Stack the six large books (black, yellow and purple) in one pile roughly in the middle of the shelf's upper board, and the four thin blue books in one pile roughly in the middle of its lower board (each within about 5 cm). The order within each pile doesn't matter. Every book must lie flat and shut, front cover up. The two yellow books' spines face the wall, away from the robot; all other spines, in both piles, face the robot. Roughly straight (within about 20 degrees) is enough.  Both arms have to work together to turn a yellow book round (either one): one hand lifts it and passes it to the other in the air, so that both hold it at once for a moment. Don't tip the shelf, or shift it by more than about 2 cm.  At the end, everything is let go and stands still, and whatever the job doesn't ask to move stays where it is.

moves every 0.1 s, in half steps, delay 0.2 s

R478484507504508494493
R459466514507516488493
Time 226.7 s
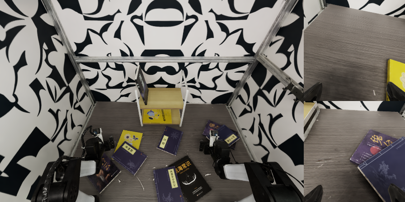C546 R586700354509549587600493493091 L422699359494546588599490512091

R437454523511512487490
R438440531516510493493
R446436533518510497500
R465450524514510499500
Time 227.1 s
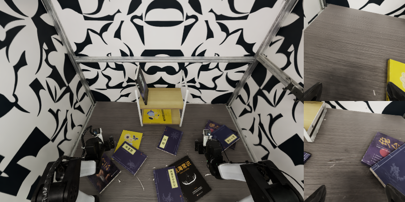C546 R576697355511547588599487494078 L422699359494546588599490512091

R457452524514506499493
R451452525514504499493
R434446530516500499500
R449456525512502501500
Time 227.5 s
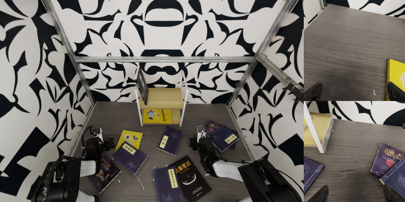C546 R567691358512542590599485494071 L422699359494546588599490512091

R453464525510502499493
R449464523510502499493
R429458528512498499500
R445464523510500499500
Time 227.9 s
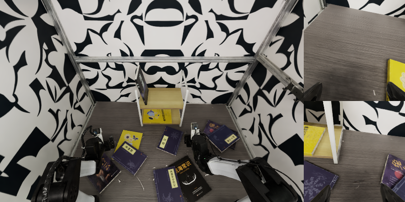C546 R558686362510537593599484496065 L422699359494546588599490512091

R447462523510500499493
R445462523510500497493
R429456526512498497500
R445464521510498497500
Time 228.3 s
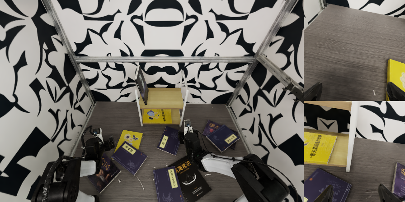C546 R547681365507532594599483498058 L422699359494546588599490512091

R447464521510500495494
R445464523510500495494
R425456526512498495500
R443462519510498497500
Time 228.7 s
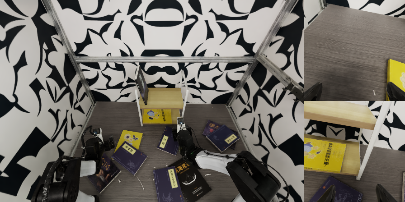C546 R537676368504528596598482501053 L422699359494546588599490512091

R445462519510498497492
R443464521510498495492
R427458526512498495500
R441466517508498496500
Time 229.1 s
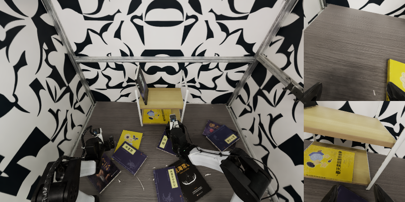C546 R527671371502523597598480503045 L422699359494546588599490512091

R443466517508498496494
R441464519508498496494
R425458526510496495500
R441468517508496496500
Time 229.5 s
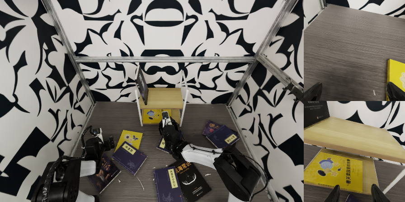C546 R517666374499519598597478505040 L422699359494546588599490512091

R443468515508498496493
R439468517508498494493
R427462522510496495500
R441470515508496496500
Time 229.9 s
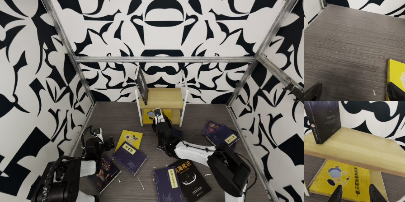C546 R507662378496515599597476507033 L422699359494546588599490512091

R453472511508498498493
R461474512506498500493
R461472512508498502500
R462472510506498504500
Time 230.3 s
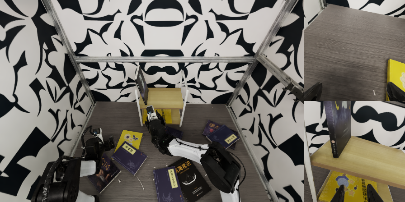C546 R498658380494511599596474509027 L422699359494546588599490512091

R466476506506498504500
R470478506506498504500
R474482505
R476482505
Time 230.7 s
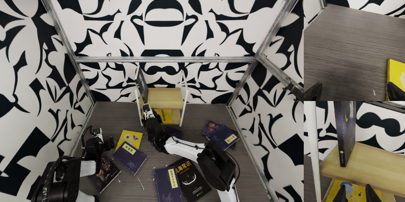C546 R494655381492509599596474510026 L422699359494546588599490512091

R476480505504500504500
R476480503504500504500
R480484501
R484490501
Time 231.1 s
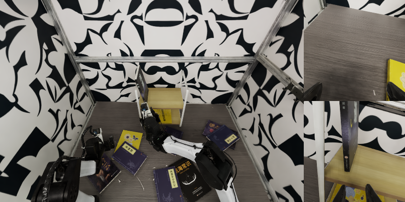C546 R491654382491507599596475510026 L422699359494546588599490512091

R490492501
R492492500
R492490500
R492490500
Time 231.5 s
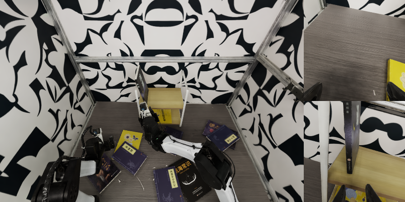C546 R490654382491507599596475510026 L422699359494546588599490512091

R492492500
R496496500
hold
hold
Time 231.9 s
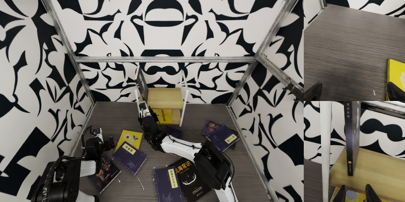C546 R489652382491506599596476510026 L422699359494546588599490512091

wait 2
R489508523498494498500
R478516545494490494500
R480516565494490494500
R488518573494492494500
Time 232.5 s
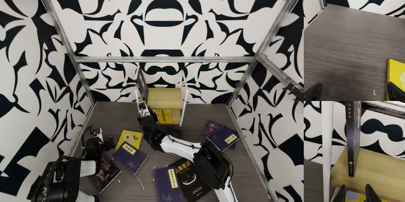C546 R487652384490506599596476511026 L422699359494546588599490512091

R503514556496496494500
R507510550
R502506542498498498500
R498500540
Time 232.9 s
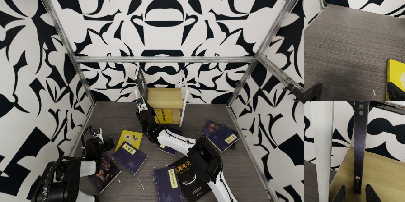C546 R486655394489509599596474513026 L422699359494546588599490512091

R506498538500502500500
R512498533502504500500
R514496529
R513498523
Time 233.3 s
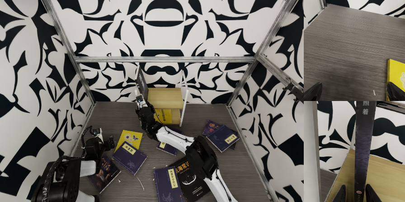C546 R485654399490508599596475512026 L422699359494546588599490512091

R515496519502508500486
R519492517504512502486
R521494515504516502480
R517494509504514500485
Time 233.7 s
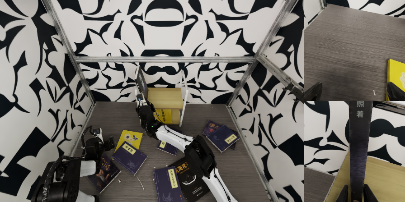C546 R486653401494506600596475508015 L422699359494546588599490512091

R502492506504508500488
R496490504504504502488
R496490502504502502489
R496490498
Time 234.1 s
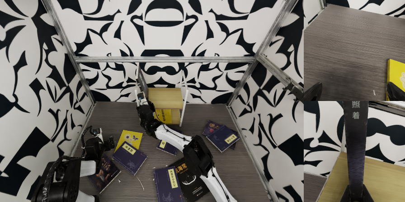C546 R488653403500505600597475501012 L422699359494546588599490512091

R496492498
R496490498
R496490498
R496490498
R496492498
R496492498
R496490498
R496492498
R498492500
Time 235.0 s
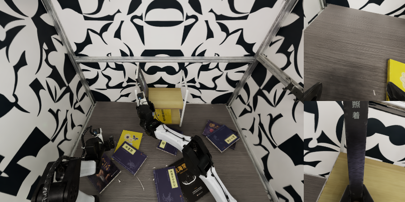C546 R488653403501505600597474500012 L422699359494546588599490512091

R498492500
R498492500
R498492500
R498492500
R498492500
R498492500
R498492498
R500492498
R500492498
R500494498
R500494498
R500494498
R500494498
R500494500
R500496500
R510488499502504500490
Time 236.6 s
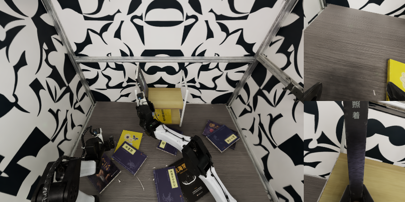C546 R488653403501504600597475500012 L422699359494546588599490512091

R518480499504510498490
R538476496505508484490
R558474495504508472490
R580478494502506458490
R594474495499504448490
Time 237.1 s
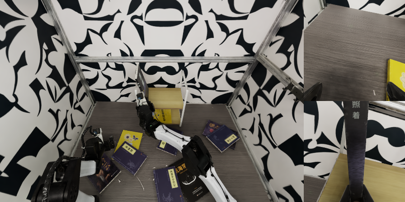C546 R489653402501502600596471499012 L422699359494546588599490512091

R600476501499502442490
R602476502499502440490
R598478501499504440490
R592478497497502440490
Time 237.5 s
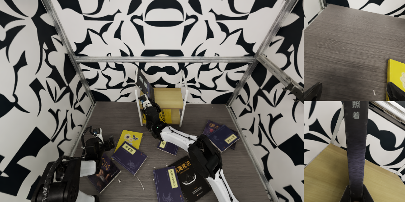C546 R500654400501504600584446502012 L422699358494546588599490512091

R584480495497502440490
R576484494495498440490
R568492492493496438490
R564500491489496437490
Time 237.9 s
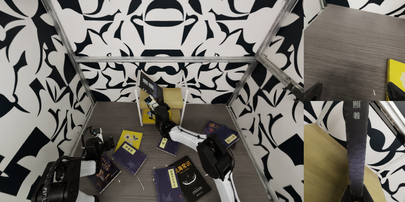C546 R512652400503505600567426502012 L422699358494547588599490512091

R562498493489496439490
R566492494489498439490
R566496496489500439490
R564498497487500439490
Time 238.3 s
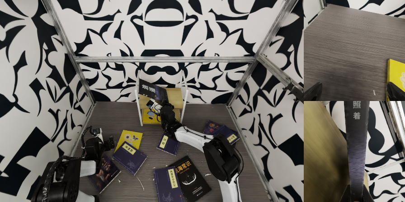C546 R517654399500510600542410509012 L422699358494547588599490512091

R558500497487500441490
R554500497487500443490
R550502497489500453490
R546502498492502462490
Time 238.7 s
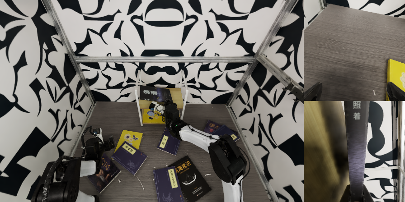C546 R522655399500514599515402514012 L422699358494547588599490512091

R542512496491504474490
R540524494489506485490
R540536490475508487508
R539548488461508488500
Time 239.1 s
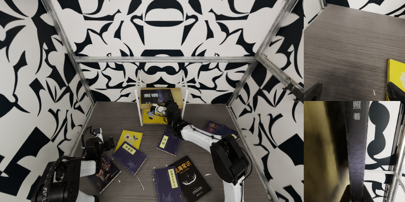C546 R523655399499515599501401515012 L422699358494547588599490512091

R541550486445508487515
R541552484433508488514
R543552480427508488517
R543544478427508490509
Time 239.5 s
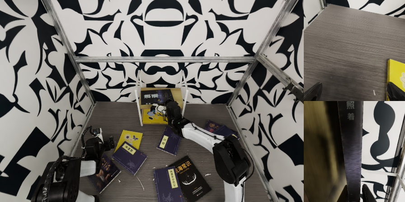C546 R523656399499528596498404528026 L422699358494547588599490512091

R541546482431510492509
R539564486433510492500
R539576478447510491500
R536574468460510492500
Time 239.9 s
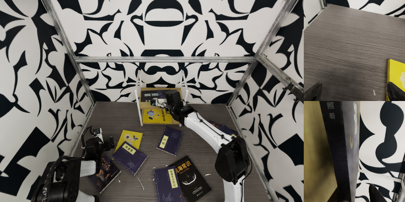C546 R523647400497545589501411545038 L422699358494547588599490512091

R537566446469512490500
R534548434479512491500
R538534424481510491514
R532504426490510493514
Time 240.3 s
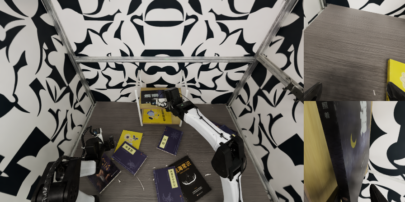C546 R525655397499556583502417556038 L422699358494547588599490512091

R529490438494508494508
R531508448489510491500
R534528456487510489500
R534536462485510487500
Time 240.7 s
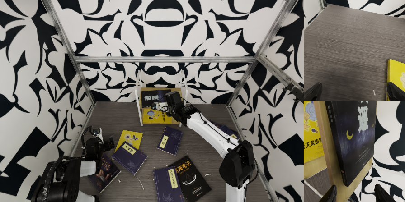C546 R524650388497555584503416555052 L422699358494547588599490512091

R534536460485508487500
R534526462487508489500
R534524462487508489500
R532522464487510489500
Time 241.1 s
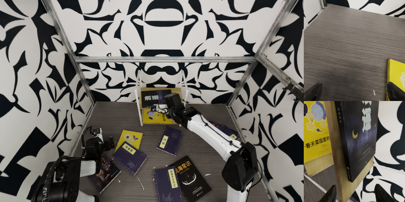C546 R524651385497556583502417556052 L422699358494547588599490512091

R532526470487510489500
R535532474487510487500
R537536476485510487500
R537534478485510487500
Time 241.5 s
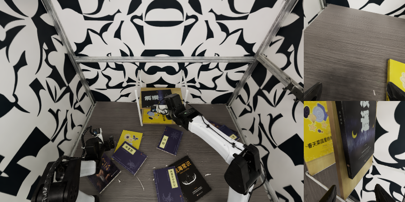C546 R523650383497555583503417555052 L422699358494547588599490512091

R535532478487508487500
R537532478487508487500
R533530480487508487500
R525524485487506491500
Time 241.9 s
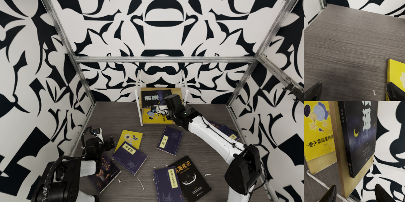C546 R525651382499556583503417556052 L422699358494547588599490512091

R518516491492504492500
R510512493494502496500
R504506498
hold
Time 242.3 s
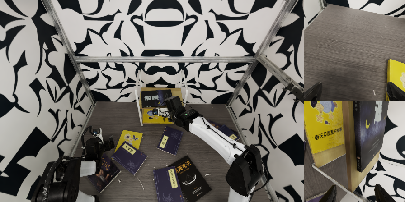C546 R527654380503560580501420560052 L422699358494547588599490512091

hold
hold
hold
R511502483510498507506 L509510487486506507500
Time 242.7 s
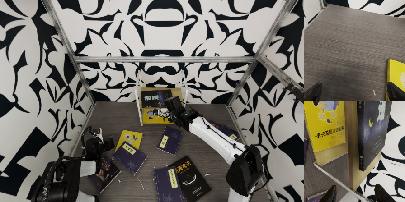C546 R528654380503560580500420560052 L422699358494547588599490512091

R526506465519498513506 L519518477473512515500
R537516450517498511508 L523508479473516519500
R534508456517498511506 L523488489479518521500
R530508464515498511500 L518480495485516521500
R517510479510498507500 L512486495489512517500
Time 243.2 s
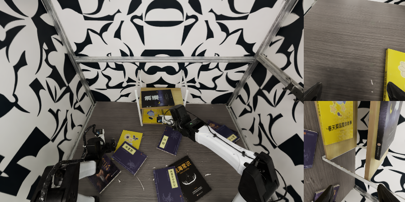C546 R534659370503558581502419558063 L425700356497555583600496507091

R519520475506498506505 L516480495489514519495
R522524471506496506505 L518470497489518521495
R534538454504496504500 L524454503491522525500
R524522471504496504500 L516460503495516520500
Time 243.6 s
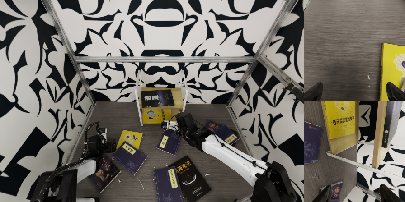C546 R539664363502557582503418557068 L427699355498560580600503500086

R521518473506496504506 L520458505495516522500
R520524469506496502506 L524456507495518526500
R531540452 L531440516500522530500
R522528469 L521446515503516524500
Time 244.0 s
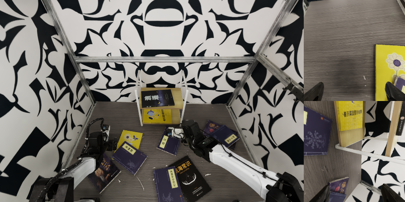C546 R545669355502557582504418557073 L431693356500562578599513490086

R523524473502496502506 L527456515503516524495
R524528469502496502506 L535464514501516526495
R533544452 L547458521504520528500
R522534465 L533464522505514522500
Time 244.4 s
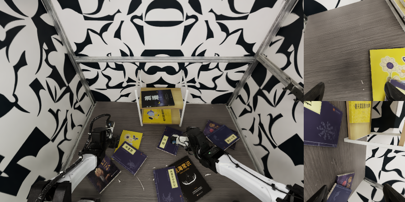C546 R551674348502557582504418557079 L436687358501561579595523481082

R520532467500494498506 L533478518501514524500
R522534467500494498506 L539492514495514524500
R531546452498494498500 L553492517493520526500
R524538463498494498500 L541490516497516522500
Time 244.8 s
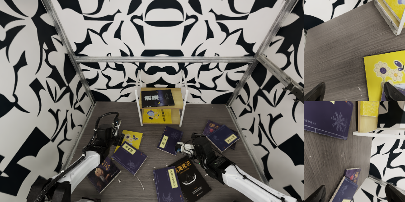C546 R556680340502558581503419558084 L443683361502560580590533473082

R524536463498496498506 L539492512495516524495
R528538460498496498506 L541496510493516526495
R539550448 L553494513491520527500
R530538462 L539494510495516522500
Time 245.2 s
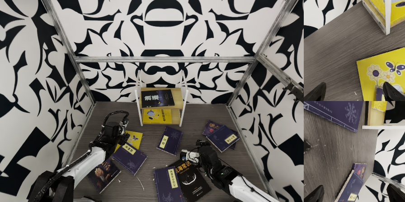C546 R562686332503559581503419559089 L451683363504562578583541463077

R511524481496496496500 L547496509493520526500
R498514496496496496500 L561500511490524533500
R494514500494496496500 L555498511491520527500
R496514500496496496500 L559498511490524531495
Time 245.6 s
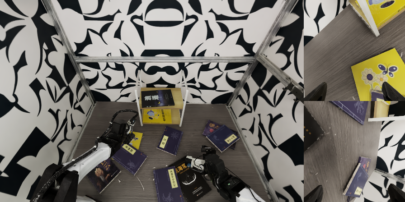C546 R567689327503558581503419558090 L460683365505566575573549452077

R496514500496496496500 L558502507488524535495
R496512500496496496500 L544502508490520531500
R496510500496496496500 L556502505490524531500
R496506500 L556502505490526535500
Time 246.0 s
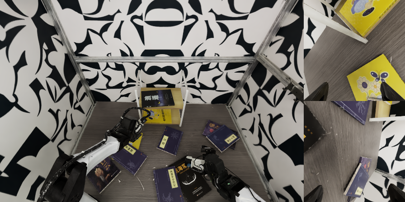C546 R567690327504559581502419559090 L472683367507569572559555441073

R496500500 L547498509492520530500
R496498502 L559502511494524530494
L559506513494526532494
L551506513496522528500
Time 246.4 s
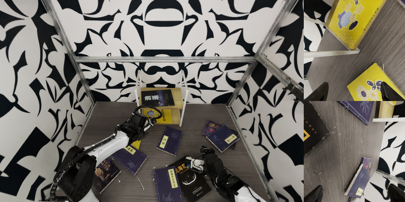C546 R567691327504560580501420560090 L481683369507572569544559433070

R498496502 L555520511496526530500
R498496502 L553534511496528532500
R498496502 L541530512496522528500
L538542508494524530495
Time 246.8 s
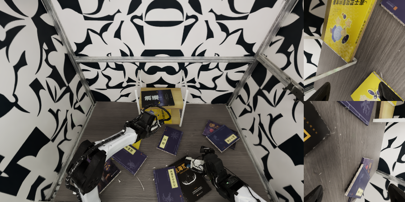C546 R566691327503560580501420560090 L490685372507574567527563427067

L532542506494522530495
L532542506496522528500
L530540504495520524500
L526532503495516520500
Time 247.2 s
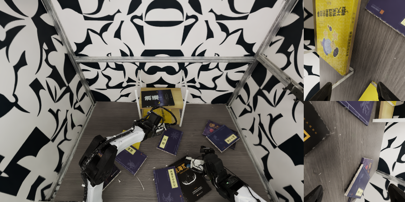C546 R566691327503560580501420560090 L497693374506577564511563423063

L524520505497512516500
L520514505499508512500
L516514501499506510500
L512516499497506510500
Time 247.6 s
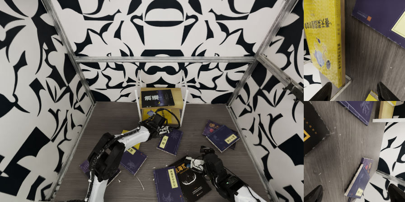C546 R566691327503560580501420560090 L501697374505578562501562422063

L512514501497506510500
L512514501497506510500
L512514499498506508500
L508510498498504508500
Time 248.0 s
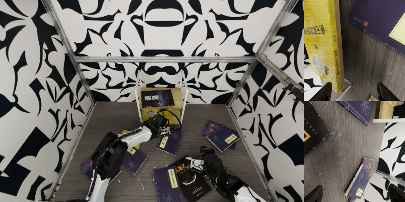C546 R566691327503560580501420560090 L503699375505579562498562421063

L506508496498502506500
L504504498
hold
hold
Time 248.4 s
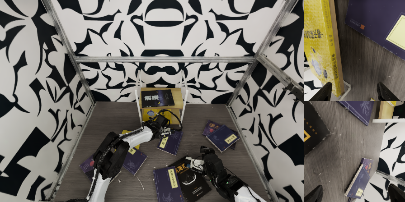C546 R566691327503560580501420560090 L504701375505579561496561421063

hold
hold
L500504496
L498504498
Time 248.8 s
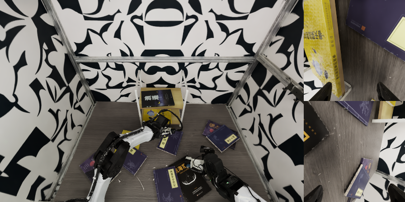C546 R566690327503560580501420560090 L504700375505579561495562421063

hold
hold
hold
hold
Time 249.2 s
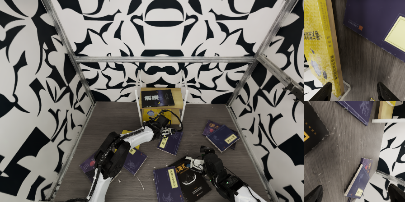C546 R566690327503560580501420560090 L504701375504579561494561421063

L502508528496502502500
L505518556494504504500
L506524566492504502500
L500526566494502500500
L499522564498500498500
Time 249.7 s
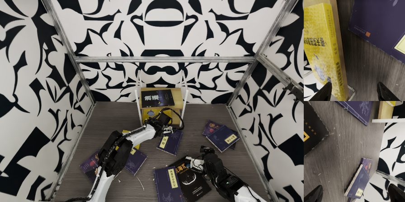C546 R566690327503560580501420560090 L507702382504579561493561421063

L506516546502500496500
L507514526504500494500
L498528498494502498500
L493542484488502501500
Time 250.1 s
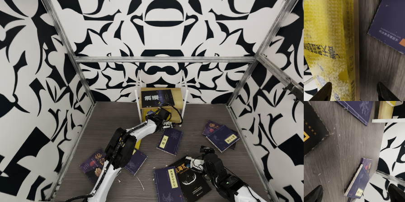C546 R566690327503560580501420560090 L507706390502579561493561421063

L492558468482504505500
L489570453476504509500
L489570445476502509500
L491570436476502509500
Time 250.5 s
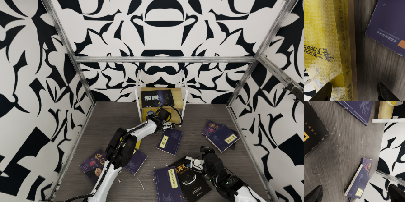C546 R566690327503560580501420560090 L507706390502580560493560421063

L494568424476502509500
L497566412474502509500
L503564402472506508500
L506564394470508508500
L507560401472508508500
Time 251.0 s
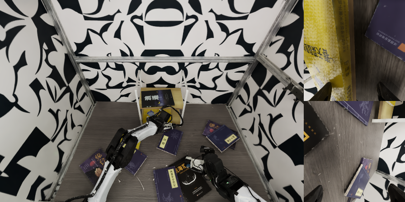C546 R566690327503560580501420560090 L508707388500577564495564423063

L507556415474508505500
L507522448490506501500
L507488474504504494500
L507490476502504494500
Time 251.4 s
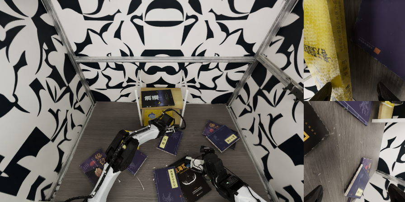C546 R566690327503560580501420560090 L510707383500576565494564424063

L505492480500504494500
L505492482498504494500
L505492482498504494500
L505492482498504496500
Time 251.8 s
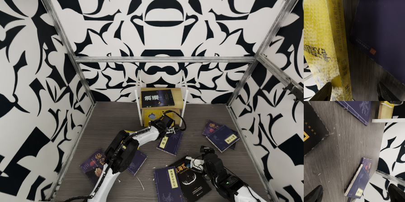C546 R566690327503560580501420560090 L510707382501575566494566425063

L505492482498504496500
L505492484
L503492490
L502492496
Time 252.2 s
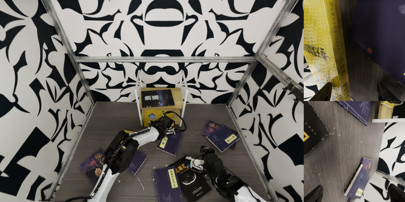C546 R566690327503560580501420560090 L510707380502575566494566425063

L500492500
L498492502
L498494504
L498494504
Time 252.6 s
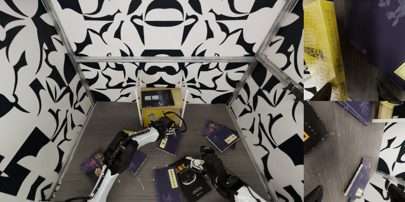C546 R566690327503560580501420560090 L511707379504576564493565424063

L498494504
L498494504
L498494504
L498494504
L498494504
L498496504
L498496504
L498498504
L498498504
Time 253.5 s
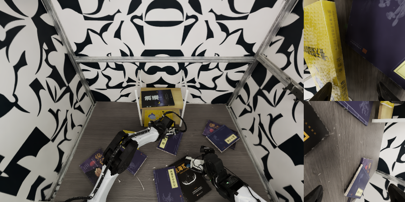C546 R566690327503560580501420560090 L511706379503576565494565424063

L498498504
L498498504
L500498504
L503482520516496495500
L506464536532492490500
L506460538542490490495
L506460534542490490495
L510456534547492489495
L514448531553494487500
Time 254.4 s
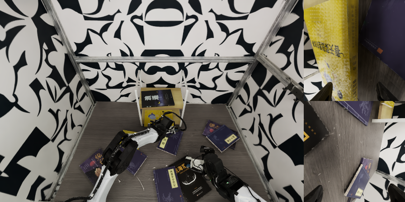C546 R566690327503560580501420560090 L510703383502567574499574433058

L514444527559494487500
L513440525565496486500
L513446519563498489494
L509456514562498491494
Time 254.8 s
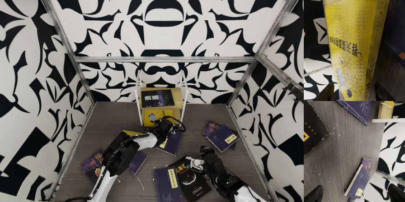C546 R566690327503560580501420560090 L510700386502548588503588452056

L507462514558498493490
L505474516554500495493
L501502510538500502490
L500516506524500505494
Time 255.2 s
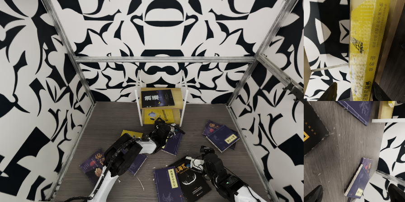C546 R566690327503560580501420560090 L510694388503525597505597475044

L500522504514500507500
L500526502508502506500
L500532502506502506500
L500538502502502506500
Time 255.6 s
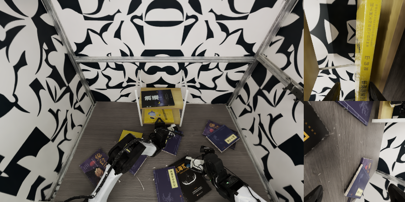C546 R566690327503560580501420560090 L510695389503517598502598483038

L498542500502502508500
L500544500500502508500
L500538500
L500532500
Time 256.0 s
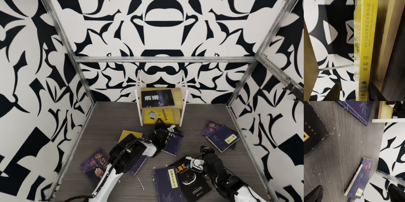C546 R566690327503560580501420560090 L510697389503517598499599483038

L502528500
L502526500
L502526500
L502526500
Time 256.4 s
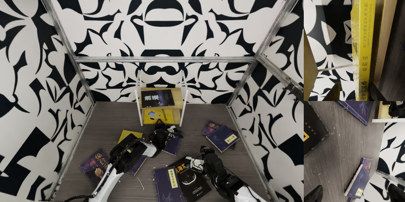C546 R566690327503560580501420560090 L510698388503518598497598482038

L502522500
L502510500
hold
hold
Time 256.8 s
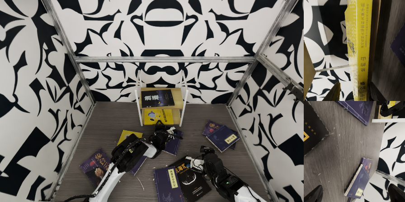C546 R566690327503560580501420560090 L510701388503517599497599483038

hold
hold
hold
L496500500500496500485
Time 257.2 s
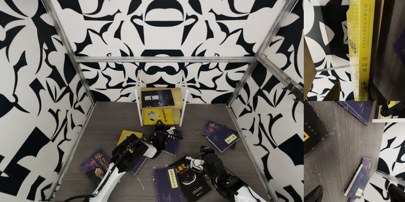C546 R566690327503560580501420560090 L510701388503516599497599484038

L490498503498490502485
L492494504498490500483
L496490504500492500490
L498488506500496498488
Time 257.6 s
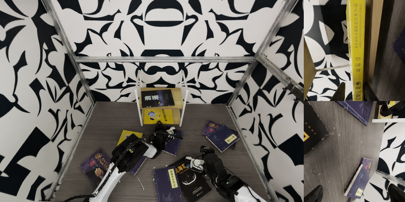C546 R566690327503560580501420560090 L510701388501516599497599484020

L500486506500496498493
L500484504502496496487
L500482500502494496487
L498480492502494496488
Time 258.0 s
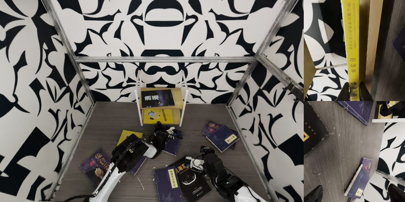C546 R566690327503560580501420560090 L509701388501516599497599484013

L497480484502494498490
L497480478502494498490
L497482474
L499482474
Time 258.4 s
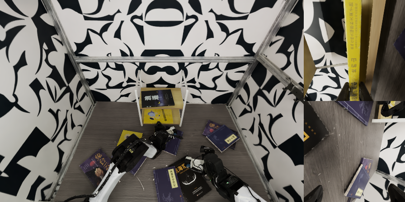C546 R566690327503560580501420560090 L509701387500516599499599484013

L501482476498500502490
L503482476
L503482478
L505482482
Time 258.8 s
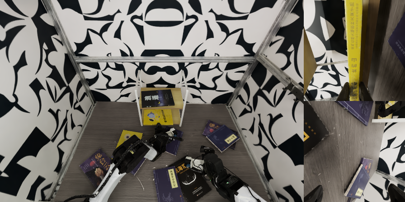C546 R566690327503560580501420560090 L509702385499515599499599485013

L505482486
L503482490
L503482490
L503480490
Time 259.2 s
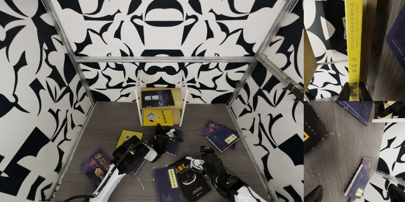C546 R566690327503560580501420560090 L509702384499515599499599485013

L504482494
L504486498
L502490500
L500492502
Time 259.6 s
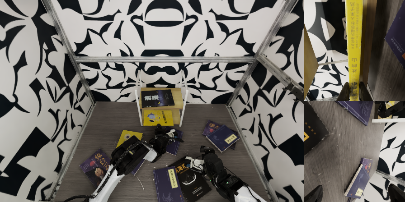C546 R566690327503560580501420560090 L509700382499516599497599484013

L500494502
L500494502
L500494502
L500494502
L500494502
L500494502
L500494502
L500494502
L500494502
L500494502
L500496502
L500496502
L500496502
L500496502
L500496502
L500496502
L500498502502500498514
L500500502502500498508
L500504502502500498520
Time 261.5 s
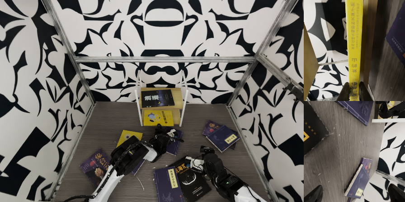C546 R566690327503560580501420560090 L509700382499517599497599483014

L502508502502500498511
L502512502500500500519
L502518500498500500513
L502518500498502502507
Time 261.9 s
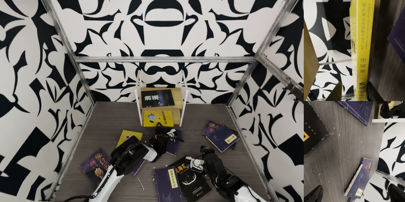C546 R566690327503560580501420560090 L509699382499516599498599484039

L502520500
L502520500
L502520500
L502520500
L502520500
L502520500
L502520500
L500520500
L500520500
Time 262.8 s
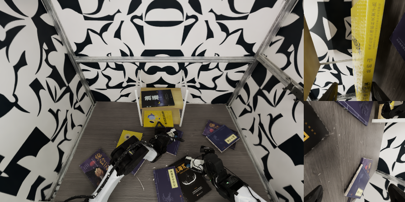C546 R566690327503560580501420560090 L509699383499515599498599485046

L500516500
L500510500
L500508500
L500508500
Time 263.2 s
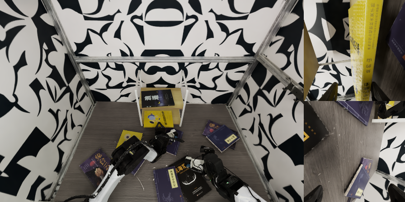C546 R566690327503560580501420560090 L510700382499515599498599485046

L500506498
L498506498
L498506498
L498506498
L498506498
L498506498
L498506498
L498506498
L498506498
L498506498
L498506498
L500508500498502500505
L500508504500506500505
L498512508498506500505
L497516512
L493510520498502502500
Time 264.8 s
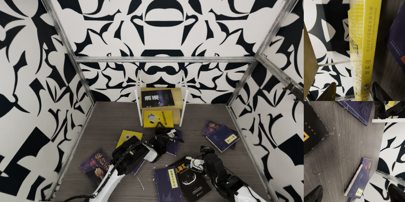C546 R566690327503560580501420560090 L510701383502516599497599484051

L493506524
L499496522
L499496518502498500500
L501496516
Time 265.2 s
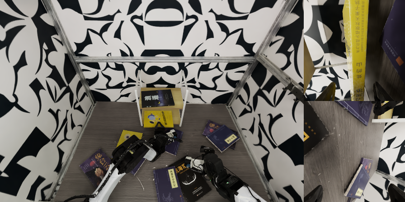C546 R566690327503560580501420560090 L509703385502517599497598483052

L501494512502498500493
L499492510500498500493
L498488508500498500479
L498484508500498500483
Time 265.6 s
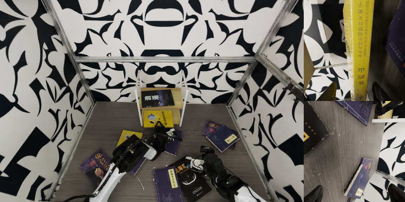C546 R566690327503560580501420560090 L509703386502517599497599483046

L500480508502500500476
L500476508502500498485
L500472506502500498478
L500470508504498498484
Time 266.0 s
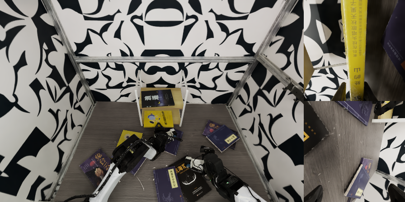C546 R566690327503560580501420560090 L509704386501517598496598483016

L498478506500500502486
L498490502496500506488
L498490502496500504488
L498490502496500504488
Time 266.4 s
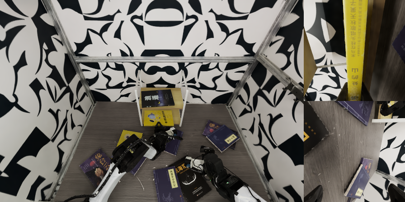C546 R566690327503560580501420560090 L509701387501514599500599486013

L498490502496500506490
L498492502496500504490
L498492502
L498494502
L498496500
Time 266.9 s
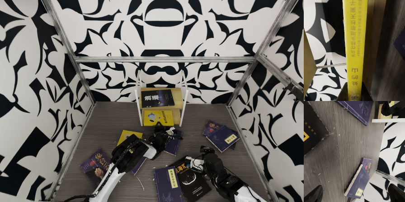C546 R566690327503560580501420560090 L509701387501516599499599484013

hold
hold
hold
L493494478492496504490
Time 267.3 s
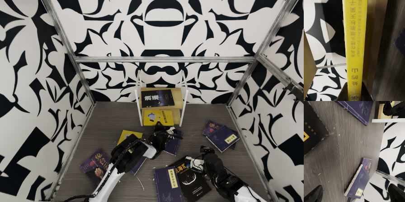C546 R566690327503560580501420560090 L509700387501516599499599484013

L486486459486492507490
L482476433488492503490
L483472417496488498490
L490478424504490494490
L496482422506492492490
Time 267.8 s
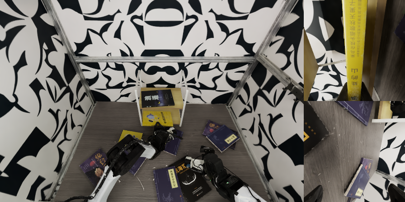C546 R566690327503560580501420560090 L507696381498522597495597478012

L498484418507494490490
L497482414507494490490
L505484410507500488490
L511484411505506486490
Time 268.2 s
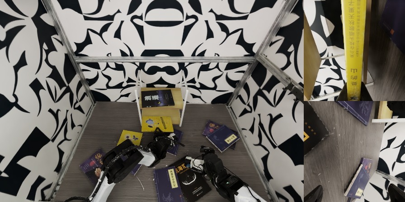C546 R566690327503560580501420560090 L507695368497523597494597477012

L512484425503508486490
R484496497502484506500 L518480431501520482490
R468490494503470510500 L525472437499530476490
R462484492505462514500 L521452443500540466490
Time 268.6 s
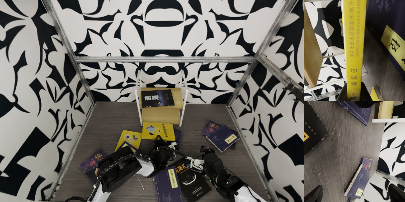C546 R566690327503560580500420560090 L508698355503527596488596474012

R465486490507460512500 L525434451500546458490
R463488486507456512500 L524428455502548456490
R459486482509452514500 L522422459504550456490
R455474482513448515494 L518418459506550456490
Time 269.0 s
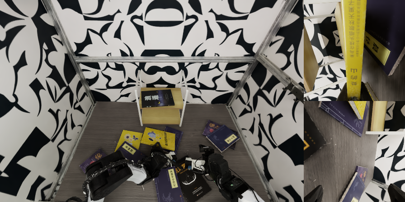C546 R562686327486556582497417556090 L506698344524536590485593467012

R455466480517444517494 L514414457506552456490
R455460482521444517494 L513410453510556455490
R453458483525444517500 L515406449512558455490
R449462479527442517495 L515404447514560455490
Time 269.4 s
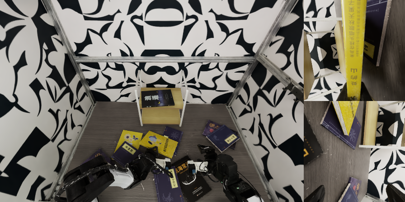C546 R558680326465548581493413548083 L502695337546541579484591462012

R447462477531442514500 L515398443518560455490
R447462475533442514495 L515396439520562455490
R444462473533442514500 L514394435524564455490
R448462473533442514500 L512396431526566457490
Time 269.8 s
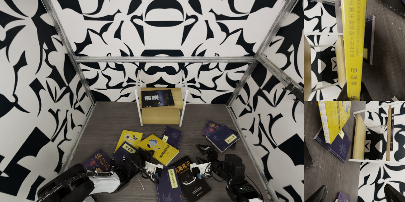C546 R553674325445534576490407535077 L498692329567538563485591461012

R450468471533442512500 L508396427530568458490
R452470469533442512495 L504396426532568460490
R454470466533442512495 L502398422534570460490
R456472464533444512494 L498400422538568464490
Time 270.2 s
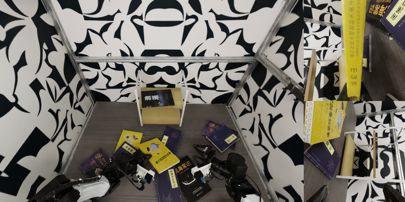C546 R547670323426521564490403520074 L494686321585529545487593465012

R458472464533446512500 L492404422542566466490
R460476460531446510495 L495410436546562469490
R462472460533446510500 L499416450547560473490
R462470458531444510500 L514430469545558478490
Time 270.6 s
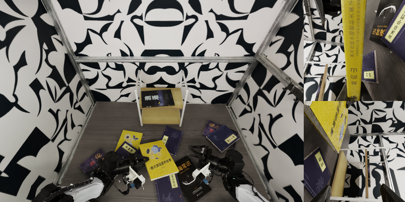C546 R541668321412510546492401508067 L491678314596514525492596475012

R464464460533444510500 L527436488541556480490
R470470472521456509495 L532440506537542482490
R479480479510470507495 L527448511533530486490
R487494487500480504500 L519458509527520488490
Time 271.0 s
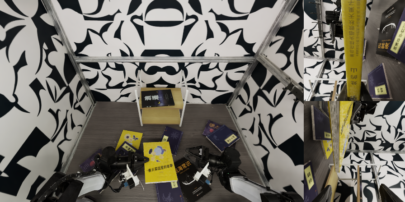C546 R536666318403502526497400496063 L494674314600506503495599485012

R489504491494486502500 L516470507520514491490
R492508494490490503500 L515478509516510493490
R492510496488492503500 L515480511514508493490
R492512498486492501500 L515478515514508493490
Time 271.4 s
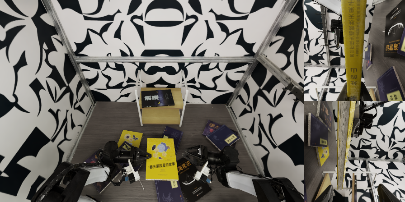C546 R535665318402500519499400494061 L495671316600503498496599490012

R492512498486492501500 L515482515514508493490
R494510498488494501500 L513482509514508493490
R496512496488494501500 L510482503514506493490
R498510494490494501500 L508480498514506493490
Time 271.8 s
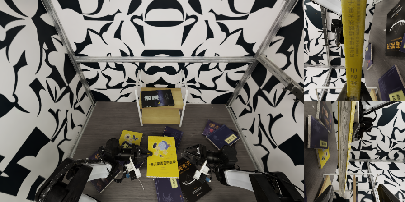C546 R534666319402499517500400497061 L497671319600503497496600491012

R498506494492496500500 L508480498514506493490
R498506494492496500500 L508480498514506493490
R500506494492496500500 L506480498514506493490
R500506494492496498500 L506482498512506493490
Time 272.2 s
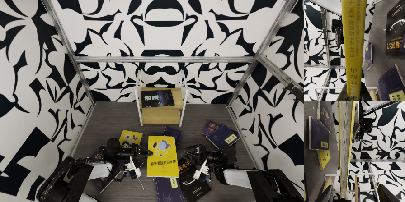C546 R534667319401499517500400498061 L497671319600503497497600492012

R500506496494498498500 L504484498510504495490
R500504498 L504488498506502496490
L502492500
L500496500
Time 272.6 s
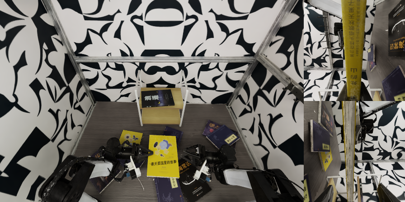C546 R534668318401500515500400503061 L497669318600501494499600496012

hold
hold
hold
L498504502
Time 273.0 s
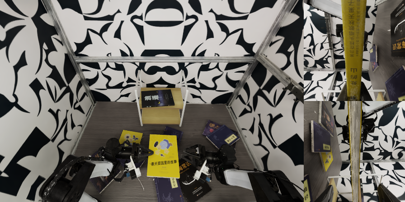C546 R534667318401501515500400502061 L498668318600500494500600498012

L498504502
L500504502
L500504502
L500504502
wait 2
R485494511504512504500
R469488524508524506500
R473488523506524506500
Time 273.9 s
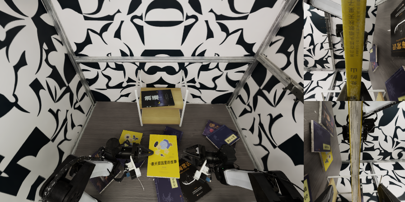C546 R533667318401500515500400501061 L498668318600500494500600497012

R475500519500520504500
R479508513494514502500
R474514505492506500500
R482514505492506500500
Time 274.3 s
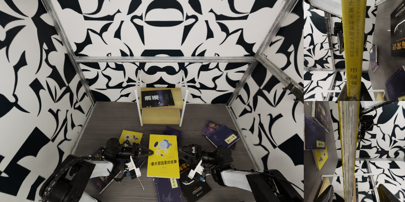C546 R527665319402498521501400497061 L498668318600500494500600497012

R486514507492504500500
R486512507494504500500
R484510505494500500500
R484506505
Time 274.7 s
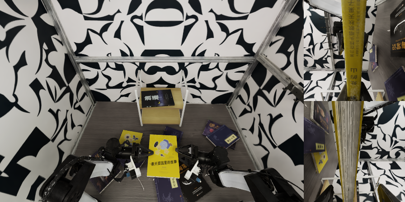C546 R524666318402498520501400499061 L498668318600500494499600497012

R488504507
R492506502496500500500
R494506500496498500500
R496506502496498500477
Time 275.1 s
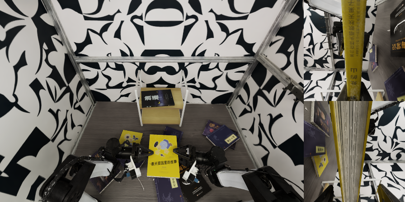C546 R521666318402498518501400499061 L498668318600500494499600497012

R498506502496498500477
R498506502496500500469
R498506502496500500480
R500506502496500500489
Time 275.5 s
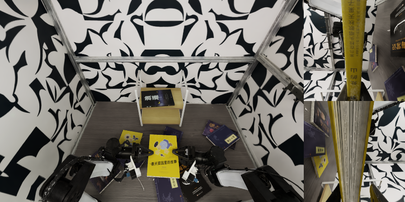C546 R521666318402498518501400499029 L498668318600500494499600497012

hold
hold
hold
R500498500500500500481
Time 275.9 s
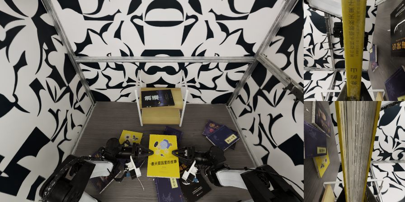C546 R521667318402499518501400501019 L498668318600500494500600497012

R500498500502500500481
R500496500504500500488
R500496500504500500488
R500496500504500500488
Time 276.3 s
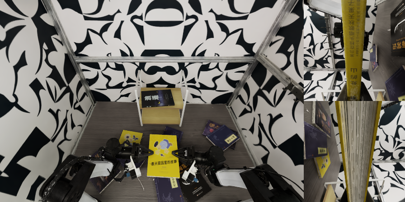C546 R521668318402499518501400502012 L498668318600500494500600498012

R500496500
hold
hold
hold
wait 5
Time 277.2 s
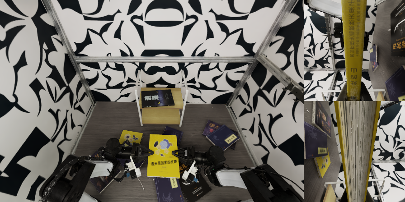C546 R521668318402499518501400502012 L498668318600500494500600498012

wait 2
L498502498498502500514
L500502496498502500511
R500498498 L491502488498508500530
R500498496498498502490 L483502483502512500521
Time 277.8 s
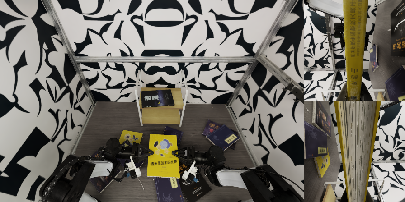C546 R521668318402499518501400500012 L498668318600500494500600497023

R506502496492498500490 L459502480502514500521
R512508497490500501490 L439500481502512500510
R522512507482512497490 L432500494494504500512
R531518516474522495490 L434498502488498501507
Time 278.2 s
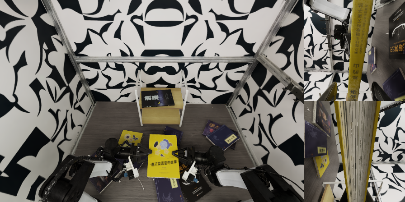C546 R521667318401499517500400499012 L493669318600500492499600493053

R535520526470536492490 L452500509478490501500
R536528534465546488490 L469504512468486504500
R532530538465556484490 L482508509460486504500
R528528541465560482490 L487510511454484504500
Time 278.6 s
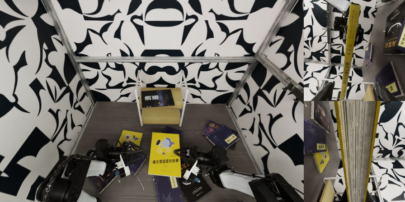C546 R524665320404502527499400502012 L484670320600500497499598480059

R526522539469562482490 L487520511446482505500
R526516537473562481490 L487524511442482505500
R528494541483566485490 L486522509442482505500
R531468546491568486490 L486520509444482505500
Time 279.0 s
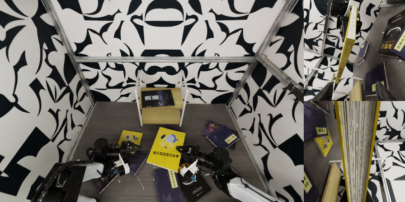C546 R527663323414512550494401512012 L483671321600503504499591458059

R529442549502568492490 L484520507444482505500
R529426553506570498490 L484520507444482503500
R521428557508570504490 L484518509446482503505
R517432559508568508490 L486516509446480503505
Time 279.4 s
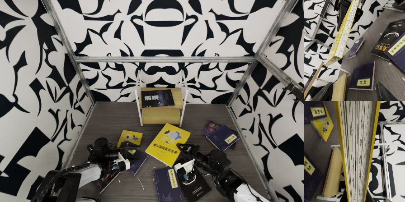C546 R527657326431517571489401513012 L481673322599507511502575434059

R510448566505568510490 L486512509448480503500
R506460566503568510490 L485510511450478503500
R501468564500566508490 L485510511450478503500
R501470562500566508490 L485510511450478503500
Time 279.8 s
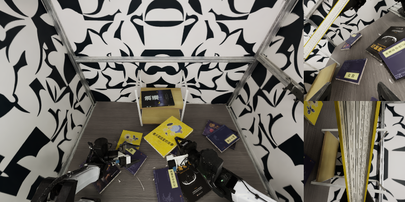C546 R524652332452519586488402515012 L480676323598513517508554416064

R501470560500566508490 L485506511450480503500
R501476556500566506490 L485504513452480503500
R503484552500564502490 L485498517454480502500
R505492548498564498490 L485498517454478502500
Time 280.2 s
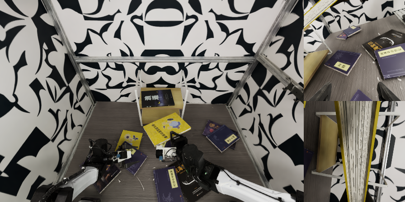C546 R520652340476522594487403520012 L478679323595521523517528405064

R506492544496564494490 L485496517456478504500
R508488540495564490490 L485496517458476504500
R496474536500550500490 L485494517466478504505
R484466533505538510490 L487492517472480502505
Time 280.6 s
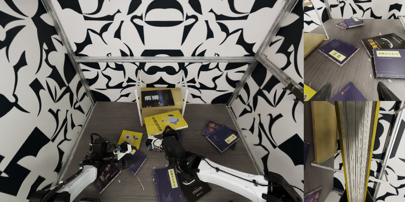C546 R516650348501526597487404526012 L476681324592530526527502404064

R478464529509528518490 L489490515478484501500
R475468525509522520490 L491484517486488501500
R491482515507518514490 L489482519482484503500
R504492506504516508490 L489484519476480503500
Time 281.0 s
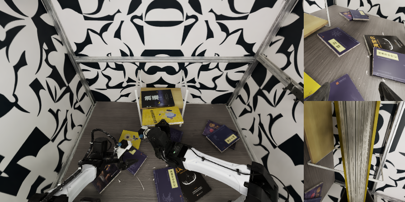C546 R510644354510525596494404526012 L475683325589537528536484408068

R512500501504514506490 L487486517470478504500
R512500501504514504490 L487488515466476502500
R510498503506512506490 L487490515464476502500
R510498503506512506490 L487490515462474502500
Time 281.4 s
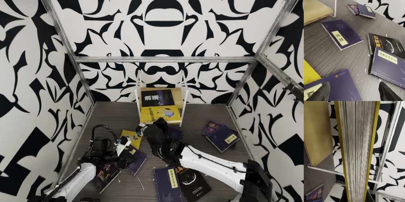C546 R509644354511526596496404526012 L473684326584544531547468417068

R508496504504510506490 L487490517464474504500
R504496502504508504490 L485490519464474504500
R502494502504506504490 L487494519462472506500
R502496500 L487498517462470506500
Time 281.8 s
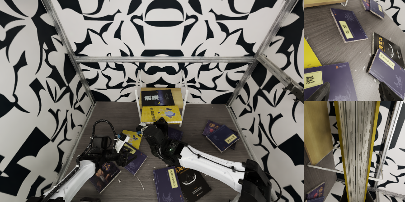C546 R510644354514524596498403525012 L470684327579553532558452434068

L487500515462470508505
L487500515462468508505
L487498515462470508500
L489498513462470508500
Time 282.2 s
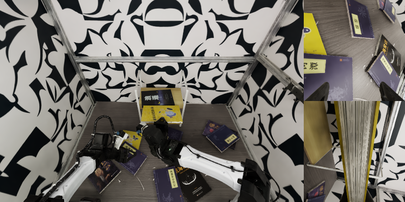C546 R510644354516523596499403524012 L468686329571563531569442457073

L489498513462470508500
L489500511462470508500
L491496511476478505500
L494494508488488503500
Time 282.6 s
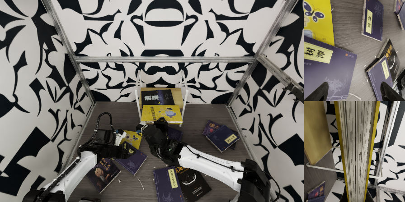C546 R510643354516523596500403523012 L467687330564572527577439483073

L498490506
L502488508
L503486512508504500500
L503484512510504499500
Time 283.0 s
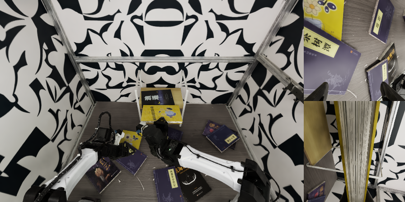C546 R510643354516523596500403523012 L465688329561575525579439494073

L505486512508504500500
L502488508508504500500
L502492506506504500500
L502496502504504500500
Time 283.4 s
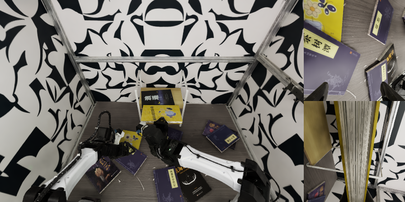C546 R510643354516523596500403523012 L466686330561575526579439492073

L502498502
hold
hold
hold
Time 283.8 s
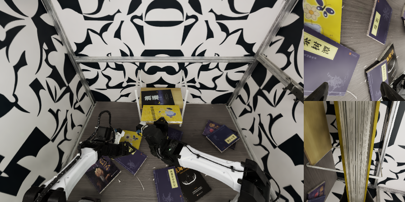C546 R510643354516523596500403523012 L466686331561575526579439490073

L496502504490490503500
L492504508478478505500
L486508509466468510500
L480516505459460514500
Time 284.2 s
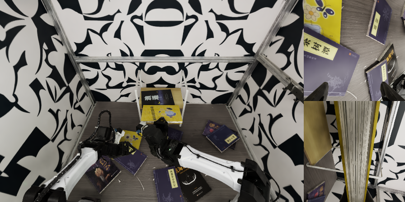C546 R510643354516523596500403523012 L466686332560575526579439493073

L478522497455456516505
L475526491453452517505
L473524487453452517500
L473524487451452517500
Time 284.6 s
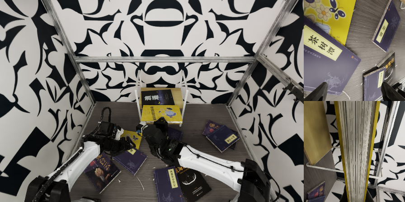C546 R510643354516523596500403523012 L465686335552582523582444515077

L473522489453452519500
L473524487453452521500
L471524486453450523500
L469524486455448524500
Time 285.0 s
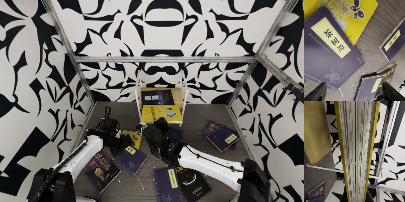C546 R510643354516523596500403523012 L463687336543589517579454540077

L467522486457448526500
L465522484459448528500
L467522482460448530500
L467522478458448532500
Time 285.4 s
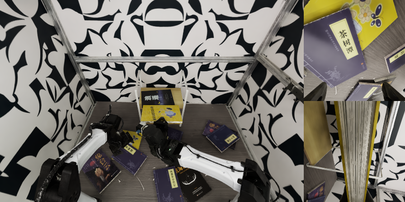C546 R510643354516523596500403523012 L461689338531594510572470563077

L469522476458448532505
L467520474458448532505
L471516478465458526500
L477514477471468520500
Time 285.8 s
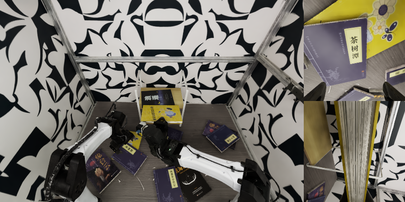C546 R510643354516523596500403523012 L459690340520598502559486579082

L483512479479476515500
L485512483481480513500
L487512487483482511500
L489512487483486511500
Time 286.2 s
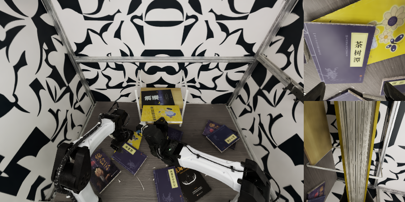C546 R510644354516523596500403523012 L459691342516599498550494586082

L487512481485488511500
L485510475485490511500
L484510471485492511500
L484510471487494511500
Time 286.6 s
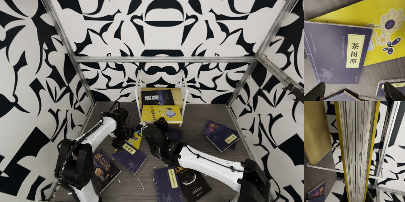C546 R510644354516523596500403523012 L460691344516599498547495588082

L485510473487494511500
L483510473487494511500
L485508475486494509500
L489508481490496507500
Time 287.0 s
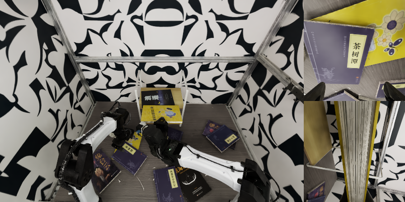C546 R510644354516523596500403523012 L459692343514599496546497589082

L493506486494498502500
L496504494
L498504496
L498504496
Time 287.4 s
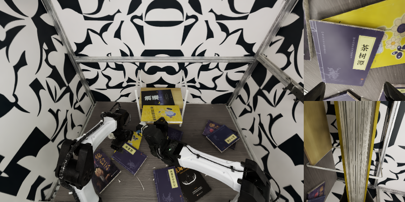C546 R510644354516523596500403523012 L458692341511599493544502590082

L498504496
L500502496
hold
hold
hold
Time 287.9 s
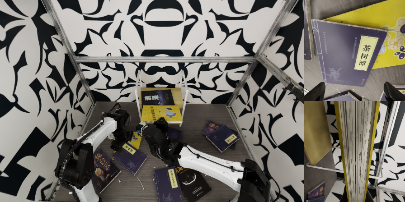C546 R510644354516523596500403523012 L458693340511599492544503590082

R498500530500498500490
R495500560
R493498558
R498490574
R498476582504498508490
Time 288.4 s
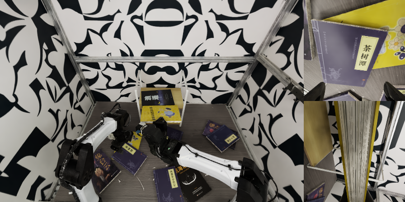C546 R509647359515525596496403526012 L458693340511599492544503590082

R495468592507498510490
R499472600507498510490
R504478602506498508490
R504482602504498506490
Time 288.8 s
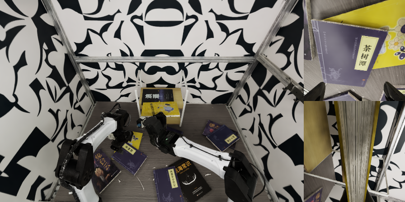C546 R510648370515526595497404527012 L458693340511599492544503590082

R502482576
R500484574
R500484578
R501486588504498502490
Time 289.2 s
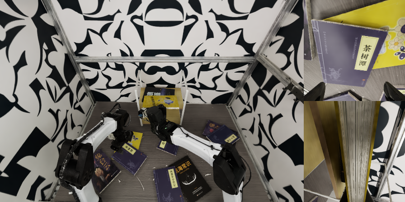C546 R511648383516526595498404526012 L458693340511599492544503590082

R509494584504502502490
R512500569
R506512546500498500490
R504524528494496498490
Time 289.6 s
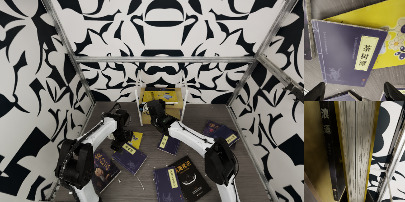C546 R511649395517524596500403525012 L458693340511599492544503590082

R501532514480488499514
R500542508468482498500
R500546504454476501517
R502542498448474503506
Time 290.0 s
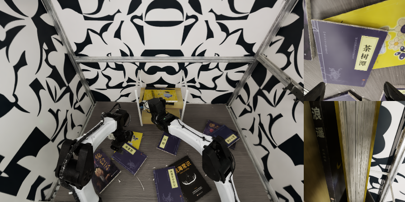C546 R511651397514528595499404529025 L458693340511599492544503590082

R504534496446474505508
R506536492444474505505
R504534494450476503506
R504530496456480502500
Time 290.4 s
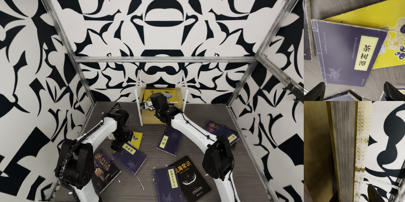C546 R510651398502546589497411546035 L458693340511599492544502590082

R503524488472488504500
R503518482484494503500
R504514460490498503505
R505492444494500504505
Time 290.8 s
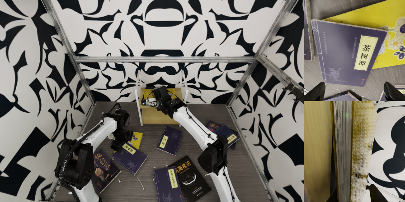C546 R510653398496557582494418557038 L458692340511599492544502590082

R505460440500500508512
R499458440500500506510
R497466452502500506505
R500482460
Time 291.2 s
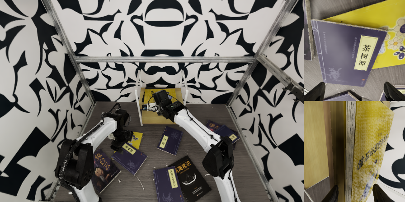C546 R511653391496560580493420559052 L458692340511599492544502590082

R504488466
R506486472498502504500
R505480474
R505478474
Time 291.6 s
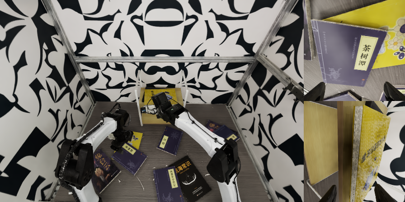C546 R510653386496560580493420560052 L458692340511599492544502590082

R506480472
R506484472498500502500
R505484480
R505484486
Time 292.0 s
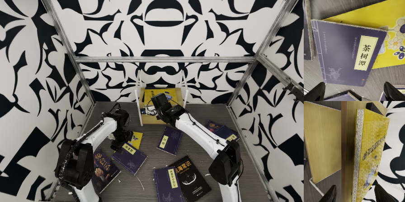C546 R509652383495560580493420560052 L458692340511599492544502590082

R507488488
R507488488
R507488488
R507488488
R507490490
R505496490
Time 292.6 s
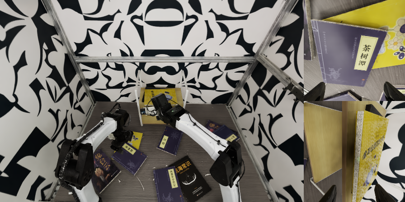C546 R509651383495559580494420559052 L458692340511599492544502590082

R504504494
R502510496
R500510498
R500508500
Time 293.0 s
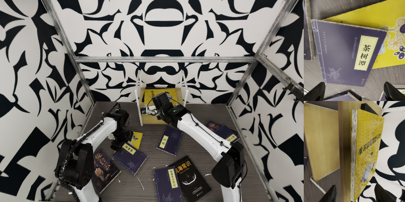C546 R510649381495559580495420559052 L458692340511599492544502590082

R498504500
R498504502
hold
hold
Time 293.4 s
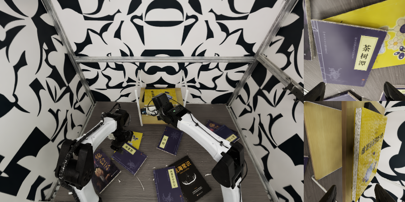C546 R510650381495560580494420560052 L458692340511599492544502590082

R511518479488502501500 L500500498
R524534457476506499500 L502500496
R535544442468508500500 L504500496
R542538430466510502507 L504500498
R544532424466512504507 L504500498
R546538419462514508509 L504500498
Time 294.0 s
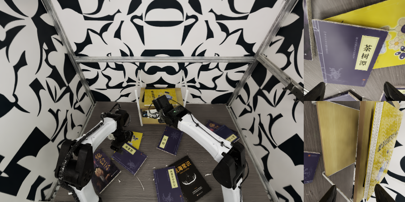C546 R513656375497570572496428570055 L458692340511599492544502590082

R546546419460516510505
R538546434466514508500
R535558442464514508506
R533568452464514510506
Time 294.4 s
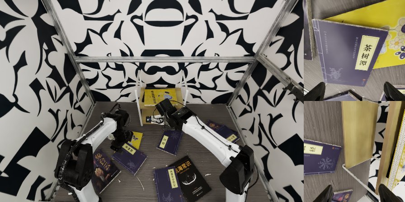C546 R519661363498581559503441581063 L458693340511599492545502589082

R534564460466514508500
R534570462466514508506
R532570462466514508506
R530572460466514508500
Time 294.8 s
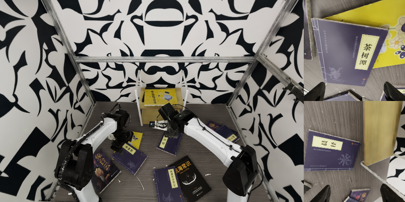C546 R523671357499589546510454588071 L458692340511599492545502589082

R534574458464514506505
R534576458462514504505
R536578456462512502500
R534588462456514500506
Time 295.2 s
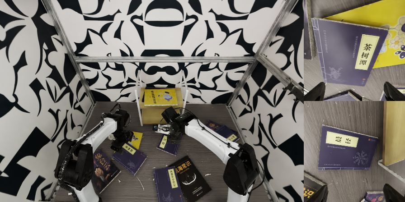C546 R527681352498595532517469593079 L458692339511599492544502590082

R534602464448514497505
R527590473454512497500
R516586493458512496506
R503572518464510500506
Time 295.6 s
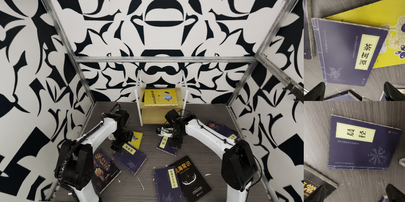C546 R532694348500599514524486596084 L458692339511599492544502590082

R497558524472510500500
R501564526478508499500
R505564520482506497500
R503556516488504499500
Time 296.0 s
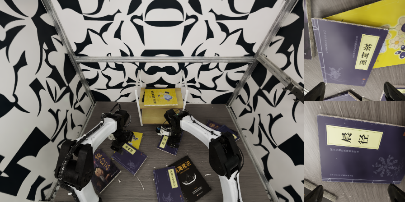C546 R530702354499600505529495596089 L458692339511599492544502590082

R507550510492502496500
R510540497490502497500
R514538491488500497500
R519554479482500493500
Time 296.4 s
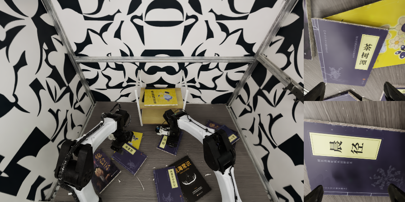C546 R529707357499600505530495595089 L458692339511599492544502590082

R522566469477502491500
R517580453471502490500
R513588439465502490500
R493570438470504496500
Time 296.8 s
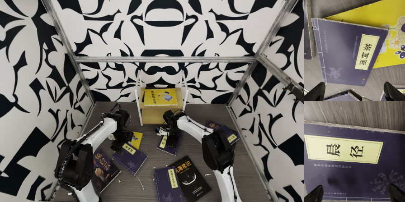C546 R530711356501600502530498595089 L458692339511599492544502590082

R479556437472506498500
R464556428474506497500
R452556419474508497500
R445556415474506495500
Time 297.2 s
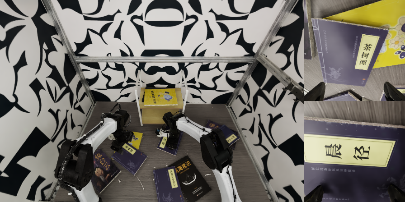C546 R529712355501600501534499594089 L458692339511599492544502590082

R449558417474506495500
R460558422474504495500
R478558435474504495500
R483558439474502495500
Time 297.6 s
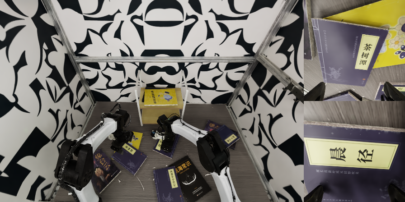C546 R521712350501600500536499593089 L458692339511599492544502590082

R485558441474500495500
R483558439476498495500
R481558439476496495500
R481558439476496495500
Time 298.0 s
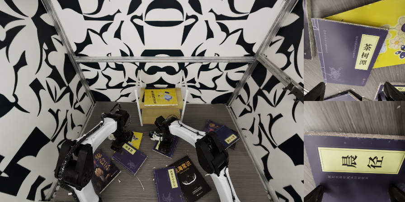C546 R519712348501600500538499592089 L458692339511599492544502590082

R481558439476494495500
R487558445476496495500
R495558448474496493500
R499556450474496493500
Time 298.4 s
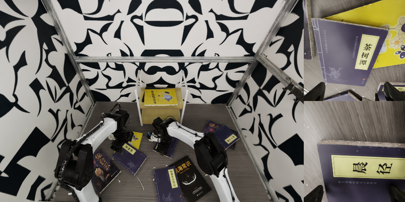C546 R515712346500600501538499593089 L458692339511599492544502590082

R501556452474496493500
R501556452474496493500
R501556452474496493500
R501556452474496493500
R501556452474494495500
R501556452474494493500
R506530466482496493500
R511504479490498493500
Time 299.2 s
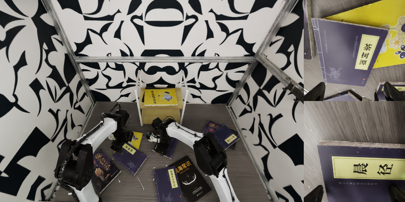C546 R515712346501600501538499592089 L458692339511599492544502590082

R511498481492498492500
R509470485494500498500
R508442492498502504500
R508438492
R508432500503504510500 L525508515500498500500
R510440503505504514500 L552516527500494500500
R514448503505504518500 L572522542500492500500
R518464501503504514500 L563524547500490500500
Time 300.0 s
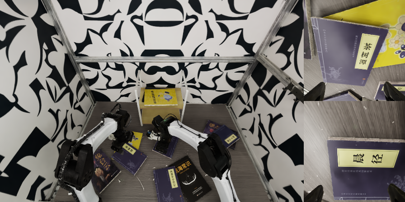C546 R515703347496600505539497592089 L461692340511599492545502589082

R528472504505506518496 L563530545498490502500
R534476508507506520500 L566530540496490502500
R542474508509506524500 L578532542496494502500
R549480511513508525500 L580538540492494502500
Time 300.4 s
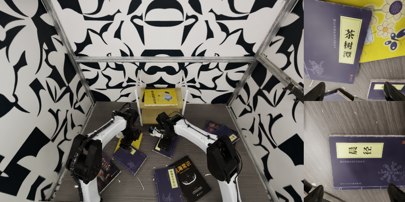C546 R519698347489599509543497590086 L472695345511599493543502590082

R554492507513506525500 L578538536490494505500
R554504503511504521500 L570538530490494507500
R542510506511504517495 L568536530492496504500
R530512506509502516495 L566534532496498502500
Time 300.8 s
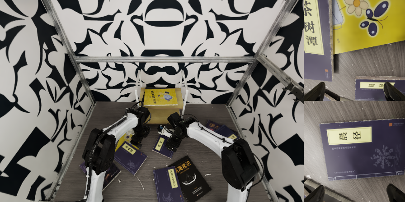C546 R529696346480597516550496586086 L486700353511599493544502590082

R524514505509500514500 L562534537
R518510505507500512500 L550532531498498502500
R522516497502500508500 L527528515
R519518489498500504500 L506522500494498504500
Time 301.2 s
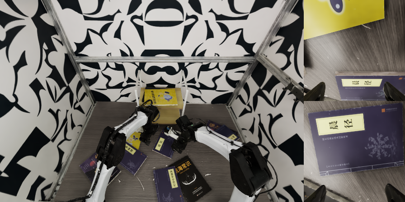C546 R535699346476595520554496584082 L497703359512599495544499590082

R519522483494500502500 L496518496492496504500
R517520483494500502500 L496518498494496504500
R515516485494500502500 L496518500494498502500
R515514487494498502500 L496518500494498502500
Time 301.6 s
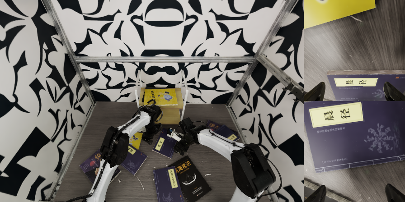C546 R538702344476595519555497583082 L498703359512599494544500590082

R513512489 L496516500494498502500
R513512487494498502500 L496512500
R513512485494498502500 L498506500
R511510487
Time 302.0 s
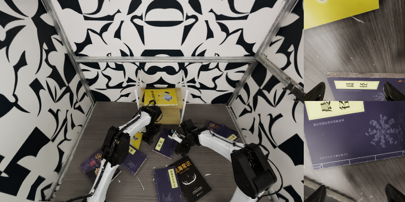C546 R540705343477596518556498583082 L498706359510599492544503590082

R509508489
R506504494
R504502496
R502502496
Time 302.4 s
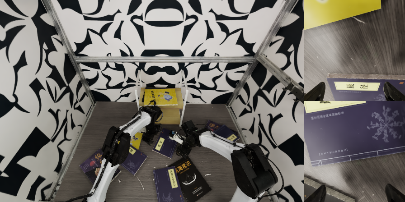C546 R541706342477596517557499582082 L498706359510599492544503590082

R502502496
R504502496
R504502496
R502502494
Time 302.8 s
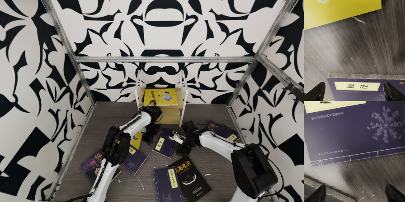C546 R541706342476596517556499583082 L498706359510599492544503590082

R500502494
R500502494
R500500496
hold
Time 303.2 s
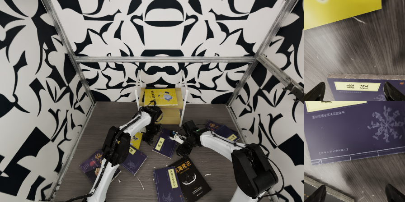C546 R541706342475595516555500583082 L498706359510599492544503590082

hold
hold
hold
hold
hold
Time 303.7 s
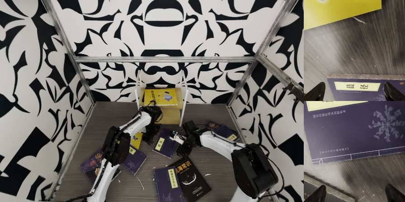C546 R541706341475596516555501583082 L498706359510599492544503590082

hold
R498512504 L502512500
R494524506 L506522500
R494524506 L504522500
R494530508 L506528498
R492536508 L506530496
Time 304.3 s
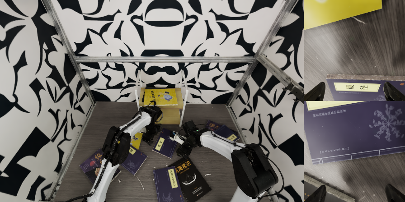C546 R541706341475595516555500583082 L498707359510599492543503590082

R492540508 L508532494
R490542507 L508532494
R490538507 L508528494
R490534505 L508526492
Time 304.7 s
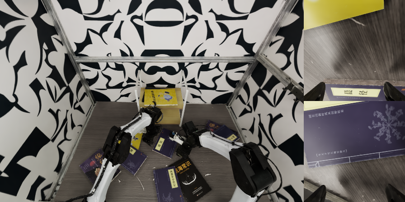C546 R541709342475595516555500583082 L499710359510599492543503590082

R492534502 L508524492
R494532502 L507524490
R496534500 L505524490
R496534500 L505526490
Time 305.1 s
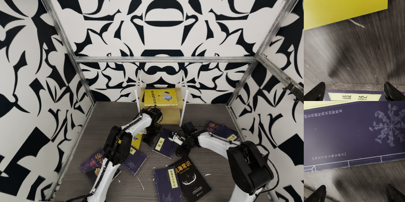C546 R540711343475595517555500583082 L499711359510599492542503591082

R496530500 L506522492
R496526500 L506518492
R496524500 L506514492
R496524500 L504512492
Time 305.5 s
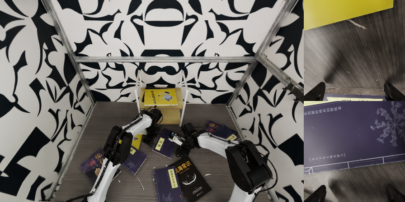C546 R540712343475595517555500583082 L499713359510599492542503591082

R496524500 L503512490
R498520498 L504510492
R498510500 L504508494
R500506500 L502508494
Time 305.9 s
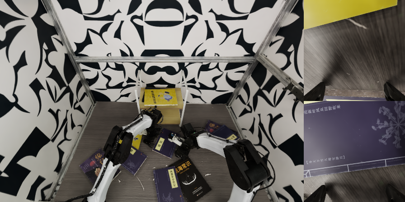C546 R540714343475595516555500583082 L499714359510599492543503590082

R502506498 L502508494
R502506498 L502508494
R494502500 L502508494
R486496505 L502508494
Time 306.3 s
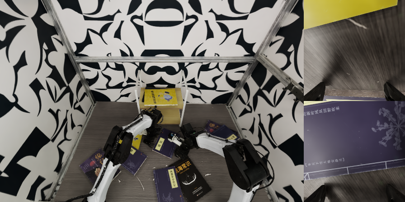C546 R539714343475595517556500583081 L499714359510599492542503590082

R482496507 L504508494
R480496507 L502508494
R484496507 L502508494
R484496507 L502508494
R484498509 L502508494
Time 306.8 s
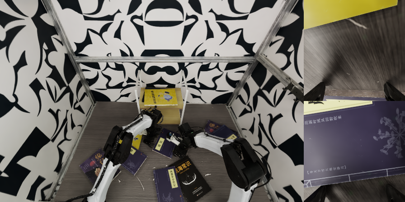C546 R537714344475595517556500583081 L499714359510599492542503590082

R482498509 L502508494
R477494515502500504500 L502508494
R469490520504500508500 L502508494
R461484528509500512500 L502508494
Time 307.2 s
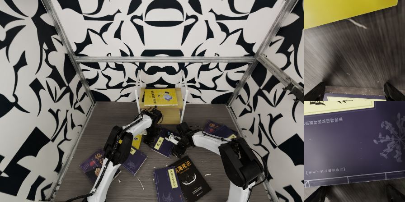C546 R535714345476596517556500583081 L499714359510599492542503590082

R454478535513500517500 L502508494
R450470539515498519500 L502508494
R446462541517498523500 L504508494
R446458541517498523500 L504508494
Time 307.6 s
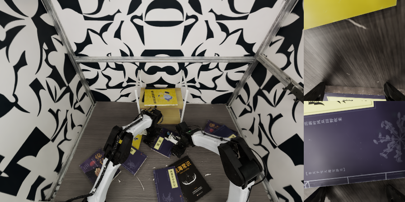C546 R535714346476596516556500583081 L499714359510599492543503590082

R446454541519498521500 L504508494
R446450541519498521500 L504508492
R448446539519498521500 L504508492
R448440539519498519500 L504508492
R448434539519498519500 L504508492
R448428539521496519500 L504508492
R448424539521496519500 L504508492
R448426541521496521500 L504508492
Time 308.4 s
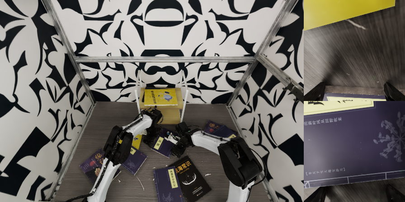C546 R534714345478596516557499582081 L499714359510599492543502590082

R448426543521498521500 L504508492
R450428543523498521500 L504508492
R450428545523498523500 L504508492
R450428545523498523500 L504508492
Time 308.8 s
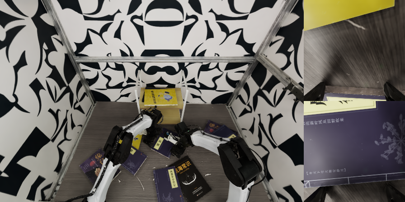C546 R534713345478596515556499583081 L499714359510599492544502590082

R450428545523498523500 L504508492
R452430543521498523500 L504508492
R452434543521498521500 L506508492
R454434541521498521500 L506508492
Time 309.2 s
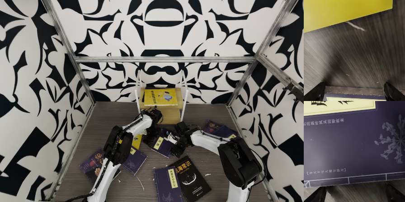C546 R534713345478596516556499583081 L499714359509599493544502590082

R454436541521498523500 L506508492
R452424537519496527500 L505506490
R450410531518496529500 L508506492
R446402531516498539500 L506506492
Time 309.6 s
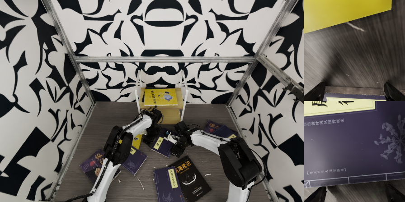C546 R534712345478596516556499583081 L499714359509599493544502590082

R444398531515498547500 L507506490
R444408531511502553500 L507506490
R448416531507504558500 L509506489496496496500
R449426525505504562500 L511506487496496496500
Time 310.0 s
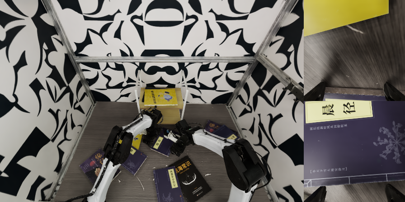C546 R532706345471594516557504582081 L498714360508599494544502590082

R451430521503502564500 L511506487496496496500
R457444512500494568500 L511506487496496494500
R462458504494486568500 L511506487496496494500
R470474496489478565500 L511506487496496494500
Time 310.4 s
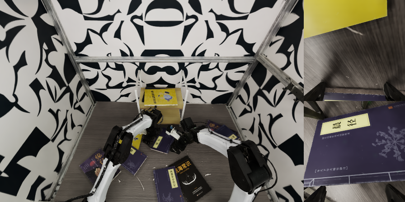C546 R529701346452586514558520579081 L498714360508600494544502590082

R481494485485472557500 L511506487494498496500
R489512479481468549500 L511506487494498496500
R493512482482466545500 L511506487496498496500
R493496490486470543500 L511506487496498496500
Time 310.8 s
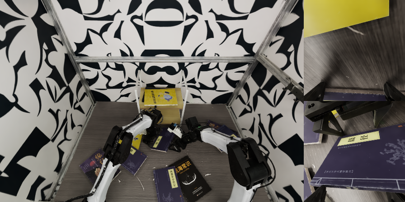C546 R526701346429571503543540581081 L498714360508600494543502590082

R496482494488476543500 L511506487496500496500
R500476500486488541500 L511506487496500496500
R502476502484496539500 L511506487496500496500
R503476518480514529500 L511506487496500496500
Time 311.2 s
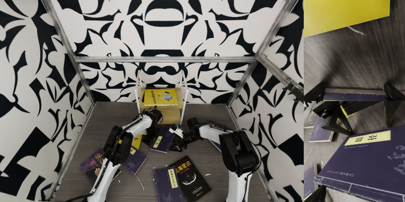C546 R525703346418557490526552582081 L498714360508600494543502590082

R502476536475526521500 L511506487496500496500
R496470544477538517495 L509506487496502496500
R494470544477544517495 L509506487496502496500
R498470538473548515488 L509506487496502496500
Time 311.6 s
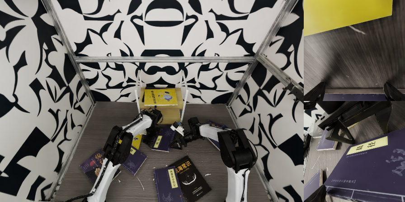C546 R524702351413548494528561574079 L498714360508599494542502591082

R496456542477548517491 L509506487496502496500
R500450544479548517486 L509506487496504496500
R502456538479550515491 L509506487496504496500
R504468532475548511487 L509506487496504496500
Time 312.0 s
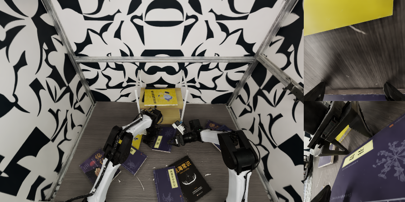C546 R523702354410543507540574554064 L498714360508599494541502591082

R504476528470548510491 L509506487496504496500
R504478532470546508486 L509506487496504496500
R506480530470546508490 L509506487496504496500
R508480532472546510486 L509506487496502496500
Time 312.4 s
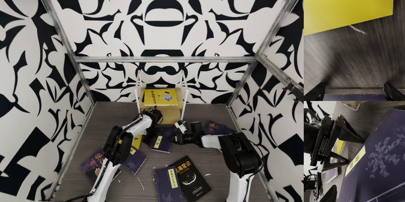C546 R523702355411542518546584529047 L498714360509599494541502591082

R510482530475546511490 L509506487
R512482529475548513487 L509506487
R512480529477548513491 L507506488496504496500
R511480523481542513487 L507506488
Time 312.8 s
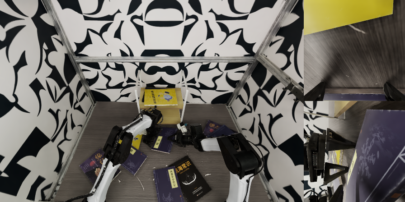C546 R524704357414543528546589502029 L498714360509599494541502591082

R511480517485534511491 L507506488
R511478513489530511495 L507506488
R508478508496518506483 L507506488
R506476504504508502483 L507506488
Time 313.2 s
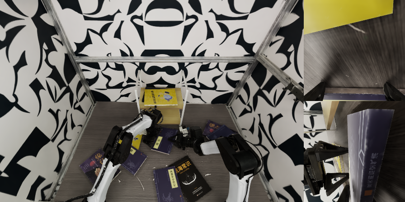C546 R524707357418545535540589479017 L499714360509599494541502591082

R508488500502504498492 L507506488
R512498499500506496493 L507506488
R512498499500506496493 L507506488
R512498499500506496493 L507506488
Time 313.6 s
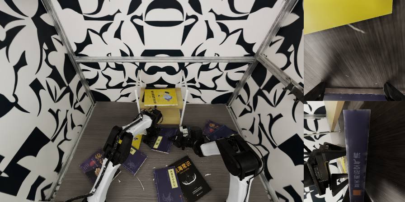C546 R523704357417542536537591481008 L499714360509599494542501591082

R512498499500506496493 L507506488
R512498499500506496493 L507506488
R510498501 L507506488
R508498504 L505506488
R506500504 L505506488
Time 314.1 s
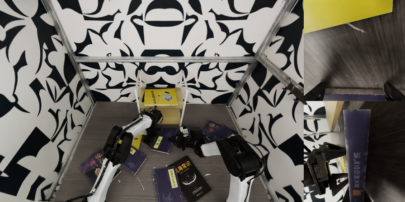C546 R524704357418543537538590480008 L499714360510599494542501591082

R506500504 L503506488
R504500502 L503506488
L503506488
L503506488
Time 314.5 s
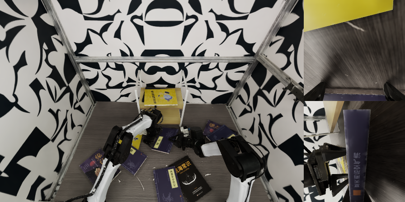C546 R524704357418543538538590480008 L499714360510599494542501591082

R515488487494498498493 L487482481492502504500
R529474474486498497493 L471458474486504509500
R539448480494508498493 L467430480490510507500
R542426494508518500493 L465404490496516504500
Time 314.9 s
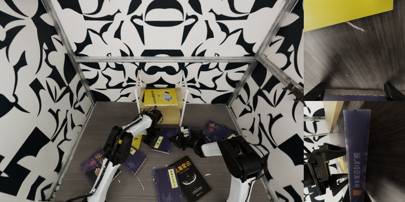C546 R526703356419546537539589477008 L499714359510599493542502591082

R536418502518530503493 L462400510512528497500
R534416508524540505493 L457402514522538495500
R534424502522548505493 L436414503524548495500
R534426498524552507493 L426430496524554497500
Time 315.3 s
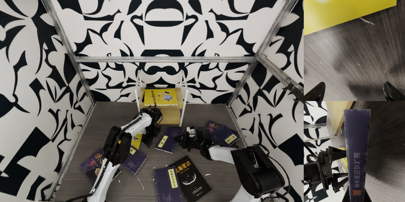C546 R533694352426547548538588472008 L496707356508599489552506585082

R524426499527554509493 L419444490522558501500
R518426503529556510493 L419454488520560501500
R507426518531558512493 L417456486520562503500
R500426528533560514493 L415454485520562503500
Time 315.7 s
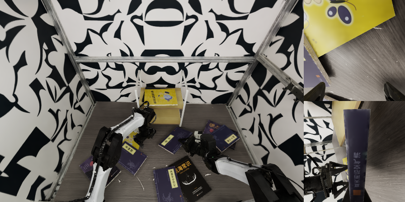C546 R538689346441545567531589467008 L486702350508599488572502569082

R486428539533562516493 L413452485522562503505
R476432543533564518493 L413454485522562503505
R467444548531564518493 L413456485522564505500
R459454554529564518493 L413460485520564505500
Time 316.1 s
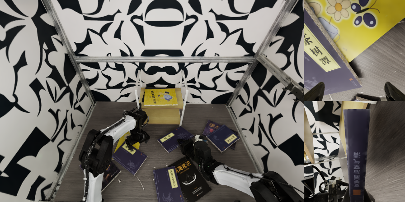C546 R534685346459539582523592468008 L474700343506599488589500546087

R457462562531564520493 L413462483520564505500
R457470562531562520493 L411464483520564505500
R463488560527562517493 L411464481518564505500
R467500556525562513493 L413464481518566507500
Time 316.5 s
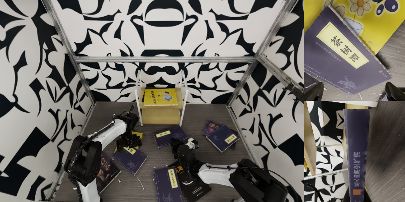C546 R525689351481535592516593468008 L462698336504599490598498519087

R455498553521546515493 L421466484518560507500
R450496545517530517493 L433470490516552507500
R450494535515518517493 L444472497516542505500
R453496529511512513493 L452476501514534505500
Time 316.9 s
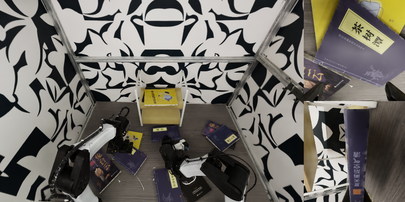C546 R517692358499529596507596471008 L452696330503600492600497491087

R461500522509508510493 L460476504514526505500
R475500515506506508493 L462476504514520505500
R487498511506504506493 L462476504514514505500
R490496507506504504493 L462476502514512505500
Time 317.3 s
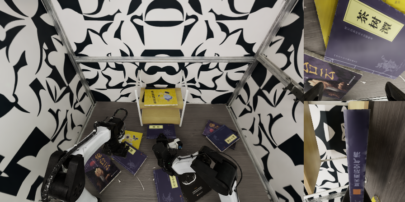C546 R511693361501526597502596474008 L448695328503600493597496477087

R490496507504504504493 L464476504514510505500
R490496507504504504493 L466476506512508507500
R490496507504504504493 L466478506512506507500
R490496507 L466478504512506507500
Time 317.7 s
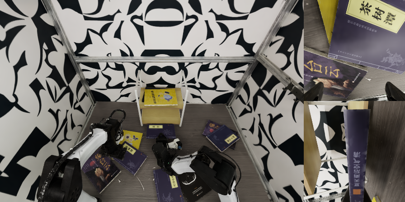C546 R511693361502526597501597474008 L445694326503600494596496473087

R494496504 L468478504512506505500
R498496502 L472478508512504505500
R498494502 L477478511512502505500
R498494502 L481480511510500507500
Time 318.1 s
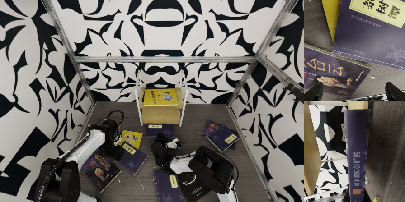C546 R510693361503525597501597475008 L443694325503600494595496470087

R498496502 L481480511510500507500
L481480511510500505500
L483480511510500505500
L485482511510500505500
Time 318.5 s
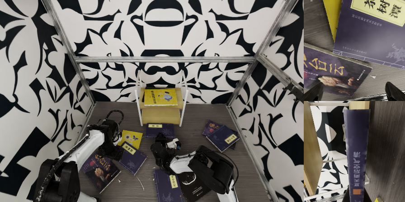C546 R510692362503524597500597476008 L442694325502600495595496470087

L490488509506500504500
L494494506
L498496506
L500496506
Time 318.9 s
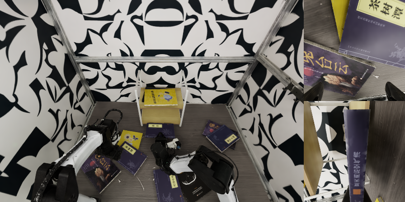C546 R510692362503524597500597476008 L440692326500600498595499470087

L500496506
L502496506
L502498504
hold
hold
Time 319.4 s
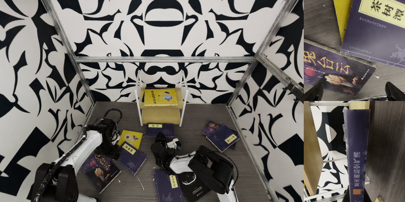C546 R510692362503524597500597476008 L440692326500600499595500470087

hold
R494504528500494498493
R487508559498490498493
R485508559498488498493
R498508572498492496493
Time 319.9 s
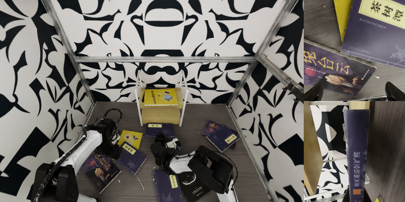C546 R508693364501524597500597476008 L440691326500600499595500470087

R504508576496492494493
R501510584496492494493
R505514588496494494493
R507516588494494492493
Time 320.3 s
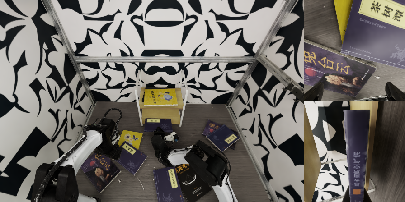C546 R508693377500524597498597476008 L440691326500600499595500470087

R505520588494494492493
R503516560493494490493
R505514560496496492493
R506514566496496494493
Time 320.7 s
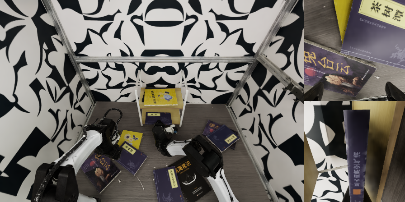C546 R509695391500524597498597476008 L440692326500600499595500470087

R504510570498496496493
R511518557498498494493
R514526541496498494493
R507536522488494493505
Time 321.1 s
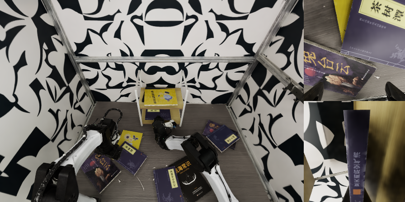C546 R509696400501523597498597477008 L440692326500600499595500470087

R502542508481492491500
R504534498467488490514
R506542492451484489512
R509536487441482489518
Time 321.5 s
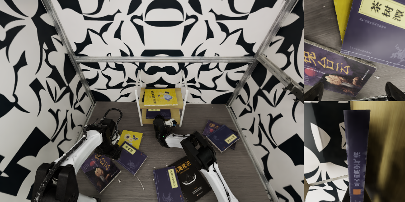C546 R509699403500527596500596473011 L440692326500600499595500470087

R511514487440482493511
R515512485442484495511
R513510481446486495505
R514502467462490498500
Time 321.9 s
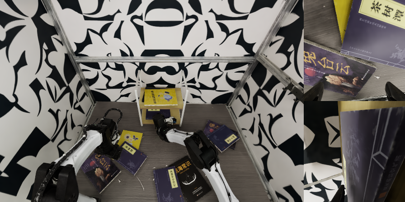C546 R509701404494547588504588453032 L440692326500600499595500470087

R514492455476494499500
R514488433486498501500
R516484419490500499500
R513484435494500500500
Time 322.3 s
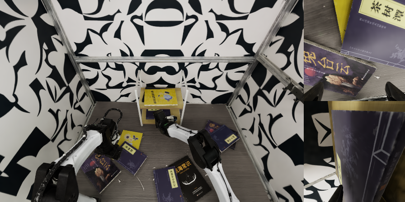C546 R510701401492557582505582443034 L440692326500600499595500470087

R503480442496498500514
R503480450498500500514
R509482447498500498508
R509486449
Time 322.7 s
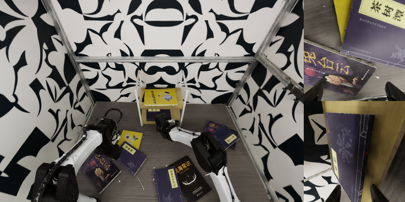C546 R510700393491558581505581442047 L440692326500600499595500470087

R510482459
R508474470500500500500
R511472473
R511474473
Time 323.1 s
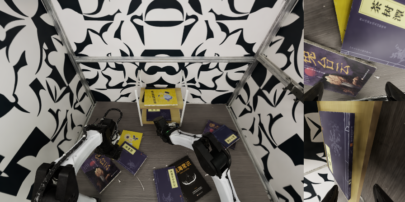C546 R510701387491560579507580440048 L440692326500600499595500470087

R508476470
R508480470
R507480478
R509480483
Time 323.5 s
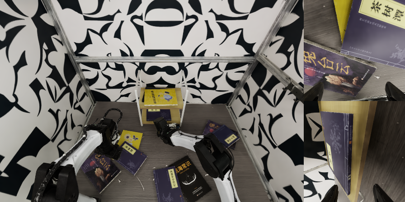C546 R510700384491560579507580440048 L440692326500600499595500470087

R511480487
R511480489
R511480489
R511480487
R510482491
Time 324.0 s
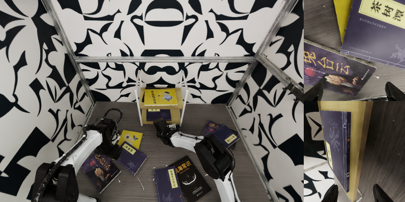C546 R510700383491560579507580440048 L440692326500600499595500470087

R506492494
R504504496
R504512494
R504512494
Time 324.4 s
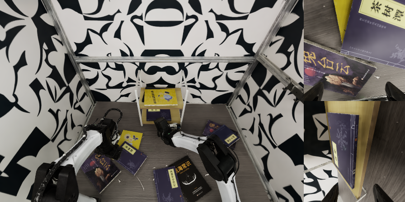C546 R511696383491559581506581442048 L440692326500600499595500470087

R502510496
R500506498
hold
hold
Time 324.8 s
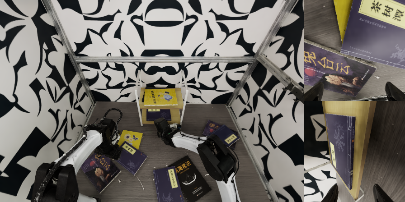C546 R511697382491560580506580441048 L440692326500600499595500470087

hold
hold
R503506490490496497500 L523510515504496500500
R507512478480492495500 L548520529508494498500
R510512467474490493500 L568528542512490497500
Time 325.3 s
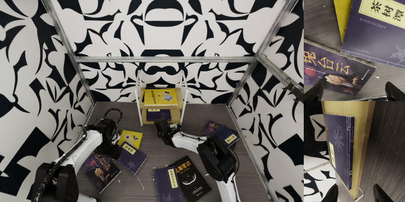C546 R512697382492561579507580440048 L440692326500600499595500470087

R506502472476490495500 L561522545514488495500
R507484478480490499500 L565522545514490495500
R505474480480490501500 L570526540512494495500
R505470482482490501500 L574530534508498496500
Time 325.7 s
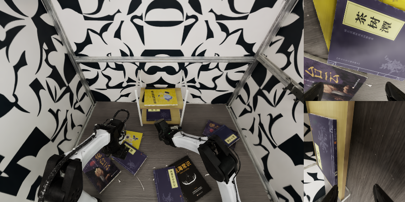C546 R513701376492571570513570430048 L449696330499600500596500472087

R512466471474486501507 L568538528506500498500
R524468459466482500507 L557540525506498498500
R537466440456478498509 L539538516504500498500
R544464427450474499505 L521532509
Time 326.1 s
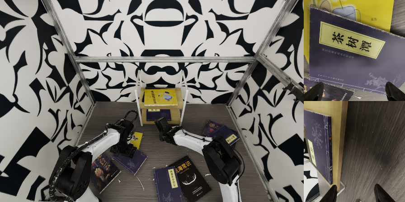C546 R514699371490578561517562423054 L459703332499600499595501470087

R533474442460478498500 L508518508504498498500
R537482436460478498505 L504518500500498498500
R542490426456476498505 L499522490
R535492440464482498500 L499520490
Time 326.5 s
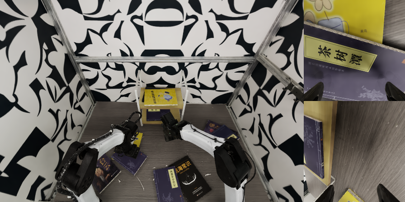C546 R520694363486588545524547415061 L462705334500600501595501470087

R541484438464482500506 L495524484494500502500
R542478434460478500506 L493530478490500505500
R535482444468482500500 L493528478492500502500
R539480446466482500505 L499532474490500501500
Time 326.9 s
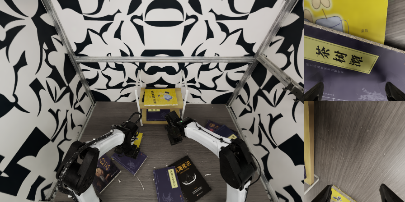C546 R526694354486595527532530410069 L461707333499600499595501470087

R541484440462480500505 L507534474488500499500
R545496439458476500508 L523532477490500497500
R547510441456476500505 L539532478490502493500
R542538460460478498508 L553532479490502493500
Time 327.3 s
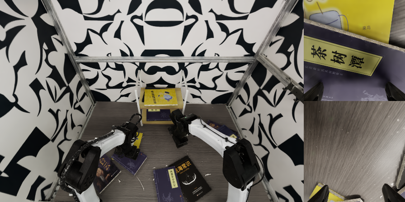C546 R532691348486598512539517410076 L461709332498600498595501470087

R535558476464482496505 L565532478490504493500
R521556485472486498500 L571534480492506494500
R511538485478492499500 L573534480492506494500
R505516486486494503500 L571536482492506494500
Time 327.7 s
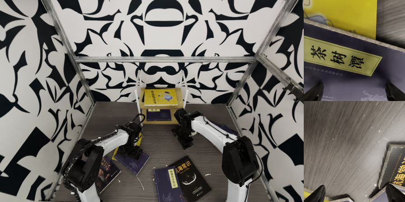C546 R538697346489599499547504412083 L467709332497600498595502468087

R503508488488498503500 L565538482492504492500
R503508488488498503500 L559538485492504492500
R503508488488500503500 L553538485491504490500
R503508490488500503500 L551538485491504490500
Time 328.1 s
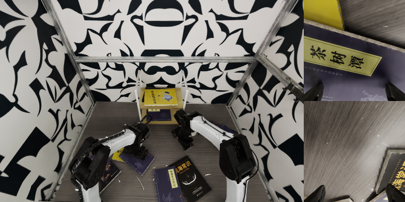C546 R538697345489599497549503413083 L474709332495600498594504466087

R504508492492500502500 L551540487493506488500
R502506494 L551540487493506488500
R500504496 L551540487493506486500
L553540489493506484500
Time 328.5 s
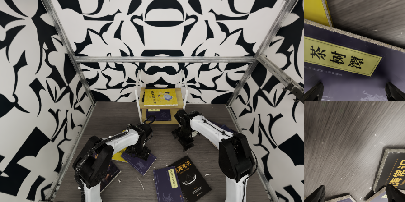C546 R539698344487599493549500413083 L476709332493600498593505465087

L551540489493506484500
L547540489493504484500
L545540488493504484500
L543540488493504484500
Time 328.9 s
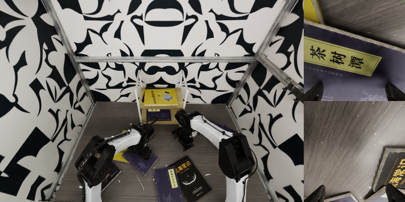C546 R539698344487599493549500413083 L478709332493600498593506464087

L541540488493504484500
L541540488493504482500
L541540488493504482500
L541540488493504482500
L541540488493504482500
L541540488493504482500
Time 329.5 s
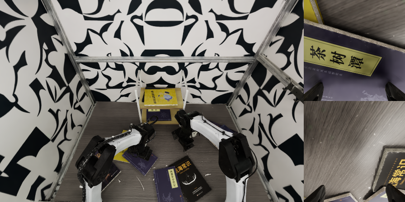C546 R539698344487599492549499413083 L478709332492600498593506464087

L541540488493504482500
R516498501 L521544485491506488500
R532500498502496500500 L501546482490506495500
R548498495 L516542493494512492500
R556490493 L530538506495516488500
R554478493508498502500 L547540513495524486500
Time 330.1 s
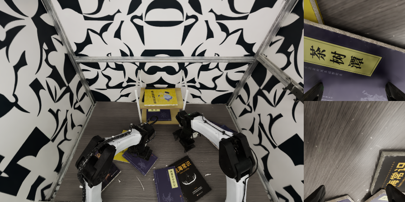C546 R543701342488599489549496413083 L478709332492600498593506464087

R552470493508500502500 L561542523495530486500
R532470498508500502500 L576544530497534484500
R516474503508498502500 L586548535499536482500
R504480502506498502500 L592550535499538482500
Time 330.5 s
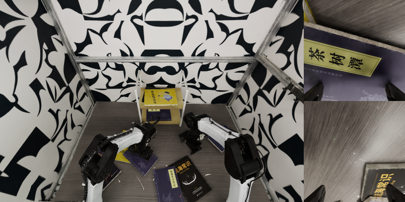C546 R551701341488599489548496412083 L480709334490599494590507456087

R500480502506498502500 L594552533499540482500
R500478504506498502500 L598554533497540480500
R500478504508498502500 L598554529497540480500
R500480504506500502500 L597558525495540480500
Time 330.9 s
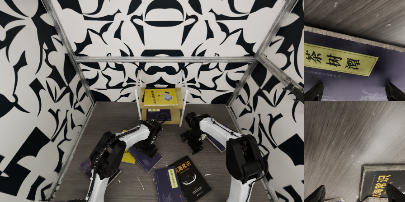C546 R552701340488599489548496413083 L488709338489599495582507444087

R500486502 L597562521495540480500
R500496500 L595566515493540482500
L591570509491538484500
L576572500489530485500
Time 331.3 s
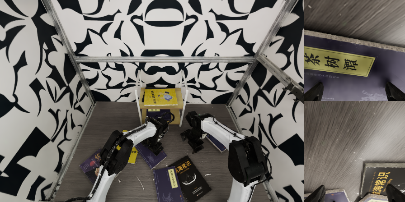C546 R552698341487599492549500413083 L497710344490599496573505432087

L568572498491524484500
L562574497493518486500
L562574497495516486500
L562574499495516486500
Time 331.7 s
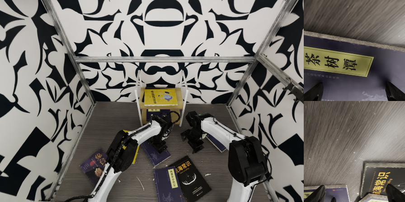C546 R552698341487599492549500413083 L502710346491600496566503425087

L560576499497514486500
L554570499497512488500
L550568499497510490500
L554568501499510490500
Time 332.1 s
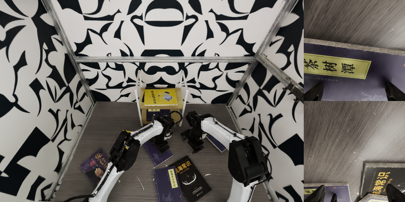C546 R552698341487599492549500413083 L506712347494600496563501422087

L550568499499508490500
L542568498499508490500
L538568496497506490500
L538568496497506490500
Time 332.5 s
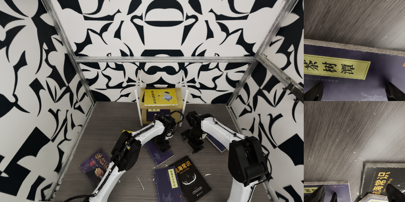C546 R552698341487599492549500413083 L508712348494600496562501421087

L538568496497506490500
L538568496497506490500
L538568496497506490500
L538568496497506490500
L519544489496504496500
L501522484492504504500
L485498477491502511500
L485498477491502511500
L493472488498502500500
L506446502507500490500
L510444507509500487500
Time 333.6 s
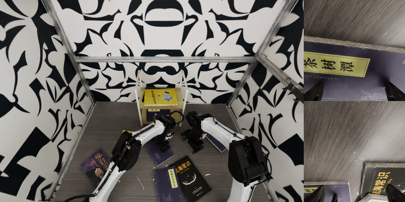C546 R552698341487599492549500413083 L507711346492600494562500421087

L513424513521502477500
L517410517528502466500
L504410508536502458500
L500414504539504452500
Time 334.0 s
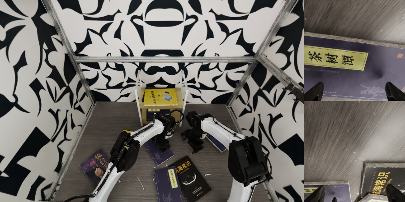C546 R552698341487599492549500413083 L507706346497600499562501421087

R472494506496502498500 L481442489538504454500
R445486511494504496500 L473464485536504456500
R433482516494506496500 L479478487530504462500
R421492526502502500500 L490486495526504469494
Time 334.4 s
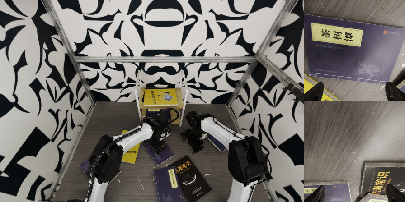C546 R550698341487599490547497412083 L499698340512599511562501421087

R426502532506502502500 L498490502525504473494
R426512542508500504500 L494496496521504475500
R440510539508500504500 L498492500517504479500
R449514529508498504500 L496496498511504483500
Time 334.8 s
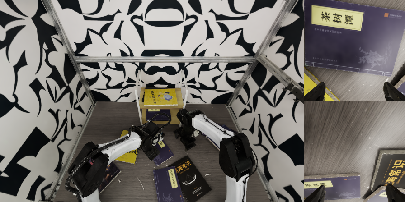C546 R539698345488599491547497412083 L494701336520596517562501421081

R461516520506498504500 L498498496509504487500
R465520518506496502500 L491506488506502492500
R467520518504496502500 L491504486504502494500
R467516518506496504500 L494498492506502492500
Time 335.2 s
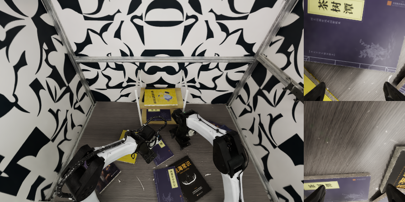C546 R535702347488599490547497412083 L491704333521596518562501421081

R469510518506496504500 L498496494506502492500
R473506515506496504500 L498494496506502492500
R473506515506496504500 L500494498506502492500
R473508515506496504500 L498496496506502492500
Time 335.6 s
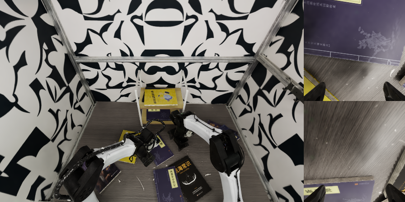C546 R533704348488599490547496412083 L488706330520597516562500422081

R473508515506496504500 L498496496506502492500
R473506515506496502500 L500494498506502492500
R475502513506496502500 L504490502507502490500
R477498513506496504500 L506486506507502490500
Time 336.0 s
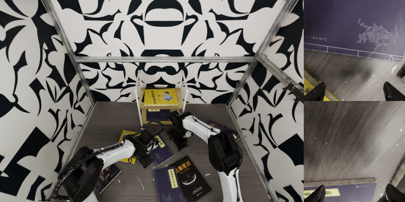C546 R532706348488599489548496412083 L487707329518597515562500422081

R479496513506498504500 L508486506507502490500
R481496513506498504500 L510486507507502490500
R481496513506498504500 L510486505507502490500
R483496511506498504500 L508488506506502492500
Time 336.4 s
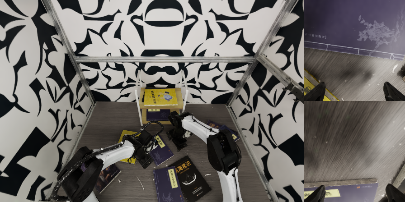C546 R531707348488599490548496412083 L486707329519597515562500422081

R488498507 L506492504504502494500
R496500504 L504498504
L500500500
hold
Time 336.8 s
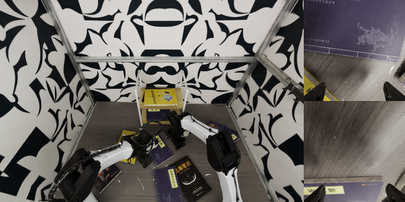C546 R529706349487599492549499413083 L488706330523596518562500421081

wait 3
R498512500 L502512500
R496524498500498498500 L506524502
R494530496 L508532504
R494534492 L508536506
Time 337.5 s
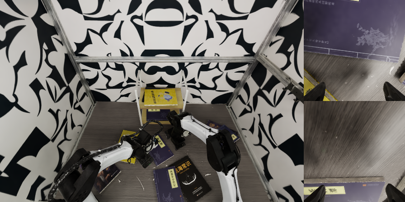C546 R529707350487599493549500413083 L488706330524595518561500421081

R493530486 L508540504
R495530484 L508538504
R497528484 L508534502
R499526486 L506532502
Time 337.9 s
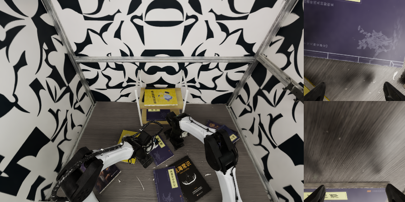C546 R527710350487599493550501413083 L489709331524595519561500421081

R501524486 L504530500
R503522486 L502532498
R503524486 L500532496496498504500
R503524486 L500532494496498504500
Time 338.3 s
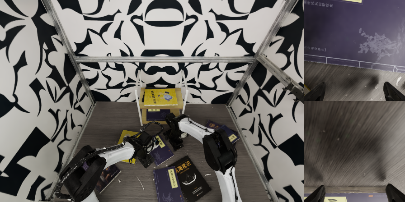C546 R527712350486599494549501413083 L489711331525595519561500421081

R503520486 L500528494496498504500
R503518484 L500524496496498504500
R503514484 L502522496496498504500
R505512484 L500522496496498504500
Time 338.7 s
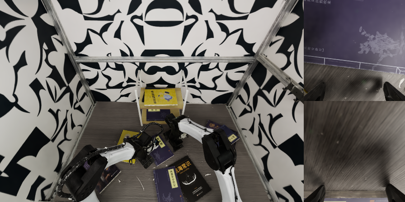C546 R527713350486599494549501413083 L489712331525595520561500421081

R505512484 L500518496496498504500
R505512484 L500510496
R503510486 L500510496
R503508488 L500510496
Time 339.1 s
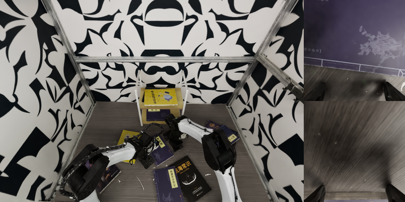C546 R527714350487599493549501413083 L489713331524595519562500422081

R503508490 L500510496
R503508488 L506504502
R503508488 L514498505
R503508488 L518498507
R503508488 L518498507
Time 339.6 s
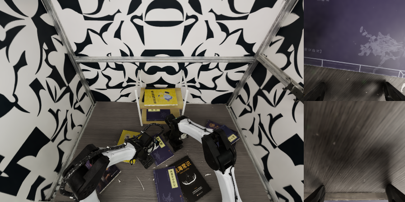C546 R527714350487599493549501413083 L490713332524595520562501422081

R503508488 L514498505
R503508488 L514498505
R503508488 L514498507
R503508488 L514498507
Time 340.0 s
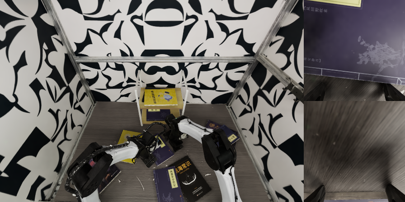C546 R527714350487599493549501413083 L493713333523595519562501422081

R503508488 L523494515502500496500
R503508488 L533488524507498490500
R503508488 L544482534511498483500
R503508488 L552474541515498479500
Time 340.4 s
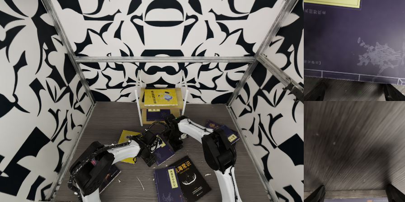C546 R527714350487599493549501413083 L493713334522596518562501422081

R503508488 L559466545517498477500
R501508488 L565456549519500473500
R501508488 L563452547519500475500
R499508488 L561450545519500475500
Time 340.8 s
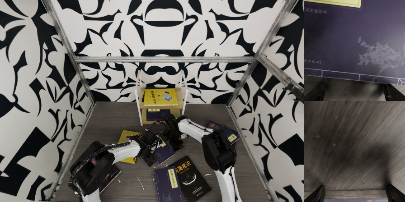C546 R528714350488599494549501413083 L494713334522596519563501422081

R499508488 L559444545519500475500
R497508488 L557440545521500477500
R497508486 L556434543521500477500
R497508488 L556430543521500479500
R497508486 L556424543521500479500
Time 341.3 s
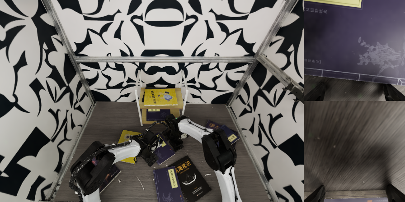C546 R528714350488599494549501413083 L494713334522596519563501422081

R497508488 L556420543521500479500
R497508486 L554424543521500477500
R497508486 L554428543521500475500
R497508486 L554430543521500475500
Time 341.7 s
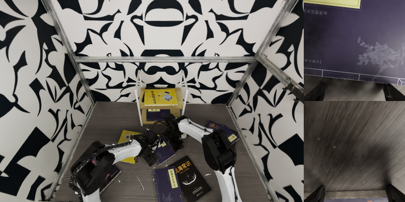C546 R528714350489599494549501413083 L494712334520596519562502422081

R495506486 L554430543521500475500
R495508486 L554430543521500475500
R495506486 L554430543521500475500
R495508486494500504500 L552434541521500475500
R493506484494500504500 L550438539521500475500
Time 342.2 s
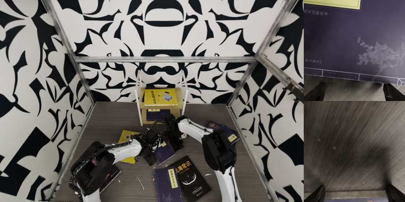C546 R529714350490599495549500413083 L495711334520596519562502422081

R491506484494500506500 L548438539521500475500
R491506484494500506500 L552430537518500471500
R491506484492500506500 L554424533518500469500
R489506485492498506500 L556424531516500461500
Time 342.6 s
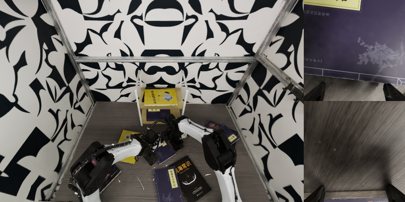C546 R529714351491599495549500413083 L495710335522596520562502422081

R487506483492498506500 L558424529514500455500
R483506481492498508500 L554430527509498447500
R481506481492498508500 L548440527507496446500
R481506479492498508500 L543452522503498442500
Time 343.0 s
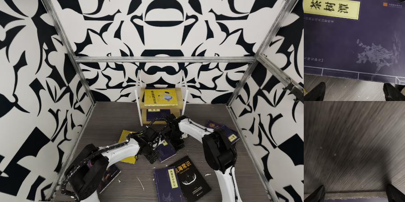C546 R530714351492600496549500413083 L498703336531592522563497423081

R481506479492498508500 L541462514501500440500
R481506479492498508500 L536474504497508438500
R481506479492498508500 L530484496495518438500
R481506479492498508500 L519498489491526444500
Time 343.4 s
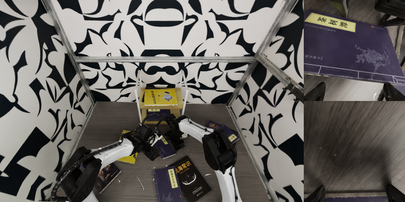C546 R530714351492600496549500413083 L501698337552582522563480425081

R481506479492498508500 L509510481489532451500
R481506481492498508500 L501526478486538461500
R481506481492498508500 L497542476486542465500
R481506481492498508500 L497536474484538467500
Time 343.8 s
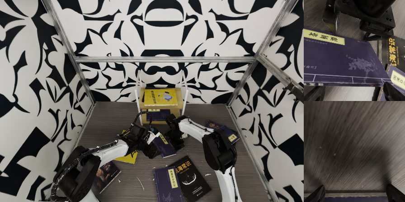C546 R530714351491600495549500413083 L504696339574566514549462421081

R483506481492498508500 L497520474486530465500
R485506483492498506500 L497502480484520465500
R483506483494498506500 L495498482482510467500
R485506483494498506500 L494502494473494475500
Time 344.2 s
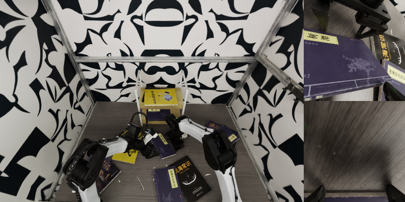C546 R530714351491599495549500413083 L503699338584554501533450420081

R485506483494498506500 L492508506465478484500
R485506483494498506500 L495508514461466488500
R485506483494498506500 L495508518463458488500
R485506483494498506500 L493512518463454490488
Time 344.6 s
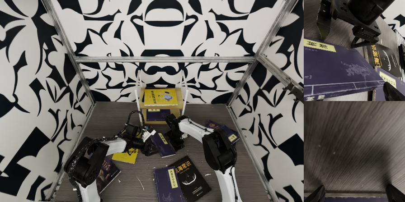C546 R530714351490599495549500413083 L504696341590544503532439427081

R485506483494498506500 L491510525463450490488
R485506483494498506500 L493508526465450490485
R487506483494498506500 L493510522465450490490
R487506483494498504500 L491514519464450492486
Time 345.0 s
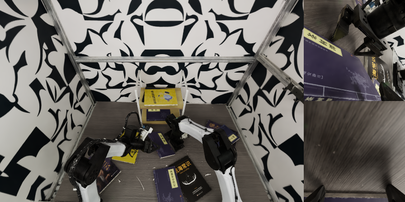C546 R529714351490599495549500413083 L504696344590541515543426448066

R487506483494498504500 L489520515462450492491
R487506485494498504500 L487522515462452492486
R487506485494498504500 L485522515462454492490
R487506485494498504500 L483522517461454490485
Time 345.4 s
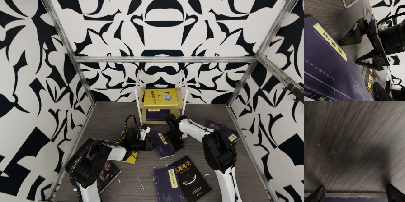C546 R529714351490599495549500413083 L505697346587541528548416473048

R487506485494498504500 L481524515461454488490
R487506485494498504500 L481526513463452488486
R487506485494498504500 L479530511463452486491
R489506485494498504500 L480532505467458488487
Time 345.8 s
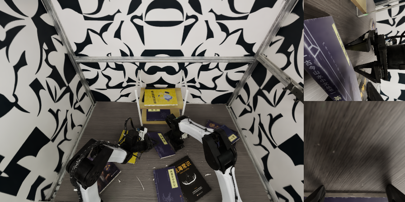C546 R529714351490599494549500413083 L504698348583541538545411499029

R489506485494498504500 L480534499471464490491
R489506485494498504500 L480536495474470493495
R489506485494498504500 L483538489482484499483
R489506487496498504500 L485538485486494505484
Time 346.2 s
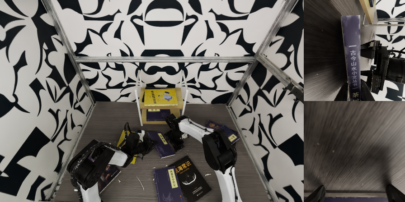C546 R529714350489599494548500413083 L504699349579541546537409519016

R489506487496496504500 L491526488494500504491
R489506487496496504500 L497514490498502502492
R489506487496496504500 L497514490498502502492
R489506487496496504500 L497514490498502502492
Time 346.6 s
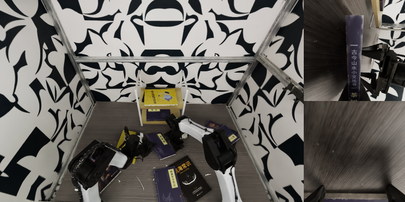C546 R529714350489599494548500412083 L502702348577545546538411524008

R489506487496496504500 L498514492
R489506487496496504500 L498514492
R489506487496496504500 L498514492
R489506487496496504500 L498514492
R489506487496496504500 L498514492
R489506487496496504500 L498514492
R489506487496496504500 L498512492
R489506487496496504500 L498512492
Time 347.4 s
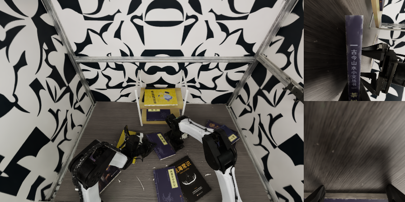C546 R529714350489599494548500412083 L502702348577544547537410523008

R489506487496496504500 L498510492
R489506487496496504500 L498510494
R489506487496496504500 L498510494
R491506486496496504500 L498510494
R489506487496496504500 L498510494
R489506487496496504500 L498510494
R491506486496496502500 L498510494
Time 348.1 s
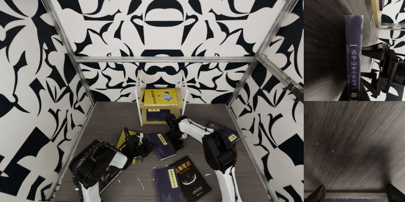C546 R529714350489599494548500412083 L502703347577544547538410522008

R491506486496496502500 L498508494
R491506486496496502500 L498508496
R491506486496496502500 L498508496
R491506486496496502500 L498508496
R491506486496496502500 L498508496
R491506486496496502500 L498508496
R491506486496496502500 L498508496
R509484479492498498500 L479502481486500505492
R525460475486498493500 L462498466479498511492
R531432478490498495500 L451472475481486511492
R538404492498496496500 L446452493491472511492
R554396499510496501500 L451434523502456506492
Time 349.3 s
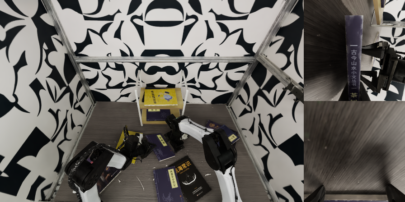C546 R529713347489599488548494413083 L500701343577548543540412526008

R568388496518494505500 L456416546514444505492
R587404483518496505500 L467408556524440501492
R596430469514496501500 L475398559530444498492
R594454463510494497500 L477388563536444494492
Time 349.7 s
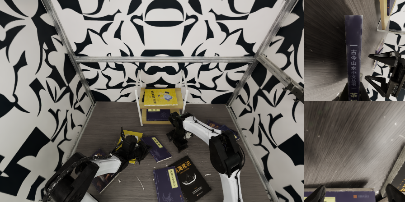C546 R535701343487599490550498413083 L495697341565557550541418539008

R567468480510494497500 L479398561534454492492
R563466485510494497505 L485386563537456488492
R569464478510494497505 L491372565541456486492
R584462463508496498500 L498356566545454484492
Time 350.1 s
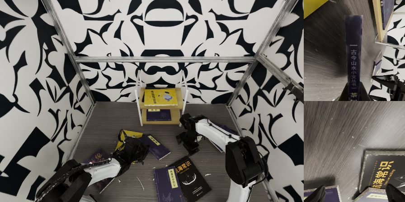C546 R545699336487598489551497414085 L493695342554559561539419544008

R567462478508496498500 L501358564543462482492
R551466489508496498500 L497366564541466480492
R555470483508498496500 L501368564541462480492
R574472466506502496500 L510364566545456478492
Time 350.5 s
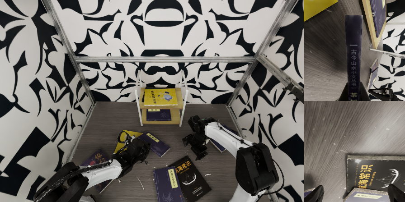C546 R554696331486598489552498414088 L494690344546555570536417543008

R569468474508504496500 L513368561543462478492
R571464476510504495500 L512368565543460476492
R547472487508500496500 L520378573545450474492
R538480490506500496500 L538378580549440471492
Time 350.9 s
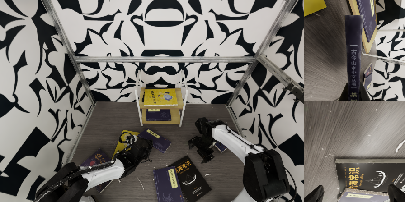C546 R561694326485598490550498413088 L496685346539551577532414541008

R528482500506498494500 L546390580550434467492
R522484501506498494500 L536398576552428463492
R522482501506500494500 L516426565550424463492
R522482503506500494500 L501446554548424465492
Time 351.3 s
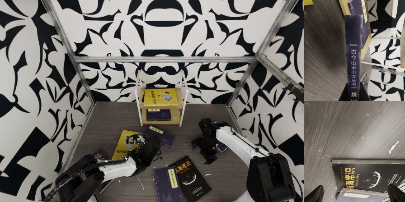C546 R563694325485598490550499413088 L506685351524544587525411538008

R522484501506500494500 L488440543542436468492
R516490501 L492438534536452468492
R510494501 L500430532532464470492
R504498502 L512436531528472470492
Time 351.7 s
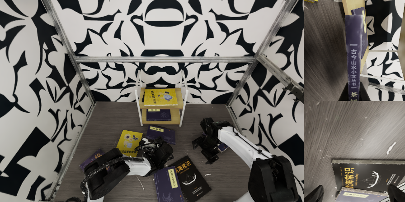C546 R565692325486599492550500413088 L508692354505536593518408534008

L514444527525476475492
L511446523523478477492
L507442524523480479492
L505442524523480481492
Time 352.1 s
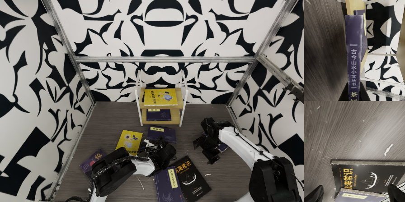C546 R565692324488599492550499413088 L511694355503534594513407534008

L505444524523480481492
L505444524523480481492
L507442524523480481492
L503438524523480481492
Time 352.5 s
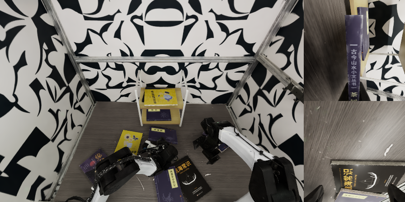C546 R565692324488599492550499413088 L513697355502535594513407534008

L501432524523482481492
L497432524523482483492
L495430524523482483492
L495430524523482483492
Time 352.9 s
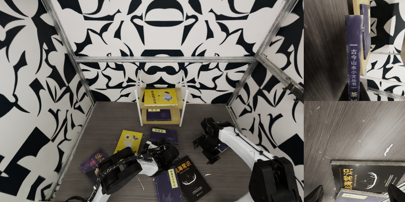C546 R565692324488599492550499413088 L514698355503535594513407534008

L495430524523482483492
L495430524523482483492
L495434522523482483492
L493446516519484485492
L491462511514488491492
L492478506508492496492
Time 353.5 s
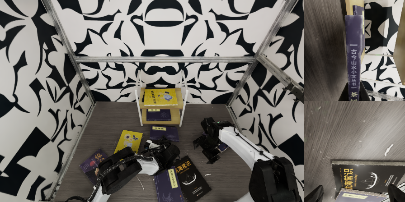C546 R565691325487599492550499413088 L514692357500528596506404528008

L496486504
L498492502
L502496500
hold
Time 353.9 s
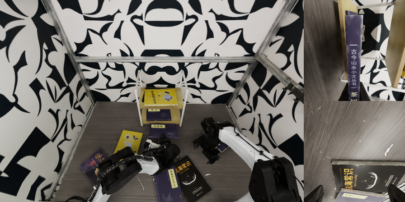C546 R565691325487599492550500413088 L513690358496525597503403525008

hold
L506502530498504500492
L511504559498508500492
L514508571496510500492
L512526579494510502492
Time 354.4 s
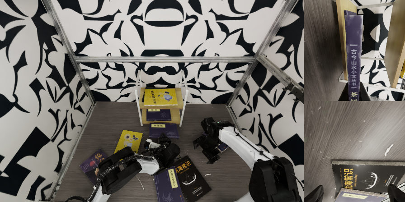C546 R565691325487599492550500413088 L514687361497524597502403524008

L514540577492510506492
L518542579492512506492
L517538583492510506492
L515536583492510506492
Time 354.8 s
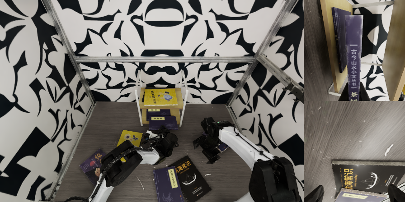C546 R565691325487599492550500413088 L514688375496523597501403524008

L515538585490510507492
L515540555490510509492
L513544555490510509492
L511546561490508507492
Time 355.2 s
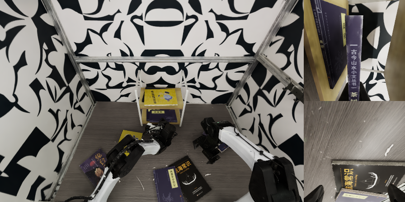C546 R565691325487599492550500413088 L514688390496523597500403523008

L513542563492508504492
L509550552492506504492
L504558536492506504492
L509568516484510507505
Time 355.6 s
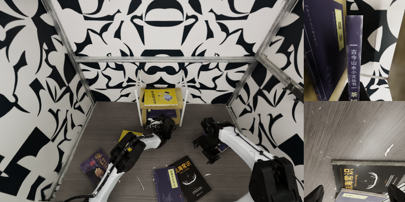C546 R565691325487599492550500413088 L515689399496523597501403523008

L512572503476512507500
L512564493462516508514
L509556489452518505511
L505552486442520503518
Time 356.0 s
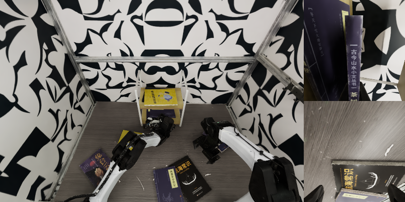C546 R565691325487599492550500413088 L515695401497529596504404529012

L501542482438520503510
L501518484444518499510
L501512482446516497505
L502504470462510496500
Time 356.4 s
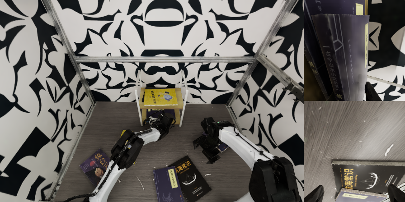C546 R565691325487599492550500413088 L515698403502549587508413549031

L504496460476506493500
L501500436486504495500
L500496422490502497500
L504494434494502496500
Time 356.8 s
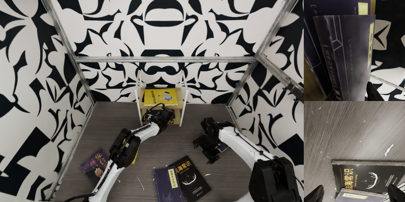C546 R565691325487599492550500413088 L514697401504558581507419558034

L511486443498502494514
L503490450498502494514
L495500448494500498508
L497502452494500498500
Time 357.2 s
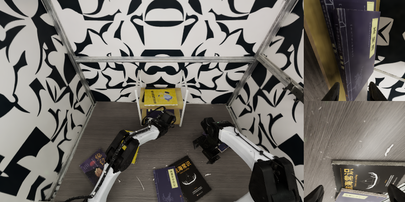C546 R565691325487599492550500413088 L515695392506559580508420559047

L500500458
L498504460494500498500
L496506464494500498500
L496506466
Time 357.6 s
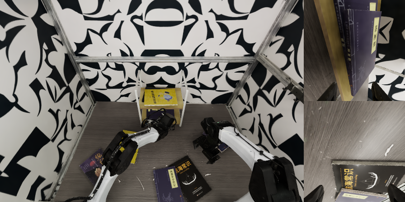C546 R565691325487599492550500413088 L515694387506560580508420559048

L496506464494500500500
L498506464494502500500
L498506470
L497508476
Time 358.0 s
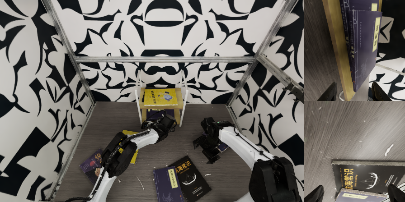C546 R565691325487599492550500413088 L515694385506560580508420559048

L495510480
L495512480
L495512482
L499508486
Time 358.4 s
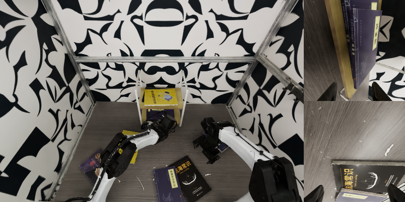C546 R565691325487599492550500413088 L515694384506560580508420560048

L501504490
L500506492
L500508492
L498508494
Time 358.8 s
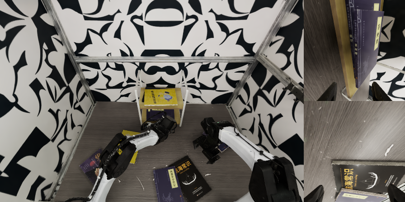C546 R565691325487599492550500413088 L515694382507560579507420560048

L500508496
L500504498
hold
hold
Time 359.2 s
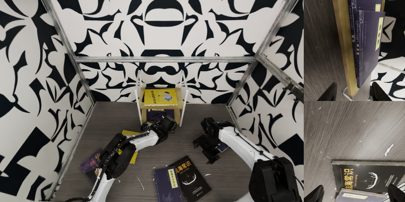C546 R565691325487599492550500413088 L514694382506561579508421561048

hold
hold
hold
R494502506506486502500 L481514483486502507500
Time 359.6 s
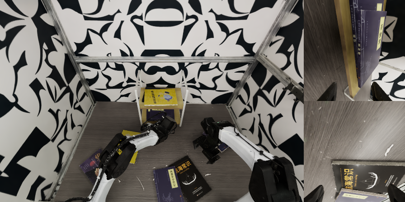C546 R565691325487599492550500413088 L514695382507562578508421561048

R489502513512472501500 L460530464473504514500
R489502513512470501500 L458530464473502514500
R484504509514464501500 L450530461469502514507
R482504503514460501500 L440530461469500514507
R478504501516454501500 L423534452461500516508
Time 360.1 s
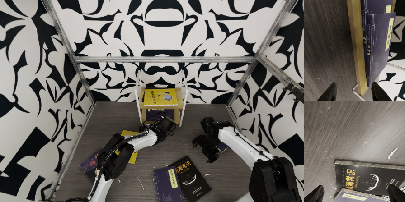C546 R564691327487599496558504418088 L511697377505570571513429569051

R478504497516452499500 L415534443457500516505
R482500497516458499500 L429528450461500514500
R484498497516458499500 L427528446459500512507
R484498499518458501500 L425530442455500510507
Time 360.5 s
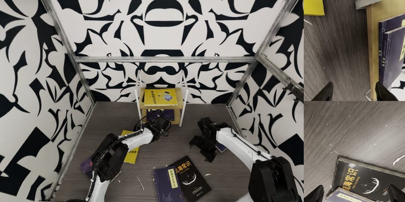C546 R561693328487599499572509432088 L501699370501581558516443580059

R484498497516460501500 L427528444456500510500
R482498497518458501500 L421526440454500508506
R478498499518454501500 L418524436452500509506
R480498497516460501500 L429524442458500506500
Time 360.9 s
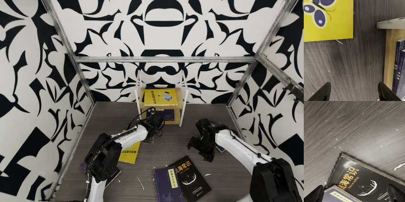C546 R559693328486599502583513445088 L491700365498590543516458589068

R480498499518458501500 L425522442454498504507
R480498499518454501500 L420522436452498503507
R482496497518460501500 L431522442456498502500
R480496499518458501500 L427518440456498500506
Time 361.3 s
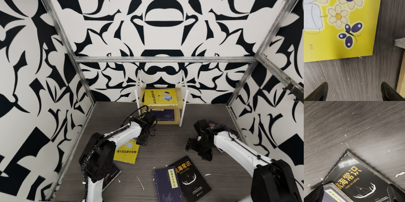C546 R556694328485599505591515462088 L481701359497597526514475596077

R478496499520454501500 L424518436452498499506
R480496499518460501500 L435518439456498498500
R478496499518458503500 L426518460464492500507
R476496499518456503500 L423518478472490502507
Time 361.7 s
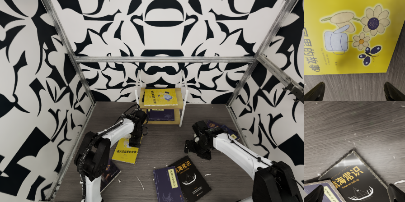C546 R553694328484598508597517480088 L470702355499600510510491599083

R478496499518460503500 L431518486478490501500
R472496498518454505500 L453518487482494503500
R470496498520450505500 L479516481484500503500
R464494498522444505500 L493516478486504503500
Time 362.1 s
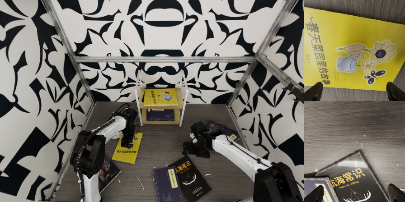C546 R551694328483598511598517498088 L459702355499600504503496600089

R462494498524440507500 L495516478486502503500
R462494498524440507496 L495516480486502503500
R462494498524438507500 L495516480486502503500
R460494500524438507500 L495516482488502503500
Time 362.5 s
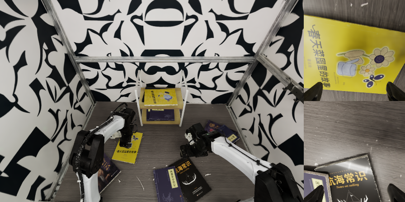C546 R548695328480597514596517523087 L459702355500600503503497600089

R460494498525438509500 L497514488490500503500
R460494498525438509500 L498514494494500502500
R460494496525438509500 L498508498
R460492496525438509500
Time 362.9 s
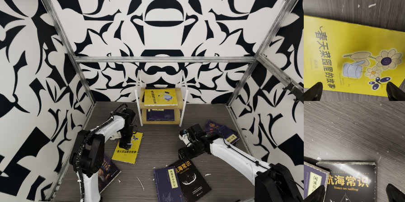C546 R544695328475596515586515549084 L458704352499600498504503600089

R460494496525438509500
R460494494523436509500
R460496494523438509500
R466498494516452507500
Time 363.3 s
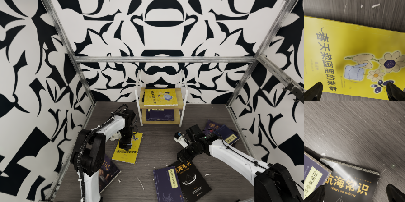C546 R540695328470594517570510571084 L458704352498600497504503600089

R468500494516456507500
R470504492514456507500
R470504492512458507500
R471510490510458505495
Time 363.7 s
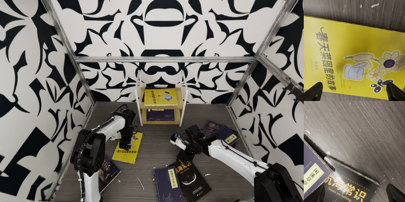C546 R537694329465592517554505584084 L458704352498600497504503600089

R473512489510460503495
R477508491508468504500
R480504493506478506500
R484500493504486506500
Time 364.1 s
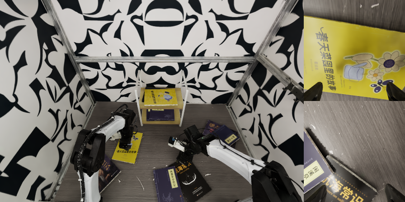C546 R535696328464592515541501591080 L459704352498600497504503600089

R484498493502488508500
R484500493502490506500
R484500493502492506500
R488500495500494506500
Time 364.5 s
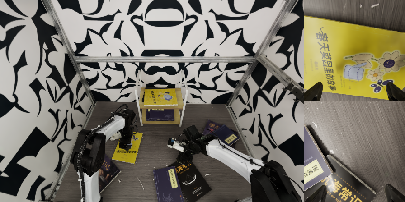C546 R534696328463592515537500593080 L459704352498600497504503600089

R494502494
R498502496
hold
hold
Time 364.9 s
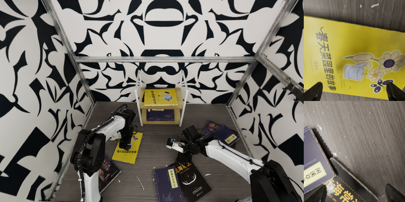C546 R532696327460591514534501594080 L459704352498600497504503600089

hold
hold
L500514506504500498500
L499528514508500498500
L496534506506500498500
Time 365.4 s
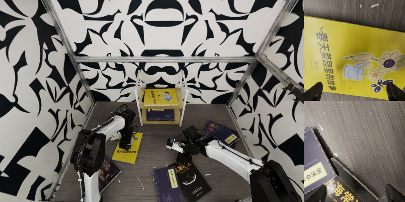C546 R532696327460591514534501594080 L459704353499600498504502600089

L494540492498500500500
L491536486
L491532486494500500500
L489542477488500503500
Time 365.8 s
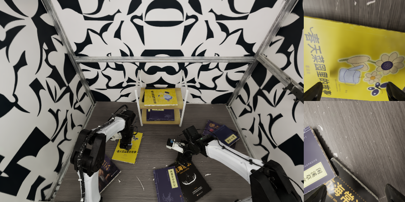C546 R532696327460591514534501594080 L459707354500600501504499600089

L488550467484500505500
L497562450476502501500
L507566438472504500500
L527554436474510495500
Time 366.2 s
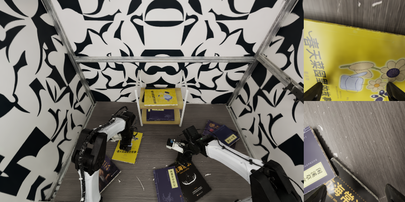C546 R532696327460591514534501594080 L458711352498600497504503600090

L540552430474516493500
L558552421473524491500
L575550414473532489500
L589552403471538488500
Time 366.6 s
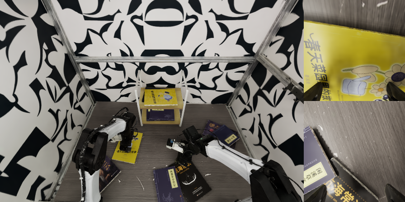C546 R532696327460591514534501594080 L459711352497600498506502600090

L593552397469540488500
L590552395469540490500
L586554395469540490500
L581554397470538492500
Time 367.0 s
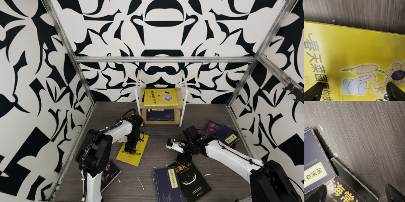C546 R532696327460591514534501594080 L470711348497600500521501598090

L569554402470534492500
L553554411470528494500
L534554422470520496500
L532554426470518498500
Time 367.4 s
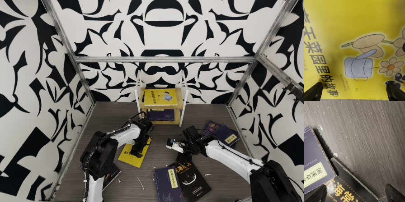C546 R532696327460591514534501594080 L480711343498600500537501593090

L532554428472516498500
L532554428472516498500
L530554428472516498500
L528556430472514498500
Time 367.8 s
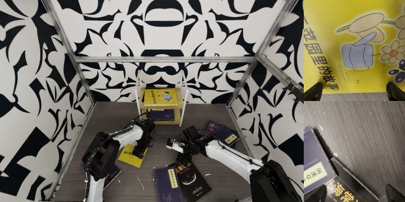C546 R532696327460591514534501594080 L483711341499600500542501591090

L530554430472514498500
L532554430472516498500
L530554432472514498500
L522556435472512498500
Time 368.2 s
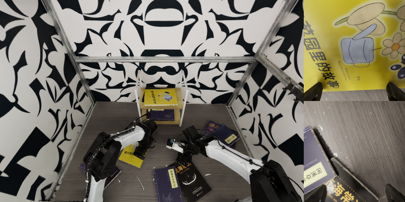C546 R532696327460591514534501594080 L486711340498600500545501590090

L516556435472510498500
L515554437472510498500
L515554437472510498500
L517554437472510498500
L515554437472510498500
L515554437472510498500
L517554437472510498500
L501530448478506503500
L486506461484504509500
L478492467487502513500
L474466471484504509500
L473440477484504505500
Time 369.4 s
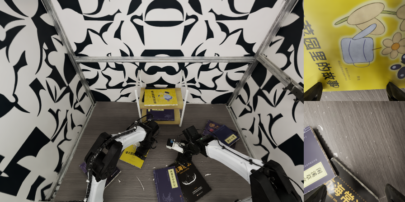C546 R532696327460591513534501594080 L486711339498600499546502589090

L477436487488502501500
R475498513502500500500 L470436506492502494500
R447498527504500500500 L461438516491502488500
R430496538 L459440522493502486500
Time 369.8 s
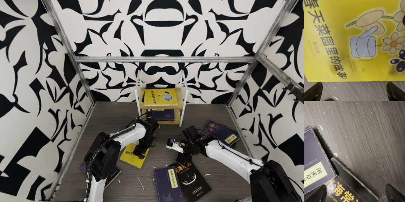C546 R532696327460591513534501594080 L484704339496600494547507588090

R420494546510500505500 L452452533495502484500
R423494550515500509500 L450464537497502484500
R423498550515498509500 L444472545497502484500
R438494543513498509500 L464480530497502488500
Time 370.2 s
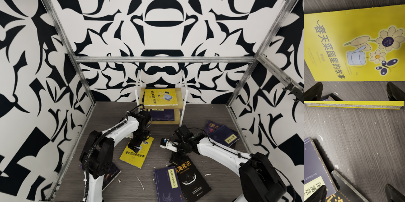C546 R523699330461591512533501595080 L476698347502600493545505589090

R450506533508498506500 L466494532497502490500
R461522520504498504500 L462512532495502490500
R461540512500496500500 L454522543495500490500
R465532512 L460520536496500492500
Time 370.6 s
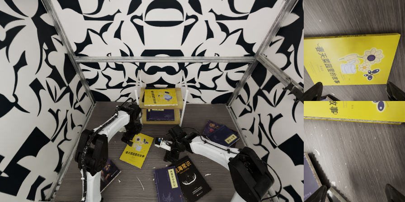C546 R516702332460591512531501595080 L469695355506600496544501590090

R473510517504498504500 L464532538498498492500
R477488523508500506500 L468542540499498490500
R479482523508500508500 L470548544501498490500
R479482523508500508500 L472558540502496492500
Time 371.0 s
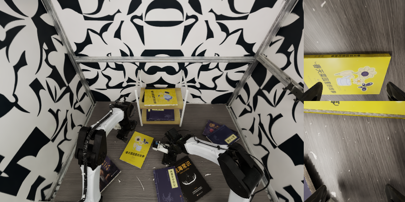C546 R515708331462592508529503596080 L460699362509600495541501591090

R481484521508500506500 L478560531502496494500
R481484519508500506500 L493552516
R483486517506500506500 L502550504498500496500
R488494509 L509544489
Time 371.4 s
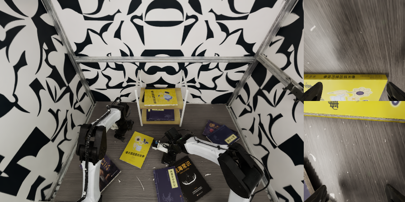C546 R513707333461592510529502596080 L454706367510599497537499593090

R494498504 L513544485494500496500
L521538479494498496500
L531534476494498496500
L545528472494498496500
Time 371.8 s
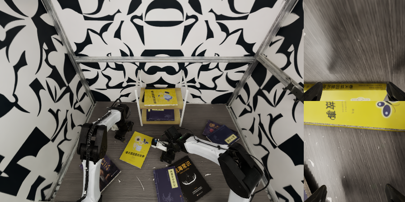C546 R512706334460591512530501596080 L455710367510599497538499593090

L556522467494500496500
L560518465496500496500
L558514465496498496500
L552510465496498496500
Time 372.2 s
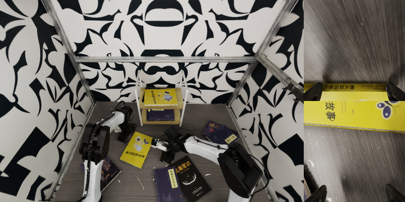C546 R512706334460591512529501596080 L461713364509599495539501592090

L539502474498498494500
L531500474496498494500
L529500472496500494500
L530500470496500496500
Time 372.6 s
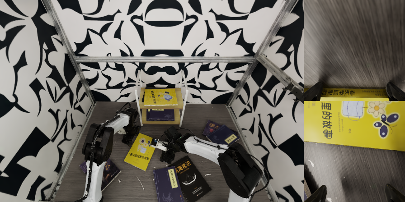C546 R512706334460591512529501596080 L466714362509599495539501592090

L532500466494502496500
L532500466494502496500
L528500466494502494500
L526500467494502494500
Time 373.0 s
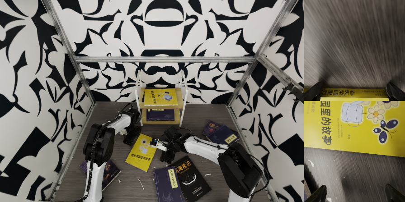C546 R512706334460591512529501596080 L469714360509599495541501591090

L520500469494500494500
L518500471494500494500
L517500473494500494500
L515500473494500494500
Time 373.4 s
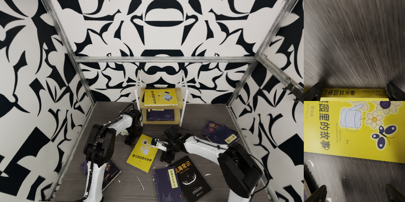C546 R512706334460591512529501596080 L470714360509600495541501591090

L515500473494500494500
L515500473494500494500
L513500477494500496500
L509500483494500496500
L503500490
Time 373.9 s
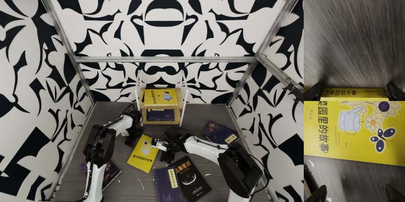C546 R512706334460591512529501596080 L472714358510599494541501591090

L500500492
L498500494
L496500496
L496500496
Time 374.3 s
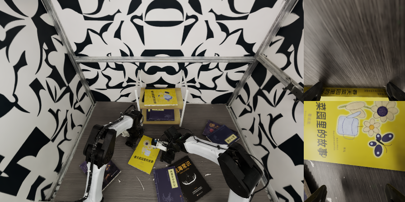C546 R512706334460591512529501596080 L473714357512599493541502591090

L496500496
L496500496
L496500498
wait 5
R504512500 L496500504
R510524501500498500500 L494500508
R510524501 L496500508
R506528500 L495500514
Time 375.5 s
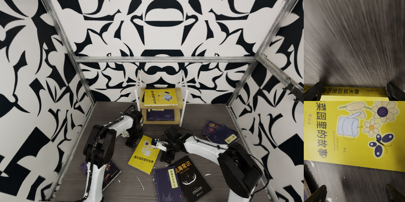C546 R512707334460591511529501596080 L472713356511599491541503591090

R504530500 L497500522
R502532500 L497500526506498500500
R500530500 L502504528508498500500
R502526500 L502508528508500500500
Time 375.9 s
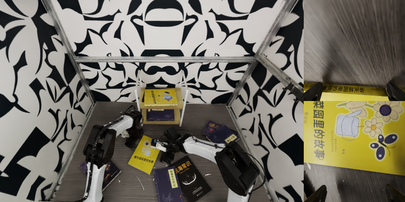C546 R511710335459591511529501596080 L472713354510599489541506591090

R504524500 L502510528508500500500
R506522500 L502510528508500500500
R506522498 L502512528508500500500
R508522496 L502514528508500500500
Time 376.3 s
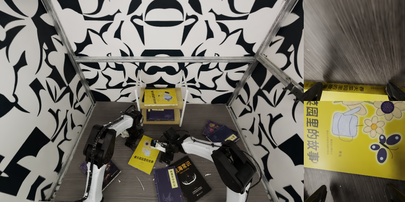C546 R511712335459591511529501596080 L472712354510599489541506591090

R508524496 L502518528508500500500
R510520493 L502518528508500500500
R510516495 L502516528508500500500
R508514494 L502514528510500499500
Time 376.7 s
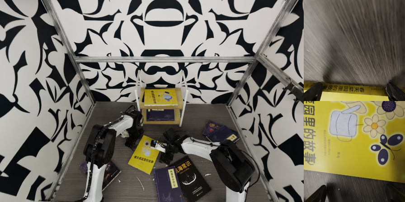C546 R511714335459591511529501596080 L472713354510599488541507591090

R510514493 L502514530510500497500
R510512493 L502514530510500497500
R510512493 L502514528510500499500
R510512491 L502514528510500499500
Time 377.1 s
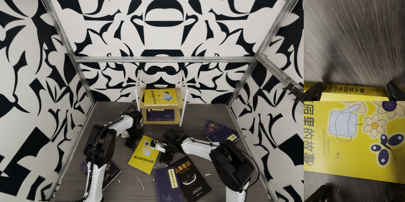C546 R511714336459590512529500596080 L472713354510599488541507591090

R510512491 L501512522508500500500
R510512491 L501510516
R511512489496500494500 L499510510
R511512489496500494500 L498508504
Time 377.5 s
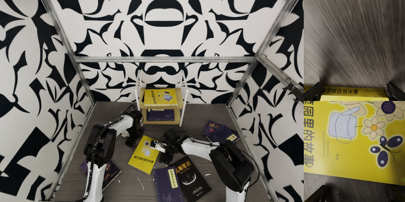C546 R510714336458590513528500596080 L473714357512599492541502591090

R512512491496500494500 L498508500
R512512491496500494500 L496508496
R512512491496500494500 L496508496
R502504494496500494500 L496508494
R494496498 L496508496
R490496501 L496508494
R484494507 L496508494
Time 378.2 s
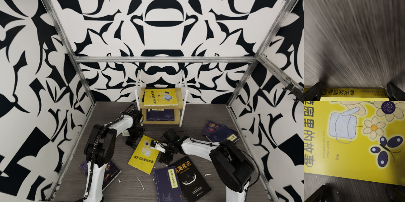C546 R510714336458590513528500596080 L473714358512599493541502591090

R482496505 L496508494
R476498507 L496508496
R472498510502500500500 L496508496
R471498512 L496508494
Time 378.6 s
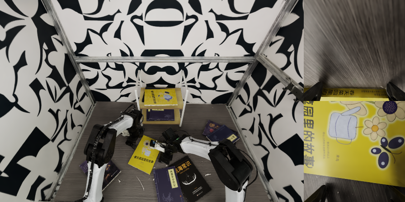C546 R510714336460591511528501596080 L473714358512599493541502591090

R457490518506498508500 L496508494
R441482525509496516500 L496508494
R428474532513492521500 L496508494
R416464537519490527500 L500506492
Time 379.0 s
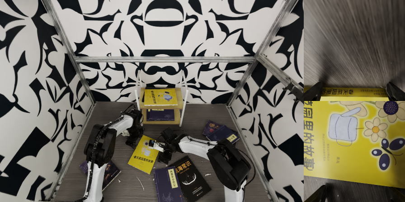C546 R508714337461591511528501596080 L472714358512599494541501591090

R420464532517490527500 L501506490
R418450537522488529500 L503506490
R412434545528488533500 L505506488
R412430543526488533500 L505506488
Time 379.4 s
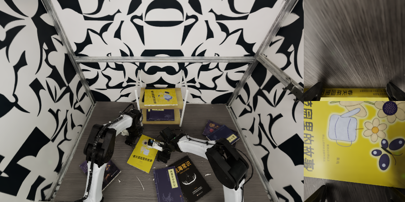C546 R507714338460591511528500596080 L471714359511599495541501591090

R416428541524488533500 L505506488
R416424541524488533500 L505506488
R418420539522488533500 L505506488
R418414539520488531500 L505506488
R418410537520488531500 L505506488
R420406536520490531500 L505506488
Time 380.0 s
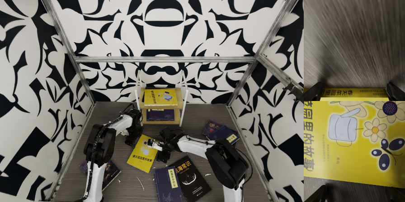C546 R507714338460591511528500596080 L471714360510599495541501591090

R420404536520490533500 L505506488
R420406536520490533500 L505506488494500498500
R420410536520490533500 L505506488
R420412536522490535500 L505506488494500498500
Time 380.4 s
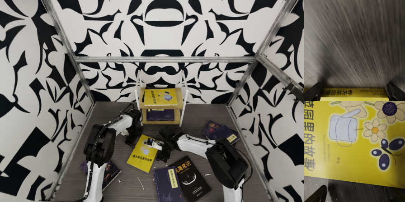C546 R507712338462592510528502596080 L471714360510599495541501591090

R420414536522488535500 L505506488
R420416536522490535500 L507506488
R420416536522488535500 L507506488494500498500
R422418534522490533500 L507506486494500498500
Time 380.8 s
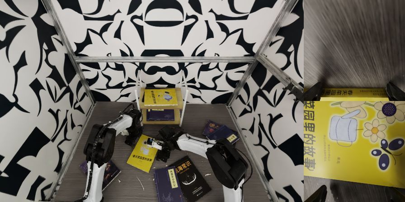C546 R507711338461592509528502596080 L471714360510599495540501591090

R430428530522490531500 L513506483494502496500
R435436526520490529500 L519506479492502494500
R437436525520490529500 L521506479492502494500
R437436525520490529500 L521506479492502494500
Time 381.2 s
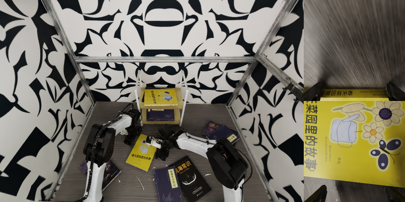C546 R505709339460591510528502596080 L469714361508600496539501592090

R437432527522490529500 L521506479492502492500
R436426530524488531500 L521506479492502492500
R434418534532488532500 L521506479492502494500
R432410538540486534500 L521506479492502494500
R432404540550482535500 L521506479492502492500
R434402542558480537500 L523506479492502492500
R436406548566482536500 L525506477491502490500
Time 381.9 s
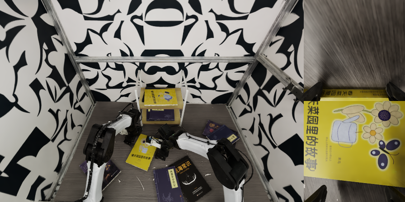C546 R504707340458590513528499596080 L468714361507600496539501592090

R439410551570486534500 L527506477491502490500
R443414555576496534500 L529506474491504490500
R447414557580506536500 L529506474491504490500
R453420553578516536500 L529506474491504490500
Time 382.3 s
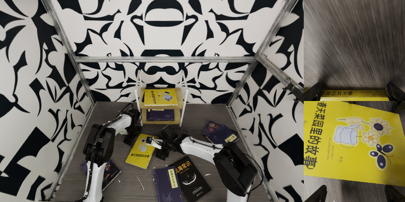C546 R502704341451583527524484596080 L468714361506600497539501592090

R457422550572526536500 L529506474491504490500
R456422544566534536500 L529506474491504490500
R456424538560538539500 L529506474491504490500
R468424532556532537500 L529506474491504490500
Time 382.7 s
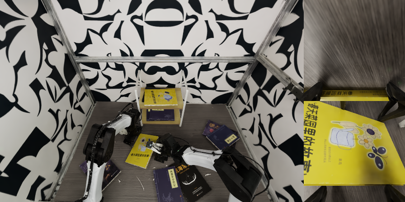C546 R501705342451572549532462587080 L468714361506600497539501592090

R481432525552526533500 L529506474491504490500
R503454516543520522500 L529506474491504490500
R525474513537518510500 L529506474491504490500
R525486513534504496500 L529506474491504490500
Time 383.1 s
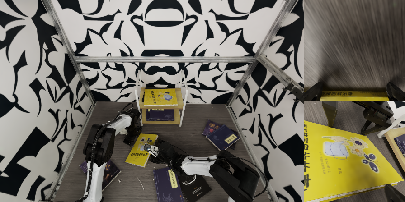C546 R497700341449555566543449575080 L468714361506600497539501592090

R515492509531492484500 L529506474491504490500
R501484510533480484500 L529506474491504490500
R492478508533472486500 L529506474491504490500
R486478505533464488492 L529506474491504490500
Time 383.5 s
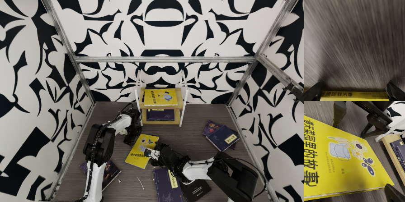C546 R497700340447551568534439571080 L468714361506600497539501592090

R484480505533462488492 L529506474491504490500
R488484505533460488487 L529506474491504490500
R490488507535460488491 L529506474491504490500
R494492508535460486487 L529506474491504490500
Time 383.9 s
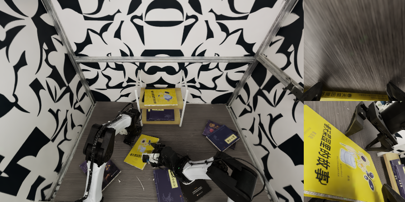C546 R493699337436547560512429569068 L468714361506600497539501592090

R498494508535462484492 L529506474491504490500
R499494510537464484486 L529506474491504490500
R499492514539466482490 L529506474491504490500
R497494514541466484486 L529506474491504490500
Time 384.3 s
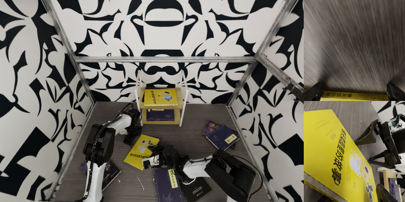C546 R491700334426547549490421560052 L468714361506600497539501592090

R497492516543466486491 L529506474491504490500
R499496516543464486486 L529506474491504490500
R501496516543464488491 L529506474491504490500
R505496524543468488487 L529506474491504490500
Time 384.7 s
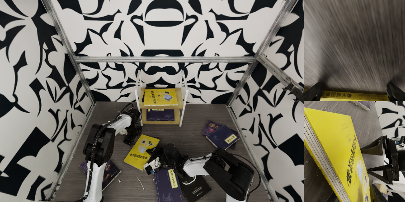C546 R489702332421547539471414542034 L468714361506600497539501592090

R510498528542472490491 L529506474491504490500
R514496535530490492474 L529506474491504490500
R516494539520504497478 L529506474491504490500
R516496537510512497488 L529506474491504490500
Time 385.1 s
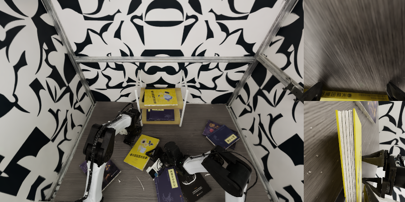C546 R489702332416544531461410521013 L468714361506600497539501592090

R518506533508514496489 L529506474491504490500
R518506533508512496489 L529506474491504490500
R518506533508512496489 L529506474491504490500
R518506533508514496490 L529506474491504490500
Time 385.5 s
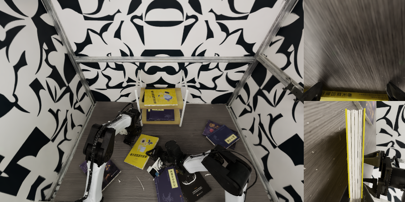C546 R488701332415543531462410520012 L468714361506600497539501592090

R518506533508514496490 L529506474491504490500
R518506531508512496490 L529506474491504490500
R516504529508512496490 L529506474491504490500
R515504527508512496490 L529506474491504490500
R513506525506512494490 L529506474491504490500
R513506523506512494490 L529506474491504490500
R513506521504510494490 L529506474491504490500
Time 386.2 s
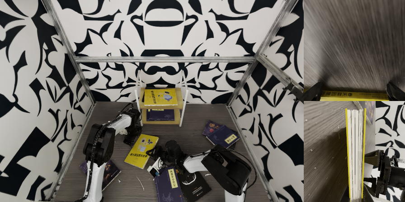C546 R489700333415542532462409519012 L468714361506600497539501592090

R513508521504510494490 L529506474491504490500
R529500512499512490490 L507486474488502497500
R542492504495512486490 L484466471486502505500
R546492499495512484490 L480460469484502507500
R554470497497518488490 L478430471490502503500
R551452483498518496490 L483404479498502498500
R553436473500524502490 L478394461504502492500
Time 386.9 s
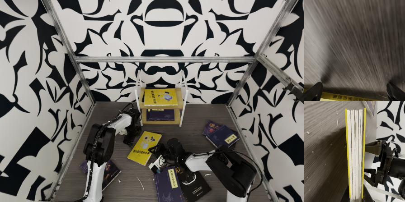C546 R494698338420545540459411519012 L467712359505600492540506592090

R553422473507532510490 L477382441509502487500
R541422472507532514490 L475390417509502487500
R530428470507530518490 L475412405503504488500
R522436467505526520490 L475438403499504490500
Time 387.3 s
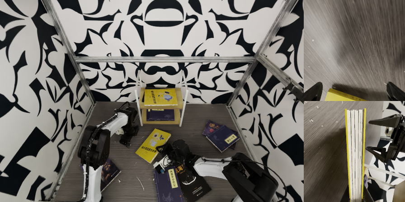C546 R507693337433548556457413523012 L462702353506600494540503592090

R512448465501516520490 L480454421498504492500
R510448469501518520490 L478454423500502492500
R510442471503518520490 L478450421502502492500
R512438467503522520490 L471448409502500492500
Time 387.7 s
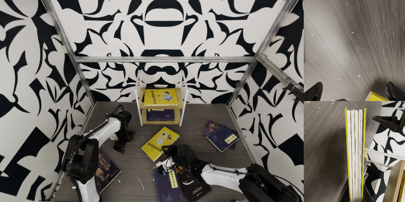C546 R513689336443546568460412526012 L458698341508599491541505591090

R504444470503514520490 L478450429504500494500
R505430480505522520490 L490460455502500494500
R509418487507530522490 L498470472
R506398496511536523490 L501478478
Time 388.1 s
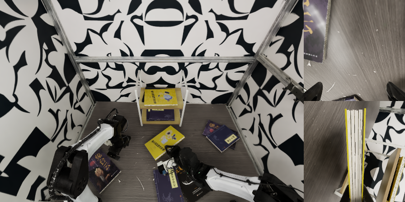C546 R517683335452544576463411528012 L454694332509599493540503592090

R500372508518538529490 L501478478
R493382510518530529490 L501478478
R494382508518530531490 L501478478
R494384506518530531490 L501478480
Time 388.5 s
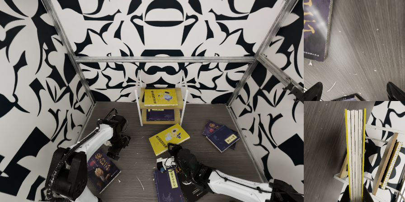C546 R520673336467539586468410528012 L454694332509599492540503591090

R490394503516524531490 L501482486
R483384511520526535490 L502492492
R477386517522530537490
R475408511518524533490
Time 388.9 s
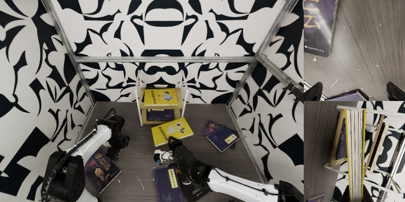C546 R521662339480530593475406525012 L454691330511599493540502591090

R465418522518526531490
R463428526516528531490
R461434522514522529490
R457440512514512531490
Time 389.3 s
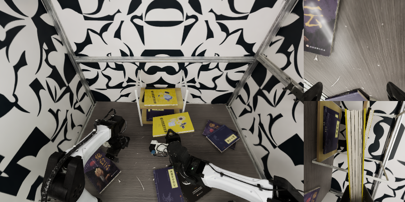C546 R518653346496522597482404521012 L454691329511599492540503591090

R458448504510502530490
R452454503510498528490
R450456501508494528490
R454458497508492528490
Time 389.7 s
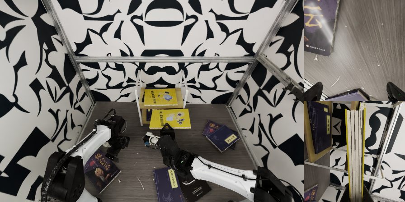C546 R515649350503519598487403519012 L454691329511599492540503591090

R456458494508492528490
R458460492508492528490
R456460492507490526490
R456460492505490526490
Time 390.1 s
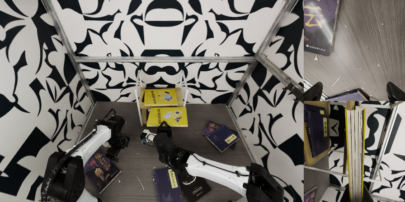C546 R512648352505518598488402518012 L454691329511599492540503591090

R458460492505490526490
R463462488505490526490
R469466484505490524490
R471470482505490524490
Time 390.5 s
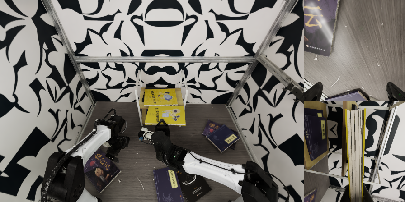C546 R510647354504517598490402517012 L454691329511599492540503591090

R471470482505490524490
R471470484505490524490
R475472485505490522490
R484472493505492518490
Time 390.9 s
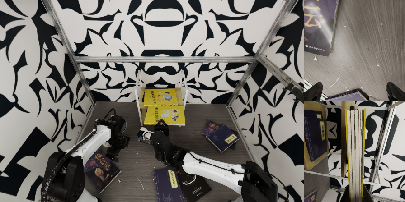C546 R508647353503517599492402517012 L454691329511599492540502591090

R492476496505494514490
R496478498505496510490
R498478498502498506490
R502482498
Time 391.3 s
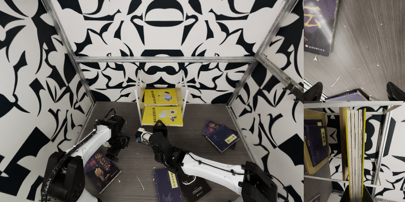C546 R506646352500516599497401516012 L454691329511599492540502591090

R502486498
R504498498
R502506498
R500510500
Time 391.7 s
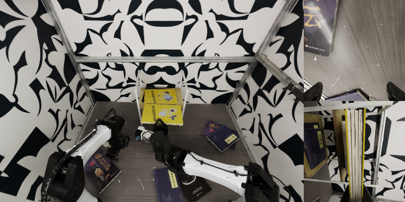C546 R506642352499514599500401514012 L454691329511599492540502591090

R500510500
R500510500
R500510500
R500508500
R500506500
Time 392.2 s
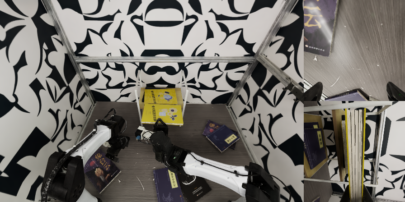C546 R506643352499515599500401515012 L454691329511599492540502591090

R500506500
R500504500
hold
hold
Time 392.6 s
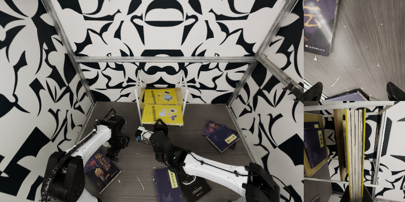C546 R506643352499515599499401515012 L454691329511599492540503591090

hold
R492502530502488502490
R483502559502478504490
R481502555502478506490
R488504573504486504490
R488502579506490504490
R489498591508494504490
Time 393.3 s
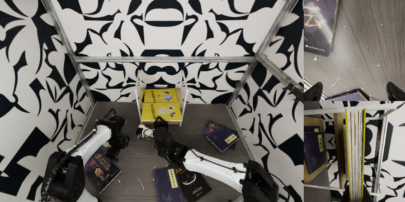C546 R506645358492517598498401517012 L454691329511599492540503591090

R497496600510496505490
R501494600510498505490
R501490600512498505490
R498486574510498505490
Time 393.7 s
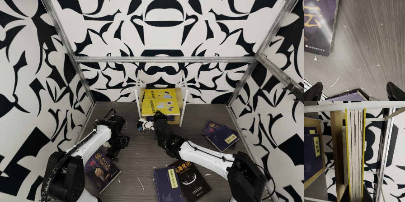C546 R505647372491516598497401516012 L454691329511599492540503591090

R500490568516498507490
R504494568521500509490
R503506556523500509490
R506512540522502507490
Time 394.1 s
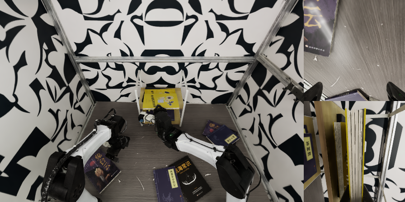C546 R506648383492513599498401513012 L454691329511599492540503591090

R507514518518500503490
R506520508516500501490
R508524504512500499514
R506526504508500500500
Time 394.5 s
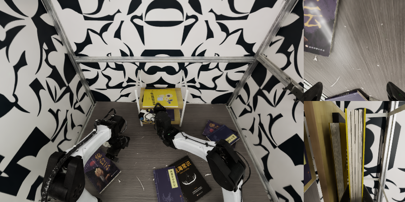C546 R506651386492506600499400506012 L454691329511599492540503591090

R506522506506500500520
R506528506502500498509
R508534504500500498520
R508536500498500498516
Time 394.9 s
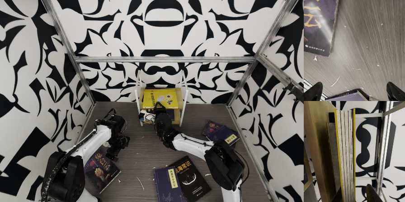C546 R506649387492501600500400501033 L454691329511599492540503591090

R509536481498502498508
R510534467
R512532469498504496500
R506520464
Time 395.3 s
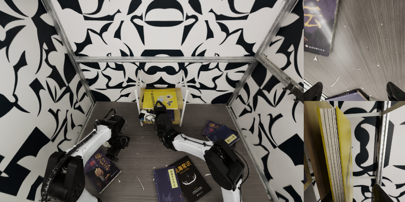C546 R507651385493501600501400501048 L454691329511599492540503591090

R504504466
R506504468500498498500
R508508471
R507514474
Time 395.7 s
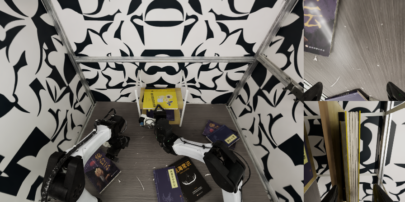C546 R506653381494501600500400501048 L454691329511599492540503591090

R507518476
R503520476
R505518476
R507516482
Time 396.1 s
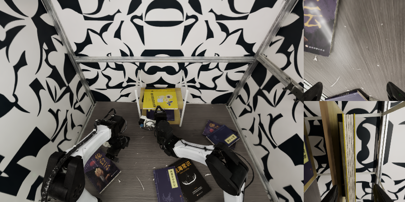C546 R506653378493501600500400501048 L454691329511599492540503591090

R509514487
R510514491
R508516494
R508516492
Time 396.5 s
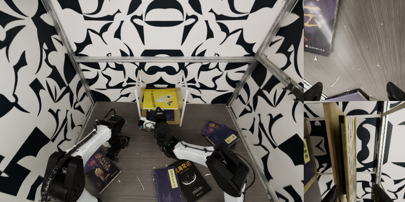C546 R506652376493500600501400500048 L454691329511599492540503591090

R506514494
R504506496
hold
hold
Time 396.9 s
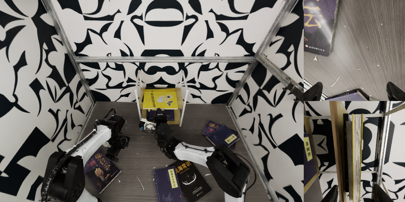C546 R507654375493502600499400502048 L454691329511599492540503591090

hold
hold
hold
hold
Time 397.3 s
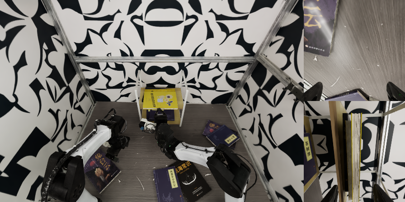C546 R507654375493502600499400501048 L454692329511599492540503591090

hold
R504482500516502503492
R508464500532506508492
R508460500541508510486
R506472502542510508490
R506492500542512502483
R506496498544512500488
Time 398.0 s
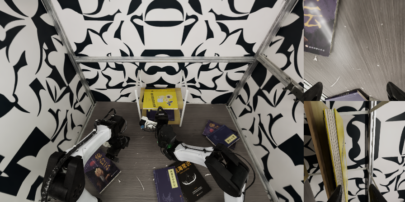C546 R508646375496484599504401484031 L454691329511599492540503591090

R494516508538512490482
R483530521529510480488
R480526541523508481492
R483520553519504485500
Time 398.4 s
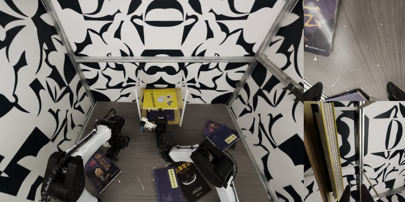C546 R508650376501468595498405468006 L454692329511599492540503591090

R495498562520500497500
R508486566520500505500
R507490550514498505500
R501504546508496502500
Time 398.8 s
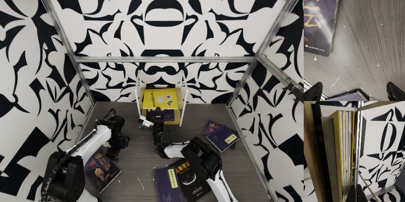C546 R507649383503459591495409459001 L454692329511599492540503591090

R492520544502494498500
R489526549500494496500
R488532543496494496500
R490538543494496494500
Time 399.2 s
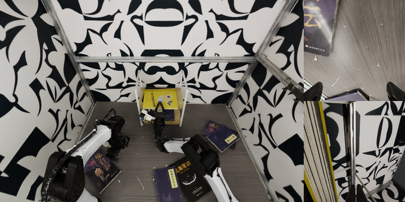C546 R509644388505453588498412453001 L454692329511599492540503591090

R490542545492496494500
R491544547492496492500
R493546546492496492500
R493548546492498492500
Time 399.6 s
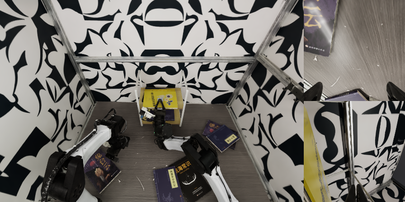C546 R509643390506451587499413451001 L454692329511599492540503591090

R493548546492498494500
R492548540492498492500
R492550534490498493500
R492550530490496493500
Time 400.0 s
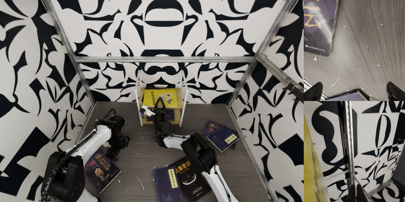C546 R509642393506450587500413450001 L454692329511599492540503591090

R492550530490496493500
R492550530490496493500
R492550529490498493500
R491550527487498491500
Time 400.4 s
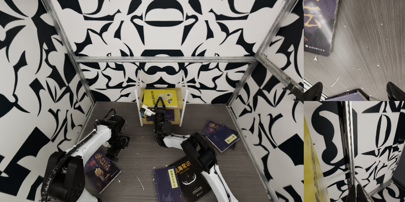C546 R509642394506450586500413450001 L454692329511599492540503591090

R493548520487498491500
R493546516487500491500
R495544514488502493505
R497540512488502495505
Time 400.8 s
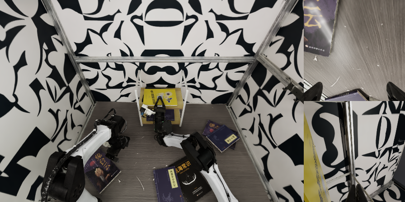C546 R509643395504450586501414450000 L454692329511599492540503591090

R501532510490504495500
R502526508492504496500
R502522508492504496500
R502522508492504496500
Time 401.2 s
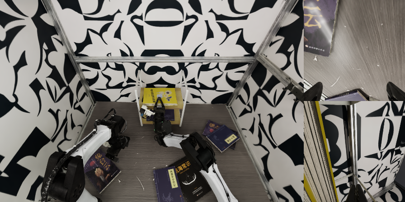C546 R508645396503451587500413451000 L454692329511599492540503591090

R502522506492504496500
R509516477494506498500
R513510449494510500500
R504526428486508497500
R496530420480506493500
R496518432484506493500
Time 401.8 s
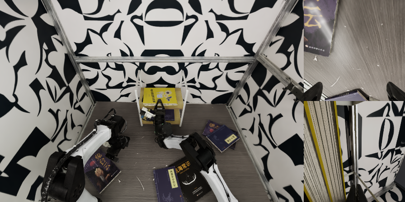C546 R509650391502454589499411454000 L454692329511599492540503591090

R496502428486496503506
R497452414499484522505
R501420414502474542506
R502400424505468556505
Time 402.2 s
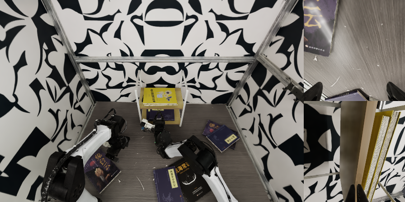C546 R508669384499475597487404475003 L454692329511599492540503591090

R507410440499466560507
R507432448493466556505
R507450452485468553507
R507458454481472553505
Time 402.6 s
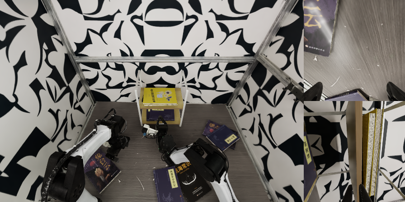C546 R510668375491485598506401485011 L454692329511599492540503591090

R510458457477478553507
R514456461475484553505
R512456461473486554506
R510458461473488556500
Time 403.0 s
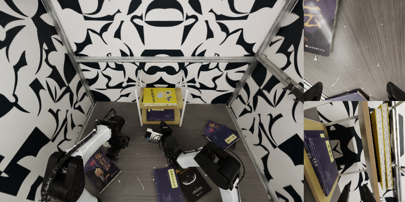C546 R513674369484504599522403507019 L454692329511599492540503591090

R510462461473490556506
R510464461471492554505
R514466463471498552506
R514464465471504552500
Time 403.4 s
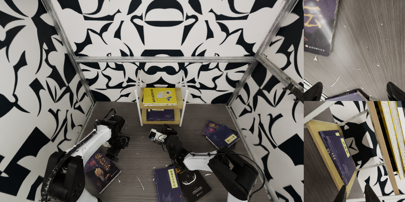C546 R516678364481523595539412529027 L454692329511599492540503591090

R512464465471508552506
R510466465471510550500
R506464466471510550506
R502460468471510552500
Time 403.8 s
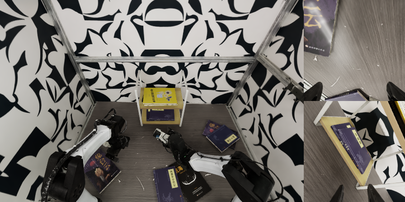C546 R520682359481540589554428544034 L454692329511599492540503591090

R499452474473512554505
R497444478475514553500
R495438484479520551505
R495438486481524549500
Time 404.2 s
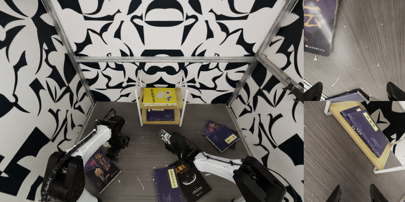C546 R524688353481558579568450553040 L454692329511599492540503591090

R493438488484524545506 L528504492504510502500
R491440490486524541500 L555508483510520503500
R490436495490520539500 L571512478512526503500
R486434499494518536500 L575510472512526503500
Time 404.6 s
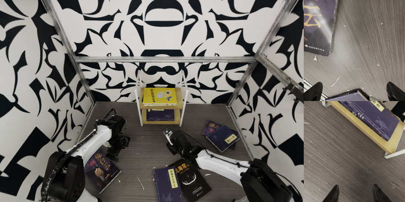C546 R527690349484570570581469550047 L457692328510599492545502589090

R484432499494518536500 L571504472512524501500
R480432501494518536500 L570504470512526501500
R478432501496518536506 L572504466512526501500
R480436501496518536506 L572506464510526501500
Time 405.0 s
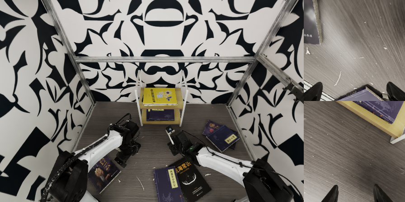C546 R529691346486578561588482543047 L470695321507599493560502580090

R482442501494516534500 L572506464510526503500
R484442503494518534500 L570510464508526504500
R484442505494520532500 L572514464506528506500
R482444505496520530500 L572512468508526504500
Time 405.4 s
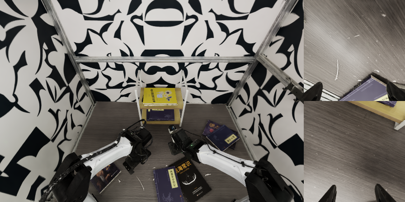C546 R530692343485583553594495534053 L482696313505600494574500568090

R484450505495522526506 L579506472508528502500
R484454505493524524506 L583502471510528499500
R486458507493524522500 L581502474510528501500
R486464505493524522500 L578506470508530502500
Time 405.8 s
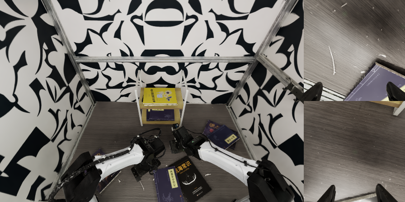C546 R532691341486588546598504521058 L493699306500600494585503553090

R486466503491526523500 L578506468508530504500
R484466503491524521500 L574506468508530504500
R480464507493522520507 L574504468506528502500
R480466507495520520507 L566502470506526500500
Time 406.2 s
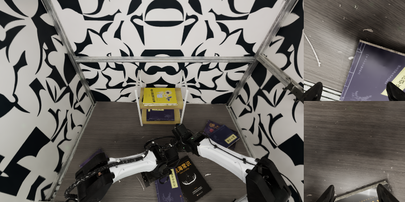C546 R533692339489592537599510506058 L505702299498600497592504538090

R480466507497516520500 L559502477504522500500
R478466509501514518500 L549500479504520500500
R477464511503510518500 L539500484504516500500
R475462515509506516500 L524496491504510502500
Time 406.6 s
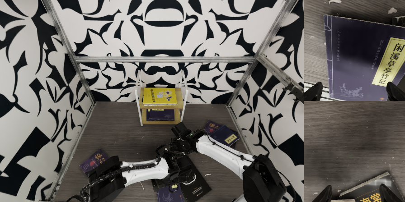C546 R534693337490595530599513493065 L516703294498600498596502527090

R479466513501512518500 L512494497504506502500
R483470511493522520500 L506494504
R486472509489528521506 L502494504
R488474505489530517506 L502494502
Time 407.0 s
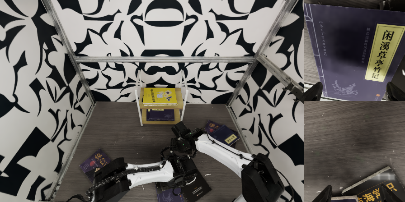C546 R534693336490596524598515484065 L518704292498600499597502524090

R488474503491526515500 L504494502
R486474503491526513500 L504496502
R488476503491528511500
R488476505493526510500
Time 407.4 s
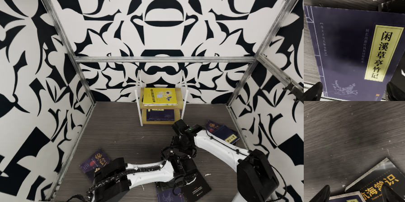C546 R536694335491599514593513466070 L519703293498600500597502523090

R486474507501518510500
R484472509507508510500
R483470513511502509500
R481468517513498509500
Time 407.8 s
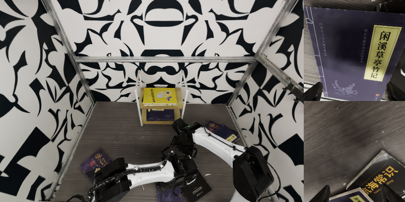C546 R537695333493599508588510454070 L518703293497600500597503522090

R479468519513496511500
R479468519515496511500
R481472517513496509500
R485474515512496507500
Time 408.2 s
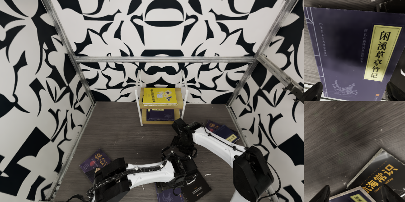C546 R536694334492599508588510453070 L518703293497600500597503522090

R487476513510496505500
R492480508508498506500
R496490504504498504500
hold
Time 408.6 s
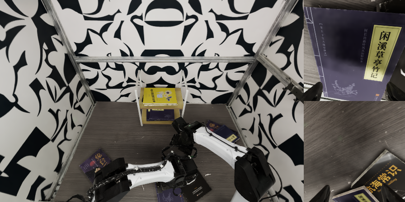C546 R535691336489599512587515454070 L518703293497600500597503522090

R500504498
R500506498
R502506498
R502506498
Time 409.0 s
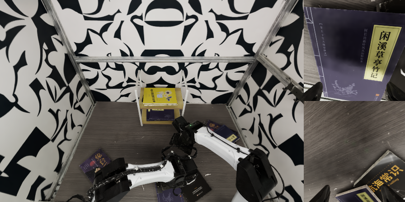C546 R534691336488598513587517455070 L518703293497600500597503522090

R502506498
R502506498
R502506498
R502506498
R502504498
R500504498
R500504498
R502504498
R502504498
R504510492490512499505
R505514488480526499505
R507516482470538498506
R507512482466544500500
R511508481466548500505
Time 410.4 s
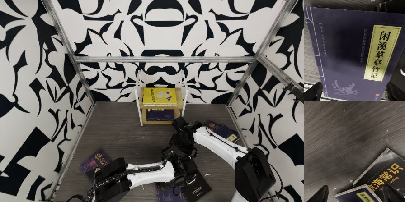C546 R534693335490599507585513448076 L518703293497600500597503522090

R513506479466550500500
R511504481472538500500
R509504489480530499500
R508504498486524499500
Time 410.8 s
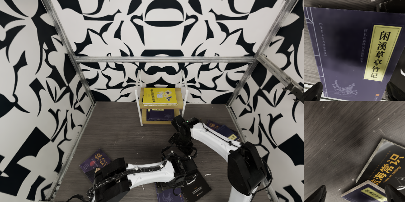C546 R535695333489599496572505431081 L518703293497600500597503522090

R508504506488522499500
R508506508490520499500
R508502504492516498500
R508500500494512498500
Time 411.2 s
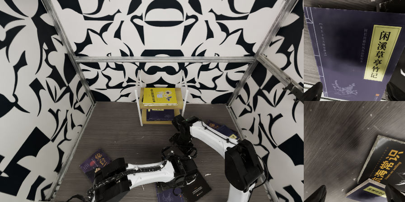C546 R535696334488599492566502425081 L518703293497600500597503522090

R506496498496508498500
R506496498496508498500
R506496498496506498500
R506496498496506498500
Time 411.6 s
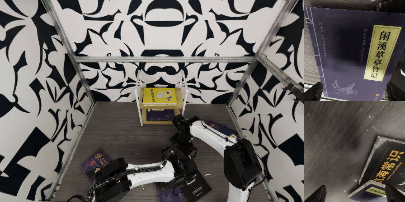C546 R536696334488599492564501423081 L518703293497600500597503522090

R504498498496504498500
R504500498
hold
hold
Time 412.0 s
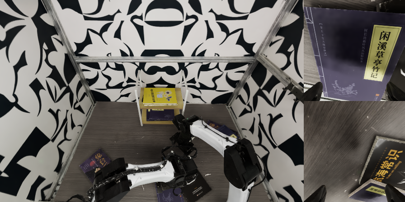C546 R536696335488599491562500422081 L518703293497600500597503522090

hold
hold
hold
L506514504500500496500
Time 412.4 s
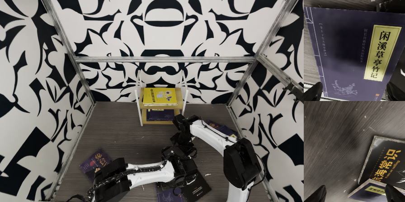C546 R536696334489599490562499422081 L518703293497600500597503522090

L512528507502500492500
L506534506500500494500
L492540500498500500500
L484534497498500504500
L484530497498500506500
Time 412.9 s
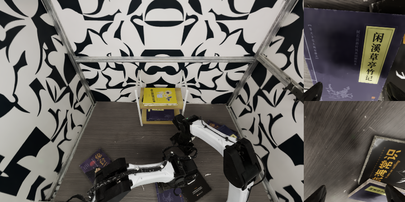C546 R536696334489599490562499422081 L520706293500600501597499522090

L478532495497500510500
L470540494495500514500
L450548497495498520500
L432562500496496528500
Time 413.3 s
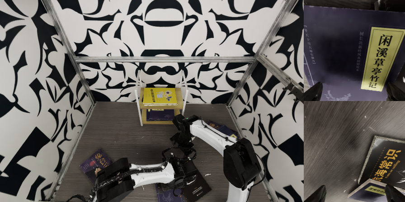C546 R536696334489599490562499422081 L520708293500600501598500522090

L422560508496492528500
L413558517498488528500
L399560528498482530500
L388560538500476532500
L376562549502472536500
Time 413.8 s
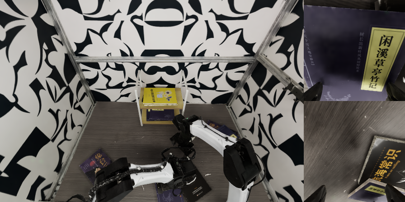C546 R536696334489599490562499422081 L520709293503600499597497523090

L369564557504468538500
L374562547504472542500
L370564543504472544500
L364564541502470546500
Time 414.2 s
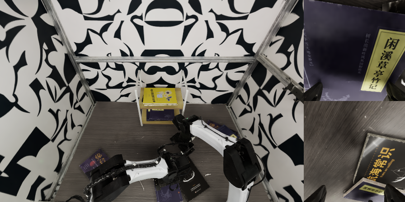C546 R536696334489599490562499422081 L517709299508600498595493530090

L368564535502472546500
L373562529503474548500
L371562529503474548500
L366562537501470548500
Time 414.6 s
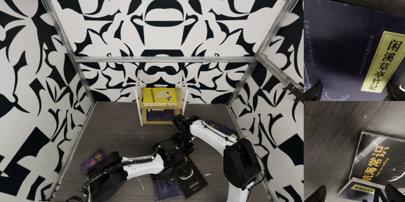C546 R536696334489599490562499422081 L514709303509600498593492536090

L368562535501472548500
L366560539501468546500
L366560539501466546500
L371560531501470546500
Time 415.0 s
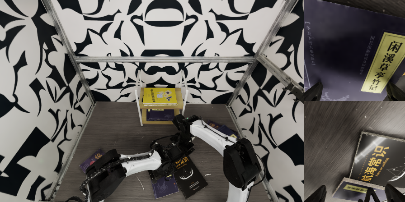C546 R536696334489599490562499422081 L512709307509600499591492542090

L372560535499468546500
L372560539498466544500
L372560545498464544500
L373560551498462542500
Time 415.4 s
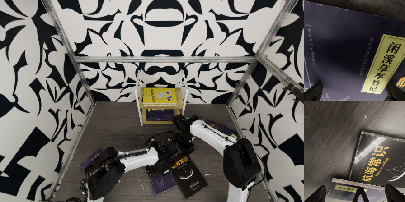C546 R536696334489599490562499422081 L508709312509600499587492549090

L377560553496460542500
L383560550496462542500
L388560548494462540500
L392558548494462538500
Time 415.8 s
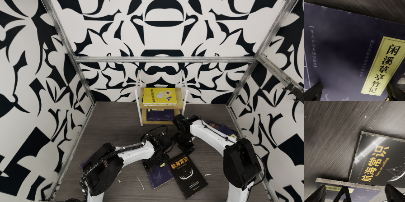C546 R536696334489599490562499422081 L503710322509600500580493560090

L408550547496470532500
L417548555500472528500
L425548558501474526500
L429548558501474526500
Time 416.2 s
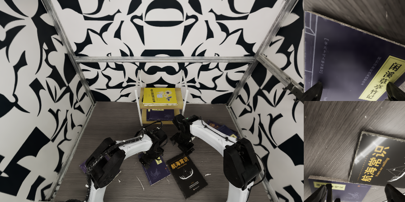C546 R536696334489599490562499422081 L496711328503600496569501572090

L435548550501476524500
L438548541501480524500
L442550535501482522500
L446550533501482522500
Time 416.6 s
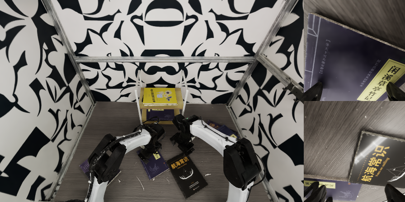C546 R536696334489599490562499422081 L494712335502600497564501577090

L448550533501482520500
L448550531501482520500
L450552531501484520500
L450552531501484518500
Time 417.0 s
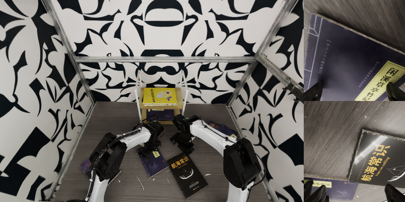C546 R536696334489599490562499422081 L494712338502600497561501579090

L451552525501484518500
L451552521501486518500
L453552515501488518500
L453552515501488518500
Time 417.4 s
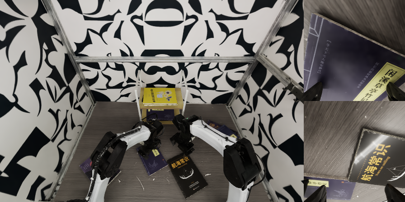C546 R536696334489599490562499422081 L494712340502600497560501580090

L453552515501488518500
L453552515501488518500
L453552515501488518500
L453552515501488518500
L453552515501488518500
L450560493491492525500
L446566471482498529500
L439560489486498529500
L434556510493498526500
L423558520495496526500
L417558529495492524500
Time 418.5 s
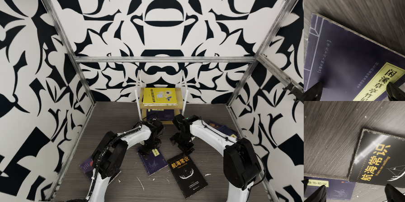C546 R536696334489599490562499422081 L493711340500600496561503579090

L412558531495490524500
L417558521495490524500
L421558512495490526500
L422558506493490526500
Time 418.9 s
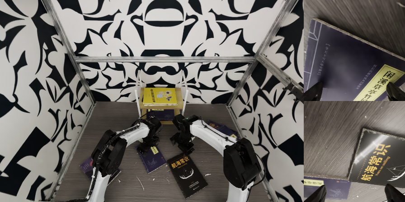C546 R536696334489599490562499422081 L491712345501600497560501580090

L420558508493490526500
L418558510493488526500
L416558511493488526500
L418558510493488526500
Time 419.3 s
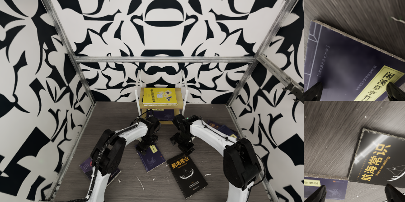C546 R536696334489599490562499422081 L489712347502600498559501580090

L420558508493490526500
L426558504491490527500
L430558500491492527500
L432558498491492525500
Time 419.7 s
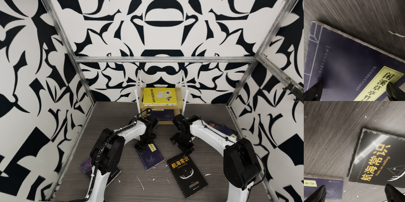C546 R536696334489599490562499422081 L487712349502600498558501582090

L432558496493492524500
L432558496493492524500
L434558496493492524500
L434558496493492524500
L434558496493492526500
L451534487491496519500
L469510480489498511500
L483492473486500505500
L485466479492508504500
L489440485496516504500
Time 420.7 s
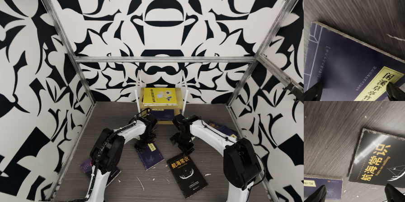C546 R536696334489599490562499422081 L487711349502600498558501582090

L492430494506532502500
L490424503516542499500
L488430497518550499500
L488436493520556499500
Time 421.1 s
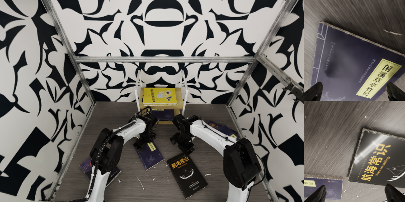C546 R536696334489599490562499422081 L487706349501600497566502575090

R470500508498510498500 L485454485518554501500
R443500517496518498500 L483468483516552501500
R431500520494524496500 L487474491516544501500
R425508516496520498500 L488476493516542499500
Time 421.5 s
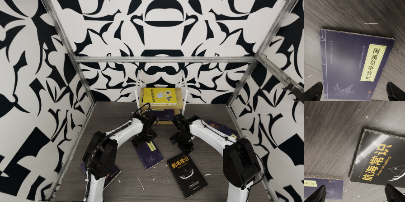C546 R534696337488599491560500420081 L486700347502600503582496557090

R429514516498520500500 L490478493518540499500
R429520524502518502500 L487480489518542499500
R449516517502514502500 L492480494516530499500
R453534511500512500500 L490480493516534499500
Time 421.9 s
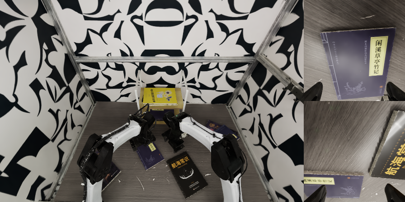C546 R522698342487599493553501415081 L484699344504600506592494540090

R456552504496510498500 L487482487518540499500
R460552504496508498500 L485484483516536499500
R470536500 L485480483518542499495
R482512497 L487480483520548499495
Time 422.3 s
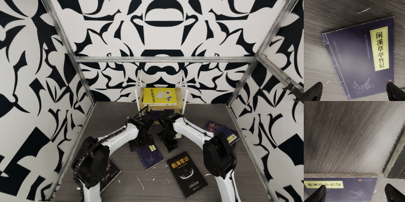C546 R516705344488599492549499413081 L482699341505600508597493524090

R486494501 L483484477520554499500
R488494501 L483484473520558499500
R490494499 L485484477520560497500
R490496497 L485484477520562497500
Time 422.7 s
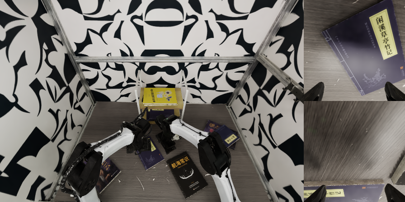C546 R515707344488599492548499413081 L479698336507599512600492501085

R492496496 L489486481522562495500
R494496496 L489488483522562495500
R496496498 L495494488524562493500
L498500494526560493500
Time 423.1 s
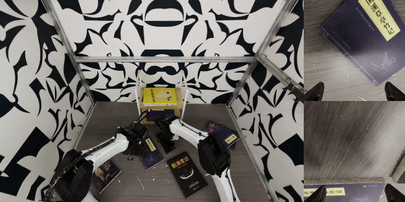C546 R514707344488599492548499412081 L476698331511598514596493472085

L498508498526560493500
L500512502526560493500
L502514504526560493495
L502514502526560493495
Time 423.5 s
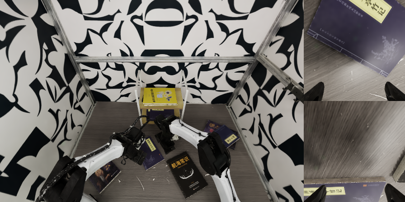C546 R513707344487599492548499412081 L474701327517597516584495446085

L506504506522546491500
L504498506518532493500
L502496506514522493500
L498498500510516495500
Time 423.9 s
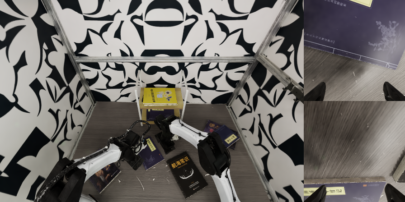C546 R513707344487599492548499412081 L473704326521596516569497428081

L494500496508514496500
L494500496508512496500
L494502496506510496500
L494502498506510496500
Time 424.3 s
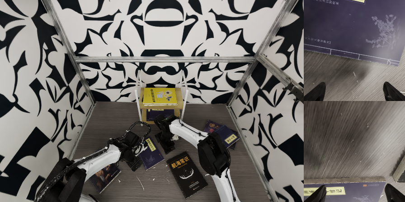C546 R513707344487599492548499412081 L472706324521597515564499423081

L498498502508506494500
L500496502508504494500
L502494504508502492500
L504490506508502492500
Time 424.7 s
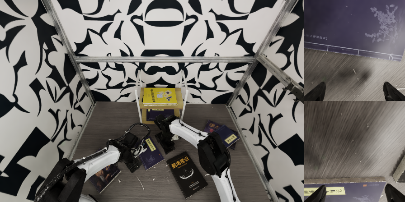C546 R513707344487599492548499412081 L471707323520597514562499421081

L504490506508502492500
L504490506508502492500
L504492506506502494500
L504494504
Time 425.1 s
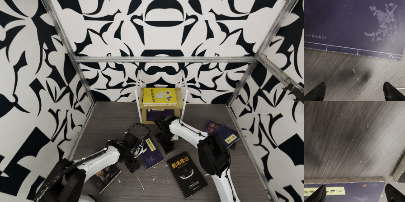C546 R513707344487599492548499412081 L471707323522596516561499421081

L502498502
hold
hold
hold
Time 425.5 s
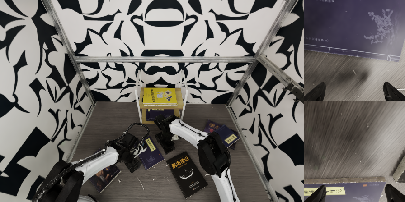C546 R513707344487599492548499412081 L471706324524596517560499420081

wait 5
R500514498 L504512502
R500524498 L508524504
R500524496 L508524504
R498528494 L508528504
R496530494 L508532504
R496532492 L510532505
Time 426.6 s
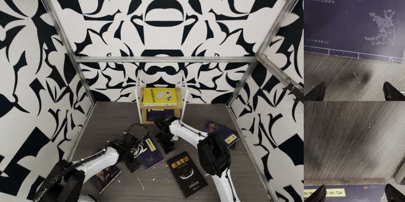C546 R513708344487599493548500412081 L472708325524595518560499420081

R496534492 L512532503
R498534494 L512526503
R500534494 L510524501
R504538492496502496500 L506524500
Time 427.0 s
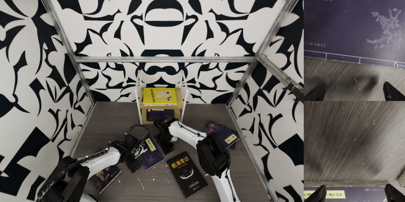C546 R512709344486599494549502413081 L473711325524595518560499420081

R506540492494502494500 L504524498
R506540492494502494500 L504524498
R506540494494502494500 L504524498
R506540494494502494500 L504522498
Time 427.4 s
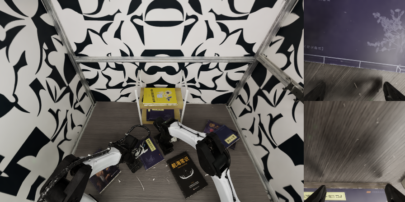C546 R511710344485599495549502413081 L473712326525595518560500420081

R508538492494502494500 L502518496
R507540490494502494500 L504514496
R509540489492502494500 L502514496
R507536490492502494500 L502514496
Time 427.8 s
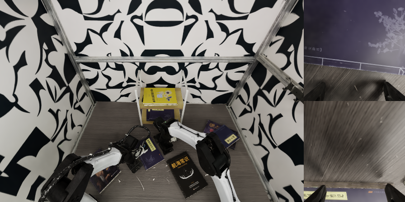C546 R511711344485599495549503413081 L473713326525595518560500420081

R508532492494502494500 L502514496
R506524494496502494500 L502514496
R504512496 L502514496
R502508498 L500514494
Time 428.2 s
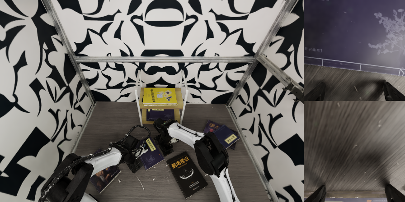C546 R512714343487599493549500413081 L473713326525595519560500420081

R502508498 L498512494
R502508498 L498512494
R502508498 L506504498
R502508498 L514498503
R502508496 L518498505
R502508496 L516498503
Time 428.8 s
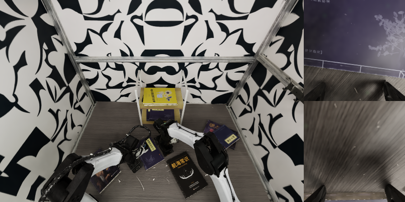C546 R512714343487599493548500412081 L474713327524595519561500420081

R502508496 L514498503
R502508498 L514498505
R502508498 L516498507
R502508496 L519498509498498498500
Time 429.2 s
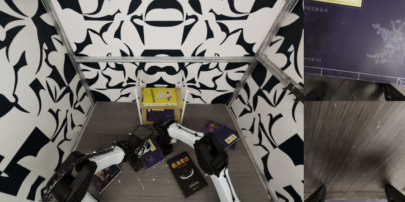C546 R512714343487599493548500412081 L477713328524595518561500420081

R502508496 L525494517502498494500
R502508496 L535488526507498490500
R502508498 L544482536511498485500
R502508498 L552474543515498479500
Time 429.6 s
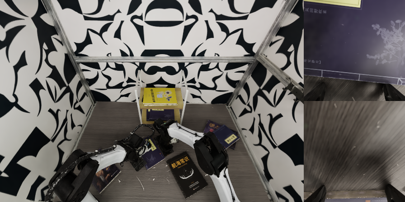C546 R512714343487599493548500412081 L477713328523596518561500421081

R502508496 L559468547517500477500
R500508496 L561460551519500473500
R500508496 L561456551521500475500
R500508496 L559452549521500475500
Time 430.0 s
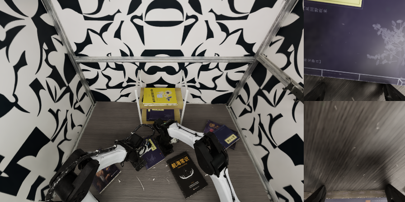C546 R512714343488599493548500412081 L478713328522596518562501421081

R500508496 L559448549521502475500
R498508496 L557442549521502477500
R498506496 L557438549521502477500
R498508496 L557432547521502479500
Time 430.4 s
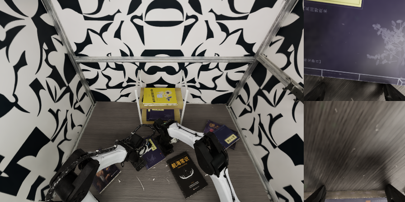C546 R512714343488599494548500412081 L478713328522596518562501421081

R498508496 L555428547521502479500
R496506494 L553424547523500479500
R496508494 L553426549523500479500
R496508494 L553428549523500477500
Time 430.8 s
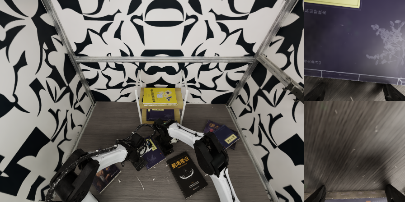C546 R512714343488599494548500412081 L478712328521596517561501421081

R496508494 L553430549523500477500
R496506494 L553432549525500475500
R496508494 L553434549525500475500
R496508494 L553434549525500475500
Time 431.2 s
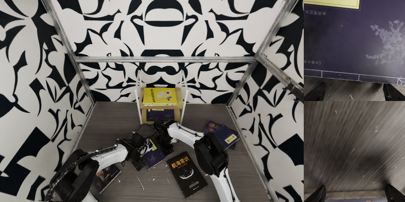C546 R512714343489599494548500412081 L478712328520596517561501421081

R496508494 L551438549523500477500
R494506494 L549444549521500477500
R494506494 L549446547521500477500
R494506494 L547448548521500477500
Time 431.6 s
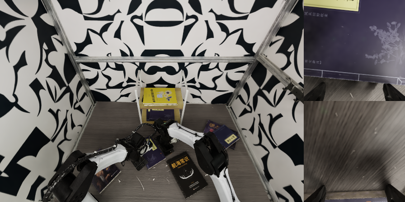C546 R513714343489599494548500412081 L479710328521596518561501421081

R494506494 L547448548521500477500
R494508494 L553442545521500473500
R494508494 L554436543520502469500
R494506494 L558430541518500461500
R494506494 L560426539517500453500
R492506492496500504500 L560428539513498445500
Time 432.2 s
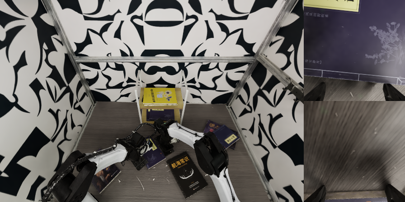C546 R513714344490599494548500412081 L479709328522596519561501421081

R489506491494500504500 L556432535511496439500
R489506491494500506500 L556438531509498435500
R489506491494500506500 L557442525508500431500
R487506491494500506500 L557448521504508430500
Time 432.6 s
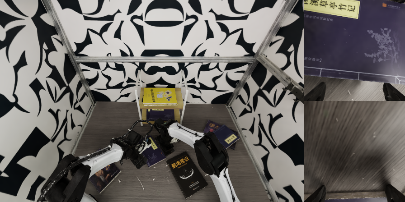C546 R514714344490599495548500412081 L481705329536591518564490424081

R487506489494500506500 L553456515502516426500
R487506489494500506500 L545466510500524430500
R487506489494500506500 L536480504499532436500
R487506489494500506500 L528496498497536446500
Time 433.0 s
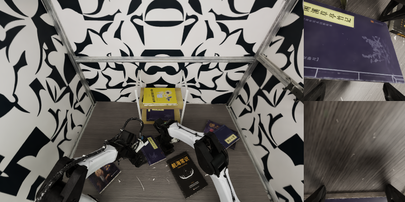C546 R514714344490599495548500412081 L483702329560579515559469425081

R487506489494500506500 L520506493493538452500
R489506489494500506500 L516496493494534454500
R489506489494500506500 L516482495494528454500
R489506489494500506500 L512472501492516458500
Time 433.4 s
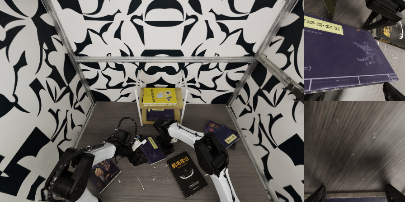C546 R514714344490599495548500412081 L485704329577564501541452422081

R487506487494500506500 L506470502486508461500
R489508489494500504500 L505472516480490469500
R489508489494498504500 L506472532477476477500
R489506489494498504500 L510470540477464481500
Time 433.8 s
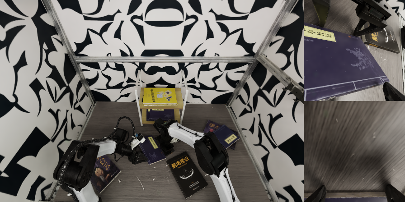C546 R514714344490599495547500412081 L486702331586550496530442424081

R489506489494498504500 L510470540477458481500
R489506489494498504500 L506472532475454481487
R489506491494498506500 L504470538477452483487
R487506491494498506500 L502474536475452485485
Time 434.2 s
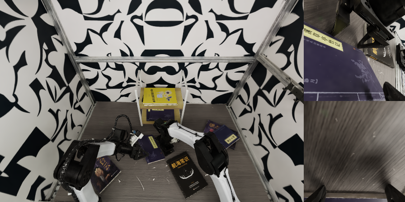C546 R514714344490599495547500412081 L487700336589544507539431439075

R490506493496498504500 L502482532473450485491
R490506493496498504500 L497490526471452488486
R490506493496498504500 L497494522469452488491
R492506492496498504500 L495494526469454490486
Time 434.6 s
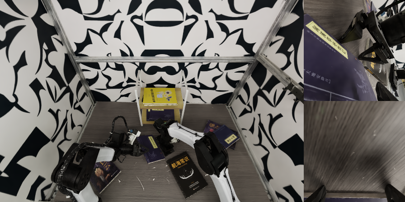C546 R513714344489599494547500412081 L488699339588542521547420462055

R492506492496498504500 L493494526469454490490
R491508490496498504500 L491494527469454488486
R491506490496498504500 L491496525471452486491
R491506490496498504500 L489498523471452484487
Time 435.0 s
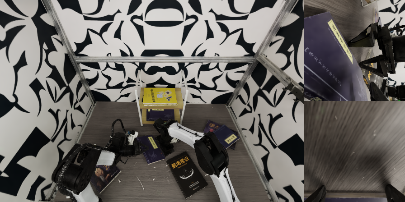C546 R513714344489599494547500412081 L488701341585543531549414488038

R491506490494498504500 L487498521473452481491
R491506490494498502500 L489502515475460483486
R491508490494498502500 L488504509479466487491
R492506492 L490506505481472489495
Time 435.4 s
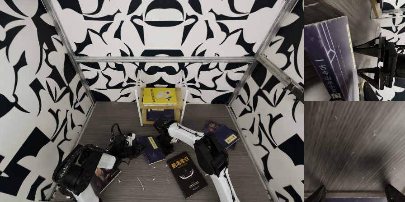C546 R513714344489599494547500412081 L487702342580544541543410513021

R492506492 L490506505490480493500
R492506492 L494506500494490496484
R494506492 L496506496500498500484
R494506492 L498508494500500502491
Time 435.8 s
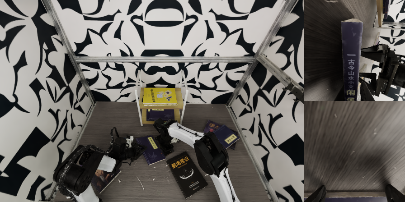C546 R513714344489599494547500412081 L487703342578544544537410524010

R494506492 L498508494500500502492
R494506492 L498508494498500500492
R494506492 L498508494
R494506492 L498508494
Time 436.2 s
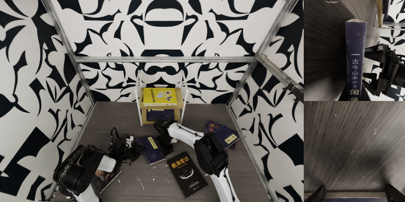C546 R513714344489599494547500412081 L487703342578544544538410523009

R494506492 L498508494
R494506492 L498508494
R494506494 L498508494
R494506492 L498508494
R494506492 L498506496
R494506492 L498506496
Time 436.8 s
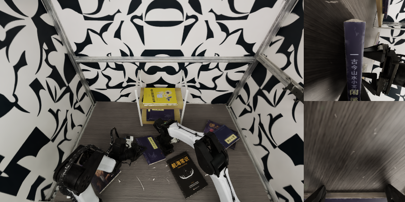C546 R513714344489599494547500412081 L487703342578544545538410523009

R494506492 L498506496
R494506492 L498506496
R494506492 L498506496
R494506492 L498506496
R494506492 L498506496
R494506492 L500504496
R494506492 L500504496
R494506492 L498504498
R494506492 L498504498
R494506492 L500504498
R494506492 L500504496
R494506492 L500504496
R494506492 L500504498
R494506492 L500504498
R494506492 L500504498
R513484483492498496500 L485500481488500505492
R531462474485498491500 L472498463478500507492
R533462474485498489500 L472498461478502507492
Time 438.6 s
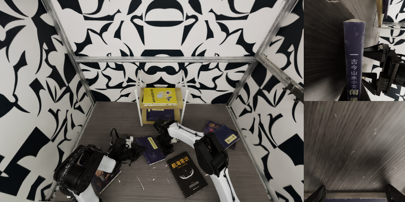C546 R513714344489599494547500412081 L487703341578544545538410523009

R539430482491498490500 L473480483490492507492
R540402496498498494500 L474460509506484506492
R550376505506500500500 L480444533518472503492
R559354513514500507500 L483428555530462502492
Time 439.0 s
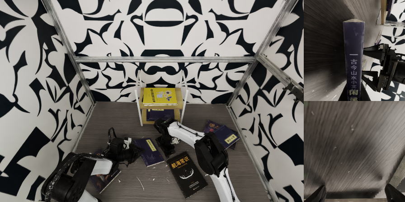C546 R515711339493599485548490413081 L484700337577549541538413532009

R581364512519500509505 L494424570538456500492
R597388507521500509505 L502420572542454498492
R590428497516498505500 L504420570544460496492
R590456489510498501500 L502418570544460494492
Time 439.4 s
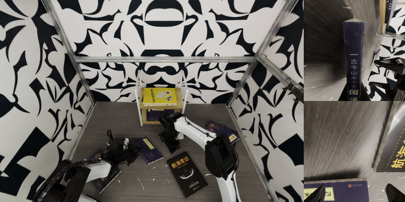C546 R523695340488599490547497412085 L483699339568552552536415538009

R588468491512496501500 L504418568544458492492
R596468489512498501500 L508422566542458492492
R574464498514498503500 L503428558538466492492
R574462500516498503500 L503428558538464492492
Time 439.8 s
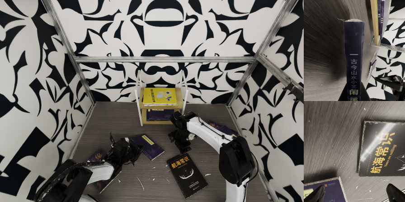C546 R536694335488599489546495412086 L484697343558550564532413538009

R578468496516496503500 L507422560538460492492
R593474485514498501500 L515420559540458492492
R576470494514498499500 L511416559540464490492
R572480502516498499500 L514408565541460488492
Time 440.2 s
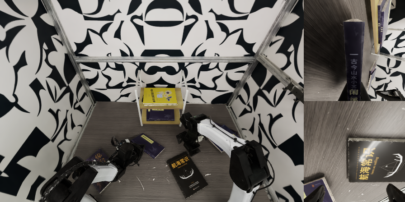C546 R548693333486599490545497411086 L486700344548551571530414541009

R576492504518498499500 L520406567541456488492
R584500497518498499500 L527408563539458488492
R588506491514502497500 L527410559539458488492
R577510484510504497500 L519414557537456488492
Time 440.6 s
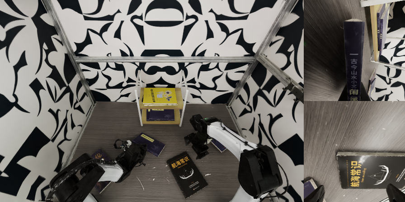C546 R558695330485599491544499410086 L489700346538549579527413541009

R573518472504504496500 L521418555537456488492
R561512477502504496500 L517418549535462488492
R540496492506500496500 L523422549535456488492
R524484507512498497500 L529424549534450490492
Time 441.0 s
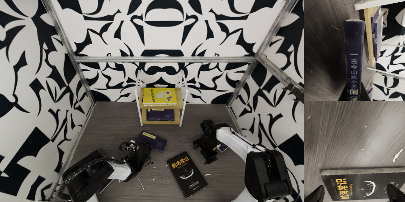C546 R568701325485598488540495409086 L493699350526545586523411540009

R517480509512498497500 L541428550534446492492
R516480507510498495500 L538432544532442494492
R516480505510500495500 L530436538530452492492
R516480505510500495500 L522438533526464491492
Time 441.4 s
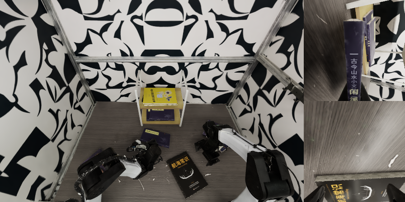C546 R569701325485598489541496409086 L502696354512538592516408536009

R516482503508500496500 L515440527522474491492
R514490501 L517440525521480489492
R510498497 L521442521519484489492
R506502496 L519444519520486491492
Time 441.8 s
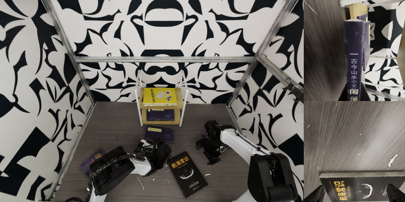C546 R570699326485599494541500409086 L507695357504534594510406533009

R502502496 L517446517520486491492
L517444517520486491492
L517444517520488491492
L517442517518488491492
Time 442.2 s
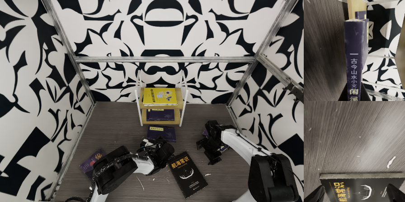C546 R571699326486599494541500409086 L510695358504533594508406533009

L511442517518488491492
L507444516518488493492
L503448514518488493492
L501450512518488495492
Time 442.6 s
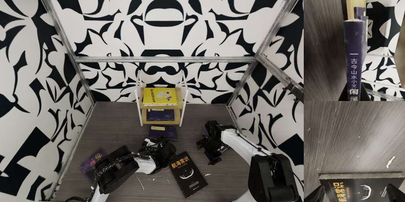C546 R571699326486599493541499409086 L512694358504532595507406532009

L501448512518488495492
L501446512518488493492
L501450512516490493492
L499458510514492495492
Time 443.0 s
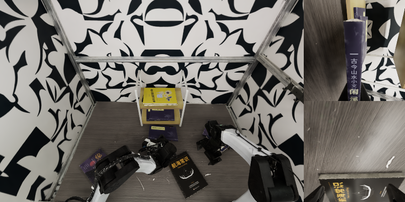C546 R571699326486599493541499409086 L512693359503531595506405531009

L496472506510494497492
L498482504506496498492
L500490502
L502494500
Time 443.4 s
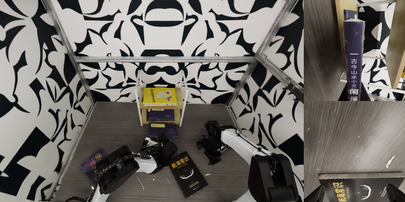C546 R571699326486599493541499409086 L512688360499525597504403525009

hold
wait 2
L508502530498504500492
L513506557498508500492
L518510569496510500492
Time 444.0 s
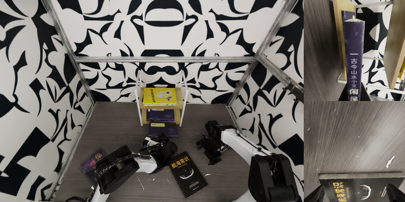C546 R571699326486599493541499409086 L513687360499524597503403524009

L508526582494508504492
L504536582492508506492
L509536586492508508492
L507536588492508508492
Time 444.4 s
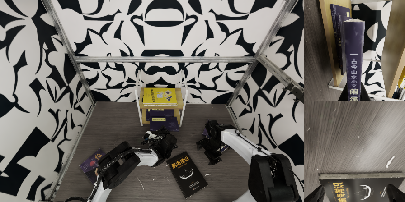C546 R571699326486599493541499409086 L514686372501523597501403523009

L507536590490508509492
L505538588490508509492
L505536560490508507492
L503538560490506507492
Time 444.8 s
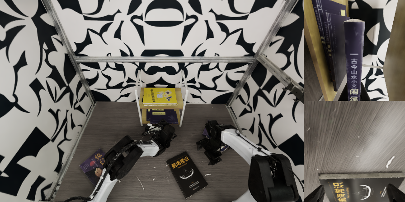C546 R571699326486599493541499409086 L515687387500523597501403523009

L504538566492506506492
L506536568494504504492
L501544556492504504492
L494554542492504504492
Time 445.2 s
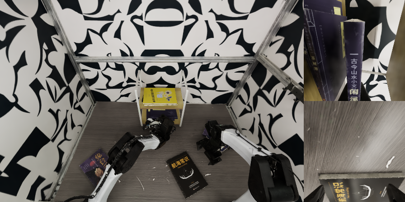C546 R571699326486599493541499409086 L516688398501523597501403523009

L497562522484506507504
L500566508478510509500
L502560498462514510514
L500550494452516509511
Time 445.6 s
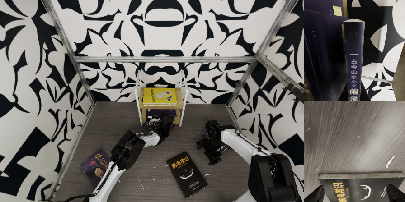C546 R571699326486599493541499409086 L515693402500526596503404526009

L495550488440518509518
L491538484438518505510
L491516486444516501510
L489514485446514501500
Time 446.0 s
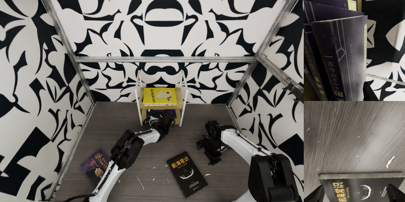C546 R571699326486599493541499409086 L516696403505544590508410543030

L490504470462510500500
L490498458476504497500
L486502433484502497500
L486496421490500497500
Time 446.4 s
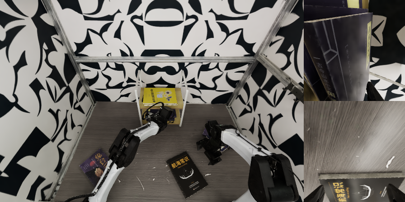C546 R571699326486599493541499409086 L516695403508557582509418556034

L492490434494500496500
L499484444496500496514
L494488454498498496514
L483498453494498498508
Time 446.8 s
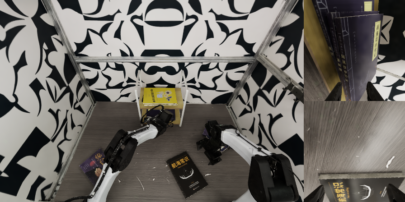C546 R571699326486599493541499409086 L516694393509559580510420559040

L486500455
L488498463
L490500466
L488502469
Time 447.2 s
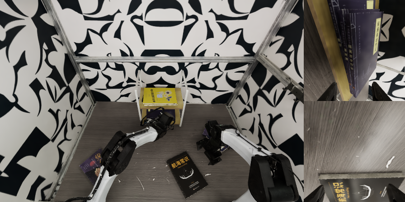C546 R571699326486599493541499409086 L515693388510560579510420559048

L488502469
L486502469494498500500
L486500471
L487502477
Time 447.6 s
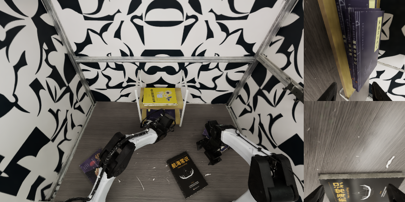C546 R571699326486599493541499409086 L515693384510560579510420559048

L487506481
L487508485494498502500
L485510485494498502500
L485510485494498502500
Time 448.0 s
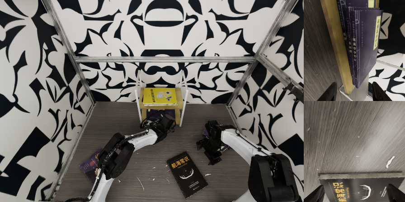C546 R571699326486599493541499409086 L515691383510560580509420559048

L487510485494500502500
L489508489
L491506490
L496506494
L496508494
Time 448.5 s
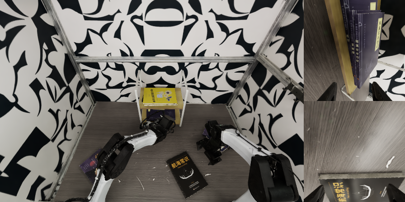C546 R571699326486599493541499409086 L514692382509560579510420560048

L498506498
L500504498
hold
hold
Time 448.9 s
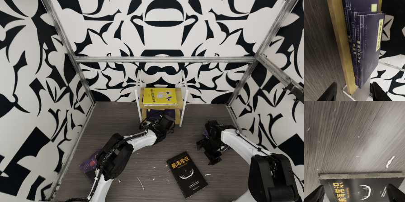C546 R571699326486599493541499409086 L513692382509561579510421561048

hold
hold
R481514519506502502500 L512494493506514502500
R462528538510504501500 L521486487512528505500
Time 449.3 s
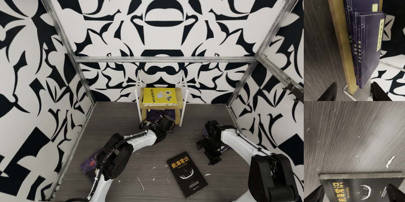C546 R571699326486599493541499409086 L513692381509562578510421561048

R462528540512506501500 L523482489514528505500
R457532528506502502500 L527478486516532507500
R457532514498498500500 L529478480519536511500
R466524508 L526486465519544517505
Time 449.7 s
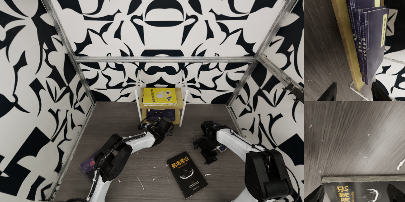C546 R566703329486599495540501408086 L514693379515561578519421558048

R478512507 L526488459519550521505
R491494517506502502500 L526490455519552523500
R495490516508502502500 L528490454521554523500
R495490516508502502500 L525492451521554523500
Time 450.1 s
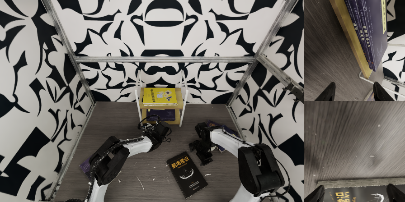C546 R563708328487599490542496409086 L514695371525561575539422549052

R497490514506500502500 L525494451521554525500
R497490512506500502500 L523496449519554525505
R497490510 L523494451519556525505
R498492506 L521498449519556525505
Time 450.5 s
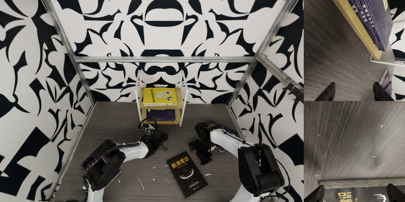C546 R563707329487599492541497409086 L515697362535562570560427534055

R498494504 L521500447519556525500
R498494502 L521502445519556525500
R498494502 L519502445519556525500
R498496502 L517502445519556525500
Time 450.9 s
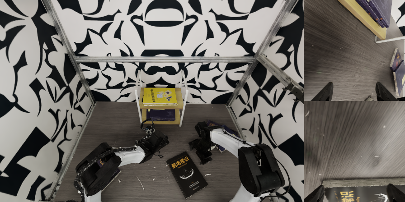C546 R563707330487599493541499409086 L515699352544564562575435513059

L515506445517556525500
L513508443515556527506
L511514439516556529506
L507518438514556529505
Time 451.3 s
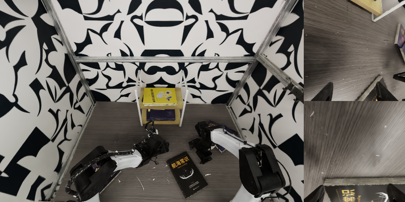C546 R562706330487599494541500409086 L516699344552566554583445489062

L505522436514558531500
L503522438512556531500
L501522438512556531500
L501520436512556529500
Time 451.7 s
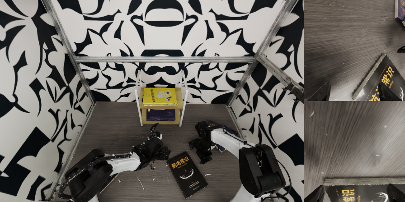C546 R562706330487599494541500409086 L516701335554571544584458465066

L499522436512556531500
L499522436512556531506
L497524436510556532506
L497522438510556530505
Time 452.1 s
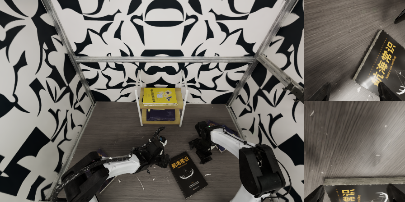C546 R562706330487599494541500409086 L516703326554577534577471443069

L499518442512554529500
L501514444512556527500
L503510444512556527500
L505504452511552525500
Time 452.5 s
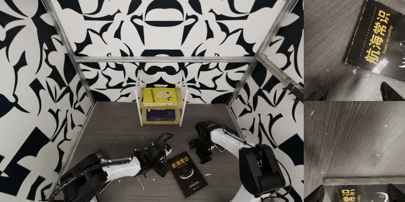C546 R562706330487599494541500409086 L514706316549584523563484424074

L510500459511548521500
L508498468509540518500
L511496477509532512506
L515496485508524508506
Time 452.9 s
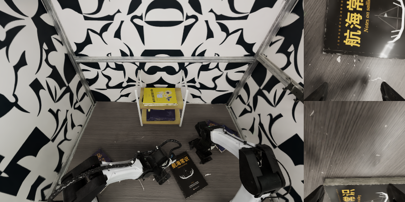C546 R562706330487599494541500409086 L514707309544589515544493411074

L521492489508520504500
L526490493508516502500
L526490495508514500500
L524492497506514502500
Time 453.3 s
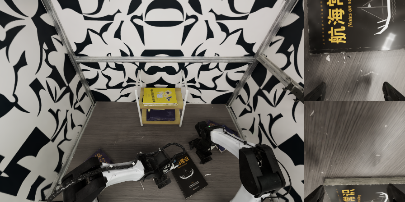C546 R562706330487599494541500409086 L515707306543590513535497406079

L520496501506510502500
L518496505504506500500
L514502505
L512502505
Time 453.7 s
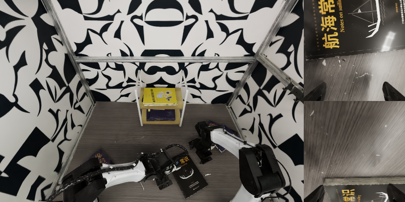C546 R562706330487599494541500409086 L517705305543589512531498405079

L512502505
L512502505
L510504503
L506508502
L502510500
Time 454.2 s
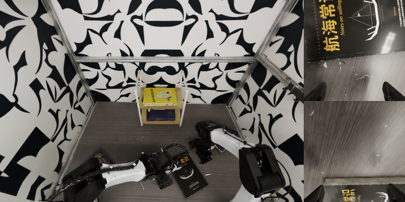C546 R562706330487599494541500409086 L518704305544589513530499405079

L500506500
hold
hold
hold
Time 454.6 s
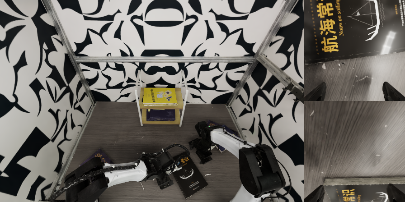C546 R562706330487599494541500409086 L518706305543589512530499404079

R498512498 L506510504
R496524496 L508522504
R494532496 L510528505
R494540492 L510528505
R495540490 L510522505
R493538490 L510518505
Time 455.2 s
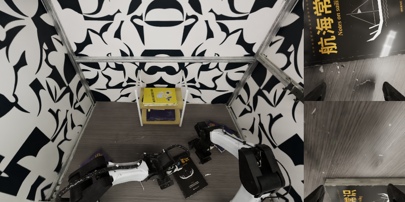C546 R561708330486599495541501409086 L519710305542590512529499404079

R496532492 L506518504
R498530494 L504516502
R500530492 L502516500
R502530492 L500516500
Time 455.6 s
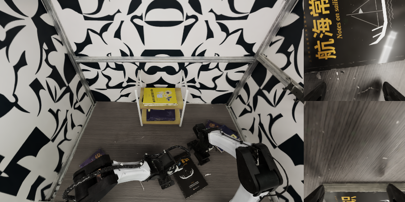C546 R560711330486599495541501409086 L520712306543589512529499404079

R502530492 L498518498
R502530492 L496520496
R502526492 L494518496
R503524490 L492516494
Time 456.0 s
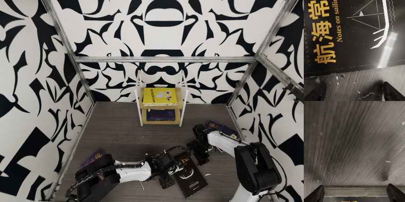C546 R560712330486599495541501409086 L521713307544589513529499404079

R503520490 L490514495
R503520488 L488514495
R503518488 L488514495
R503518488 L488514495
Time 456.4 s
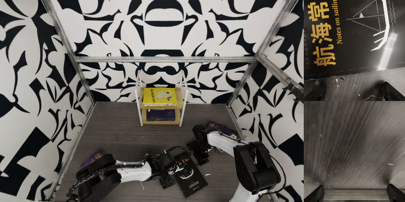C546 R560713330486599495541501409086 L522713307545589513529500404079

R502514492 L490512495
R502510496 L488512495
R500508498 L488512493
R500508498 L488512493496500506500
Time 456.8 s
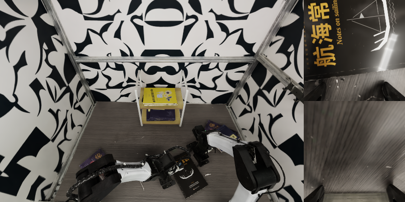C546 R560714329487599494541500409086 L522713307546588514529500404079

R500508498 L496504496496500506500
R500508498 L504496500496500506500
R500508498 L508496502496500506500
R500508498 L512496503496500506500
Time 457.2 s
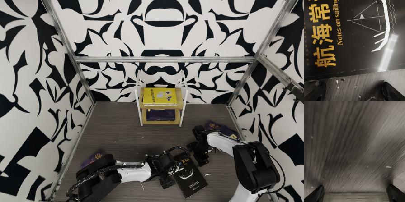C546 R560714329487599494541500409086 L522713307546588514529500404079

R500508498 L514496505
R500508498 L516496505
R500508498 L518496507
R500508498 L520496507498500500500
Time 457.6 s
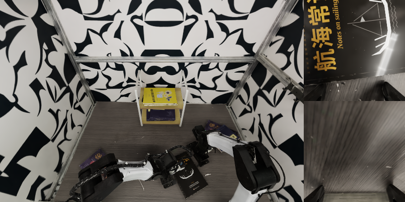C546 R560714329487599494541500409086 L523713308544589513529500404079

R500508498 L535488510502502494500
R500508498 L547480515505504488500
R500508498 L561468521507506480500
R500508496 L576458526511506473500
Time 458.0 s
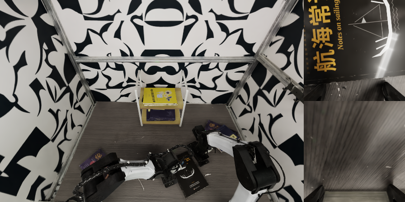C546 R560714329487599494540500408086 L525713309543589514529500404079

R500508496 L584442531516508467500
R500508496 L592426537520508461500
R496506494 L588424535518508461500
R496506494 L588420533518508461500
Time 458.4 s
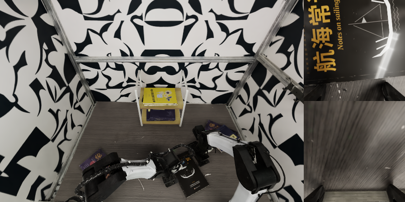C546 R561714330487599495539500408086 L525713309542590514529501404079

R496506494 L586416533516508463500
R496508494 L586412533516508463500
R496506494 L584406531514508463500
R496508494 L584402531514508463500
R496508494 L582398532512508461500
R496506494 L582394530512508461500
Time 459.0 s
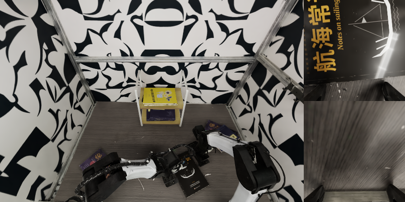C546 R561714330488599495539500408086 L525713309541590513529500404079

R496506494 L582398532512508461500
R496506494 L582400532514508461500
R496506494 L582402532514506459500
R496506494 L582402532516506459500
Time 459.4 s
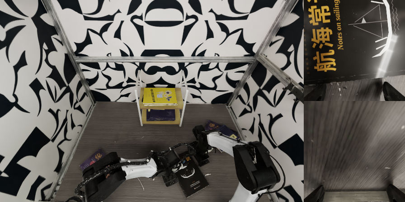C546 R561714330488599495539500408086 L525712309540591511529499404079

R496506494 L582404532516506459500
R496508494 L582404532516506459500
R496508494 L582406532516506459500
R496506494 L582406532516506459500
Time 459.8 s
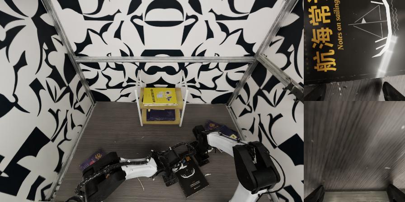C546 R561714330488599495539500408086 L525712309540591511529499404079

R496506494 L582406532516506459500
R496506494 L576394530518506463500
R496508494 L570382530518506465500
R496508494 L574370536526508463500
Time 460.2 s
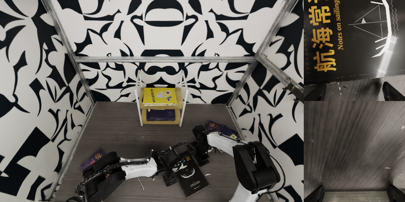C546 R561714330488599495539500408086 L525711309540591511529498404079

R496508494 L574378534528508460500
R496508494 L576376540536508458500
R494506494 L576384540542510460500
R494506492498496504500 L576386542550512459500
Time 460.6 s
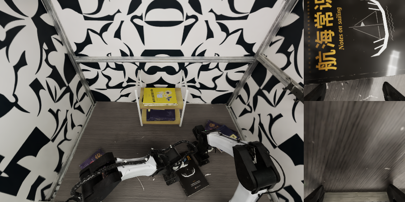C546 R561714330488599495539500408086 L526706309541590512529500404079

R494506492496494504500 L577388546558510457500
R492506492496494504500 L575392550562508455500
R489506491496494504500 L569404548566498454500
R487506491496492506500 L561414549568486454500
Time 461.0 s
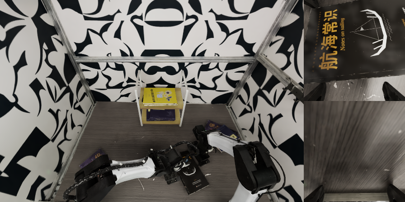C546 R562714330489599496537500407086 L528700311546586524525513404079

R487506489496492506500 L550430541566476458500
R487506489496492506500 L542440538560468461500
R485506489496492506500 L546446532552464459500
R487506489496492506500 L541460524542460462500
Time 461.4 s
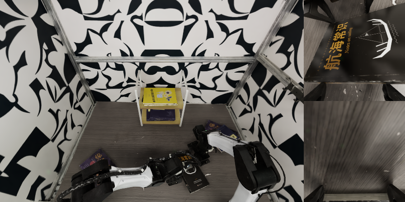C546 R562714330490599496537500407086 L530699313549573547530536412079

R487506489496492506500 L523478515538466470500
R487506489496492506500 L501492510535470478500
R487506489496494506500 L486502505533482488500
R487506489496496506500 L478506503532490498500
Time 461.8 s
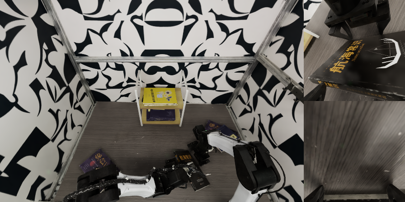C546 R562714330489599496539500408086 L535696314550555567545549426079

R487508489496496506500 L488502501530504508500
R487508489496496506500 L502500498529518516500
R487508489496496506500 L516488497529528516500
R487506489496496506500 L524484495527536515500
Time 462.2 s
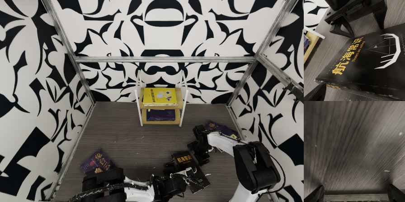C546 R562714330489599496539500408086 L533699312551549571540560431079

R489508489494496504500 L528486492527542515492
R487508489494496504500 L530486492529546512492
R487508489496496506500 L528488492529548512488
R487506489496496506500 L526490491529548512492
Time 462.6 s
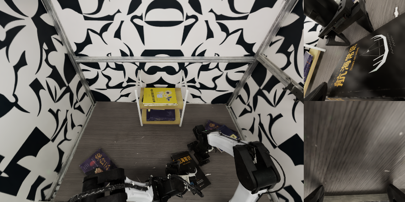C546 R562714330489599496539500408086 L537698310560546565519571432072

R487506489496498506500 L524494491529548514488
R487506489496498504500 L520500491531546516492
R487508489496498504500 L518502491531544518487
R487506491496496506500 L516504493533542520490
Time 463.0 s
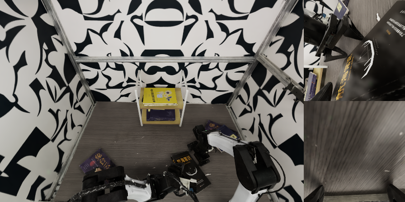C546 R562714330489599496539500408086 L540698309571545555497580440057

R489506491496496506500 L514502493535542518486
R487508489496496504500 L514502493535544516491
R487508489496498504500 L512504493537544514487
R489506491496498504500 L510504493537544512491
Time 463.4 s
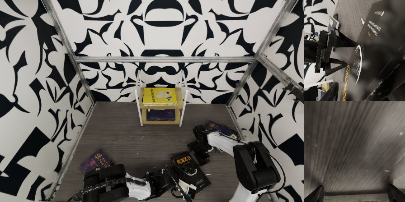C546 R562714330489599496540500408086 L541699307577546545475586455040

R489508489496498504500 L502506498535538510486
R487508489496498504500 L498506502532532508490
R487508489496498504500 L496502504526524505495
R489506489496498504500 L496502508516510501478
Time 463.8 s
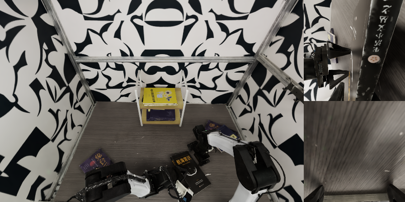C546 R562714330489599496540500408086 L541701306581547535460588475022

R489506489496498504500 L495500512506498498478
R489508491496498504500 L495504512502496500487
R489508489496498504500 L493506510500496500488
R487508489496498504500 L492506508500496500488
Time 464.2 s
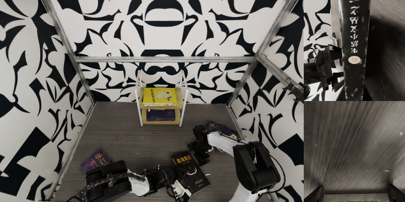C546 R562714330489599496540500408086 L541701306583545534459589481013

R489508489496498504500 L492506508
R489508489496498504500 L492506508
R487508489496498506500 L492506508
R487506489496498506500 L492506508
R489506489496498504500 L494506508
R489508489494498504500 L494506508
R489508489496498504500 L496506506
R487506491496498506500 L496506504
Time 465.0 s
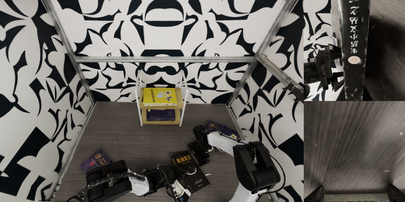C546 R562714330489599496540500408086 L541701307583544534460590481013

R487506491496498504500 L496506504
R489508489496498504500 L496504504
R489508489496498504500 L496504504
R487506491496498506500 L496504504
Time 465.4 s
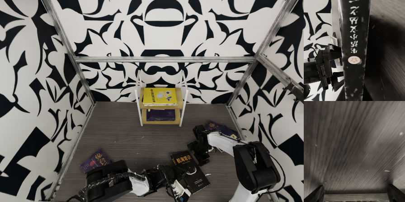C546 R562714330489599495540500408086 L541701307583544534460590482013

R487508489496498506500 L496504502
R487506489496498504500 L496504502
R487506489496496504500 L496504502
R489506489496498504500 L498504502
R489508491496498506500 L498504502
R487508489496498504500 L498504502
R487508489496496504500 L498504502
R489506489496498504500 L498504502
R489508489496498504500 L498504502
R487508489496498504500 L498504500
R503484476488498501500 L478500495499496510490
R518462463482498495500 L457496490495496518490
R520460463482498495500 L455498488495496518490
R527434479488504495500 L450476497499490516490
R528410500498508496500 L454454504503486510490
R539406520508518498500 L453436519508478506490
R548416527512526495500 L460420532512472497490
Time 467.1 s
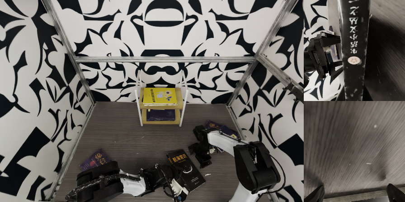C546 R564710326490599486539491408086 L534699309576550540455586477013

R549436519510528495500 L474414537513474489490
R557454515506534494500 L480400543515472481490
R565458516508538492500 L487384549517470475490
R565460518508538492500 L498378544518472471490
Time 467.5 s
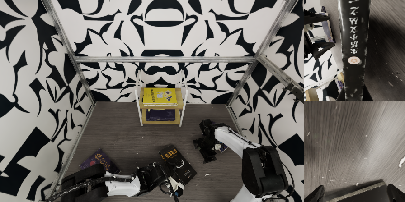C546 R569703330489599491527495404086 L525695315564554555451584474013

R569458518507540490500 L503364548520470467490
R573458516507542490500 L507352552520470465490
R557462511505532490500 L516362537518480463490
R546464507506524492500 L518370531516484463490
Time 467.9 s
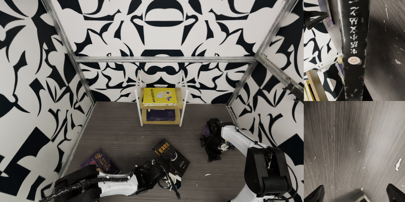C546 R578701332490599494508495400086 L519690322552551568454584472013

R551462509505528490500 L512372531518482463490
R565460511505536490500 L506362542520476465490
R567460510505536490500 L508358542520476463490
R573462508503540488500 L505346548522472461490
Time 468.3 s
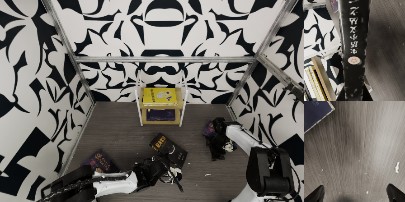C546 R585700333491599495494495400086 L517683328544546577459587471013

R572464506501542488500 L499344548524470461490
R566466504501538490500 L498358542522474463490
R570470504499540490500 L494356544522472465490
R572474502497542490500 L491356547522468465490
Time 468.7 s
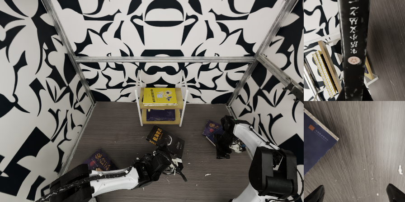C546 R594697335493600499475497403086 L514673336533538586467590473013

R564476503495536490500 L494364538522474467490
R568476506499536490500 L492368542522472467490
R565474509499532490500 L492384538520472471490
R565476509502530492500 L494388538518474471490
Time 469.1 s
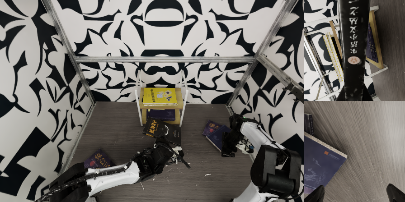C546 R603695336495600499458497409086 L511662343520530593475594475013

R548478505502522492500 L501406524517484473490
R530480498500514494500 L509414518515490473490
R518482497500508494500 L517420515515496473490
R516482497500506494500 L523416517514498471490
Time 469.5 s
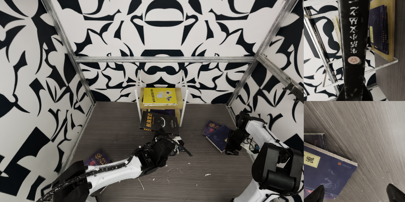C546 R609694338496600501448498415086 L508655348508525596480595477013

R516482497500504494500 L523414517514500469490
R516482497500504494500 L523416513514500469490
R514484497500504494500 L523418511514502469490
R512490495 L523422509512502471490
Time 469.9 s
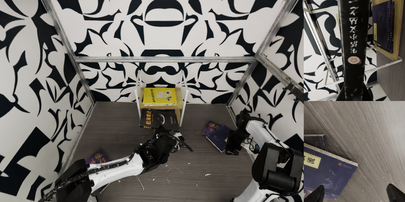C546 R610694338497600501447499415086 L508651351505523597483596478013

R506492496 L523424509512504471490
R502494498 L523422509512504471490
R500494500 L522428505513504473490
R500496502 L524432501513506475490
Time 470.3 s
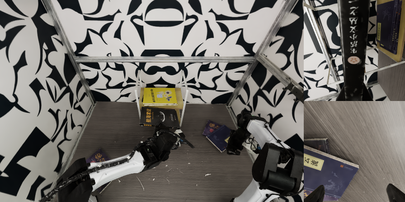C546 R611693337498600499446499416086 L508649353504522598486597479013

R500496502 L522436497513506475490
R500496502 L522436497513506475490
R500496502 L522436497513506475490
R500496502 L522436497513506475490
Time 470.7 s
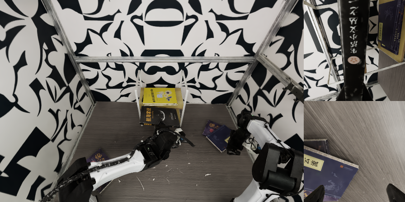C546 R611693337498600499446498416086 L508649354504521598486597479013

R500496502 L520440497511506475490
R500496502 L516450497509506479490
L512464495507506484490
L510476493503506490490
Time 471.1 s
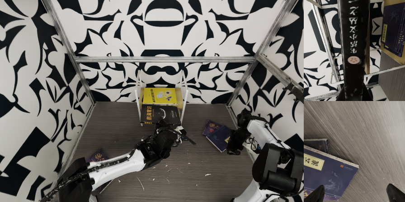C546 R611692337499600500446499416086 L510644355505518598492598482013

L506484494502504494490
L502488494
L500488496
L498490498
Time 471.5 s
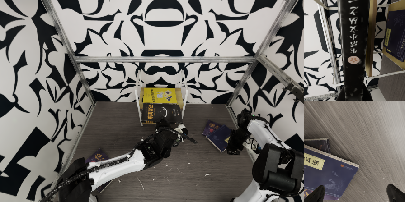C546 R611692337499600500446499416086 L511642354507517598495599484013

L498494500
hold
hold
L500504500
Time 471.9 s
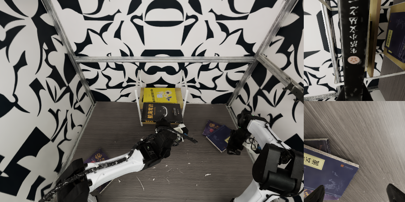C546 R611692337499600500446499416086 L511640354508516598497599484013

L500504500
L500504500
L500504500
L500506500
L498506500
L500506500
L500506500
L508506530500502500490
L515504559502506498490
L517506555502506500490
L514518571
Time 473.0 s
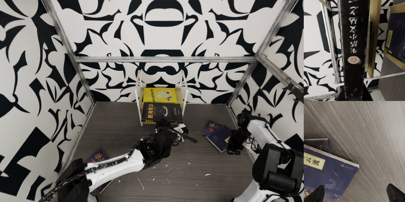C546 R611692337499600500446499416086 L512639355509516598498599485013

L518526577502504504490
L521522589504506502490
L517518597506504502490
L511514600508502500490
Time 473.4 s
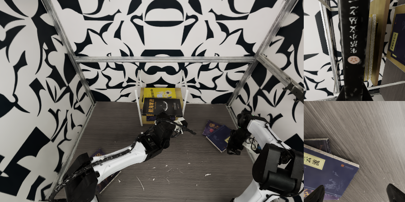C546 R611692337499600500446499416086 L513641367509516598498599484013

L513510599510502499490
L514506571508504498490
L511510563512502497490
L507514564516502495490
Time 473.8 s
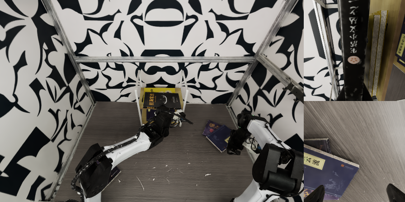C546 R611692337499600500446499416086 L513643381508515599497599485013

L507522554520500495490
L504532538520500497490
L501532520518500499490
L500534508516500499490
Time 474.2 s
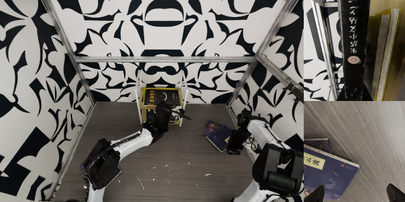C546 R611692337499600500446499416086 L513646388508510599499600490013

L500540506510500501514
L500546506506500504500
L498544506502500506520
L496552506498500508509
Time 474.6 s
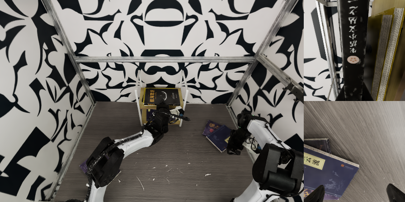C546 R611692337499600500446499416086 L513645388508503600501600497026

L496554504496498508520
L496556500496498508516
L493554478496496508508
L490552462496496508500
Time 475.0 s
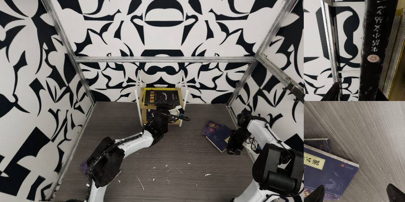C546 R611692337499600500446499416086 L513644388508501600502600499049

L490544460498496508500
L494524456
L492516460500500504500
L490524464496500506500
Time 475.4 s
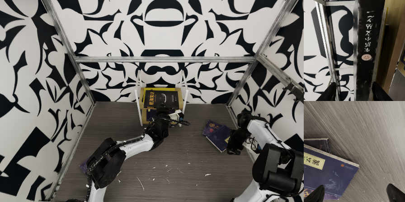C546 R611692337499600500446499416086 L513648383507501600501600499050

L492534468494500508500
L494536472495502510500
L495536474495502510500
L495536476495502510500
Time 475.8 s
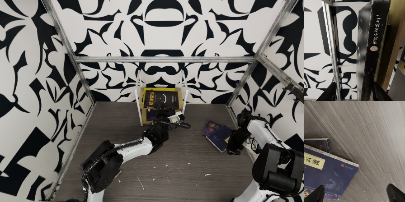C546 R611692337499600500446499416086 L513647379507500600502600500050

L495538476495500510500
L497540478495500510500
L495542482493500512500
L493540488493500512500
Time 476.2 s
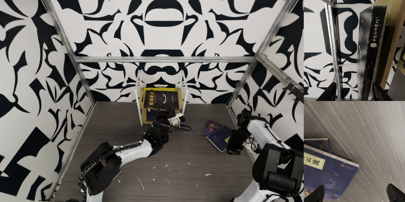C546 R611692337499600500446499416086 L513647376507499600503600501050

L492540492493500512500
L492540494493500512500
L494544494493500512500
L496538496495500510500
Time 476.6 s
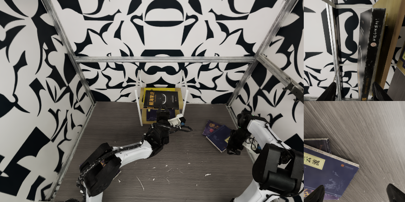C546 R611692337499600500446499416086 L513647375507499600502600501050

L498524498496500506500
L500512500
L500508502
L502506502
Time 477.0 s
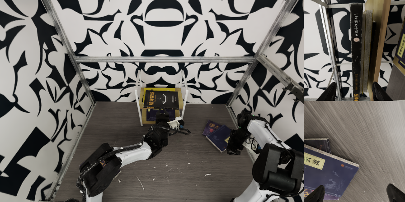C546 R611692337499600500446499416086 L512651374507502600498600498050

L502506502
L502506502
L502506502
L500506502
L500506502
L502506500
L500506502
L500506502
L500506502
L500504500
L500506500
L500504500
L500504500
L500504500
hold
L500498494
L499494488502500498500
L499480484512500493500
L499466480520500491500
L499450480535500488485
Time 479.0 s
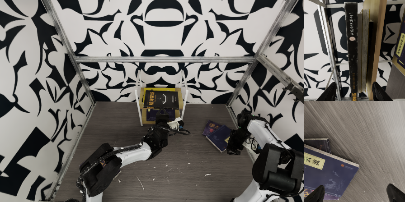C546 R611692337499600500446499416086 L512652373507502600498600498050

L497442482545498488485
L497450484552498491479
L497454482552498493487
L507474490546500505480
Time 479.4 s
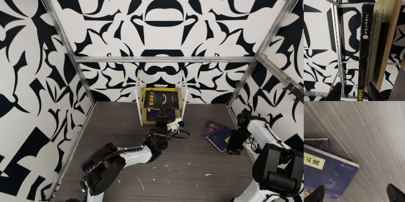C546 R611692337499600500446499416086 L512648372506485599502599515029

L520492497539502518487
L527502517531502522489
L530500534525504521500
L513462551526504503500
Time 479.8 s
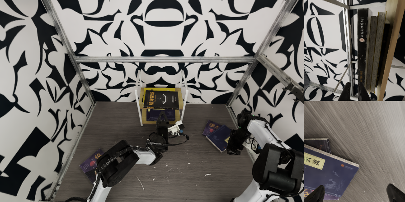C546 R611692337499600500446499416086 L514654371509471595494595529005

L497436556527504486505
L491426557527504481505
L495434554525506481505
L503448550519506485505
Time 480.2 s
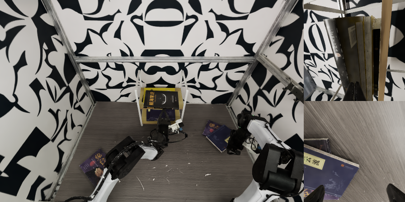C546 R611692337499600500446499416086 L514653381508465593492593536000

L504454546515508489505
L508458540512508491505
L510464528510508495505
L511468525508506496505
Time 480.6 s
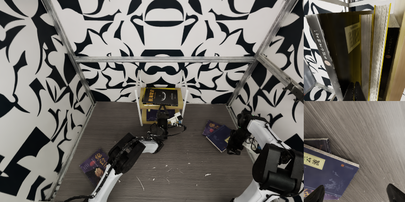C546 R611692337499600500446499416086 L513651389505459591496591541000

L509470524506506498505
L509468524506506498505
L505468526508506498505
L503468526508504496500
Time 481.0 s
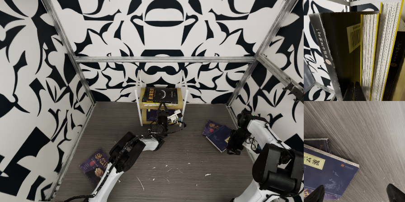C546 R611692337499600500446499416086 L514650392505459591497591541001

L505470526508504496500
L505474522506504498500
L505476518504504500500
L503480514
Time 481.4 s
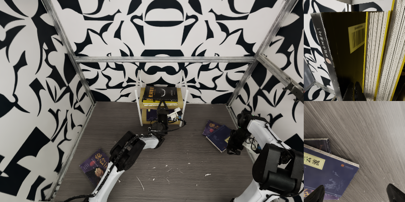C546 R611692337499600500446499416086 L514649394504457590500590544001

L503480512
L503480512
L503480512
L503482510
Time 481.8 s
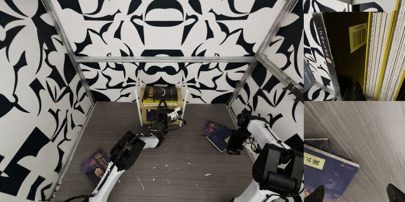C546 R611692337499600500446499416086 L514648395505456590500590544001

L502486506
L504492500
L504494498
L504494496
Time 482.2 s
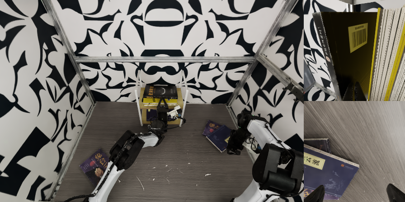C546 R611692337499600500446499416086 L514647397506456590499590544001

L502494496
L502494498
L502496498
L502496498
L502496496
L500496498
L500496498
L498496498
L498496498
L498496498
L498496498
hold
L498496498
L498496498
hold
L497510490492498498500
L497522482484498499500
L495530474476498501500
L494534468470496502500
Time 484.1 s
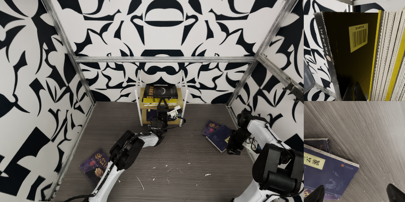C546 R611692337499600500446499416086 L514647396506457590500590543001

L494530468470496502500
L494528468470496502500
L493528474472496502500
L493530480474496501500
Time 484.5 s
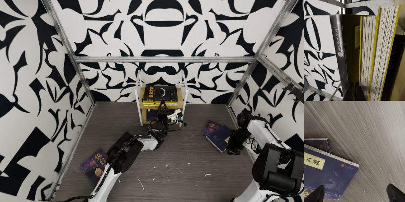C546 R611692337499600500446499416086 L514652391507468594499595533001

L491538488474494503500
L490550493472492506500
L489550477470492508500
L488544465470492508500
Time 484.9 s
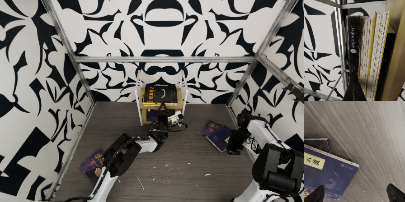C546 R611692337499600500446499416086 L514653389507475597501597525001

L488530461476494505500
L488516465482494503500
L486514469484494503500
L486518473484494505500
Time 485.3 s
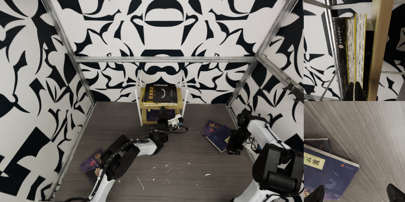C546 R611692337499600500446499416086 L515656385507483598500599517001

L488518473486494505500
L488516473486496505500
L488516473488496505500
L488516473488496505500
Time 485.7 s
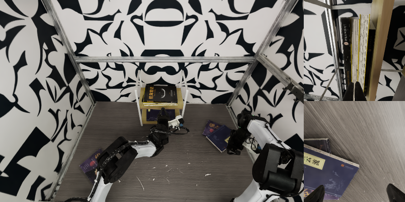C546 R611692337499600500446499416086 L515656381507486599501599514001

L489514479490494505500
L489516485490494507500
L487518489490494507500
L485518491490494507500
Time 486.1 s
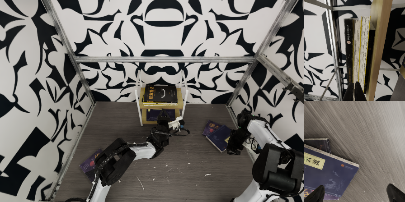C546 R611692337499600500446499416086 L515655379508488599501599512001

L485516491492494506500
L485516491492494506500
L490514493494496504500
L494510494494496504500
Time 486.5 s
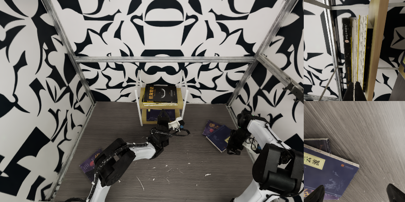C546 R611692337499600500446499416086 L514656379507490599500599510001

L498506496
hold
hold
hold
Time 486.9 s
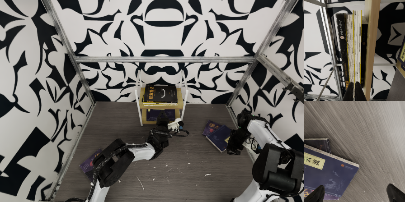C546 R611692337499600500446499416086 L513657378505492600497600508001

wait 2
R505514526 L498516494492502502506
R511526553 L493534488480502505506
R516538577498500502500 L491550482472502508500
R511540563 L495542486476502505500
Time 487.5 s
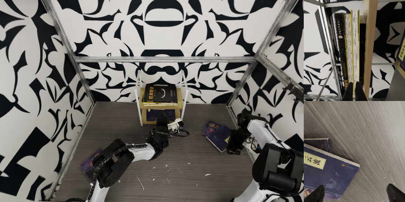C546 R612692340499600501446500416086 L512659377505496600496600505004

R507540562 L495542484476502505505
R505536564 L493544482476504505505
R508538580 L491544478474504505500
R501538560 L495534480478504503500
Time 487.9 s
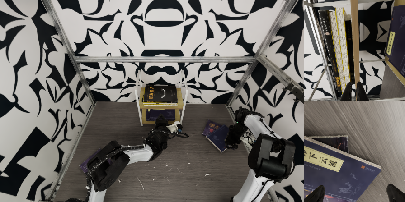C546 R616698351499600501445500416086 L510664374506507600494600493008

R491528527 L490544466468506504505
R486516501494500502500 L481558451458506504505
R486508495 L484554459464506504500
R486508497 L479554451458506500507
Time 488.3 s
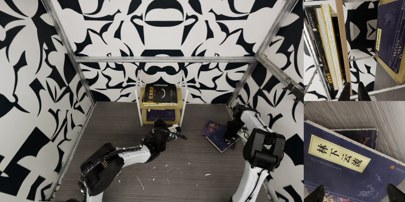C546 R618702359499600502445501416086 L508668369507520598493598480012

R486508497 L475562441452506501507
R486508497 L468568426442508499510
R488508497 L467564418440508495507
R492508496 L469564414438508493510
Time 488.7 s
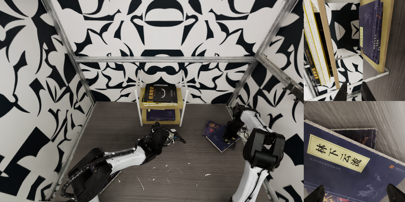C546 R617702359499600502445501416086 L504671361510538592494592462022

R496508494 L467570412434508494507
R500508496 L467570410434508496511
R500506496 L467568410434508496508
R500506496 L467562412434508496511
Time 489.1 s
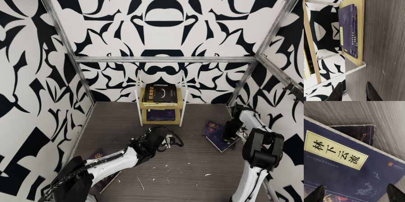C546 R616702359499600501445500416086 L500675349517560578498579439035

R500504496 L465558414434508494507
L465556416434508494510
L467550414436508493507
L469548414436510493511
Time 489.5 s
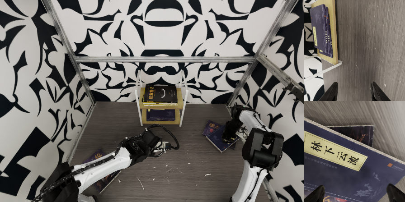C546 R616702359499600500445500416086 L495680338522579558500559419048

L469546412436510493508
L469546412436512493511
L469546414438512495507
L476538429450510497500
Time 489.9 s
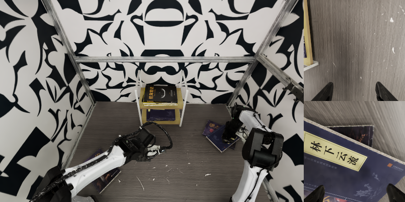C546 R616703359498600500445499416086 L490684328528590535500536407062

L478536433454512499507
L481532439458512498507
L479530441460512498500
L481528449464510500500
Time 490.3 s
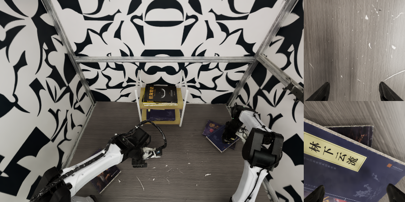C546 R616703359498600500445499416086 L487687321531594516500517401072

L482528461470508502508
L482528471476508503508
L479530477480506503500
L479532479480506505500
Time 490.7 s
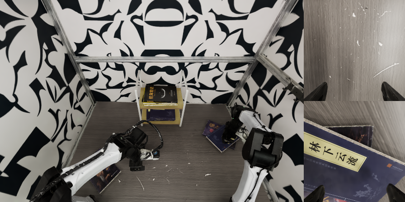C546 R616703359498600500445499416086 L485688317533594507499508400080

L479532481480504505500
L481530483482504505500
L485530481482506505500
L489528481482506505500
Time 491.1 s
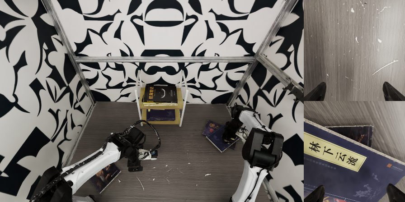C546 R616703359498600500445499416086 L483689317533594506500506400080

L493524480484506505500
L493524480484506505500
L493524480484506505500
L493524480484506505500
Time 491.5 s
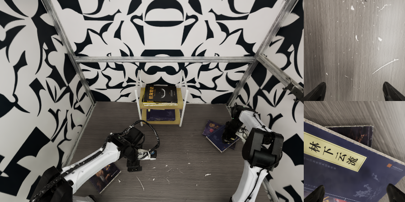C546 R616703359498600500445499416086 L482690317532594505500505400080

L493520482486504505500
L495512488490504503500
L498506492494502500500
L500502496
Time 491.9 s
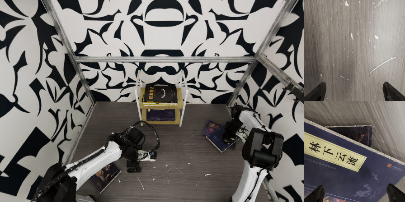C546 R616703359498600500445499416086 L481692315530595499498499400080

hold
hold
hold
hold
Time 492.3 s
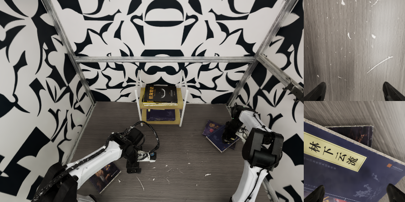C546 R616703359498600500445499416086 L481693315531595497497498400080

R501514510504500498500
R501528518506500498500
R501534514
R501532510504500498500
R498530504500500500500
R498526504498500500500
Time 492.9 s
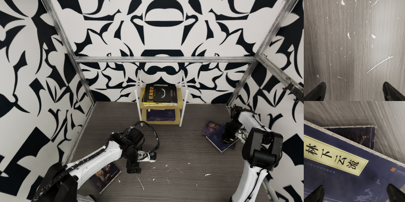C546 R616706359499600501445500416086 L481693315531595497497498400080

R494536496494498502500
R491546486488498505500
R479552475484494507500
R468564462479492511500
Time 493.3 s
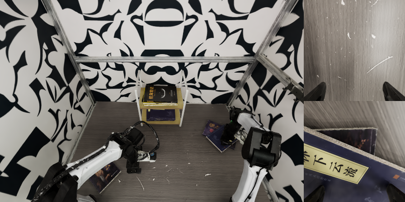C546 R616709358498600499445499416086 L481693315531595497497498400080

R455560452481484511500
R445556445481476511500
R432552434479468513500
R420550424477464515500
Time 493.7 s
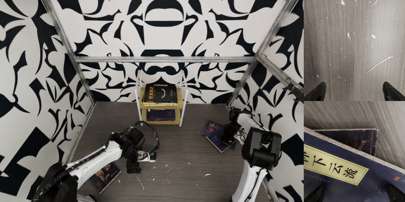C546 R616709358500600502447501415086 L481693315531595497497498400080

R413552415473462517500
R411550413473462515500
R411550409471462516500
R411552405469462518500
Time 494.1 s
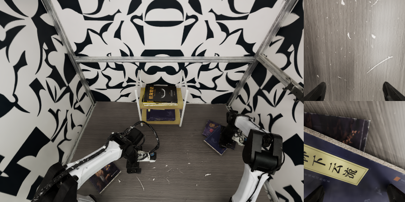C546 R610709354501600503461503408086 L481693315531595497497498400080

R406550401469462520500
R402550397467460520500
R400550393465460522500
R400548391463458522500
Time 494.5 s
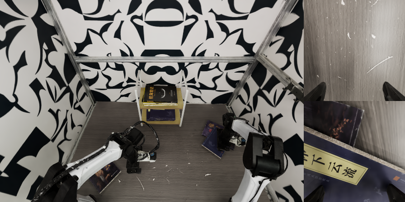C546 R604709350503600505474506404086 L481693315531595497497498400080

R404548389463458522500
R404548387463458522500
R404548387463460522500
R406546387463460520500
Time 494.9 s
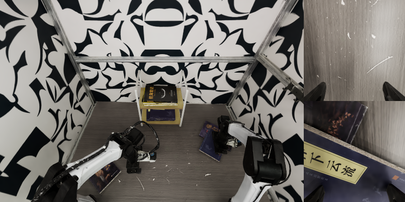C546 R597710345504600506489506401086 L481693315531595497497498400080

R408548387461458520500
R410550385461458520500
R416550384459460520500
R426548388461466518500
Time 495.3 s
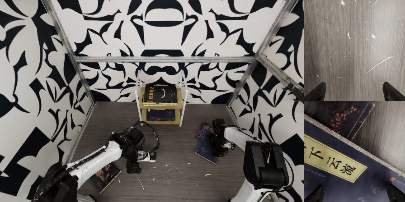C546 R589710341503600507504507400086 L481693315531595497497498400080

R434548391461470518500
R444546399461478516500
R449544401459480516500
R453544400459482516500
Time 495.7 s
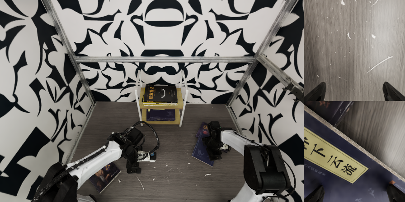C546 R583711337503600507515506401086 L481693315531595497497498400080

R450544399459480516500
R448544395459480516500
R448542395459480514500
R452542396459482514500
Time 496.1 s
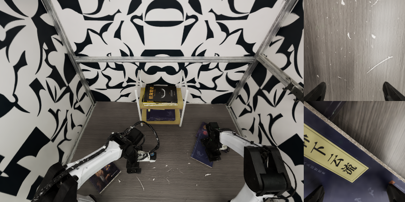C546 R581711336502600507519506402086 L481693315531595497497498400080

R459542402459484514500
R467542406459488514500
R469542408459488514500
R469542408459490512500
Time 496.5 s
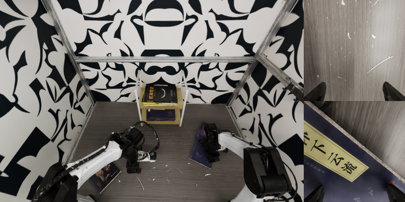C546 R579711335502600506522506403086 L481693315531595497497498400080

R469542408459490512500
R469542408459490512500
R469542410459492512500
R471540409461492512500
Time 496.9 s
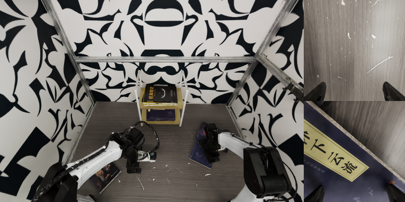C546 R579711335502600506523505403086 L481693315531595497497498400080

R480538419458492510500
R490536426458494506500
R482534427460490508500
R474530427464484510500
R463532416465478512500
R453534404465472512500
R444536395465466512500
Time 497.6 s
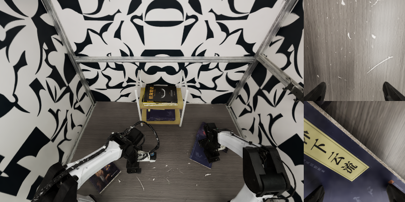C546 R579711335502600504525504403086 L481693315531595497497498400080

R442538391467464512500
R448540391465464512500
R452540388464464510500
R452540386462462508500
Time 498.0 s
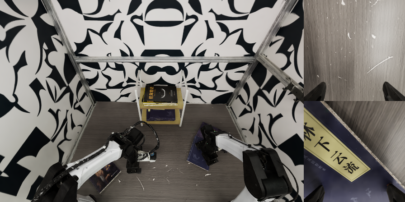C546 R574711331501600505536504407086 L481693315531595497497498400080

R452536384462462508500
R458532392466466508500
R461530400468472508500
R461528404472474508500
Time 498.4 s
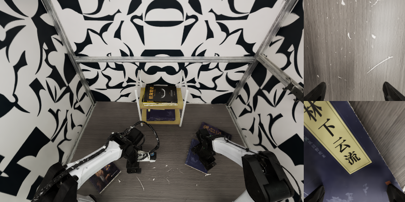C546 R568712324501600502553501415086 L481693315531595497497498400080

R461526406472474508500
R461528406472474508500
R461526410472474508500
R463528412472472506500
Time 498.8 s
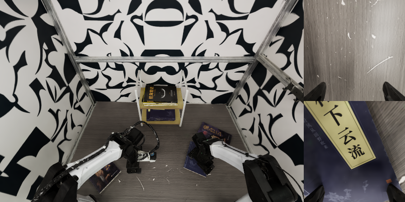C546 R563712319501600501562500422086 L481693315531595497497498400080

R463526412472472506500
R463526412474470505500
R463526412472470506500
R463526414474470505500
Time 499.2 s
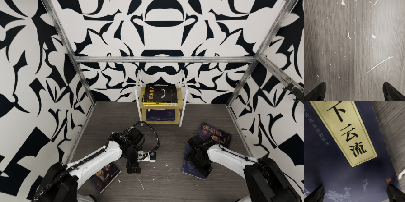C546 R559712314501600502571500430086 L481693315531595497497498400080

R465526416474472505500
R465526416474470505500
R467526418474470505500
R470526422474472503500
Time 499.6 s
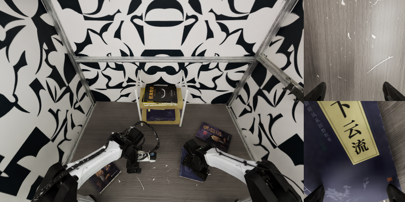C546 R554712310501600502580500439086 L481693315531595497497498400080

R472526423474474503500
R476524427476478503500
R484524433476484503500
R487524437476486503500
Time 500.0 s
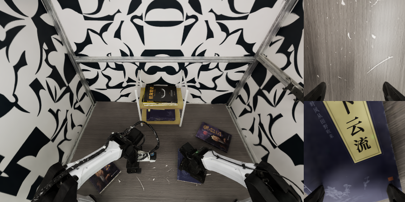C546 R549712307501600502586500448086 L481693315531595497497498400080

R487524437476484503500
R484524435476482503500
R482524435476482503500
R487524439476486501500
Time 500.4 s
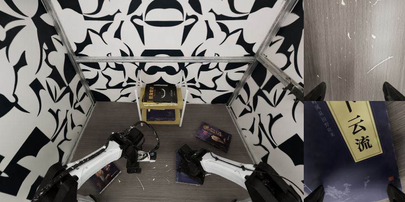C546 R548712305501600502588500452086 L481693315531595497497498400080

R491524444476488501500
R495524446476492501500
R497524448476492501500
R497524448476492501500
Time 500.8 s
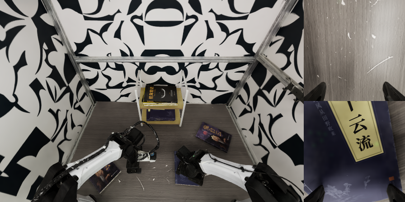C546 R546712304501600501589500455086 L481693315531595497497498400080

R497524450476494501500
R497524450476494501500
R497524448476494501500
R497524448476492501500
R512504461482496495500
R525486473487500489500
R524464471487506491500
R525442473488512493500
R513428487492526500500
R498422504498536508500
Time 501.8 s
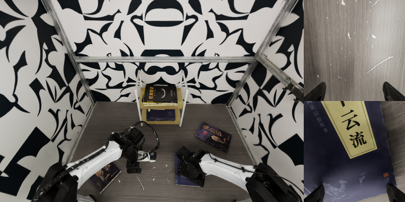C546 R549710300505600495589494455086 L481693315531595497497498400080

R501434512501548510500
R505446514501552510500
R509460514503548510500 L529506510504494498500
R509468516503544510500 L557510519508490496500
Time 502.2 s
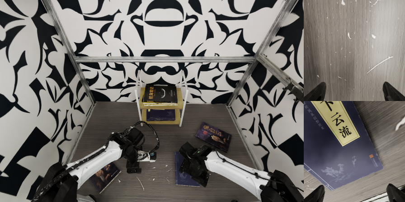C546 R549701301500600495580496440086 L481693315531595497497498400080

R509474518505538510500 L582514526510484493500
R507478516504530508500 L574508528510484493500
R511482515504530508500 L575508522508484494500
R517484515502534508500 L579512514506486496500
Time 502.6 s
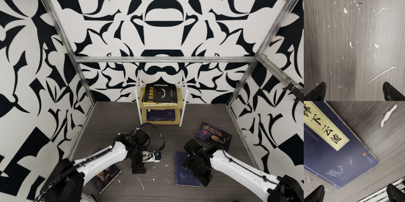C546 R552698302497600495567499426086 L490696316531595500501500400080

R521488515502536508500 L580516506504490496500
R523490513502536508500 L584520503502490498500
R525494509500536506500 L584520503502490498500
R525494509500536506500 L584518503502490498500
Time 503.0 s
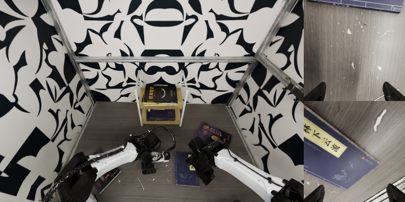C546 R555697304494600497554501416086 L501699316530595502505500400080

R523496513502536508500 L586522497500494498500
R521498515504538508500 L584522493498496500500
R519500517504536508500 L580522492498500500500
R515508523507542510500 L554514493
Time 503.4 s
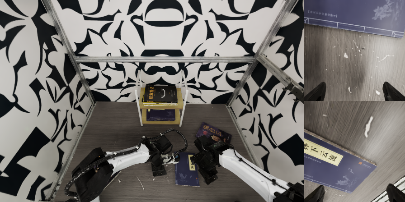C546 R560697305491600497539501408086 L514704315529596501506499400080

R514514527509548512500 L526504499
R512524527509552512500 L508498504
R508526530509550512500 L506496506
R502518528509540510500 L506496504
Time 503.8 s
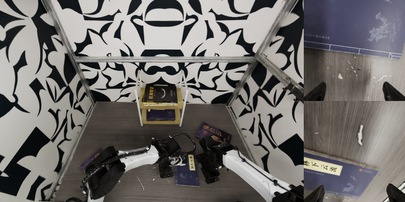C546 R563701306488599499518501402086 L520706314529596500505498400080

R501512522506530508500 L506496504
R503510514504522504500 L504496504
R506510506500518502500 L504496502
R506512502498516502500 L504498502
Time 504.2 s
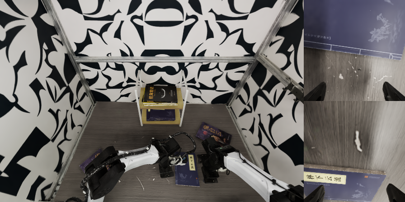C546 R564704307486599502502502400086 L520706314529596500506499400080

R508512502498516502500
R508512500498516502500
R508512500498514502500
R504506504500510502500
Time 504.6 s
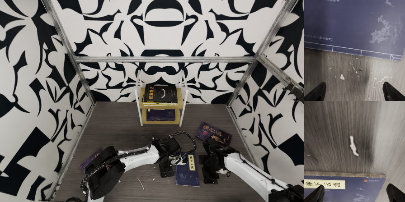C546 R566705306486599501496500400086 L521706314529596501506499400080

R500504506500508502500
R498500508
R498500508
R498500508
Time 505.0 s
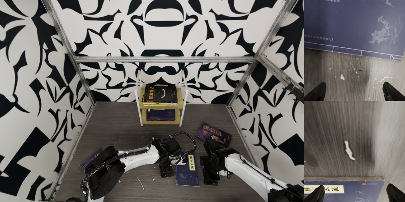C546 R566706305486599500493499400086 L521706314529596501506499400080

R498500508
R500500508
R500498506
R500498506
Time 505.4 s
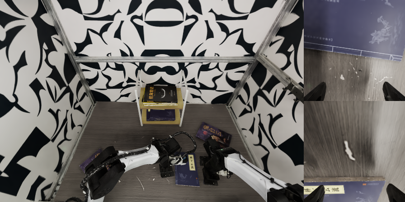C546 R566707306485599500492499400086 L521706314529596501506499400080

R498498504
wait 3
R502510498 L508512496
R502520494 L514522491
R504522492 L514522491
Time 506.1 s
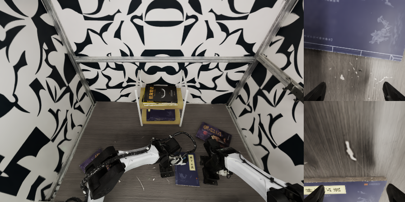C546 R566707306485599501491499400086 L521706314529596501506499400080

R501528488 L512522495
R498528492 L506520502
R494526494 L506522502
R492524494 L506522500
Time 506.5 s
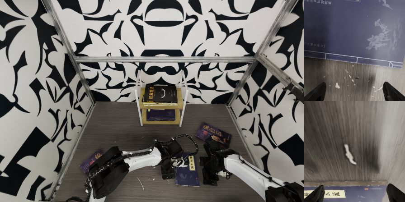C546 R566710306485599501491500400086 L523709313530596501505499400080

R492520496 L502520498
R494520494 L500518498
R496518492 L498516500
R497518490 L494518498
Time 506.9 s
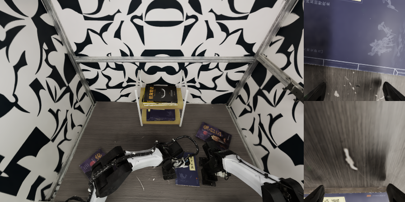C546 R566712306485599501490500401086 L525712313530595501505499400080

R497518490 L492518498
R497518490 L492520496
R497514490 L490518495
R497510490 L488518495
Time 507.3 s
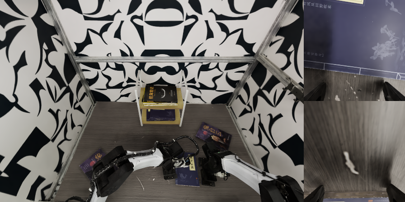C546 R566714306485599502490500401086 L526713314531595502505500400080

R497508490 L486516493
R497508490 L486514493
R497508490 L484516493
R497508490 L484516493
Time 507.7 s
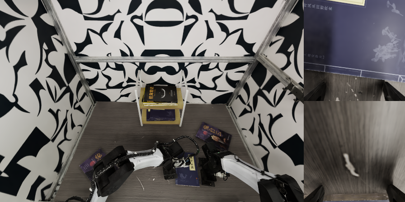C546 R566714307485599502489500401086 L526713314531595502506500400080

R497508490 L486512493
R497508490 L488510495
R497508490 L488510495
R497508490 L498504492
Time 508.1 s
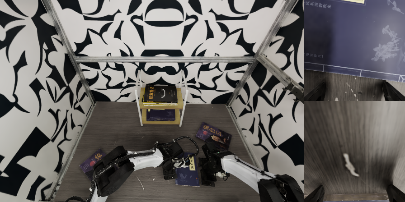C546 R566714307485599502489500401086 L526713314531595502506500400080

R497508490 L506496492
R497508490 L512496491
R497508490 L516496493
R497508490 L518496495
R497508490 L518496497
R497508490 L518498497
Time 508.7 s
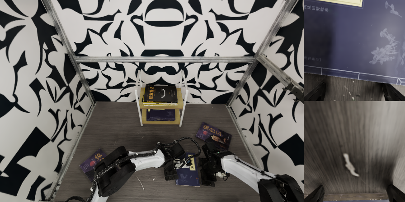C546 R566714307485599502489500401086 L527713313530595502506500400080

R497508490 L520498497
R497508490 L530494498498502494500
R497508490 L542490500499502488500
R497508490 L554486499501502482500
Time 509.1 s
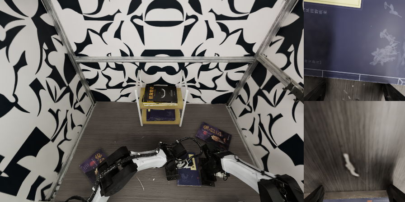C546 R566714307485599502489500401086 L529713313529596502506500400080

R497508488 L564480501501502476500
R497508488 L570470502500502472500
R497508490 L576460504502502470500
R497508490 L576456504502502470500
R497508490 L576452504502502470500
R495508488 L574448502504502470500
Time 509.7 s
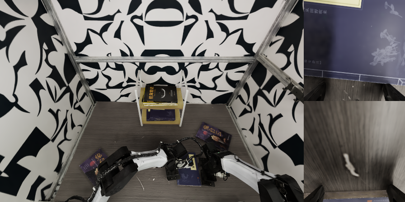C546 R566714307485599502489500401086 L529713313528596502506500400080

R495508488 L572444502504502470500
R495508488 L572438502504502472500
R495508488 L572434502506504472500
R495508488 L572428502506504472500
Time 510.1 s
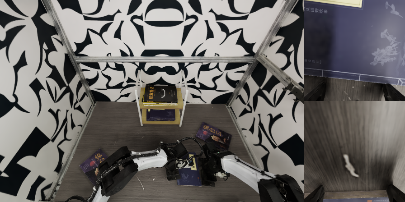C546 R566714306485599502489500401086 L529713313528596502507500400080

R495508488 L570426502506504470500
R495508488 L570428502504504470500
R495508488 L570430502504504468500
R495508488 L570430502504504468500
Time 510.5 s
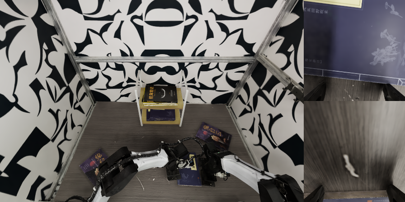C546 R566714306486599502489500401086 L529713313527596503506502400080

R495508488 L570432502504504468500
R495508488 L570432502504504468500
R495508488 L570432502504504468500
R493508488 L568436500504504470500
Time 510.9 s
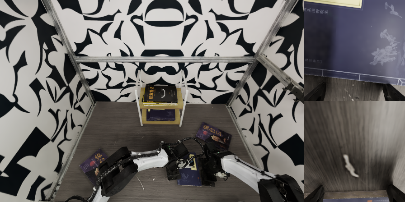C546 R566714306486599501489500401086 L529712313527596503506502400080

R491508488 L566438500504504470500
R491508488 L564440501504504470500
R491508488 L566430496500504466500
R491508488 L566418492496504464500
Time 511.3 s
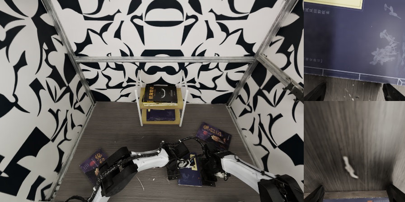C546 R567714306487599501490500401086 L530711313527596503506502400080

R491508488 L570410490492504456500
R489508489 L571400488485502451500
R489508489 L571400488479500443500
R487508491 L570404490475498439500
R485508491 L565416486471498438500
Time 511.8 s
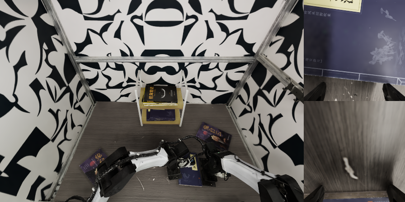C546 R567714306488599501490500401086 L531707313532595500508497400080

R485508491 L561428481467500438500
R485508491498500506500 L555442475461508438500
R485508491 L549452471457518440500
R485508491498500506500 L538464470457526444500
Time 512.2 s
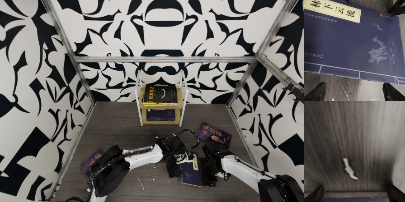C546 R567714306488599501490500401086 L533703312547587489512481402080

R485508491498500506500 L526478469457532450500
R485508491498500506500 L512502471458536460500
R485508491498500506500 L499520476460538470500
R485508491498498506500 L501510482462532472500
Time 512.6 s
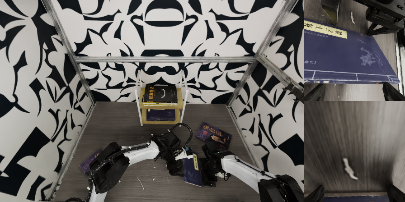C546 R567714306488599501490500401086 L537699310564570468497461408080

R485508491498498506500 L501494488466526472500
R485508491498498506500 L504482494467514474500
R485508491498498506500 L502478502467506476500
R485508491498498506500 L509478516467488486500
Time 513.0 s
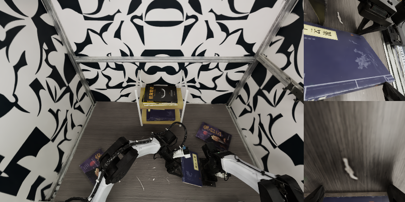C546 R567714306488599501489500401086 L538702310566556451482448417080

R485508491498498506500 L522478529468474494500
R487508489498496504500 L528474533468464498500
R487508489 L526474529468458498500
R487508489498496504500 L519474525466454500488
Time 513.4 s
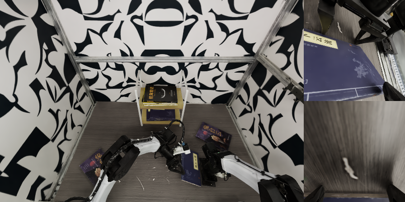C546 R567714306488599501489500401086 L541700313573548451488438422080

R489508491 L520464529470452500488
R489508489 L522454533474452497485
R491508490 L520454531474452499491
R491508490 L515464527472452502486
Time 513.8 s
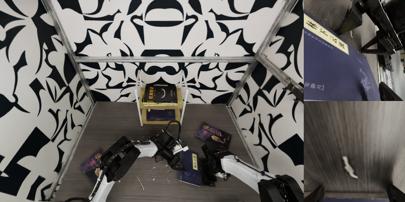C546 R567714306487599502489500401086 L543702315581544460509425435065

R491508488 L511474523470452506491
R491508488 L509478524470454508486
R491508490 L507478526470454508490
R491508490 L508478528470454504486
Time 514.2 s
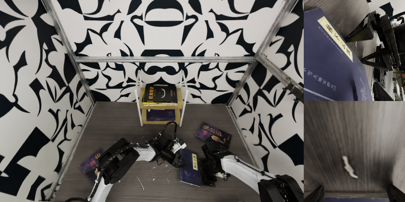C546 R567714306487599502489500401086 L544703316585544472527416453047

R491508490 L506478528470454502491
R491508490 L504480528470454500487
R491508490 L504478528470454500491
R491508490 L501478522474458499486
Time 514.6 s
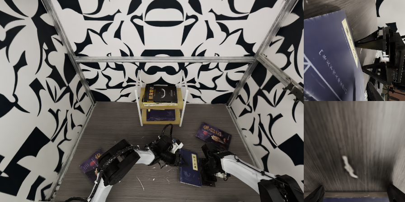C546 R567714306487599502489500401086 L545705318587545482541412476030

R491508490 L497478516478466497491
R491508490 L495478510482472497495
R491508490 L494478506492484496483
R491508490 L494476502498492496483
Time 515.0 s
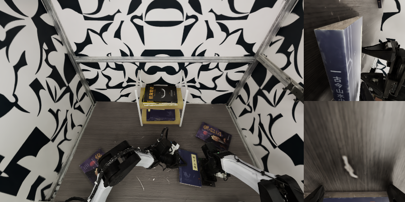C546 R567714306487599502489500401086 L544707319588547490547412497017

R491508490 L490492499498496502492
R491508490 L488498501498496504492
R493508490 L488498501498496504492
R493508490 L488498501
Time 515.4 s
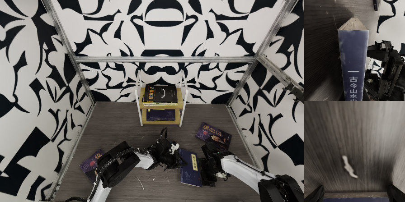C546 R567714306487599502489500401086 L545704318589544491544410498008

R491508490 L488498501
R491508490 L488498501
R493508490 L488500501
R493508490 L492500502
R493508490 L494502502
R493508490 L496502504
R493508490 L498502504
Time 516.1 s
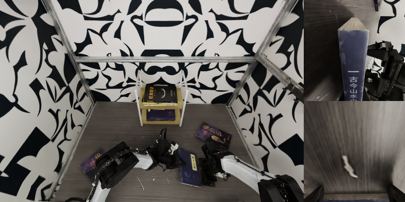C546 R567714306487599501489500401086 L544704318589545492545411499008

R493508490 L498502504
R493508490
R506488470488496499500 L484490499498500504492
R519470449480496495500 L468480496494500506492
R523464447478496493500 L466478494494502506492
R526438471486490493500 L471458514502494500492
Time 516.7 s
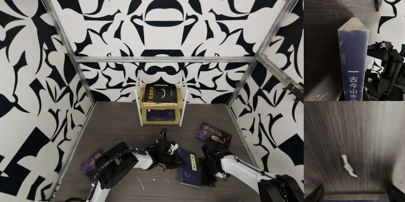C546 R566714304486599499490497401086 L542703317588547492547412500008

R530420496494486494500 L480438529510486493492
R534420528502478494500 L488430541515480487492
R538430542506472492500 L495428550519474483492
R541446546505466490500 L499438554519472481492
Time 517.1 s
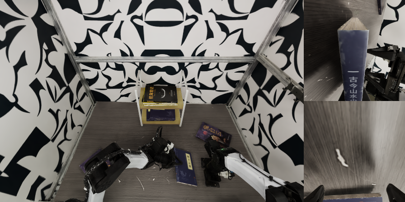C546 R569704305487599497492496400086 L537698319587550497550413505008

R547464552505464488500 L499450552519470481492
R549476559505464486500 L499448554519468481492
R552482567507462486500 L499444554521466479492
R543486554505468486500 L505440548521474477492
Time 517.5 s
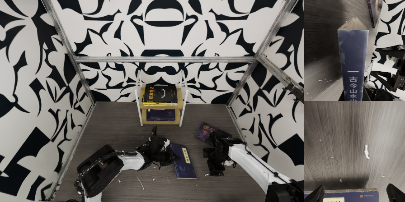C546 R574697315489599500505501400086 L534696324586550511549413509008

R547486558505468486500 L503440548521472477492
R552488563505466486500 L501440548519470479492
R558490573505466486500 L497442550519466479492
R560492575503462484500 L495440552521464479492
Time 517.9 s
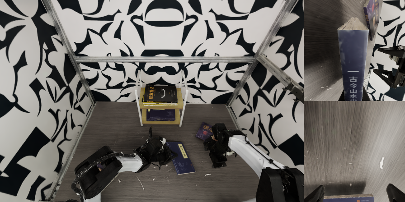C546 R579696326492600502519503402086 L531696329584548525546413514008

R560492575503460484500 L495440552521462479492
R558490573503460484500 L495440548521464479492
R560492569501460484500 L495438546521464479492
R562492567499460484500 L495438546521462479492
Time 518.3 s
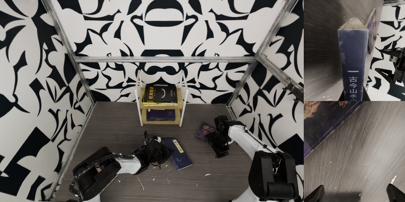C546 R587697339496600504534505406086 L527696334577548542543412520008

R560492565499462484500 L494438544521464479492
R562492565499462484500 L492438544521462479492
R560492565499460484500 L490438545521462479492
R560492565497462486500 L490438545521462479492
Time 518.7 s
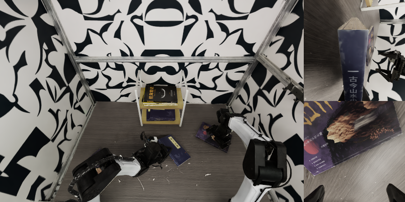C546 R594697351500600505549505413086 L524695339569546556540411524008

R560496567499462486500 L490440545521462479492
R558498565499462486500 L488442543519462479492
R558500565501462484500 L488446543519462481492
R544498544499470486500 L496450534517472481492
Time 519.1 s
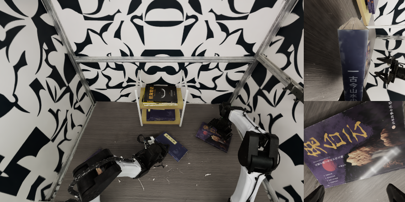C546 R602697364502600507562504422086 L520694343559543569534410527008

R544504544499470486500 L496452534517472483492
R547510548499470486500 L496452536519470483492
R556518565503468486500 L496454538519466483492
R558528569505470486500 L496454542519464483492
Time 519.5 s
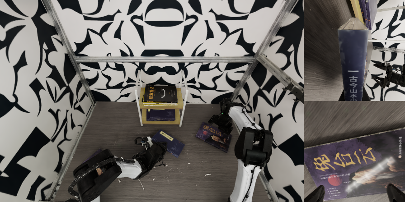C546 R606699373505599509573503431086 L516693346548541577530409530008

R556532565505474488500 L496458544517462483492
R552530563505478488500 L498460542517464485492
R541518550505484490500 L500464536515470485492
R529506526503488490500 L494470536515466487492
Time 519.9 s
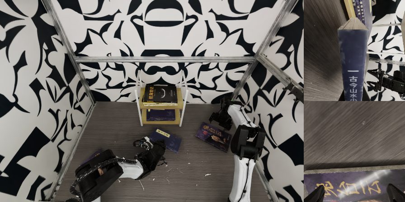C546 R613706385507599513580502441086 L514690350536537586523407530008

R520494505500492492500 L488476541513458489492
R516488499500496492500 L484478545516452491492
R516488501502496494500 L482480543514450491492
R516488501502498494500 L484484535512458493492
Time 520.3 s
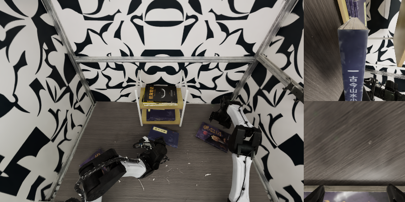C546 R615708388507599514583502444086 L511689354522533592516406529008

R516488501502498494500 L494486528510470493492
R516488501502500494500 L505486524510480491492
R512488501 L515488521508488492492
R508488504 L521488521508490492492
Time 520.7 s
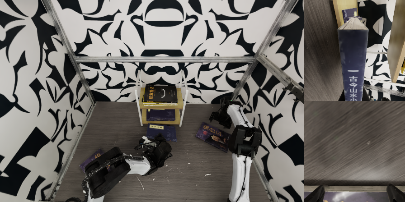C546 R616708387509599514583501445086 L509687358508529595510405528008

R502490504 L523488521508492492492
R500492504 L523488521508492492492
R498496500 L519492515506494492492
L515494511506494494492
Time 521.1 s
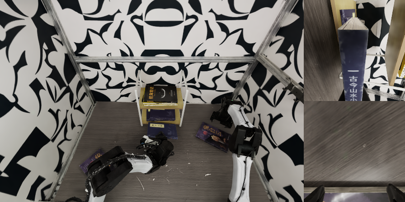C546 R617707388510598515583500444086 L511686360506528596506404528008

L513494509506496496492
L511494509506496498492
L513494509506496498492
L513494509506496498492
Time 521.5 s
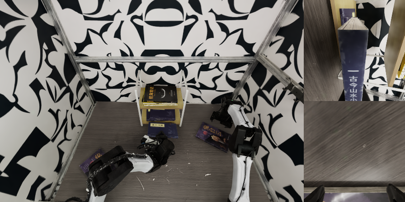C546 R617707388510598515583500444086 L511686360506528596505404528008

L510494507506498498492
L508492504506498496492
L504490504504498496492
L504490504
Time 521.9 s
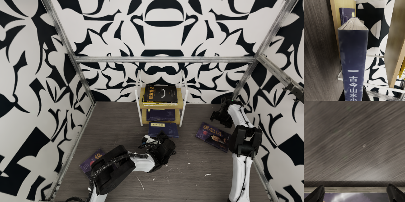C546 R617707388510598515583500444086 L512686361504527596504404527008

L502492502
hold
hold
hold
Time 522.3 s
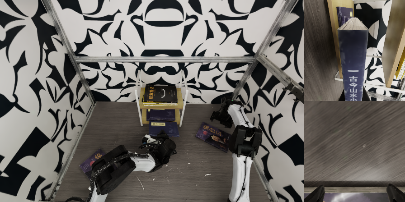C546 R617707388510598515583500444086 L513685361504525597503403525008

hold
L506506528500504500492
L511510557498508502492
L516512575498510502492
L511512588496508502492
L509510588496508502492
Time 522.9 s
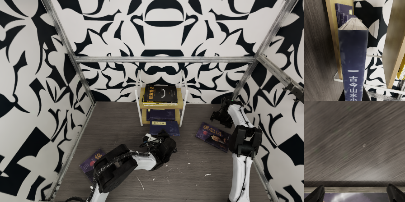C546 R617707388510598515583500444086 L514686367504525597503403525008

L511512588496510502492
L511516588494510504492
L507522588492508506492
L507522590492508508492
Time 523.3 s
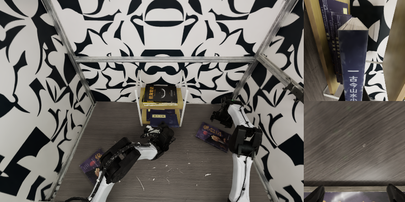C546 R617707388510598515583500444086 L515686382505524597501403524008

L505520560492508506492
L505520560494506506492
L504520566494506504492
L508516570496506504492
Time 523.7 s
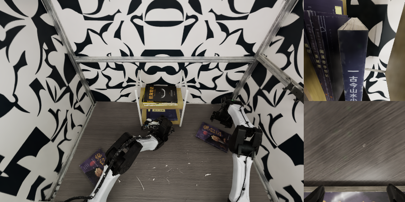C546 R617707388510598515583500444086 L514688394504525597502403525008

L501524556496506504492
L496532540494504504492
L499542520486506507505
L502546508480510509500
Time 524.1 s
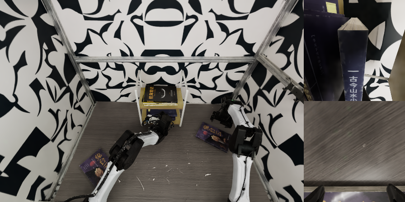C546 R617707388510598515583500444086 L515690404504524597501403524008

L502538498466514510514
L499544490451518513511
L495540486441520513518
L493522484438518509510
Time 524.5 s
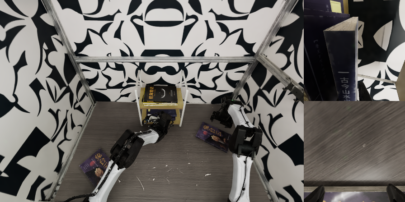C546 R617707388510598515583500444086 L516694405506534594506406533020

L489512483440518507511
L489510479444516507505
L488500463462512502500
L489494449476506499500
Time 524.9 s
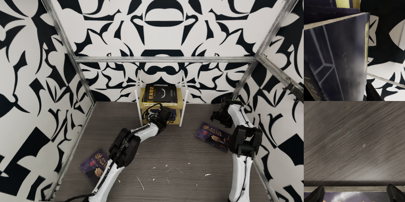C546 R617707388510598515583500444086 L516693406511553584510415552034

L484498421484504499500
L481484411490502499500
L490484422492502498500
L495480436496502498514
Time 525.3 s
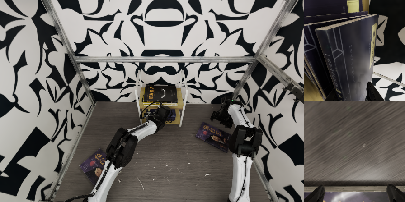C546 R617707388510598515583500444086 L513694399511559580512420558034

L493480448498500496514
L485482451496498498508
L486476457
L488476463
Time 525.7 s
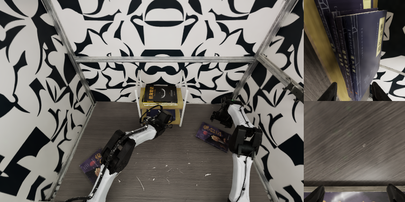C546 R617707388510598515583500444086 L514694390512561578513421560048

L488480465
L488484469
L488486469
L488486469496500498500
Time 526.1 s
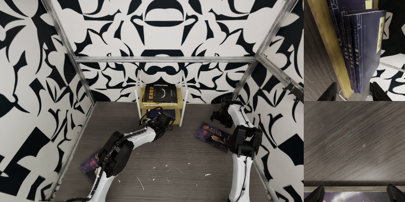C546 R617707388510598515583500444086 L514692386512561578512421559048

L486484469
L489484477
L489486481
L489490485
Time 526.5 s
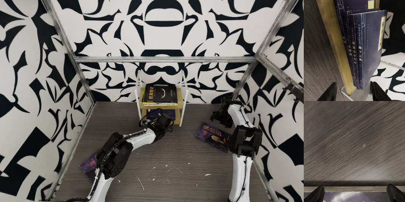C546 R617707388510598515583500444086 L513691384513561578512421560048

L489490485
L489492485
L489492485
L491492486
L495496490
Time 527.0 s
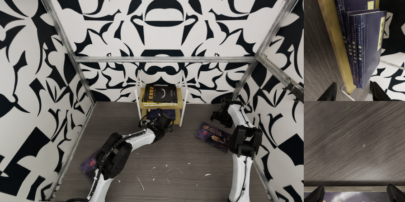C546 R617707388510598515583500444086 L513690383513561578512421560048

L496504492
L498512494496502504500
L498512494
L500508496
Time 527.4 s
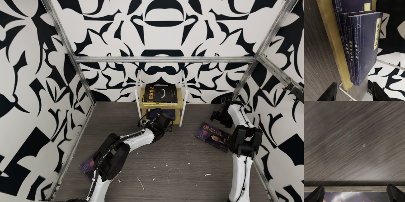C546 R617707388510598515583500444086 L512689382513561578511421560048

L500504498
hold
hold
hold
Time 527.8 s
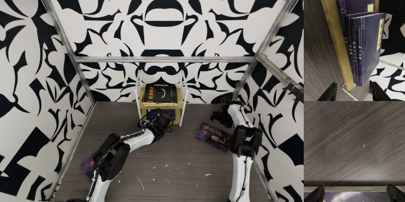C546 R617707388510598515583500444086 L512690382512562578512421560048

R503510510504500498500 L512494493506516506500
R503520520510502497500 L523488485513532509500
R503530516510502497500 L525488475515540513500
R503528512508502498500 L527482473517542513500
R501514510510502497500 L526480469519546515505
R499500512510502497500 L524482465519548517505
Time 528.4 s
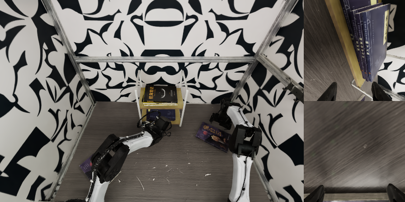C546 R617713386510599513583499444086 L513692377519562576528423557048

R492498496508504500500 L522488459519550521500
R487500483502506502500 L522490459519552521500
R476502457496514506500 L520492457519552523500
R467504442490522509500 L520494455517552523500
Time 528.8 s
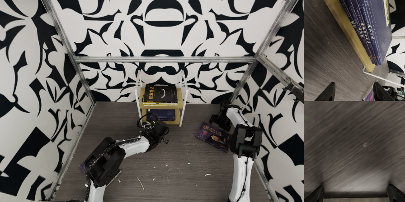C546 R616714385511598515582500442086 L513694369529563572549425545053

R458506428485528513500 L518494455517552523506
R452504427483530515500 L517496453517554523506
R448506427483530517500 L515498453517554523505
R446506425483530519500 L515502453517554523500
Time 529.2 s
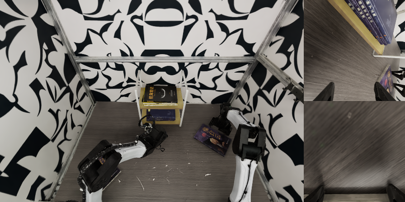C546 R613714376509599511574501433086 L513696360538565566568432527058

R442506427483530521500 L517502451517554523500
R440506431483532521500 L515502451517554523500
R438506435483530521500 L513502451515554523500
R434504435483530523500 L511504449515552525500
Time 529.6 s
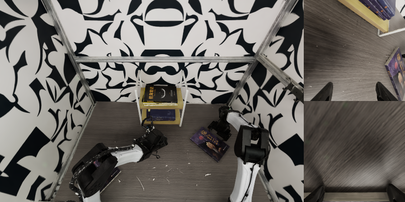C546 R607714366503600504563501423086 L513698351545568558581442505060

R431504438483522523500 L507510448514552527506
R429504438483518523500 L505516444512552529506
R427504446485510521500 L501518444510552530506
R427504452487504519500 L499520444510552530500
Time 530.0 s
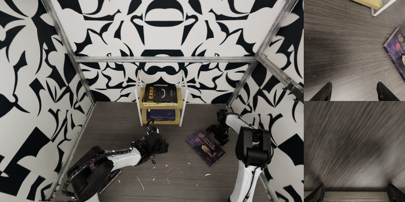C546 R599714358495600499553502415086 L514699343550571550586453481065

R430504458491502515500 L499520442510552530500
R432506460493502510500 L497520442510552530500
R432504460494502506500 L497520442510552530500
R432504462496502506500 L497520444508552530500
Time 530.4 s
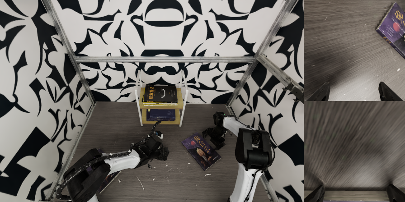C546 R590714352490599496551502414086 L513701335551576540584466457068

R430504460496502504500 L495520444508552530506
R432506460496502504500 L495520444508552530506
R432504460496502504500 L497516444510552530505
R434504460496504504500 L497514446510550530500
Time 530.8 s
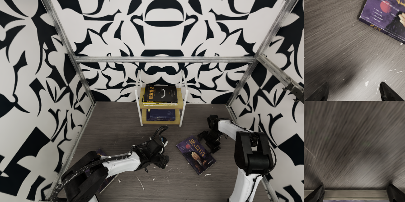C546 R580714346489599495552501414086 L513704326548582531574480436073

R434504458496504504500 L499512448510550528500
R434504458496504504500 L497510452510550528500
R438504459494504504500 L510500463511544519505
R444506465494504504500 L521492475511536513505
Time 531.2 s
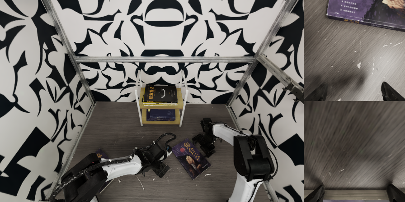C546 R570714340489599495551502414086 L512707316543588521557492418075

R452506469494504504500 L529484486510528505500
R469506478496502504500 L524486499508516502500
R475504477494500504500 L514492505506508502500
R477504479494500504500 L508496508
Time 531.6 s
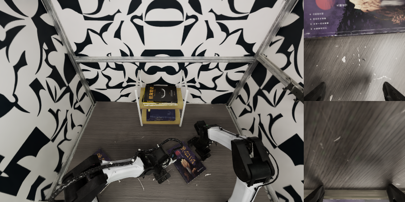C546 R563714336489599495551501414086 L514706312542589518542498409080

R475504477494498502500 L509496510
R475504475494496502500 L511496509
R475506475494496502500 L511494509
R479506475492496502500 L508496508
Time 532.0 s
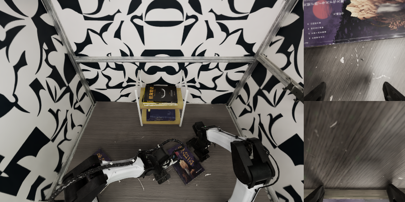C546 R561714335489599495551502414086 L514706312541589518541500409080

R479506473492496502500 L506502504
R483506477492496502500 L500508502
R487506479492498502500 L500508500
R491506482492498502500 L500508500
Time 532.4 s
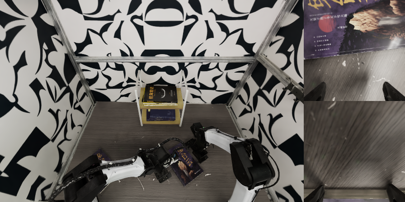C546 R559714333489599495552501414086 L515704313542589519541500409080

R493506484494498502500 L500504500
R493506484494498502500
R493506484494498502500
R493504486494498502500
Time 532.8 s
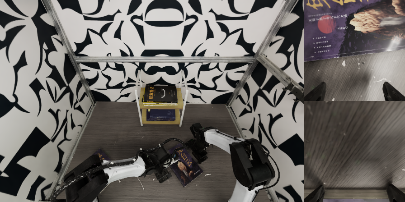C546 R559714333489599494552501414086 L515705313541589519541500409080

R493502488
R497502490
R500502492
R502502494
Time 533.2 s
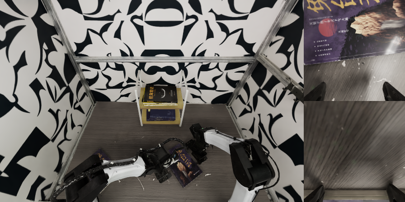C546 R558714332487599493552501415086 L515705313541589519541500409080

R502502496
R502502498
hold
hold
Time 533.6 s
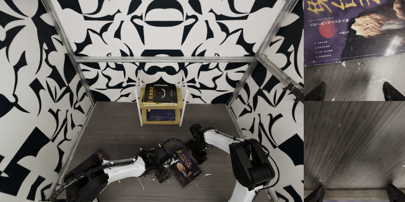C546 R558714331487599492552500415086 L515705313541589519541500409080

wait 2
R504498508 L498512506
R507492516 L499526514
R494492536 L501530514
R483494551 L505526512
R479498555 L507514512
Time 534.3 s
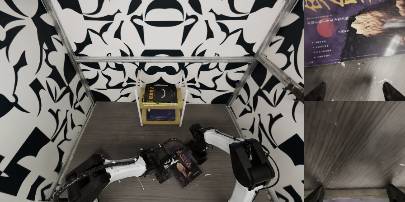C546 R558713331487599490552498415086 L515709313539590518541500409080

R479500547 L507510512502502494500
R482500539 L505510510
R484500537 L502510508
R488500535 L504508506
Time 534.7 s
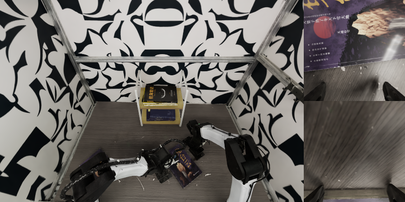C546 R554714338487599490554499416086 L515711314540590518541500409080

R492498529 L504506506
R495500522 L502510504
R497502518 L502512504
R499506516 L502512504
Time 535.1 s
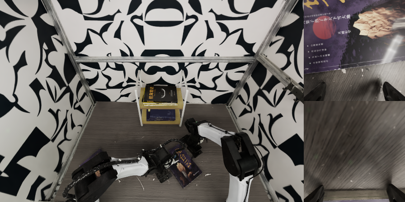C546 R553714340487599490553498416086 L516712314540590518541500409080

R499506518 L500514504
R499508518 L498516502
R499512518 L498518500
R499512518 L496516500
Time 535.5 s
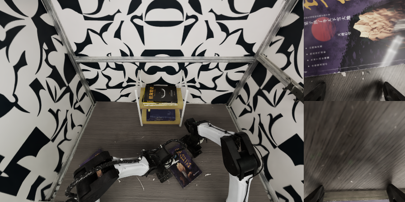C546 R553714340487599490553498415086 L517713315540590519541500409080

R499512518 L494514498
R499512518 L492510498
R499512518 L492510496
R499512518 L490512497
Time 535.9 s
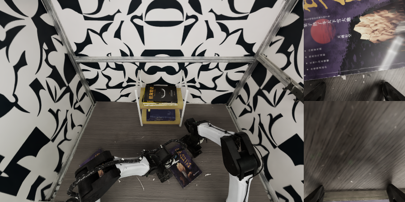C546 R553714340487599490553498415086 L517713315541589519541501409080

R501510514 L492510496
R501510512 L490510495
R502510508 L490510495
R502510508 L490510493
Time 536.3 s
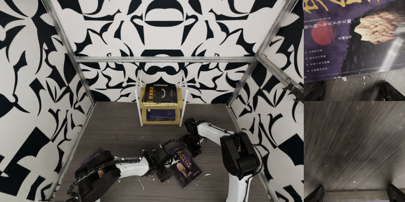C546 R552714341487599490553499415086 L518713316543588520540501409080

R502510508 L496504498
R502510508 L504498502496498504500
R502510506 L508498506496498504500
R504510506 L512498507496498504500
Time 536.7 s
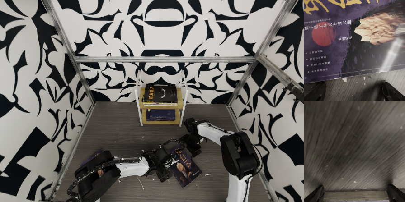C546 R552714341487599491553499415086 L518713316544588519540500408080

R504510506 L517498509
R502510506 L517498511
R502510506 L521498511
R504510506 L523498513
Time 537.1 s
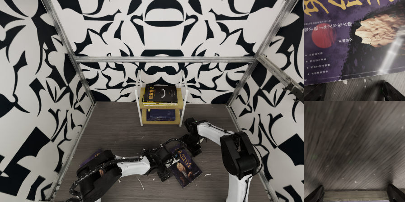C546 R552714341487599491553499415086 L519713316542589519540500408080

R504510506 L539488520504500494500
R504510506 L554480529507502486500
R504510504 L566470534513504479500
R502510502 L578460540517506473500
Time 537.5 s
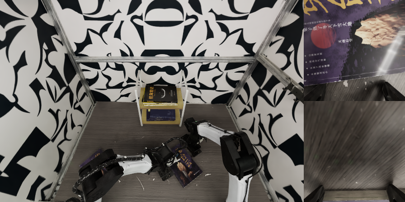C546 R552714342487599492553500415086 L519713317540590518541500409080

R500510498 L584444543522506467500
R498510496 L591428549526506463500
R496510494 L587424547524506463500
R494508492 L585422545522506463500
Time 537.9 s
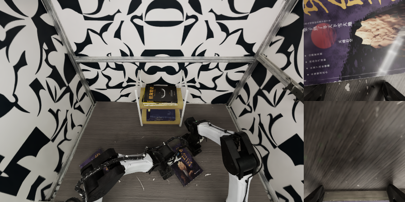C546 R553714343489599493552500415086 L520713318540590518541500409080

R494510492 L582418544522506465500
R494510492 L582414542520506465500
R494510492 L582408542520506465500
R494508492 L580404542518506465500
R494510492 L580400542518506465500
R494510492 L580396540518506465500
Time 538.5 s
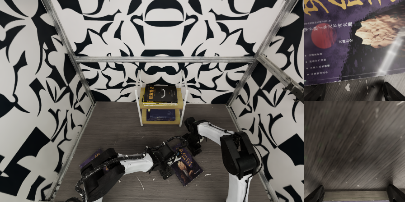C546 R553714343489599493552500415086 L520713318540590517541499409080

R494508492 L580398540520506465500
R494508492 L580402540522506465500
R494510492 L578404542524506465500
R494510492 L578404542524506465500
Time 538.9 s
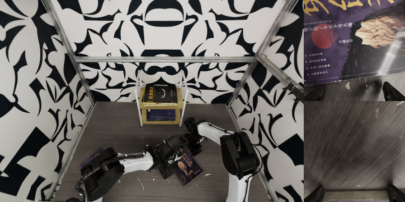C546 R553714343489599493552500414086 L520712318540590515541497409080

R494510492 L578404544524506465500
R494508492 L578404542524506465500
R493508490 L576408542524506465500
R491510490 L576412540524506465500
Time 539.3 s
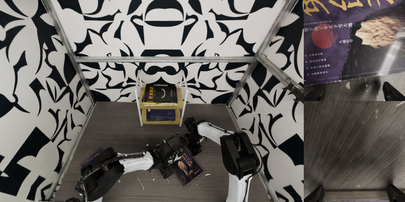C546 R554714343489599494551500414086 L521711319540591515541497409080

R491508490 L576412540524506465500
R491510490 L570402540524506467500
R491510490496498504500 L566392540524504469500
R491508490496498504500 L569380544534506468500
R491510490496498504500 L571372550542508466500
R491508488494498504500 L571380548542508466500
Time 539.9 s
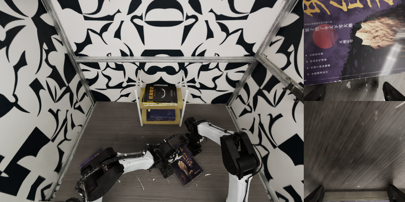C546 R554714344489599494551500414086 L521710319539591515541497409080

R491510488494498504500 L573386548546508467500
R489510489494496504500 L573392546552510467500
R489510489496496504500 L571390552560508467500
R489508489494496506500 L571388556568506462500
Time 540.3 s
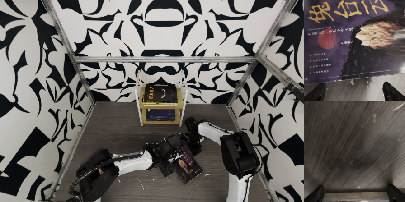C546 R554714344490599494550500413086 L521705320540589521539505408080

R487508487494494506500 L565396555572496462500
R485510485494494506500 L559408553576486462500
R483510485494492506500 L551424545570474466500
R483508485494492506500 L544434540564468466500
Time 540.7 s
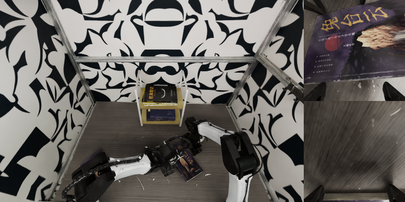C546 R555714344491599495549500413086 L523702323543581539537524410080

R483510483494492506500 L546440534556462467500
R483510485494492508500 L543456526548460467500
R483508485494492508500 L527472517545466474500
R483508483494492506500 L508482508541472480500
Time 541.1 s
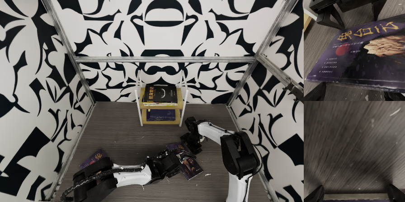C546 R555714345491599495549500413086 L527698325542564564549544425080

R483510483494492506500 L498488502537484488500
R483508485494494506500 L490490499536492496500
R485508485494494506500 L500490496532506508500
R485510485494494506500 L510488495529518516500
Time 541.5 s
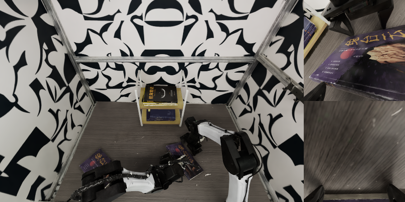C546 R554714344491599495550500413086 L528699324540552576553554435080

R485510485494494506500 L524480497529528516500
R485508485494494506500 L530474496527536515500
R485508485494494506500 L534478494527542513491
R485508485494496506500 L536478492527546513491
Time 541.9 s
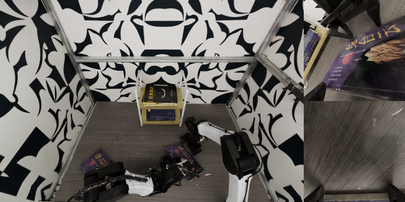C546 R554714344491599495550500413086 L529699323545548576538566436080

R485510485494496506500 L534478492529546512487
R485508485494496506500 L534480492529546512492
R485510485494496506500 L530484492529546514487
R485510485494494506500 L526490493529546516491
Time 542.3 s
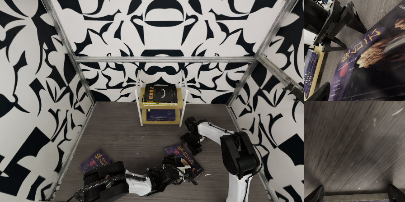C546 R554714344491599495550500413086 L533699321557546568515575436064

R485510485494494506500 L524494493531544518486
R485510485494496506500 L522496493531542520491
R485510485494496506500 L522496493533542518486
R485510485494496506500 L520496493535542516491
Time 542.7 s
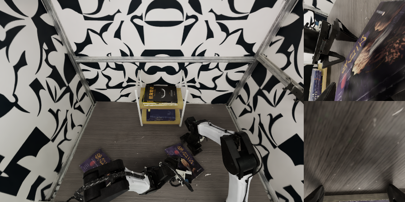C546 R554714344491599495550500413086 L535700319567546558491583445047

R485510485494496506500 L518496493535544514486
R485508485494496506500 L516498493537544514491
R485510485494496506500 L510496495535538512487
R485510485494496506500 L504498500533532510491
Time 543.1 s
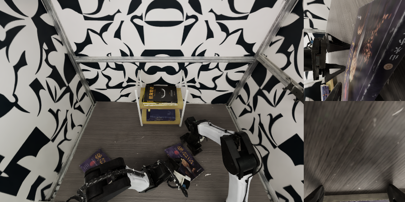C546 R554714344491599495550500413086 L536702318574547548470587461029

R485510485494494506500 L502496502526522505495
R485510485494496506500 L500496508516508501479
R485510485494496506500 L499494510508498498479
R485508485494496506500 L496500508502496498488
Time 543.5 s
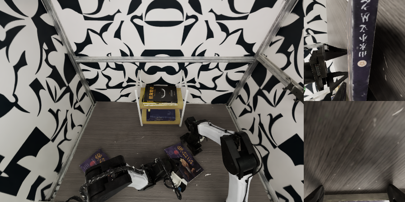C546 R554714344491599495550500414086 L536702318578545544461589476013

R485510485494496506500 L494506506500496502489
R485510485494496506500 L494506506500496502489
R485510485494496506500 L494508504
R485510485494496506500 L494506504
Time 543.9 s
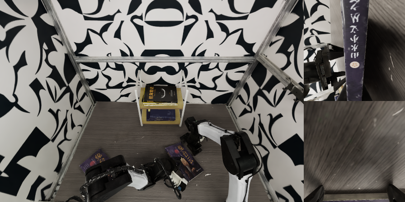C546 R554714344491599495550500414086 L537701319578544544462590477012

R485510485494496506500 L494506504
R485508485494496506500 L494506504
R485508485494496506500 L494506504
R485510485494496506500 L494506504
R485508485494496506500 L496508502
R485508485494496506500 L496506502
R485508485494496506500 L496506502
R485510485494496506500 L496506502
R485510485494496506500 L496506502
R485510485494496506500 L496506502
R485510485494496506500 L496506502
R485510485494496506500 L496506502
R485510485494496506500 L496506502
R485508485494496506500 L496506502
R485510485494496506500 L496506502
R485510485494496506500 L496506502
R485510485494496506500 L496506502
R485510485494496506500 L496506502
R485510485494496506500 L496506502
R485508485494496506500 L496506502
R501488476490496501500 L474500493497496510490
R518466469484498495500 L451494487495492518490
R520438467486498497500 L427468488497482518490
R521412473488500499500 L413444491503474514490
R512398465496498504500 L403428493509466510490
R507386454502498508500 L400412495514460501490
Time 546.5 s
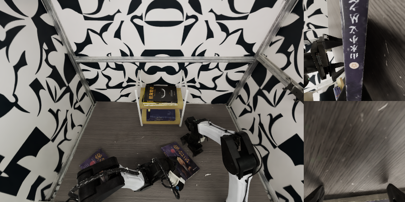C546 R555712341492599488551493414086 L527699319570550552459587473012

R509396435506496508500 L416400499518460493490
R510416421506496508500 L434390506517462485490
R512442419502494504500 L463386512517470479490
R509462445 L479376521517474473490
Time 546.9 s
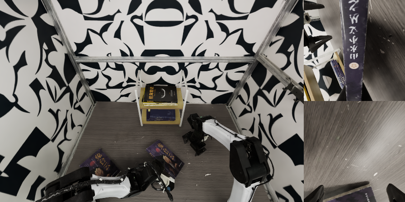C546 R556699335489599491551498414086 L509692319551552568454584470012

R504472472 L492370529516474471490
R501478484 L502356536518474467490
R501480484 L518364529518482463490
R501480484 L518354533520484459490
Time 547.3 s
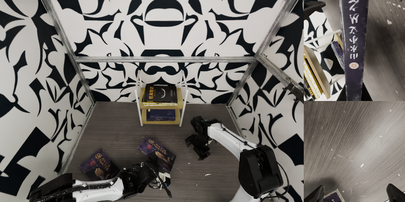C546 R557696331488599491551498414086 L502685322538549578456584469012

R501480486 L514352535520482459490
R502484492 L510338544522478459490
R502494496 L516352533520484459490
L517370523518490459490
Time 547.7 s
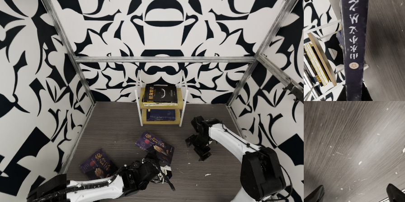C546 R557694329488599492552499415086 L501676327531543585461587470012

L513372525518488461490
L512358535520482459490
L516360531520484457490
L516356535522482457490
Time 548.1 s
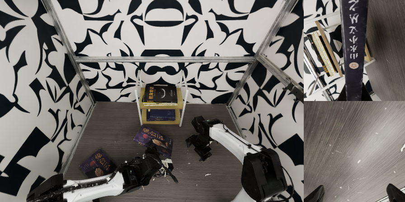C546 R557694329488599491553499415086 L500668332524538589466589472012

L515386525518488463490
L522384541518484463490
L527376553522478461490
L531368560524476461490
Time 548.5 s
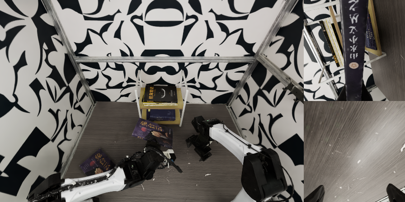C546 R557694328488599491553499415086 L500658337517531594473593474012

L524380541522484461490
L528390533520490461490
L534398528518496461490
L544402532518498461490
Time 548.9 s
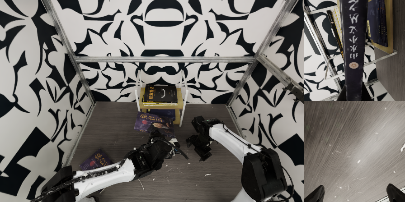C546 R557694328488599491553499415086 L502652345507526596478595476012

L542404528516500463490
L537406522516500463490
L533404518516502461490
L529408514516502463490
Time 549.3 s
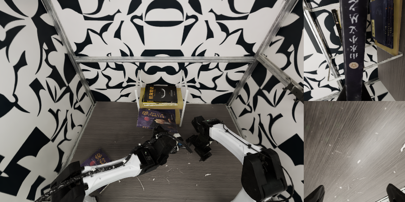C546 R557694328488599491553499415086 L507650349504524597480595477012

L527412513516504465490
L527414513516504465490
L529412514516504465490
L527410513516504465490
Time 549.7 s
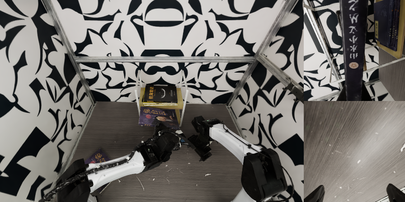C546 R557694328488599491553499415086 L509649352503523597481596478012

L524408507516504465490
L520412503516506465490
L518414501514506465490
L518416501514506465490
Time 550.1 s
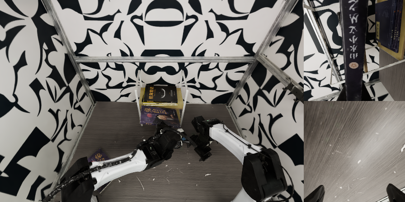C546 R557694329488599491553499415086 L510648353502522597482596478012

L518416501514506465490
L516424499514506469490
L512442497511506475490
L508458496507506482490
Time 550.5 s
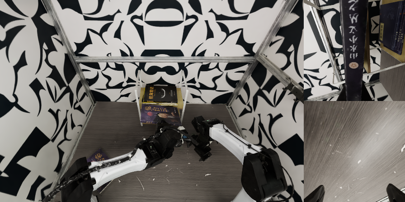C546 R557694329488599491553499415086 L511643354503519598489598481012

L504466496505504488490
L502474496504504492490
L500484496504502496490
hold
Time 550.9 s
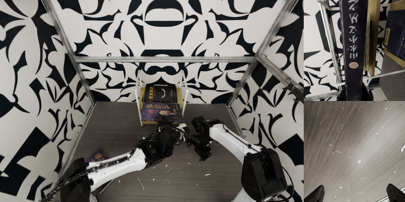C546 R557694329488599491553499415086 L512638354506516598496599484012

L502506500
L500510500
L500510500
L500510500
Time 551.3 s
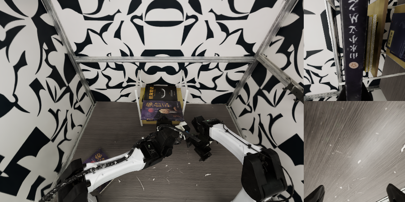C546 R557694329488599491553499415086 L512636354507515599498599485012

L500510500
L500510500
L500510500
L500510500
L500510500
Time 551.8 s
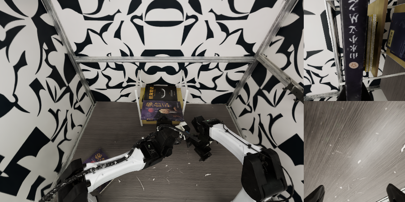C546 R557694329488599491553499415086 L512636354507515599497599485012

L500510500
L500510500
L500508500
L500508500
L500506500
L500506500
hold
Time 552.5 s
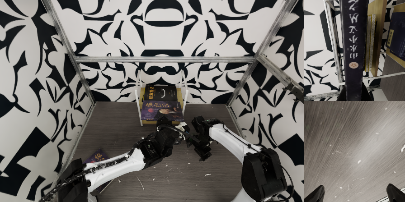C546 R557694329488599491553499415086 L512637354507515599496599485012

hold
hold
L509500524500502498490
L517500547500504498490
L522502573502506496490
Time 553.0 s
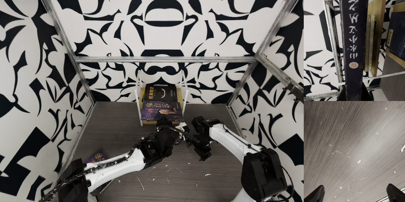C546 R557694329488599491553499415086 L512637354507515599496599485012

L521498593504504496490
L521488593508506494490
L521480593510506493490
L517476593510504493490
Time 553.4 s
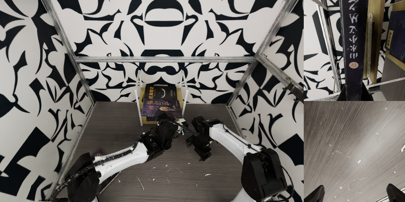C546 R557694329488599491553499415086 L513642366507517598495598483012

L513480597510504493490
L514480571510504493490
L511484563514504493490
L511488563518502493490
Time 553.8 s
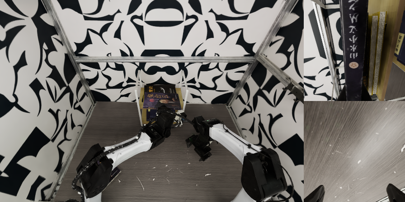C546 R557694329488599491553499415086 L513643380506515599496599485012

L511496551520500493490
L508504536520500493490
L505508516516500497490
L504516506514502497490
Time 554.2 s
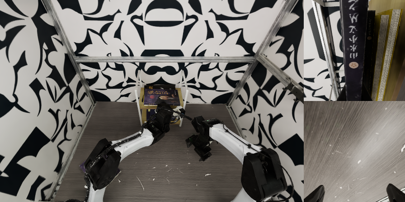C546 R557694329488599491553499415086 L514645387506509599498600491012

L504516504510502499514
L504518504506502500500
L504516504502500502520
L504520504500500502509
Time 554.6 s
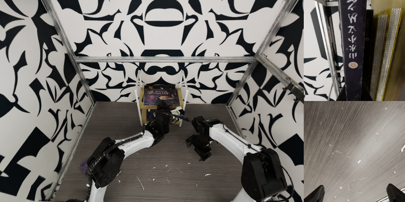C546 R557694329488599491553499415086 L514646387506503600499600497024

L504522502498500504520
L502522500498500504516
L499522482498498502508
L496528468
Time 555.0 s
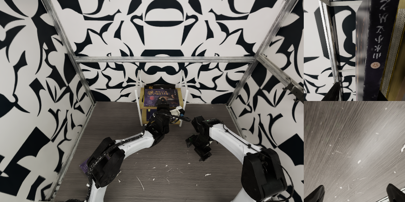C546 R557694329488599491553499415086 L513644387506501600500600499048

L496524466496498504500
L500506462
L500486464
L498484464502500500500
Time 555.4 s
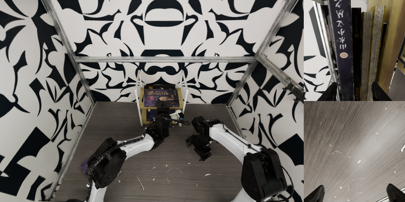C546 R557694329488599491553499415086 L513650384505503600498600497048

L498488468
L498496472
L501500476498502504500
L501502476
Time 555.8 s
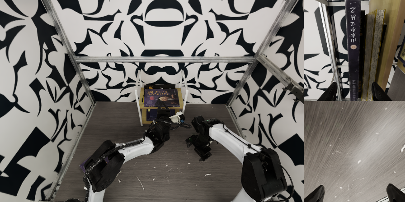C546 R557694329488599491553499415086 L513648379505501600499600499048

L501500476
L501498480
L499496486
L499498490
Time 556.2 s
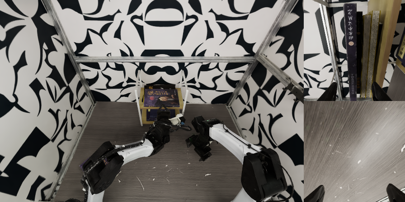C546 R557694329488599491553499415086 L513649377505501600498600499048

L500500492
L500500492
L500502492
L500500494
L502504496
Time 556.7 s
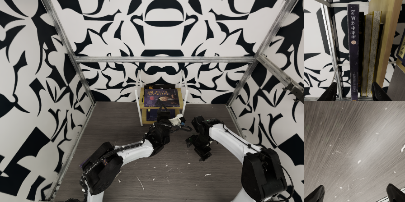C546 R557694329488599491553499415086 L513648376505501600499600499048

L502506498
L502510500496502504500
L502508500
L500506500
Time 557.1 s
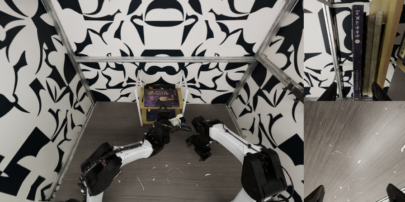C546 R557694329488599491553499415086 L513647375506501600498600499048

hold
hold
hold
hold
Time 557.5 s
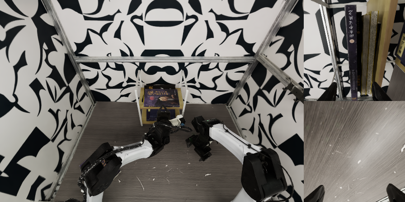C546 R557694329488599491553499415086 L513648375506502600497600498048

L500494498502500498500
L500488494504500496500
L498474492516500493494
L497460488525500489494
L495448486541500486480
L493440486553500485483
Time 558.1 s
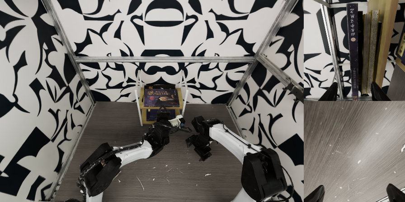C546 R557694329488599491553499415086 L512647375506499600497600501043

L495452488555500489475
L500476492556500495483
L507502516544500504487
L510512534538502508500
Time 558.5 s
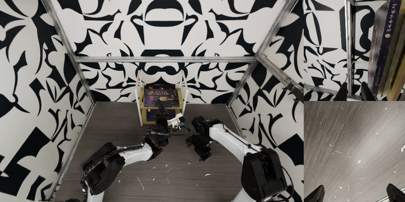C546 R557694329488599491553499415086 L512639373505475597503597524010

L507512562528502506500
L510502574524502503500
L513498557518504501500
L517504549512506501500
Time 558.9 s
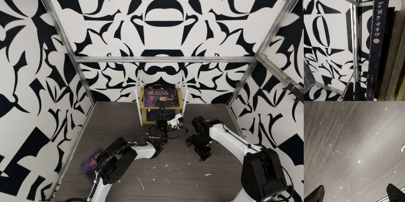C546 R557694329488599491553499415086 L512642380505464593499593536001

L516512545510506501500
L517514549508504502500
L516520541504504502500
L510524538502502504500
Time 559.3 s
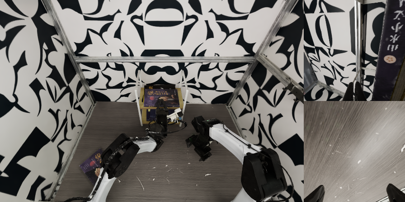C546 R557694329488599491553499415086 L513640387506458591500591542001

L508530538502502504500
L508534540
L508536540
L508538538498500504500
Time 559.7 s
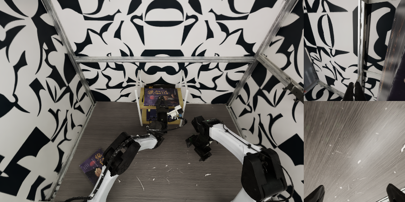C546 R557694329488599491553499415086 L513638390505455589501589545001

L508538540
L506540540498500504500
L508542534
L508544530496502504500
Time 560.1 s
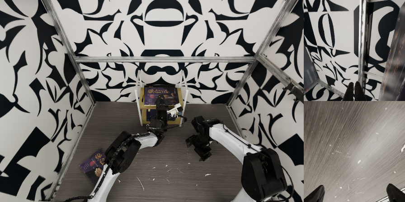C546 R557694329488599491553499415086 L512637392504453588502588547001

L507544526494502504500
L507544524494502504500
L507544524494502504500
L507544524494502504500
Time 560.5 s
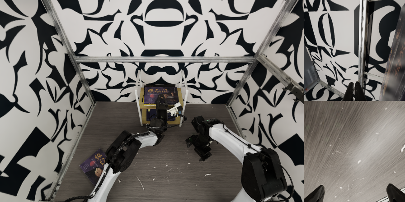C546 R557694329488599491553499415086 L512637393504453588502588547001

L507542522494500506500
L507542516492500506500
L507540514490500507505
L505536512490498507505
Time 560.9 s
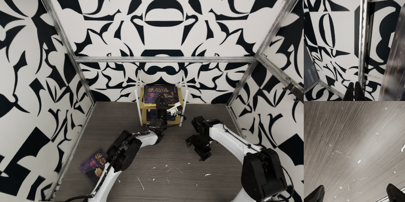C546 R557694329488599491553499415086 L513638395505451587503587549001

L503532510490498505505
L503530510490498505505
L503526510492498504505
L503528510492498504505
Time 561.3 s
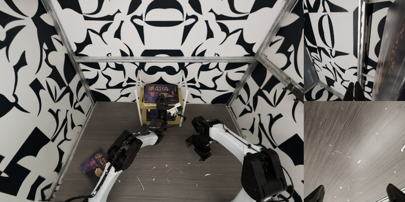C546 R557694329488599491553499415086 L513639395506451587502587549001

L500526494488498505505
L495526480486496503505
L494530468482496505505
L494520460480496503505
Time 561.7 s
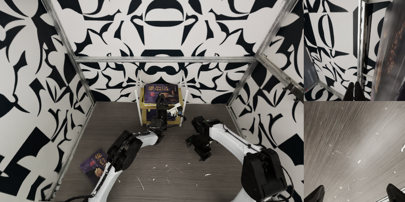C546 R557694329488599491553499415086 L513641394506453588502588547001

L489502453476494501505
L487498451468492502505
L485500449462492502505
L485498449460492502505
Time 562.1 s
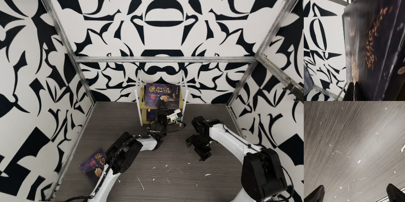C546 R557694329488599491553499415086 L514649389509465593497593535001

L486488457468492500505
L486484465470494498505
L488470467472496496505
L488458467479496491505
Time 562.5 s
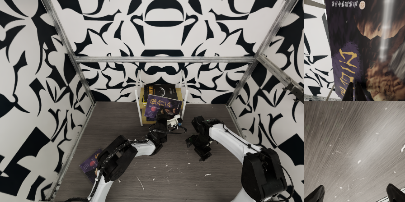C546 R557694329488599491553499415086 L513657384507488599489599512002

L492430466485498483505
L494410466489500477500
L496408472497500476500
L497400476507500476500
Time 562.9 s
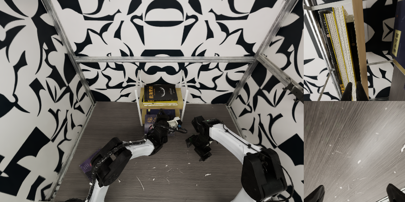C546 R557694329488599491553499415086 L512661382505506600487599495006

L499402480513500477500
L499406482515500481500
L501402482517500481500
L501398482519500481500
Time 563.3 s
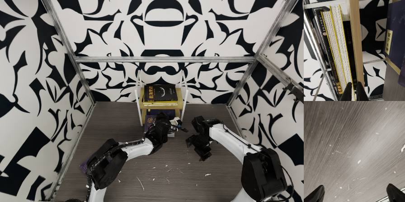C546 R557694329488599491553499415086 L511661381505511599489599489006

L499402484519500481500
L497420490517498483500
L496450496511498489500
L498482500506498496500
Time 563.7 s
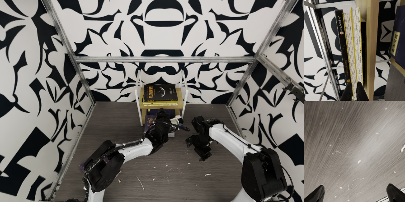C546 R557694329488599491553499415086 L512650379506505600495600495006

L500504500
L502508500
L502510500
L502510500
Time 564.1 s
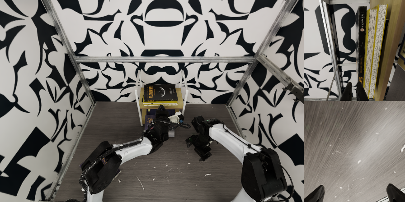C546 R557694329488599491553499415086 L511647379505502600499600499006

L502512500
L502512500
L502512500
L502512500
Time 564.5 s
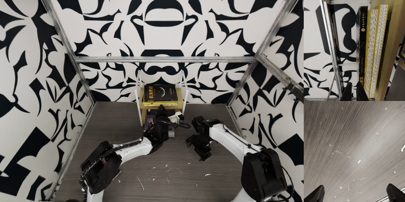C546 R557694329488599491553499415086 L511647379505501600498600499006

L502512500
L500512500
L500510500
L500510500
L500510500
L500510500
L500508502
L500506502
L500504502
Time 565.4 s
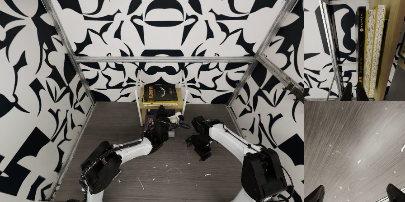C546 R557694329488599491553499415086 L511647379505502600498600498006

L500504502
R495498510508488506500 L492502472500496494500
R491498519517476511500 L485500443499492488500
R489498521517474511500 L485496441499492486500
R487494521521470513500 L485470443500496468500
R489486525523468515500 L481452451501498452500
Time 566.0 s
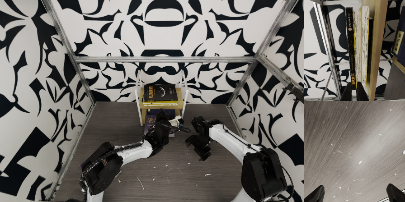C546 R556695329486599493559502419086 L512654373504506600495600494006

R489484525527460519500 L478458457499498442500
R490480529531454520500 L484472461497498438500
R490478529535450520500 L486486467495498438507
R488478531537448520500 L484492469493498438507
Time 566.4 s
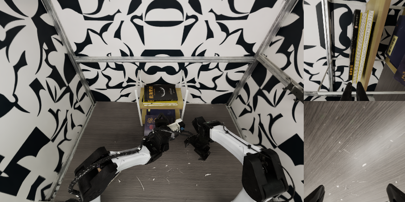C546 R555696331481598497571512430086 L511650366505504600518598495006

R488478533539448518500 L480490469493498438506
R490476535541448518500 L480484467493498436500
R490476537543448516500 L480482467493498436500
R490474537545446514500 L482484467493496436500
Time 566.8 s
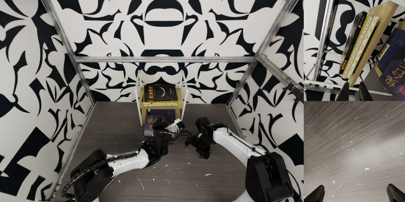C546 R555696333474596504583524451086 L510651362506506600544590491014

R486474535547446513500 L482488469493496438506
R486472535547446513500 L482490469493496438506
R486472535547448513500 L480492469493496438506
R486470537549448513500 L480490469493496438500
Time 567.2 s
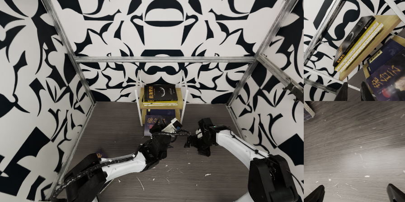C546 R555696335468594511591534476086 L509651357508508599568573489020

R488470537551448511500 L480488469493498438500
R488468539553448509500 L482488469493498438500
R488466541554450507500 L482488469493498438505
R488466541556450505500 L484490469491498438505
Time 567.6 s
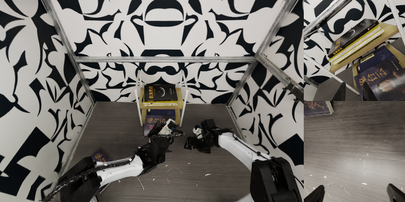C546 R554696338461591517592539503086 L508651353509509599586550488022

R486466537556450505500 L482492467491498440505
R486464537556450505500 L480494469491496440500
R486462537558450505500 L480496469491496440500
R486460539558450505500 L480496469491496440500
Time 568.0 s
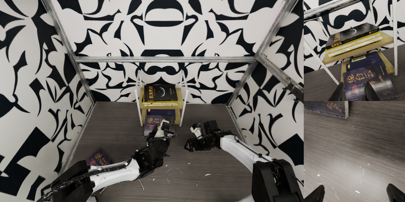C546 R554696340456587524588536530086 L507650348512509599597522486029

R486460539560452503500 L480496469491496440506
R488460541560452501500 L480494469491496440506
R488460539562454499496 L480494471493496442506
R488458539562456499500 L480494471493496442500
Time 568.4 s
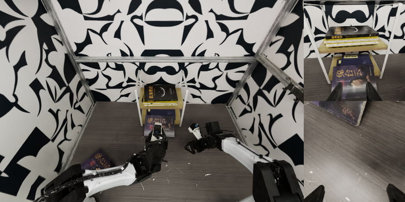C546 R554696343451582531579527555086 L505651344514509599599493487035

R488458537562456499500 L480494471493496442500
R486456537564456499500 L480490471493496438500
R486454537564456497500 L480486471495496436505
R486454535564456497500 L481486473495496436505
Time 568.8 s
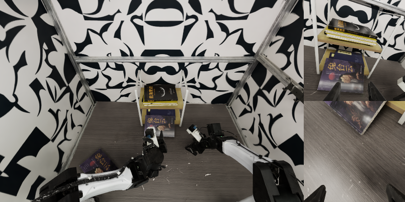C546 R553695345447576537567511573083 L504652339516510598594467488037

R488454535566456496500 L481488473495496438505
R490456535566458494500 L483488473495496438500
R490458533566460492500 L480488471495496438500
R490458535566460490500 L481488473495496438500
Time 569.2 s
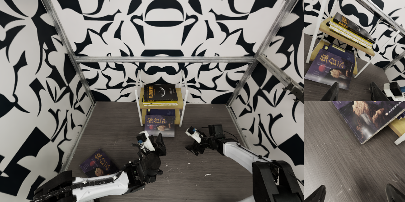C546 R553694348442570543552491585083 L502652335518508598580441491044

R490460533566462490500 L481488473493496438506
R490462533564462491500 L481488473493496438506
R490466529561462489500 L481490473493496438506
R489468527561462489500 L479494473493496438500
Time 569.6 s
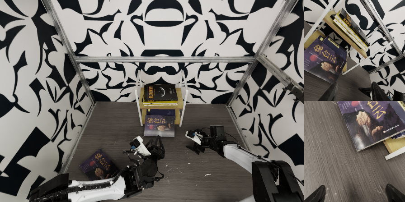C546 R552693351439562549536466587083 L501651330519506598559420493050

R491470525561464489495 L479494475495496438500
R491470525563464489495 L481494475495494438500
R491470527563466487500 L481492473495494438505
R492466529563468487500 L481490475493496440505
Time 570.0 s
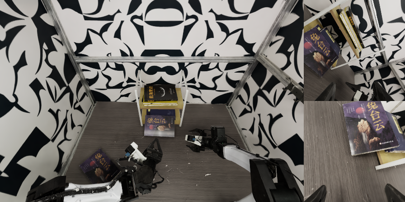C546 R552692353435555552519445581078 L499652326520504598534406497052

R493466524551476489500 L481490483496496454500
R495466520544480492500 L485492487496498468500
R495468516540482494500 L491500488497500480500
R495472514538482494500 L495506486495502486500
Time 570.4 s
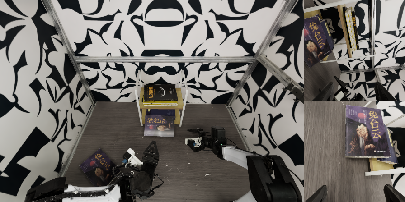C546 R551691355433549555505429570078 L498651323519501598510401499057

R497476514536484494500 L495508486495502488500
R497476512530486496500 L495504488498502492500
R495474514538482494500 L494502492
R495476514547478489500 L492500498
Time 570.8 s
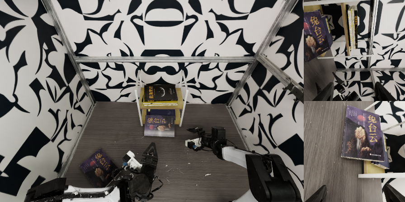C546 R551691356432546557497421561078 L498653320521502598503400501057

R495478512540482492500 L494498498
R497476510532486496500 L494498498
R497470510524492501500 L494498500
R496472508518494503500 L494498500
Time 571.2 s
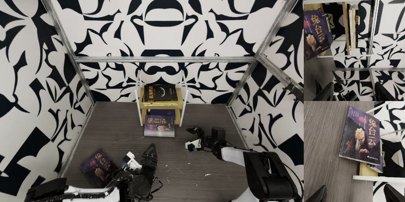C546 R551691357430543557489414551078 L498653320521501598502400501057

R498476506514494503500 L496502500
R498478504512494503500 L498506500
R498482504510496503500 L500508500
R498486504506498502500 L500506500
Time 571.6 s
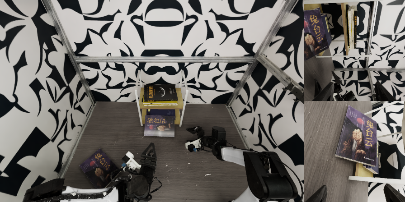C546 R551690358429540558489412546078 L497652320521501598501400501057

R498492502
hold
hold
hold
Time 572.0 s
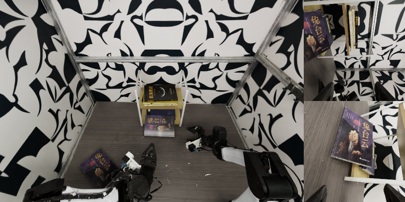C546 R550688358428537558489411543078 L497653320521502598503400501057

R498498504514494495500
R498498506527488488500
R495504512533484486500
R493512516533482484500
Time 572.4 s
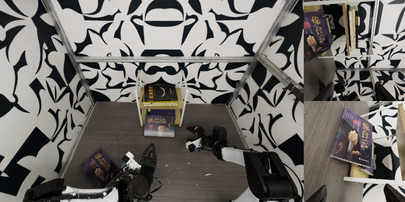C546 R550687359427536559487409539078 L497653320521502598503400501057

R484522531523482489500
R474524545520482493500
R465518560516482495500
R463514558514484497500
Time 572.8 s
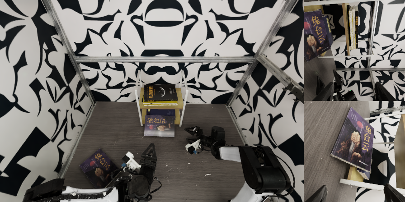C546 R549693362425534556479406529078 L497653320521502598503400501057

R461510548510484499500
R466508540508488500500
R474508533506490500500
R475506527506492500500
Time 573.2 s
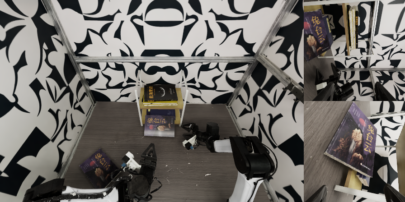C546 R545696370421532553477406523078 L497653320521502598503400501057

R479504523504494500500
R479504519504494498500
R481504519504494498500
R481504519504494498500
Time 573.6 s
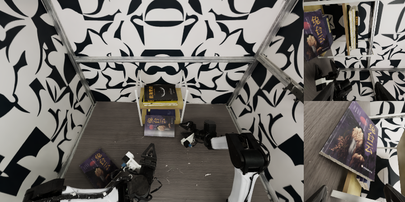C546 R543697374420531551476405521078 L497653320521502598503400501057

R481508517
R483508513
R484506507
R488504505
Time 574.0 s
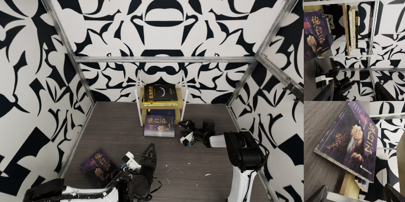C546 R542698376420531551475405518078 L497653320521502598503400501057

R488504503
R488504503
R488504503
R490504503
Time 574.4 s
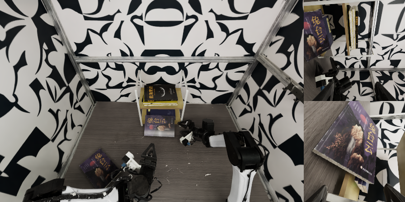C546 R542698376419531551475405518078 L497653320521502598503400501057

R494506500
R500504500
hold
hold
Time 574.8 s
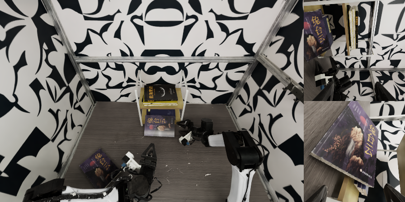C546 R540698377419531549475405518078 L497653320521502598503400501057

hold
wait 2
R487508513504502500500
R473514521508502498500
R461520528508500496500
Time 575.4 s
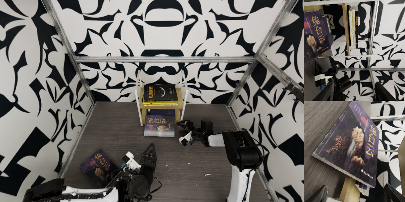C546 R540698377419531549475405519078 L497653320521502598503400501057

R457520528508502496500
R475506523508504498500
R481502521510504497500
R483500521508504498500
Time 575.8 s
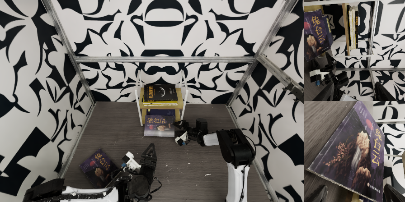C546 R533703379418532547472405516078 L497653320521502598503400501057

R485498521508504498500
R483496519508504498500
R485496517506504498500
R485496519508504498500
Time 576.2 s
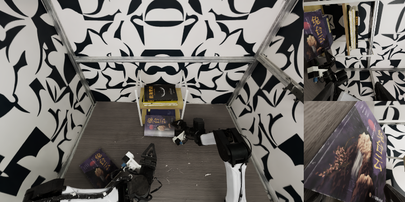C546 R530704381418532548471405515078 L497653320521502598503400501057

R491496515506504500500
R491498513
R491496513506502500500
R485494515506502500500
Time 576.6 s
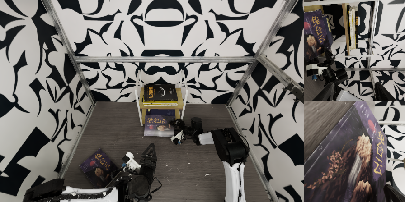C546 R528704382418532548471405514078 L497653320521502598503400501057

R487494515
R493494510
R496494508
R498494508
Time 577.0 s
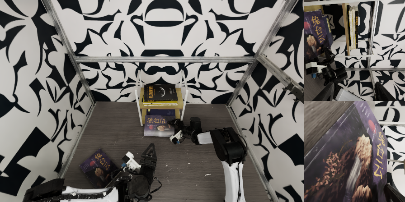C546 R526704383418532548470405512078 L497653320521502598503400501057

R498494508
R498494508
R498494506
R498496504
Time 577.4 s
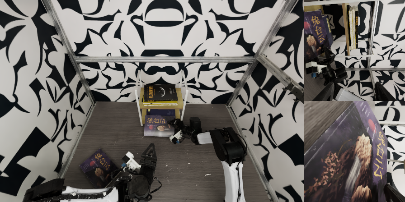C546 R526704383419532548470405512078 L497653320521502598503400501057

R498496504
R500496502
R500496502
hold
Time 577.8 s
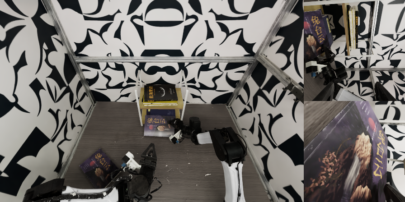C546 R526704384419532549470405512078 L497653320521502598503400501057

hold
hold
R500482494512498503484
R499468490524496507484
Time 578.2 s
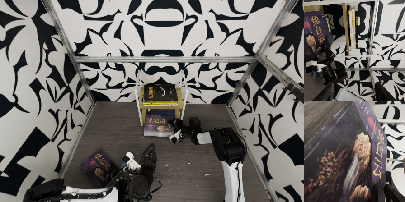C546 R526704384419531550470405512078 L497653320521502598503400501057

R501464478529494510480
R502464468527494511488
R502462462525494513483
R502452462527494513489
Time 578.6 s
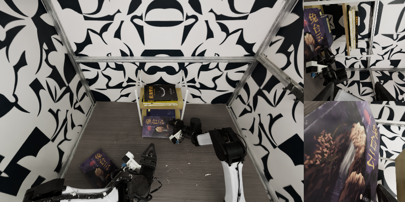C546 R526701383418524552473404502051 L497653320521502598503400501057

R500446462525494513486
R498442462525494513491
R498442466521494513487
R496440466519496513491
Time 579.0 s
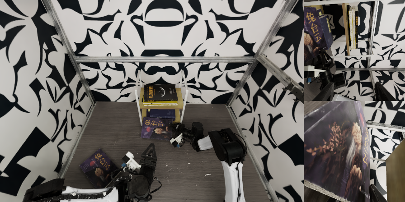C546 R527699378417516553478403495033 L497653320521502598503400501057

R494442470515496513488
R492446472511496511492
R495450478507498512488
R497454482503498510491
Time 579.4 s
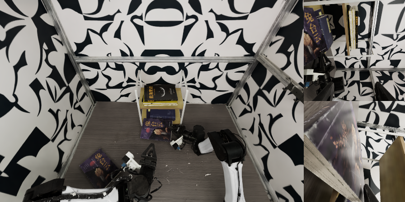C546 R526697374416511553483402492018 L497653320521502598503400501057

R499458484499498510486
R501458488498498508488
R501458490502498506489
R501458490504498506489
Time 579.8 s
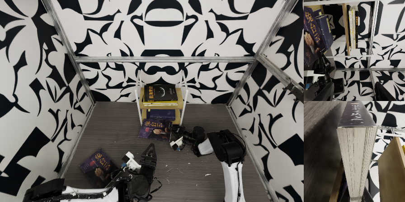C546 R525696373415510553486401495012 L497653320521502598503400501057

R502458492506498504490
R500458492506498504490
R500462494508498504490
R500474496506498502490
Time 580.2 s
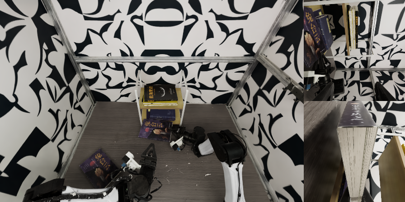C546 R526694372415509552487401496012 L497653320521502598503400501057

R500490498
R502498498
hold
hold
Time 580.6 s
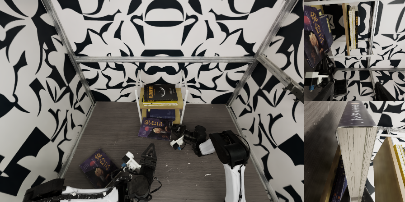C546 R525691371415507552488401494012 L497653320521502598503400501057

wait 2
R503490488504502502490 L502502504502502494500
R505482476508502502490 L504504506501502488500
R506476462506502502490 L505516510501502490500
R508472458506502502490 L503530510502502494500
R505472454 L501538512
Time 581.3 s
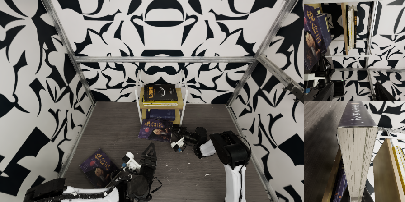C546 R526691367415507551488401494012 L498652320521500598499400500057

R503474452500504502490 L501538512
R500478456496504504490 L501534512
R496478462492504504490 L501534512
R495474474490504507490 L501534512
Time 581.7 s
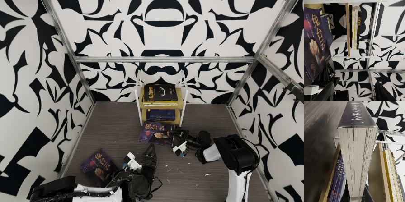C546 R527686358414506551488401493012 L497657322520499598498400500057

R497474482488504509490 L503536510
R497474488484504509490 L503536510
R495480490482504509490 L501536510
R495484490480504509490 L499540512498502500500
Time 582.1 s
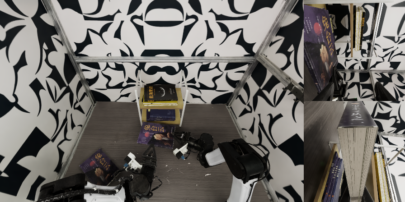C546 R526679354414503551492400494012 L498662324520499598499400500057

R496490492480504507490 L497542510498502504500
R496498494482504505490 L496542508496502506500
R498506498484504503490 L496532506496502506500
R498508500486504503490 L498520504
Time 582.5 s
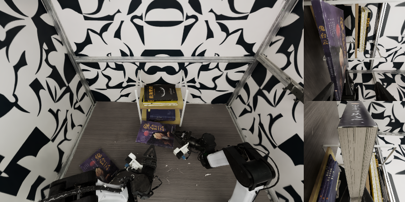C546 R525674351413501550497400497012 L497668325520501598501400501057

R498506500488504503490 L498514502
R498502500490504503490 L498514502
R496498498492504502490 L498514502
R498498500492504502490 L498514502
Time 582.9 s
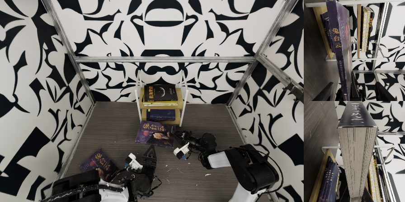C546 R525672350413501550498400499012 L497668326520501598502400501057

R498500500492504502490 L498514500
R498506502492504500490 L500510500
R498512504490504501490 L500504500
R498516506490504499490
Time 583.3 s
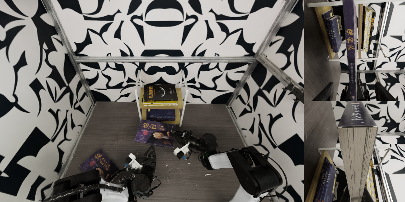C546 R525669349413499549500400498012 L497670326521502598503400502057

R500516506490506499490
R500516508492506498490
R500514508492506500490
R500514506494504500490
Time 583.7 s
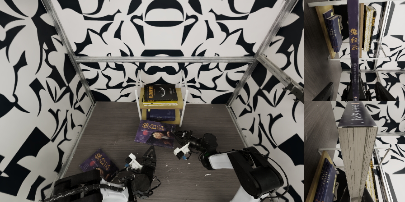C546 R525669349413500550500400499012 L497670326521502598503400502057

R500512506494502500490
R500512504
R500512502
R500510502
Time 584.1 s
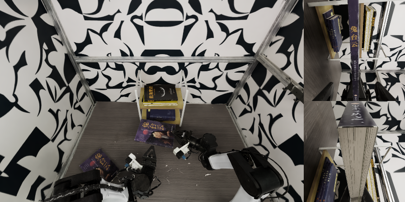C546 R525670350414500551500400501012 L497670326521502598503400502057

R498508502
R498506500
hold
hold
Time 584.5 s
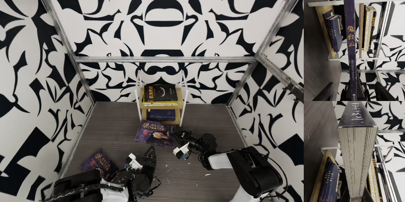C546 R525671350414501551500400502012 L497670326521502598503400502057

hold
L515500515500512496495
L530502530500524494495
L532502528500524494500
L529506526500518496500
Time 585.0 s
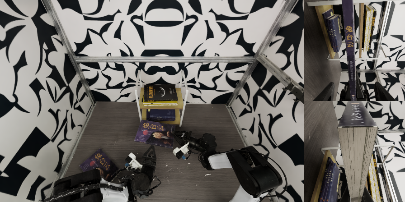C546 R525671350414501551500400502012 L497670328523502597502400502053

L525502525500512498500
L520498529500506496500
L517490523502504494500
L519488519502502494500
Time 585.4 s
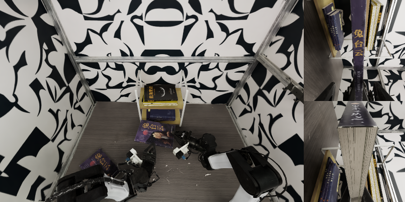C546 R525671350414501551500400502012 L498673333527504596503400504052

L517488517
L513486521502500496500
L513488521
L515492517502500498500
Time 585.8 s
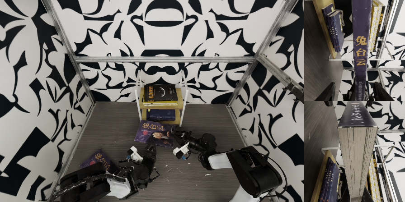C546 R525671350414501551500400502012 L498673336527504596502400504052

L513494515502498498481
L509490516502498496481
L509486512502498496478
L509486510502498496487
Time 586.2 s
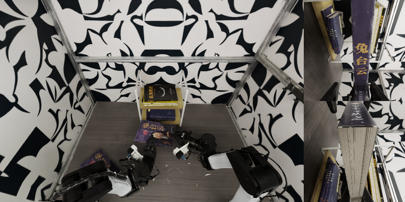C546 R525671350414501551500400502012 L498674337526504597503400504034

L510486505502500496483
R500496502 L508492506502500498489
R502494502 L508494504500500498494
R500494500 L508496504
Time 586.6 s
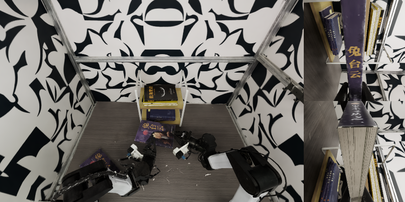C546 R525672350414502551500400503012 L498672338525503597501400503013

R500494500 L508496504
R500494500 L508498504
R500496500 L508498502500502500488
R500496498 L508498500500502500488
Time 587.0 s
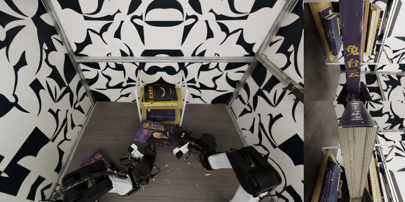C546 R525672350415502552500400503012 L498672339524503597500400503012

R498496498 L506500500500502502489
R498498498 L504500500500502502489
R498498498 L504500500500502502489
R498498498
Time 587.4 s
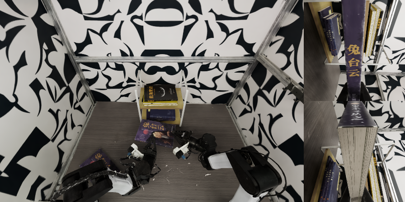C546 R525671351415501552500400502012 L499672339524503597500400503012

R498498498
R498498496
R498498496
R498498496
R498498496
R498500496
R498498496
R498500496
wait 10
R498500496502498500514
R496498496502498500511
R499498488502494500531
R511496489502498500521 L494498500
R535502482498502500522 L490496503502494494490
R557512475492504500510 L488494503502492492490
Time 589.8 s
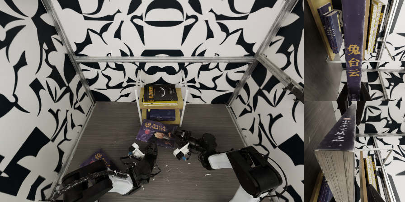C546 R523670347411500546500400500043 L500673339527504596504400503012

R573524476478512503512 L486496503502490494490
R581534488468520504507 L480496505502488494490
R570542504452528507500 L472504506498484500490
R559552513440534509500 L468512504494482506490
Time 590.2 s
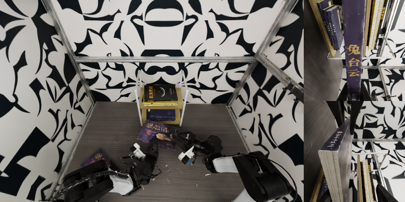C546 R530668341410500543500400500060 L502673338530505595504400504012

R545562518429534512500 L451514489489480519490
R541578518419536512500 L436508473485478525490
R543582520413536513500 L432472462487478523490
R543582518412538511500 L435442455489478517490
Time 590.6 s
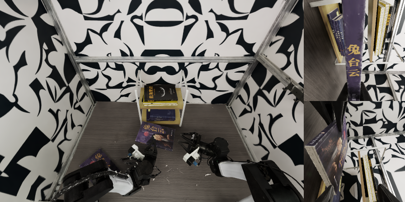C546 R533667339411502546505401515060 L497678337521513597515402510012

R541578518426534508500 L452454469491482511490
R539580516430534506500 L473448489492484504490
R539582516430532506500 L496440506494486500490
R539578514430534506500 L509418512498488492490
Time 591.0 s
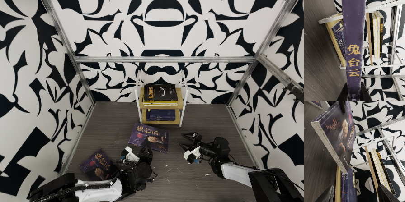C546 R534669339413509549511408537060 L491669332514518597522404515012

R537570516442532503500 L504424508501490488490
R539568516444532503505 L507424514503488486490
R539570516442532503505 L513424521501488486490
R539568516440534505500 L524410531503486482490
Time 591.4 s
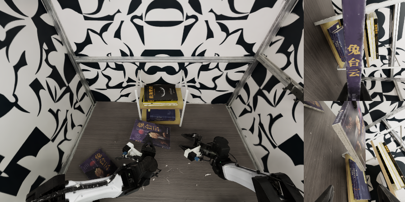C546 R535671338414514550516415551062 L494661334511521597522404518012

R539564518446534503500 L517424527503486484490
R539564518444536503500 L518438533501486486490
R541564518440536503500 L520448543499484490490
R541562516440536503500 L527444549499482488490
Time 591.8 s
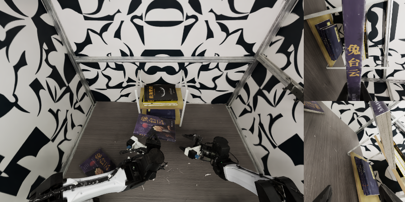C546 R536672338416519551521424562064 L500650338511520597517403518012

R539560516444536503500 L526440545503484484490
R539558518450534501500 L518446535505486482490
R537556518454532499500 L510452530507488484490
R535554518458530498500 L503456526507488484490
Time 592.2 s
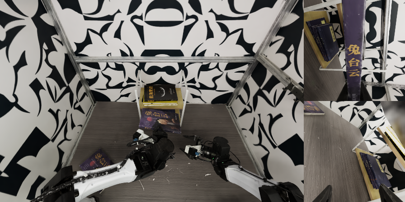C546 R537674337418524552527436572064 L507644345507521598514403520012

R535550518464530498500 L501458522507488484490
R533550518466528496500 L501458518507490484490
R533550518468528496500 L499458516507490484490
R533548518470526496500 L497460514507490484490
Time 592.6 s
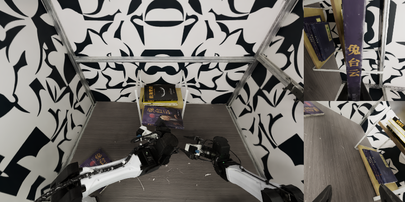C546 R538675337419527552530443576064 L510642348506520598512403519012

R531546516470526496500 L497460516507490484490
R531546516472526496500 L497460516507490484490
R531544518474524495500 L495462514505490484490
R531544518476524495500 L493464510505490486490
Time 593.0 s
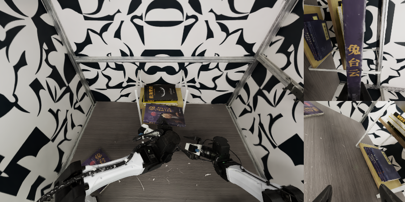C546 R538676336420529553532446578064 L512641350506519598510402518012

R531544518476524495500 L488468507505490486490
R527542517480520495500 L486472505505490488490
R523534513484516495500 L486474505505492488490
R515524509490512495500 L488472505505492488490
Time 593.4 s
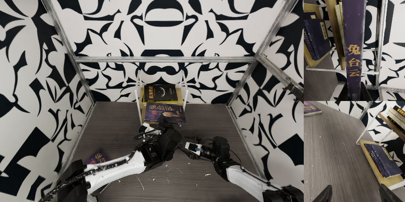C546 R540678337423532555536451579064 L512640350505519598509402519012

R508510506496506496500 L488474505505492490490
R504502504 L492476502505494490490
L494484500504496494490
R498496500 L498490500
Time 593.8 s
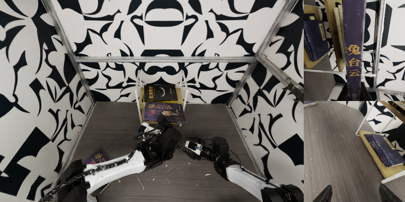C546 R542682338427537557539455580064 L511638351502518598505402517012

R498496500 L500492500
L500492500
L502492500
L500494500
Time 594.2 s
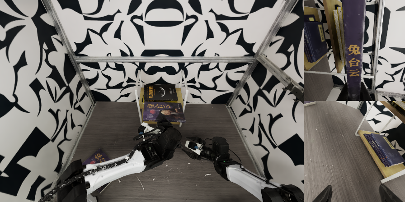C546 R542681339427537557539455580064 L511637351502517599504402517012

L500496500
hold
hold
hold
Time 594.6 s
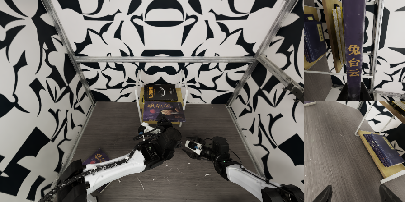C546 R542681339427537557539454580064 L511637351502516599503401516012

R500502496486504505500 L502498528502506498490
R504506492472510510500 L501496558502512496490
R503506490465514512500 L504500582502512498490
R505506488461518512500 L515510591502512500490
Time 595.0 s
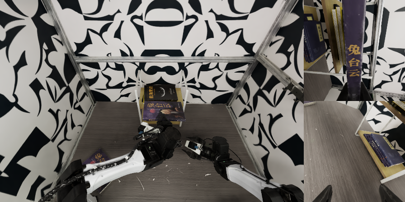C546 R542682339427538557540457581064 L509636354502516599501401516012

R507504490463518512500 L529522589502512504490
R508504492470516510500 L533528558500514506490
R508506494472516508506 L533524558500514506490
R508508494470518508506 L528514567502510502490
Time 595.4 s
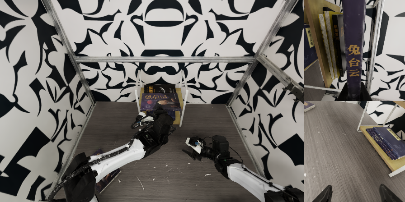C546 R543682338428543554547473584064 L508637369501515599500401515012

R510504495470520508500 L527506583506508500490
R508500496476518505500 L520510569504508500490
R510502493470522506500 L518520565508506502490
R512506491462526508500 L520522565510506499490
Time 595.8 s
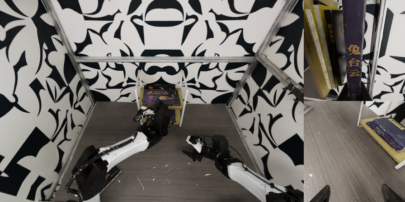C546 R544683337430548553554485583070 L508637380501513599500401513012

R511506489456530508500 L521526551516506499490
R511510487450532509500 L518534531516506499490
R511510483448532509500 L515534509514506501490
R509512481449532511500 L516540499512506501490
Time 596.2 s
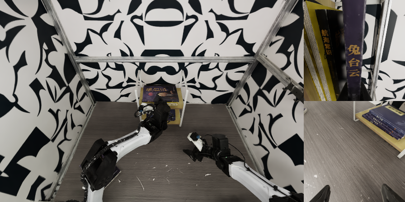C546 R546684337435555553563501577070 L508641389500509600500400509012

R509514479449532511500 L516546497506506506514
R509516479448534509500 L516550497502506508500
R511516481448536507505 L514546497498506508517
R511518481450538505505 L514550497494506508506
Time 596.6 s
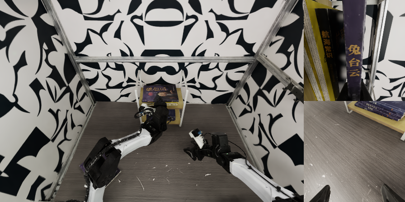C546 R547684336439563548573521565070 L508641389501502600498400502024

R513522479448540503500 L512552497493506510517
R513524477448540501500 L512554495493504510515
R511522477448540501500 L509554475493504510508
R511522477452538501500 L506552462495502510500
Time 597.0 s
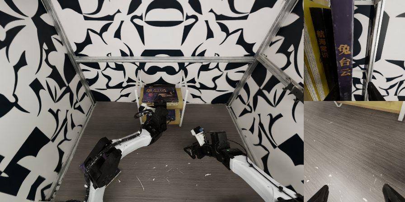C546 R549685335445571544582536545074 L508640389501500600497400500044

R509520479462530500500 L508548462495504510500
R507518480468524500500 L510526457496506508500
R505514484476518499500 L510516457496506506500
R503512486480514499500 L506522460494506508500
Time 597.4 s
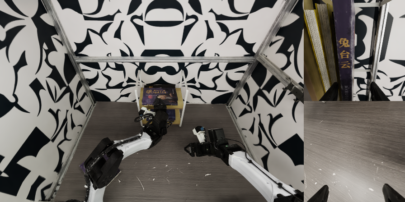C546 R550687333450578538587544525074 L508645385500501600498400501044

R501510488482512499500 L508530464493506510500
R501508488484512497500 L510530467493508510500
R501508490486510497500 L510530467493508510500
R501508490486510497500 L510532467493508510500
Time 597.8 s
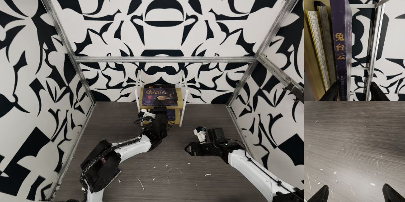C546 R551687332452580535587546516074 L508644381499500600497400500044

R501508490488508497500 L510532467493508510500
R501508490490506497500 L511534475493508512500
R499506490492504498500 L509536481493506512500
R500506492494502498500 L509540485491506513500
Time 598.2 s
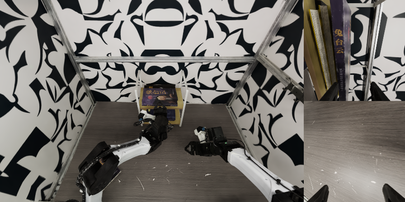C546 R551688332453582533588546511075 L508642378500499600496400499044

R500506492 L509542487491506515500
R500506492 L511542487491506515500
R498504494 L511542487491506515500
R498502496 L511536489491506513500
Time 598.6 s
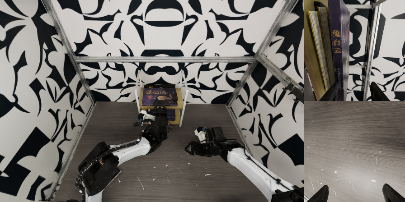C546 R551688332453582532588547509074 L508643378500499600497400499044

L508524494492506508500
L506516498494504506500
L504510498496504504500
L502506500
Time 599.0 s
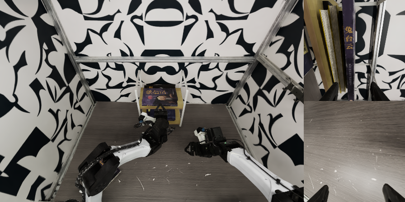C546 R551688331454583531588546508075 L509647377502502600501400502044

hold
hold
hold
hold
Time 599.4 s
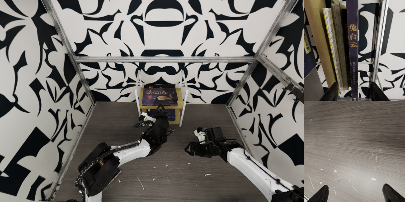C546 R551688331454583531588546508075 L509648377503503600502400503044

hold
R506502498490512499505 L496498500500498500487
R510506497478524497505 L496498500500498500487
R514508493470534496500 L496500500500500500481
R515512489464540494500 L496500500500500500487
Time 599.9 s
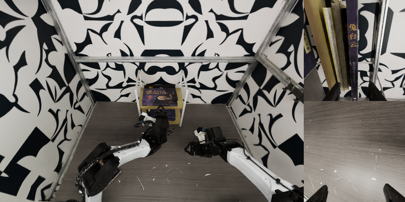C546 R551688331455584531589546504079 L509647377503503600502400503032

R517514483462542492500 L496502500500500500482
R517516481460544492500 L498500502500500500488
R517516479458544492500 L499500514500500500494
R517516477458546492500 L501500524
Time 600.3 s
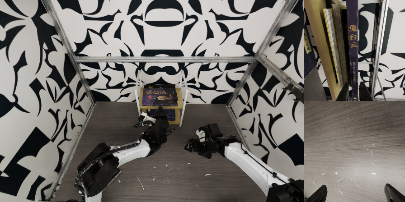C546 R552689331463590524588542480079 L509648376503503600502400503007

R519516477459546490506 L502500538
R521516475459546488506 L505500550
R521516475461548486500 L511504555
R523514477463548482500 L515518557
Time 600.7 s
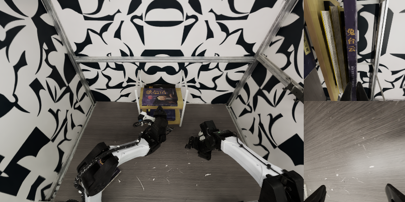C546 R554690330470594514583534455085 L508645379503502600501400502005

R523514473463548480500 L515526557496502504500
R523514473463548480500 L513526557496502504500
R522514469463548480500 L508526540
R522514467461548478500 L505526522496498504500
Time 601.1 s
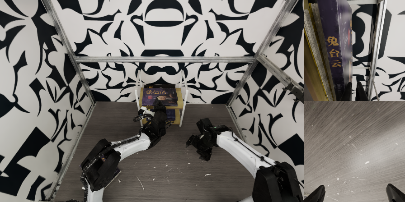C546 R555691330478597505572520434085 L508643387503501600500400501005

R515514479467542482505 L505530482496498504500
R509514487475534487505 L502530456496496502500
R508512492481526491500 L497530448496494502500
R509508487486516493500 L499512446498496500500
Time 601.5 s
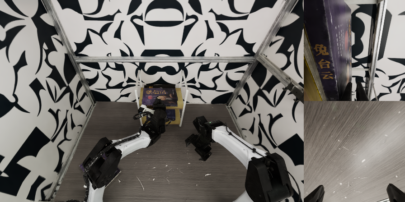C546 R555693330484599497558507419089 L508646386503502600501400502005

R509506483490510493500 L499496454
R511504481490506495500 L496492460504498496500
R511506479490504495500 L496494466
R511506479490502495500 L498496472
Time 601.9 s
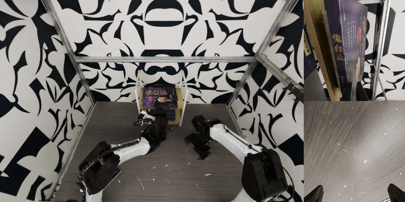C546 R555693331485599495553504415089 L508648378503504600503400504005

R509506481492502494500 L499492478504498496500
R509504483492502496500 L499490480
R507504488494500496500 L499488480
R505504490 L499490478504498496500
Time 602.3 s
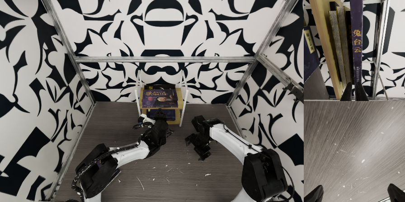C546 R556693330486599493552502415089 L508649374504505600504400504005

R504504494 L501490480
L499490488
L498490494
L498492496
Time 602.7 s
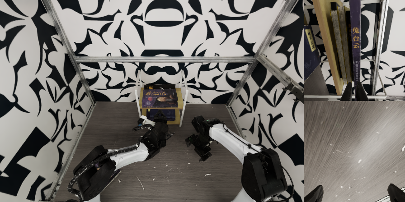C546 R556693329487599492552500415089 L508648371504504600504400504005

L498494496
L498492498
L500494498
L500496498
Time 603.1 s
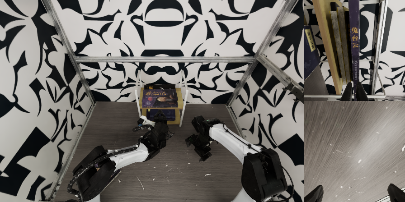C546 R557693329487599492552500415089 L508648371504504600503400504005

hold
hold
hold
hold
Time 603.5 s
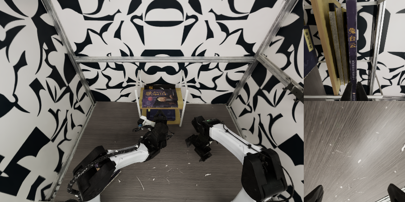C546 R557694328487599491552499415089 L508647371503502600502400502005

hold
L502502504
L502504508
L503504512
L503504516
L503504522498502502495
L505504526498502502495
L508504534
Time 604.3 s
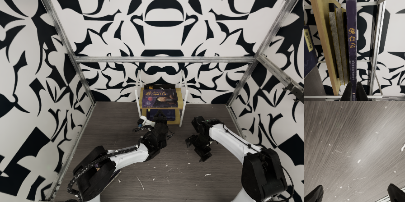C546 R557694328487599491552499415089 L508647371503502600502400502000

L510506538
L512512539
L514522539494502504500
L514524539494502506500
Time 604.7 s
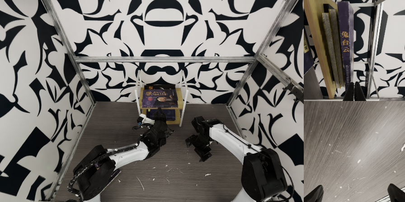C546 R557694328487599491552499415089 L507645374502501600500400501000

L512522537494502506500
L512522537494504506500
L512522535494504504500
L512522531494504504500
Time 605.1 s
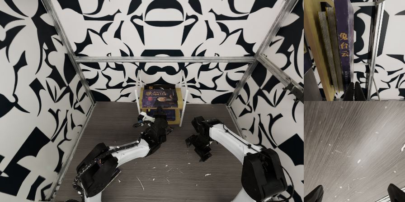C546 R557694328487599491552499415089 L508645377502501600500400501000

L512522531494502504500
L512522531494502504500
L510520530496502504500
L509522526496502504500
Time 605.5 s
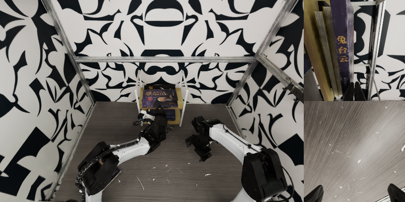C546 R557694328487599491552499415089 L508645380502501600500400501000

L509522522494502504500
L511522519496502504500
L509522520496502504500
L509522520494502504500
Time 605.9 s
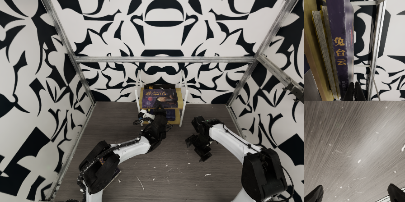C546 R557694328487599491552499415089 L508645381502501600500400501000

L507520516496502504500
L504514508
L502510502
L502504500
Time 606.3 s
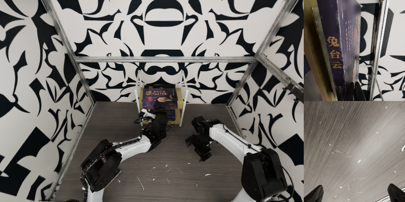C546 R557694328487599491552499415089 L509647383503502600501400502000

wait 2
L500500502
L500498502498500502500
L500494502
L500490504
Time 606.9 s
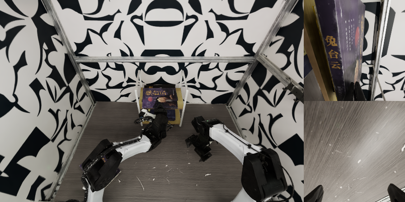C546 R557694328487599491553499415089 L509647383503503600502400503000

L500488504
L498486502
L498486502
L498486502
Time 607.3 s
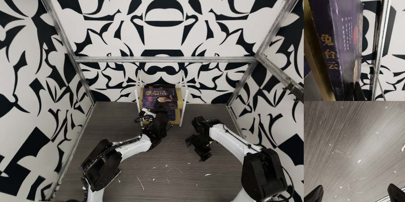C546 R557694328487599491553499415089 L510646384503504600503400504000

L496480502
L496476502
L496472500
L496468498
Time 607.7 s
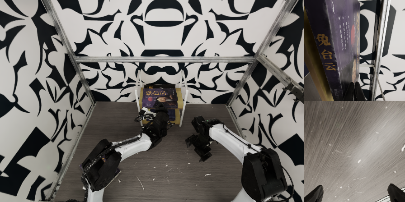C546 R557694328487599491553499415089 L510646384504505600503400504000

L494462498
L494458496
L494460496504498496500
L492464494506498496500
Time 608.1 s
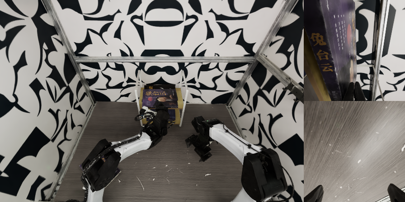C546 R557694328487599491553499415089 L510644385504505600504400505000

L492468494506498494500
L492468494506498494500
L492468494506498494500
L492468494506498494500
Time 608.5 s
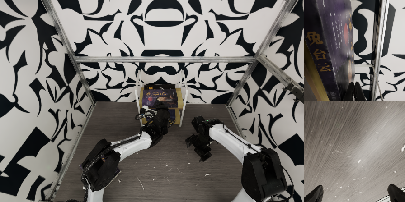C546 R557694328487599491553499415089 L510644385503506600505400505000

L492468494506498494500
L492470494506498494500
L492470494506500494500
L494474494504500496500
L496484496
hold
L500506502
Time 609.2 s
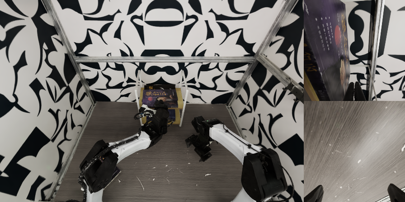C546 R557694328487599491553499415089 L509639384504503600502400503000

L500506502
L500506502
L500506502
L500506502
L500506502
L500506502
L502506502
L502506500
L502506500
L502506500
L502506500
L502506500
L499502480500498500500
L496502458502496498500
L493502440
L494496428
L495490438504500496517
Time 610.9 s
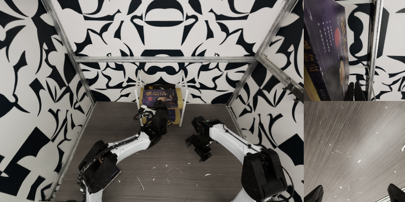C546 R557694328487599491553499415089 L509642381502504600503400504000

L491494452506500494517
L490512470504500496528
L495526480502500498516
L499530486500502500523
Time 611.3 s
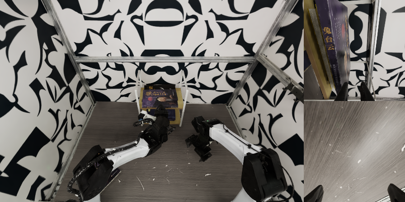C546 R557694328487599491553499415089 L509641374502502600502400502024

L501532490500502500515
L504534500498504502511
L507536512
L507536524496502504500
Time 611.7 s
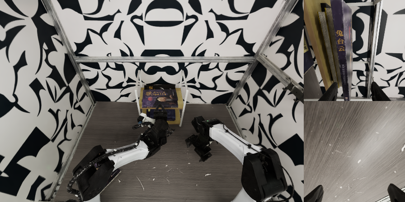C546 R557694328487599491553499415089 L508644373502501600500400501047

L512536529494504504500
L510526532496504504500
L509512522
L511510515
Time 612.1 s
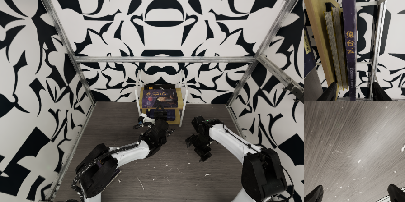C546 R557694328487599491553499415089 L508647376502502600501400502049

L511514515
L511514519
L507514524496502504500
L507516522
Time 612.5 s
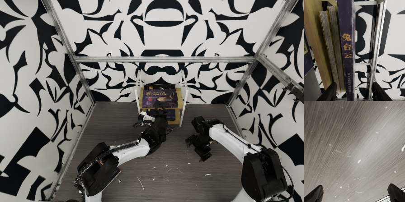C546 R557694328487599491553499415089 L508646378503502600500400502049

L509518516496502504500
L511522509494502506500
L510524505494502506500
L510522505494504506500
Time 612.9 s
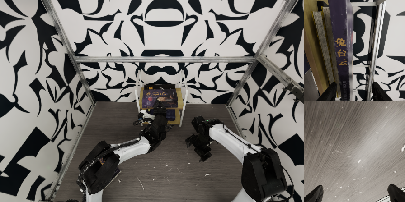C546 R557694328487599491553499415089 L508645380502501600500400501049

L508522504494504506500
L508522504494502504500
L508520504496502504500
L506516504
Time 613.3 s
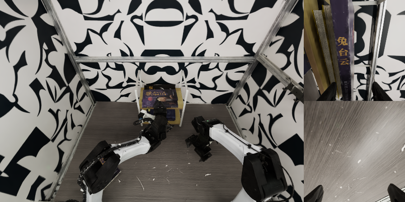C546 R557694328487599491553499415089 L508646381502502600500400502049

L504506502
hold
L500496500
L498496500
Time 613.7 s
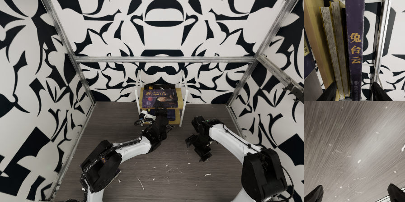C546 R557694328487599491553499415089 L509648381503503600502400503049

L498496500
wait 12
L500498498500500500487
L500496498500500500487
L500496498500500500478
L500496498500500500485
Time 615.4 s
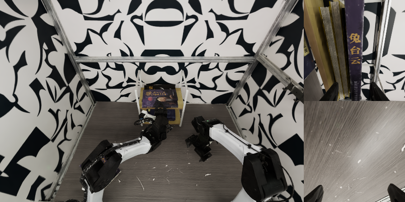C546 R557694328487599491553499415089 L509648381503503600502400503037

L500496498500500500479
L500496498500500500487
L500496498500500500492
L500496498500500500494
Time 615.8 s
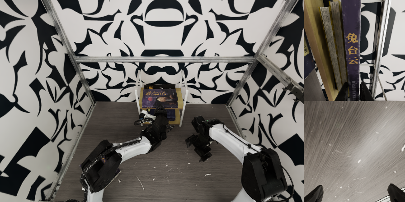C546 R557694328487599491553499415089 L509648381503503600502400503013

L500496500500500502495
L500498502498500502495
L503500512
L505500520
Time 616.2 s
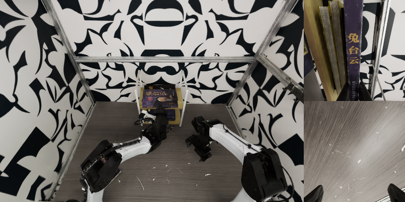C546 R557694328487599491553499415089 L509648381503503600501400503012

L506502528
L506506534
L506510536
L508512534
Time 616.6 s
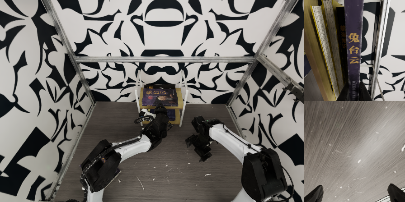C546 R557694328487599491553499415089 L509646384503504600502400504012

L508512530
L508512528
L505512526
L505512526
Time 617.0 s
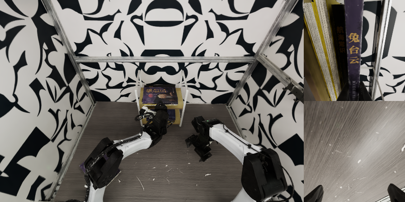C546 R557694328487599491553499415089 L510646387503504600502400504012

L505512524
L505512518
L505514514
L505514510
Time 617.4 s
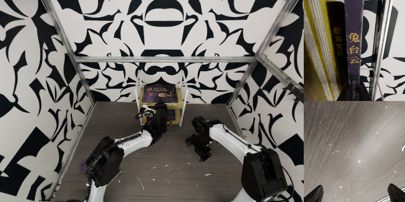C546 R557694328487599491553499415089 L510646390503504600502400504012

L505512510
L505512510
L505512510
L502512508
L502510506
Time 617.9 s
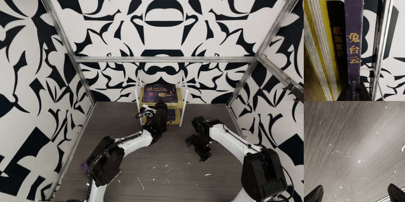C546 R557694328487599491553499415089 L510646390503504600502400504012

L500510504
L500508502
L500508500
L500508500
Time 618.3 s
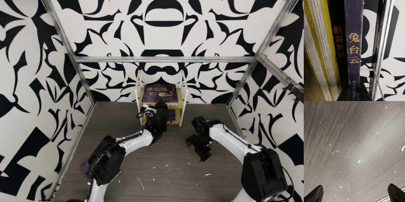C546 R557694328487599491553499415089 L510647391503503600501400503012

L500508500
L500506500
L500506500
L500506500
L500506500
L500506500
L500506500
L500506500
L500506500
L500506500
L500506500
L500506500
L500506500
L500506500500500502514
L500506500
L500504498500500500511
L498494494
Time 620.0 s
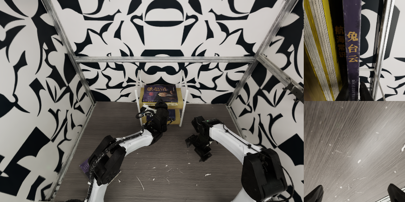C546 R557694328487599491553499415089 L510648391503504600503400504024

L498492494502500496507
L498492494502500498507
L498494494
L498498494
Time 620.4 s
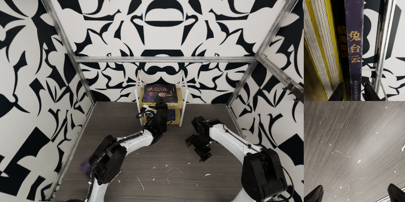C546 R557694328487599491553499415089 L511648391503503600502400503031

L498498494
L498498494
L496496492500498500505
L493496490500498500505
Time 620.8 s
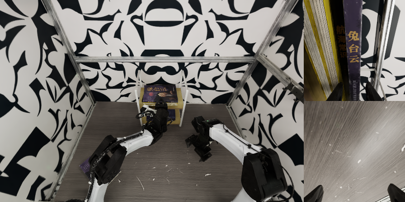C546 R557694328487599491553499415089 L510648391503503600502400503031

L491494480500496498509
L490494472500494498507
L495490452502498500507
L503464436506504496500
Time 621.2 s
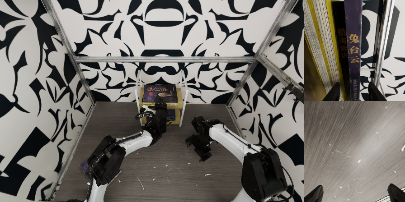C546 R557694328487599491553499415089 L509651390502505600504400505042

L502472426504516502505
L500476426502524508500
L482482435501532514500
L477486441501538518500
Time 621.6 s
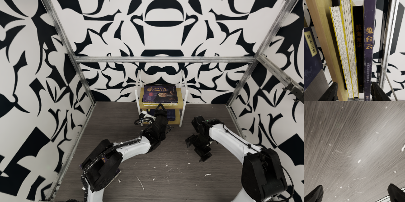C546 R557694328487599491553499415089 L508654379507510599510401509048

L471496445497542522505
L463506450495540526505
L478496465499532518500
L480500463499532518500
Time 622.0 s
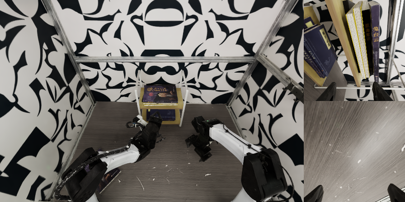C546 R557694328487599491553499415089 L501659369523518596525404512053

L476504459497534520500
L474506463497530518500
L468504462497530518505
L468506458497532520505
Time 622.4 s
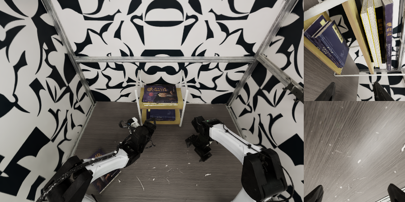C546 R557694328487599491553499415089 L494664362534528590538408514053

L470510458497530518500
L468510456497532520500
L467512454497536520500
L470512456497534518500
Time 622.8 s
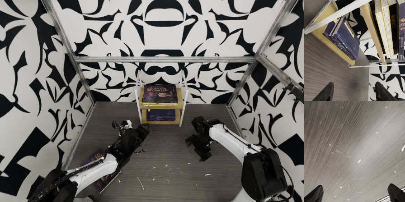C546 R557694328487599491553499415089 L487669355542536583548414514057

L467514452495534518505
L469516448495538520505
L469516450495536520500
L463516446495536520500
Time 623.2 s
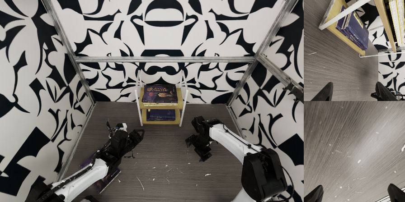C546 R557694328487599491553499415089 L479673348549546574559420511062

L461518442495538520500
L463516446497536518500
L461516444497538518506
L459518442497540520506
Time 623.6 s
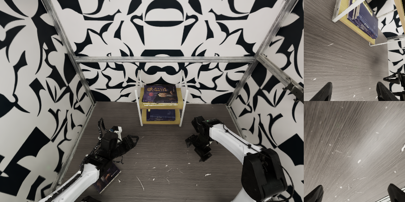C546 R557694328487599491553499415089 L470677340553555565568427507062

L463516448497536518500
L461516446499538520500
L459516444499540522500
L463506454501534520500
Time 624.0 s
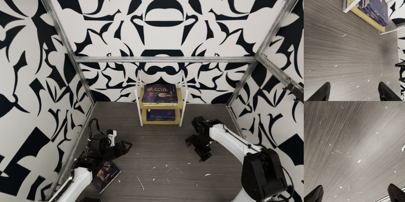C546 R557694328487599491553499415089 L461682333555563555575434500067

L460500456503536522505
L454494460505540524505
L458488472509534522500
L454496470507536524500
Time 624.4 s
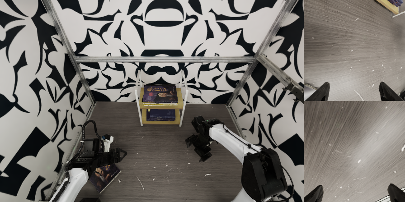C546 R557694328487599491553499415089 L452687325553571545582443493072

L450504467504540528500
L455500476503534524500
L449502477504536528506
L440508473504538532506
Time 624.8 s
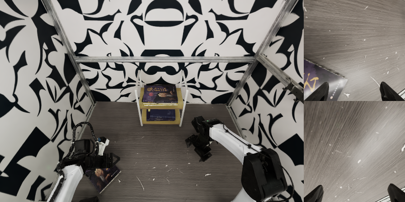C546 R557694328487599491553499415089 L443689320550578538587453483072

L443506479502532528500
L437512477500534532500
L433514476500536534500
L439512479500530530500
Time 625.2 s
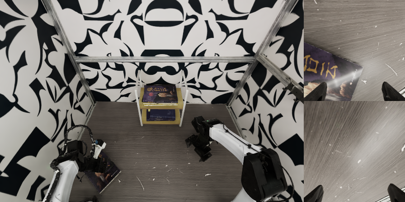C546 R557694328487599491553499415089 L435692315545584531588464470077

L435514478498532532505
L428516474496536534505
L433512480496530530500
L429516476494532532500
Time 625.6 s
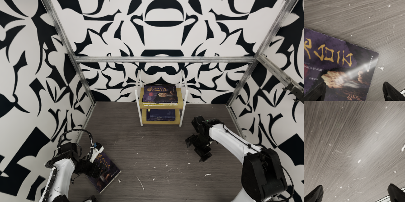C546 R557694328487599491553499415089 L425696311535590525588477458082

L424516474494534534500
L431514478494528530500
L433514480494528530506
L437512483496526528506
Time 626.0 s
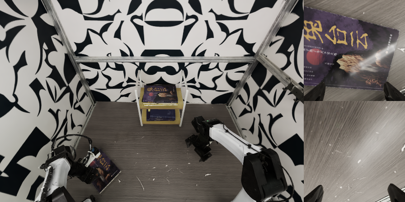C546 R557694328487599491553499415089 L415700306525595518584488447082

L439514483495524526500
L447514485495520522500
L463512488495516516500
L475512485495512510500
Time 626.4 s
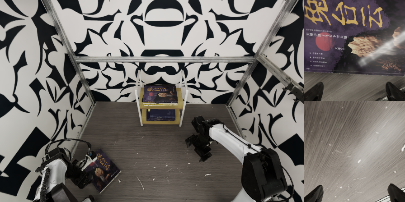C546 R557694328487599491553499415089 L407702304514598515579498438087

L481512485494508504500
L485512483494504502500
L487512485494504500500
L489512485494504500500
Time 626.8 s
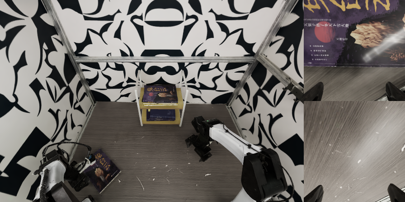C546 R557694328487599491553499415089 L404703301511599513576500435087

L489512485
L491510486
L493508490
L496504496
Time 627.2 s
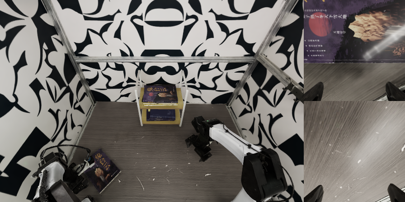C546 R557694328487599491553499415089 L403705299511599512575500434087

L498502498
hold
hold
hold
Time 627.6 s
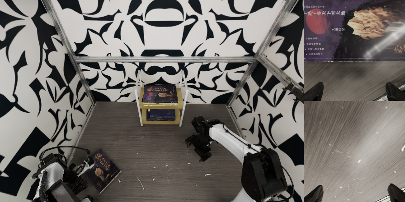C546 R557694328487599491553499415089 L403705299511599512574500433087

hold
hold
hold
hold
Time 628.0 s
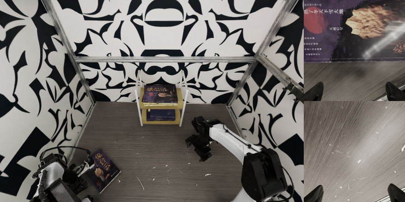C546 R557694328487599491553499415089 L403706299511599510574499433087

R475508513502504502500 L498506504502498502500
R447518529504506502500 L496516508506498506500
R432524538506508502500 L497522510506498508500
R420528544504506502500 L502530506504496506500
R418528545504506502500 L506530504
R430520538504506502500 L508524506
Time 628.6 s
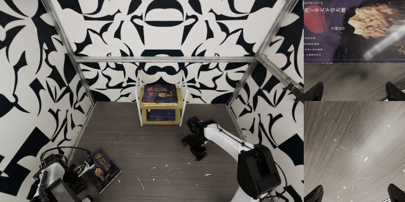C546 R549697331488599491553499415089 L402708299509599512575501434087

R430524532502506500500 L510522505502498500500
R426526530500506500500 L512520507
R432524532 L514520505500498498500
R426528532500502500500 L519516511500500498500
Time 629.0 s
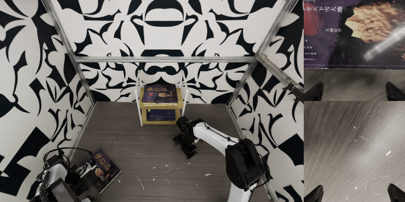C546 R538701335488599492552499415089 L403711299509599512576501435087

R426528532 L521514517500502498500
R428526530500500500500 L523512517500504498500
R453518517 L528510533500516498500
R478510507 L535508548500528498500
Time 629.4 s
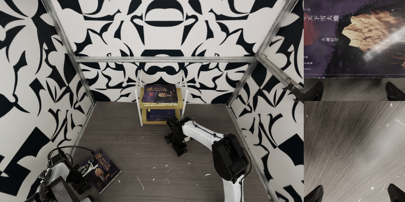C546 R526705340488599492554500416089 L406712301510599511574500433087

R494502502 L542504564500540498500
R496502504 L540498576504544500500
R496502502 L544498574504546498500
R498502502 L548498568504548498500
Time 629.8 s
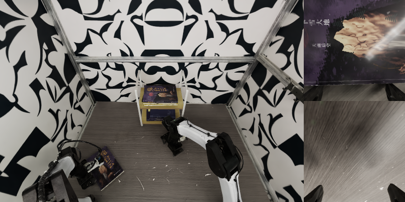C546 R523706341488599492554499416089 L411713309512599506560498420087

L552498563504550498500
R500504500 L557500559504550496500
L559498555504550496500
L563500551502550496500
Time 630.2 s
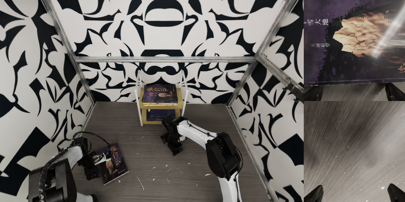C546 R523706341488599491553499415089 L418713318513599503539498408087

L569498546502550496500
L572500542502548496500
L574498532502536496500
L575498524502524496500
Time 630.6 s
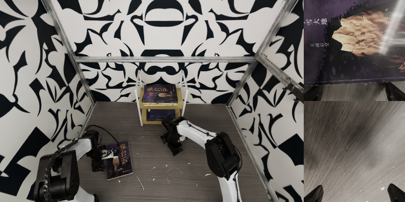C546 R523707341488599491553499415089 L427713327513599500514498401087

L577498514502512494500
L579498510500502492500
L583498508501496490500
L589496511503494486500
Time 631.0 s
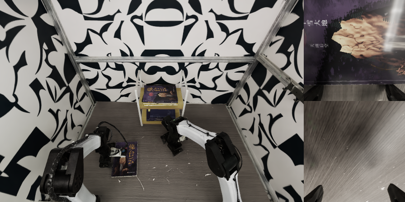C546 R523707341488599491553499415089 L438713329513599499502499400087

L591496513505486480500
L593496515507478474500
L593494513506466472500
L595494509508460471500
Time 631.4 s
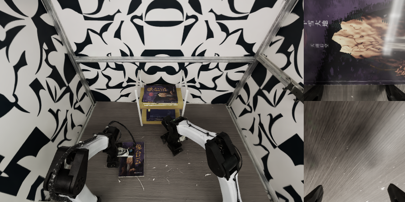C546 R523707341488599491553499415089 L449713329516599500505499400087

L592496503508456471500
L590490503508454471500
L592488505510452471500
L593488511512452471500
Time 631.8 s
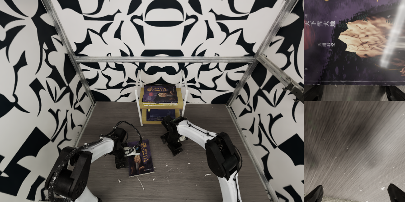C546 R523707341488599491553499415089 L460713329523597506523501403087

L589486515514454471500
L500500500500500500500
L500500500500500500500
L480502499498508504500
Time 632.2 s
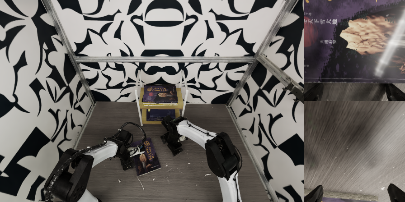C546 R523707341488599491553499415089 L469713328527596511535501406087

L496500502
hold
L504500502
L504500502
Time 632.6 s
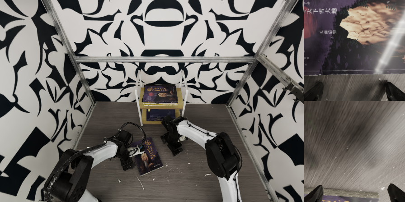C546 R523707341488599491553499415089 L465713329525596509533500406087

R475502483500514500500 L505484486503494488500
R452502469500526500500 L506472472507486478500
R448502465500530500500 L508468468509484475500
R450508465502530500500 L512460469512478467493
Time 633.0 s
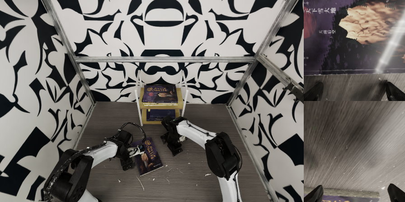C546 R521707340488599491549498413089 L465713326526596509534500406087

R462510472502532500500 L517460475514476465492
R477508483502526502500 L515470481510480469495
R486510493502518502500 L516486495509488477500
R494514498504512502500 L517502509507492484500
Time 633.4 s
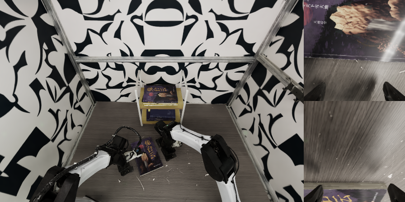C546 R513709334487599492539497408089 L464708320535592517543500410080

R496518496502508502500 L515516509505494488500
R496522494 L517520509503496490500
R494520494 L519518509503498490500
R494522492 L521514511506498492500
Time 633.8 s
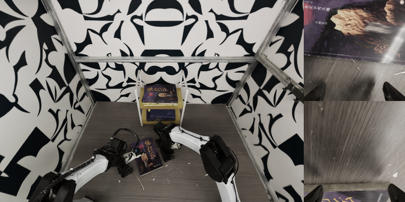C546 R512710334486599493535499406089 L465710320538591518546499411080

R497526490 L519510509506498492500
R499528490 L516508507506500492500
R501528490 L512510505506500492500
R501528490 L510510503506500492500
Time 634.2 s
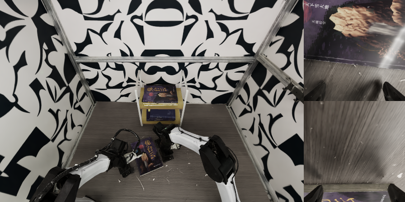C546 R511711335485599495535500406089 L466712321538591519546499411080

R501528490 L510510501504500492500
R501528490 L510510501504500492500
R503526490 L510510499502500494500
R503522490 L508510496502500494500
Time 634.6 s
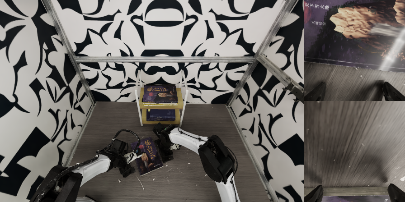C546 R511713335485599495534500406089 L467713322539590521546500411080

R503520490 L506508494
R503518490 L506508494
R503518490 L504508494
R503516490 L504508492
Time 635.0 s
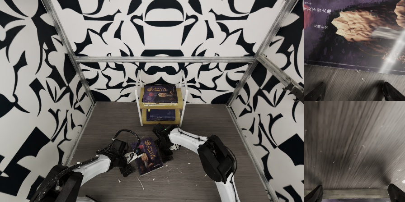C546 R511713335485599495534500406089 L467713322540589521546501411080

R502510494 L504508492
R502508494 L500510492
R502508494 L497510490
R502508494 L497508490
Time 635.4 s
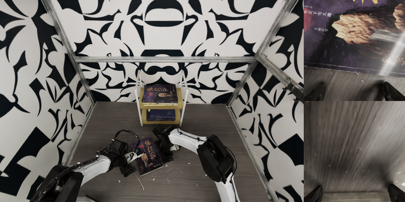C546 R511714334485599494534500406089 L468713323542588522546501411080

R502508494 L506502494
R502508494 L514496497
R502508494 L518496499
R502508494 L518496503
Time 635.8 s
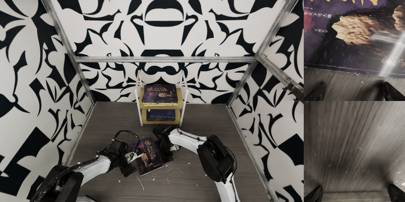C546 R511714334485599494534500406089 L469713323542588522546501411080

R502508494 L516496507
R502508496 L516496507
R502508494 L517496509
R502508494 L517496511
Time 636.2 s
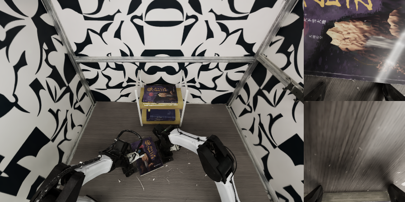C546 R511714334485599494534500406089 L471713323541588522546500411080

R502508496 L527490519502498496500
R502508494 L537484526505498490500
R502508494 L546476534509498485500
R500508494 L554468541513500479500
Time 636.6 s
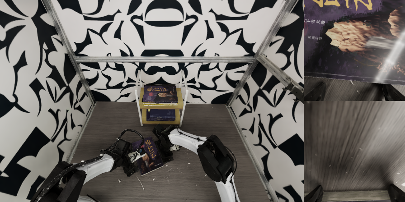C546 R511714334486599495534500406089 L472713323540589521546501411080

R500508492 L559460545517502475500
R498508492 L565450549519502473500
R495508490 L561446547519502473500
R495508490 L561442545519502473500
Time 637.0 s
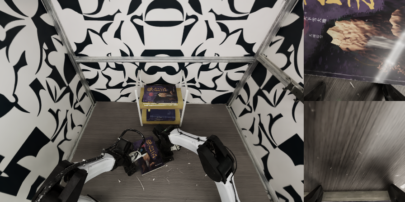C546 R512714335488599496534500406089 L473713324540589521547501412080

R493508490 L558436543519504475500
R493508490 L558432543521504475500
R493508490 L556426543521504475500
R493508490 L556420543521504475500
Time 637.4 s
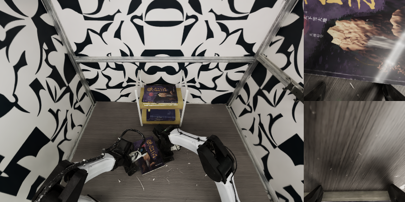C546 R513714335489599496534500406089 L473713324539589522547501412080

R493508490 L556414541521504477500
R493508490 L556408543523504477500
R493508490 L555410545525504475500
R493508490 L555418547525504473500
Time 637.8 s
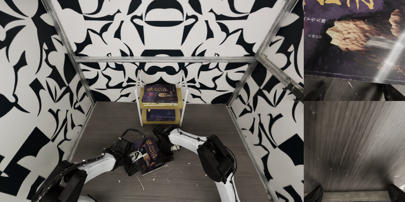C546 R513714335489599496534500406089 L473712323538590520547500412080

R493508490 L555422547523504473500
R493508490 L555426547523504473500
R493508490 L555426549523504473500
R493508490 L555426547523504473500
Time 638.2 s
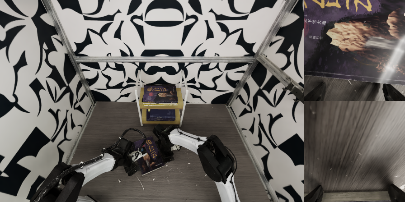C546 R513714335489599496534500406089 L473711323538590521547501412080

R493508490 L553430547523504475500
R491508490 L553432547523504475500
R493508490 L553434547523504475500
R493508490 L552428539519504473500
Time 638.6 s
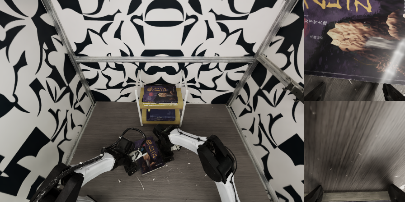C546 R513714335489599496534500406089 L473710323538590521547501412080

R491508490 L552422531514504471500
R491508490 L556416529510504467500
R491508490 L558414527506502462500
R491508490 L557420525502502456500
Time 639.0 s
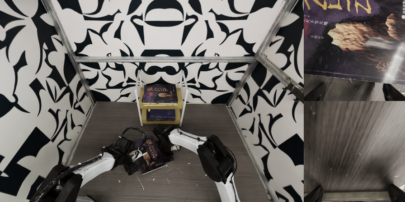C546 R513714335489599496534500406089 L474708323538590521547500412080

R491508490494500504500 L557422525499500450500
R489508489494500504500 L557424523495500446500
R489508489494502504500 L559426519495502442500
R489508489494502506500 L559434515489510437500
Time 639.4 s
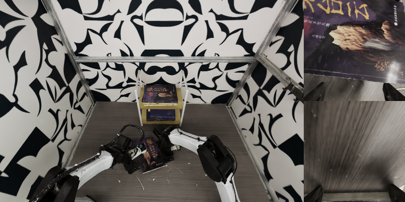C546 R513714335490599496535500406089 L475704323546587516550490414080

R487508489494502506500 L555444509486518435500
R487508489494502506500 L546460507483526437500
R487508489494502506500 L538476502483534443500
R487508489494502506500 L536480502485538449500
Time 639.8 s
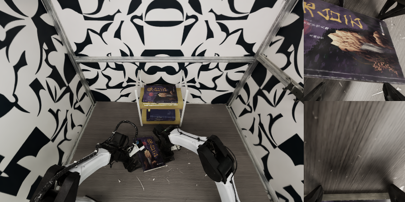C546 R513714335490599496535500406089 L477702323564577507546469417080

R487508489494502506500 L534480502487540453500
R487508489494502506500 L528472500489532453500
R485508489494502506500 L520466497487524453500
R485508489494502506500 L512464499486512457500
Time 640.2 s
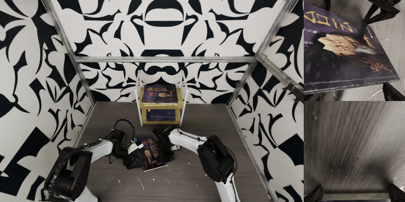C546 R514714335490599496535500406089 L479703323576564487527451417080

R485508489494502506500 L504464504482502461500
R485508489494500506500 L505470518476486471500
R487508489494500506500 L508474534475474479500
R487508489494498506500 L514470539475464483500
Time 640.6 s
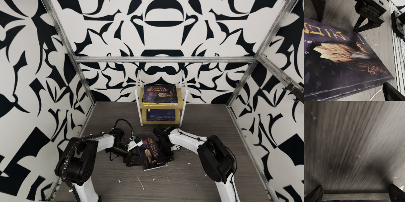C546 R513714335490599496533500406089 L480701325584551482517443420080

R487508489494498506500 L517470547477458483500
R487508489494496506500 L516468541477454483489
R487508489494496506500 L516462541479452483489
R489508489494496506500 L514460539477452483486
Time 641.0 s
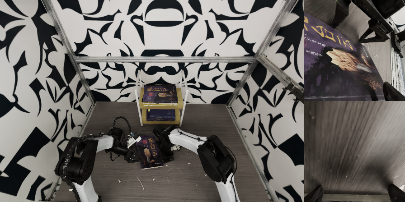C546 R513714335490599496533500405089 L482701330588547493531433433075

R489508489494496506500 L514464533475454483492
R489508489494496506500 L510472530471454486488
R489508489494496504500 L507480526469456490491
R489508489494496504500 L503486526468456492487
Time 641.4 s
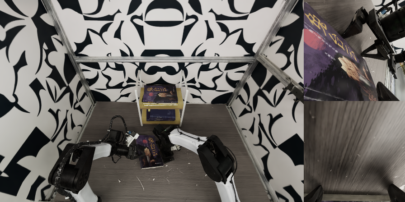C546 R513714335489599496533500405089 L483698334590542508541422452058

R489508489494496506500 L501488526470456494491
R487508489496496506500 L499492526470456492487
R489508489494496504500 L497492526471454492491
R489508489494496504500 L495494526471454490487
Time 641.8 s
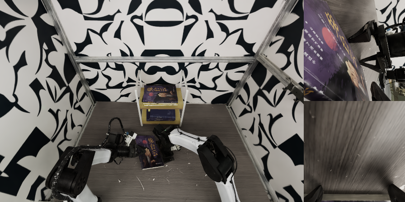C546 R513714335489599496533500405089 L484699335589543518546414478042

R489508489494496504500 L495492526473454489491
R489508489494498504500 L495492520475460489487
R489508489494496504500 L495492514481466491491
R489508489494496504500 L494494508485472491495
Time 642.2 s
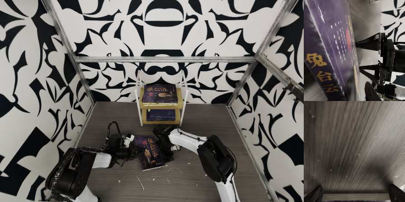C546 R513714335489599496533500405089 L484701336585544527545411505025

R489508489494496504500 L494490508494480494500
R489508489494496504500 L496490506500490496479
R489508489494496504500 L498490502504498498479
R489508489494496504500 L498496496502500502488
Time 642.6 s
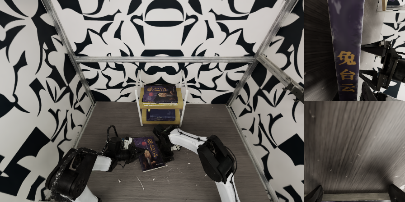C546 R513714335489599496533500405089 L483702336584544531541410517012

R489508489494496504500 L496500496500500502489
R489508489494496504500 L496500496500498502489
R489508489494496504500 L496500496
R489508489494496504500 L496500496
R489508489494496504500 L496500496
R489508489494496504500 L496500496
R489508491496496504500 L496500496
R489508489496496504500 L496502498
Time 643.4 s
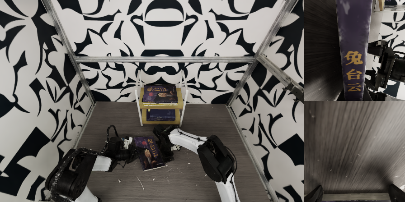C546 R513714335489599496533500405089 L483701336584544531541410516012

R489508489494496504500
R489508489494496504500
R489508489494496504500
R511486483492498496500 L485496477486500503490
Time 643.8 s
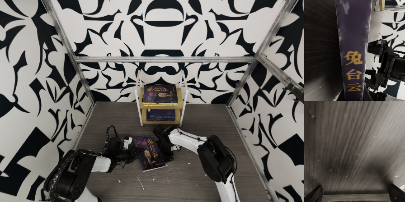C546 R513714335489599496533500405089 L483701335584544531541410516012

R533464476487498491500 L469492454472502504490
R535462478489498489500 L469494452470502504490
R541430482491496490500 L466474466480494503490
R542402494496496496500 L467452480490486503490
R562382499502494504500 L461432484498472502490
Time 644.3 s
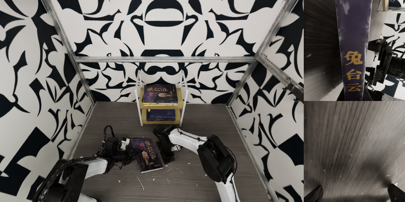C546 R515714332492599491533494406089 L479698331582549530543413525012

R579372508509494510500 L460420492506460502490
R596390501509494510500 L464432492506460502490
R603420486504492504500 L468446494504462502490
R601444476498492500500 L474456495504464502490
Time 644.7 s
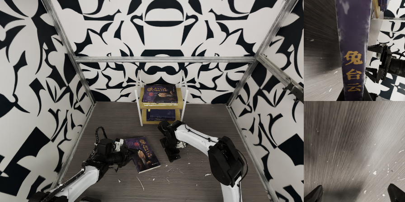C546 R524699333489599493534497406089 L473686328575548545539413529012

R573458480498492500500 L482472499502474502490
R571456482500492502500 L484464509508474500490
R575450478500492502500 L485454517512472499490
R591446473500492502500 L487436521520470499490
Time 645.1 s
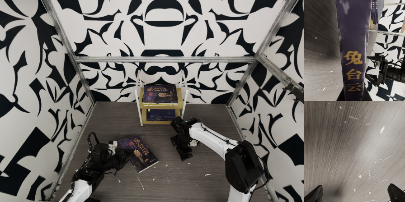C546 R536695330489599491536495407089 L470681325567550555536413534012

R577450480500494500500 L489436523522476499490
R577450486504498502500 L492426530524472497490
R580452492506502502500 L496416538528468494490
R592450495508506502500 L500396542534466492490
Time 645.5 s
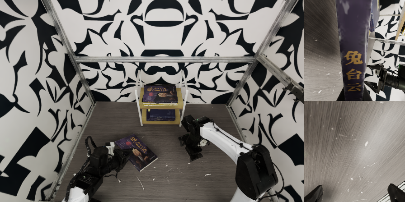C546 R547690328488599490537495407089 L469678325559549564534413535012

R570456496508504502500 L505372556539458488490
R538468492506498500500 L508348568543450486490
R515478489504494500500 L505360564541460484490
R509482489 L497378558537466482490
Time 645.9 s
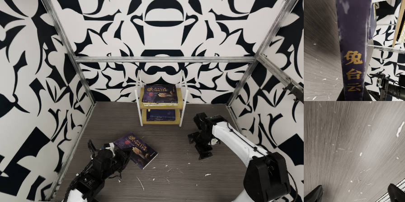C546 R558686329486599494532498405089 L471673326550547573533412535012

R510480491 L501376556537462480490
R510480491 L521364557537456480490
R508482494 L525364551535466480490
R506488496 L515364549537466476490
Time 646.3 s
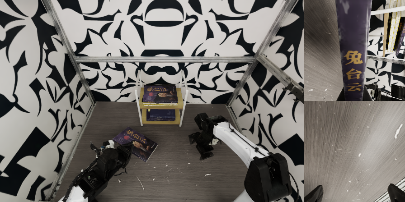C546 R558686328486599494534499406089 L473667330539543581530411533012

R504496498 L515366551535462476490
L533366552533460476490
L551362549533462476490
L551362553533460472490
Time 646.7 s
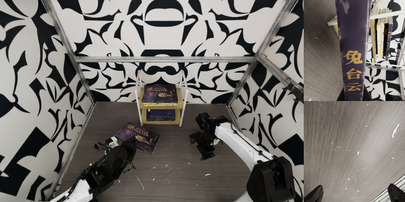C546 R558684327486599494535500406089 L479659334530537588526408530012

L549370557533458472490
L549382557529460474490
L551394559527460477490
L551402559525460479490
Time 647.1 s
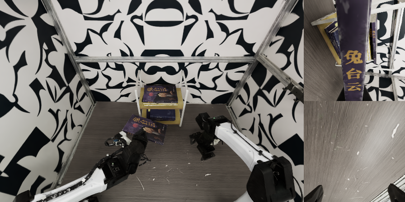C546 R558684327486599494535500406089 L490649340519530594520405526012

L545410556523462481490
L541422546521470481490
L534430536519478481490
L530436530517484481490
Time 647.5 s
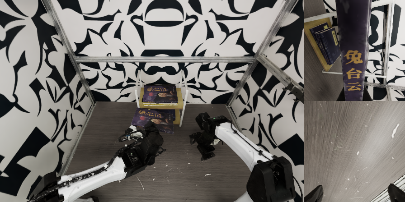C546 R558684327486599494535500406089 L500643348507524597516404523012

L529440526515488481490
L527442523515490483490
L523446521513492483490
L519450519513492485490
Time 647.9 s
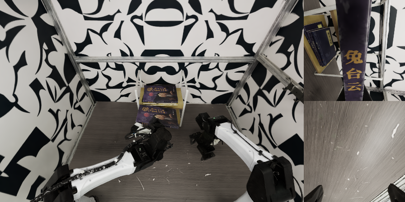C546 R558684327486599494535500406089 L504640351505522597513403522012

L519450519513492485490
L519452517513492485490
L521450517513492485490
L517452515513492485490
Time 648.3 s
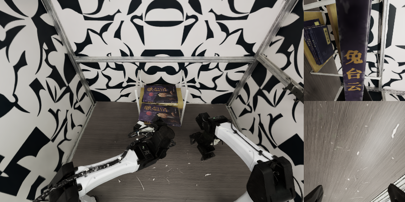C546 R558684327486599494535500406089 L507640352505522597512403521012

L511452513511492485490
L505454512511492485490
L503454512511492487490
L503458512511492489490
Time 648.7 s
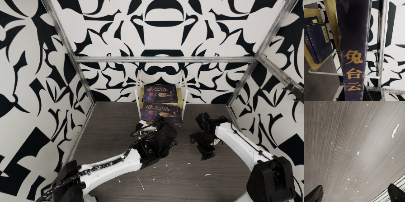C546 R558684327486599494535500406089 L509639353506521597511403521012

L503458510511492489490
L502464508509492489490
L500474506508494494490
L500486504506498496490
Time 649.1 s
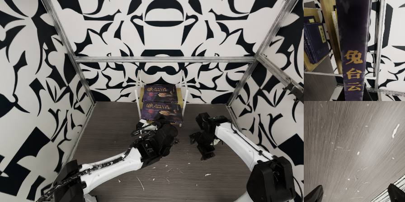C546 R558684327486599494535500406089 L509635354504519598507402518012

hold
hold
L502508500
L502510498
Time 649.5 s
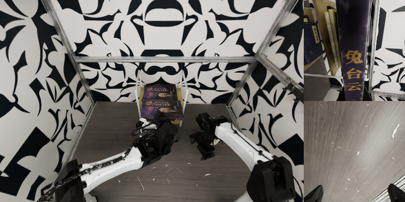C546 R558684327486599494535500406089 L509632354503515599503401515012

L500510498
L500510498
L500510498
L500510498
L500508500
L502504500
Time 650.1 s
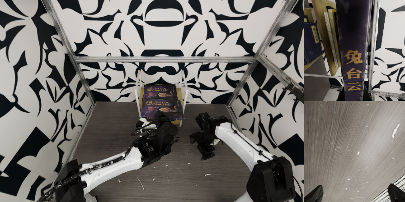C546 R558684327486599494535500406089 L509633354503515599504401515012

hold
hold
L508502530500504500490
L513502557500506498490
L517504583502506498490
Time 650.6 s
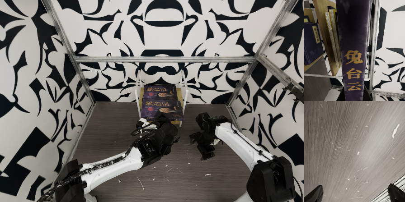C546 R558684327486599494535500406089 L510633354504516599505401516012

L511492598506504496490
L511476590510504491490
L509470588512502491490
L507474592512500491490
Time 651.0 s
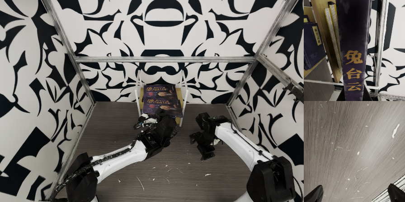C546 R558684327486599494535500406089 L511638367505518598507402517012

L505478592512500493490
L502482582514500493490
L500488570518498493490
L499496546520498495490
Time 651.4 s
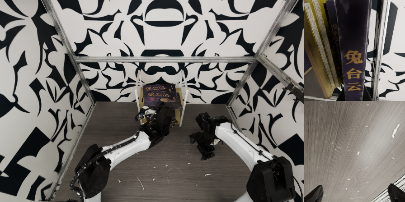C546 R558684327486599494535500406089 L511639381504514599505401514012

L500502528520498495490
L499508514516500497490
L496514508512500499490
L496514506508500502514
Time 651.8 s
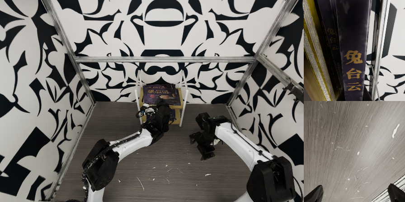C546 R558684327486599494535500406089 L511642386503507600503400507012

L496514506504500504508
L496512508502500504529
L494512508500498502521
L494514508500498502522
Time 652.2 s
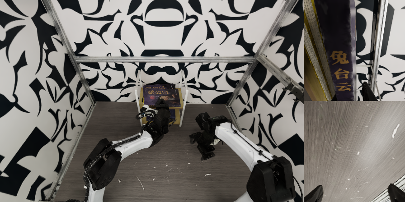C546 R558684327486599494535500406089 L511642386503504600503400504030

L494520508496498504510
L494522506496498504505
L494524504496498504500
L494522494496498504500
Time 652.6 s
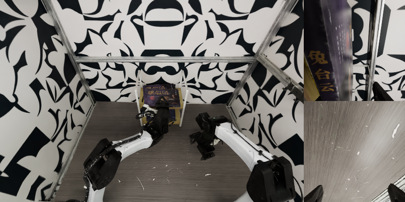C546 R558684327486599494535500406089 L511641386503502600502400502051

L493520484
L495514482
L495502480
L499488478
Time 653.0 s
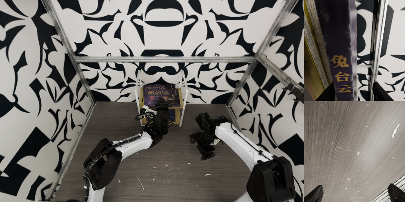C546 R558684327486599494535500406089 L510646385503504600504400504051

L501482474
L500478470
L498474470
L496468472506500496500
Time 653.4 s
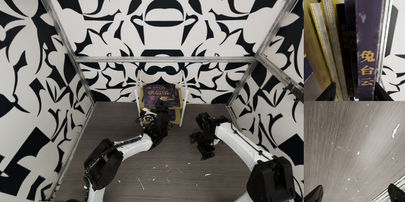C546 R558684327486599494535500406089 L511649383502505600506400505051

L495464478506500496500
L495464484506500496500
L495466486504500496500
L495466488
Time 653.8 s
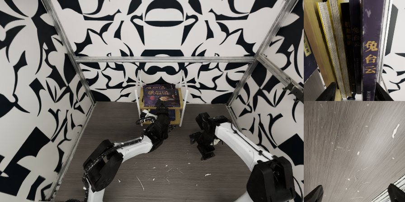C546 R558684327486599494535500406089 L511649382502505600506400505051

L495468486
L495472488
L498486492
hold
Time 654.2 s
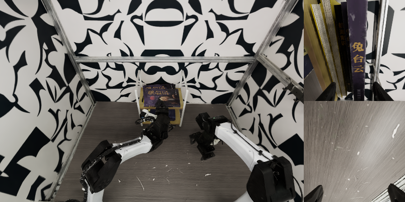C546 R558684327486599494535500406089 L510644380502502600503400502051

L502514502
L502514502
L502512502
L502510502
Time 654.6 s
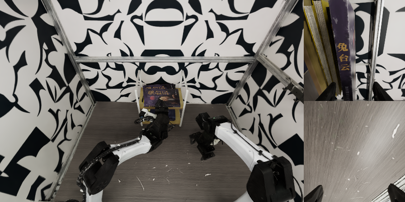C546 R558684327486599494535500406089 L510643380502502600503400502051

L502510502
L502508502
L502506502
L502506502
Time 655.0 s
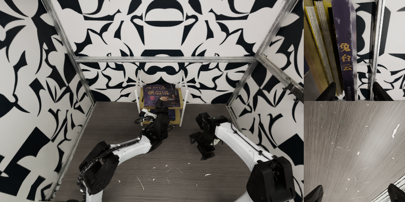C546 R558684327486599494535500406089 L510644380502503600504400503051

L502506502
L502506502
L502504502
L502506502
L502504502
L502504502
L502504502
L502504502
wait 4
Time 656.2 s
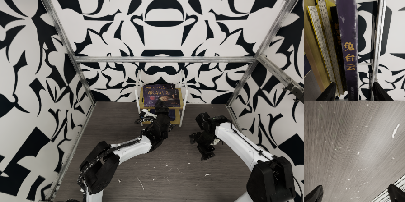C546 R558684327486599494535500406089 L510645380502503600504400503051

hold
L500496498502500500486
L500496498502500500486
L500498496502500500478
L500498496502500500486
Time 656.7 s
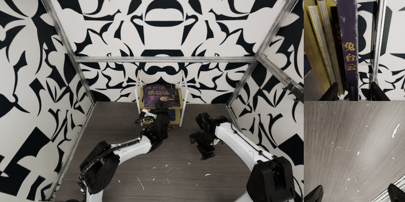C546 R558684327486599494535500406089 L510645380502503600504400503038

L500498494502500500479
L498498494502500500486
L498498494502500500490
L498498494502500500495
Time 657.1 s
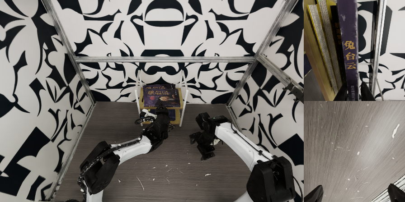C546 R558684327486599494535500406089 L510645380502503600504400503013

L498500496500500500495
L498502498
L498504506
L501504516500502504490
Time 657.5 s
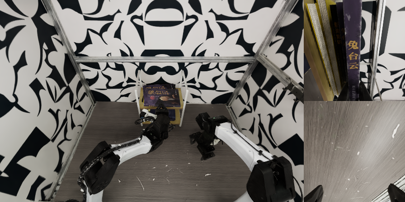C546 R558684327486599494535500406089 L510644380503503600502400503012

L501504524
L502506532498502504504
L502504536498502506500
L500504536498502506500
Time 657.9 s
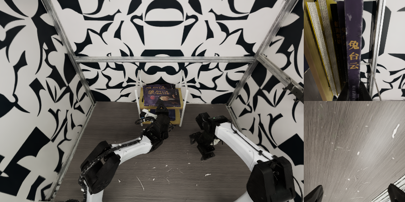C546 R558684327486599494535500406089 L511644381503502600501400502012

L500504532496500506500
L498504530496500506500
L496504528496500506500
L494504528498500506500
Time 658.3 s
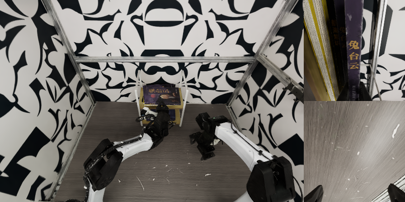C546 R558684327486599494535500406089 L512644385503502600501400502012

L493504524498498506500
L493504520498498506500
L495504516496498506500
L493504514496498506500
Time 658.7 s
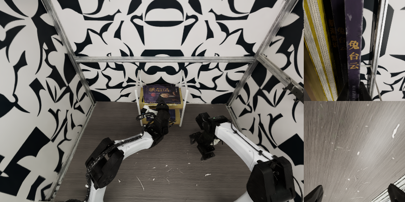C546 R558684327486599494535500406089 L512644387503502600501400502012

L493504514496498506500
L493504512498498506500
L493506510498500506500
L494506508
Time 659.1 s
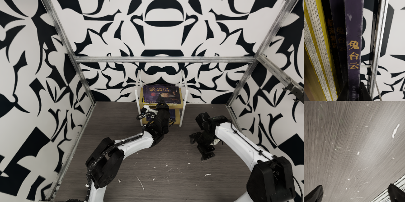C546 R558684327486599494535500406089 L512644387503502600501400502012

L496506504
L498506502
L498506500
L498506500
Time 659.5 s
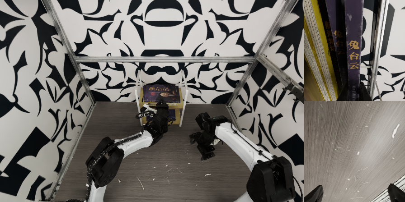C546 R558684327486599494535500406089 L511644388504502600502400502012

L498506500
L498506500
L498506500
L498506500
L498506500
L498506500
L500506500
L500506500
L500506500
L498506500
L498506500
L500506500
L500506500
L498506500
L500506500498498502514
L500506500
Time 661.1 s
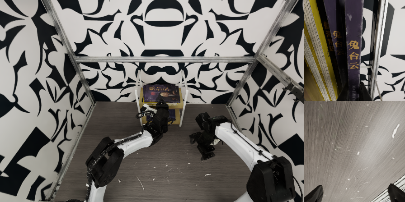C546 R558684328486599494535500406089 L511644388504502600503400502012

L500500498500500496509
L502488498503500490500
L502488496503500490513
L502488496503500490513
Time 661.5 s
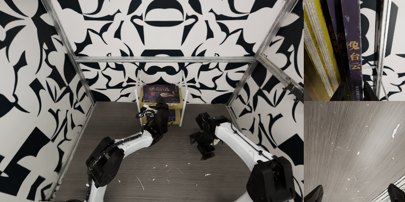C546 R558684328486599494535500406089 L511646388503505600508400504025

L502484494505500490515
L502478494507502488508
L501476482507502488508
L500474472509500487500
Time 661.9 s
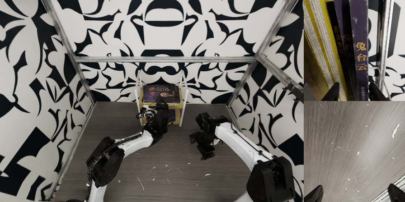C546 R558684328486599494535500406089 L510648389502506600509401506045

L501468452509502485506
L500462434509502485500
L487464417503510488509
L479466409499518490507
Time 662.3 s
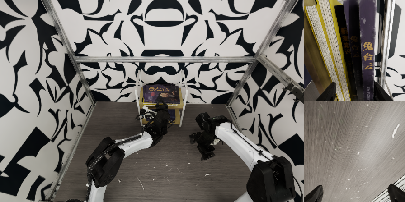C546 R558684328486599494535500406089 L509649386501506600510401506052

L459464414497522488514
L450460425497526486511
L450454435497528484506
L449452439497528482511
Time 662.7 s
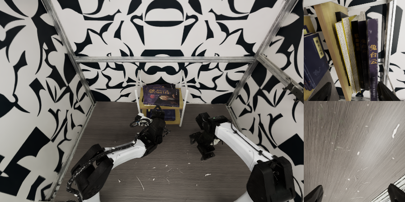C546 R558684328486599494535500406089 L502652373506514599514402513069

L447452439497526482510
L451458439497526484505
L473460453501522484500
L480458463503518484510
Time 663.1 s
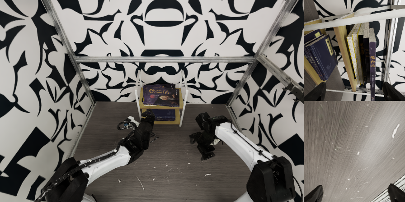C546 R558684328486599494535500406089 L490651364515520597515403518079

L482456469507514484510
L476454469507510482506
L476446471511508481500
L483444475513508481500
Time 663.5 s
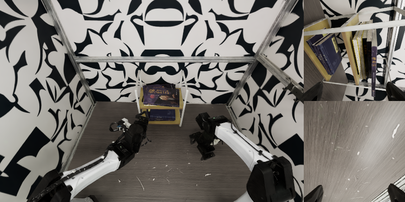C546 R558684328486599494535500406089 L484651360519524595516404521089

L487450479511508481500
L491452480511508481500
L493450482511508483500
L495450482513508481500
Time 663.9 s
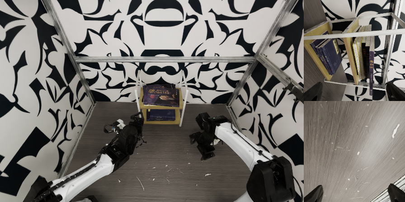C546 R558684328486599494535500406089 L480650358519524595514403522089

L493450482513506481500
L497452482513506483500
L501450486513506483500
L505450488513506483500
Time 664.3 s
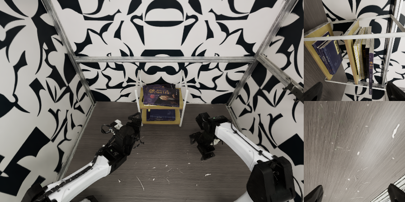C546 R558684328486599494535500406089 L478650357520524595514403522089

L505452490513506483500
L507452490513506483500
L505450490515506483500
L506454492513504483500
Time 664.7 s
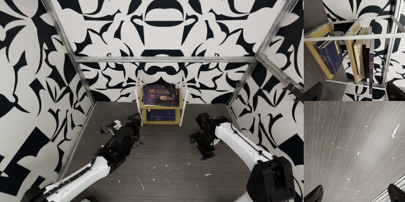C546 R558684328486599494535500406089 L478649357521525595514403522089

L506466496511504487500
L506478500508502492500
L506488502504502496500
L504494500
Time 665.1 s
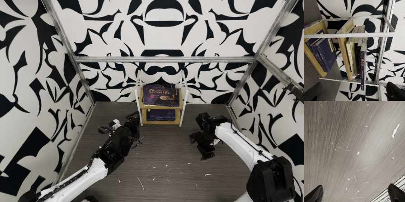C546 R558684328486599494535500406089 L478644356523519595508402517089

hold
hold
hold
hold
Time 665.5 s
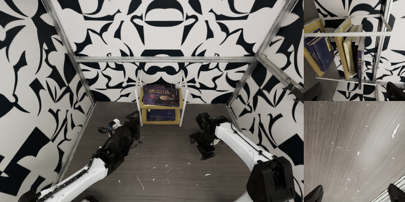C546 R558684328486599494535500406089 L478643356524517596507402516090

L521490517510486497489
L544480532518472493489
L568484540518468493483
L572478540518468493489
L550466533518470491494
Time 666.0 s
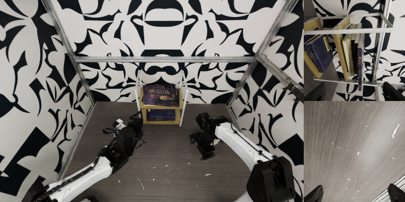C546 R558684328486599494535500406089 L486646359519515597507401514074

L548468529518472493488
L554478529516476495488
L558490527512480499494
L562498533508484502493
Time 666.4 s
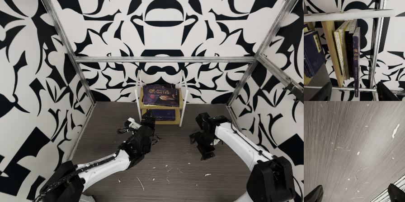C546 R558684328486599494535500406089 L497643363510507599503400506057

L560500537506486504493
L546498532504490504500
L534504534502494506500
L524508537498498506500
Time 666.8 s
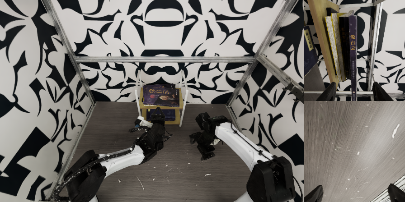C546 R558684328486599494535500406089 L508644369505503600502400502051

L520506535498498506500
L514508537498498508500
L510514538496500508500
L510514538496500508500
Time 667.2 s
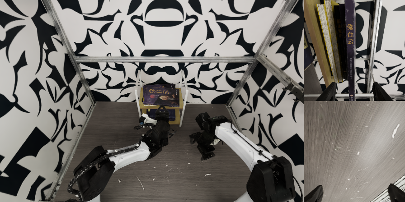C546 R558684328486599494535500406089 L511643372504501600501400501051

L510516528494500508500
L509516524494500508500
L509516524495500510500
L508518528495500510500
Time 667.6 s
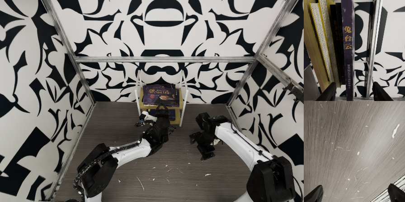C546 R558684328486599494535500406089 L511642376503500600500400500051

L506520530495500510500
L507522526495500510500
L509522520493500510500
L509520514493500510500
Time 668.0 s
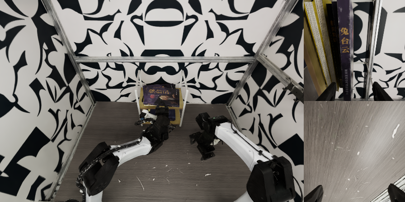C546 R558684328486599494535500406089 L510642379502500600499400500051

L509518512495500510500
L507520510495500510500
L507520510495500510500
L506518508494500508500
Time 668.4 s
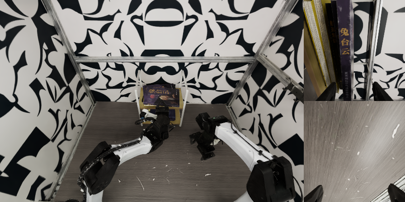C546 R558684328486599494535500406089 L511642380502500600500400500051

L502512506496500506500
L502506504
hold
hold
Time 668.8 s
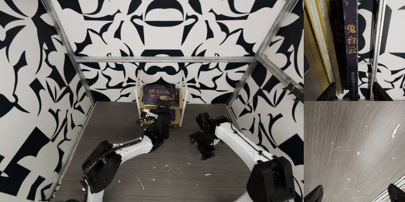C546 R558684328486599494535500406089 L511645380502503600504400502051

hold
hold
L500498500500500500486
L500498500500500500486
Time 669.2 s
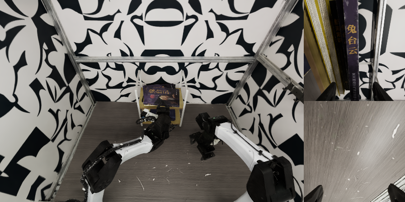C546 R558684328486599494535500406089 L512645381502503600504400503051

L500500500500500500479
L500502500500500500486
L500502500500500500479
L500502500500500500486
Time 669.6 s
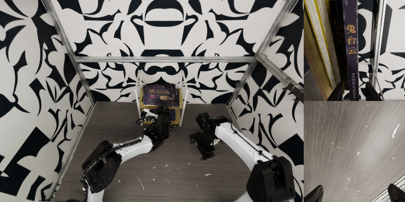C546 R558684328486599494535500406089 L512645381502503600504400503024

L500502500500500500491
L500502500500500500495
L500504502
L500504504
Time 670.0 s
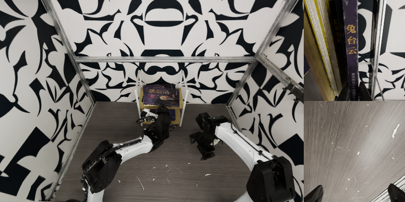C546 R558684328486599494535500406089 L512645381502503600504400502012

L501504512498502500504
L501506518
L501506522
L501508522
L501508518
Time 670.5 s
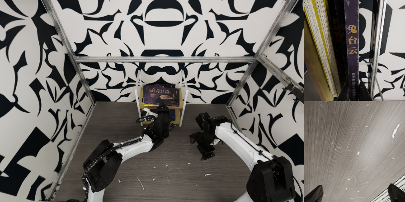C546 R558684328486599494535500406089 L512644383503502600503400502012

L499508518
L497508518
L497508516
L497510512
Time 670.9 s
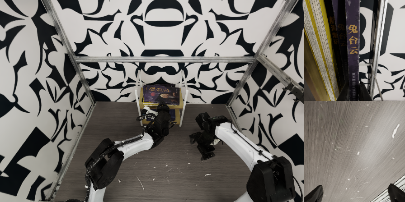C546 R558684328486599494535500406089 L512644385504502600502400502012

L496510506
L496510504
L496510502
L496510502
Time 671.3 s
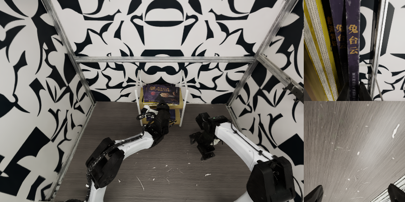C546 R558684328486599494535500406089 L512644387504502600502400502012

L496508502
L496510502
L496508502
L496510502
L498510500
L498508500
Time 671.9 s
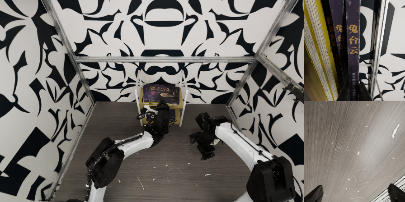C546 R558684328486599494535500406089 L512644387504502600503400502012

L498508500
L498508500
L498508500
L498508500
L500508500
L500508500
L500508500
L500508500
L500508500
L500508500
L500508500
L500506500
L500506500
L498506500
L500506500500498502514
L500504500
L500498500502498500507
L500486498504500494500
L502486498504500494509
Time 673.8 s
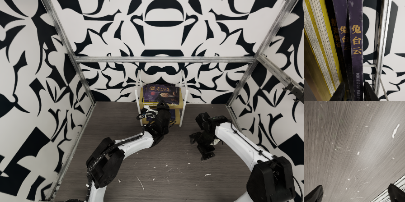C546 R558684328486599494535500406089 L512646387503505600507400504025

L502486496504500494509
L502484496506500492516
L502478496507500490511
L502476496507500490506
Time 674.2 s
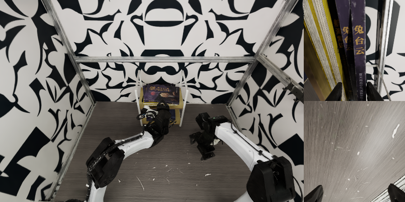C546 R558684328486599494535500406089 L512648387503507600509401506038

L502470496509502487500
L502470496509502487500
L502470496509502487500
L502472496509502487500
L502474496509502489500
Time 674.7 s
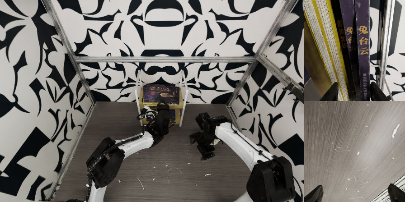C546 R558684328486599494535500406089 L512648387503507600509401507044

L502476496508500492500
L502480496506500494500
L502484498
L500488498
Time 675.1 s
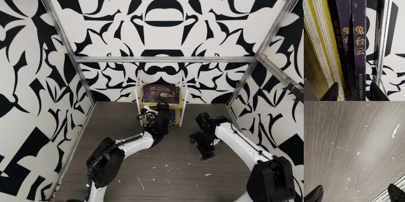C546 R558684328486599494535500406089 L512646387503504600506400504044

L498492498
L498492498
L498494500
L498494500
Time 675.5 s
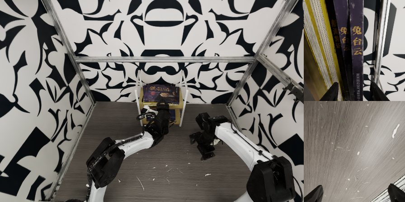C546 R558684328486599494535500406089 L512646387502503600504400503044

L500494500
L500494500
L500494500
L500494500
L500494500
L500494500
L500494500
L500494500
L500494500
L500494500
L500494500
L498492492
L497490484
L497490474500500500505
L496496464500498500505
L499510450496500502506
L501522442494500504500
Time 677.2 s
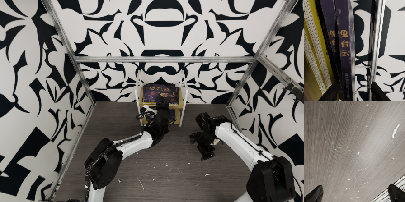C546 R558684328486599494535500406089 L511641385502501600502400501048

L495526438494504504507
L489526437492506504506
L468528436490510505514
L452530436486512505511
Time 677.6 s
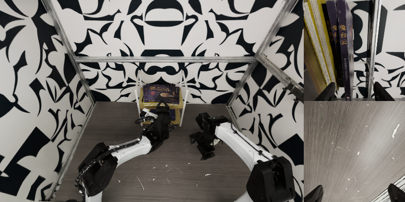C546 R558684328486599494535500406089 L510641376504503600504400502056

L445534439484514507517
L451538449482516507512
L462544460482516509506
L468548470484512509511
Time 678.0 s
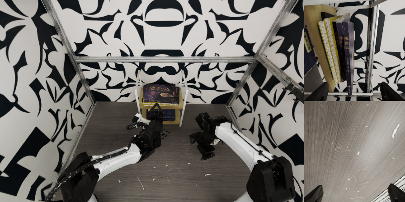C546 R558684328486599494535500406089 L501639365508505600502400505078

L475550477484510509511
L481548481486508509506
L485544485488506507500
L485542487490506507500
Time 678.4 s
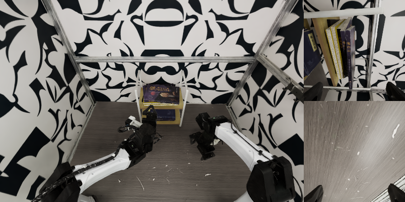C546 R558684328486599494535500406089 L495639361511508599503400508089

L487542489490504507500
L487542491490504507500
L487540491490504507500
L487540491490504507500
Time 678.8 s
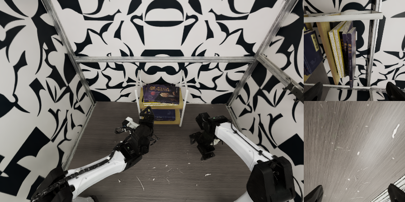C546 R558684328486599494535500406089 L493638359512509599502400509089

L494540494490504507500
L498542496490504509500
L502544500490504509500
L502544500490504509500
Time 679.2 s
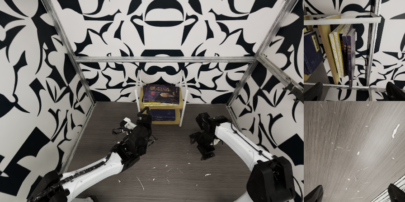C546 R558684328486599494535500406089 L491638358513509599502400509089

L502542500492502508500
L502542500492502508500
L502536500492502506500
L502524502496502504500
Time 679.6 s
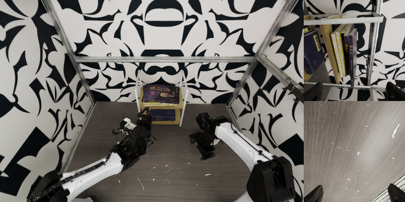C546 R558684328486599494535500406089 L491640358513511598504401511089

L502516502
L502512502
L504506502
L504502502
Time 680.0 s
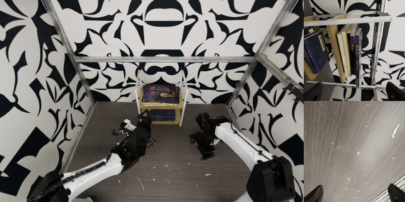C546 R558684328486599494535500406089 L491643357514513598505401513089

hold
hold
L500496500
L500494500
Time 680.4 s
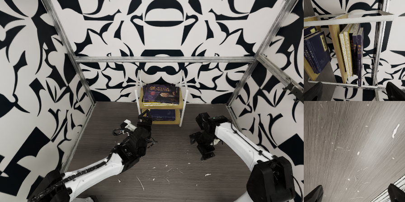C546 R558684328486599494535500406089 L491644358514514598506401513089

L502496500
hold
hold
hold
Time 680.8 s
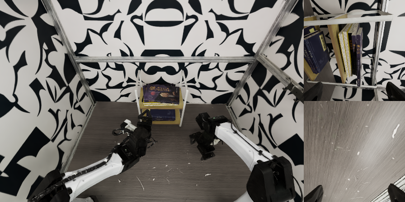C546 R558684328486599494535500406089 L491643358514513598505401512089

hold
hold
hold
hold
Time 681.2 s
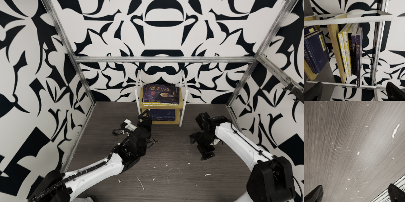C546 R558684328486599494535500406089 L491643358514513598505401512089

hold
hold
hold
hold
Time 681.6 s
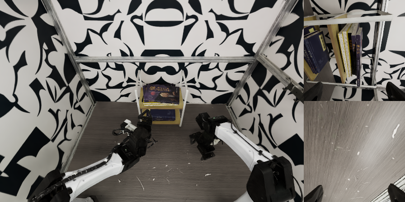C546 R558684328486599494535500406089 L491643358514513598505401512089

hold
hold
hold
hold
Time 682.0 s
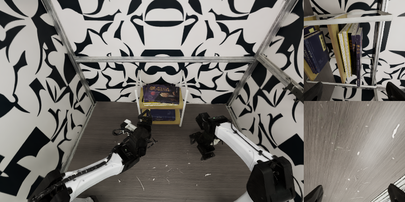C546 R558684328486599494535500406089 L491643358514513598505401512089

done
